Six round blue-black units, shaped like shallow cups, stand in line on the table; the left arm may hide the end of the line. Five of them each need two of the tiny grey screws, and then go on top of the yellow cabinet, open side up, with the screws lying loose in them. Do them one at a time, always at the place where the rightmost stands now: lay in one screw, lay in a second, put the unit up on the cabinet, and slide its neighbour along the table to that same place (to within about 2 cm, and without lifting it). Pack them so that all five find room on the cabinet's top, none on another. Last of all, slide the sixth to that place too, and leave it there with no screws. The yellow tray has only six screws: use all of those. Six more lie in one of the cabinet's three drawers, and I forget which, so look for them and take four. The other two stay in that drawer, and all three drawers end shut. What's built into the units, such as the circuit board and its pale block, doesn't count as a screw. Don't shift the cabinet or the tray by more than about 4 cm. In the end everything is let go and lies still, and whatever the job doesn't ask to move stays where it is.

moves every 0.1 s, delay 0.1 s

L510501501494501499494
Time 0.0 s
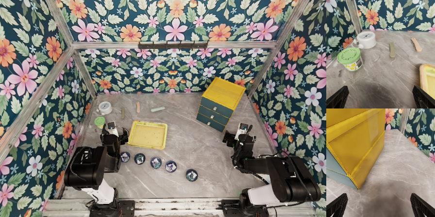C550 R603704371523541588597502474092 L427703375478530593597508521092

L519502502488501498494
L530500505482502497488
L532497507479501496491
L531506502473500496487
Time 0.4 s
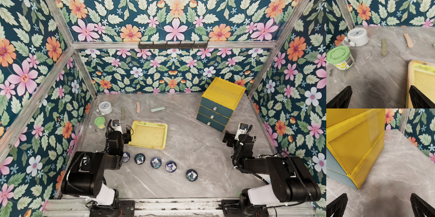C550 R603704371523541588597502474092 L437701378484539590599508514078

L530516496469499496492
L529520492467498497488
L530518490467498497491
L530519490467499497487
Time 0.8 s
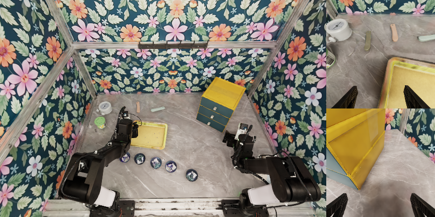C550 R603704371523541588597502474092 L449700381489561578599507509062

L529520488467499498492
L530518487467499498488
L532516487467500497491
L532513487468500496487
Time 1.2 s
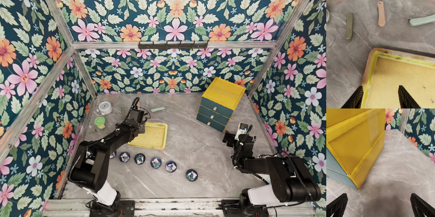C550 R603704371523541588597502474092 L461703382492581559600506505046

L531512486468501496491
L529513483467501497487
L529513483467501497492
L525514481467501497488
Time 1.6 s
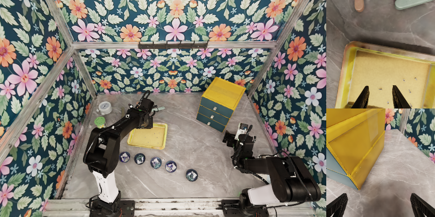C550 R603704371523541588597502474092 L472704384497593536600503501030

L522514479466502497492
L517516479473501498494
L514516479480500499500
L511515479486500501500
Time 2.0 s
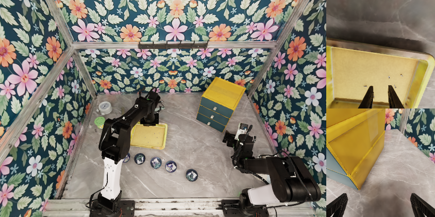C550 R603704371523541588597502474092 L479709384501599515600499499021

L509510484490499501500
L507508491494499501500
L503508494495499501500
L501509495496499501500
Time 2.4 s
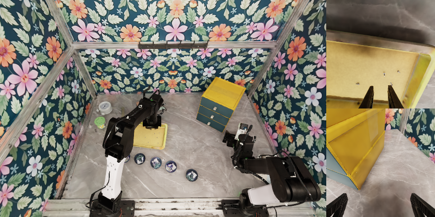C550 R603704371523541588597502474092 L482711381501600510600500498021

L501511496496499501500
L502512497497499501500
L502512496497499501500
L501510495496499501500
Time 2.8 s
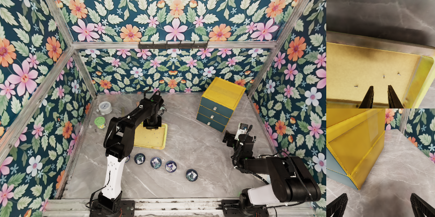C550 R603704371523541588597502474092 L482713382501600510600499498021

L500509494496499501500
L499508493496499501500
L499507493496499501500
L498507492496499501500
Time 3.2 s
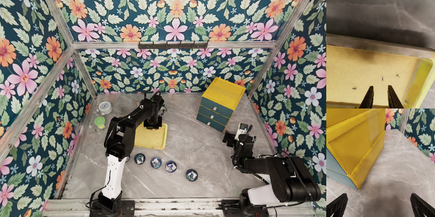C550 R603704371523541588597502474092 L483713382501600510600499498021

L498507492495499501500
L498507493496499502500
L498505494496499501500
L498502495
L499499497
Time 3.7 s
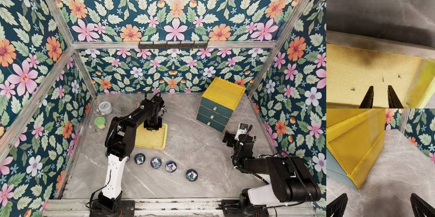C550 R603704371523541588597502474092 L482716381500600507600500499021

L500498499
hold
L500498501
L500498502
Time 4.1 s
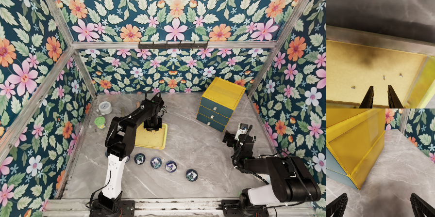C550 R603704371523541588597502474092 L482716380500600505600500500021

L501498502
L501498502
L501498502
L501498502
L501498502
L501498502
L500499502
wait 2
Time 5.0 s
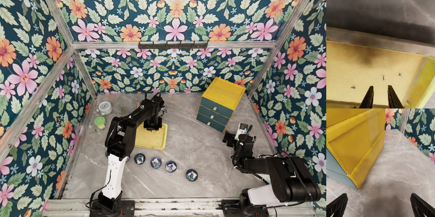C550 R603704371523541588597502474092 L482715381500600506600500500021

hold
L501504500
L503509499
L504513498501501501500
L504516497
L503517495
L501513496
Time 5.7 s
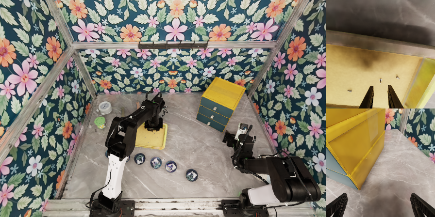C550 R603704371523541588597502474092 L484717381501600507600499498021

L500511498
L499513497
L498515496
L498516496
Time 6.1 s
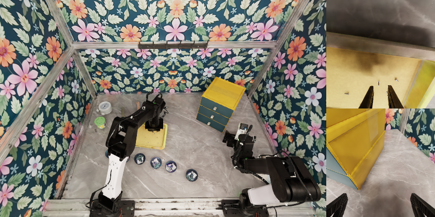C550 R603704371523541588597502474092 L484718381501600508600499499021

L498517495
L498517496
L498515496
L498513496
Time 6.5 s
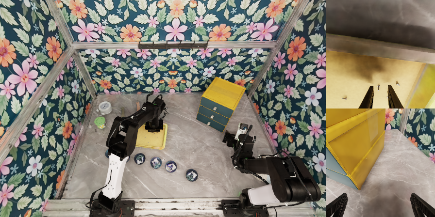C550 R603704371523541588597502474092 L484720381501600508600499499021

L498511495499499501495
L498510495499499501495
L498509495498499501495
L498507496499500501495
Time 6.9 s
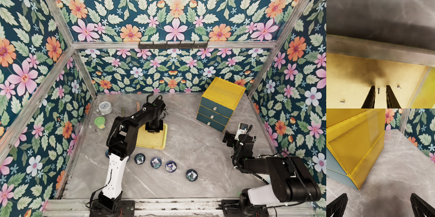C550 R603704371523541588597502474092 L484721381501600508600499499015

L499506497499500501495
L499505497499500501495
L499503498499500501495
L500503498499500500495
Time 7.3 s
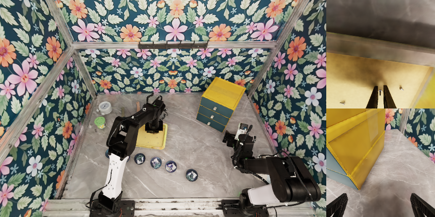C550 R603704371523541588597502474092 L483722381500600508600500499004

L501503498
L501503498
L500503498
L500503498
L500503498
L500503498
L500503498
L500503498
L500503498
L500503498
L500503498
L500503498
L500493497
L500482497499499500500
L502463494499498500500
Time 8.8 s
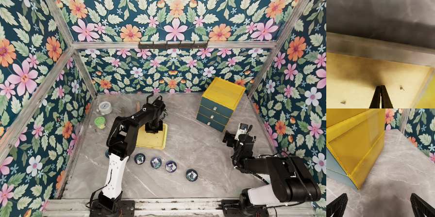C550 R603704371523541588597502474092 L483722380500600508600500500003

L503444491499497500500
L512443484501496499500
L519448475502496499500
L523455466502495499500
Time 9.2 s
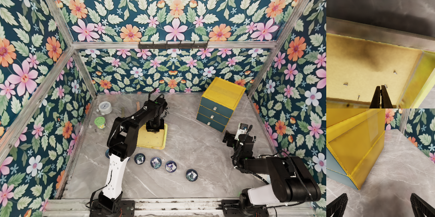C550 R603704371523541588597502474092 L487713376498600504600502502003

L516465474502496499500
L515473474501495499500
L516479473502494499500
L520480468502494498500
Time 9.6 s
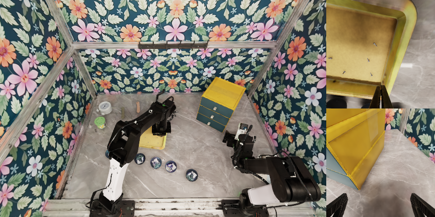C550 R603704371523541588597502474092 L494710366498600502600502504003

L517478476503495498500
L520475479505495497500
L521476479505494497500
L523478473504494497500
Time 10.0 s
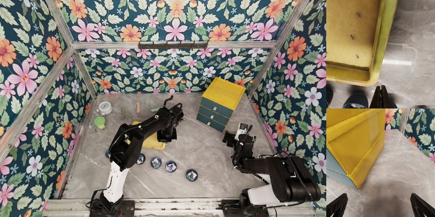C550 R603704371523541588597502474092 L501710356497600501600503506003

L518478480504495497500
L519478479504495497500
L520479477504494497500
L523479472504494497500
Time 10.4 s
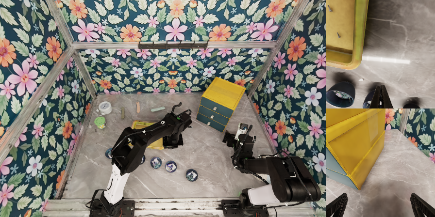C550 R603704371523541588597502474092 L509710348497600501600503508003

L518479478504495497500
L519478478504495497500
L519479478504494497500
L523479474504494497500
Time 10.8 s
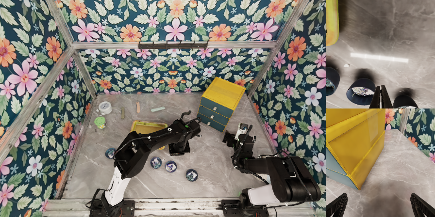C550 R603704371523541588597502474092 L516710338496600501599503511003

L518479480503495497500
L519481479503495497500
L521482480503494497500
L526484476503493497500
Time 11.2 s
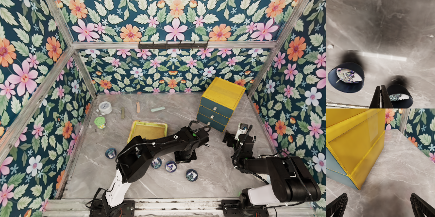C550 R603704371523541588597502474092 L523709329497600501599503513003

L521485481502495497500
L519491482501495498500
L514496486501495500500
L515496488501495499500
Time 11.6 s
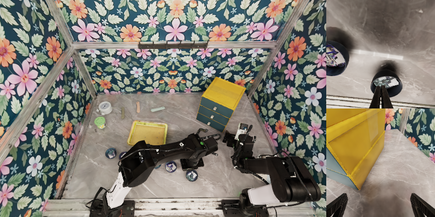C550 R603704371523541588597502474092 L530709321498600502599501515003

L515495488501496499500
L514492490501497498500
L510490496502497498500
L508491498502497498500
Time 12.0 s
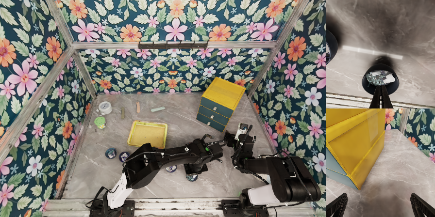C550 R603704371523541588597502474092 L533711316498600502598502517003

L507492499501498498500
L509492498
L510493498
L511492498502498498500
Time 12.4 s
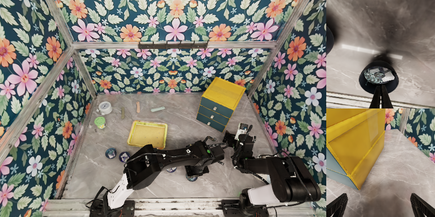C550 R603704371523541588597502474092 L534712314497600501598503518003

L510492498502498498500
L508491500502498498500
L506490502502499498500
L505489504502499497500
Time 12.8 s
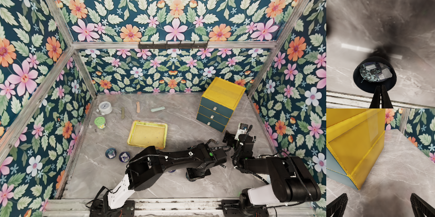C550 R603704371523541588597502474092 L536713312497600501598503519003

L505488505502499497500
L504488505
L503489505
L503489504
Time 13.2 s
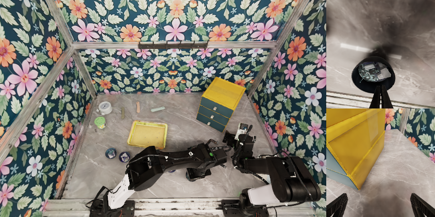C550 R603704371523541588597502474092 L537712312498600502598502520003

L502490504
L500492503
L498495502
L497496501
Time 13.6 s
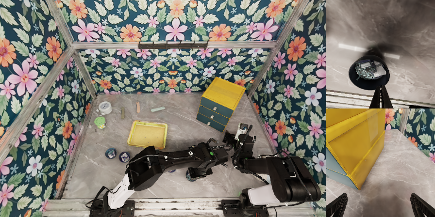C550 R603704371523541588597502474092 L538711313499600502598500520003

L498496500
L499496500
L500496500
L500496500
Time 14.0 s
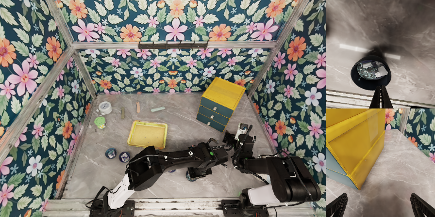C550 R603704371523541588597502474092 L537711313499600503598501520003

L500497500
hold
hold
hold
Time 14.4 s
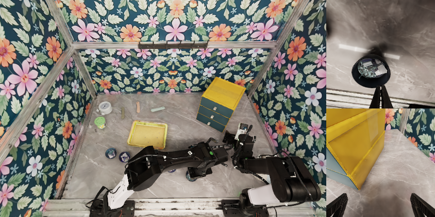C550 R603704371523541588597502474092 L537710313500600503598500520003

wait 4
L491505501
L483508502
L485515502
L494520504
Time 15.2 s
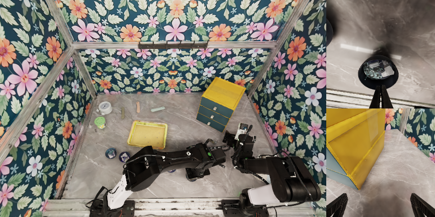C550 R603704371523541588597502474092 L532712312497600502598502521003

L503517505
L504512504
L504508504500502499511
L503507503500502500511
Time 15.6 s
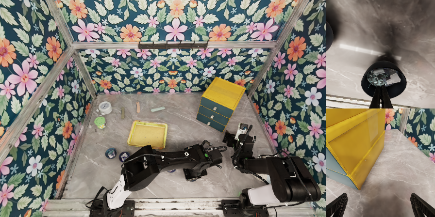C550 R603704371523541588597502474092 L533714313499600503598500521005

L501507502500502500508
L501507502
L501507502
L499506501
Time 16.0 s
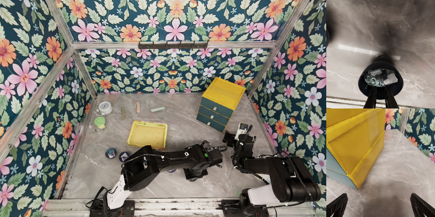C550 R603704371523541588597502474092 L534714313501600504598499520013

L498496500499500502500
L497486500499499502500
L490476508498497502500
L484469518499495501500
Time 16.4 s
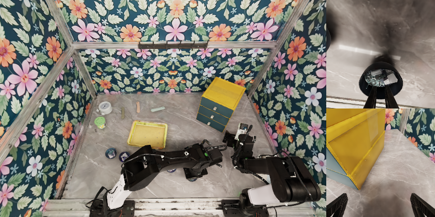C550 R603704371523541588597502474092 L533713314500600503598500520013

L476475527498495501500
L471480531499496500500
L472483532499497498500
L480486519
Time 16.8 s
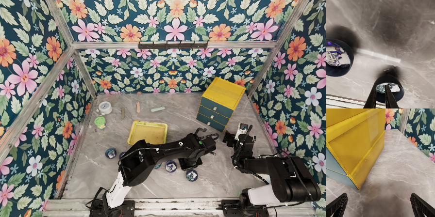C550 R603704371523541588597502474092 L525709326498600502596502527013

L480490518
L480491520499500498500
L476492525
L482490521499499497500
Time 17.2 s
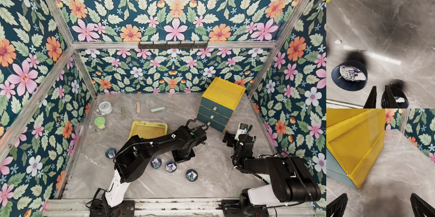C550 R603704371523541588597502474092 L518709334496600501596503529013

L482490522500499497500
L483490523500500497500
L480490527500500497500
L485490521500499496500
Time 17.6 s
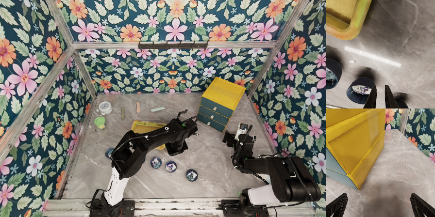C550 R603704371523541588597502474092 L510709343496600500595503532013

L484490523500499496505
L485490525500500496505
L482491530500500496500
L487491525500500497500
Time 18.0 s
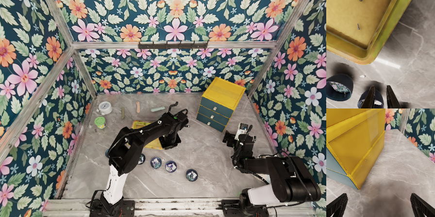C550 R603704371523541588597502474092 L503709352498600501594502535017

L486495525499499498500
L485500524
L481503528497499499500
L484502521497499499500
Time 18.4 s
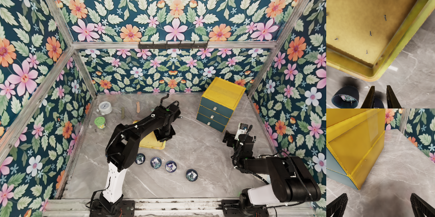C550 R603704371523541588597502474092 L497708361499600501593501537017

L487506518
L492508514498500499500
L494511514
L496510514
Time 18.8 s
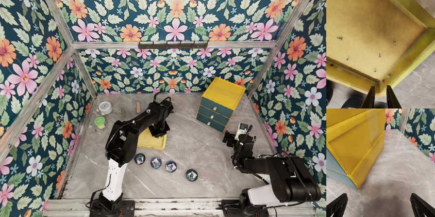C550 R603704371523541588597502474092 L491711367498600499592502539017

L496508515
L501503512
L505504509
L506505506
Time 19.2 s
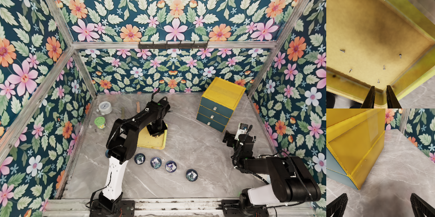C550 R603704371523541588597502474092 L488713370497600499592503539017

L506507505
L505509505
L504512503
L503513502
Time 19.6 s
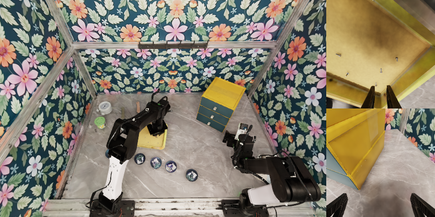C550 R603704371523541588597502474092 L489714371498600501592501539017

L502511500
L502508499
L503506499
L503505498
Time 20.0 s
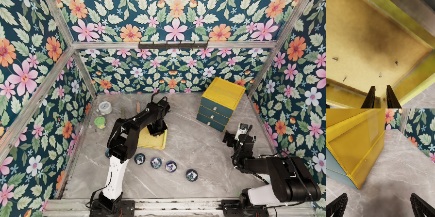C550 R603704371523541588597502474092 L489716372499600501592501539017

L503505498
L502505498
L502503498
L501502499
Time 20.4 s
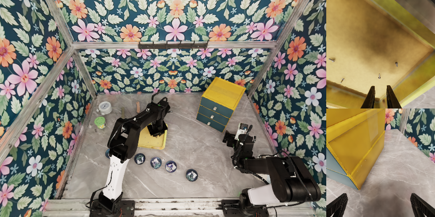C550 R603704371523541588597502474092 L489717371499600500592501539017

hold
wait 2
L498504501499499500500
L497508501
L496510502500498499500
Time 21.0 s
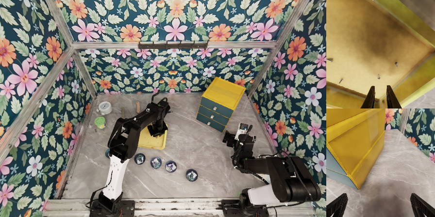C550 R603704371523541588597502474092 L489718371500600499592501539017

L497509502
L498508502
L501505503
L501505503
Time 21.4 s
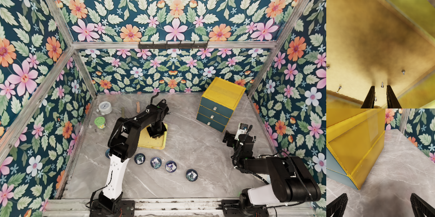C550 R603704371523541588597502474092 L488721371500600498592501540017

L501506503
L500504502
L500504502
L500504502500500500495
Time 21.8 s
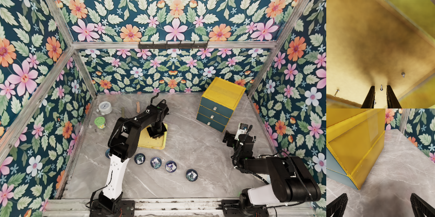C550 R603704371523541588597502474092 L488722371500600499592500540017

L500504502500500500495
L500504502500499500495
L500504502500499500495
L500504501500500500495
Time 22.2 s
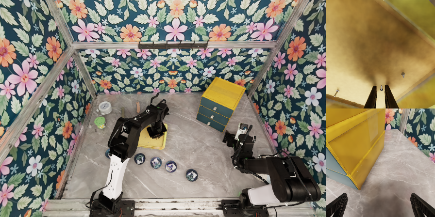C550 R603704371523541588597502474092 L488722371501600499592500540009

L500504501500500500495
L501504501500500500495
L501504501
L501504501
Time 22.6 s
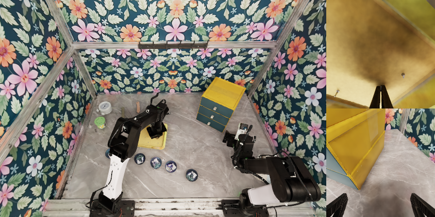C550 R603704371523541588597502474092 L488722372501600499592500540003

L500504500
L500504500500500500508
L500504500
L500504500
L500504499
L500504499
L500504499
L500504499
L500504499
L500493499499502501500
L499482499499505501500
L502462498498509501500
L503443495498513502500
L512444483498516502500
L517456468497517503500
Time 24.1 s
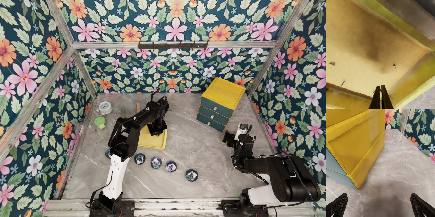C550 R603704371523541588597502474092 L490713374501600499594500533003

L521466455496517504500
L525468455498516503500
L523469458500514501500
L521472460501512501500
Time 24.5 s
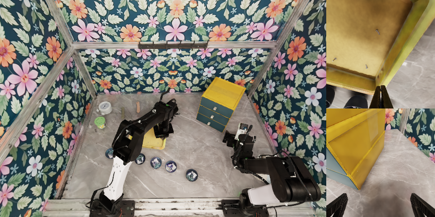C550 R603704371523541588597502474092 L499710361496600493599505516003

L514475470501509501500
L516477471501509500500
L518477469502509500500
L521477463501510500500
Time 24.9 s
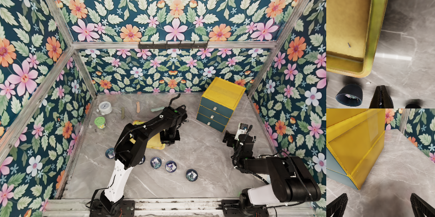C550 R603704371523541588597502474092 L505710352494599491600507506003

L517476470502508500500
L517475470502507500500
L518475469502506500500
L521476465501507500500
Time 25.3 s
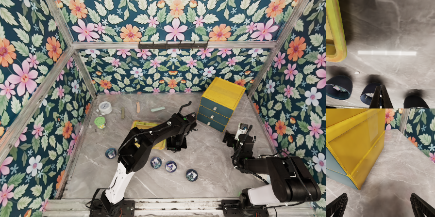C550 R603704371523541588597502474092 L512710343492599491600508495003

L516476472502506499500
L518478472501507499500
L521479471501508499500
L525481467500509499500
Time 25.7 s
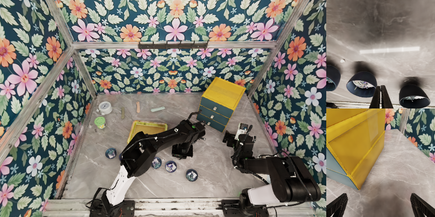C550 R603704371523541588597502474092 L519709333490599491599509485003

L520483473500508500500
L517490473499506501500
L512494477499504502500
L512495479499503502500
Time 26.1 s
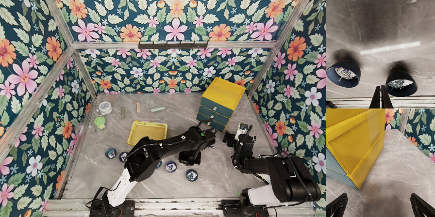C550 R603704371523541588597502474092 L526709325489599492597508476003

L512493481500503501500
L511491482500503500500
L506489487
L505489491500501500500
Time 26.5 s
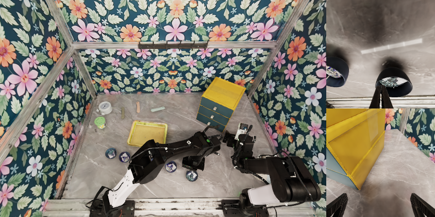C550 R603704371523541588597502474092 L529711320488599492595509472003

L505490492
L506491491500501500500
L505491489
L506491489500502500500
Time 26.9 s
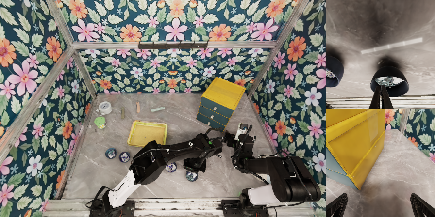C550 R603704371523541588597502474092 L531712319487599491595510470003

L506490490
L504489492
L502488495
L501487497
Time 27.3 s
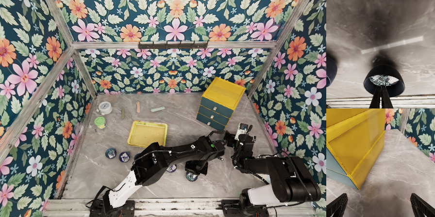C550 R603704371523541588597502474092 L532713317487599491594510469003

L501487497
L501487497
L500488497
L499489497
L498491497
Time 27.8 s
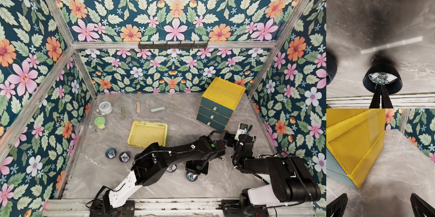C550 R603704371523541588597502474092 L533712316487599491595510469003

L499492498
L500493500
L501494500
L501495501
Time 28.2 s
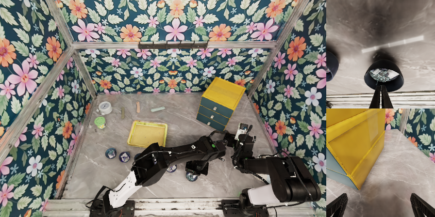C550 R603704371523541588597502474092 L532711316486599491595511469003

L501495501
L501495501
L501496501
L501497501
hold
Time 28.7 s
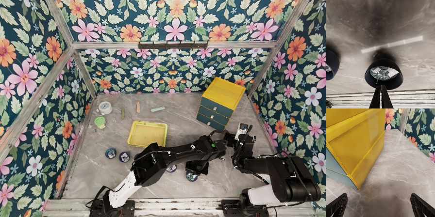C550 R603704371523541588597502474092 L532710316487599492595510469003

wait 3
L501507501
L502513503
L502519504
L501524504
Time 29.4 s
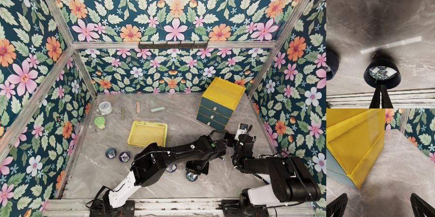C550 R603704371523541588597502474092 L533710316489599492595508469003

R497498491500499500500 L499523502
R494496482500498500500 L499519501
R487495470499496500500 L498517500499501503514
R480496464498494500500 L497517500499501503511
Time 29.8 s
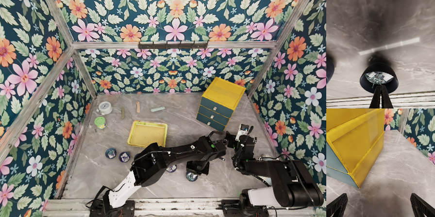C550 R602702367522539589597502475092 L534711317491599493595507469008

R479502467497494500500 L496517500499501504505
R478509466495495499500 L496510500499501503500
R476514465493496499500 L497502501
R473514463493496499500 L498494501
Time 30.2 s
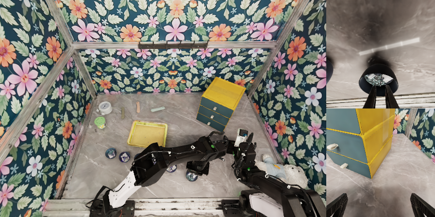C550 R592699358513537592599502485092 L534712317490599493595507469014

R474514463493498499500 L495487503499503501505
R477517463492499498500 L492482505499505500505
R480521463491500497500 L488480506499506501500
R483520464492502496500 L480479508499510501513
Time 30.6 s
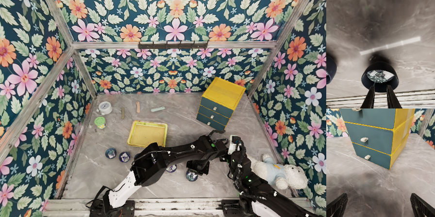C550 R579697348502536593600504496092 L533710317489599492594508467018

R484520465492503496500 L475478510499514501513
R485515467494503496500 L471479511499517500507
R486507470498505497500 L466482511498519502513
R484500472500505498500 L464486510498520503513
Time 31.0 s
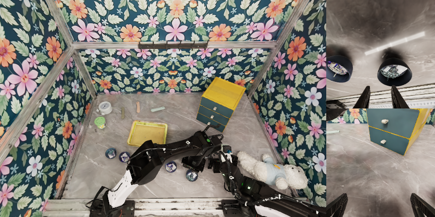C550 R568703337495544590600500505092 L526706321487599491589508455037

R484497474501505499500 L465488510498520503507
R484495475503505501500 L465489510498520502513
R483494475503505502500 L467488510498520502513
R482495476504504502500 L468488511498520502507
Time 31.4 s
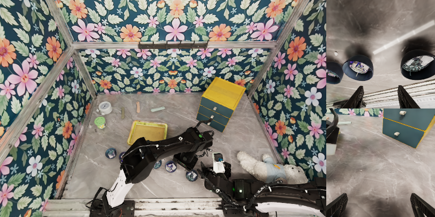C550 R557704327492547588599498511092 L516705324483598491580508441056

R482496476504503502500 L470489510498521502513
R482498476504501503500 L470490509498521502513
R481498477504500503500 L471490508498520503507
R489496486504501503500 L479490506499515502500
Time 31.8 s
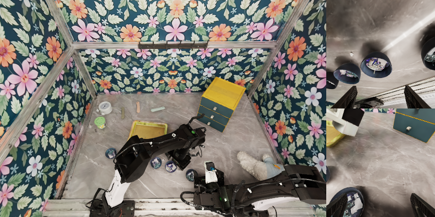C550 R547707317488548587599498514092 L508704327479597491568508427068

R492498489505501501500 L479491506499513501509
R493499490505501500500 L478492506499512501509
R491501489505499499500 L476492506499511501505
R491499491505499499500 L480491507500510501500
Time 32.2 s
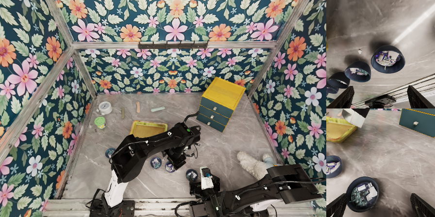C550 R542709313487549586599500515092 L502703329477597492560508420077

R494498493505499499500 L484492506500509500500
R496498495505499498500 L486493505500508500507
R498498497505499498500 L487494505500507500507
R500498498505499498500 L488494505500506500500
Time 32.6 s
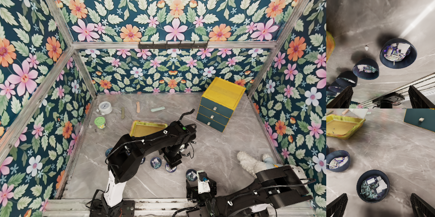C550 R539711310485549586599501516092 L498703331475597492554507416083

R499498498505499498500 L488494505501506500500
R498499497505499498500 L488494505501506500500
R497498497505498498500 L489494504501506500500
R498496499505499498500 L493494504501505499500
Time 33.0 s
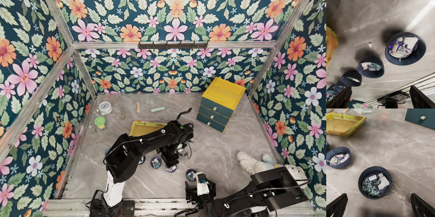C550 R538713309485548586599500517092 L496702332474596493550507414084

R500494501505499498500 L495494503501503499500
R501493502505499498500 L497494503
R502494502505499498500 L497494502
R502494502505499498500 L497494502
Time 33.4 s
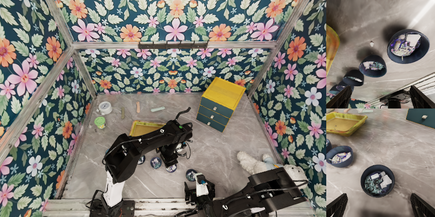C550 R537713308485548586599501517092 L495702332474596493548507413084

R503494502505499498500 L497494502
R503494502504499497500 L498495501
R503495502504499497500 L498497501
R503497502503500498500
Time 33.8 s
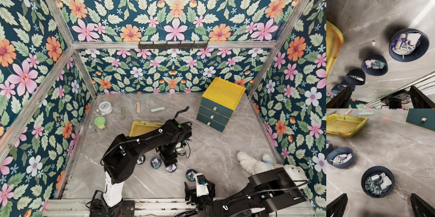C550 R538712309485546587598500517092 L495701333475597495548507413084

R501498501
hold
hold
hold
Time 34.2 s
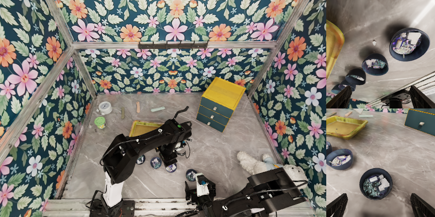C550 R538711309485544588598498518092 L494701333475597495548507412084

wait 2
R497505504
R494509508498500500500
R492514517
R493518524
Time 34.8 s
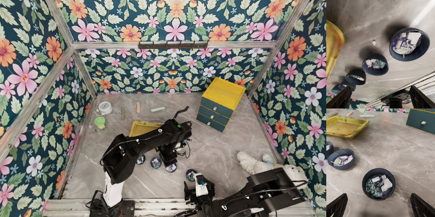C550 R536712310485545588599500517092 L494701333475597495548507412084

R494517522
R490513517499497500500
R489508508499496501500
R492506504498497501500
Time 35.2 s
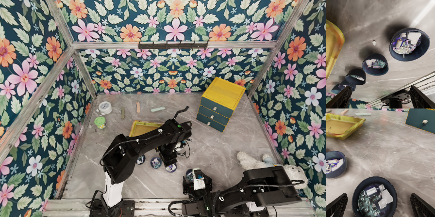C550 R536716317486544589599498516092 L494701333475597495548507412084

R495505501498498501500
R499505501
R501506501
R501505501
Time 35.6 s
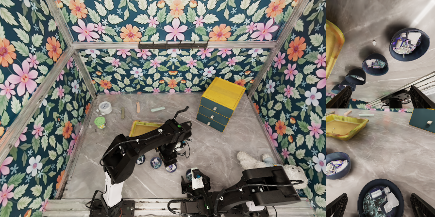C550 R534716317484544588598499518092 L494701333475597495548507412084

R502505501498500499492
R501504500498500500492
R501503500498499500484
R500502500499500500484
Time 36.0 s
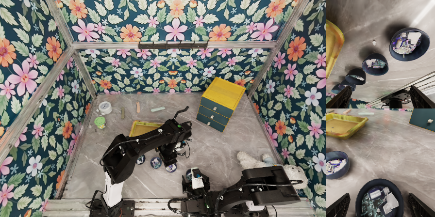C550 R535717317485545588598498518080 L494701333475597494548507412084

R500501500499500500484
R498499500500500501484
R498499500500500501487
R499498500500500501493
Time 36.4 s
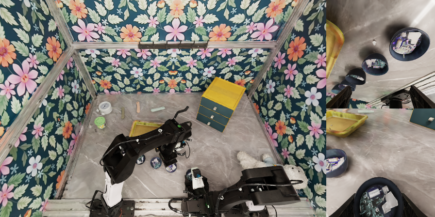C550 R535718317485546587598498518061 L494701333475597494548507412084

R499498500500500501493
R499499500500500501494
R499489500500500501490
R499479501
R502465506
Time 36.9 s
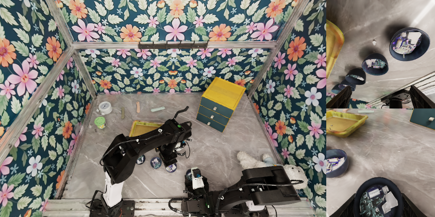C550 R535716317484546587598499519061 L494701333475597494548507412084

R505457510
R508460512501501497490
R511464516501501495490
R513467520500501494490
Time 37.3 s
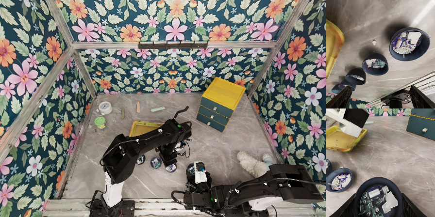C550 R536703321484545588599503516061 L494701333475597494548507412084

R516466523500500494490
R509473516500499495490
R507472516500498496490
R507471518500498496490
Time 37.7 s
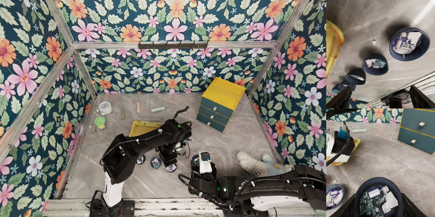C550 R541694328488546588599501513061 L494701333475597494548507412084

R510465523
R505469517
R503470516500497498490
R504470518500497497490
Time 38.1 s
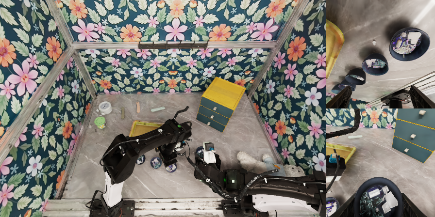C550 R546686334490546588599500511061 L494701333475597494548507412084

R508463522500498499490
R505468517
R504468517500497500490
R505469519
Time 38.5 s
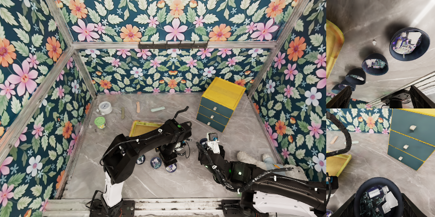C550 R550677341492546588600499509061 L494701333475597494548507412084

R508463524500498500490
R503468517
R503469517501497502490
R506470520500497501490
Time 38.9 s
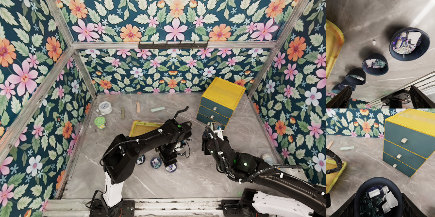C550 R554670348495547588600497508061 L494701333475597494548507412084

R510465527501498502490
R504470520501497502490
R503474520501496501490
R506475523501496501490
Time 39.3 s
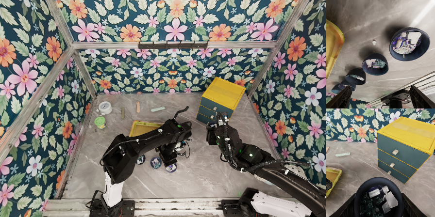C550 R559662355497548588600498505061 L494701333475597494548507412084

R511470530501498502490
R506473522502497502490
R504474523502496502490 L506503498
R507477526502496502490 L511505497
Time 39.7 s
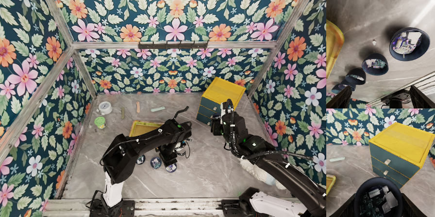C550 R565657363499549587600497502061 L494701333475597494548507412084

R513476533502497502490 L516506495
R508478525503496503490 L515503497
R506479525504495503490 L522502497502499498500
R509481529505495503490 L528503497502499497500
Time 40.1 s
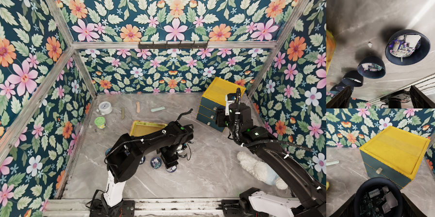C550 R572655371501551586600497500061 L496704331472596493547507412084

R514480537505496503490 L533506495502499497500
R509480530506497503490 L526505495502499497500
R506478530507496503490 L522503496502498497500
R508477533508496503490 L521501498502498496500
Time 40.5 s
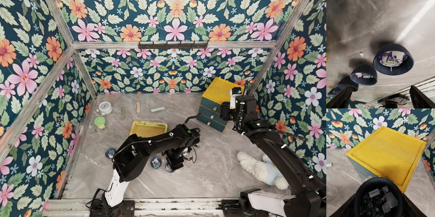C550 R579655380503554584600497498061 L502707329471595493546508412084

R514477540508497503490 L524501499502498496500
R511479533508497502490 L521501498502499496500
R505480534508496502490 L516500499502499497500
R503480538509496502490 L511498500502498497500
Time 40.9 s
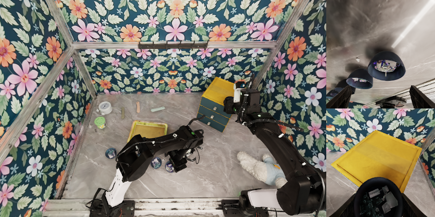C550 R586656389504554584600498496061 L506708329471596494547508412084

R506479546509497502490 L510497501502498497500
R506480537509498502490 L510497501501499497500
R501481534508497501490 L510497501501499497500
R496480531508496501490 L508497500501500497500
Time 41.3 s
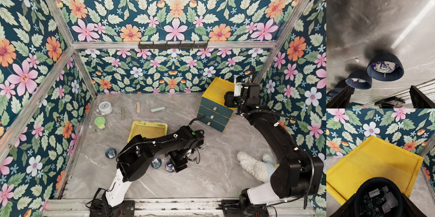C550 R589657399504554584600498496061 L507707329472596494548508413084

R496480533509496501490 L504499499
R498483530508497502490 L502499499
R498484525507497502490
R497481520508497501490
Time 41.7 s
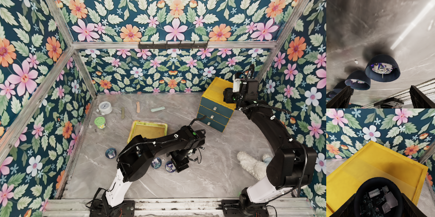C550 R590657407503554584600499497061 L508707329473596494548508413084

R495481518508497501490
R495482516508498501490
R495483518507498501490
R495483518507498501490
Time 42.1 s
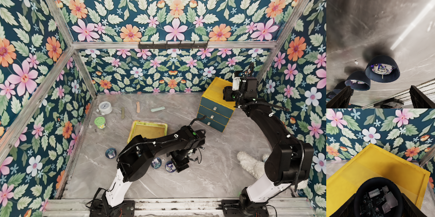C550 R590657409503553585600499498061 L508707329474596494548508413084

R495483519507498501490
R496484516507498501490
R496484513507498501490
R496484511507498501490
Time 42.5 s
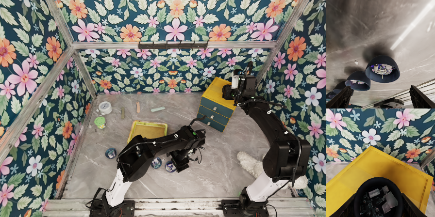C550 R590657412502553585600499498061 L508707329474596494548508413084

R496482510507498501490
R496482510507498501490
R496482510507498501490
R496483509507498501490
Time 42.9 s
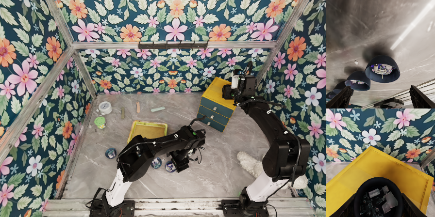C550 R589656412502552585600499498061 L508707329474596494548508413084

R496486508506498501490
R497490505504498501490
R498495503
R499498501
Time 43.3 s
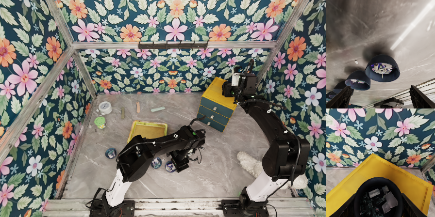C550 R588653414500547588600500500061 L508707329474596495548508413084

hold
hold
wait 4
R498504509
R496506519
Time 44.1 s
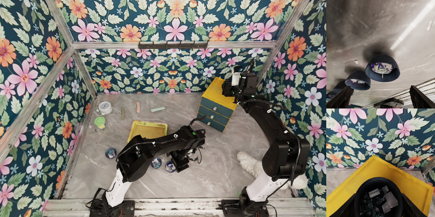C550 R588652415500547588600500500061 L508707329474596495548508413084

R493509531
R491512537499501500490
R493509526
R492508521
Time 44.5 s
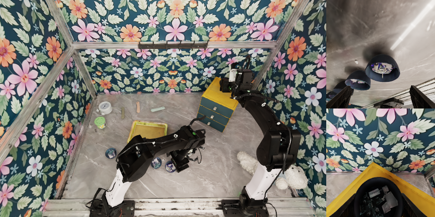C550 R588655427500547588600500500061 L508707329474596495548508413084

R491507518
R490507520
R490514518
R492518510
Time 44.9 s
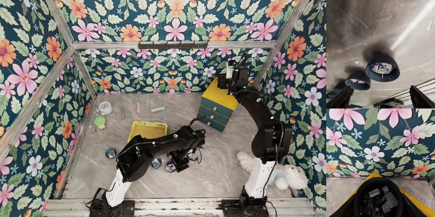C550 R587656433499546589600500501061 L508707329474596495548508413084

R494517505
R495510501
R495505500
R495505499
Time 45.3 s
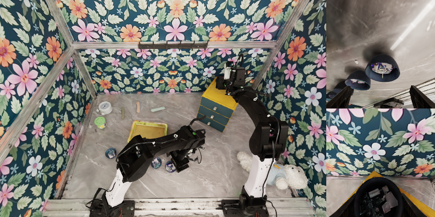C550 R586659435500547588600500501061 L508707329474596495548508413084

R495505499
R495506499500502500516
R496506499499502500516
R498507498499501500512
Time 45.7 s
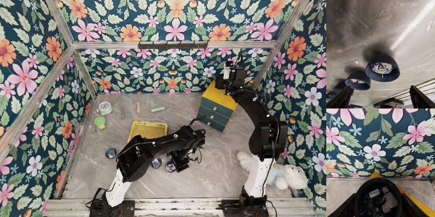C550 R585659435500547589600499500075 L508707329474596495548508413084

R500505498
R502505498
R501501499
hold
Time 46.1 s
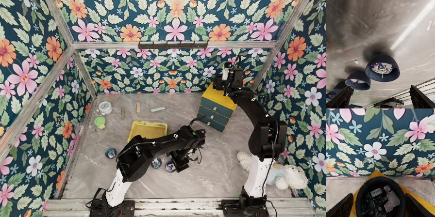C550 R585661435501547588600499499075 L508707329474596495548508413084

hold
R501493492 L500508499
R501486485 L501515499
R501481479 L501518499
R501472476 L503516501
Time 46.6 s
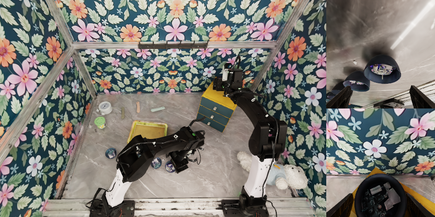C550 R585662433501549587600499499075 L507709328473596494548508413084

R501468477 L504514501
R500472481 L503512501
R500482484 L503511501
R500489486 L502511501
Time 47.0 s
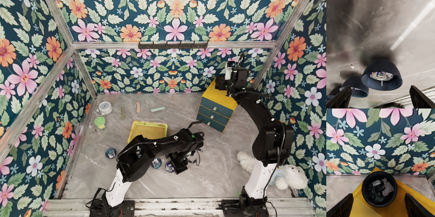C550 R585654428501546589600499499075 L507712328474596494548508413084

R499491486 L502511501
R499488486 L501512500
R499484486 L501512500
R499483486 L501512501
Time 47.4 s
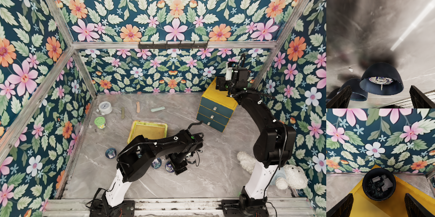C550 R585654426501548588600499499075 L507714328474596494548508413084

R499486488 L502510501
R499489490 L502508501
R498492492 L502506501
R498493493 L501506501
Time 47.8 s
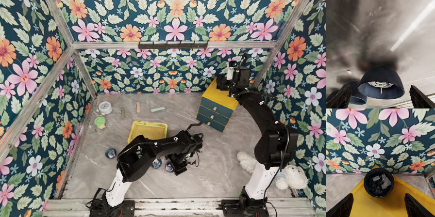C550 R586652425501548588600499499075 L507715328475597495548508413084

R498492493 L501506501
R498492493 L501506500
R498492494 L500506500
R499493496 L499505500
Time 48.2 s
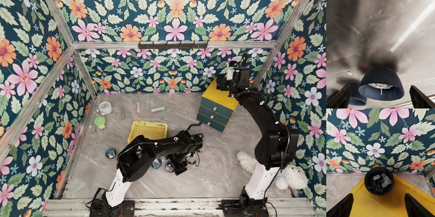C550 R585651424501548588600499499075 L507716328475597495548508413084

R500497498 L499503500
hold
hold
hold
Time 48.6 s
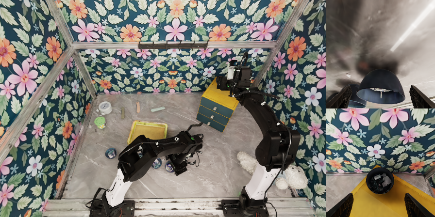C550 R585650423501547588600499499075 L507716328474597495548508413084

hold
R499501490 L500500500500500500468
R498502479499498500500 L500500499500500500468
R497500466499497500500 L500500499500500500482
R495493460500496500500 L500500499500500500491
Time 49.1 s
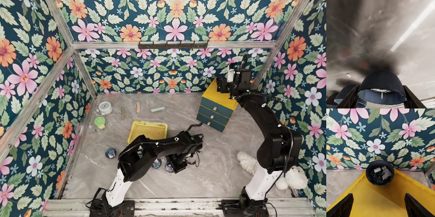C550 R585653417501551586600499499075 L507716328474596495548508413061

R493491460501495500500 L500500500500500500491
R492496460500494500506 L506500498500500500491
R492504460498494500506 L510500495
R491510459497493500500 L515499493
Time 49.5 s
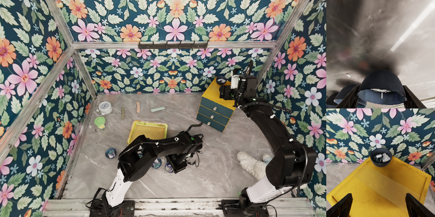C550 R585651403499550586600499501081 L507717328473596495548509413061

R492508471497494500500 L516499493
R492509470498493499500 L523499490
R492511469498493499500 L529499488499499497490
R491517461497492499500 L535499486499498497490
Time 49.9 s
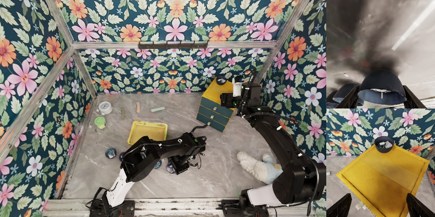C550 R584654391496553585600500505081 L510716326470595496546511412061

R491510471498493499500 L530499488499498496490
R491511471498493499500 L531499488499498496490
R491516470498493499500 L533498487499497496490
R491523463496493499500 L538498485500498496490
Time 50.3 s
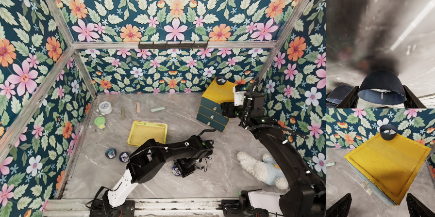C550 R582657380493554584600499509081 L518716323471596495546510412061

R492517472497494499500 L531498487500498496490
R493514476498494500506 L525498489500498497490
R493516479498494500506 L521497491499497497490
R493519477497494499500 L520497493499497498490
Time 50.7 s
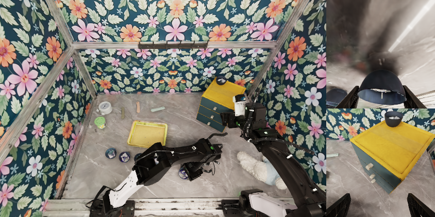C550 R581662370491556583599500511086 L525716320472596495547509412061

R493515480497494499500 L518497493
R493511485498494499500 L515497493
R495509491498495499500 L510497495
R494510493498495499500 L509498495
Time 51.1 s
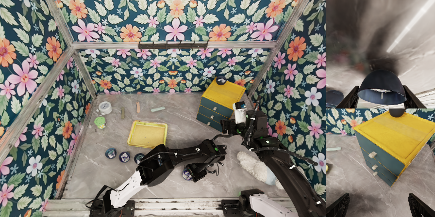C550 R580665365489556582599500514086 L529717318473596495547509412061

R494510493498496500500 L508498496
R494509492498496500500 L509498495
R495508492498496500500 L510499495
R495507493498496500500 L510499495
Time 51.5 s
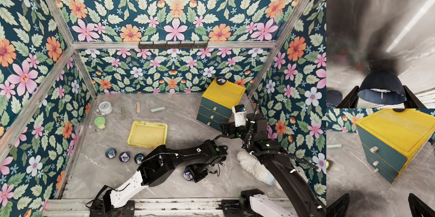C550 R580667362488557581599499515086 L530716318472596495548509413061

R495509493498496500500 L510499495
R495509494498496500500 L510499496
R495507496498496500500 L509499496
R495505499498496499500 L508499496
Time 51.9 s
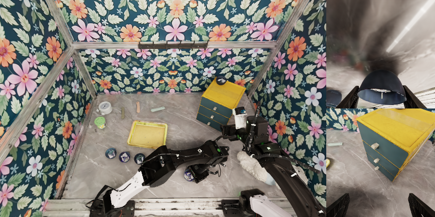C550 R580668360487557581599500516086 L531716317472596494548509413061

R495504500498497499500 L508499497
R495504500499497499500 L508499497
R495503501499497500500 L508499497
R497503501 L506499497
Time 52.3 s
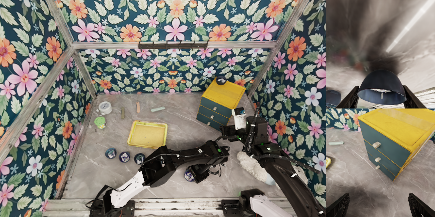C550 R579668360486558581599500517086 L532716317473596494548508413061

R498503501 L504499499
R499502501
hold
hold
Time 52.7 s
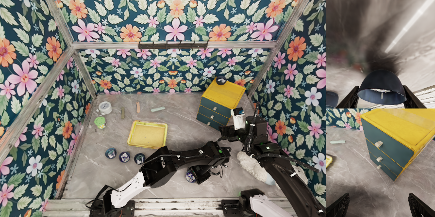C550 R578669360485558580598500519086 L533717316474596494548507413061

L499499502
L498500501
L498500501
L498500501
L498499501
L498500501
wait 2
L499500500500500500517
L499500500500500500517
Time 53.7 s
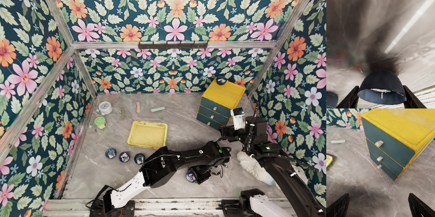C550 R578669360485559580598500519086 L533717316474596494548507413064

L499500500500500500512
hold
hold
hold
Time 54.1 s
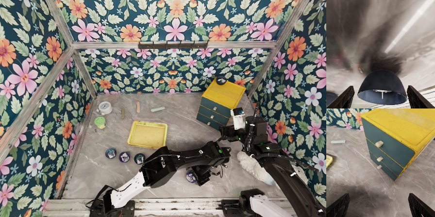C550 R578669360485558580598500519086 L533717316474596494548507413076

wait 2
L503488500502500496500
L506478501503500493500
L508463504505500487500
L510450508507500481500
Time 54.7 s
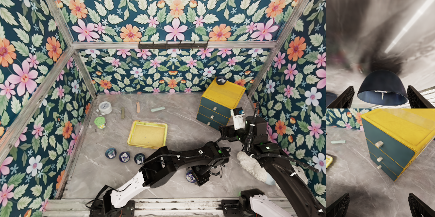C550 R578669360485558580598500519086 L533715316476597494549507413076

L497456517506502484493
L486469526504505488493
L480486529502507493500
L474497532501508496492
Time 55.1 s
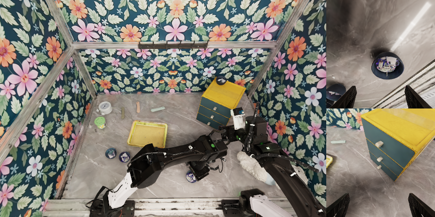C550 R578669360485558580598500519086 L529704321489599498549504413070

L474498531502510496492
L473495532502511495500
L484491526503509494500
L484491527503510494493
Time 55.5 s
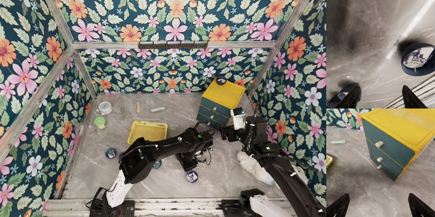C550 R578669360485558580598500519086 L518706330488599497545502411062

L481493528503510494493
L473495530502511495500
L480493526503509495500
L481493527503510495492
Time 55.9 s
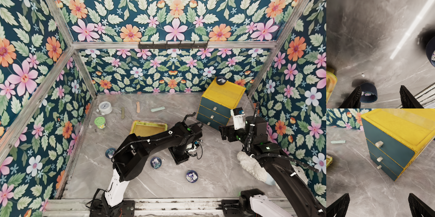C550 R578669360485558580598500519086 L510707338490599497540501409056

L480494527503511495492
L474495530502511495500
L479494525502509496500
L479493526503509496492
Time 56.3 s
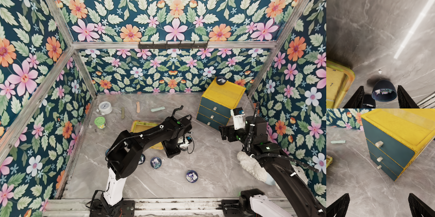C550 R578669360485558580598500519086 L501707346492600497535500407048

L479493526503511495492
L473494529503512495500
L479493525503509496500
L479493525503510496493
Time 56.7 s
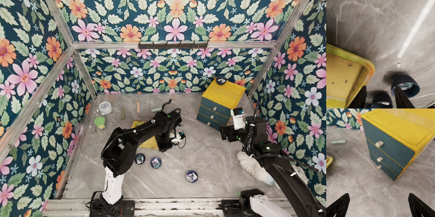C550 R578669360485558580598500519086 L492708354493600498530500405041

L479494526502511496493
L474495530502512496500
L479495525502509496500
L480496526502510495491
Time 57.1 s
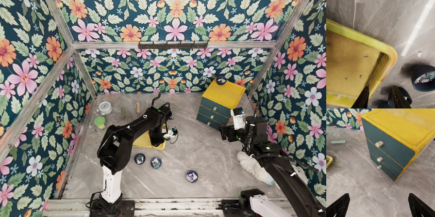C550 R578669360485558580598500519086 L483708361494600498525499403034

L481497528502511495491
L478499532502512495495
L483499529502510495500
L486507525501509496495
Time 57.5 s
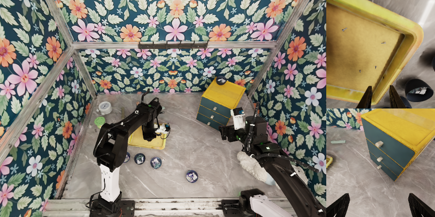C550 R578669360485558580598500519086 L474707368496600499519500402025

L491512521501509496495
L492513521501508496500
L493512520501507496500
L494510519501506497500
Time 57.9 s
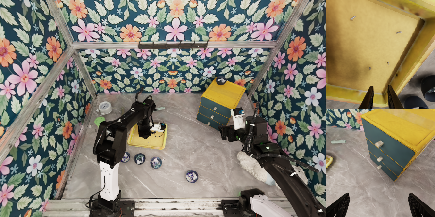C550 R578669360485558580598500519086 L470711372497600498514499401021

L499506515501505497500
L503506513502504497500
L504506511502503497500
L504509510502503497500
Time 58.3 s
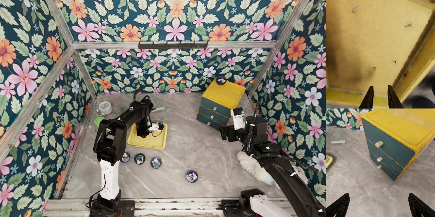C550 R578669360485558580598500519086 L469712374497600499511499401021

L502511508501502497500
L501513507500502497500
L501515505499502498500
L501513503499502498500
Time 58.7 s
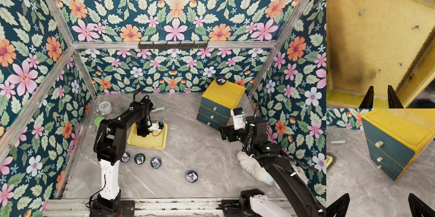C550 R578669360485558580598500519086 L468714376498600501511501401021

L502510502499502498500
L502507501
L503506502
L502506502
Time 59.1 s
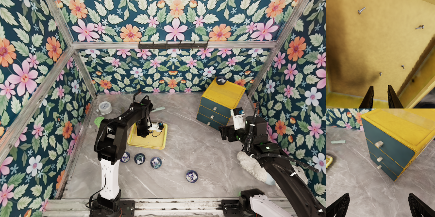C550 R578669360485558580598500519086 L468715376498600501510501401021

L502506502
L502505501
L501504501
hold
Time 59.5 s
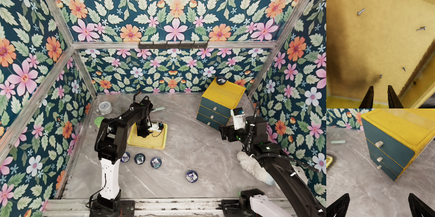C550 R578669360485558580598500519086 L469717376499600500509500400021

hold
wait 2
L502504500
L503507500499499500500
L504510499
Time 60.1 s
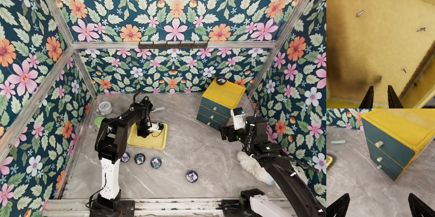C550 R578669360485558580598500519086 L469717376500600500509500400021

L504511498
L503510499
L502508499
L502508499
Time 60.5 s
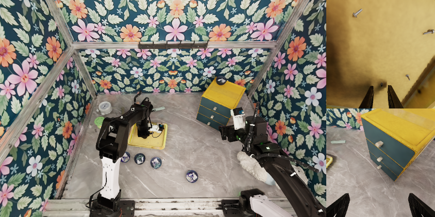C550 R578669360485558580598500519086 L469720377500600499509499400021

L502509498
L502507498
L502505498
L502503498500499500495
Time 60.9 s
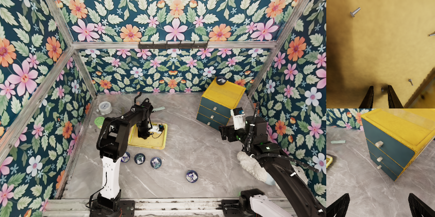C550 R578669360485558580598500519086 L469722377500600499509499400021

L502503498500499500495
L502503497500499500495
L501503497499499500495
L500503497499499500495
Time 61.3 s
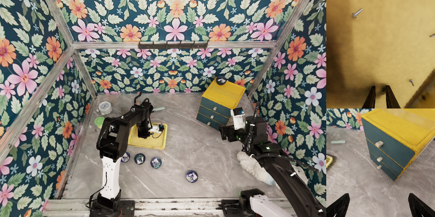C550 R578669360485558580598500519086 L469722377500600500509500400013

L500503497499499500495
L500503497499499500495
L500503497499499500495
L500503497499499500495
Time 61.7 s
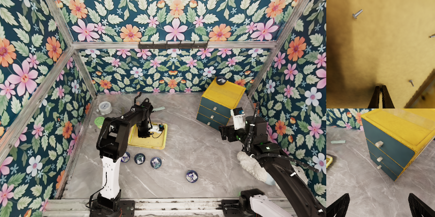C550 R578669360485558580598500519086 L470722377500600500509500400003

L500503497
L500503497
L500503497
L500503497499499501508
L500503497
L500503497
L499503497
L499503497
L499503497
L499503497
L500503497
L499493497499501501500
L499484497
L500466496499504501500
L500448496500506501500
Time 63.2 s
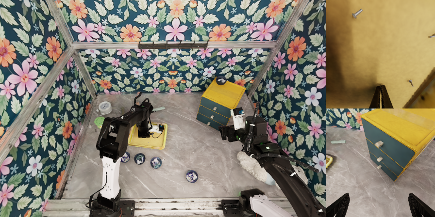C550 R578669360485558580598500519086 L469721376500600497510497401003

L511445491502508500500
L521448481503510499500
L526455473502510500500
L529466470502509500500
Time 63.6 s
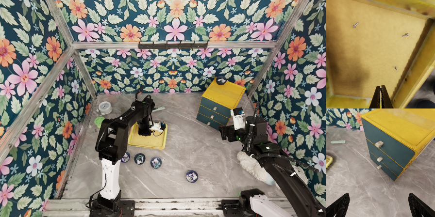C550 R578669360485558580598500519086 L475710372500600498502498400003

L528476468501507500500
L527482467501505500500
L528484467501504500500
L530483468502504499500
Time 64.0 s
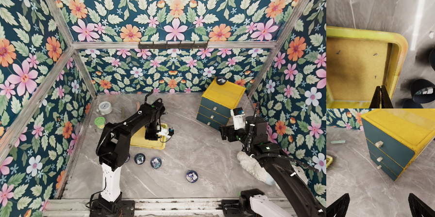C550 R578669360485558580598500519086 L485708362499600496492496400003

L530483470503503499500
L530483470503503499500
L530484471504503499500
L530484472504503498500
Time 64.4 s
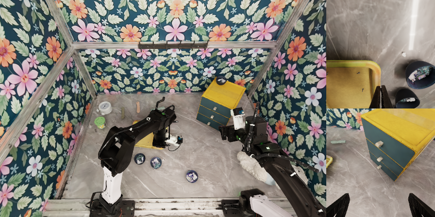C550 R578669360485558580598500519086 L496708352498600496485495401003

L530484472504503498500
L531484473504502498500
L531484474504502498500
L531484474504502497500
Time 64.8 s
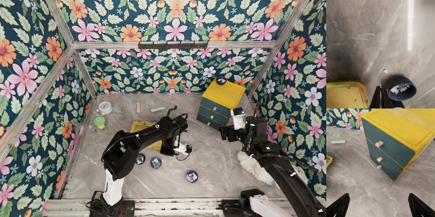C550 R578669360485558580598500519086 L506708341497600496479495402003

L532485474504503497500
L533485476504503497500
L535487476504503497500
L536491477503503498500
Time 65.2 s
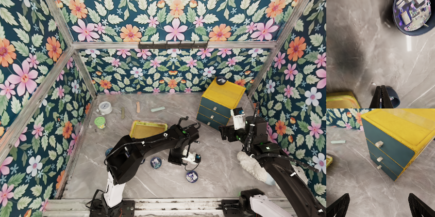C550 R578669360485558580598500519086 L516707331498600498473497404003

L534496477502502499500
L522497485
L518496487502500499500
L518495489502500499500
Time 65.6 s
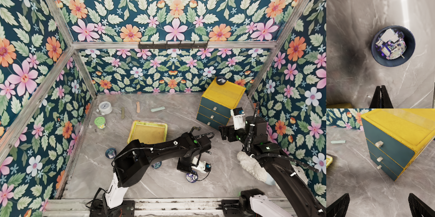C550 R578669360485558580598500519086 L524708323498600498468497405003

L520496490
L520497490502501499500
L516496491
L511493497
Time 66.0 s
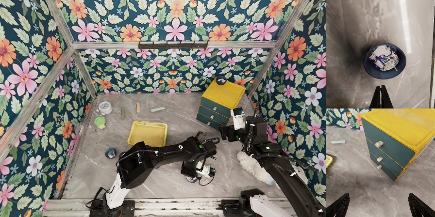C550 R578669360485558580598500519086 L529710319497600497467497406003

L510492499502500498500
L510493499502500498500
L511494497502501498500
L512495495502501498500
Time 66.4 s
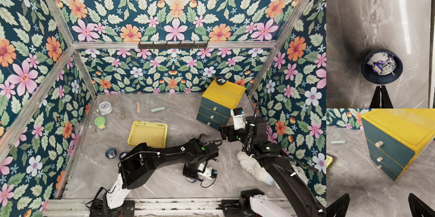C550 R578669360485558580598500519086 L530711318497600497467497406003

L513495496502501498500
L512494498502501497500
L511493501502500497500
L508492502502500497500
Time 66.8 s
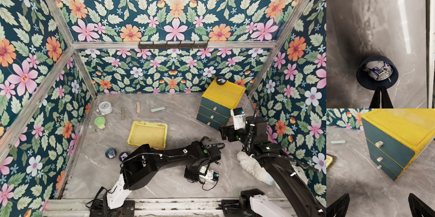C550 R578669360485558580598500519086 L532712316497600497465496406003

L508492502502500497500
L508492502502500498500
L507492502502500498500
L506493502
L501495501
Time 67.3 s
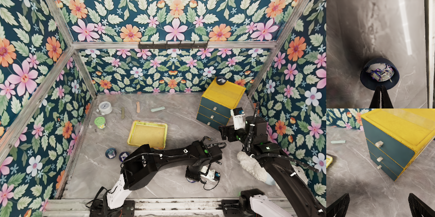C550 R578669360485558580598500519086 L534710317499600498465498406003

L499497501
L498498501
L499499501
hold
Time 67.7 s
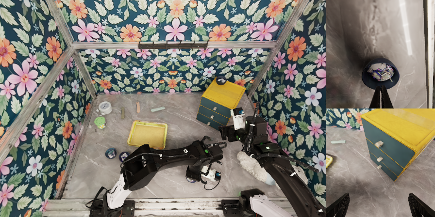C550 R578669360485558580598500519086 L534710317499600499466498406003

hold
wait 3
L501506498
L502511496
L503517495
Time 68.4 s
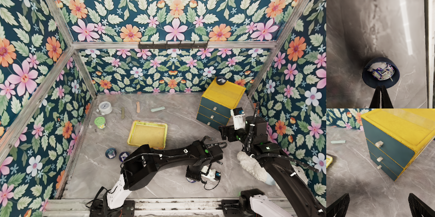C550 R578669360485558580598500519086 L534710317499600499465499406003

L503522495
L500520496
L499515498
L499509499500499500514
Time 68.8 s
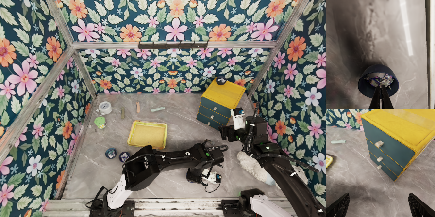C550 R578669360485558580598500519086 L535713315499600499465499406003

L499507500500499500511
L498507499500500500505
L497506499
L498503500
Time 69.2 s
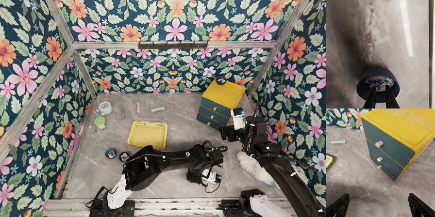C550 R578669360485558580598500519086 L535715315499600499466499406014

hold
hold
L500489500500501500500
L500479500500503500500
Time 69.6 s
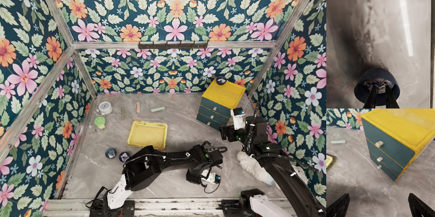C550 R578669360485558580598500519086 L535716315499600499466499406014

L494469509500506500500
L489462519500509499500
L481468530500510499500
L474474538501509499500
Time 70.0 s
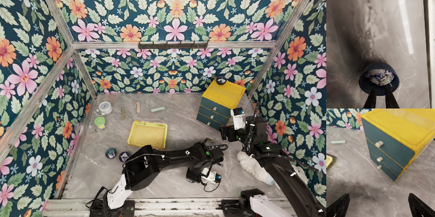C550 R578669360485558580598500519086 L533711318497600499461498408013

L473480541501510498500
L474484539501511498500
L473488537500512499500
L473490536500512499500
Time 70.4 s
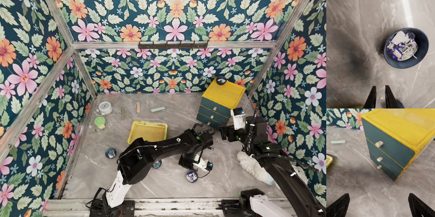C550 R578669360485558580598500519086 L525709333498600499456498410013

L480490524500510499500
L481490524500510499500
L479490526501511499500
L476490533501511498500
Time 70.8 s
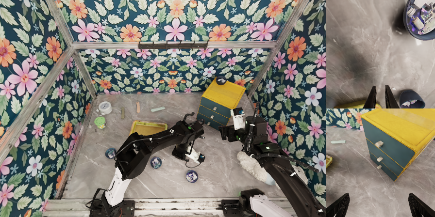C550 R578669360485558580598500519086 L520709342498600499450498414013

L481490526501508499500
L481490528501509498504
L483490530501510498500
L481491536500511498500
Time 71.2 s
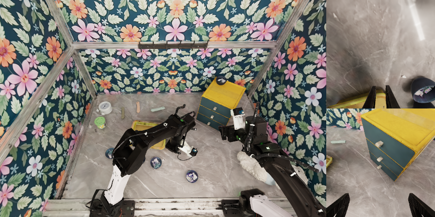C550 R578669360485558580598500519086 L513708351498600500445499417017

L485492529500508499500
L482498527499509500500
L480501526498510501500
L478500532498511501500
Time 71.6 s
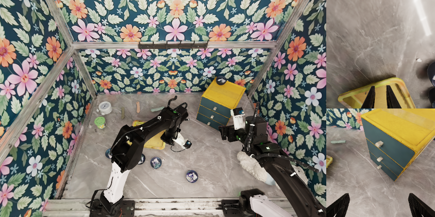C550 R578669360485558580598500519086 L508707361500600501440501420017

L482498526498508500500
L481499526498509500500
L480500525497510500500
L479501531498511500500
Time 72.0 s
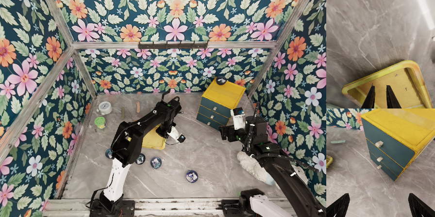C550 R578669360485558580598500519086 L502707371500600502436501424017

L482502523497509500500
L483506518497508500500
L487509513497508500500
L489510513497507500500
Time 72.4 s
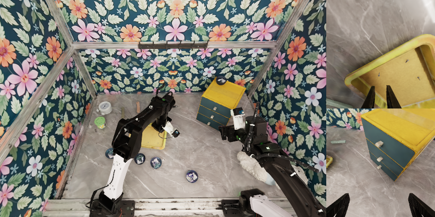C550 R578669360485558580598500519086 L496709380499600502432501427017

L492510512497506500500
L491508513498505499500
L493504508498504499500
L496504504498503499500
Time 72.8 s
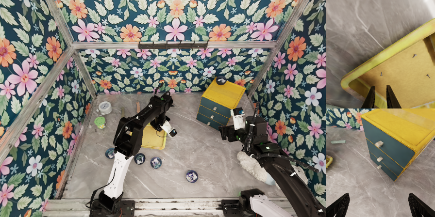C550 R578669360485558580598500519086 L494713383499600500429499430017

L499505503
L500507502
L500509503
L499511502
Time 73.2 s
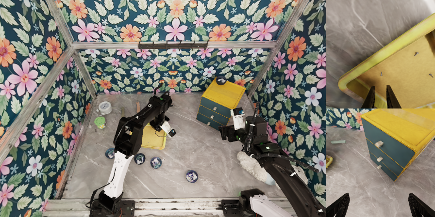C550 R578669360485558580598500519086 L494714384499600501428500430017

L498511501
L497510500
L497508499
L497507498
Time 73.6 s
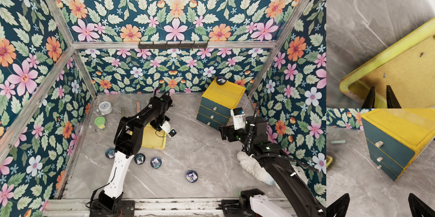C550 R578669360485558580598500519086 L495715385499600502428501431017

L497506497
L497506497
L497506497
L497505497
L498504497
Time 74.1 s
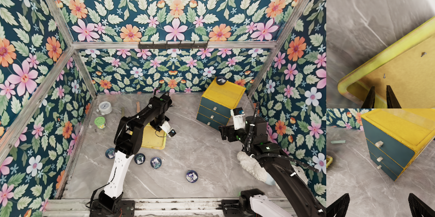C550 R578669360485558580598500519086 L494716385499600501428500431017

L499501497
L500500497
L500500497
L500500498
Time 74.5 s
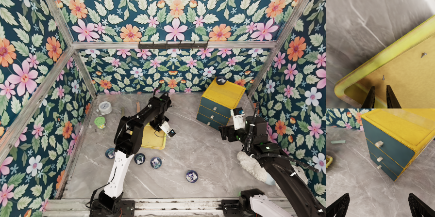C550 R578669360485558580598500519086 L494717385500600500427500431017

hold
hold
hold
hold
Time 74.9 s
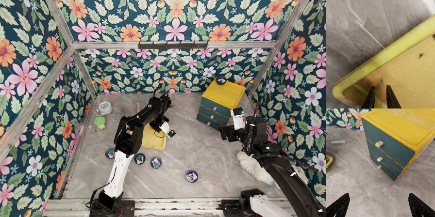C550 R578669360485558580598500519086 L494717384500600499427499431017

hold
L499504500
L498507499
L497510499
L499509502
L501506506504500499500
L501504508504500499500
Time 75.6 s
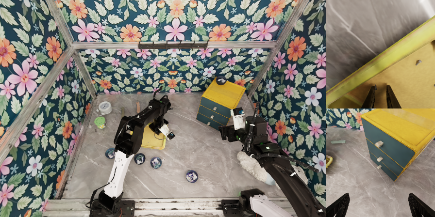C550 R578669360485558580598500519086 L493721382498600496427496431017

L501504507504500499500
L501505507503500499500
L500504506
L500503505
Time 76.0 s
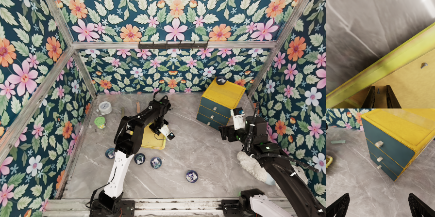C550 R578669360485558580598500519086 L493722383499600497427497431017

L500503505503500500495
L500503505503500500495
L500502505502500500495
L499502504502500501495
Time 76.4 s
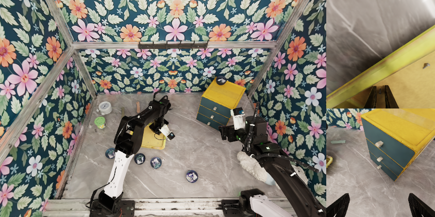C550 R578669360485558580598500519086 L493722383500600498427498431012

L499502504502500501495
L498502503501500501495
L497502501
L498502501
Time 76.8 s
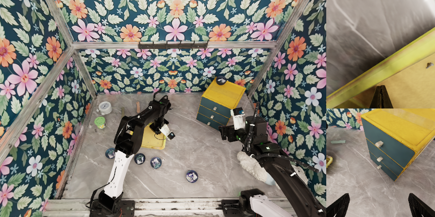C550 R578669360485558580598500519086 L493722384500600499427499431003

L498502501
L498502501
L498502501500500501508
L499502501
L499502501
L499502501
L499502501
L499502501
L499502501
L499502501
L499492500500498501500
L498482500501496501500
L499463499501492502500
L502444497501489501500
L512442487502487500500
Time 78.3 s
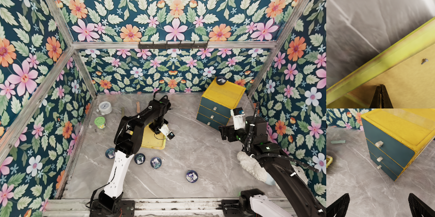C550 R578669360485558580598500519086 L492717385497600500430497429003

L519452471501486501500
L522461458500485501500
L528465453502486500500
L528467456504486499500
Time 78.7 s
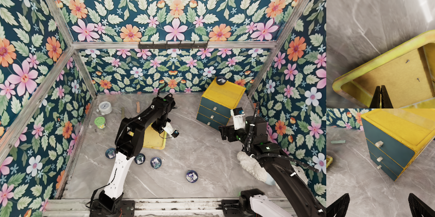C550 R578669360485558580598500519086 L497711376492600498438494422003

L527471459505485498500
L520474475505488497500
L522476475505488497500
L524476473505487496500
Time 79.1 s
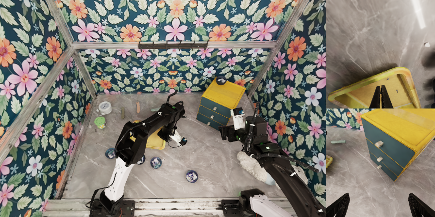C550 R578669360485558580598500519086 L503710365489599498445492417003

L527476465505487497500
L524475473505490495500
L525474473506489495500
L525476471506488495500
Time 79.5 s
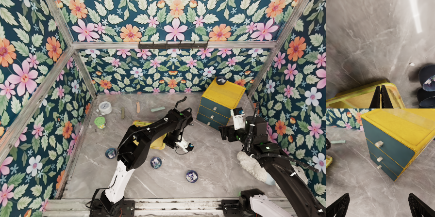C550 R578669360485558580598500519086 L509710355487599498451492413003

L527476466505487496500
L523476473505490495500
L524477471504489495500
L522477469504487496500
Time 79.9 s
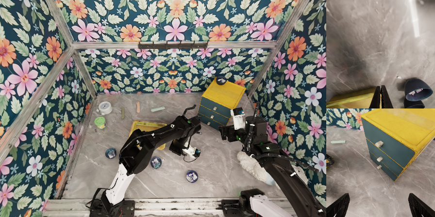C550 R578669360485558580598500519086 L516710346486599500458494410003

L525477464504486496500
L520477470503489496500
L521479468503489497500
L521481468503487497500
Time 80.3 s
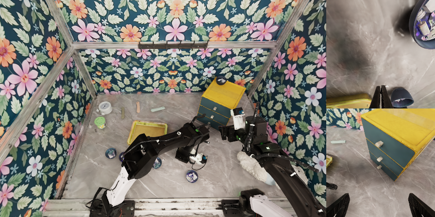C550 R578669360485558580598500519086 L521710336485599501465496407003

L524483464503486497500
L522483472502488496500
L521487474502489497500
L518491478501490497500
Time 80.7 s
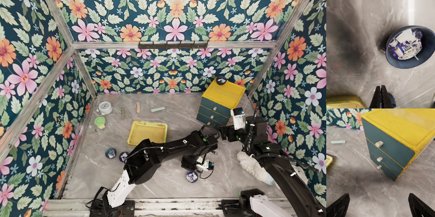C550 R578669360485558580598500519086 L527708327485599503472499404003

L517494478500490498500
L516494478500492498500
L517492479500493497500
L513490485500494497500
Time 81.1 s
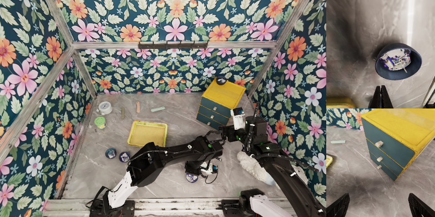C550 R578669360485558580598500519086 L530711322483599503479499402003

L511489488499495497500
L511490489499495497500
L511491488499496497500
L511491486499496497500
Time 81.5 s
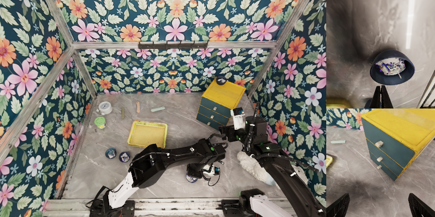C550 R578669360485558580598500519086 L531711320483598503482500402003

L512491485499496497500
L512491487499496497500
L510490489499497496500
L508489491498497497500
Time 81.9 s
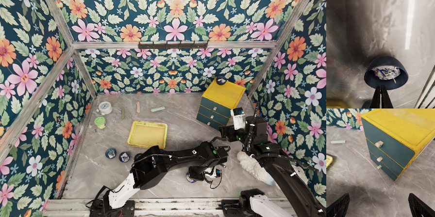C550 R578669360485558580598500519086 L532712318482598503483500401003

L507488493498497496500
L507488493498498496500
L507488493499498497500
L507488493499498497500
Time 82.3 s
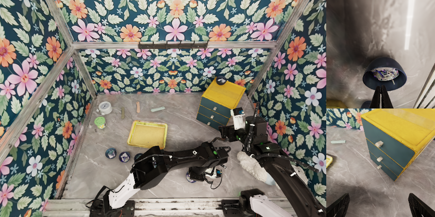C550 R578669360485558580598500519086 L532712318483598503484500401003

L506489494499498497500
L503492495
L500494497
L500494499
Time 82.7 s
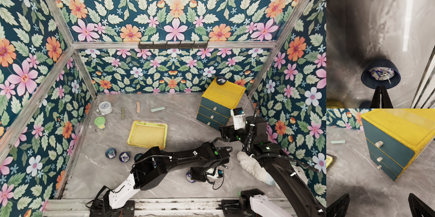C550 R578669360485558580598500519086 L534711316484599501486499401003

L501495500
L502495501
L502495501
L501496501
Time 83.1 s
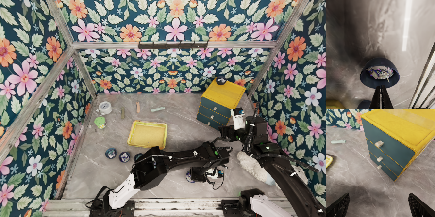C550 R578669360485558580598500519086 L534710316484599501486499401003

L501496501
L501496501
L501497501
L501497501
L500499501
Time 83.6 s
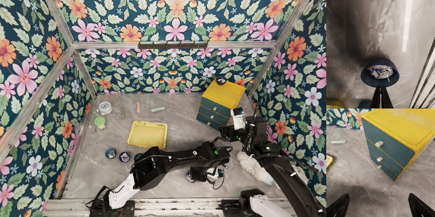C550 R578669360485558580598500519086 L534710316485599501486499401003

hold
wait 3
L500507502
L501513503
L501519504
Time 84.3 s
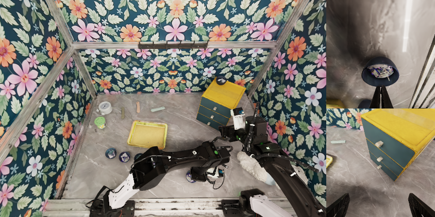C550 R578669360485558580598500519086 L534709316486599502486500401003

L500524505
L499522503
L499518502
L498516502499501502514
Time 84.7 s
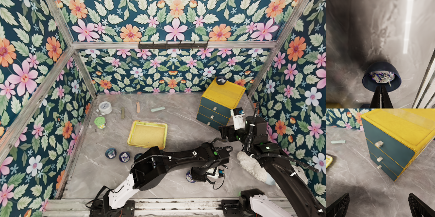C550 R578669360485558580598500519086 L535711317488599502486501401003

L497516501499501503511
L496516501499501503505
L496514501499501503500
L497512501499500503500
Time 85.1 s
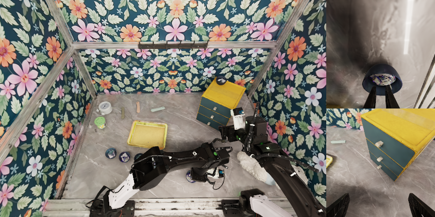C550 R578669360485558580598500519086 L535713317488599502485500401013

L498509501
L498505501
L501490500
L502477500
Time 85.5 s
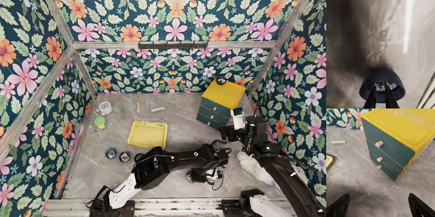C550 R578669360485558580598500519086 L535716317485599501485499401013

L493468504501496501508
L482464508501491502508
R496502496 L465473511501486504520
R493505491 L457475514502482503516
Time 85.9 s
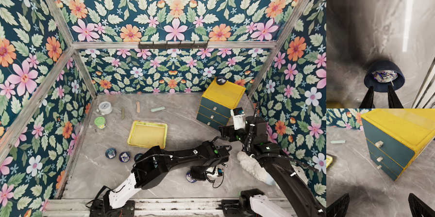C550 R578669360485558580598500519086 L532711319482598500490498401028

R491508487 L455477514503481501509
R487513480 L457480515504480501516
R485517476 L460484516505480500516
R484518475 L464487516506481500508
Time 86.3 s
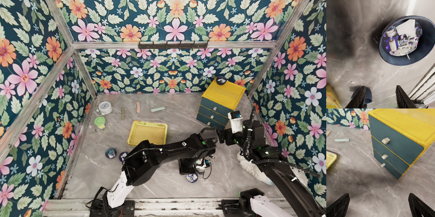C550 R573672355482558580597500523086 L516709324477597497509498400052

R485520473500504500500 L466488515506481500516
R486521471500506499500 L468487515506481500516
R487523471500507499500 L470488514506481500509
R489522472500508499500 L469489515506482500511
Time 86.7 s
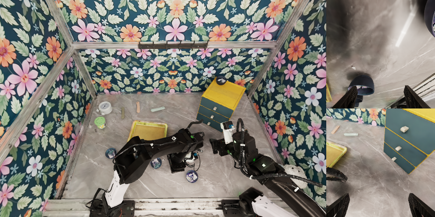C550 R563677345478557579596499527086 L504709328474597494527501404068

R491523473500510500500 L469490515506484500510
R492522473500510500500 L469490514506486499505
R493523473500511499500 L474491512506489499507
R493523474501511499500 L479491511505490499507
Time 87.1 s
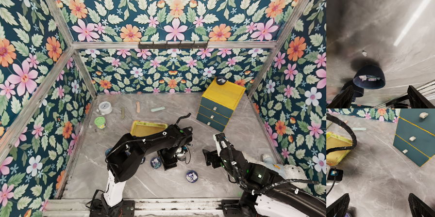C550 R555683334477557579596500528086 L493709332473596492541504409081

R494523475502511499500 L484492509505491499500
R495524476502511499500 L490492507505494499500
R495523477503512500500 L495490503505496499500
R494522478504511500500 L500488502504498498500
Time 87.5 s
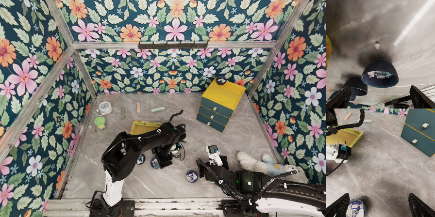C550 R548690324479559578596499527086 L489710334472596492546505411084

R493522478505510501500 L501488501504498498500
R493520479505510502500 L500488501504498498500
R491517481506509504500 L501488501504498498500
R495506490506508505500 L500490501503498498500
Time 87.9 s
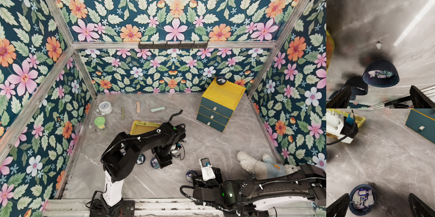C550 R543702315484560579597494524086 L489709335474596493547506412084

R495504493506507506500 L500494500
R495503494506506505500 L499498499
R493506492505504502500
R494505493505503502500
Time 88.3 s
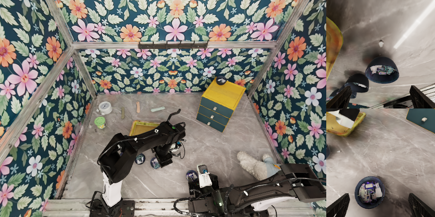C550 R540706311486559580598497520086 L489707335475597495548508413084

R495502496505502502500
R498498499506502502500
R498497500506501501500
R498497499506501501500
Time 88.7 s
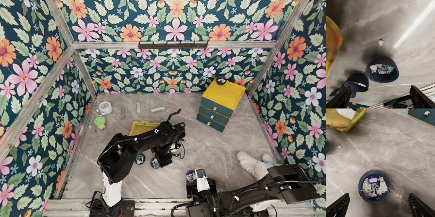C550 R539709309486558580598499518086 L489707334475597494548507413084

R497498499506501500500
R498499499505500500500
R498499499505500500500
R499498500505500500500
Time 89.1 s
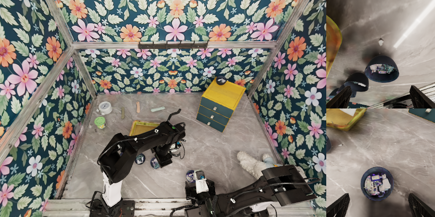C550 R537711308486558580598500518086 L489707334475597494548507413084

R500498501506500499500
R501495502506500499500
R501494502506500499500
R501493503506500498500
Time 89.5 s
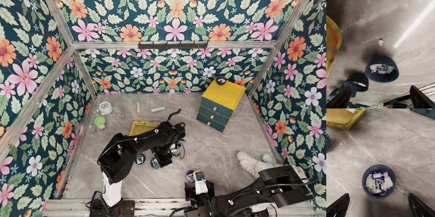C550 R537712307486558580598501517086 L489707334475597494548507413084

R502493503506500498500
R503493503505500498500
R504496503504500497500
R503498502502500498500
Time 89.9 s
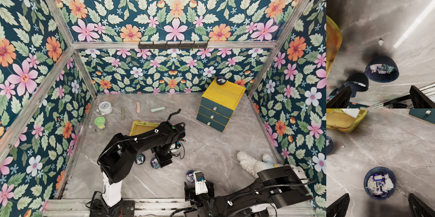C550 R537710308486555582598500517086 L489707334475597494548507413084

R502499501
hold
hold
hold
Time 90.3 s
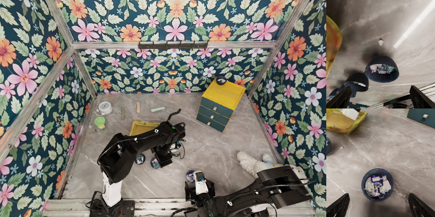C550 R537710308487554583598498517086 L489707334475597494548507413084

hold
R498506503
R497511507
R495517515
R496522522
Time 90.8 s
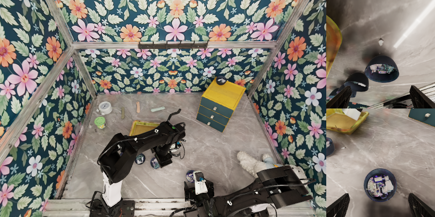C550 R536711309486554583599500517086 L489707334475597494548507413084

R496520521
R492515516499497500500
R491510508499496501500
R493507504498497501500
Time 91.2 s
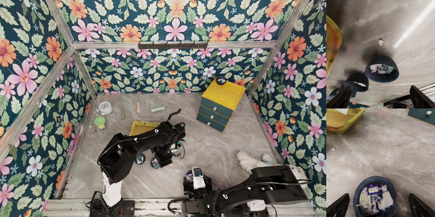C550 R536715315487553584599498516086 L489707334475597494548507413084

R496507501498497500500
R499507501
R501507501
R502507501
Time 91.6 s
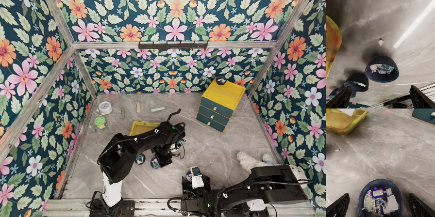C550 R535715316485553584598499519086 L489707334475597494548507413084

R502507500498500499492
R501505499498500499492
R500503499498500500484
R500501499499500500484
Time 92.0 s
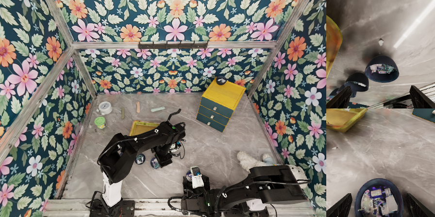C550 R535717316485554583598498519074 L489707334475597494548507413084

R500500500500500500484
R500500500500500500488
R500500500500500500493
R500500500500500500493
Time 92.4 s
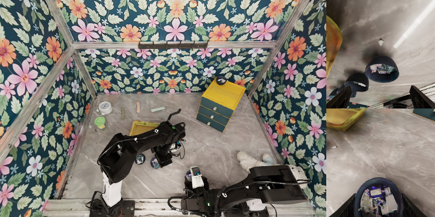C550 R535717316485555582598498519061 L489707334475597494548507413084

R500499500500500500494
R501490500500500500490
R501481501
R504463506
R505448511
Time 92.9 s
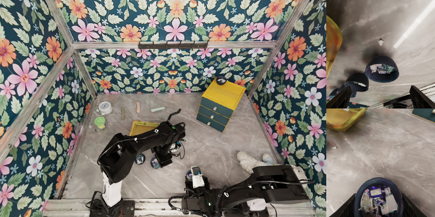C550 R536714316485555582598498519061 L489707334475597494548507413084

R511439521
R518438527
R524441532501499495490
R524443532500498493490
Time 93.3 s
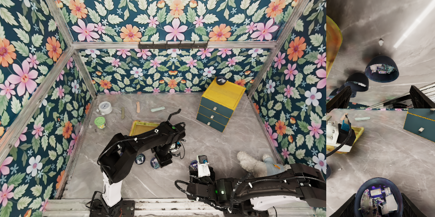C550 R542695325486554583599504514061 L489707334475597494548507413084

R521443531500496493490
R519442530500495494490
R519443531500494495490
R519443532499493496490
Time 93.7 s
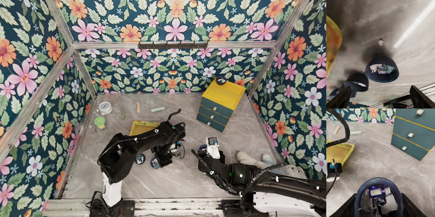C550 R551678337491555583599500510061 L489707334475597494548507413084

R520446534499493497490
R521447535500492499490
R517456532501491500490
R513463529501490500490
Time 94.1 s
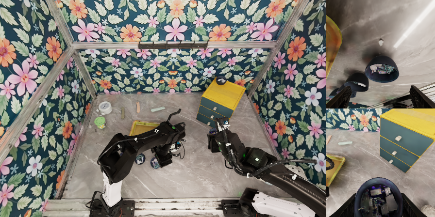C550 R563663349495556583600498507061 L489707334475597494548507413084

R508468527501490500490
R500474518501490501490
R503473520503491502490
R508473523504493503490
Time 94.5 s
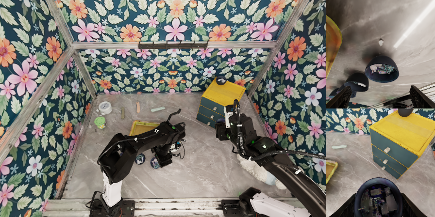C550 R568659357493559580599497511061 L489707334475597494548507413084

R515470531504494503490
R506472523505494503490
R505472524506493503490
R507473526507493503490
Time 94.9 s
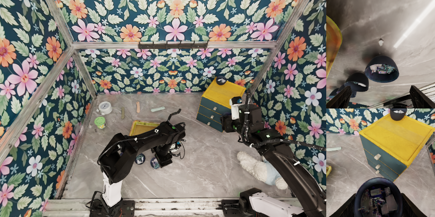C550 R575657364494561579599497510060 L489707334475597494548507413084

R517471535507495504490
R510472528508495503490
R507472528509494503490
R509473530509494503490
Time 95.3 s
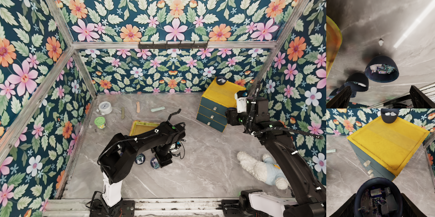C550 R583656371494563577600498509060 L489707334475597494548507413084

R516472538509495503490
R512473531510496502490
R510473530510494502490
R512473532510494502490
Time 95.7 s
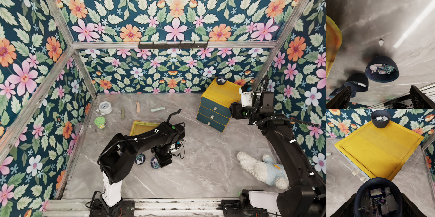C550 R590656379493563577600499509060 L489707334475597494548507413084

R519472540510495502490
R513475531510496501490
R511476531510495501490
R512475533510495500490
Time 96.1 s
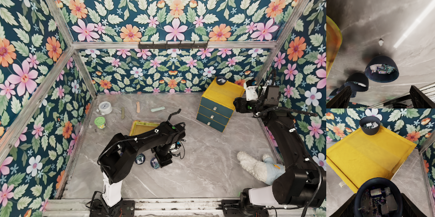C550 R597656387493563577600501509060 L489707334475597494548507413084

R518473541510495500490
R514476532509496500490
R509479534509496500490
R506480538509495500490
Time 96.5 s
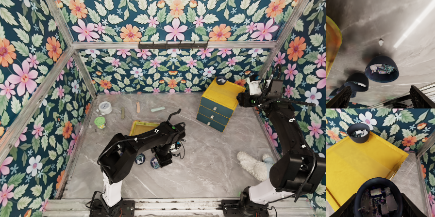C550 R604656396493563578600501509060 L489707334475597494548507413084

R508480546509496501490
R506482537509497501490
R502483532508497500490
R497482529508496500490
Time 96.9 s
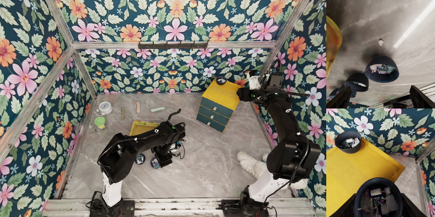C550 R607658407492563578600501509060 L489707334475597494548507413084

R496480532509496500490
R495484528508497500490
R495486524507497500490
R495483519508497500490
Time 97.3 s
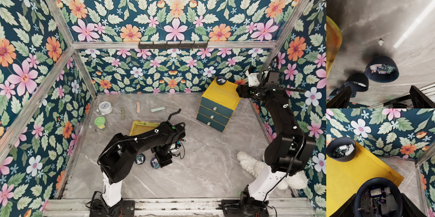C550 R609658413492562578600501510060 L489707334475597494548507413084

R494481518508497500490
R493481517508497500490
R492481519508497500490
R492483519508497500490
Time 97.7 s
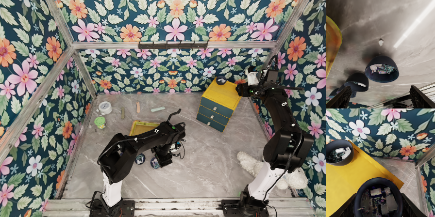C550 R609658416492562578600501510060 L489707334475597494548507413084

R491484519507497500490
R490483517507497500490
R491482514507498500490
R491482511507498500490
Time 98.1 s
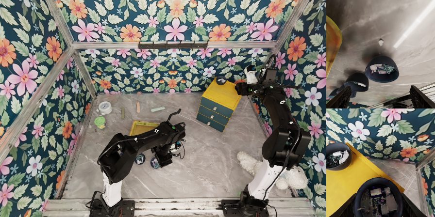C550 R609659418491561578599501510060 L489707334475597494548507413084

R492482510507498500490
R493482510507498500490
R493482510507498500490
R494483509507498500490
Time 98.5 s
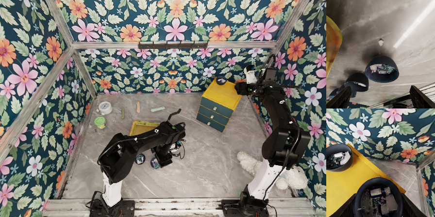C550 R608657419491560580599500511060 L489707334475597494548507413084

R496489506505499501490
R498495503
R499498501
hold
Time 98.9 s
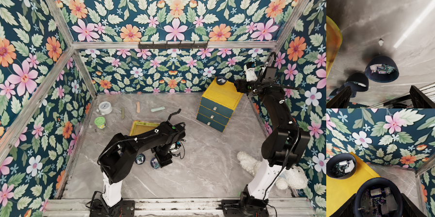C550 R607654421491556582599499512060 L489707334475597494548507413084

hold
hold
hold
hold
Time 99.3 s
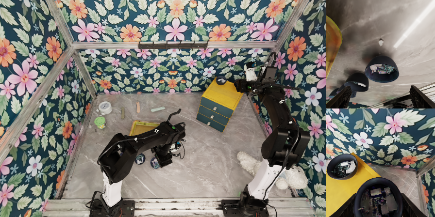C550 R607654421490556582599500512060 L489707334475597494548507413084

hold
R500507498
R500514497
R499518496
R499519494
R499510495
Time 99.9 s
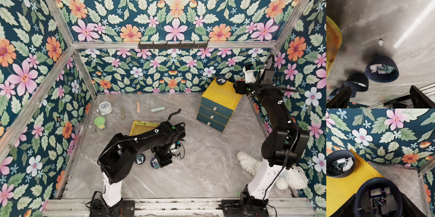C550 R607660421489558581599501512060 L489707334475597494548507413084

R499503496
R499502494
R499502493
R499503492
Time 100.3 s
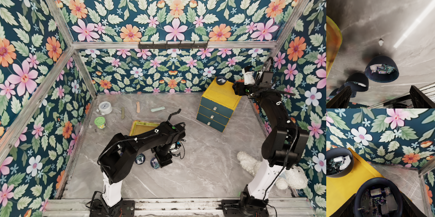C550 R607660422490555583599500512060 L489707334475597494548507413084

R499503492
R499503492498500500516
R499502492498500500516
R499502492498500500512
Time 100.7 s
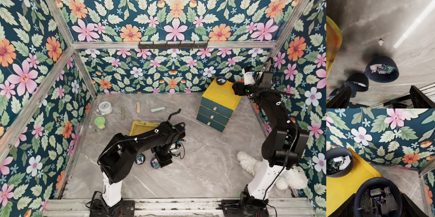C550 R607661422490556582599500512075 L489707334475597494548507413084

R499499493
R499496495
R500496497
hold
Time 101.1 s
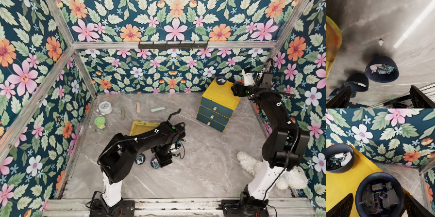C550 R607661420490556582599501512075 L489707334475597494548507413084

hold
R501494494 L499507499
R502486487 L498515498
R503480483 L497518498
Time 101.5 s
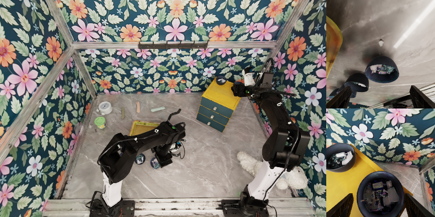C550 R606660419489557581599501512075 L489708335475597495548508413084

R504477482 L495519496
R504482484 L496515498
R504489487 L497513498
R506494491 L496510498
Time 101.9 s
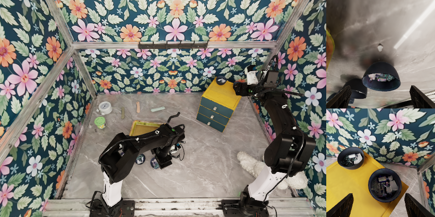C550 R605653413489556582599501513075 L489712335475597495548508413084

R506495493 L495511497
R506493494 L494511497
R506491494 L494512496
R505489493 L494512497
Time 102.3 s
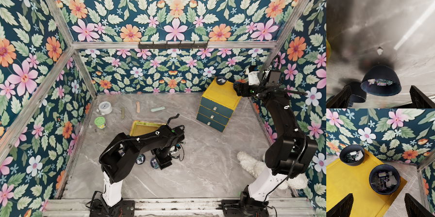C550 R606653411489558581599502512075 L489714334476597495548508413084

R505487494 L493512497
R505488496 L494509497
R505491498 L494507497
R505493500 L494505498
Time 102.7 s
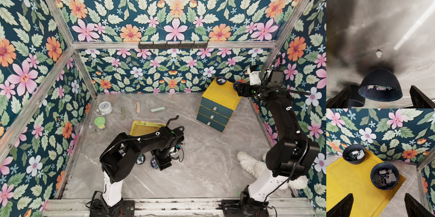C550 R606651409489558581599502512075 L489715334476597495548508413084

R505493501 L494505497
R505493501 L494505497
R505492501 L494505497
R505492502 L494504497
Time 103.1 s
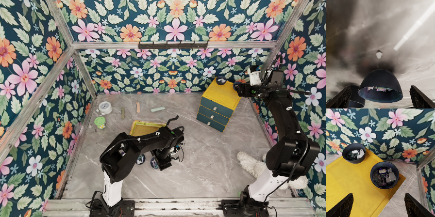C550 R606651409489558581599502512075 L488716334475597495548508413084

R503493502 L497502499
R501496501
hold
R500502501
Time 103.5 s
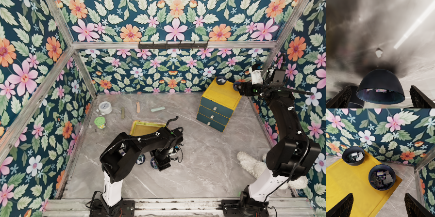C550 R607649409489556582599501513075 L487717334475597494548507413084

hold
hold
hold
hold
R500502501
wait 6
R495502492 L500500500501500500467
R490502483 L500500500501500500467
R483503471 L500500500501500500483
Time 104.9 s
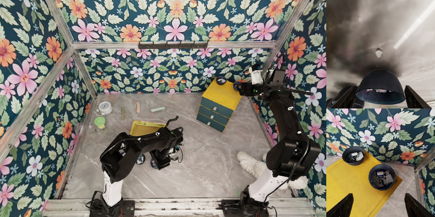C550 R607650408489557581599501513075 L487716334474596495548508412060

R479499462500499500500 L500500499500500500491
R478495466 L500500499500500500491
R478498466502500500506 L506500497500500500491
R479506466501500500506 L512500495
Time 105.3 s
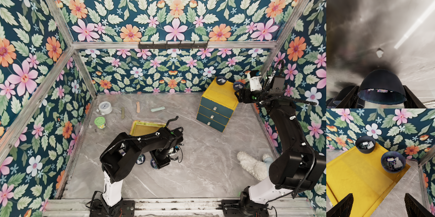C550 R600649397487557581599501515077 L487716334474597495548508412060

R478513463 L517500494
R478513463499501499500 L527499491
R479513464500501499500 L534499489
R480514465 L538499487
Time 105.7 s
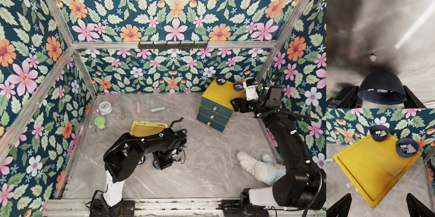C550 R592653384485558580598500518080 L493716332473596497546510412061

R482518466500501500505 L537499485499497499490
R482521467499501500505 L536499484498497499490
R483522468 L536499483498496499490
R483525468 L539499481498496499490
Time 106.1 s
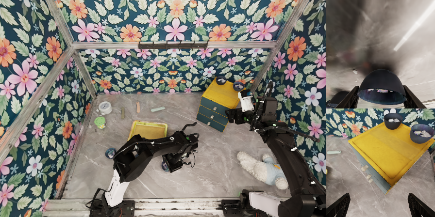C550 R585659372483558579598501520085 L505716329474596497545510411061

R484526469500502500500 L541499480498496500490
R489523475 L535498482498497500490
R493518482500503500500 L534498482498496501490
R495513488500504499500 L530497482498496501490
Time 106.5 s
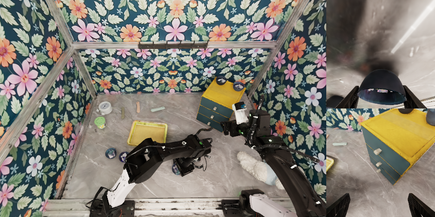C550 R579666363482559579598501522085 L518716325475597498545509411061

R496512490500503499500 L529498483498496502490
R498510493500503500500 L517498485498497502490
R502508497500503500500 L511498487497497503490
R502505499500503500500 L508497488497497503490
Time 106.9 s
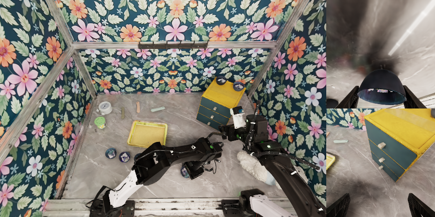C550 R578668360482559579598500522085 L527716321476597497546509412061

R501504500 L511497490498497503490
R501505500 L510498489498498503490
R501505500 L507499489498498503490
R501504500 L502499490498498503490
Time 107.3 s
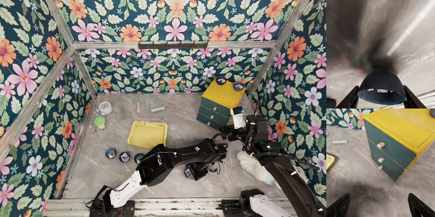C550 R578669360483559579598500520085 L531716320476597497546509412061

R501502500 L502500491498498503490
L503501492498498502490
L506502492
L505502492
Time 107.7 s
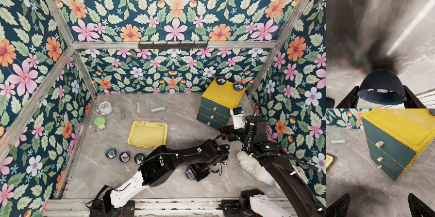C550 R578669360484559579598500519085 L533716319476597497547509412061

L503501493
L501500493
L499499494
L498500494
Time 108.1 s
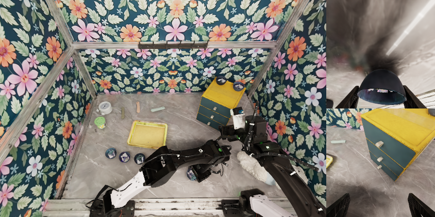C550 R578669360484559579598500519085 L534716319475597497547509412061

L499500494
L499500494
L499500495
L499500497
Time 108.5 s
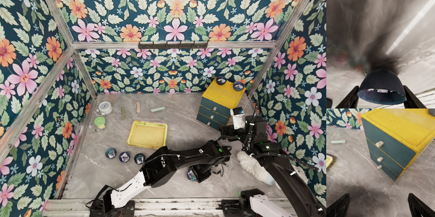C550 R578669360484559579598500519085 L534716317475597495548508413061

hold
hold
hold
hold
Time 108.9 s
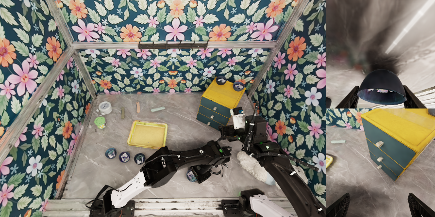C550 R578669360484559579598500519085 L534716317474596495548508413061

hold
L500500501500501500516
L500500501500501500516
L500500501500500500513
hold
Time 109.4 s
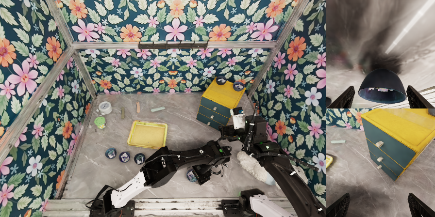C550 R578669360484559579598500519085 L534716317474596495548508413076

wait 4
L503492500501501497500
L505482501503501494500
L508469503505500488500
L510455505507500483500
L499454514506495483494
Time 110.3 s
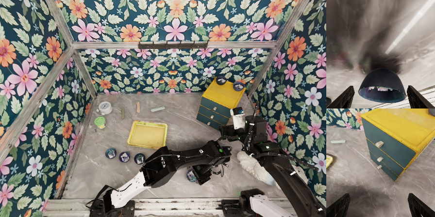C550 R578669360484559579598500519085 L534714317477597496548508413076

L487461524505490486494
L485476522503490491500
L478490526502487494491
L475496525501486495491
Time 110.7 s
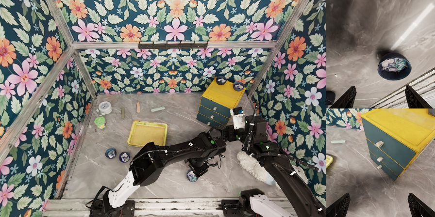C550 R578669360484559579598500519085 L529706323486599497556506418067

L471494526501486495500
L472489530502485493492
L472488532503484493492
L472490529503485493500
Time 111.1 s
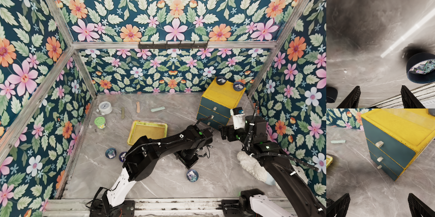C550 R578669360484559579598500519085 L517707332485599493568505427055

L471492528503485494492
L470492528502485494492
L471492528502485494500
L470492528503485495492
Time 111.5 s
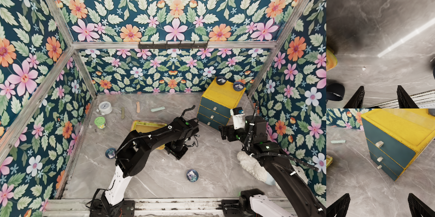C550 R578669360484559579598500519085 L506708340487599490579504439047

L469492528503485495492
L470492527503486495500
L469492528503485495492
L469492528503486496492
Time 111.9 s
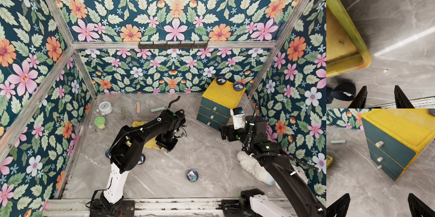C550 R578669360484559579598500519085 L495708349490599487588503453036

L469493527503486496500
L468495527502485496491
L469497527502484497491
L473499525502485497495
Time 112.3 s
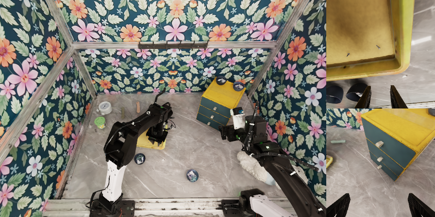C550 R578669360484559579598500519085 L483708357493599485595502469024

L480504521502489498500
L486510516502492498500
L489513513501495498500
L491512512502496498500
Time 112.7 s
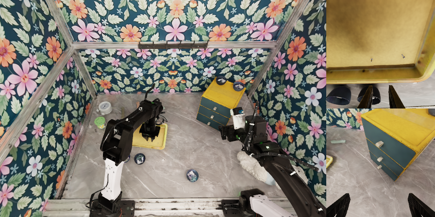C550 R578669360484559579598500519085 L477710362495599485598501478023

L493510509502497498500
L496510506502498498500
L498512503
L498513501
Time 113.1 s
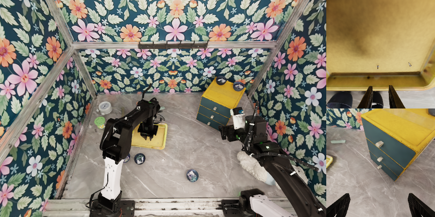C550 R578669360484559579598500519085 L475712364496599485598501481023

L498514501
L498514501
L498512501
L499509501
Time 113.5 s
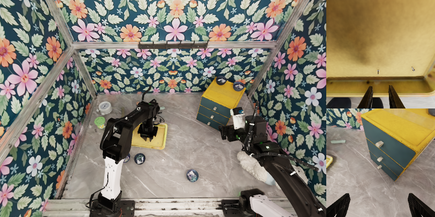C550 R578669360484559579598500519085 L475715364496599485598501481023

L499506502
L499505501
L499505501
L499505500
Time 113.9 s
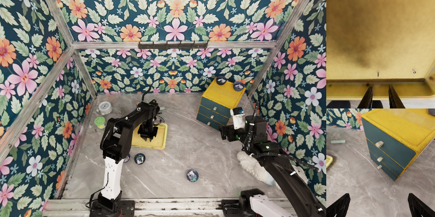C550 R578669360484559579598500519085 L475716364497599486598500481023

L499503500
hold
hold
hold
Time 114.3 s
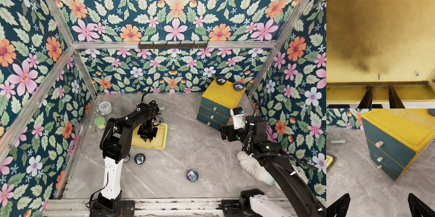C550 R578669360484559579598500519085 L475717364497599486598500481023

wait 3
L499503501
L498506502
L497508502
L498510502
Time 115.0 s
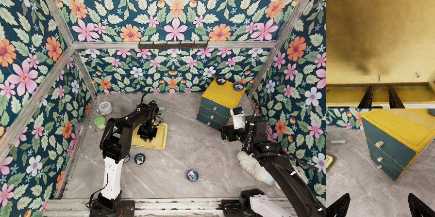C550 R578669360484559579598500519085 L474718365498599486598500481023

L499511501
L500510501
L500511501
L500512501
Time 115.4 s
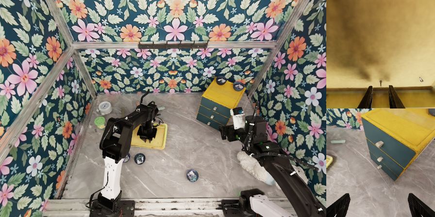C550 R578669360484559579598500519085 L474719365498599487598500481023

L500510500
L500508500
L500506500499499501495
L500505500499500501495
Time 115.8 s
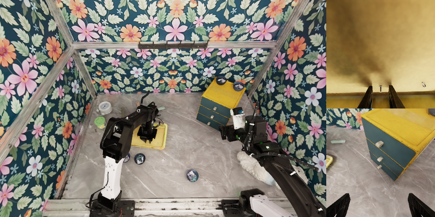C550 R578669360484559579598500519085 L474721365498599487598499481021

L500505500499500501495
L500503500499499501495
L500503500500499501495
L500503500500500501495
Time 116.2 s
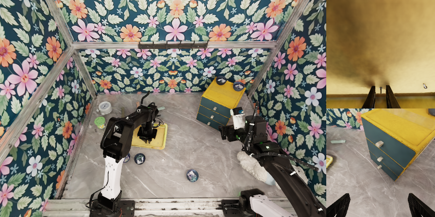C550 R578669360484559579598500519085 L474721365498599486598500481014

L500503500500500501495
L500502500500500501495
L501502500500500500495
L501502500500500500495
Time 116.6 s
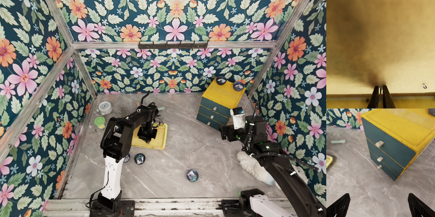C550 R578669360484559579598500519085 L474721365498599486598499481003

L500502500
L500502500
L500502500
L500502500500500500508
L500502500
L500502500
L500502500
L500502500
L500502500
L500502500
L500502500
L500502500
L500493500500499500500
L500483501
L501465502500498500500
L502446503
L513445493500497500500
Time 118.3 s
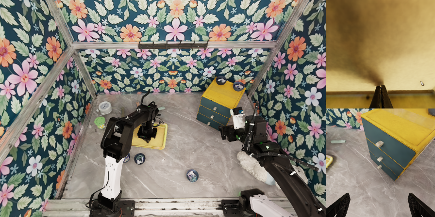C550 R578669360484559579598500519085 L475717366498599486598499482003

L522453480499497500500
L526462468498497501500
L531465465
L532467467503496499500
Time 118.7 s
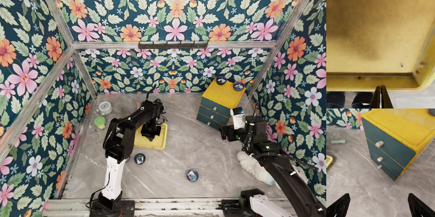C550 R578669360484559579598500519085 L482711361495598483598502482003

L532470468503494498500
L532475466502494498500
L532479467502494497500
L532480467502494497500
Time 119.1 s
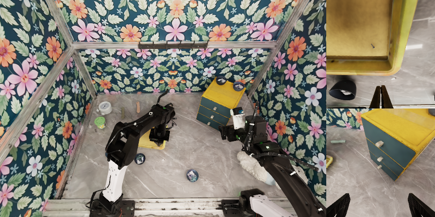C550 R578669360484559579598500519085 L493709351494598484599503484003

L533479468503494497500
L535478470504494496500
L535478470503494496500
L534478470503494496500
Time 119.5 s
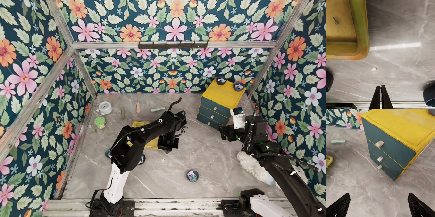C550 R578669360484559579598500519085 L504709340494598484599504486003

L534479471503494496500
L535479472503494495500
L538481473503494495500
L539483474503494495500
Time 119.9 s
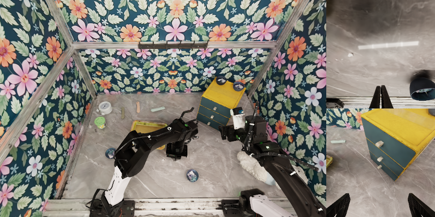C550 R578669360484559579598500519085 L514708330494599484599504488003

L538487475502494496500
L526490483501495497500
L521493485500495498500
L519493487500495498500
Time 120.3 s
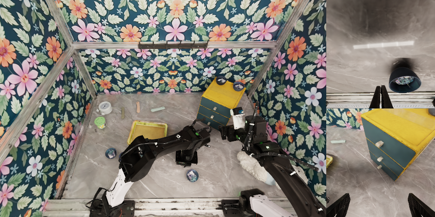C550 R578669360484559579598500519085 L524709322495599485599503489003

L520493487501496497500
L520493487501497497500
L518491488501498497500
L513489493501498497500
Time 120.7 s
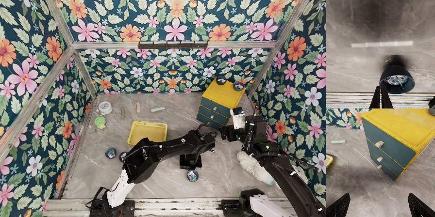C550 R578669360484559579598500519085 L528711319495599486600504492003

L511489496501498497500
L509490496500498497500
L510491494500499497500
L511491493500499497500
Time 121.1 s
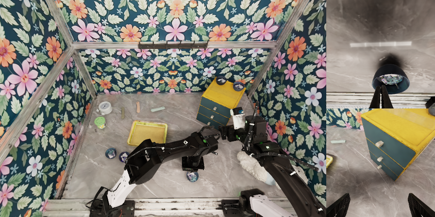C550 R578669360484559579598500519085 L530711317496599486600503494003

L511491493500499497500
L511490494501499497500
L508489497501499497500
L507487498501499497500
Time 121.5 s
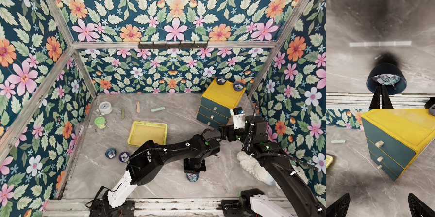C550 R578669360484559579598500519085 L532713315496599486600503494003

L505487500501499497500
L505487500501500497500
L504487499
L504487499
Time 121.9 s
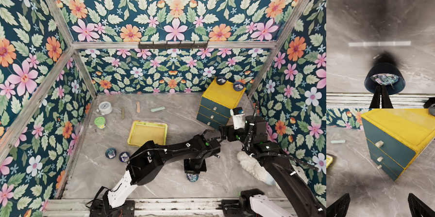C550 R578669360484559579598500519085 L532712316496599486600503494003

L503488499
L502489499
L499491499
L499492499
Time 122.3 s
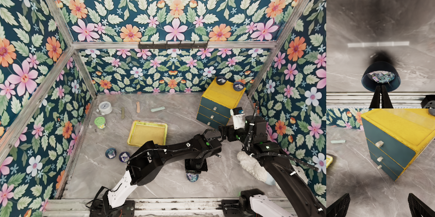C550 R578669360484559579598500519085 L534711316498599486600502494003

L499494499
L500494499
L500494500
L501495500
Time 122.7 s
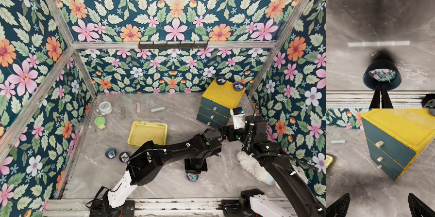C550 R578669360484559579598500519085 L533710315498599486600502494003

L500498500
hold
hold
hold
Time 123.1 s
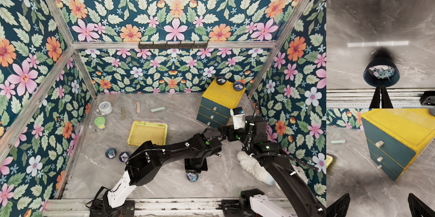C550 R578669360484559579598500519085 L533709315499599486600501494003

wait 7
L500508499
L501514497
L501519496
L502521496
L503515498
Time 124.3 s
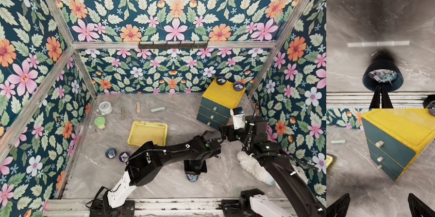C550 R578669360484559579598500519085 L533713314498599486600501494003

L503510500
L503506501500499499514
L502505501499499500511
L500505500499499501505
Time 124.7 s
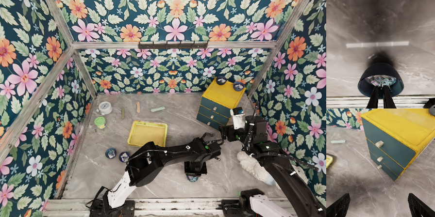C550 R578669360484559579598500519085 L534715314499599487600500494015

L500504501
L500504501
L500504501
L500504501
L500495501
L500485501
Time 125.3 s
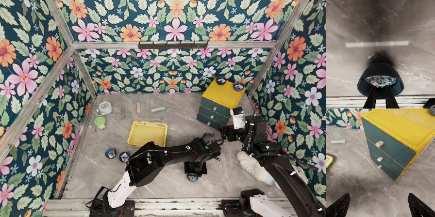C550 R578669360484559579598500519085 L534715314499599486600500494014

L493474507500498501500
L484469514
L473476522499497502500
L466480531
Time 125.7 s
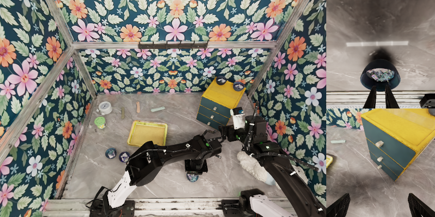C550 R578669360484559579598500519085 L532711316497599485600502497014

L466482533
L465486531501501498500
L465489528
L465491528501502499500
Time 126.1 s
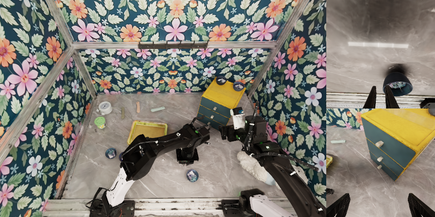C550 R578669360484559579598500519085 L522709328498599484600502503014

L467491531502502498500
L467491532502503498500
L467491531502503498500
L467491532502503499505
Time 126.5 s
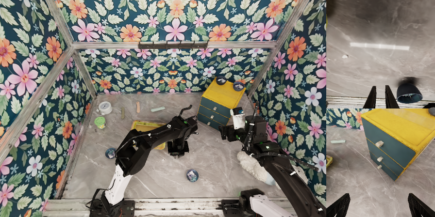C550 R578669360484559579598500519085 L512709339500599483600501505014

L466492531502503499505
L466492531502503500500
L466493531502503500500
L466494532502503500500
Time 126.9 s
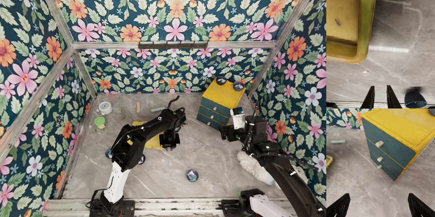C550 R578669360484559579598500519085 L502709349501599483600500508018

L468497532502503500500
L477499522501504501500
L481506517500504502500
L483511513500504502500
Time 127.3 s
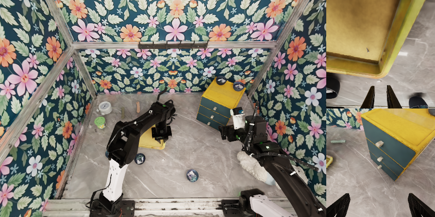C550 R578669360484559579598500519085 L494708358503599485599498510018

L484512513500504502500
L484511514501503501500
L486511514
L490511510501503501500
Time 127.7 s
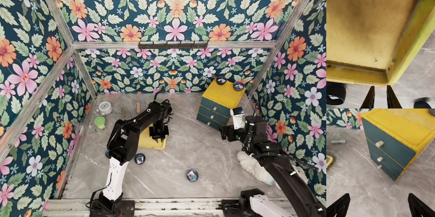C550 R578669360484559579598500519085 L491711361503599484600499509018

L494512506501503501500
L495513503501503502500
L495513502500503502500
L494514501500502502500
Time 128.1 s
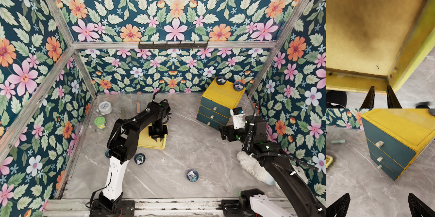C550 R578669360484559579598500519085 L490713362503599485600498508018

L494514500
L494511500
L494508501
L495505501
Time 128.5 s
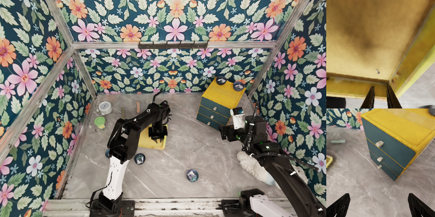C550 R578669360484559579598500519085 L490715362503599485600498508018

L494505501
L494505500
L494505500
L495505500
L496504500
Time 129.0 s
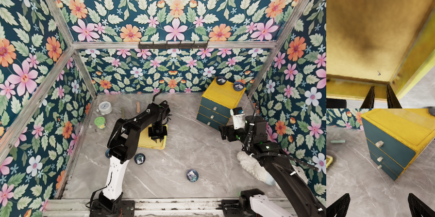C550 R578669360484559579598500519085 L489716362502599485600499508018

L498502500
hold
hold
hold
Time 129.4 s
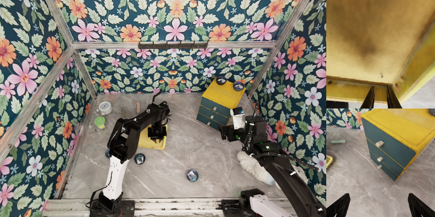C550 R578669360484559579598500519085 L489717363501599485600500507018

L501504501
L502507502500501499500
L502508502
L502509501
L502509500
L501507500
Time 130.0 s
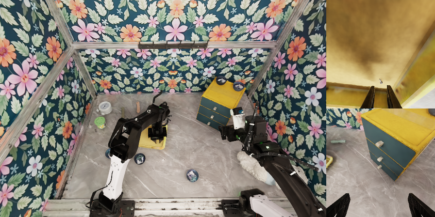C550 R578669360484559579598500519085 L489720363501599485600500506018

L501507500
L502507501
L502506501
L502504501
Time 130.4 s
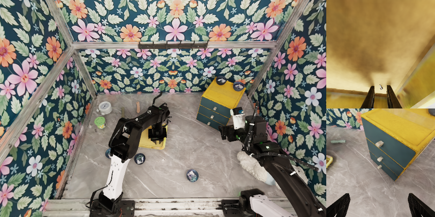C550 R578669360484559579598500519085 L489721363501599485600500506018

L502503500500500500495
L502503500500500500495
L501503500500500500495
L501503500500500500495
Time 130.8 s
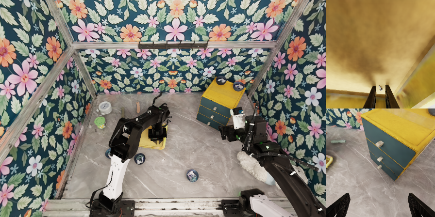C550 R578669360484559579598500519085 L489721363501599485600500506013

L501503500500500500495
L501503500500500500495
L501503500500500500495
L500503499
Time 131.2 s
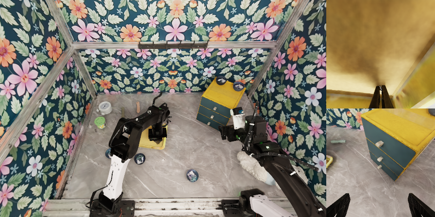C550 R578669360484559579598500519085 L489721363501599486600499506003

L500503499
L500503499
L500502499500500500508
L500503499
L500503499
L500503499
L500503499
L500503499
L500503499
L500503499
L500503499
L500493500500501500500
L500483500500503500500
L500464501500506500500
L501446502500508501500
L512445492501510500500
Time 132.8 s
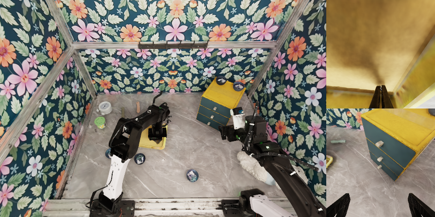C550 R578669360484559579598500519085 L489717364501599486600500502003

L519454477500511501500
L522465464498512502500
L528468461500511500500
L528469464502509498500
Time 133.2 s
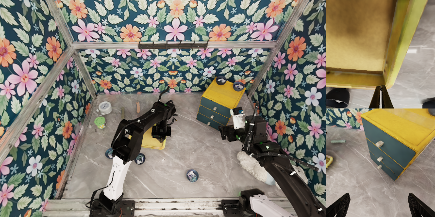C550 R578669360484559579598500519085 L496711358496599483599502490003

L527471465503507498500
L528475465503505498500
L529478464503505498500
L528479464503504498500
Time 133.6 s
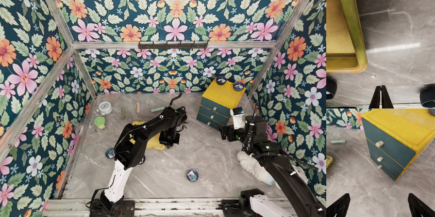C550 R578669360484559579598500519085 L506709347494599484598503479003

L529478466503504497500
L530478468504504497500
L531478468503504496500
L532480468503504496500
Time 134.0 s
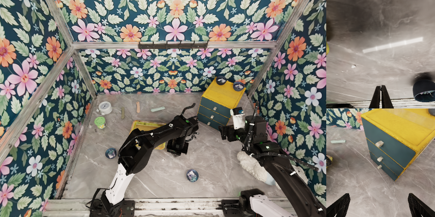C550 R578669360484559579598500519085 L514709335491598485595504470003

L533481469503504496500
L534483470503504496500
L525485480502502496500
L520491482501501498500
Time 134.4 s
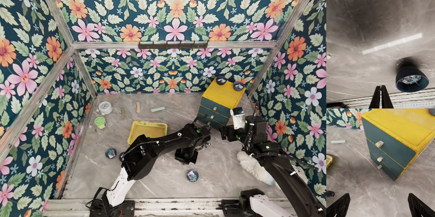C550 R578669360484559579598500519085 L524707325492599488592503462003

L517495484500500499500
L519496484501500498500
L518494484
L517492485501500497500
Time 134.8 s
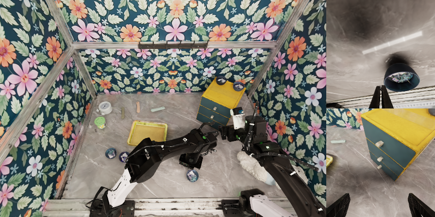C550 R578669360484559579598500519085 L528710320491599488592504460003

L513491492501499497500
L512491495501499497500
L511492495
L512492494
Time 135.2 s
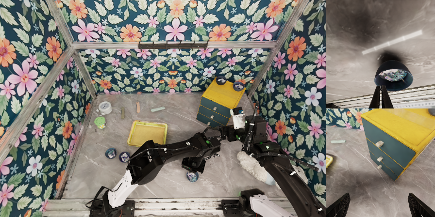C550 R578669360484559579598500519085 L530711318490599488591504459003

L513493493500500497500
L513493493
L512492494
L510491495
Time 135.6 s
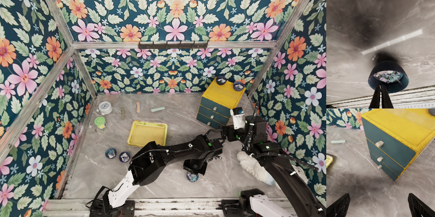C550 R578669360484559579598500519085 L531712316490599488591504458003

L509489496501499497500
L508488497501499497500
L507488498500499497500
L507488499500499497500
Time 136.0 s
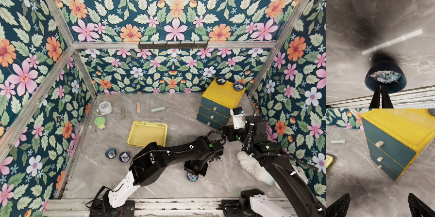C550 R578669360484559579598500519085 L532712316490599489590504457003

L506488499500499497500
L504490498
L500494497
L499495497
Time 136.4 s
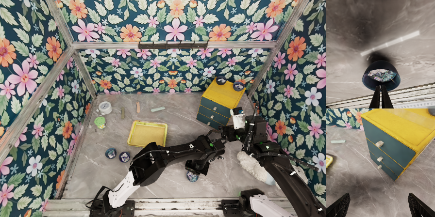C550 R578669360484559579598500519085 L534711316492599490591503458003

L500495498
L500496499
L500497500
L500497500
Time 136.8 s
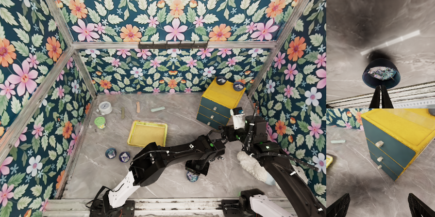C550 R578669360484559579598500519085 L533710316492599489591503458003

L500497500
L500498500
L500498500
L500498500
L500498500
L500498500
L500498500
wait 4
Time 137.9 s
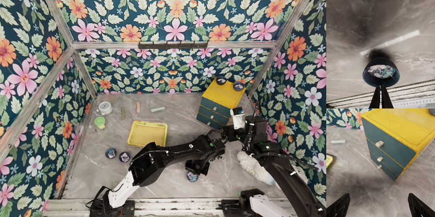C550 R578669360484559579598500519085 L533709316493599489591502458003

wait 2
L500507502
L501512503
L501516505
L502519506
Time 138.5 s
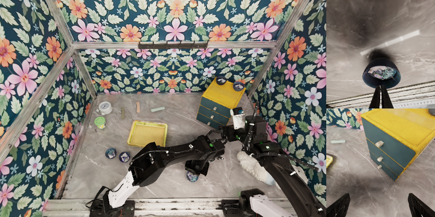C550 R578669360484559579598500519085 L533711316493599489591502458003

L502516505
L502513504
L501511503500500501514
L500511503500500502510
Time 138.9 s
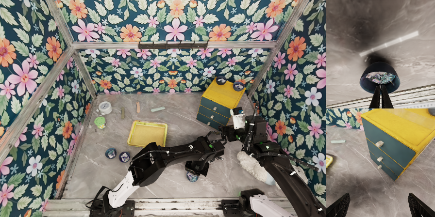C550 R578669360484559579598500519085 L534712316494599490591501458008

L499511502500500502505
L498511502
L498511501
L498509501
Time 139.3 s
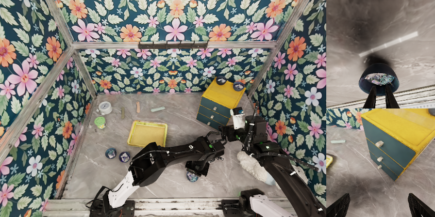C550 R578669360484559579598500519085 L534713316494599490591501458014

L499508501
L500496502
L501483503
L493470507500502500500
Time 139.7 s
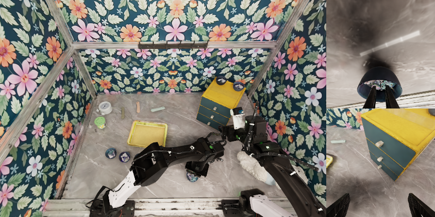C550 R578669360484559579598500519085 L534714316492599489591502458014

L485462510500504501500
R496503494500501500500 L468470512499506502514
R492507489 L458474513500508502514
R489510485500503500500 L456476512501510501508
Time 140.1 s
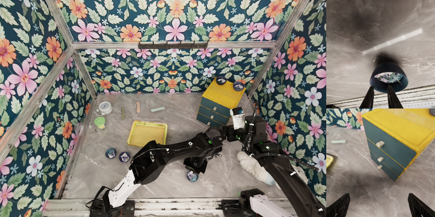C550 R576669359483558580598500521085 L528710319489598487590504456027

R487516479499505500500 L455479512502512500512
R485520475498508500500 L457482513502513500512
R486522472498510500500 L458486514502513500506
R488524471497512499500 L461486516503513499511
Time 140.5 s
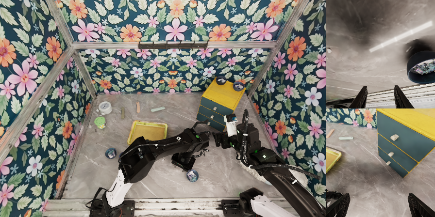C550 R567673351481558579597500523085 L513708323484598486585507448039

R491525472497514499500 L462487516503513498511
R492526471497515499500 L462486515503513498506
R501521480498515499500 L473486513504510498500
R502520481499516498500 L473487513504511498512
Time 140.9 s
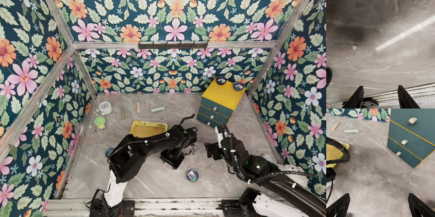C550 R558679341483560578598501521085 L500708327481597487580507441049

R499521479500516498500 L471489513503512499513
R491524473500514498500 L463490514503513499507
R499522480500514497500 L471489513503510499500
R502520482501515498500 L471489513504511499511
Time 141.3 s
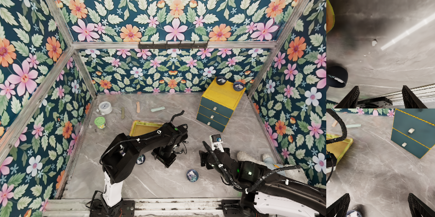C550 R551685332488562577599500516085 L490708330479597487575508434062

R500518480502515498500 L470489514504512499511
R492518475502513499500 L463491514503512500506
R496511483503513500500 L470490513503510500500
R496509485504514501500 L474491512504510499508
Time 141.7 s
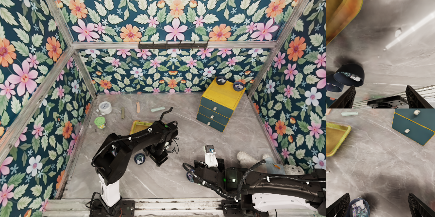C550 R547694324496565576600496509085 L480708334477597489570508429072

R495510483505513502500 L475492511504510499508
R489515478504512501500 L470492511503509499500
R495511485504510500500 L476491511504507499500
R497510489505510501500 L482491510504507499500
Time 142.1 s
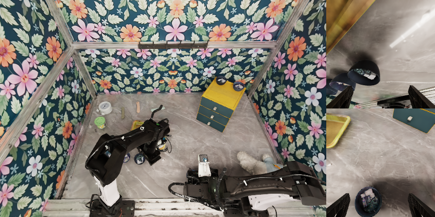C550 R541700316501565576600498501085 L471708337476597490566508425080

R498509491505509501500 L488492508504507500500
R497512490505507499500 L489492507503506499500
R498510492505506498500 L489492506503505499500
R500507494504505498500 L491492505504504499500
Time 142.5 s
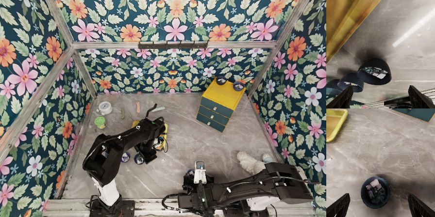C550 R537705312503565576600500495085 L468708338475596491562508422080

R503501498504504497500 L494491504504503499500
R504501499504503496500 L497490504504502499500
R505502499504503495500 L498490504504502499500
R505504498503502495500 L499491503504501499500
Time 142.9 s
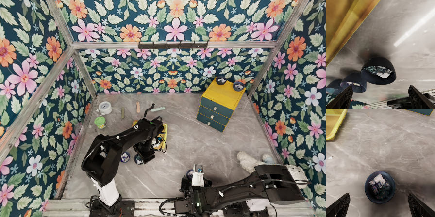C550 R535707310504565576600503492085 L467708339474596491560509421080

R506504498503502494500 L499491503504501499500
R506503499503502495500 L499491503504501499500
R505504498503501494500 L499492502503501499500
R506502499503501494500 L499494501
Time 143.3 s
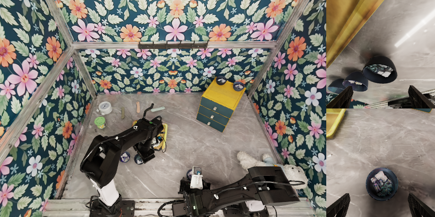C550 R535710309506564576600503491085 L467707339475597494560511420080

R507500500502501494500 L499498500
R507498501502501495500
R508498502502501494500
R509498502502500494500
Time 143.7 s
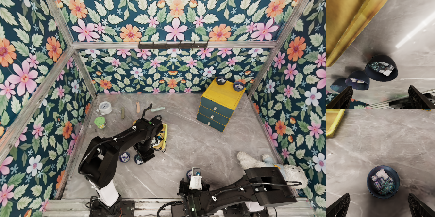C550 R534710309506564576599503490085 L467706339476597495559511420080

R509498502502500494500
R509498502502500494500
R507498502502500495500
R505498502502500497500
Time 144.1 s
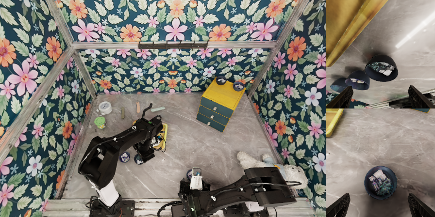C550 R536710309509563577599499490085 L467706339476597495559511420080

R502498501
R500498501
hold
R498499501
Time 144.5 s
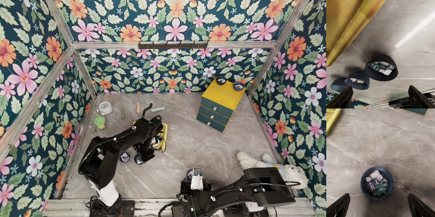C550 R537710309510563577599498489085 L467706339475597495559511420080

R498499501
hold
hold
hold
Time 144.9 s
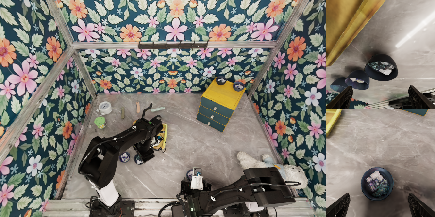C550 R536710309509562578599498490085 L467706339475597495559511420080

hold
R498505504
R498511508
R498518515
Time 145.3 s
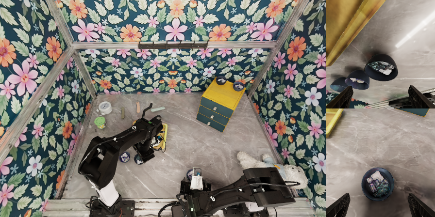C550 R535710309508562578600499490085 L467706339475597495559511420080

R501523522
R503521522
R501517518
R498510511
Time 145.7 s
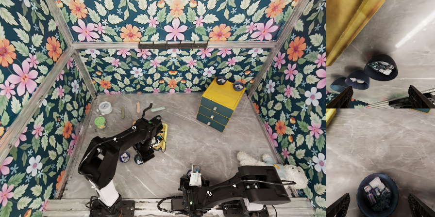C550 R536716315510562578599499488085 L467706339475597495559511420080

R499507506
R500505504
R503504503
R504504503
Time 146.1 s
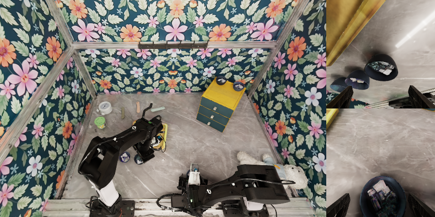C550 R535716316508562578600500490085 L467706339475597495559511420080

R505504503
R504503503500500498492
R503502502500500499492
R501501501500499500484
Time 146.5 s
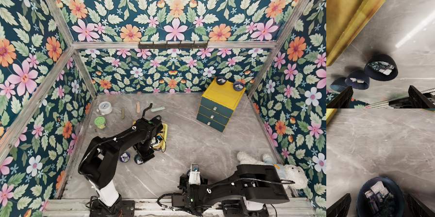C550 R536717317508562578600499490078 L467706339475597495559511420080

R501500500500500500484
R500499500500500500484
R499498500500500501489
R499499500500500501493
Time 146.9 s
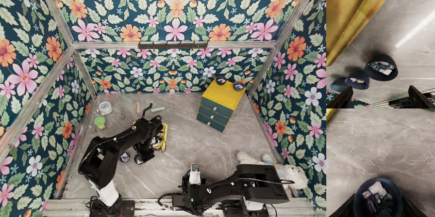C550 R536718317508562578600498491061 L467706339475597495559511420080

R499499500500500501493
R499499500500500501493
R499489500
R499479501
R503461507500501501490
R505448513
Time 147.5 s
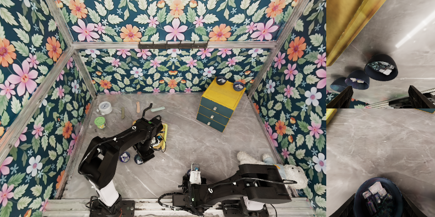C550 R536714317508562578600499491061 L467706339475597495559511420080

R513442525500503499490
R520442533499503496490
R525444538499503494490
R525445538499502494490
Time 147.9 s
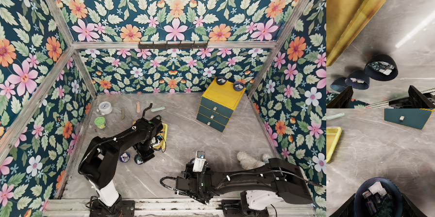C550 R541695328512562577598503483061 L467706339475597495559511420080

R522446537499500494490
R519447536498500495490
R518448537497499496490
R517449538496499497490
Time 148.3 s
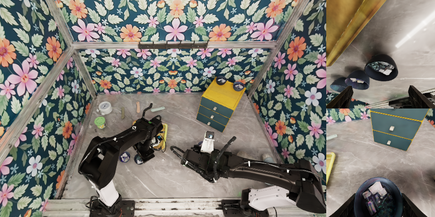C550 R550678341520561577597500475061 L467706339475597495559511420080

R517451539496499498490
R516453540496499499490
R516458543497498500490
R515463547496498500490
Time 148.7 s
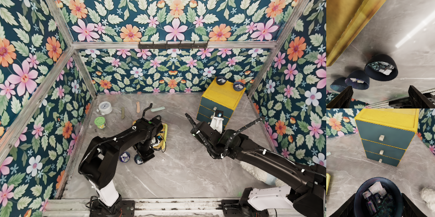C550 R560661356526560575595499468061 L467706339475597495559511420080

R511474544496497500490
R506479542497495502490
R505483539498495503490
R498487528500494504490
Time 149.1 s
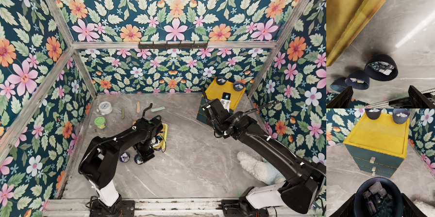C550 R569655368532563571593493464061 L467706339475597495559511420080

R497488532502495505490
R500490535502496505490
R503489545503497506490
R500489536504497506490
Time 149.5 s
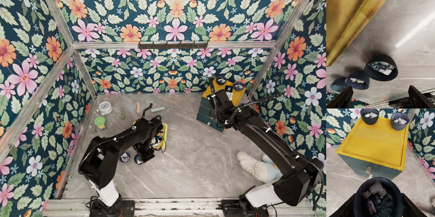C550 R574654377534564569592492463061 L467706339475597495559511420080

R499489536504496506490
R500489539504496506490
R503489548505497506490
R501491538505497506490
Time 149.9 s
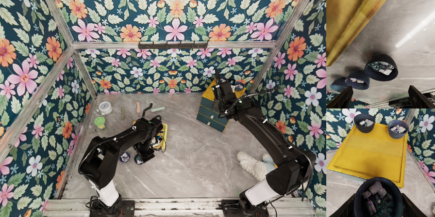C550 R579654387535565567591492460061 L467706339475597495559511420080

R499492538505496506490
R500491541505496506490
R502490549506497506490
R501492539506497506490
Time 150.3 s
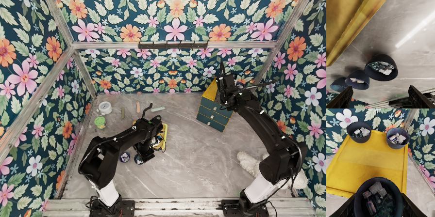C550 R584654397536566566591492459061 L467706339475597495559511420080

R498494535506496505490
R495493532506495505490
R495490535507495505490
R497491533506495505490
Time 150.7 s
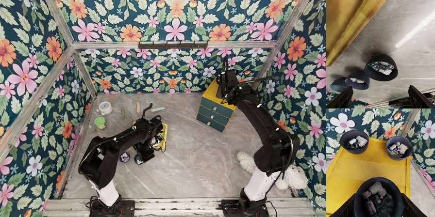C550 R587656404536566566591492458061 L467706339475597495559511420080

R496492529506495505490
R492491523506495505490
R491492521506495505490
R491491520506495505490
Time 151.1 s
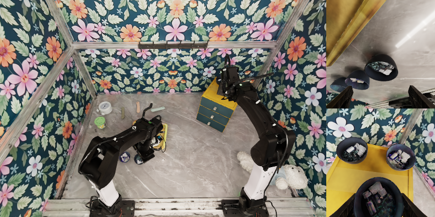C550 R589656408536566566591492459061 L467706339475597495559511420080

R492492522506496505490
R493492522506496505490
R492492522506496505490
R492493519506496505490
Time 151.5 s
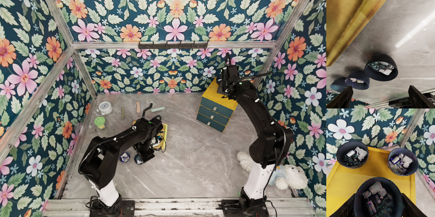C550 R590656411535566566591493459061 L467706339475597495559511420080

R491492517506496505490
R491491514506496505490
R490491514506496505490
R490491514506496505490
R490491514506496504490
R490491513506496504490
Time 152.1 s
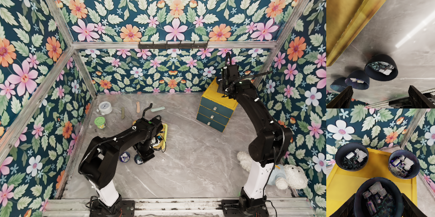C550 R590656413534566567591494459061 L467706339475597495559511420080

R491493511505496504490
R494494508504497503490
R496496505502499502490
R499498503
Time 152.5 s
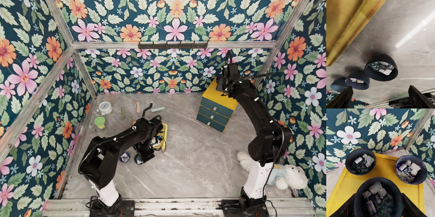C550 R588654415530564571593499462061 L467706339475597495559511420080

hold
R501502498
R501502498
R501502498
R501502498
R501502498
R501502498
R501502498
R501502498
R501502498
R501502498
R501502499
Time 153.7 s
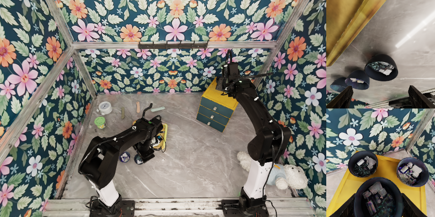C550 R587654416530564571593499462061 L467706339475597495559511420080

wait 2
R500507498
R501514496
R500515496
R500503497503500500490
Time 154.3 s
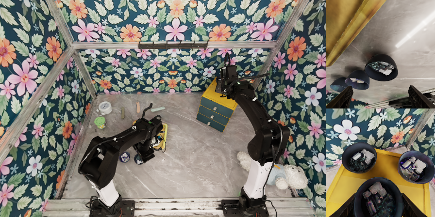C550 R588661415531567568592496462061 L467706339475597495559511420080

R500500500500500500490
hold
hold
hold
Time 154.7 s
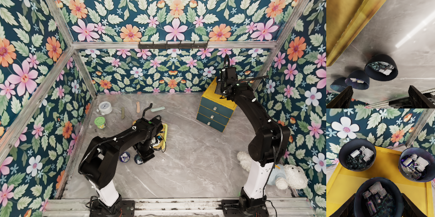C550 R588661415531566568592497462061 L467706339475597495559511420080

R500500500499500500516
R500499500500500500516
R500500501500500500512
R500498502
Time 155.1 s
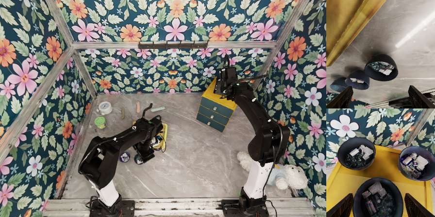C550 R588661414531567567592496462075 L467706339475597495559511420080

R500498502
R500498501
hold
hold
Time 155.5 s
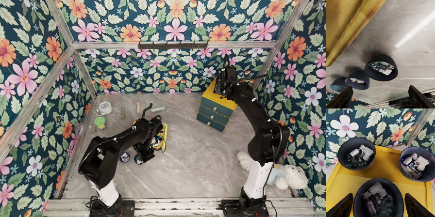C550 R588661415531567567592496462075 L467706339475597495559511420080

R497490495 L499508500
R495482489 L498516500
R494476484 L497520500
R495473482 L496521498
R493472481 L497517498
R492471481 L498514499
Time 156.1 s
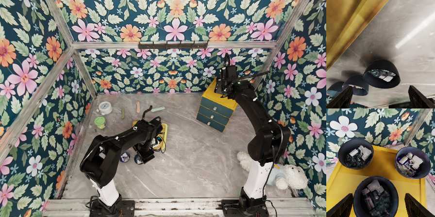C550 R588658412532568566592495461075 L466711340475597495560511421080

R493472482 L497512498
R494475484 L496512497
R495477485 L495512496
R494478486 L495512496
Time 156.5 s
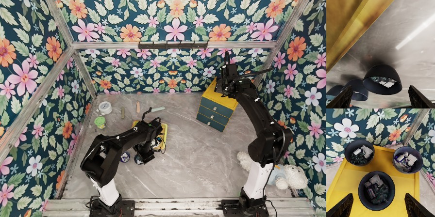C550 R587655410532568566592495461075 L466713340476597496560511421080

R494477486 L495512496
R494476485 L496513496
R495477487503499500500 L496511496
R496480488503499500500 L496508496
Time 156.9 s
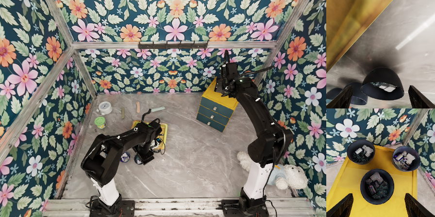C550 R586652409532568566592495461075 L466715340476597495560511421080

R496483490 L497506496
R496484491 L496505496
R496485491 L496505495
R496485491 L496505495
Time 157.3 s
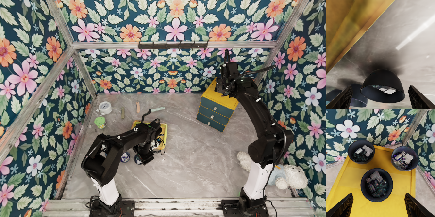C550 R586652408532568566592495461075 L466715340476597496560511421080

R497486493 L497504496
R499492495 L499502498
hold
R500504501
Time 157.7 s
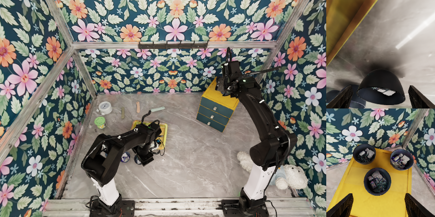C550 R585647406531566569592497461075 L465716339476597495560511420080

R499505501
R499505501
R499504501
R499504502
R500504502
R500504502
R500504501
R500504502
R500504502
R500503501
R500504501
R500503501
R500503501
R500502501
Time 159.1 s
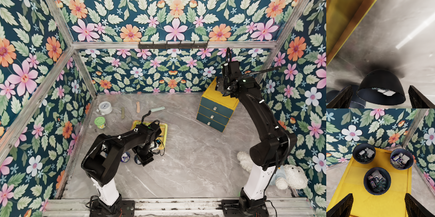C550 R585647406531566568592496461075 L465716339475597495559511420080

hold
hold
hold
hold
L499500500500500500471
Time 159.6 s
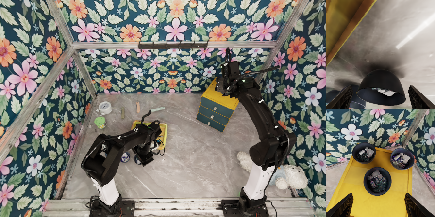C550 R585648406531567568592496461075 L465716339475597495559511420080

L499500500500500500471
L500500500500500500485
L501500500500500500491
L501500500500500500491
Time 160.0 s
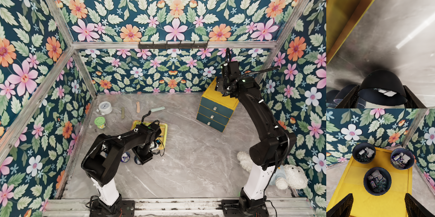C550 R585648406531567568592496461075 L465717339475597495559511420061

L501500500500500500491
L500499501
L500499501
L510499497
L521499494
L533499490
L543499488
L542499489500497496490
L544499488500495495490
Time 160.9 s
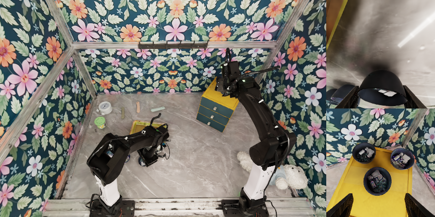C550 R585648406531567568592496461075 L474716336470595497555514418061

L547499488500494495490
L546499488500495496490
L547499488500495496490
L548499487500495495490
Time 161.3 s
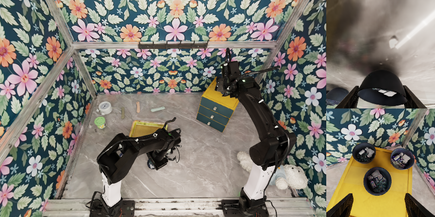C550 R585648406531567568592496461075 L485716332471596497555514418061

L546499488499495495490
L547499487499495495490
L547498486499495497490
L545498486500495497490
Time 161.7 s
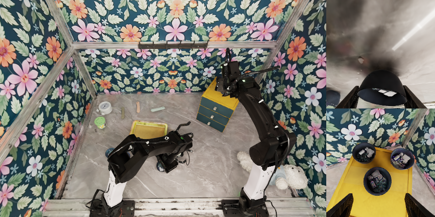C550 R585648406531567568592496461075 L498716328472596496556513418061

L546498485500496497490
L545498485499495497490
L541498486499496498490
L540497485499496499490
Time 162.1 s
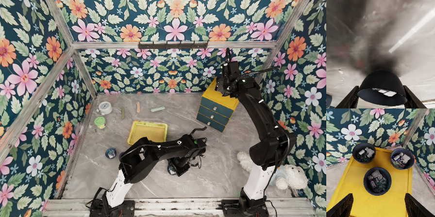C550 R585648406531567568592496461075 L513717324474596497557513419061

L538497485499496499490
L536497485499496499490
L523497488498496500490
L518496490498496501490
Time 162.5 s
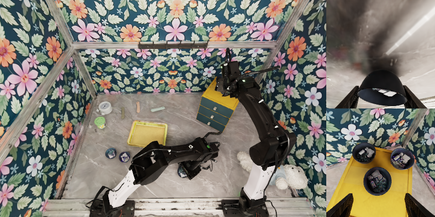C550 R585648406531567568592496461075 L524717321475597497557512419061

L516496491498497501490
L516496491
L513497490
L509496491
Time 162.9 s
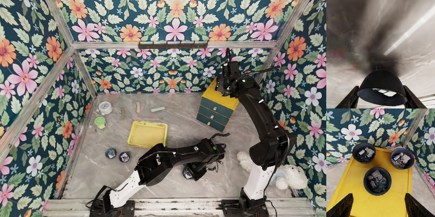C550 R585648406531567568592496461075 L530716319475597496558512419061

L506497494
L505498495
L506499494
L508499494
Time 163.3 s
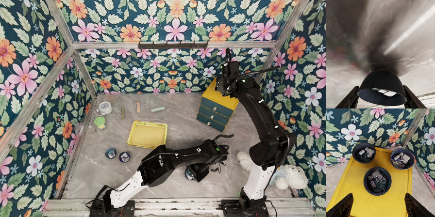C550 R585648406531567568592496461075 L532716318475597496558512420061

L508499493
L505499494
L502499495
L501499496
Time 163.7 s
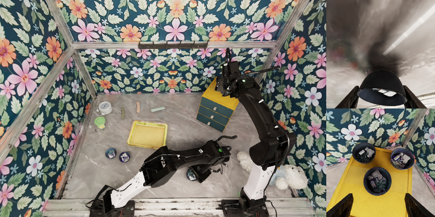C550 R585648406531567568592496461075 L533717318475597496558512420061

L501499496
L501499496
L501499496
L501499497
L501499498
hold
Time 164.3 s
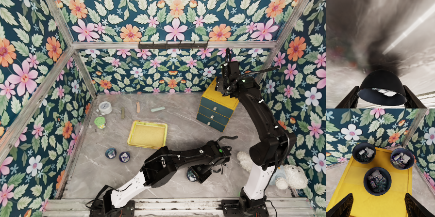C550 R585648406531567568592496461075 L534717317474597495559511420061

hold
hold
hold
hold
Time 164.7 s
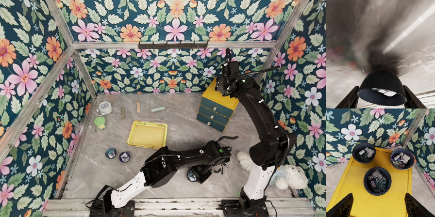C550 R585648406531567568592496461075 L534716317474596495559511420061

hold
L500500501501500500516
L500500501501500500516
L500500500501500500512
hold
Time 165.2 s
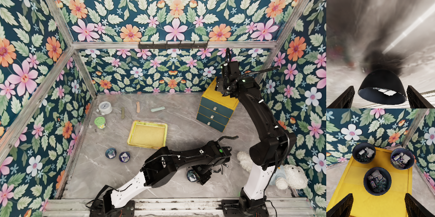C550 R585648406531567568592496461075 L534716317474596495559512420075

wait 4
L503490501501500496500
L505480502502500493500
L507466504505500487500
L507452505507500481500
L493453509506501483500
L480463513504501488500
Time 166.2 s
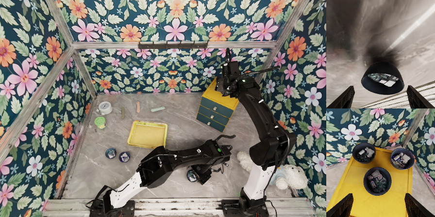C550 R585648406531567568592496461075 L533708316484599498560508421076

L474479514502502494500
L467492517500503498500
L464496518500504498500
L461493517501505498500
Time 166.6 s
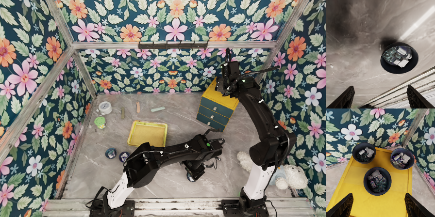C550 R585648406531567568592496461075 L522706319483599497561508421076

L475489514502504496500
L476488515503505495500
L471491516502505496500
L460494516501505498500
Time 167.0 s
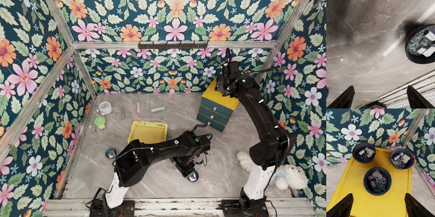C550 R585648406531567568592496461075 L512705322483598496559507420076

L470492516502504498500
R496500495501501500493 L472492515503505497500
R492500490502502499493 L470493514503506497500
R488500485502502499500 L460494514502506499500
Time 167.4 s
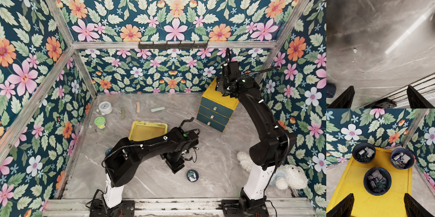C550 R584649406531567567592496461069 L501705325482598495558506419076

R490495486504502499500 L469493515502505498500
R489488481507504499486 L470493515502505498505
R487487476509506498486 L467495514502506499505
R482489470509507498492 L459496514501506500500
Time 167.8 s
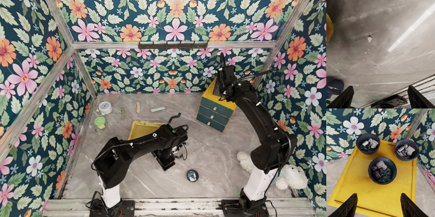C550 R579651400532566567592495461056 L490704329481598494557506418080

R486489477508506498500 L468494513502505499500
R489496478509508498482 L469495513503506499500
R491503476511510497482 L467497513502507499500
R485510470511511496491 L459498514501507500500
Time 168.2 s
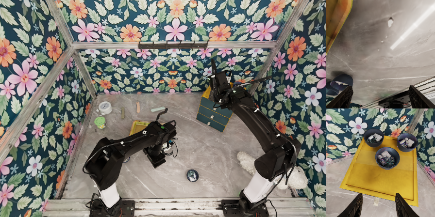C550 R572652393535562570591494459038 L478704332479598493556506417080

R489502478511509497500 L467497513502506500500
R496506487512510498500 L468497513503507500500
R503515491513511498500 L466499513502507500500
R503526490513511497500 L460500514502507500500
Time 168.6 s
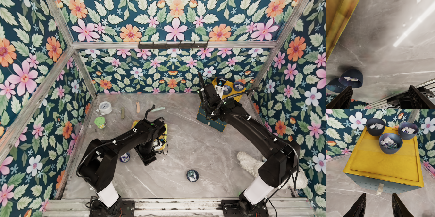C550 R568659387541557571588494454038 L467704335478597492554506416080

R500518493511508498500 L467499513502506500500
R501512498512508499500 L472500511503507500500
R503507502513508500500 L475500511503507500500
R503512501511507499500 L475501510503506500500
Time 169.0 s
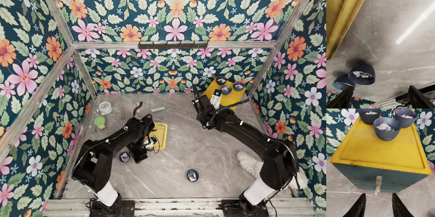C550 R567668385546552572586495449038 L457706338476597492553506415080

R502514499509506498500 L476500511503505500500
R502511500508505498500 L481499510503505500500
R502506500506504498500 L488498507503505499500
R502506500505504498500 L489498506503504499500
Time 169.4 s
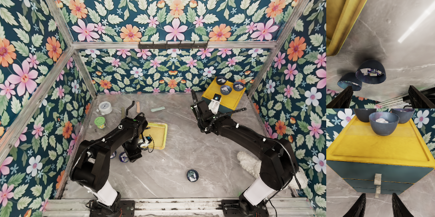C550 R568672385548548573584497446038 L451706341475597492552506415080

R501507499504504498500 L490499505503504499500
R502511498503504497500 L489499505503503500500
R501514498502503496500 L489499505503503500500
R502514498502503496500 L489498506503503500500
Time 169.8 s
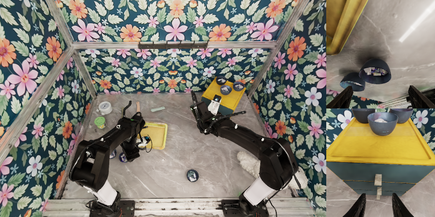C550 R568674386549546574584499445038 L449707342475597492550506414080

R501513498502503496500 L489499505503503500500
R501509498502503497500 L491498504503502499500
R501506498502503497500 L494498503503502499500
R502505497502503497500 L496497503503502499500
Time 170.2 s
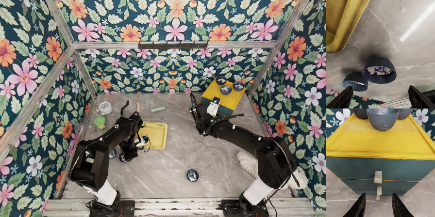C550 R567676386550545574583500445038 L446707342475596492550506414080

R502505496501502497500 L498497503503502499500
R502506496500502496500 L498497502503502499500
R502505496500502496500 L498497502503502499500
R502503497500502497500 L498497502
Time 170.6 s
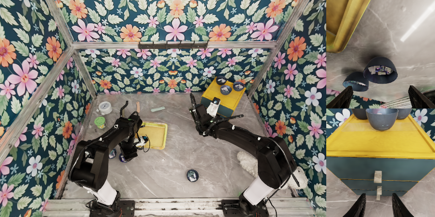C550 R567676385551544574583499444038 L446707342475597493549507413080

R502503498 L498498502
R502501499
hold
hold
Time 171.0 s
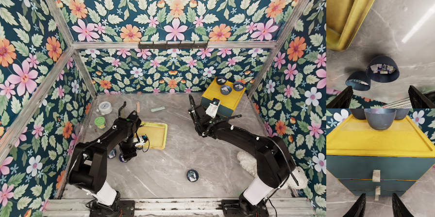C550 R568677385552542574582498443038 L446707343476597495548508413080

hold
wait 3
R501502505
R502502511
R506501517
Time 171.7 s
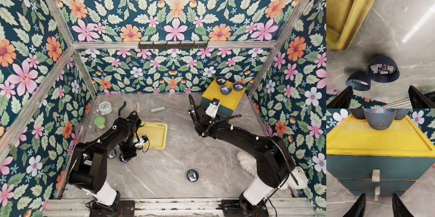C550 R568678385553543573582497443038 L446707343476597495548508413080

R508497522
R509492523
R506490523502498503500
R500489518503497503500
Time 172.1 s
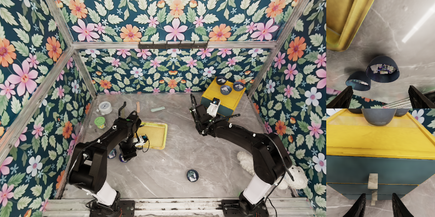C550 R572680389555543571581494441038 L446707343476597495548508413080

R497489514503497503500
R496490511502497503500
R496491510502497503500
R497491510502498503500
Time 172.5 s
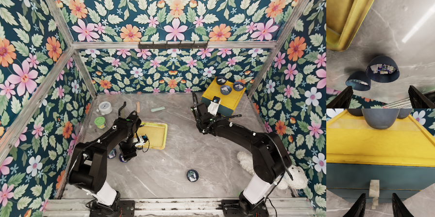C550 R572680390554543572581494442038 L446707343476597495548508413080

R497491510502498504500
R498491508502498503471
R499495505502499502471
R499498502501499501484
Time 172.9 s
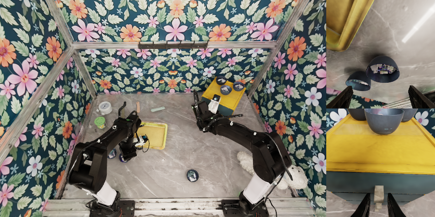C550 R571678392553543573582497443012 L446707343476597495548508413080

R499498501
R499498501
R499498501
R495498495501499501506
R492499490
R486499480
R482499471
R482499471
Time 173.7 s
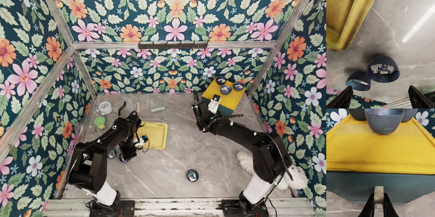C550 R570678390553543573582497443012 L446707343476597495548508413080

R483499471
R485499474
R486499474
R487499475
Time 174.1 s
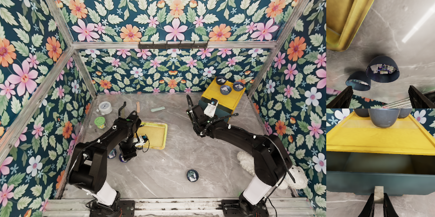C550 R565678384553543574582497443012 L446707343476597495548508413080

R490499479
R491499481
R492499482
R492499482
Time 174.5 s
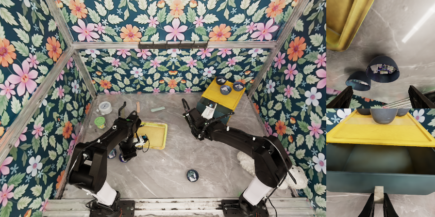C550 R563678381552543574582497443012 L446707343476597495548508413080

R493499483
R493499483
R495499486
R496498488
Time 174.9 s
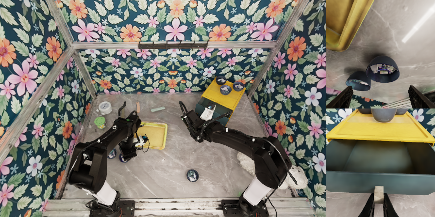C550 R561678379552542574582497443012 L446707343476597495548508413080

R497498490
R498498490
R498498491
R498498491
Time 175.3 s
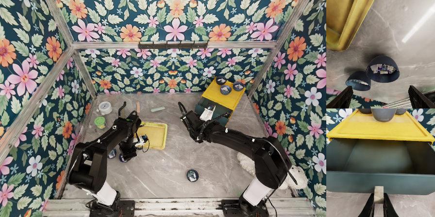C550 R561678378552542574582498443012 L446707343476597495548508413080

R499498492
R500498494
R502498497
R502499498
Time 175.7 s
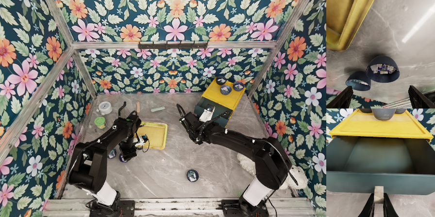C550 R560678376552543574583498444012 L446707343476597495548508413080

R503499499
R503499500
R502499500
R502499500
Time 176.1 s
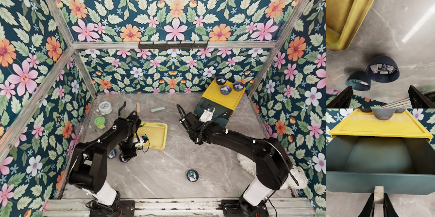C550 R560678376551543574583498444012 L446707343476597495548508413080

R502498501
R502499501
R502499501
R502499501
R502499501
R502499501
R501499501
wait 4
R506498508
R511498516
R516498527500501499500
R521498534
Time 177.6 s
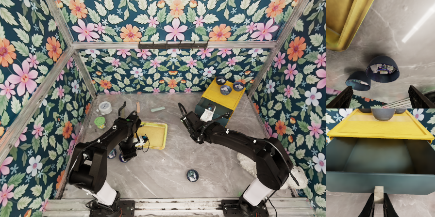C550 R562678379552543574583498444012 L446707343476597495548508413080

R520498534
R517498533502500498500
R512499528
R510499525
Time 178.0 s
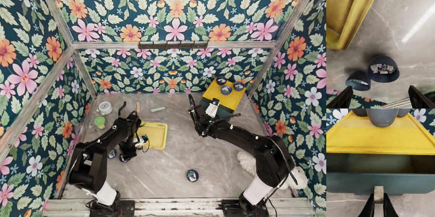C550 R569678387552544573582498443012 L446707343476597495548508413080

R508498522
R507498521
R504498517
R502498513
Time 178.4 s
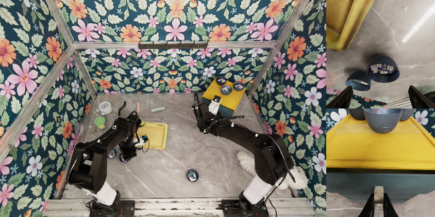C550 R571678391552543574582497443012 L446707343476597495548508413080

R500498510
R499498509
R499499509501501500526
R499499509501501500526
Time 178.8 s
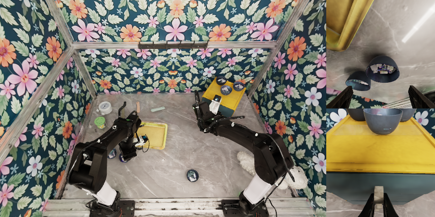C550 R572677392553542574582497443022 L446707343476597495548508413080

R499501507500500501516
R497507503
R498509500
R498507500
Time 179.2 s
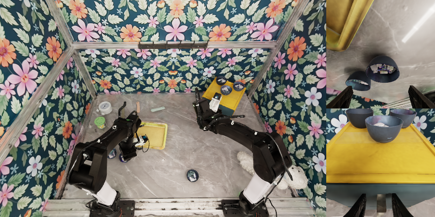C550 R572676394554541574582497442037 L446707343476597495548508413080

R494505493
R490504487
R486517481
R484527476
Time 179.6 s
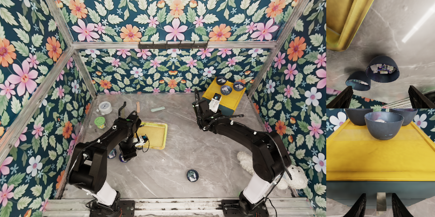C550 R571677393553542574582498443037 L446707343476597495548508413080

R489526478
R495526484
R498523491502502500500
R498526493502502500500
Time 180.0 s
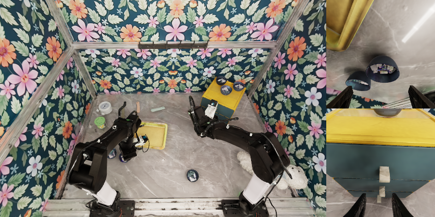C550 R568685388552543573582497443037 L446707343476597495548508413080

R496526493
R496520494
R497515494
R497512494
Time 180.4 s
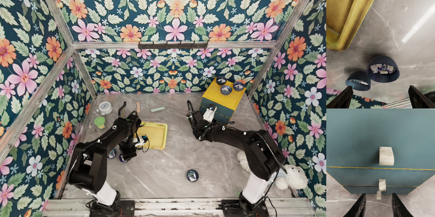C550 R568691388553543573582497443037 L446707343476597495548508413080

R498513493
R498513493
R498514493
R498513493
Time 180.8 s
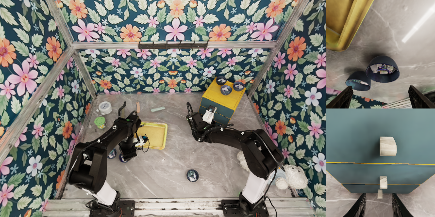C550 R567694388553543573582497443037 L446707343476597495548508413080

R498510493
R499507493
R499505493
R499505493
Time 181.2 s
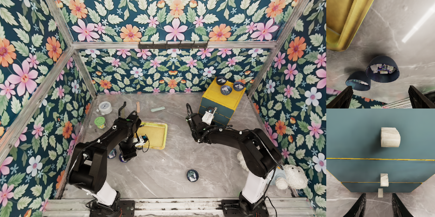C550 R567695388553543574582498443037 L446707343476597495548508413080

R500505493
R500505493
R500505494
R500502496
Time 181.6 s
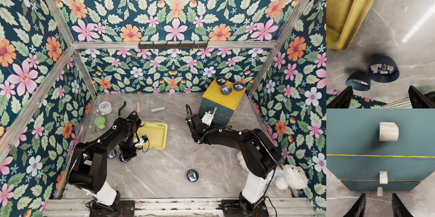C550 R567696386553543573582497443037 L446707343476597495548508413080

hold
hold
hold
hold
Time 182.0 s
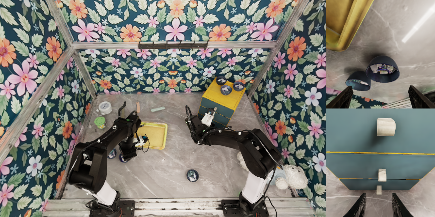C550 R567697386553542573582497442037 L446707343476597495548508413080

R505500504
R510500508
R514500513
R516500517
R514500519
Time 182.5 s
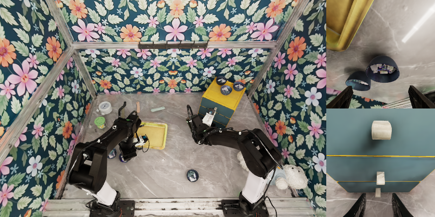C550 R570696388555541573581498441037 L446707343476597495548508413080

R509502518498497501500
R503503514498496501500
R499502511498496502500
R497501508499496502500
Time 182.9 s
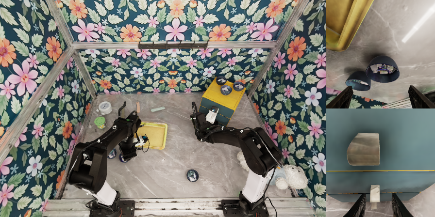C550 R573696391555541573581498441037 L446707343476597495548508413080

R498501507499497502500
R499501507499497501500
R499501506498498501500
R499501505498498501471
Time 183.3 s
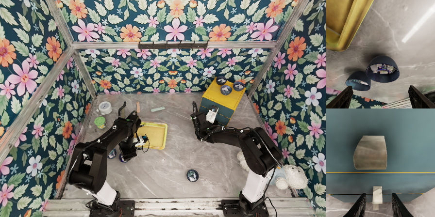C550 R573697391553541574582498442037 L446707343476597495548508413080

R498500504499499501471
R498498503500499501485
R499498502
R499498502
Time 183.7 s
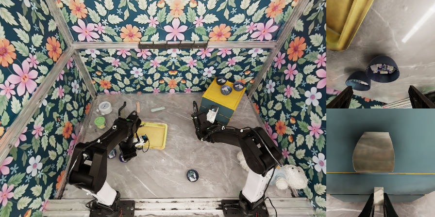C550 R573697392552543574582498443012 L446707343476597495548508413080

R499498502
R496498496500500500506
R492498491
R486498480
R483499472
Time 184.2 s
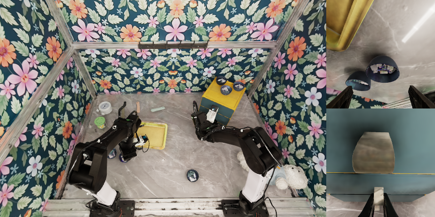C550 R572697392553543573582498443012 L446707343476597495548508413080

R484499472
R485499472
R487499473
R487499472
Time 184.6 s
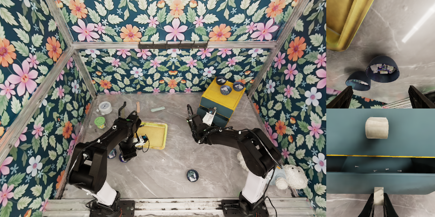C550 R567697386553543573581498442012 L446707343476597495548508413080

R489499474
R491499477
R493499479
R494498481
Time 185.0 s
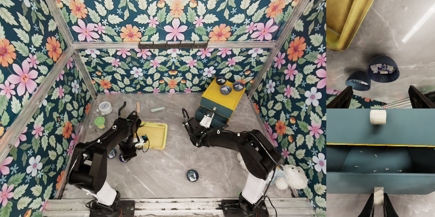C550 R564697382553543573581498442012 L446707343476597495548508413080

R494499481
R494498481
R494498481
R496498484
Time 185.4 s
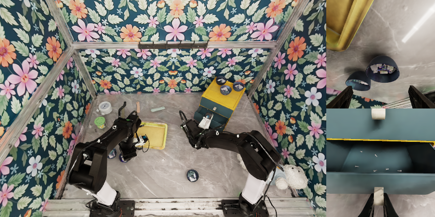C550 R562697379553543573581498442012 L446707343476597495548508413080

R498498487
R499498489
R500498489
R500498490
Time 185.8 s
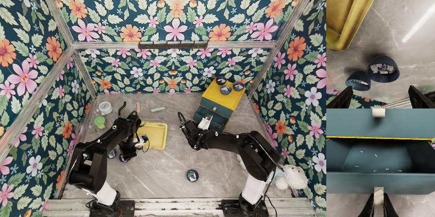C550 R562697378553543573581498442012 L446707343476597495548508413080

R501498491
R502498494
R503498496
R504498498
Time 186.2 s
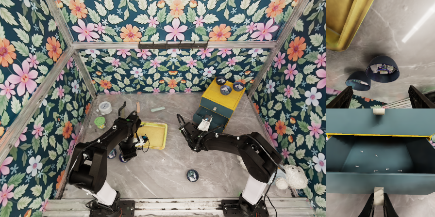C550 R561697376552543574582498443012 L446707343476597495548508413080

R504498499
R504498500
R503498501
R503498501
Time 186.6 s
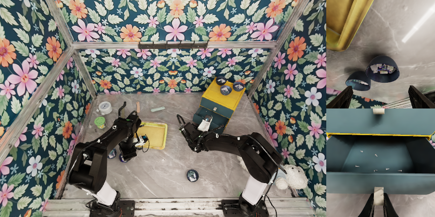C550 R561697376552543574582498443012 L446707343476597495548508413080

R503498501
R503498500
R503498500
R502498500
R502498500
R502498500
R502498500
R501498500
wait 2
R501498501
R501498501
R498499495499500501500
R494499490497500502500
R488499481494501504500
R482500474491500507500
R478501469488500509500
R478503468487500510500
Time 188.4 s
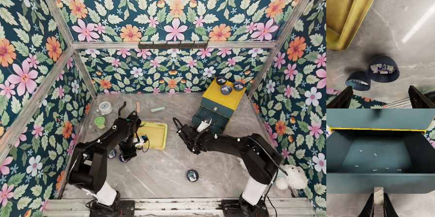C550 R558696370552547572582498442012 L446707343476597495548508413080

R480505471486500510500
R482508473486500510500
R483509475486500510500
R484510477487500510500
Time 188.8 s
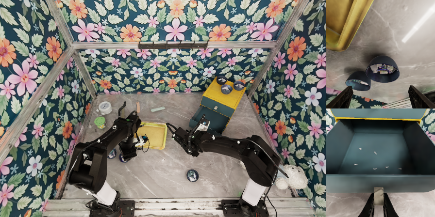C550 R553695364550553568582498442012 L446707343476597495548508413080

R486510479488500509500
R487510482488500508500
R488509483488500508500
R488508483488500507500
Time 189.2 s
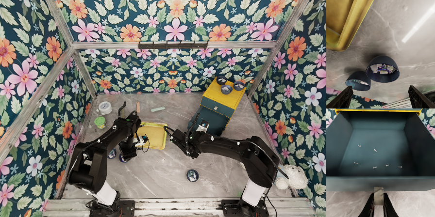C550 R551695361548558566582499442012 L446707343476597495548508413080

R487509482489499507500
R488509483489499507500
R490509486490499506500
R491508488491500506500
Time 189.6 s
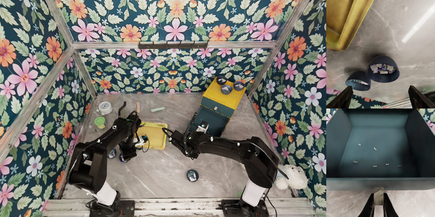C550 R550696359547560565582499442012 L446707343476597495548508413080

R492507490491500505500
R492507490492500505500
R492507491492500505500
R493508492493499505500
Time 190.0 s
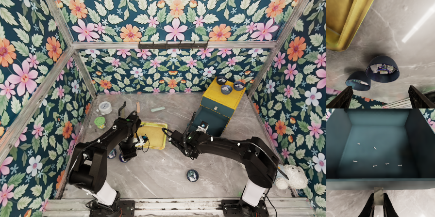C550 R549695358546562563582498442012 L446707343476597495548508413080

R494508493494499504500
R495507495495499503500
R496504497497500502500
R498502499
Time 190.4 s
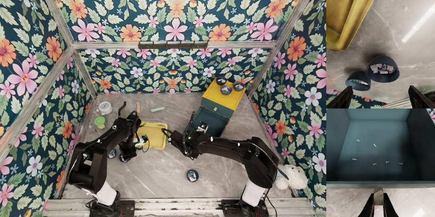C550 R548697356544567560582498442012 L446707343476597495548508413080

hold
hold
hold
R500500501501500500526
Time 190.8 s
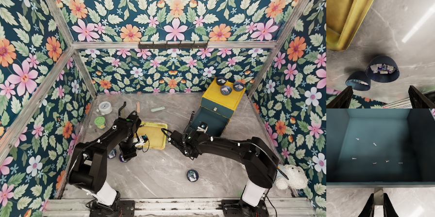C550 R548697356544568559582498442012 L446707343476597495548508413080

R500500501501500500526
R499501502501500500516
R499501502
R499501502
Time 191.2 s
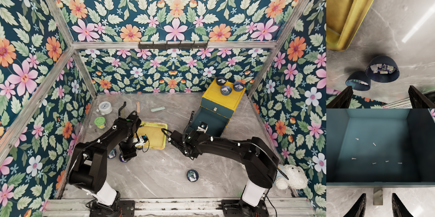C550 R548697356544568559582498442037 L446707343476597495548508413080

R499500502
R498490500
R497479498
R497466496
R500458494
R507463494498498498500
R512472496496495497500
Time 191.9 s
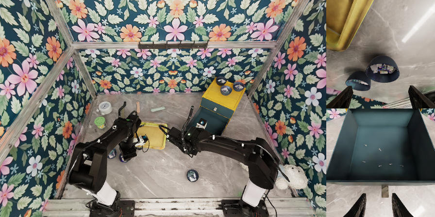C550 R545686356541568561582501443037 L446707343476597495548508413080

R515484497492487495500
R513490500488481494500
R512496502486477494500
R510501504484475495500
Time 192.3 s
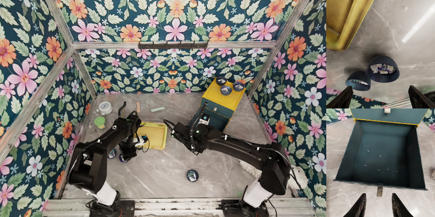C550 R549679355535570562589494455037 L446707343476597495548508413080

R508505505484473495495
R506505505483471496495
R504505505484470496495
R503504505484470497500
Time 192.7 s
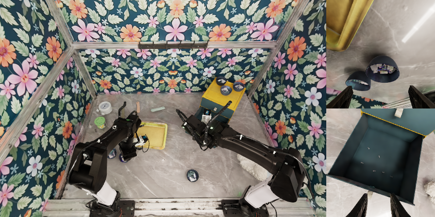C550 R553678358525577558596485478032 L446707343476597495548508413080

R503505505484469497500
R503505505484469498500
R502503505485469499500
R500499505486469500500
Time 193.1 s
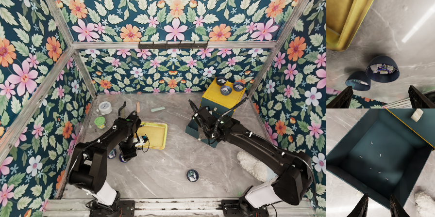C550 R557680359516586549598479506031 L446707343476597495548508413080

R499496505487469501495
R499497504486469501495
R499501503485468500500
R499506501484468499500
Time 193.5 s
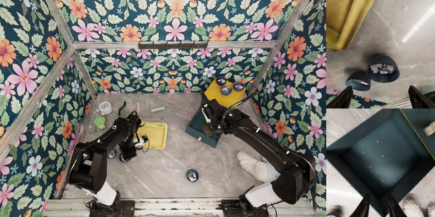C550 R560677362505591542593480532027 L446707343476597495548508413080

R499510500483468499500
R500510498483469499500
R500510498484469500495
R500510497484470500495
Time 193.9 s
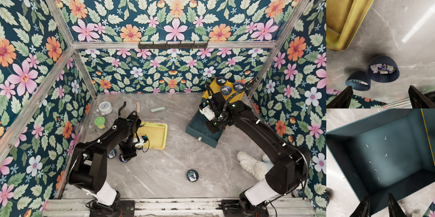C550 R562678364500596529580483558025 L446707343476597495548508413080

R500511496484470500495
R500511496483470501500
R502518494480478500500
R504523493477486499500
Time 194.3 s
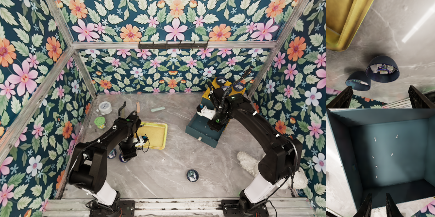C550 R563681365498599515562490578020 L446707343476597495548508413080

R504530489476492499500
R503531487477496499500
R503528485480498500500
R501522488483499501500
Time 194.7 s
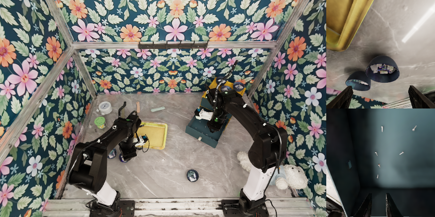C550 R565689364503600495557502582020 L446707343476597495548508413080

R499514491488500502500
R498512492490501503500
R498511492490501503500
R498513492490501503500
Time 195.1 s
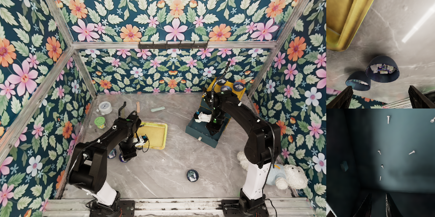C550 R566692363505599489557506582020 L446707343476597495548508413080

R498515492489501502500
R498515492490501503500
R498514491490501503500
R498511492491501503500
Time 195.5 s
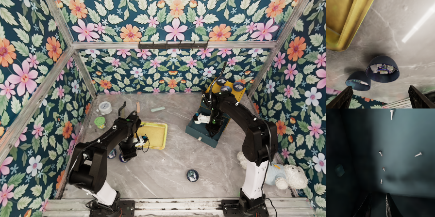C550 R566695362506599484557509582020 L446707343476597495548508413080

R498509492492501503500
R497508492492501503500
R497506493493501504500
R497506493494501504500
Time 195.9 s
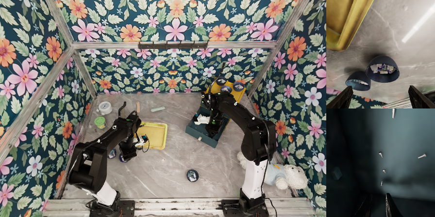C550 R566696362507598482557511582020 L446707343476597495548508413080

R497505493494501504500
R498504494495501503500
R499504495496501502500
R499502497497501501500
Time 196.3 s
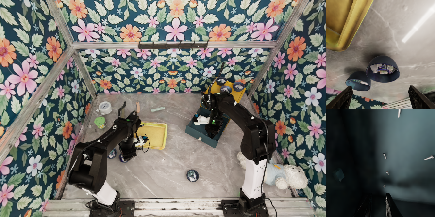C550 R565698361504598478557515581020 L446707343476597495548508413080

R500501498
hold
hold
hold
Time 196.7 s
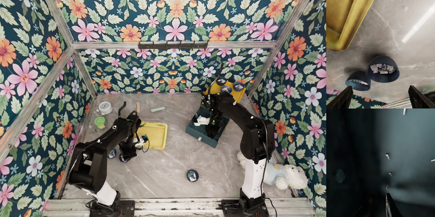C550 R565698360503597476558517580020 L446707343476597495548508413080

hold
R502502501
R503504501
R504506501
R505509501
R505511500501499499500
R505511501
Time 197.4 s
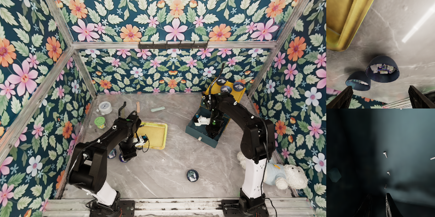C550 R566699360503597476558518579020 L446707343476597495548508413080

R503510502
R502508503503499500500
R502507503
R502507502
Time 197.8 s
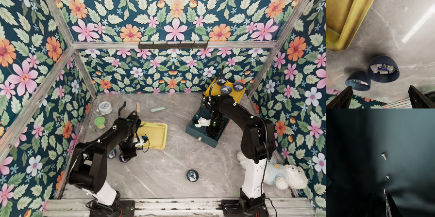C550 R567702360503597475557518580020 L446707343476597495548508413080

R502506503
R502507502
R500500500500500500500
hold
hold
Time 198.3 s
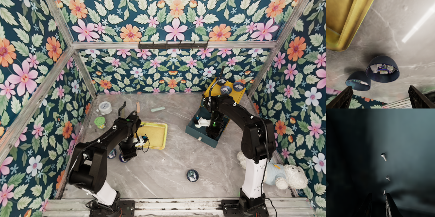C550 R567702360503597475557518580020 L446707343476597495548508413080

hold
R500503500
R500505500
R500505500500500500495
R500505500500500500495
R500505500500500500495
R500505501500500500495
R500505500500500500495
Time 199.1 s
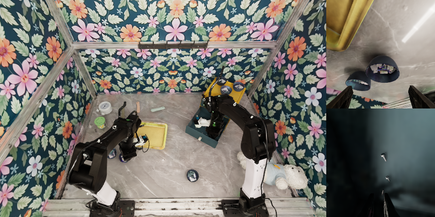C550 R567702360503597476557518580013 L446707343476597495548508413080

R500504500500500500495
R500504499500500500495
R500504499500500500495
R499503498
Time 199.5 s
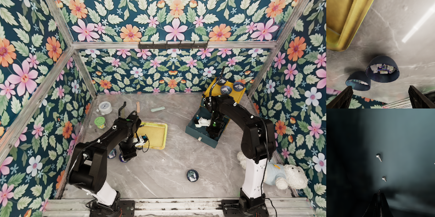C550 R567702361503597476558518580002 L446707343476597495548508413080

R500503498
R500503498
R500503498
R499503498
R499503498
R500503498
R500503498
R500503498
R499503498
R500503498
R500503497
R500494498502500501500
R499485499506500502500
R499467503512500504500
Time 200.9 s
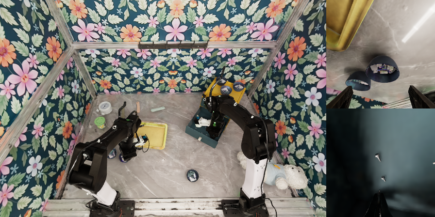C550 R567702361503597477558517580002 L446707343476597495548508413080

R498450507518500505500
R496436509524499507500
R493429508528499508500
R486439496522499507500
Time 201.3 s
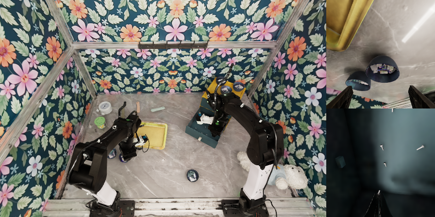C550 R567690361498600492557507582002 L446707343476597495548508413080

R480452484515499506500
R478468481509499504500
R477480473503500503500
R479487466500501502500
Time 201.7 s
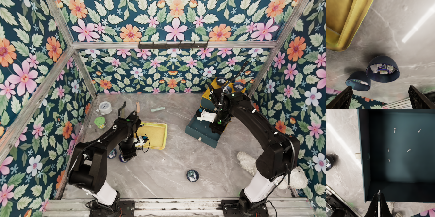C550 R561680357494600504554500584002 L446707343476597495548508413080

R478488461
R477487458500501502500
R476486458500502502500
R477487460500502502500
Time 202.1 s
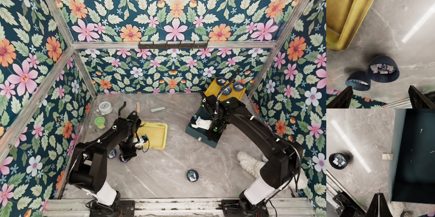C550 R554680345495600500551503586002 L446707343476597495548508413080

R478493460499503502500
R479498460499503502500
R480501462499503502500
R480508467500503503500
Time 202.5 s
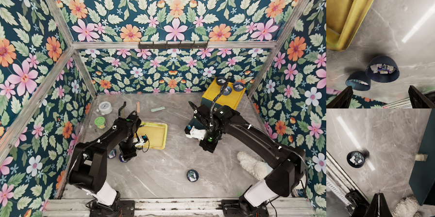C550 R547682331497600495549506587002 L446707343476597495548508413080

R479514472500503504500
R480518476500503505500
R480522483501503506500
R481525488502503507500
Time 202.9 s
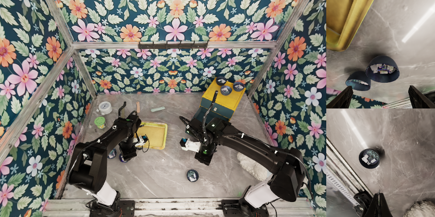C550 R543691321499599489549510587002 L446707343476597495548508413080

R481526492503502507500
R483514498504502507500
R483511501504502507500
R484511502504502507500
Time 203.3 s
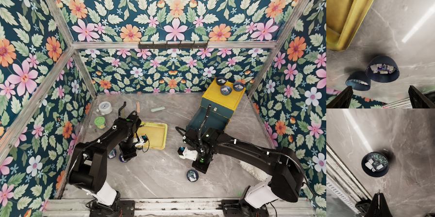C550 R541700318497599488549512586002 L446707343476597495548508413080

R486514499502501505500
R487513499502500505500
R487510501502500505500
R489505501502501504500
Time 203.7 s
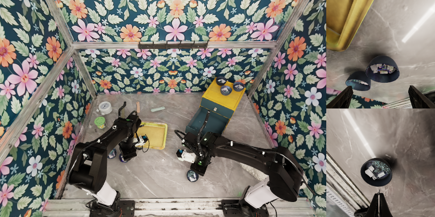C550 R540707317496599487549513586002 L446707343476597495548508413080

R489503501502501504500
R490502501502501503500
R491504500502501503500
R492504499501500503500
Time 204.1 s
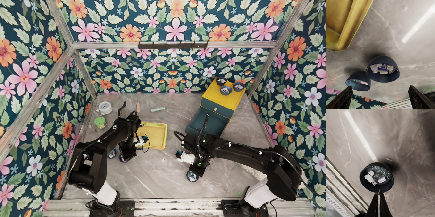C550 R539709317495599487549513586002 L446707343476597495548508413080

R492504499501500503500
R491502500502500503500
R491500501502500503500
R492497501502501503500
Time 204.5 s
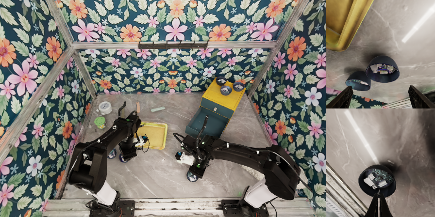C550 R538711316495599487548514586002 L446707343476597495548508413080

R493496501502501502500
R494496501
R494496501
R495496501
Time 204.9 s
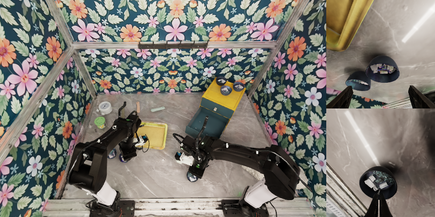C550 R538711316494599487548514586002 L446707343476597495548508413080

R496496502
R497496502
R497496503
R497496503
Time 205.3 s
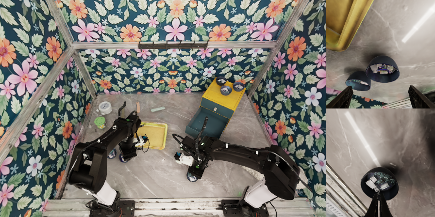C550 R537711316494599487549514586002 L446707343476597495548508413080

R498496503
R498497502
R499497502
R499498501
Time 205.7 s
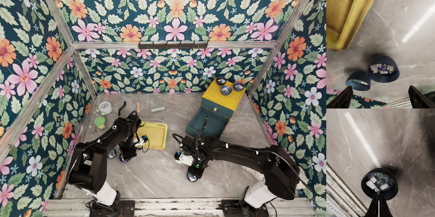C550 R537711316493599488549514586002 L446707343476597495548508413080

R499498501
hold
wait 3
R501506499
R500511497
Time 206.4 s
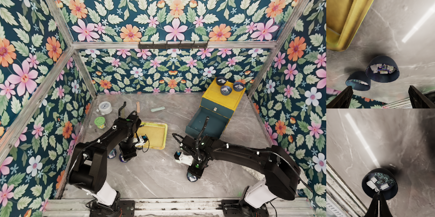C550 R536711316493599488549514586002 L446707343476597495548508413080

R501516495
R504521492
R506518493
R505513495
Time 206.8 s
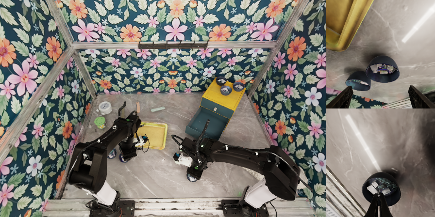C550 R536713315491599489548513587002 L446707343476597495548508413080

R505510497499501498511
R505509496498501498511
R507509495498501497508
R507509495498501497500
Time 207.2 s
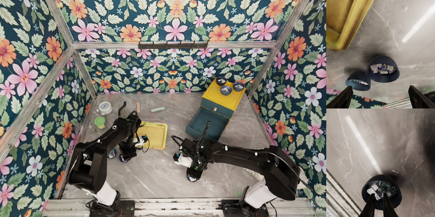C550 R535714316490599490548513587012 L446707343476597495548508413080

R507508496498500497500
R504505497
R502494499
R502484499500499500500
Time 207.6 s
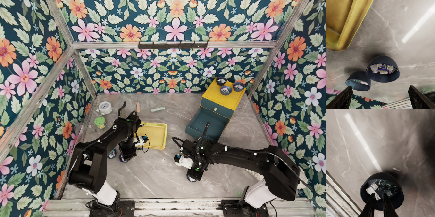C550 R536715315492599489549513586012 L446707343476597495548508413080

R502468501501499501500
R501453504503499503500
R501437509505498504500
R507431511505498504500
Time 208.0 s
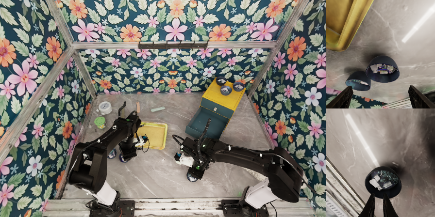C550 R536705315490599491548513587012 L446707343476597495548508413080

R513430513504497502500
R519431514503497501500
R527441524503496500500
R533450533504495500500
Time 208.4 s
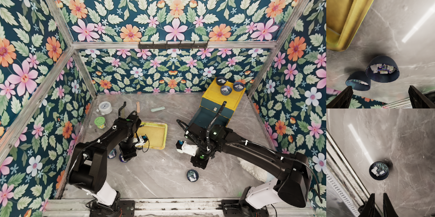C550 R537684322484599497547510588012 L446707343476597495548508413080

R535469537503495500505
R532484536502493500505
R527496534501492500500
R523498535501492501500
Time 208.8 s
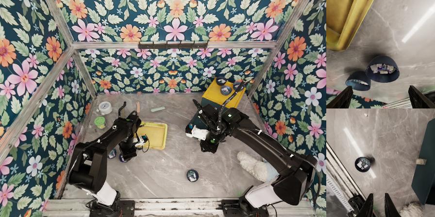C550 R548677336485599501548507587016 L446707343476597495548508413080

R519495537502492503500
R517493539503492505500
R517494539503492505500
R517496539503493505500
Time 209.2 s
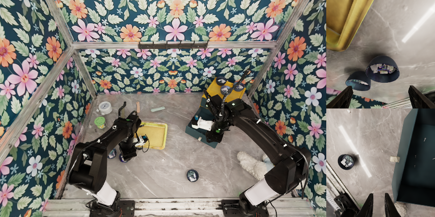C550 R555677348484599502546505589016 L446707343476597495548508413080

R516497539504493505500
R512506537503493505500
R509514536503493506500
R506520535502494506500
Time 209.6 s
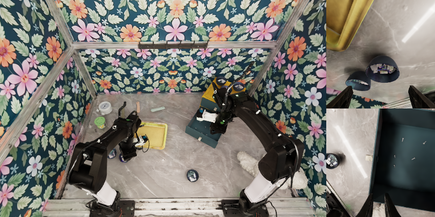C550 R561681359483598503543505590016 L446707343476597495548508413080

R500523527501495505500
R496522520501496504500
R493519513501497504500
R495518508499498503500
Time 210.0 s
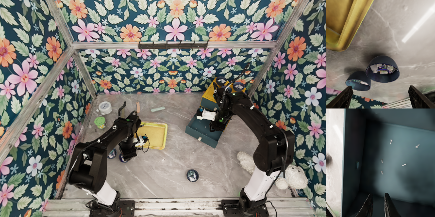C550 R563688366482598503541505591016 L446707343476597495548508413080

R495516506499498503500
R495511504499498503500
R495510502499498503500
R495509501499498503500
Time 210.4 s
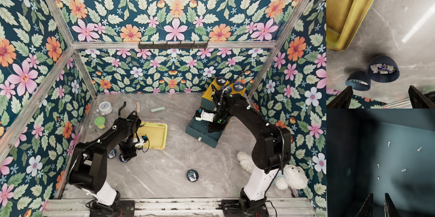C550 R562692368482598502541505591016 L446707343476597495548508413080

R495511500498498503500
R494512500498498502500
R494511500498498503500
R493510499498498503500
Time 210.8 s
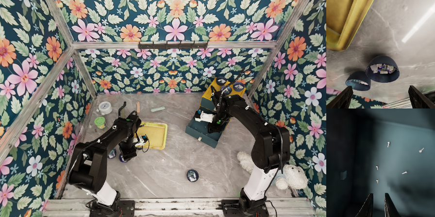C550 R562695368482598502541506591016 L446707343476597495548508413080

R494507499498499503500
R494504499498499503500
R495503499498499503500
R495502499498498503500
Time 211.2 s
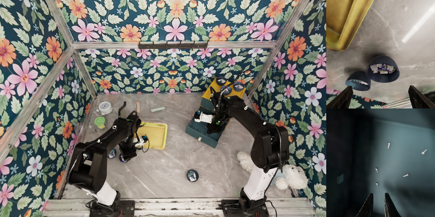C550 R562696368482598501541506591016 L446707343476597495548508413080

R495502499498498503500
R495502499498499503500
R496501499
R497499499
R498498500
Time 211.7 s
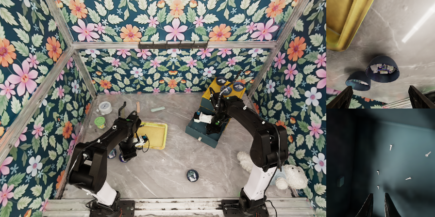C550 R561697368480598500541509591016 L446707343476597495548508413080

hold
hold
hold
hold
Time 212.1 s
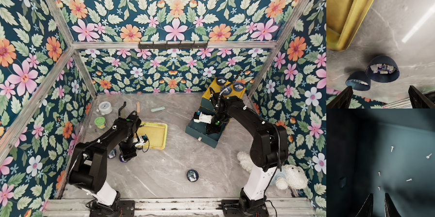C550 R560697368479598500540509591016 L446707343476597495548508413080

R500501500
R499504500
R498508500500500499500
R497510500
R497510499
R499509499
R501508498
R502507499
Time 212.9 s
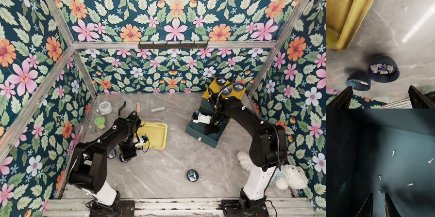C550 R559698368479598500539508592016 L446707343476597495548508413080

R502507498
R502506498
R502505498
R502503500
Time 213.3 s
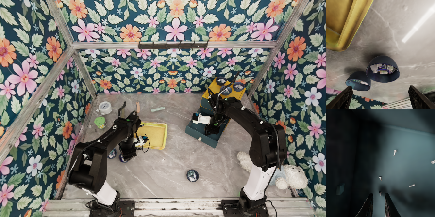C550 R559699367479598499539509592016 L446707343476597495548508413080

hold
hold
hold
hold
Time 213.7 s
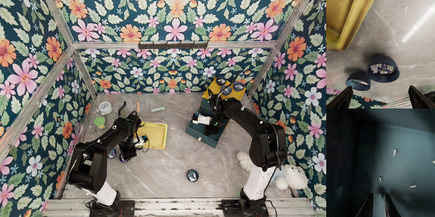C550 R559700368479598499540509591016 L446707343476597495548508413080

hold
hold
hold
hold
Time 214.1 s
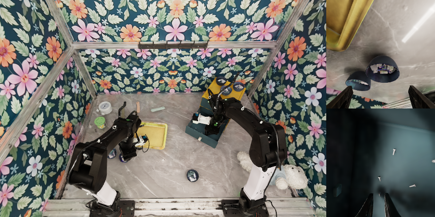C550 R560700368480598500540509591017 L446707343476597495548508413080

R501502500
R502505501501500499500
R501507501
R501508502
R500505503
R499503503
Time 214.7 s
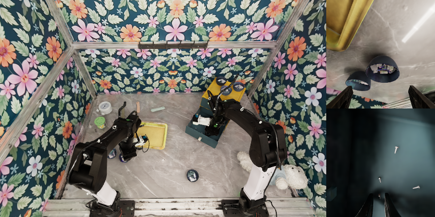C550 R560702367481598499540509591017 L446707343476597495548508413080

R500503502
R500503502501500500495
R499503501501500500495
R499503501500500500495
R499503500500500501495
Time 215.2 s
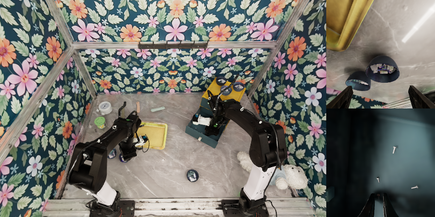C550 R560702368482598500540507591011 L446707343476597495548508413080

R499503499500500501495
R499503499499500501495
R498502497499500501495
R499502497
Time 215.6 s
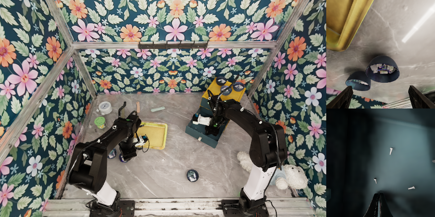C550 R560702368482598502540506591003 L446707343476597495548508413080

R499502497
R499502497
R499502496498500501508
R499502496
R499502497
R499502497
R499502497
R499502497
R499502497
R499502497
R499492497
R500481497
R504461496500500501500
R507441497
R504430487504501503500
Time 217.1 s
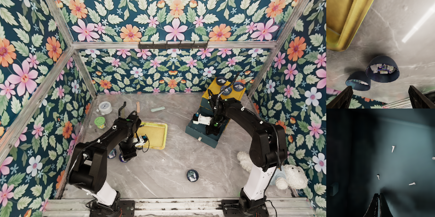C550 R560696368482598501540507591003 L446707343476597495548508413080

R501427472505501503500
R495444456504503504500
R488460452504505505500
R481476451504506505500
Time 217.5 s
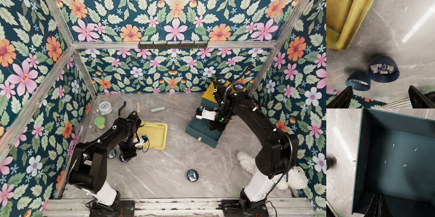C550 R560680360480598508542502591003 L446707343476597495548508413080

R485488465502506504500
R485489472503507505500
R483489474506508505500
R479490467507507505500
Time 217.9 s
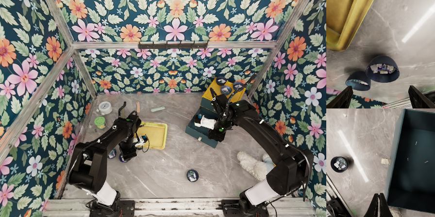C550 R554680347478597507545504589003 L446707343476597495548508413080

R484487475507506505500
R485488479508508505500
R485493479508510505500
R481497470508509505500
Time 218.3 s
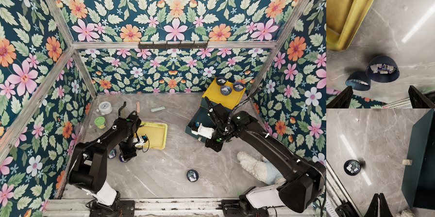C550 R549680335476597511548502588003 L446707343476597495548508413080

R486493480508509505500
R487498485509510506500
R486506487509511506500
R483514480509511506500
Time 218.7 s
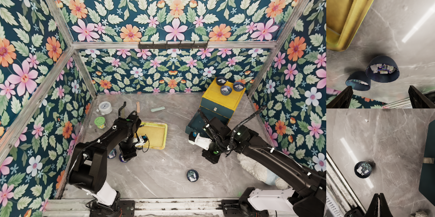C550 R544684325475596515551500586003 L446707343476597495548508413080

R485505489509510506500
R486507497510511508500
R486513502511512509500
R486524497510511509500
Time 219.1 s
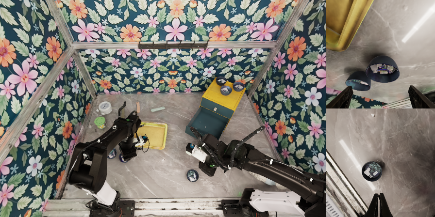C550 R541692317475595520556497583003 L446707343476597495548508413080

R487514501509509509500
R485509507510509510500
R484505510510509511500
R485507508510508510500
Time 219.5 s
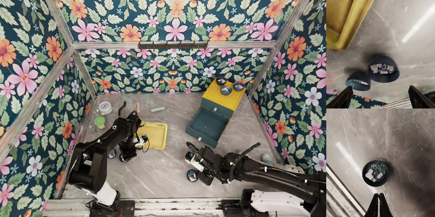C550 R540702314475594524560496580003 L446707343476597495548508413080

R486506508509507509500
R486501509508506509500
R486495510507505508500
R488494510507504507500
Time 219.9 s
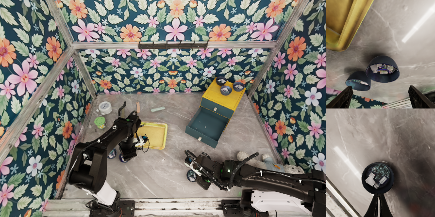C550 R540708313474592528564495577003 L446707343476597495548508413080

R489495509506503506500
R491498507506503505500
R491499506506503505500
R491498506506503505500
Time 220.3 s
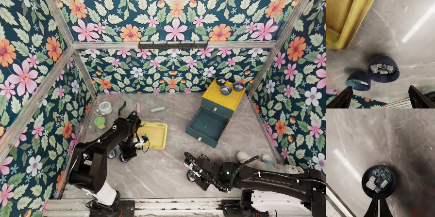C550 R539710313473591530565494576003 L446707343476597495548508413080

R491498507506503505500
R491495508505503505500
R491492509505503505500
R491490509505502505500
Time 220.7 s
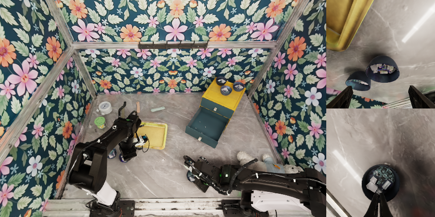C550 R538712312472591531566494575003 L446707343476597495548508413080

R492489508505502504500
R493490508504502504500
R494490508504502504500
R494491507504501504500
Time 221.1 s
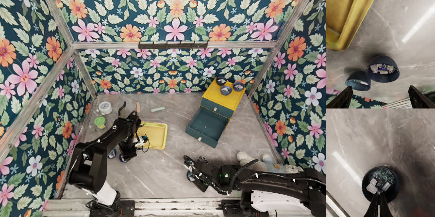C550 R538712313472590533566494575003 L446707343476597495548508413080

R495491506503501503500
R496493504502501502500
R497494503
R496494502
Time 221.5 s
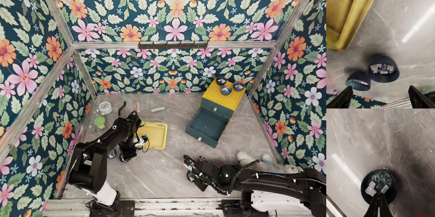C550 R537711314471589535567493574003 L446707343476597495548508413080

R497495501
R498497501
hold
hold
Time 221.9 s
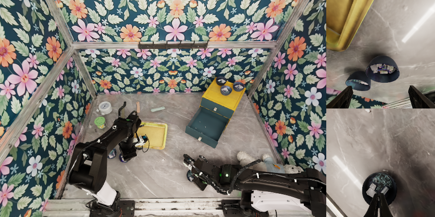C550 R536710315470588536567493574003 L446707343476597495548508413080

hold
R501507501
R501514503
R501520504
R503527504
R505523501
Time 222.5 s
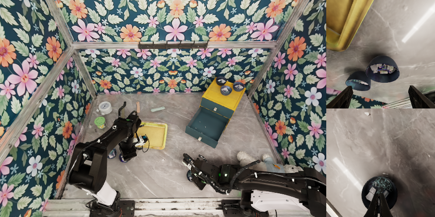C550 R536712316469588537568494573003 L446707343476597495548508413080

R503515499
R501509498499497500514
R502509497499497499510
R504510496498497498505
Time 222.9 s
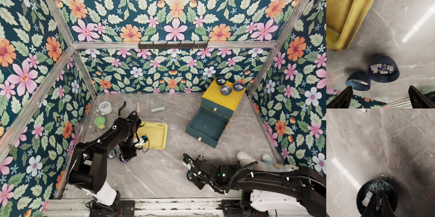C550 R535714317469587537568494573014 L446707343476597495548508413080

R504509496498498498500
R503507497
R502504498
R501502499
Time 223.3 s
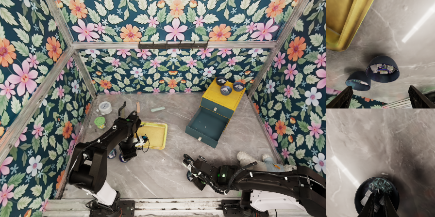C550 R536716316469588535567494574013 L446707343476597495548508413080

R500493500504505503500
R500485501508510505500
R502478502512515508500
R502473503514518510500
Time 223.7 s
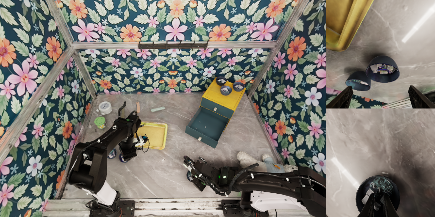C550 R535713315467585540570493572013 L446707343476597495548508413080

R506478502515522510508
R509482501515524509508
R512488497516525509531
R514490496517526510526
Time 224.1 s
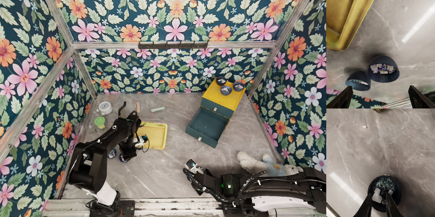C550 R534708312466576555579492560033 L446707343476597495548508413080

R515495494518526511540
R515497495518527511527
R514495501515522510514
R512493504515521511516
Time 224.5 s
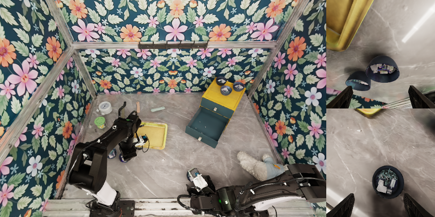C550 R537711307474567570589488545072 L446707343476597495548508413080

R507489504515519514516
R504491501515516512509
R503491502513514511500
R502490504513513511500
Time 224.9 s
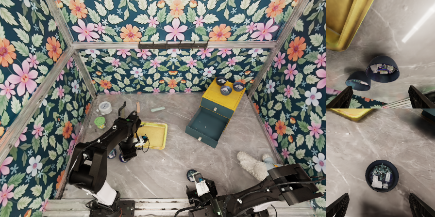C550 R538713306480558579595492530088 L446707343476597495548508413080

R501491504513511510500
R501493504513510509500
R501491504511507508500
R500488504509504506500
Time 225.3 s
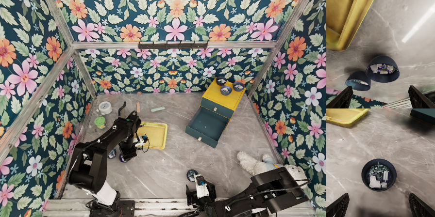C550 R539715306485552584598496519088 L446707343476597495548508413080

R500485503508501504500
R499486502508500502500
R499486502508499501500
R499487502507499500500
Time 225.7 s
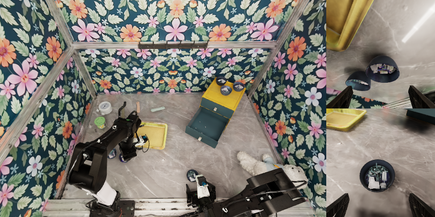C550 R539714306485550585598500517088 L446707343476597495548508413080

R500489503506499499500
R501492502505499499500
R501496501503500499500
hold
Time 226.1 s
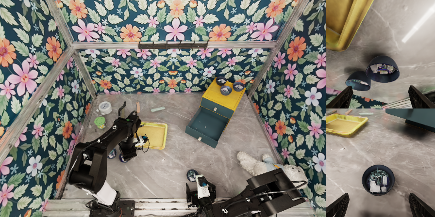C550 R539712307484545588598499518088 L446707343476597495548508413080

hold
hold
hold
hold
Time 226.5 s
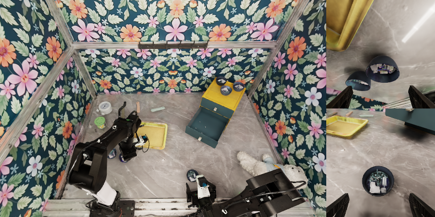C550 R539711307485545588598499518088 L446707343476597495548508413080

R498505506
R496509512
R494514521
R494516528
R491513524
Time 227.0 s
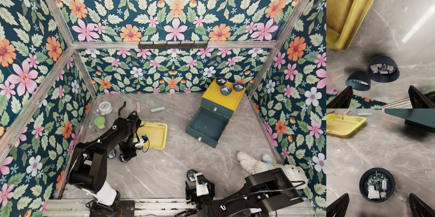C550 R539715312488546588599497516088 L446707343476597495548508413080

R486509518499497502500
R485503509499496503500
R489502504499497502500
R494502502499497501500
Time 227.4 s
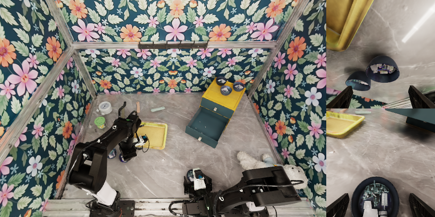C550 R537717316486545588598497517088 L446707343476597495548508413080

R498502501
R500503501
R500502501
R500502501498500502492
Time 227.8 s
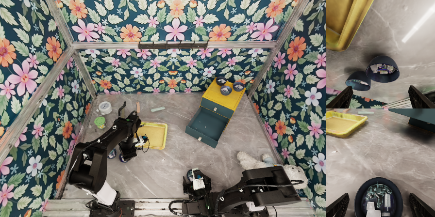C550 R536717317485545588598496519088 L446707343476597495548508413080

R499501500498500502492
R499501499498500501484
R499500499499500501484
R499500499499500501484
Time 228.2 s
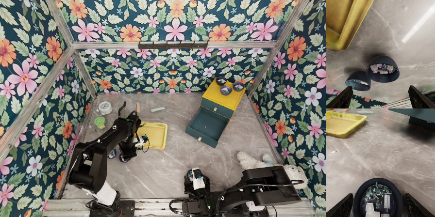C550 R536717317485545588598497519067 L446707343476597495548508413080

R499500500499500501487
R499500500500500501491
R500500500500500500493
R500500500500500500494
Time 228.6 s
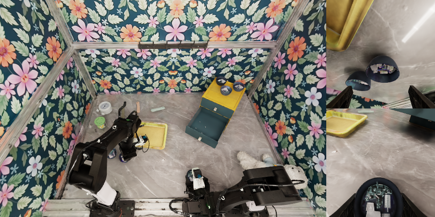C550 R536717317484546587598498519061 L446707343476597495548508413080

R501500500500500500494
R501490501
R501480501
R504462508501503499490
R506450515501506498490
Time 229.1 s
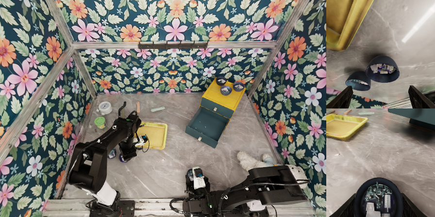C550 R536712317483546587598502518061 L446707343476597495548508413080

R510443527501510496490
R515443535500513494490
R520446539500514492490
R520447539499514491490
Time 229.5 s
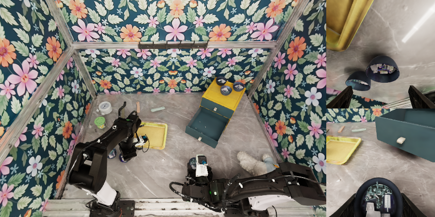C550 R539693328496545589600505502060 L446707343476597495548508413080

R519446538499513492490
R517445539499513493490
R517446540498514494490
R517447542498515494490
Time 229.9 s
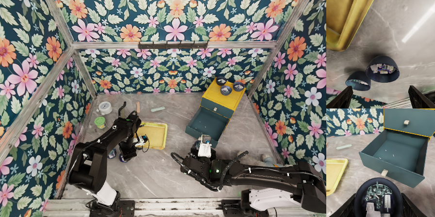C550 R545675342513545588599503484060 L446707343476597495548508413080

R515452544497516494490
R515457546497517494490
R513467542497514494490
R512474539497511495490
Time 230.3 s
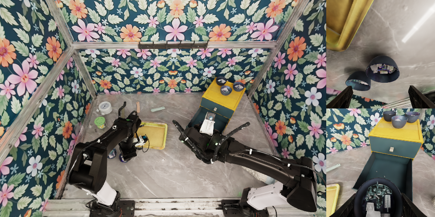C550 R550659358531545584593502464060 L446707343476597495548508413080

R510479535497509496490
R506486524497506497490
R503489527498506498490
R504492532498506498490
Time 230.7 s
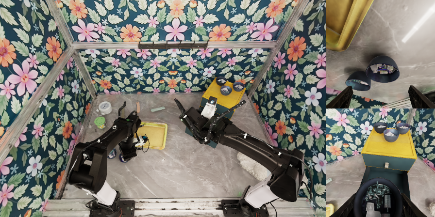C550 R553654368540546579589500455060 L446707343476597495548508413080

R504491541498508498490
R504494532499506498490
R503496531499506499490
R504499533499507499490
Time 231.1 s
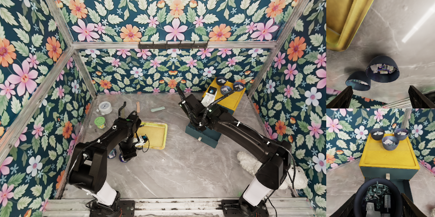C550 R556652379548546575585498447060 L446707343476597495548508413080

R503498543499509499490
R504501533499507499490
R508504531499506499490
R511503531499506499490
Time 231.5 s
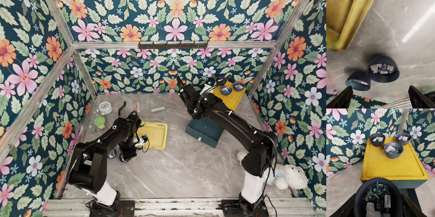C550 R558652390554546570580498440060 L446707343476597495548508413080

R512501539500507500490
R509503532499505499490
R511507526498502498490
R510507522
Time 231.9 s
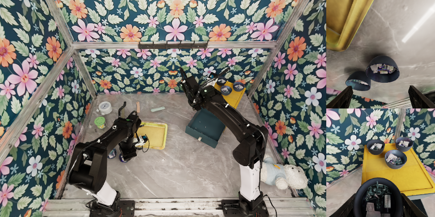C550 R563652400559546566575498434060 L446707343476597495548508413080

R508504523
R506504525
R504504524
R500502518
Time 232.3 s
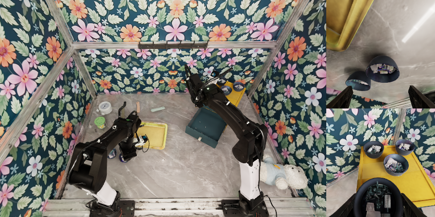C550 R567654405560547565575495434060 L446707343476597495548508413080

R498501516
R498500514
R500501515
R502502516
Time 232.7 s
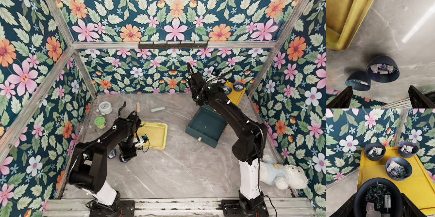C550 R568654407559547566576495435060 L446707343476597495548508413080

R502502516
R500502515
R498501513
R496500511502499502490
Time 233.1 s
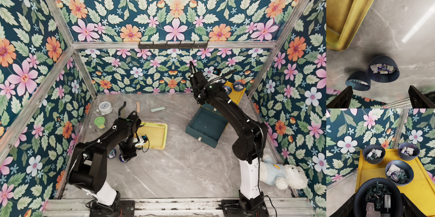C550 R570654409559547566576495435060 L446707343476597495548508413080

R495500509502500502490
R496500508
R497502507
R497503506
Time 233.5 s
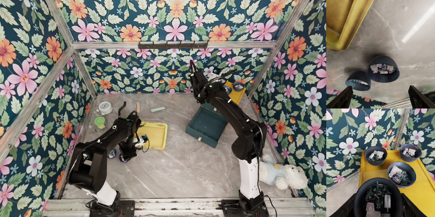C550 R569654410559547566576496435060 L446707343476597495548508413080

R498503505
R498501504
hold
R500498501
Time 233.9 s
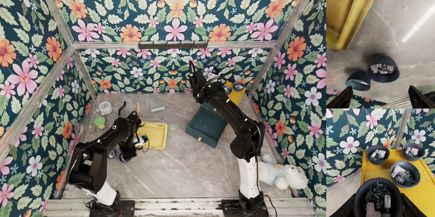C550 R569655412559547566576496435060 L446707343476597495548508413080

hold
hold
hold
R498503497
R496506495501500500490
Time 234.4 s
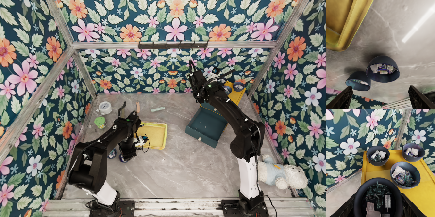C550 R569654412559547566576497435060 L446707343476597495548508413080

R495509494
R496509493
R497500493503500500490
R497495494505500501490
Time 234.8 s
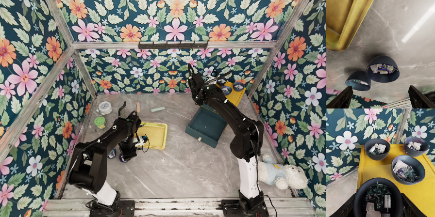C550 R569661411559548564575495434060 L446707343476597495548508413080

R497493494505499501490
R497495493504499500490
R497496494
R497498494
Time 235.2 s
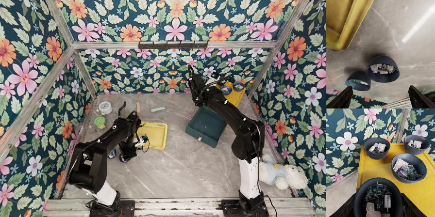C550 R569661411559546566575498434060 L446707343476597495548508413080

R497498494
R497498494
R497498494500499499516
R496498494499499499516
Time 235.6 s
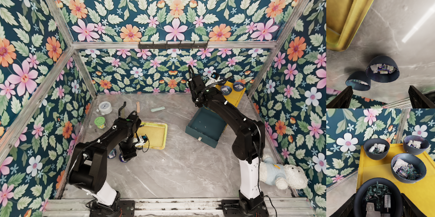C550 R569661411559545566575499434063 L446707343476597495548508413080

R497497495499499499512
R498495496
R500494496
R501495497
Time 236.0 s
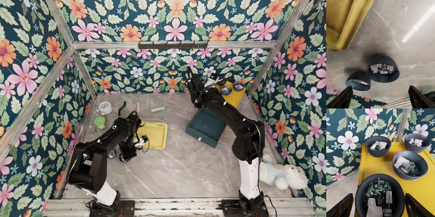C550 R568661410559546567576498435075 L446707343476597495548508413080

R501496497
R501498499
R496492494 L499507498
R492487489 L499515497
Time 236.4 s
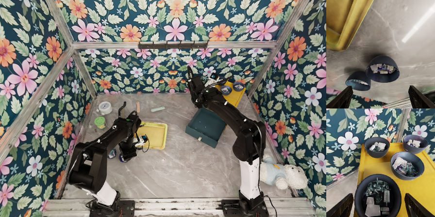C550 R568661409559546566576497435075 L446707343476597495548508413080

R488480485 L498518496
R489476486 L497517498
R493478487503502501500 L498513501
R498484489502503500500 L498512502
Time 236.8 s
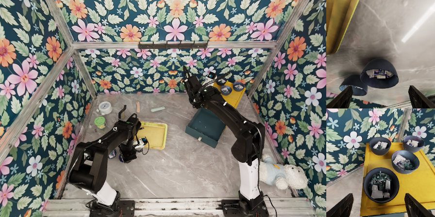C550 R563655405557546568577498436075 L445711342476597495548508413080

R500489492 L498511501
R500489494 L498511500
R499490495 L497511499
R498492495 L497512499
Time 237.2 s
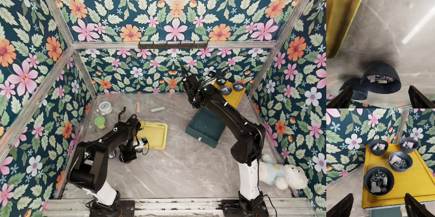C550 R562652403558546567577498436075 L445713342476597496549508413080

R497493496 L497512499
R497494497 L497512499
R499497499 L497509499
R500502501 L498507499
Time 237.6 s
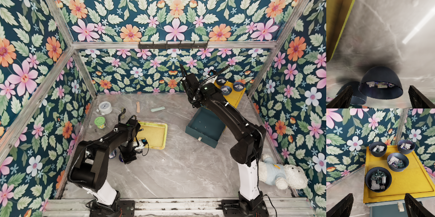C550 R561648401557546568577499436075 L444715342476597496549508413080

R500505503 L498505499
R500505503 L498505499
R499504504 L498505499
R499504504 L498505498
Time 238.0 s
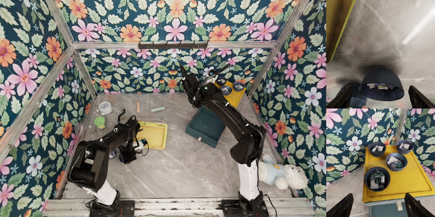C550 R561649400558546567576499435075 L444715342476597496549509413080

R499505504 L499504498
R499507504 L499502499
R499507503
R499504502
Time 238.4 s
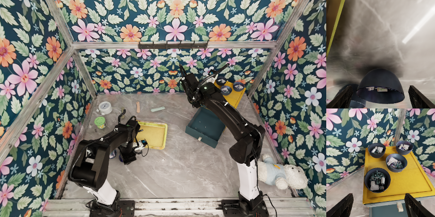C550 R561650401559545567575498434075 L444716342476597495548508413080

hold
hold
hold
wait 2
R501501496497492499500 L500500500500499501471
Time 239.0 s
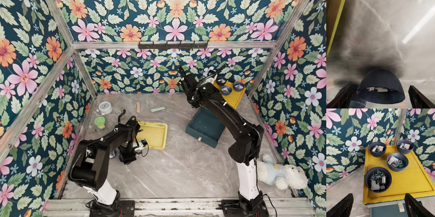C550 R561650401559545567575498434075 L444716342476597495548508413080

R501502491493485498500 L500500500500499501471
R502502487490478498494 L500500500500499500485
R500492488491475501494 L501499499500500500491
R498489490492473502493 L510499497500500500491
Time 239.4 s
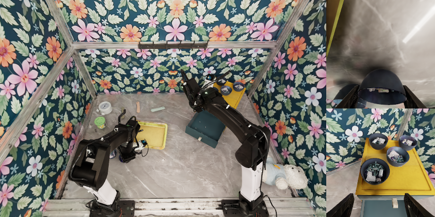C550 R561654397552550569584487447070 L444716342475597495548508413061

R498494491491472501500 L519499495500500500491
R497501492490472500494 L531499491
R495504492489472499500 L539500488
R494502494492477500500 L535499490499497498490
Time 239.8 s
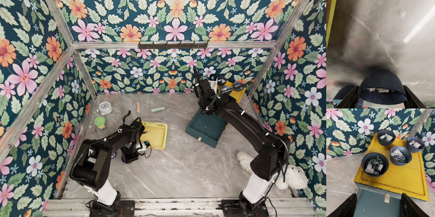C550 R563653393537557573593481468063 L450716340472596497545510411061

R494501493493477501500 L538499489499496497490
R495502491493477501500 L543500489499495496490
R496501491494479501500 L542500489499496496490
R496500491494479501493 L544500489499495496490
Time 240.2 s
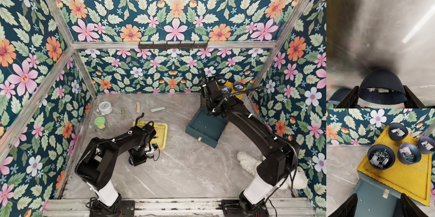C550 R563656391525564573597477487063 L461716337471596497544511411061

R494501490493477501493 L545499488499494496490
R495502491493479502500 L542499489499495496490
R496503489493478501500 L545499488499495496490
R495504487492477501500 L545499487499495496490
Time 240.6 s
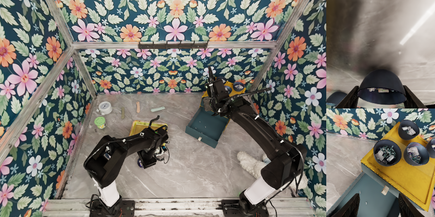C550 R563656389514569571597477504056 L472716334471596497545511411061

R496504486492478500500 L543499488499496496490
R495504486492478500493 L544499488499496496490
R495505485491477500493 L545499488499495496490
R495503486492478501500 L542499489499495497490
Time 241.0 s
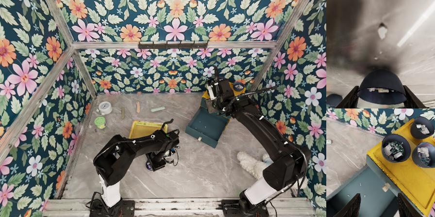C550 R563659387504575566594475522050 L484716331471596497545511411061

R496502486492477501500 L544499488499496497490
R495500486493476502500 L546499487499496497490
R494497487494478502500 L542499488499496497490
R493497487494477502493 L544499487499496496490
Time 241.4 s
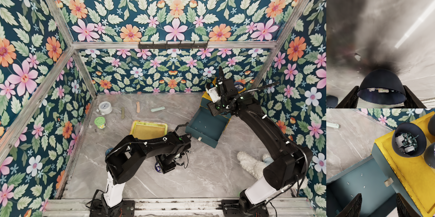C550 R565662384496581558589476539050 L497716328472596497546511412061

R492499487493476502493 L544498486499496497490
R493501488493478502500 L541498487499497497490
R493506488492478502500 L543498486499497497490
R492509487490477502500 L541498485498497499490
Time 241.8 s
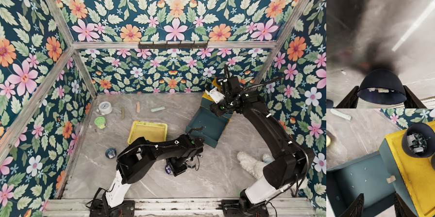C550 R565662382488585552581478555044 L509716325474596497546510412061

R493508488491478502500 L537498487498497499490
R493507488491478502493 L535497485498497500490
R493507487491478502493 L532497485498497500490
R493506487492480503500 L531496486498497500490
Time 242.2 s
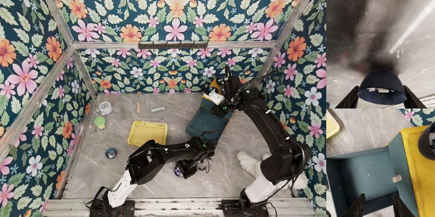C550 R565664380482589541570482569037 L522716322476597497547509412061

R493505488493483504500 L520496488498498501490
R494505487493483504500 L515497489498498502490
R494504489493484504500 L511497490498498503490
R494504490493484504500 L512497490498498502490
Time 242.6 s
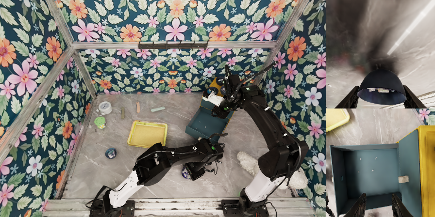C550 R565666378479592533560485579037 L529716320476597497548509412061

R494504489494485504500 L510497490498498502490
R494503489494487505500 L507497491
R494504488493486505493 L506498492
R494504489493485505493 L506499492
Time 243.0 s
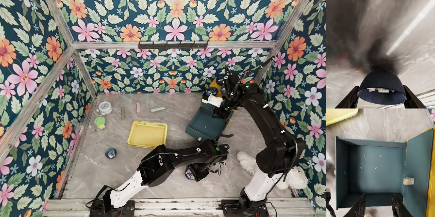C550 R565668377478594526551488585034 L532716319476597497548509413061

R494506488492483504500 L506500492
R494506487492485505500 L506500492
R494503489494488505500 L503499493
R494500490495492506500 L501499493
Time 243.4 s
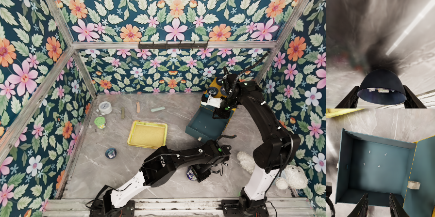C550 R565670376477596518541492591031 L534717319475597496548509413061

R494498492497495506500 L500499494
R494498493497496507500 L500499494
R494499494497497507500 L500499494
R494499495497497506500 L500499494
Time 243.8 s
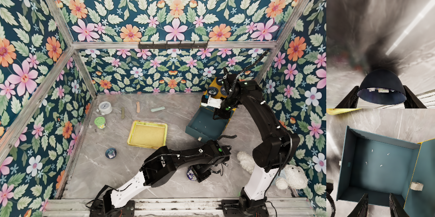C550 R565670375475595517538494592031 L534716318475597496549509413061

R494499496498498505500 L501499495
R495499497499499504500 L501499497
R497500499
hold
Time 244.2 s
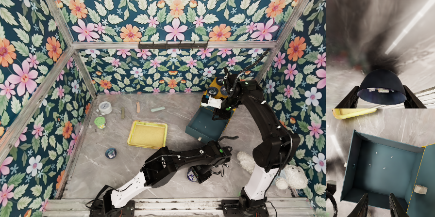C550 R563669374470594515537497593031 L534716317474597495549508413061

hold
hold
R502501499
hold
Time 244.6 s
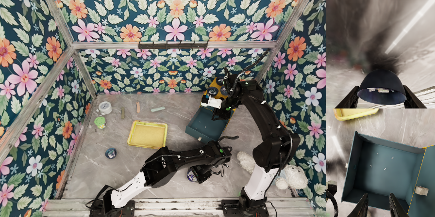C550 R563670374470594514537498593031 L534716317474596495549508413061

hold
hold
hold
hold
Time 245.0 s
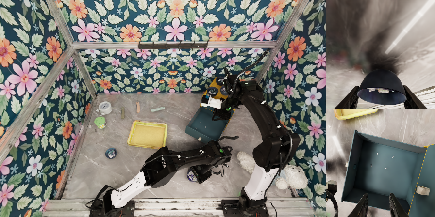C550 R563670374470594514537498593031 L534716317474596495549508413061

hold
L500500500500500500516
L500500501500500500516
L500500500500500500512
hold
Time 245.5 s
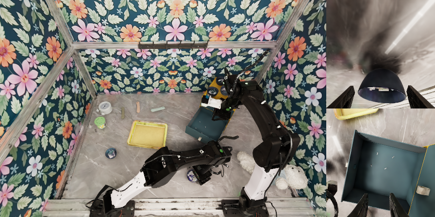C550 R563670374470594514537498593031 L534716317474597495549508413076

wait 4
L502491501502500497500
L505481501503500494500
L506467503505500488500
L508453504507500482500
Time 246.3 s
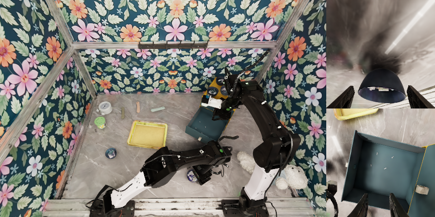C550 R564670374470594514537498593031 L534716317475597495549508413076

L494453508506500483500
L481460512505500487500
L476475512503501492500
L470489515502501496500
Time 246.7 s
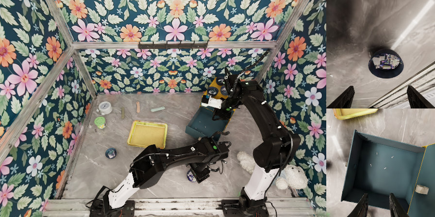C550 R564670374470594514537498593031 L528704318485599498551506414076

L468494516502502496500
L463492515502503496500
L476488513503503494500
L477487515504503494500
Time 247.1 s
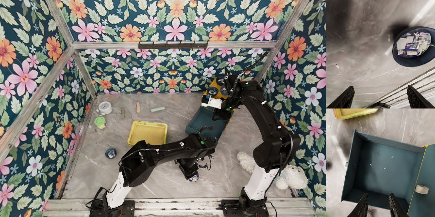C550 R564670374470594514537498593031 L516705321482598495552505415076

L474489515504504495500
L463492515503504497500
L472491514503503497500
L473491515504504496500
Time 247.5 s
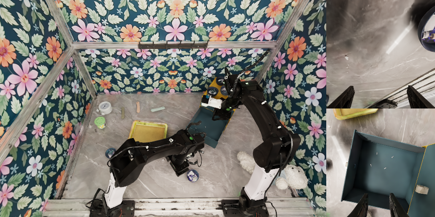C550 R564670374470594514537498593031 L505705324482598495552505415076

L471492514504504496500
L461494514503504498500
L471492514504503497500
L472492514504504497500
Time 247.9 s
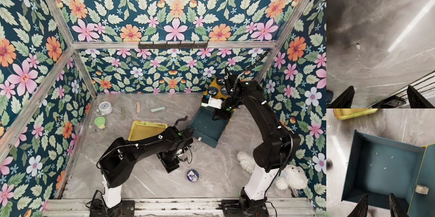C550 R564670374470594514537498593031 L495704328481598494553505415076

L469494513504505497500
L460495513503504498500
L469494513504504498500
L471493513504505498505
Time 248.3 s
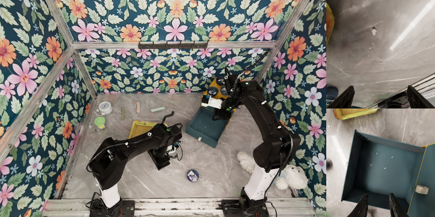C550 R564670374470594514537498593031 L484704331481598493553504415076

L468495513504505499505
L460496513503505499500
L468495512504504499500
L469495512504505499500
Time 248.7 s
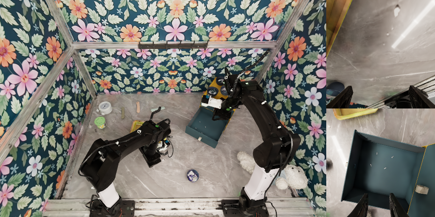C550 R564670374470594514537498593031 L473704334480598492553504415080

L467496513504506499500
L460497513503505500500
L469496512504504500500
R496506498499497499494 L470497512504506500500
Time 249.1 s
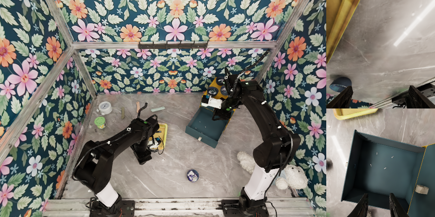C550 R564670374470594514537498593031 L462703337479597492554504416080

R492511495497493498494 L467499512504506500500
R490516493496491498500 L458500513503505500500
R491515494496492498500 L468498511504505500500
R488526493494491497495 L469498512504506501500
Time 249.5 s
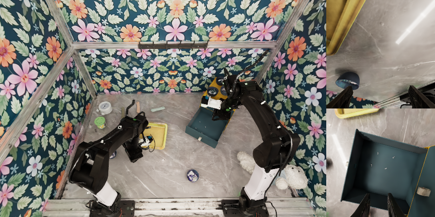C550 R563671373470595512533498594025 L450704340479597491554504416080

R485534494494490497495 L467500513504506501500
R482543493492489497500 L460501514504505501500
R485536497494492497500 L468500512504505501500
R487535500495495498500 L473501511504506501500
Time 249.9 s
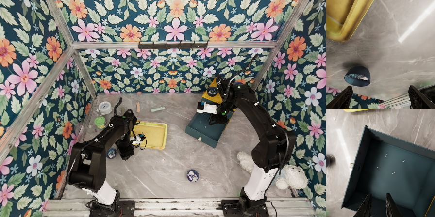C550 R559680370472596504526503597021 L440705343478597491554504416080

R489533501496497498500 L476502510504506501500
R489534500496497498500 L476503510503505501500
R489532500496498498500 L476503509503504502500
R490528501496499498500 L481503508502505502500
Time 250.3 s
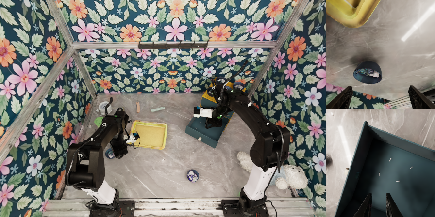C550 R556687370472596503523504597021 L433705346477597492552505415080

R491524501496499499500 L485504507502505501500
R493522500496500499500 L487504506502504501500
R493521499496500499500 L489503506502503501500
R493521498496500498500 L489503506502503501500
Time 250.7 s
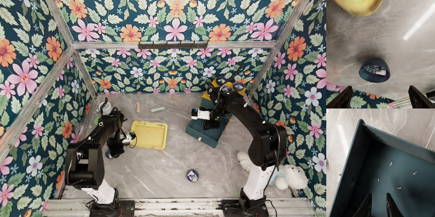C550 R555691371473596502523504597021 L429706347477597493550506414080

R493520498496500498500 L490503505502503501500
R494521497495500498500 L489502506502502501500
R495519497495500499500 L492501505503502501500
R496516497495500499500 L494501505503502501500
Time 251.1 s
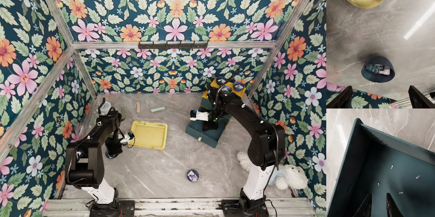C550 R554693371473596502523504597021 L427707347477597492550505413080

R496513497496500499500 L497500505503502501500
R496512497496500499500 L497500504503502501500
R496512496496500499500 L497500503502502501500
R497512496495499499500 L497500503502502501500
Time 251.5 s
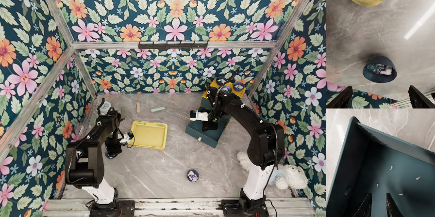C550 R554694371473596502523504597021 L427707348476597493549506413080

R497511496496499499500 L498500502
R498507497497500499500
R499501497
R500499498
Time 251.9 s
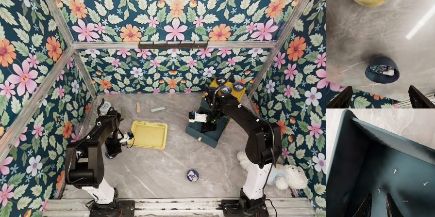C550 R553697370474597499523508597021 L426707349476597494548507412080

hold
R501499499 L500498500
L500498500
L500498500
L500498500
hold
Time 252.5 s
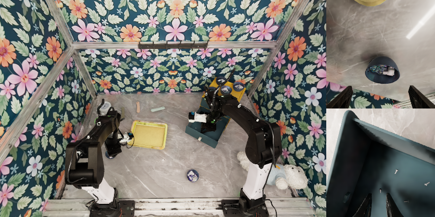C550 R553697370474597498523508597021 L426707349475597495548507412080

hold
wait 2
R501502501
R501505501
R501508501
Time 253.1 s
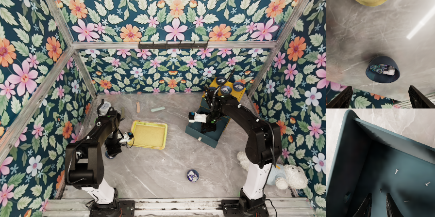C550 R553697370474597498523509597021 L426707349475597495548508412080

R501509502
R500507504
R500505505
R500503505
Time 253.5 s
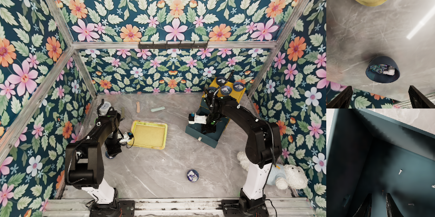C550 R553699369474597497523509597021 L426707349475597495548508412080

R500502505
R500502504
R500502504
R500502503
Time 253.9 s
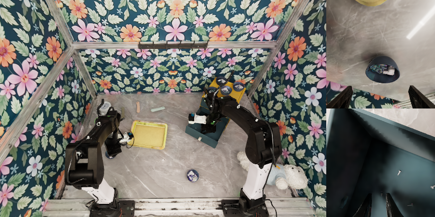C550 R553699370474597498523508597021 L426707349475597495548507412080

R501501502
R501501501
hold
hold
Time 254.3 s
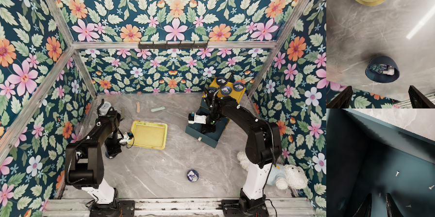C550 R553700370474597498523508597021 L426707348475597495548507412080

R501503500499499501500
R501506501
R501507500
R500509500
R500509500
R499507501
R499505501
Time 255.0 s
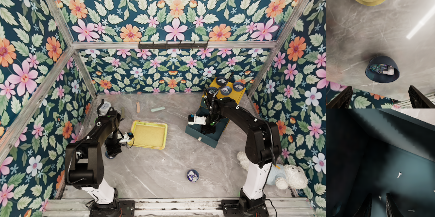C550 R553702370474597498523508597021 L426707348475597495548507412080

R499504501
R500504500498499501495
R499504500498499501495
R499504500499499501495
R499504499498499501495
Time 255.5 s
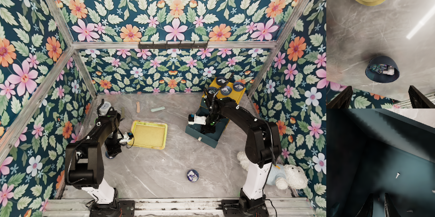C550 R553702370474596499523508597015 L426707348475597495548507412080

R499504499498499501495
R499504498498500501495
R499503497498500500495
R499504496497500500495
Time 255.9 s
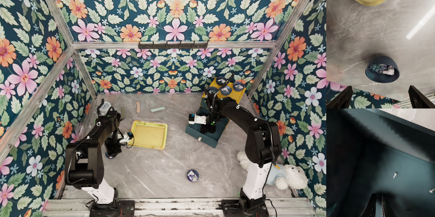C550 R553702372473596500522507597005 L426707348475597495548507412080

R499503495497500500495
R500503494497500499500
R500503494497500499500
R500503494497500499500
R500503494497500499508
R500503494497500499500
R500503494497500499500
R500503494497500499500
R500503494497500499500
R500503494497500499500
R500503494497500499500
R500503494497500499500
R501493494
R502482494498500500500
R507462494500500500500
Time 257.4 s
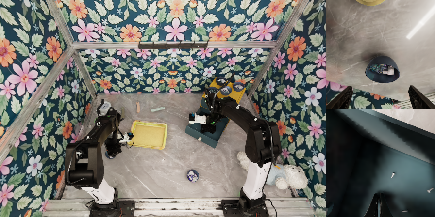C550 R554702371473596498523508597003 L426707348475597495548507412080

R512443495503500501500
R509429487507501502500
R509423474508503503500
R500437458507505502500
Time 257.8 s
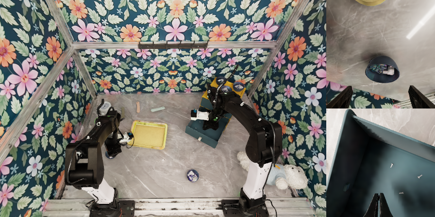C550 R556689369473596499523508597003 L426707348475597495548507412080

R493453453506508502500
R486472450503510501500
R488485463501509500500
R489488469503510500500
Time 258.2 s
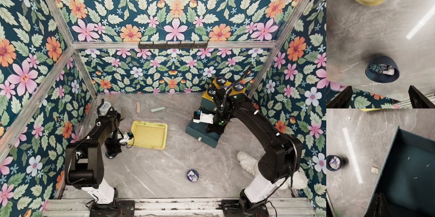C550 R553680354472596501527507596003 L426707348475597495548507412080

R489488470505511500500
R486487462506511500500
R488484473507510501500
R489486476508512502500
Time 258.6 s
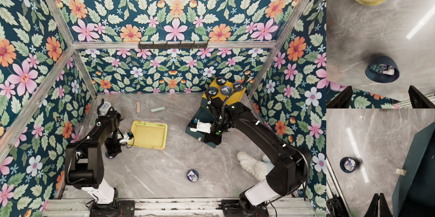C550 R549680342474596501532508594003 L426707348475597495548507412080

R488491475508513501500
R485495467507513501500
R489491477507512502500
R490497482508514503500
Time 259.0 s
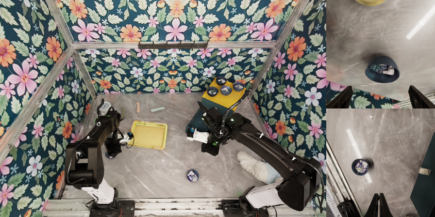C550 R544682330476597503538506592003 L426707349475597495548507412080

R490505483508515503500
R486513476508515503500
R489505486508514504500
R489508495509515505500
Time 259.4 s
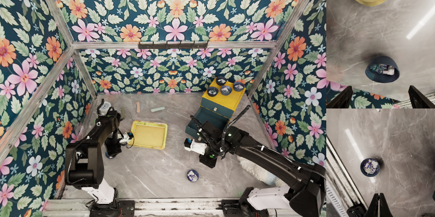C550 R542689320479598505545505589003 L426707349475597495548507412080

R489514499509515506500
R488524494509514505500
R489514498509512506500
R487510504510512508500
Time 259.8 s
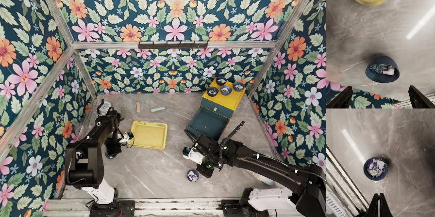C550 R541699315483598507552503585003 L426707349475597495548507412080

R486507509510512509500
R487509507509510508500
R487507507509509508500
R487504508509508508500
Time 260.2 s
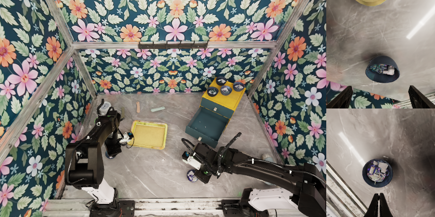C550 R540706314483598511559502581003 L426707349475597495548507412080

R488499509508506507500
R489497509507506506500
R489497509507505506500
R491499507507505505500
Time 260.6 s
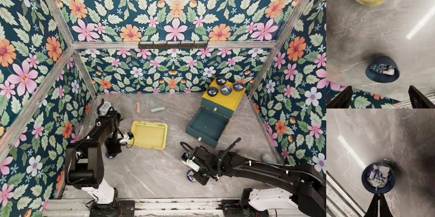C550 R539709314481597513561501579003 L426707349475597495548507412080

R492500506506504505500
R492499506506505505500
R491499506506505505500
R491496506507504505500
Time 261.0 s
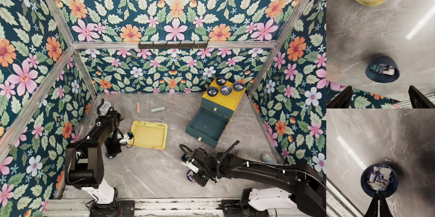C550 R539712313482597513563501578003 L426707349475597495548507412080

R492494508507503505500
R492491509507503506500
R493491509506503505500
R493490508506503505500
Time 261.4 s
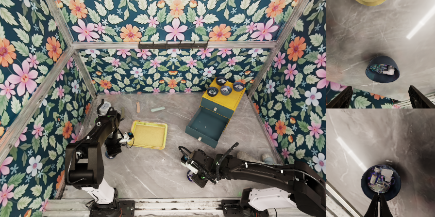C550 R539713313482597514563501578003 L426707349475597495548507412080

R494490508506503505500
R494491507505502505500
R495492505504501504500
R497495503502501502500
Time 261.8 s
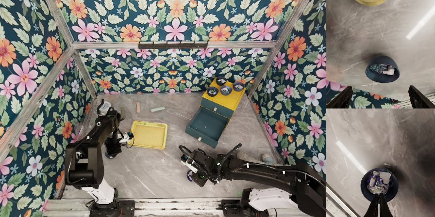C550 R537711315479596519565500576003 L426707349475597495548507412080

hold
hold
hold
hold
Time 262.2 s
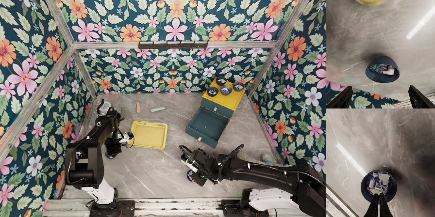C550 R537710315478596520565499576003 L426707349475597495548507412080

R499505498
R498511498
R498516497
R499520498
R499515499
R499509500
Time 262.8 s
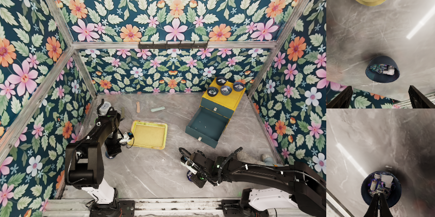C550 R537715314478596519565499576003 L426707349475597495548507412080

R498505501500500500514
R500504500500500500510
R501505500500500499505
R502505499
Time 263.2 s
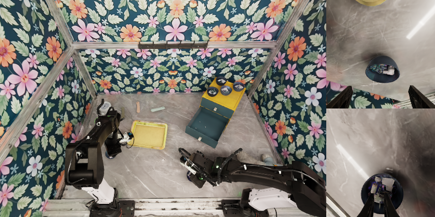C550 R536715314477595520565500576013 L426707349475597495548507412081

R502504499
R501503499
R501502500
R500491500500501500500
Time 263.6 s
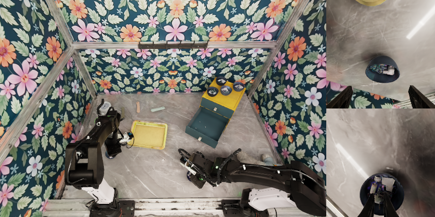C550 R536716314478596520565499576013 L426707349475597495548507412081

R501481500500502500500
R501465502501504500500
R499450505502506501500
R501437510503508501500
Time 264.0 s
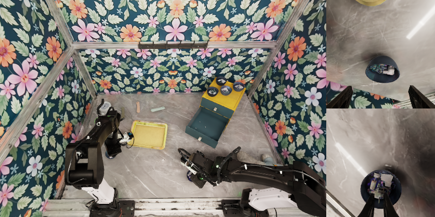C550 R536709315479595521567499574013 L426707349475597495548507412081

R507434512502509499500
R514433515502511497500
R519434517501512496500
R525443530501513496500
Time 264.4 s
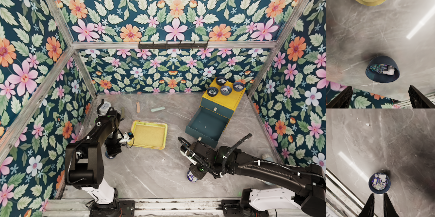C550 R534687320477594527573498568013 L426707349475597495548507412081

R529455541501513495500
R529476545500511494500
R525490542500507494500
R520495539500504496500
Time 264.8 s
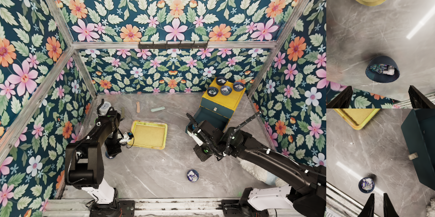C550 R541677335484594532584495555013 L426707349475597495548507412081

R512495526
R508491528501500500505
R507491532502500501505
R508490541502502502500
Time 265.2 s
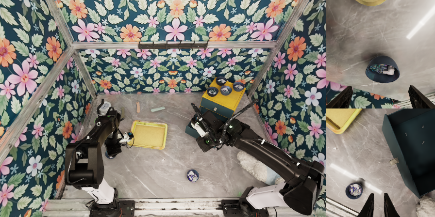C550 R546678344489594532586493551017 L426707349475597495548507412081

R506492532502501502500
R504491532503500502500
R504490535503501503500
R506489544504502503500
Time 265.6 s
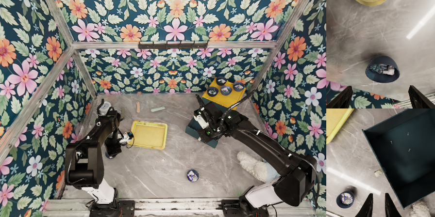C550 R549678354492594533588492547017 L426707349475597495548507412081

R505490535503502503500
R505494534503501502500
R505496536504502502500
R506498545504503502500
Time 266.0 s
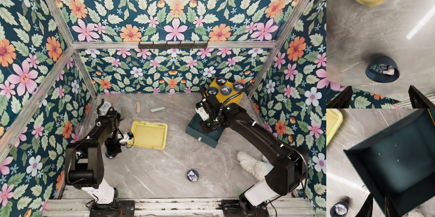C550 R552678365494594534590491542017 L426707349475597495548507412081

R507506547504503502500
R504511545504502503500
R502515541504501503500
R499507531504500503500
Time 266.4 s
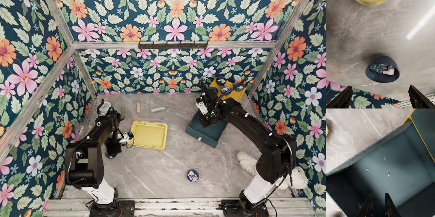C550 R555685377497594535593490537017 L426707349475597495548507412081

R497507527504499503500
R496506524504498503500
R496508523504498503500
R497509521503498503500
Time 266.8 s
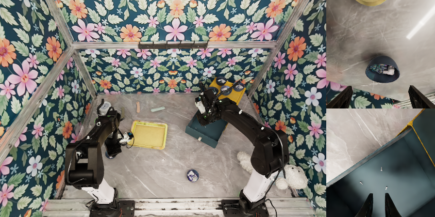C550 R555690382497593536593489536017 L426707349475597495548507412081

R498508517503498503500
R498504513502498503500
R499505510501498502500
R499507508
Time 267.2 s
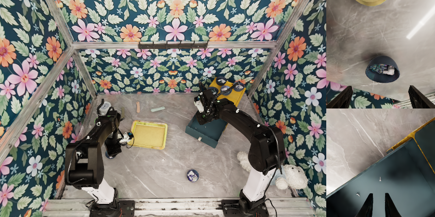C550 R554692386496592538593489536017 L426707349475597495548507412081

R500509507
R500509507
R500509507
R501509506
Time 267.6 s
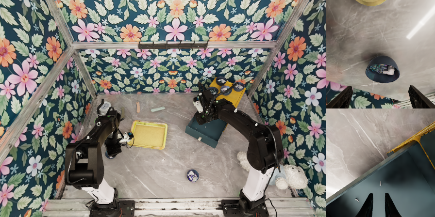C550 R554694387496592539593489536017 L426707349475597495548507412081

R501507505
R502505503
R501503503
R502503503
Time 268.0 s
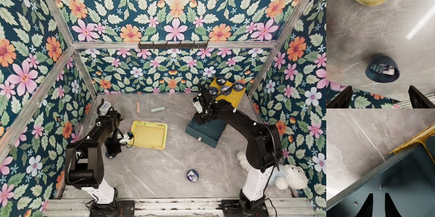C550 R554696388496592539593489536017 L426707349475597495548507412081

R502503502
R502503502
R501503501
hold
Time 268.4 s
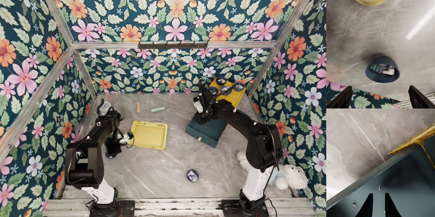C550 R554696388495592538592490537017 L426707349475597495548507412081

hold
hold
hold
hold
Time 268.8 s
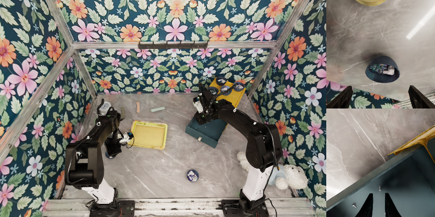C550 R554696388494592538592491538017 L426707349475597495548507412081

hold
R501503501
R502505501501501500500
R502508501
R502509502
R501505504
R501501504
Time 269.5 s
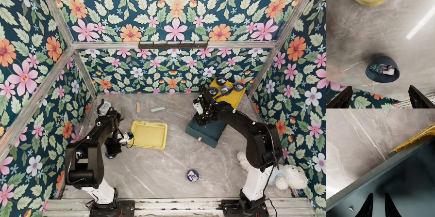C550 R554700388494592538592491537017 L426707349475597495548507412081

R501500503
hold
hold
hold
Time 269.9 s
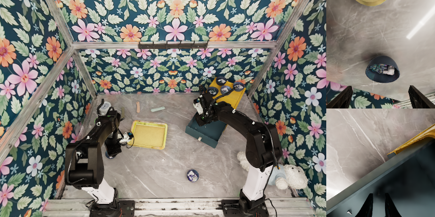C550 R555700389494592538592491537017 L426707349475597495548507412081

hold
R500499503500501500500
R500498506
R500498507
R500495507
R499492505
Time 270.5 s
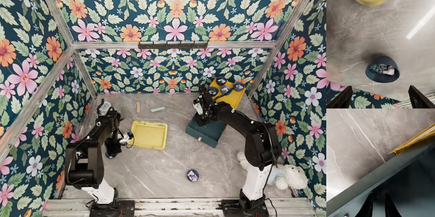C550 R555701390494593537593491537017 L426707349475597495548507412081

R499494504
R498497503
R498500503
R498503504
R499503503
R499503501
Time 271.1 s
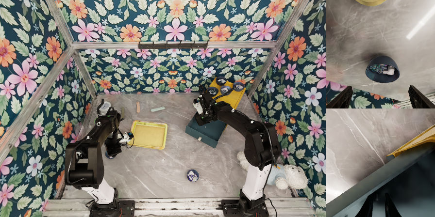C550 R555701391494592539593491536017 L426707349475597495548507412081

R500503500
R500502499500500500495
R500503499499500500495
R500502499499500500495
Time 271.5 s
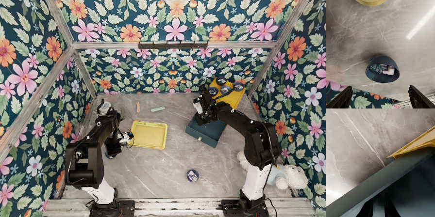C550 R554701391493592539593491536013 L426707349475597495548507412081

R501502498499500500495
R501502498499500500495
R501502498499501500495
R501502498499501499495
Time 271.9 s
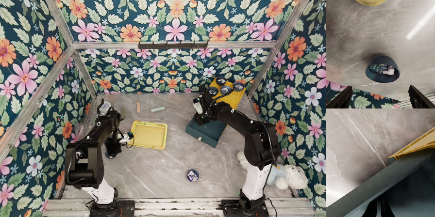C550 R554702391492592539593492537003 L426707349475597495548507412081

R502502498
R502502499
R502502499
R502502499499500499508
R502502499
R502502499
R502502499
R501502499
R501502499
R501501499
R501502499
R501501499
R501501499
hold
R501490499
R502480497
R503461490
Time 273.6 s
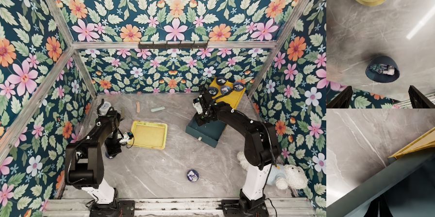C550 R555701390494593537593491537003 L426707349475597495548507412081

R502443485
R498427476505500503500
R495432481508500505500
R495429473509500506500
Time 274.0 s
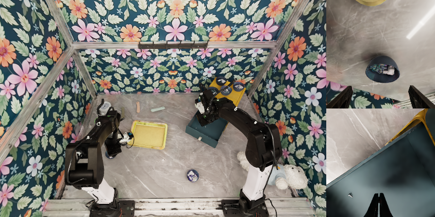C550 R558692383498595531593490536003 L426707349475597495548507412081

R487444467509500506500
R482455460508499506500
R480463456509500506500
R485472468507501506500
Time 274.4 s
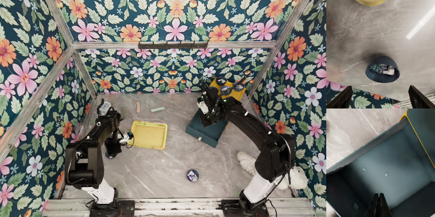C550 R555682371497594534592490537003 L426707349475597495548507412081

R485477470508502506500
R484480469508502506500
R482482461508501506500
R483478472509501507500
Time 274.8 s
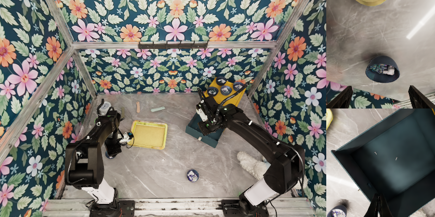C550 R552682359498594533592488537003 L426707349475597495548507412081

R485478473510502508500
R485481470509503508500
R482483461508502508500
R484481471508502508500
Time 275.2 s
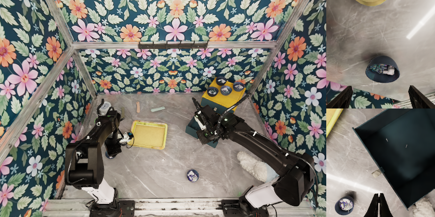C550 R549681348498593536592487538003 L426707349475597495548507412081

R486484472508504508500
R487489470508504508500
R484492462507503508500
R487489471507504509500
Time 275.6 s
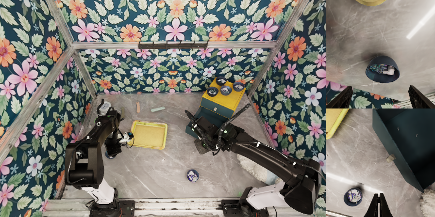C550 R545682337498592538591486538003 L426707349475597495548507412081

R488495475507505509500
R489503475507505509500
R486511470507504509500
R485503480507504511500
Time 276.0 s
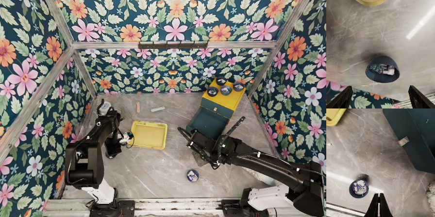C550 R543687326501592539591483538003 L426707349475597495548507412081

R484506487507505513500
R483512490508505514500
R483522486507504513500
R483514490506503513500
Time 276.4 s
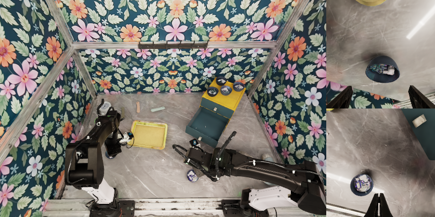C550 R543696320502591541592482536003 L426707349475597495548507412081

R480510495506503514500
R479509498506503514500
R481512496506502513500
R482511497505502512500
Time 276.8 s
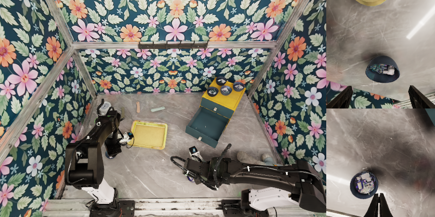C550 R542703317501590544592483534003 L426707349475597495548507412081

R482507498505501512500
R481500500504501512500
R482498500504501511500
R483497500504501511500
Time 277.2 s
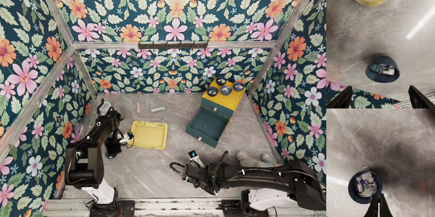C550 R541707316499589545593484533003 L426707349475597495548507412081

R485499499503500510500
R486500498503500509500
R486500499503500509500
R485500498503500509500
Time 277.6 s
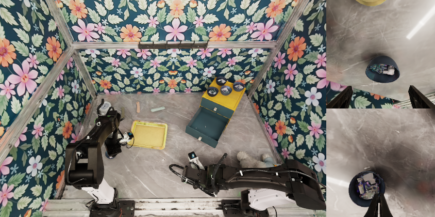C550 R541710316499589545593484533003 L426707349475597495548507412081

R486497499503500509500
R486494500503500509500
R486491501503500509500
R487491501503500509500
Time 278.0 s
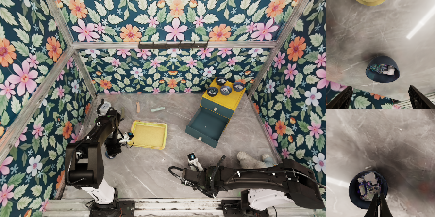C550 R540711315499589546593485532003 L426707349475597495548507412081

R488491501503500509500
R488492500502500509500
R489492500502500508500
R492492501502500506500
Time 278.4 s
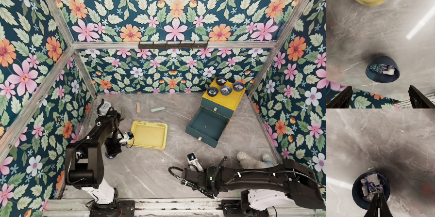C550 R538711315495588547594488532003 L426707349475597495548507412081

R495495501501500504500
R498498501
hold
hold
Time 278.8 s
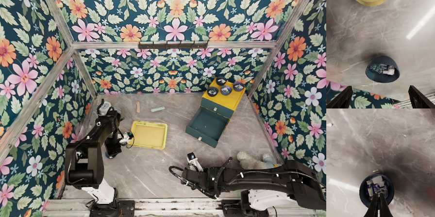C550 R537709316491587548594492532003 L426707349475597495548507412081

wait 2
R501507501
R500513501
R500519502
R498521503
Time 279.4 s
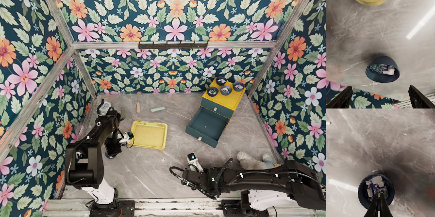C550 R538712315491587548594492532003 L426707349475597495548507412081

R497515503
R496508502
R496503503500500500514
R498503502500500499510
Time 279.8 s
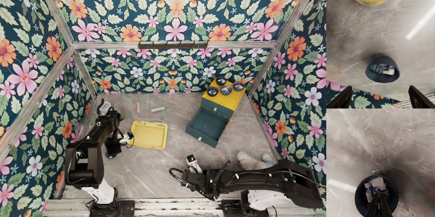C550 R537715316491587548594492532007 L426707349475597495548507412081

R500503502500500498505
R500503502
R500502502
hold
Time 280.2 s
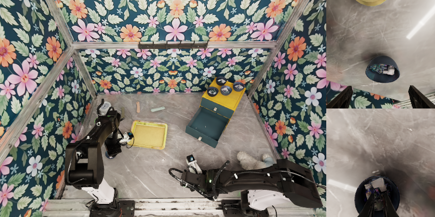C550 R537716316492587548594491532013 L426707349475597495548507412081

hold
R499489501504501502500
R499479501507502504500
R500469497513505507515
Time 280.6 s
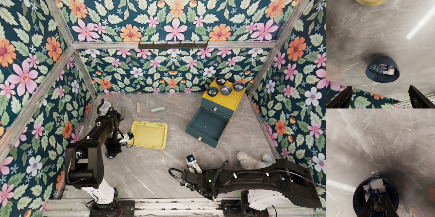C550 R538715316493586550594490531013 L426707349475597495548507412081

R500462492517506509515
R502471486517508510540
R506482485516509508540
R509490487514510507540
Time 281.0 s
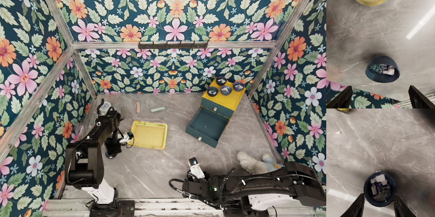C550 R536707312487577563596493529062 L426707349475597495548507412081

R510494490512509506526
R511497496508508504514
R510501499507507503500
R509504500507506502500
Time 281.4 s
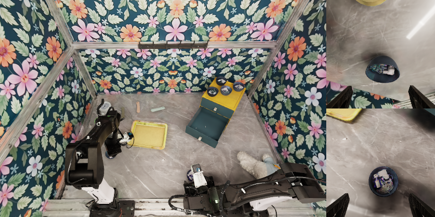C550 R536706309486570570597497522087 L426707349475597495548507412081

R509508499507504501500
R509509499507504501500
R507508499507504503500
R505506499506503503500
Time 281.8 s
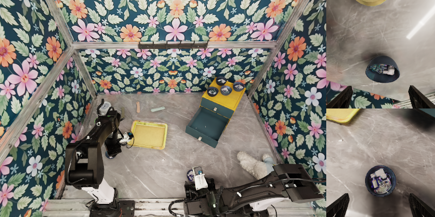C550 R537709308488566574598496519087 L426707349475597495548507412081

R504503499504502503500
R504500500503502502500
R504500500
R504500500
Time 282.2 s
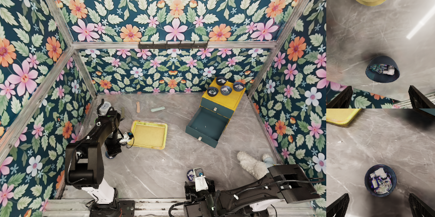C550 R537709308488564575598499517087 L426707349475597495548507412081

R504500500
R504500500
R505500501
R504501501
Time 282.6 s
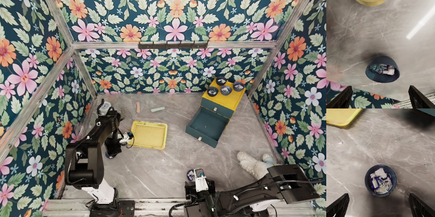C550 R537709308487563576599499517087 L426707349475597495548507412081

R503500501
R502500500
hold
hold
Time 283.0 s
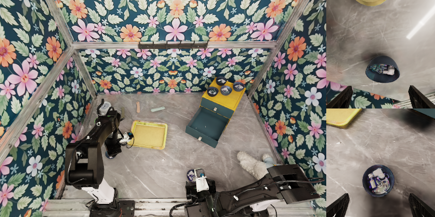C550 R538709308488563577599498517087 L426707349475597495548507412081

hold
hold
R498505505
R497510510500499500500
R494517518
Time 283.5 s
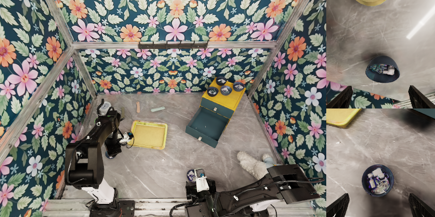C550 R539710308488563577598497517087 L426707349475597495548507412081

R491520524
R487517522
R484513517499497503500
R484507508499496504500
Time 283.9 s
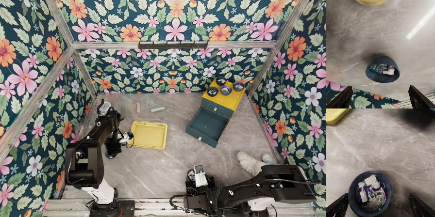C550 R540716316491562578599495516087 L426707349475597495548507412081

R486504503499496504500
R489502500498497503500
R492502500498498502500
R494502500498499502500
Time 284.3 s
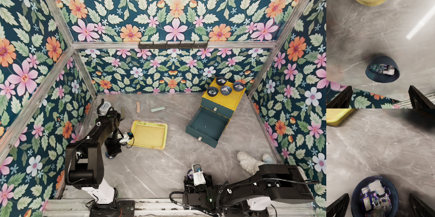C550 R538717316488562578598496518087 L426707349475597495548507412081

R494502500
R496502500498499501492
R497502500498500501492
R498502499498500500484
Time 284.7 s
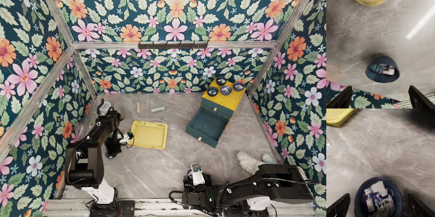C550 R537717317487562577598497519080 L426707349475597495548507412081

R499501499499500500484
R499500500499500500484
R499499500500500501487
R499499500500500501492
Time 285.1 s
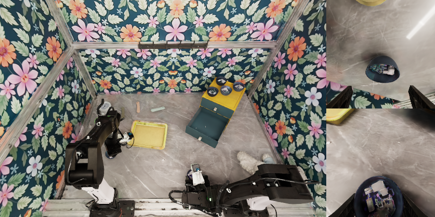C550 R537718316487563577598497519061 L426707349475597495548507412081

R499499500500500501493
R499499500500500501493
R499499500500500501493
R500489500
R500479501
R504461507
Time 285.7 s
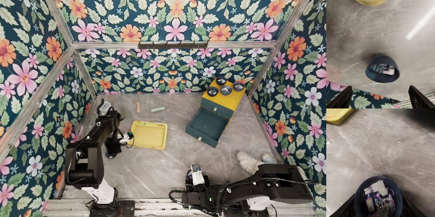C550 R537716316486563576598498519061 L426707349475597495548507412081

R507447512
R516440522
R523441528501498495490
R529445531500497492490
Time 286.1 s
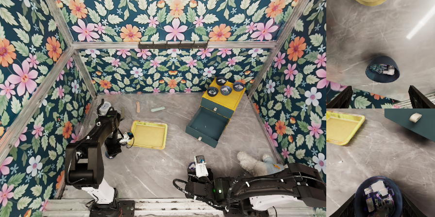C550 R539698323485562577599505515061 L426707349475597495548507412081

R528446531500495491490
R525445530499493491490
R523445529499492493490
R522446529499491494490
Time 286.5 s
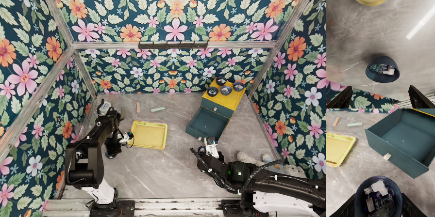C550 R550680335489562578599502513061 L426707349475597495548507412081

R521447529499490495490
R522450531498490495490
R523451532499489497490
R520461529499489497490
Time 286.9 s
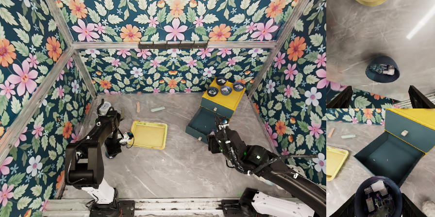C550 R561663348491563577599500512061 L426707349475597495548507412081

R516471525499488498490
R512476523499488499490
R503482515499489500490
R507482517501490501490
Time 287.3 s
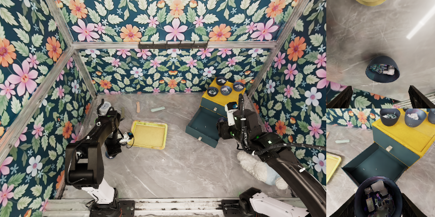C550 R571656357491565575599498514061 L426707349475597495548507412081

R511483520502491501490
R520482527502493502490
R511483520503493502490
R509485520504491502490
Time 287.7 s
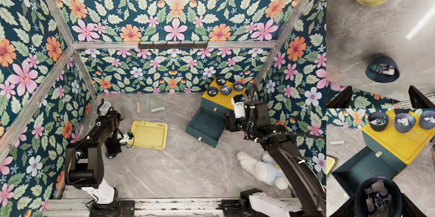C550 R580655363491567574599498514061 L426707349475597495548507412081

R512487522504491502490
R520487530505493502490
R513486525505493502490
R506485529506492502490
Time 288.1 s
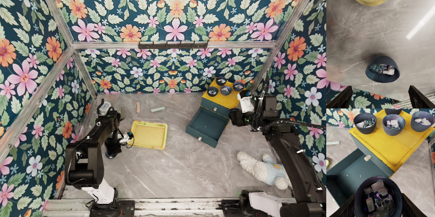C550 R588656369489569571599499516061 L426707349475597495548507412081

R505483535507492502490
R509484543508493501490
R507486534507495501490
R499486532507495501490
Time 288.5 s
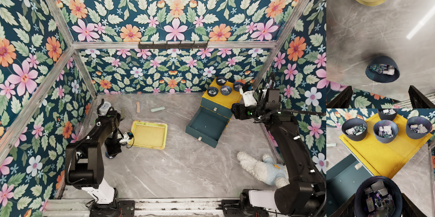C550 R592657379487570571598500519061 L426707349475597495548507412081

R493484530508495501490
R493484533508496501490
R494487530507497501490
R494487526507497501490
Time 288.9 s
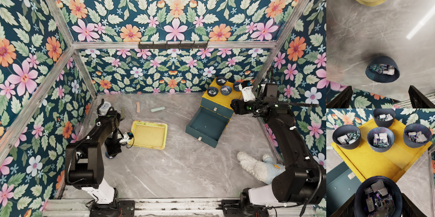C550 R593657386486569571598500520061 L426707349475597495548507412081

R494485519507497501490
R493484517507497501490
R492484517507497501490
R491486518507497501490
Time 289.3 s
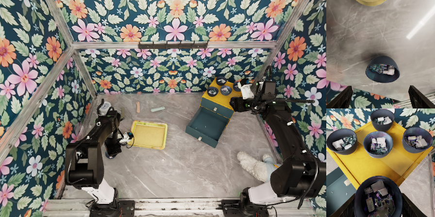C550 R593657389486569571598500520061 L426707349475597495548507412081

R490487518506497501490
R490488518506497501490
R490486517506497501490
R491486514506498501490
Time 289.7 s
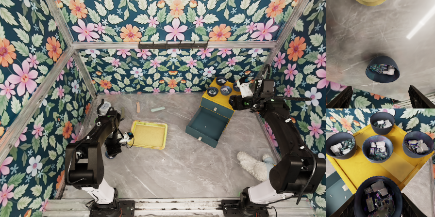C550 R592658392485568571598500521061 L426707349475597495548507412081

R491486511506498501490
R491486510506498501490
R492486509506498501490
R493486509506498501490
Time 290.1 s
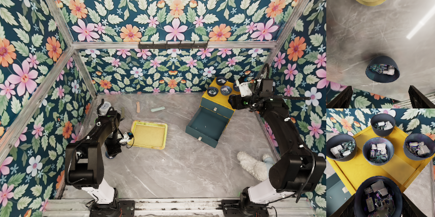C550 R592658393485568572598499521061 L426707349475597495548507412081

R493487509506498501490
R494488508505498501490
R495492506503499501490
R497496503
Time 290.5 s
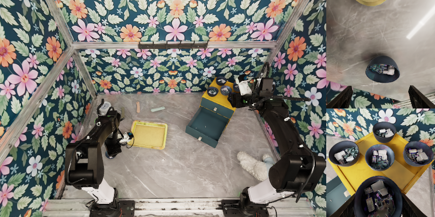C550 R591655395484565575597498522061 L426707349475597495548507412081

R498499501
hold
hold
hold
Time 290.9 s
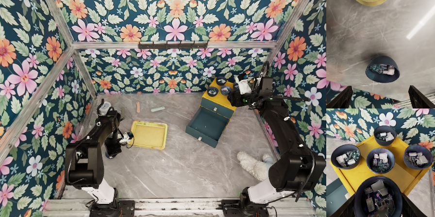C550 R590654395484564575597499522061 L426707349475597495548507412081

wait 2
R500505497
R501509494499500501490
R501512493
R501514492
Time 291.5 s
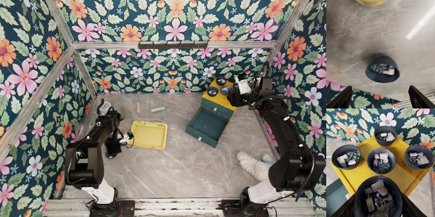C550 R590656395483565574597500523061 L426707349475597495548507412081

R502510493
R503504494
R503502494
R503502494
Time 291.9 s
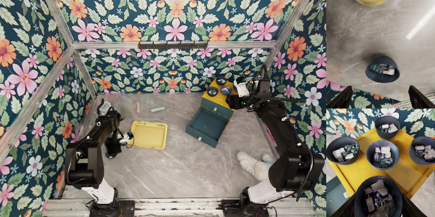C550 R590660395482566573597501523061 L426707349475597495548507412081

R503502494
R503503494
R503501494
R503500494
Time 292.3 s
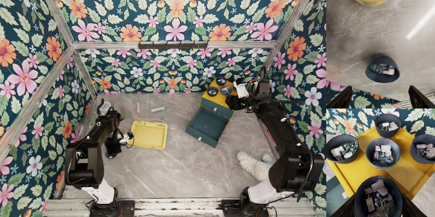C550 R590661395482566573597501523061 L426707349475597495548507412081

R503499494502501500516
R503499494501501500516
R503499494501501500512
R503500494
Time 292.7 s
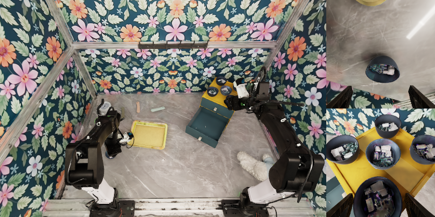C550 R590661395482565574597500523075 L426707349475597495548507412081

R503500494
R502501496
R501502499
R501502500
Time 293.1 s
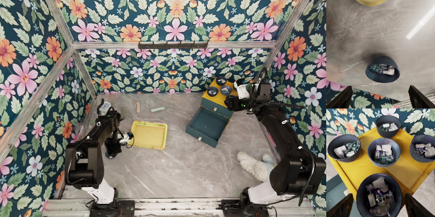C550 R590660393482564575597500523075 L426707349475597495548507412081

R502494494
R504486488
R506475479
R507466473
R505465475
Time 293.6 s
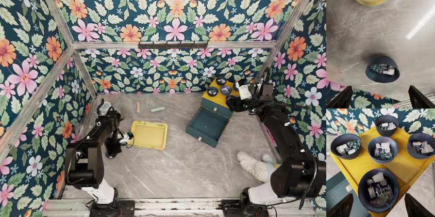C550 R591656389483564575598501522075 L426707349475597495548507412081

R504470478
R501485485
R501496491497498499500
R500501495497499499500
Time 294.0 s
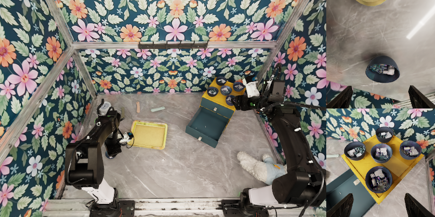C550 R592648384482563576598501522075 L426707349475597495548507412081

R500499497
R500498498
R501498498
R501497499
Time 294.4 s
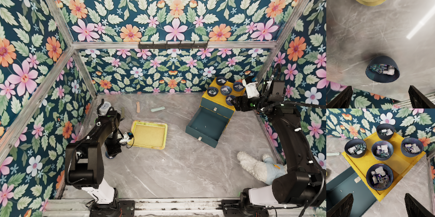C550 R592649384482564575598502522075 L426707349475597495548507412081

R501497500
hold
hold
R501502501
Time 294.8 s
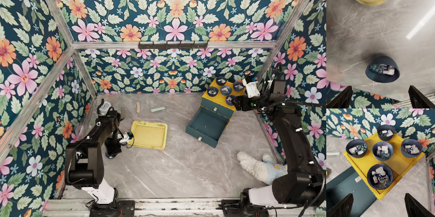C550 R592647383482564575597500523075 L426707349475597495548507412081

R501502501
R501502501
R500502501
R500502501
R500502501
R500502501
R500502501
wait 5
R493506496501503500495
R486510491503506500495
R477517484505510500487
R471512480508514500490
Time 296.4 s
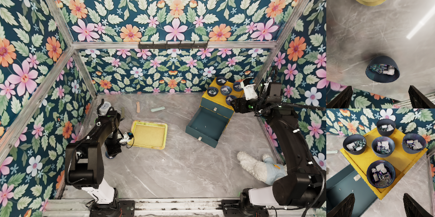C550 R588654381485566574598500520067 L426707349475597495548507412081

R475505483511516500494
R479503486513519500488
R482506487513521500488
R481510485513522500493
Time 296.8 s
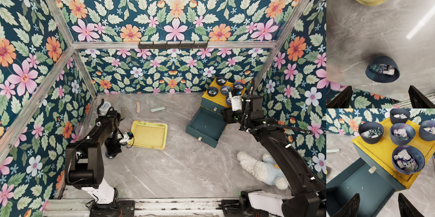C550 R576661374493561579599496511050 L426707349475597495548507412081

R491503490511519501500
R493502490512520502488
R490502488513522502488
R482508482513522501494
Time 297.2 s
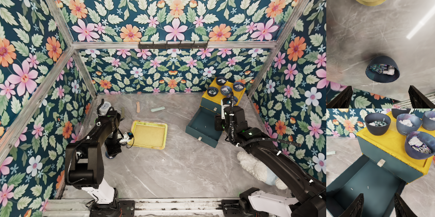C550 R568666369505556583600494498038 L426707349475597495548507412081

R489505486511518502500
R494507489511521502488
R491511487511522501488
R482517481511521500494
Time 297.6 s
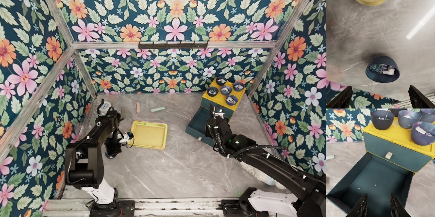C550 R560670365516549586599494485027 L426707349475597495548507412081

R489514484509518500500
R495513484510520500488
R494513482511522500488
R484515478512522499493
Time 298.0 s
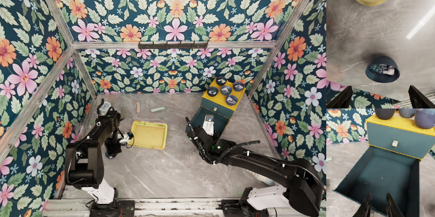C550 R551678360528544585596495472015 L426707349475597495548507412081

R492506484511517500500
R501509487511514500500
R507515488510512499500
R502518490508509498500
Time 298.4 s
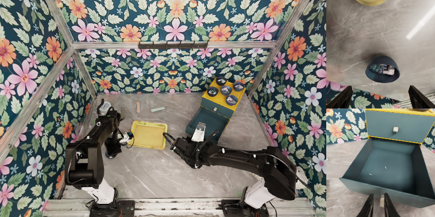C550 R546685356538540584591499459015 L426707349475597495548507412081

R504519497506505497500
R511513505506504498500
R520504519506503498500
R527500530505502497500
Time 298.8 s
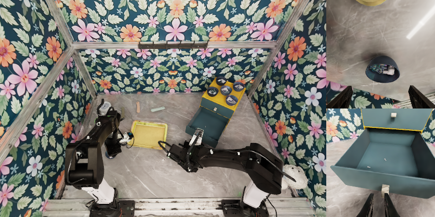C550 R546693356540538583590500456015 L426707349475597495548507412081

R522495525504501496500
R520489528503499497500
R517488531502498498500
R518490530501498498500
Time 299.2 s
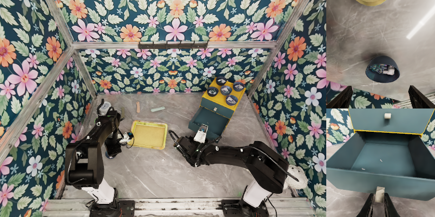C550 R554694365543536583589499454015 L426707349475597495548507412081

R521490534
R521491535501497498500
R520491533502497498500
R520491534502497498500
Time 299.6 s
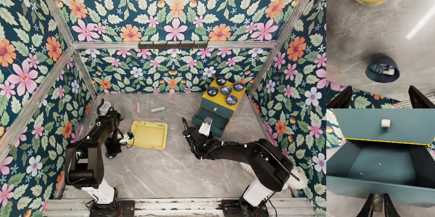C550 R561693376543537582589499454015 L426707349475597495548507412081

R521493535501498498500
R518497530
R515498527
R513498524500498498500
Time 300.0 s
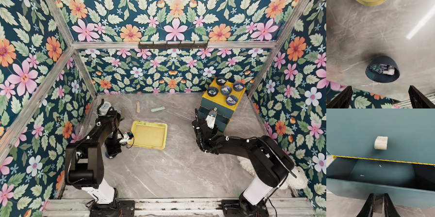C550 R568692385543535583589500454015 L426707349475597495548507412081

R511498522
R510498520
R509498518 L499507498
R508498516 L499513497
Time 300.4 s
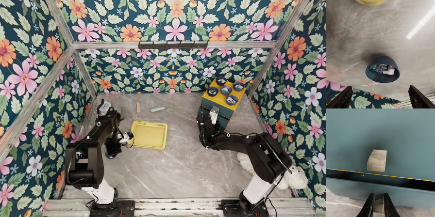C550 R572692391542535583589499455015 L426707349475597495548507412081

R505498512 L499513497
R502498507 L498514498
R500498504 L497513501
R501497504 L497514500
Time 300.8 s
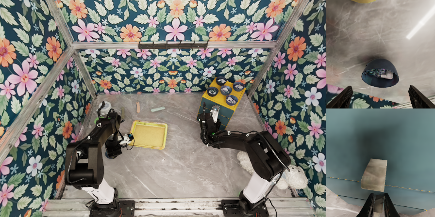C550 R573692393542535584590499456015 L426710347475597495548508413081

R501497504 L497512500
R501497504 L497512500
R501497504 L497512500
R501497504 L497513499
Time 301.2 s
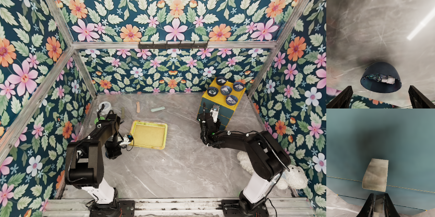C550 R573692393542536584590498456015 L425713348475597496548508413081

R501497503 L497513499
R501497502 L498511499
R501497501 L499508499
R501497501 L500506499
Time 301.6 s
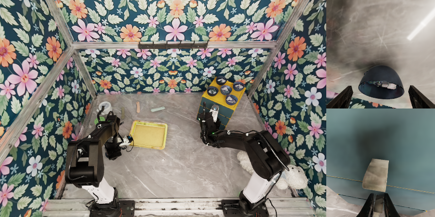C550 R572692394541536584590498456015 L424715348475597496548508413081

R501497501 L500505499
R501497501 L500505498
R501498500 L500505498
R501498500 L500504498
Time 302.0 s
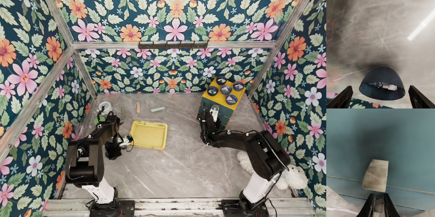C550 R573692394541536584590498456015 L424715348475597496548508413081

L500503499
hold
hold
hold
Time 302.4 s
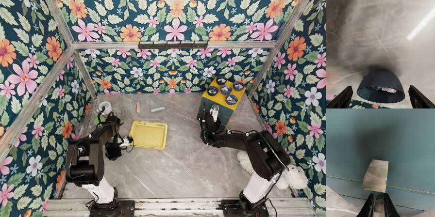C550 R573692394541536584590498456015 L424716348475597495548508412081

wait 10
R495498492498499500500 L500500499500500500470
R490498483495497501500 L500500499500500500470
R488496469491494502506 L499500499500500500485
R488497456486490503506 L500499500500500500491
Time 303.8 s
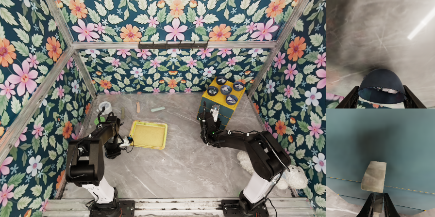C550 R573690392541536584590500456017 L424716347475597495548508412061

R487504455485489502500 L500499500500500500491
R499518453480487501507 L506499498500500500491
R509528452476485500507 L513499496
R516530451474484500500 L517499495
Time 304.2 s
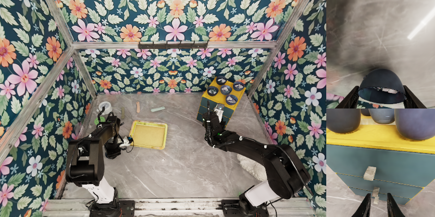C550 R573682382534542584592502462027 L424716347474597495548508412061

R522524454475484501506 L527500492
R522524456476483500506 L536500489
R522528456474482500500 L543500486500498496490
R520531455474481500505 L548500483500497495490
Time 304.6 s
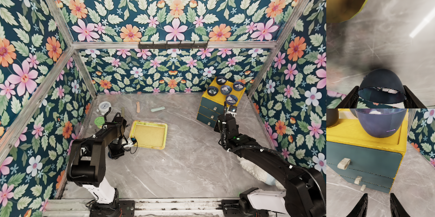C550 R585679373527551582594502467032 L431716347470595497544511411061

R518530455474480501505 L551500481499496494490
R511532458475481501500 L546500482499495494490
R503532463477481502500 L547500482499494494490
R497532467479482503500 L547500482499494495490
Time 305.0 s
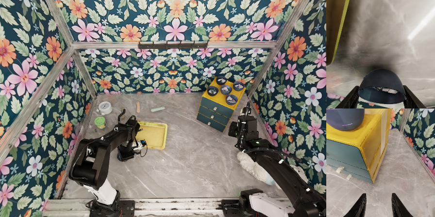C550 R596678365522561576597498474037 L444716343470595497544511411060

R493528472482484503500 L544500483499495495490
R489523477486486503500 L545500484498494496490
R484520483488488503500 L545500486498494496490
R484518486490490503500 L544500488498494496490
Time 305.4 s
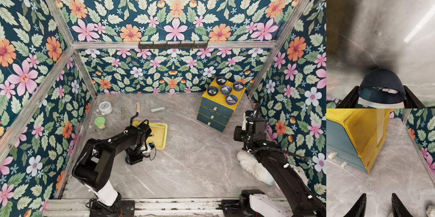C550 R598681361517567572598496480037 L456716339470595497543511411060

R485516488492492504500 L547500487499494495490
R486514489493492504500 L551500487499494494490
R487514489493493503500 L549500489500495494490
R489512490494494503500 L550499489500495494490
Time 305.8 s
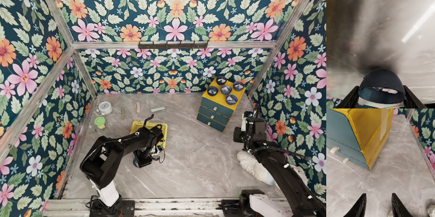C550 R597683360513570570599497484037 L467716335469595497543511410060

R492510492495496502500 L552499489500494494490
R495508495497498501500 L550499490500494494490
R498506497 L550499490500495495490
R499504498 L550499490500494495490
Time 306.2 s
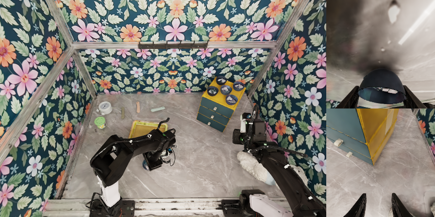C550 R595684358510572568599498487037 L479716331470595496544510411060

R499503499 L547499491500495495490
R499502500 L549499490501495495490
L550499488501495495490
L547498489501496496490
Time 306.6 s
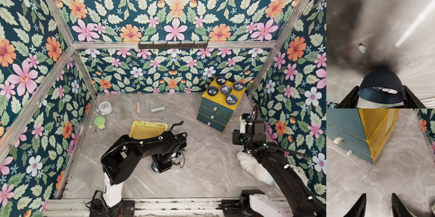C550 R595685358510573568599498487037 L492716328471596496545510411060

L548498489500496496490
L548498488500496497490
L543498489500496498490
L542498487500496499490
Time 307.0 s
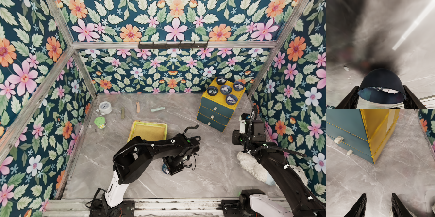C550 R595685358510573568599498487037 L506716325473596497545509411060

L543497486499496499490
L540497487499497499490
L539497486499497499490
L533496486499497501490
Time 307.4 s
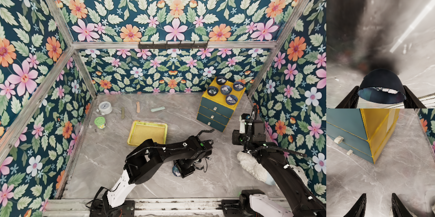C550 R595685358510573568599498488037 L518716322475597496546508412060

L530496487500497501490
L522496488500497501490
L515496488499497502490
L514496490499497502490
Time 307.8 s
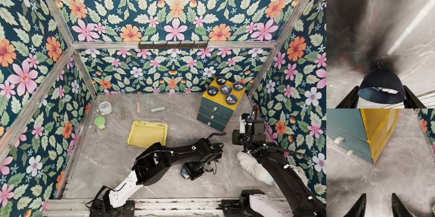C550 R595685358510573568599498488037 L527716320476597496547508412060

L513497492499498502490
L511497492
L508497491
L507498491
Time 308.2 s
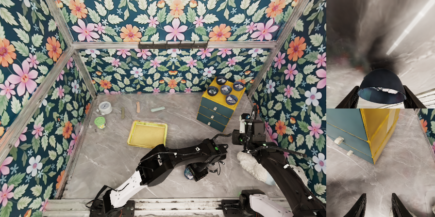C550 R595685358510573568599498488037 L531716319476597496547508412060

L507499492
L508500492
L507500493
L504499493
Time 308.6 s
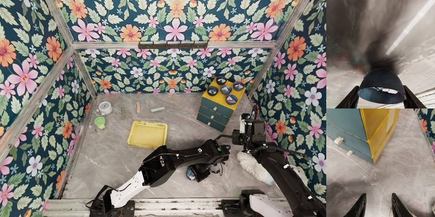C550 R595685358510573568599498487037 L534716318475597496547508412060

L502498494
L502498494
L502499494
L502499495
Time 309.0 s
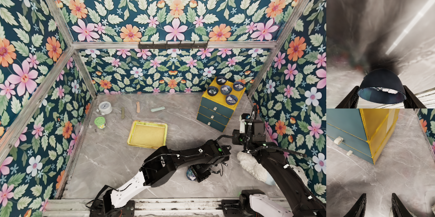C550 R595685358510573568599498487037 L534716318475597495548508412060

L501499495
L500499497
hold
hold
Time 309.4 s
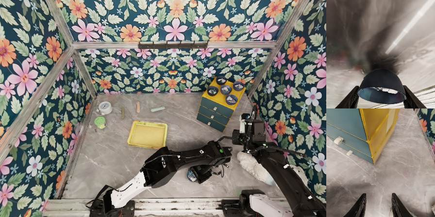C550 R595685358510573568599498487037 L534716317474597495548508413060

hold
hold
hold
L500500501500500500517
L500500501500500500517
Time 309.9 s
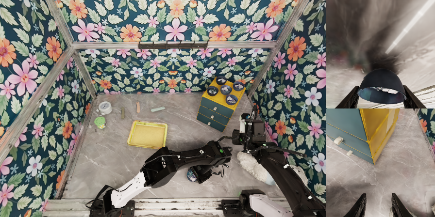C550 R595685358510573568599498487037 L534716317474596495548508413064

L500500501500500500512
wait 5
L503491500502500496500
L506481501503500493500
L509468502505500487500
L512454503507500482500
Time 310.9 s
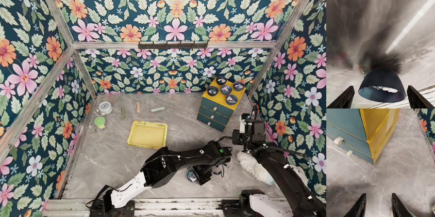C550 R595685358510573568599498487037 L534716317475597495548508413076

L501445499507503478500
L491444495507507477500
L481457491505509480500
L485469493504510483500
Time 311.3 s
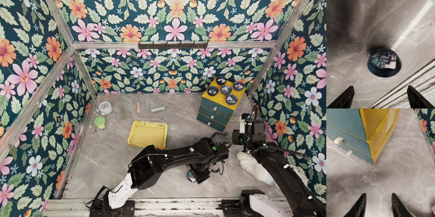C550 R595685358510573568599498487037 L529701315491600501547505412076

L491481495503510486500
L494487496502509489500
L495488497502508490500
L496487498502507490500
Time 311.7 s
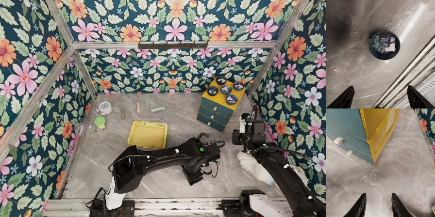C550 R595685358510573568599498487037 L524699313497600501541502409076

L497485498502506490500
L498486498502505491500
L498487498502505491500
L497488498502505492500
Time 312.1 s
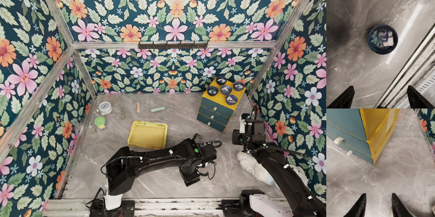C550 R595685358510573568599498487037 L522697312501600502537501407076

L497488499502505492500
L500489500502504493500
L502490501502503493500
L503492501501502494500
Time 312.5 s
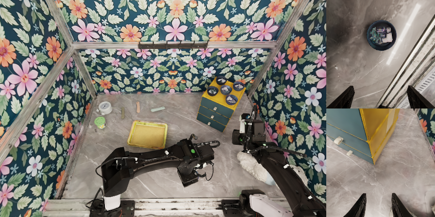C550 R595685358510573568599498487037 L520696311502600502535501406076

L503492501501502494500
L503492501501501494500
L503492502502501494500
L502492502502501495500
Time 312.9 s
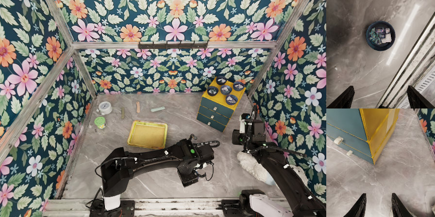C550 R595685358510573568599498487037 L521695311504600502534500406076

L502495502501501496500
L501498502
hold
hold
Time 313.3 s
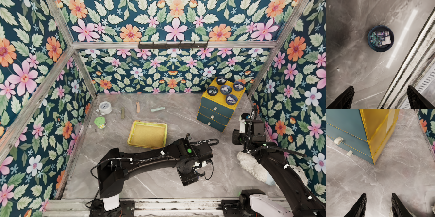C550 R595685358510573568599498487037 L521694312508600503534500406076

hold
hold
hold
hold
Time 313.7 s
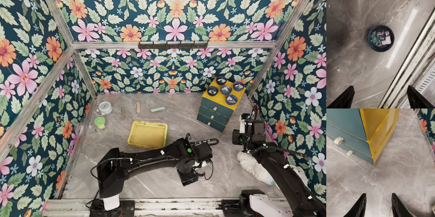C550 R595685358510573568599498487037 L521694312508600503533500406076

hold
hold
hold
hold
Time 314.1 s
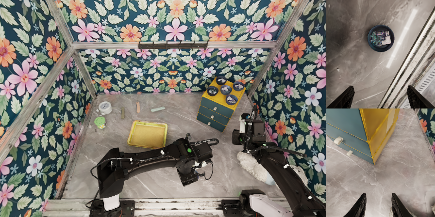C550 R595685358510573568599498487037 L521694312508600503533500406076

hold
hold
hold
hold
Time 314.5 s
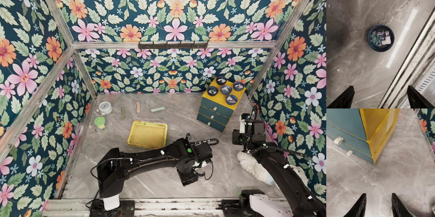C550 R595685358510573568599498487037 L521694312508600503533500406076

done
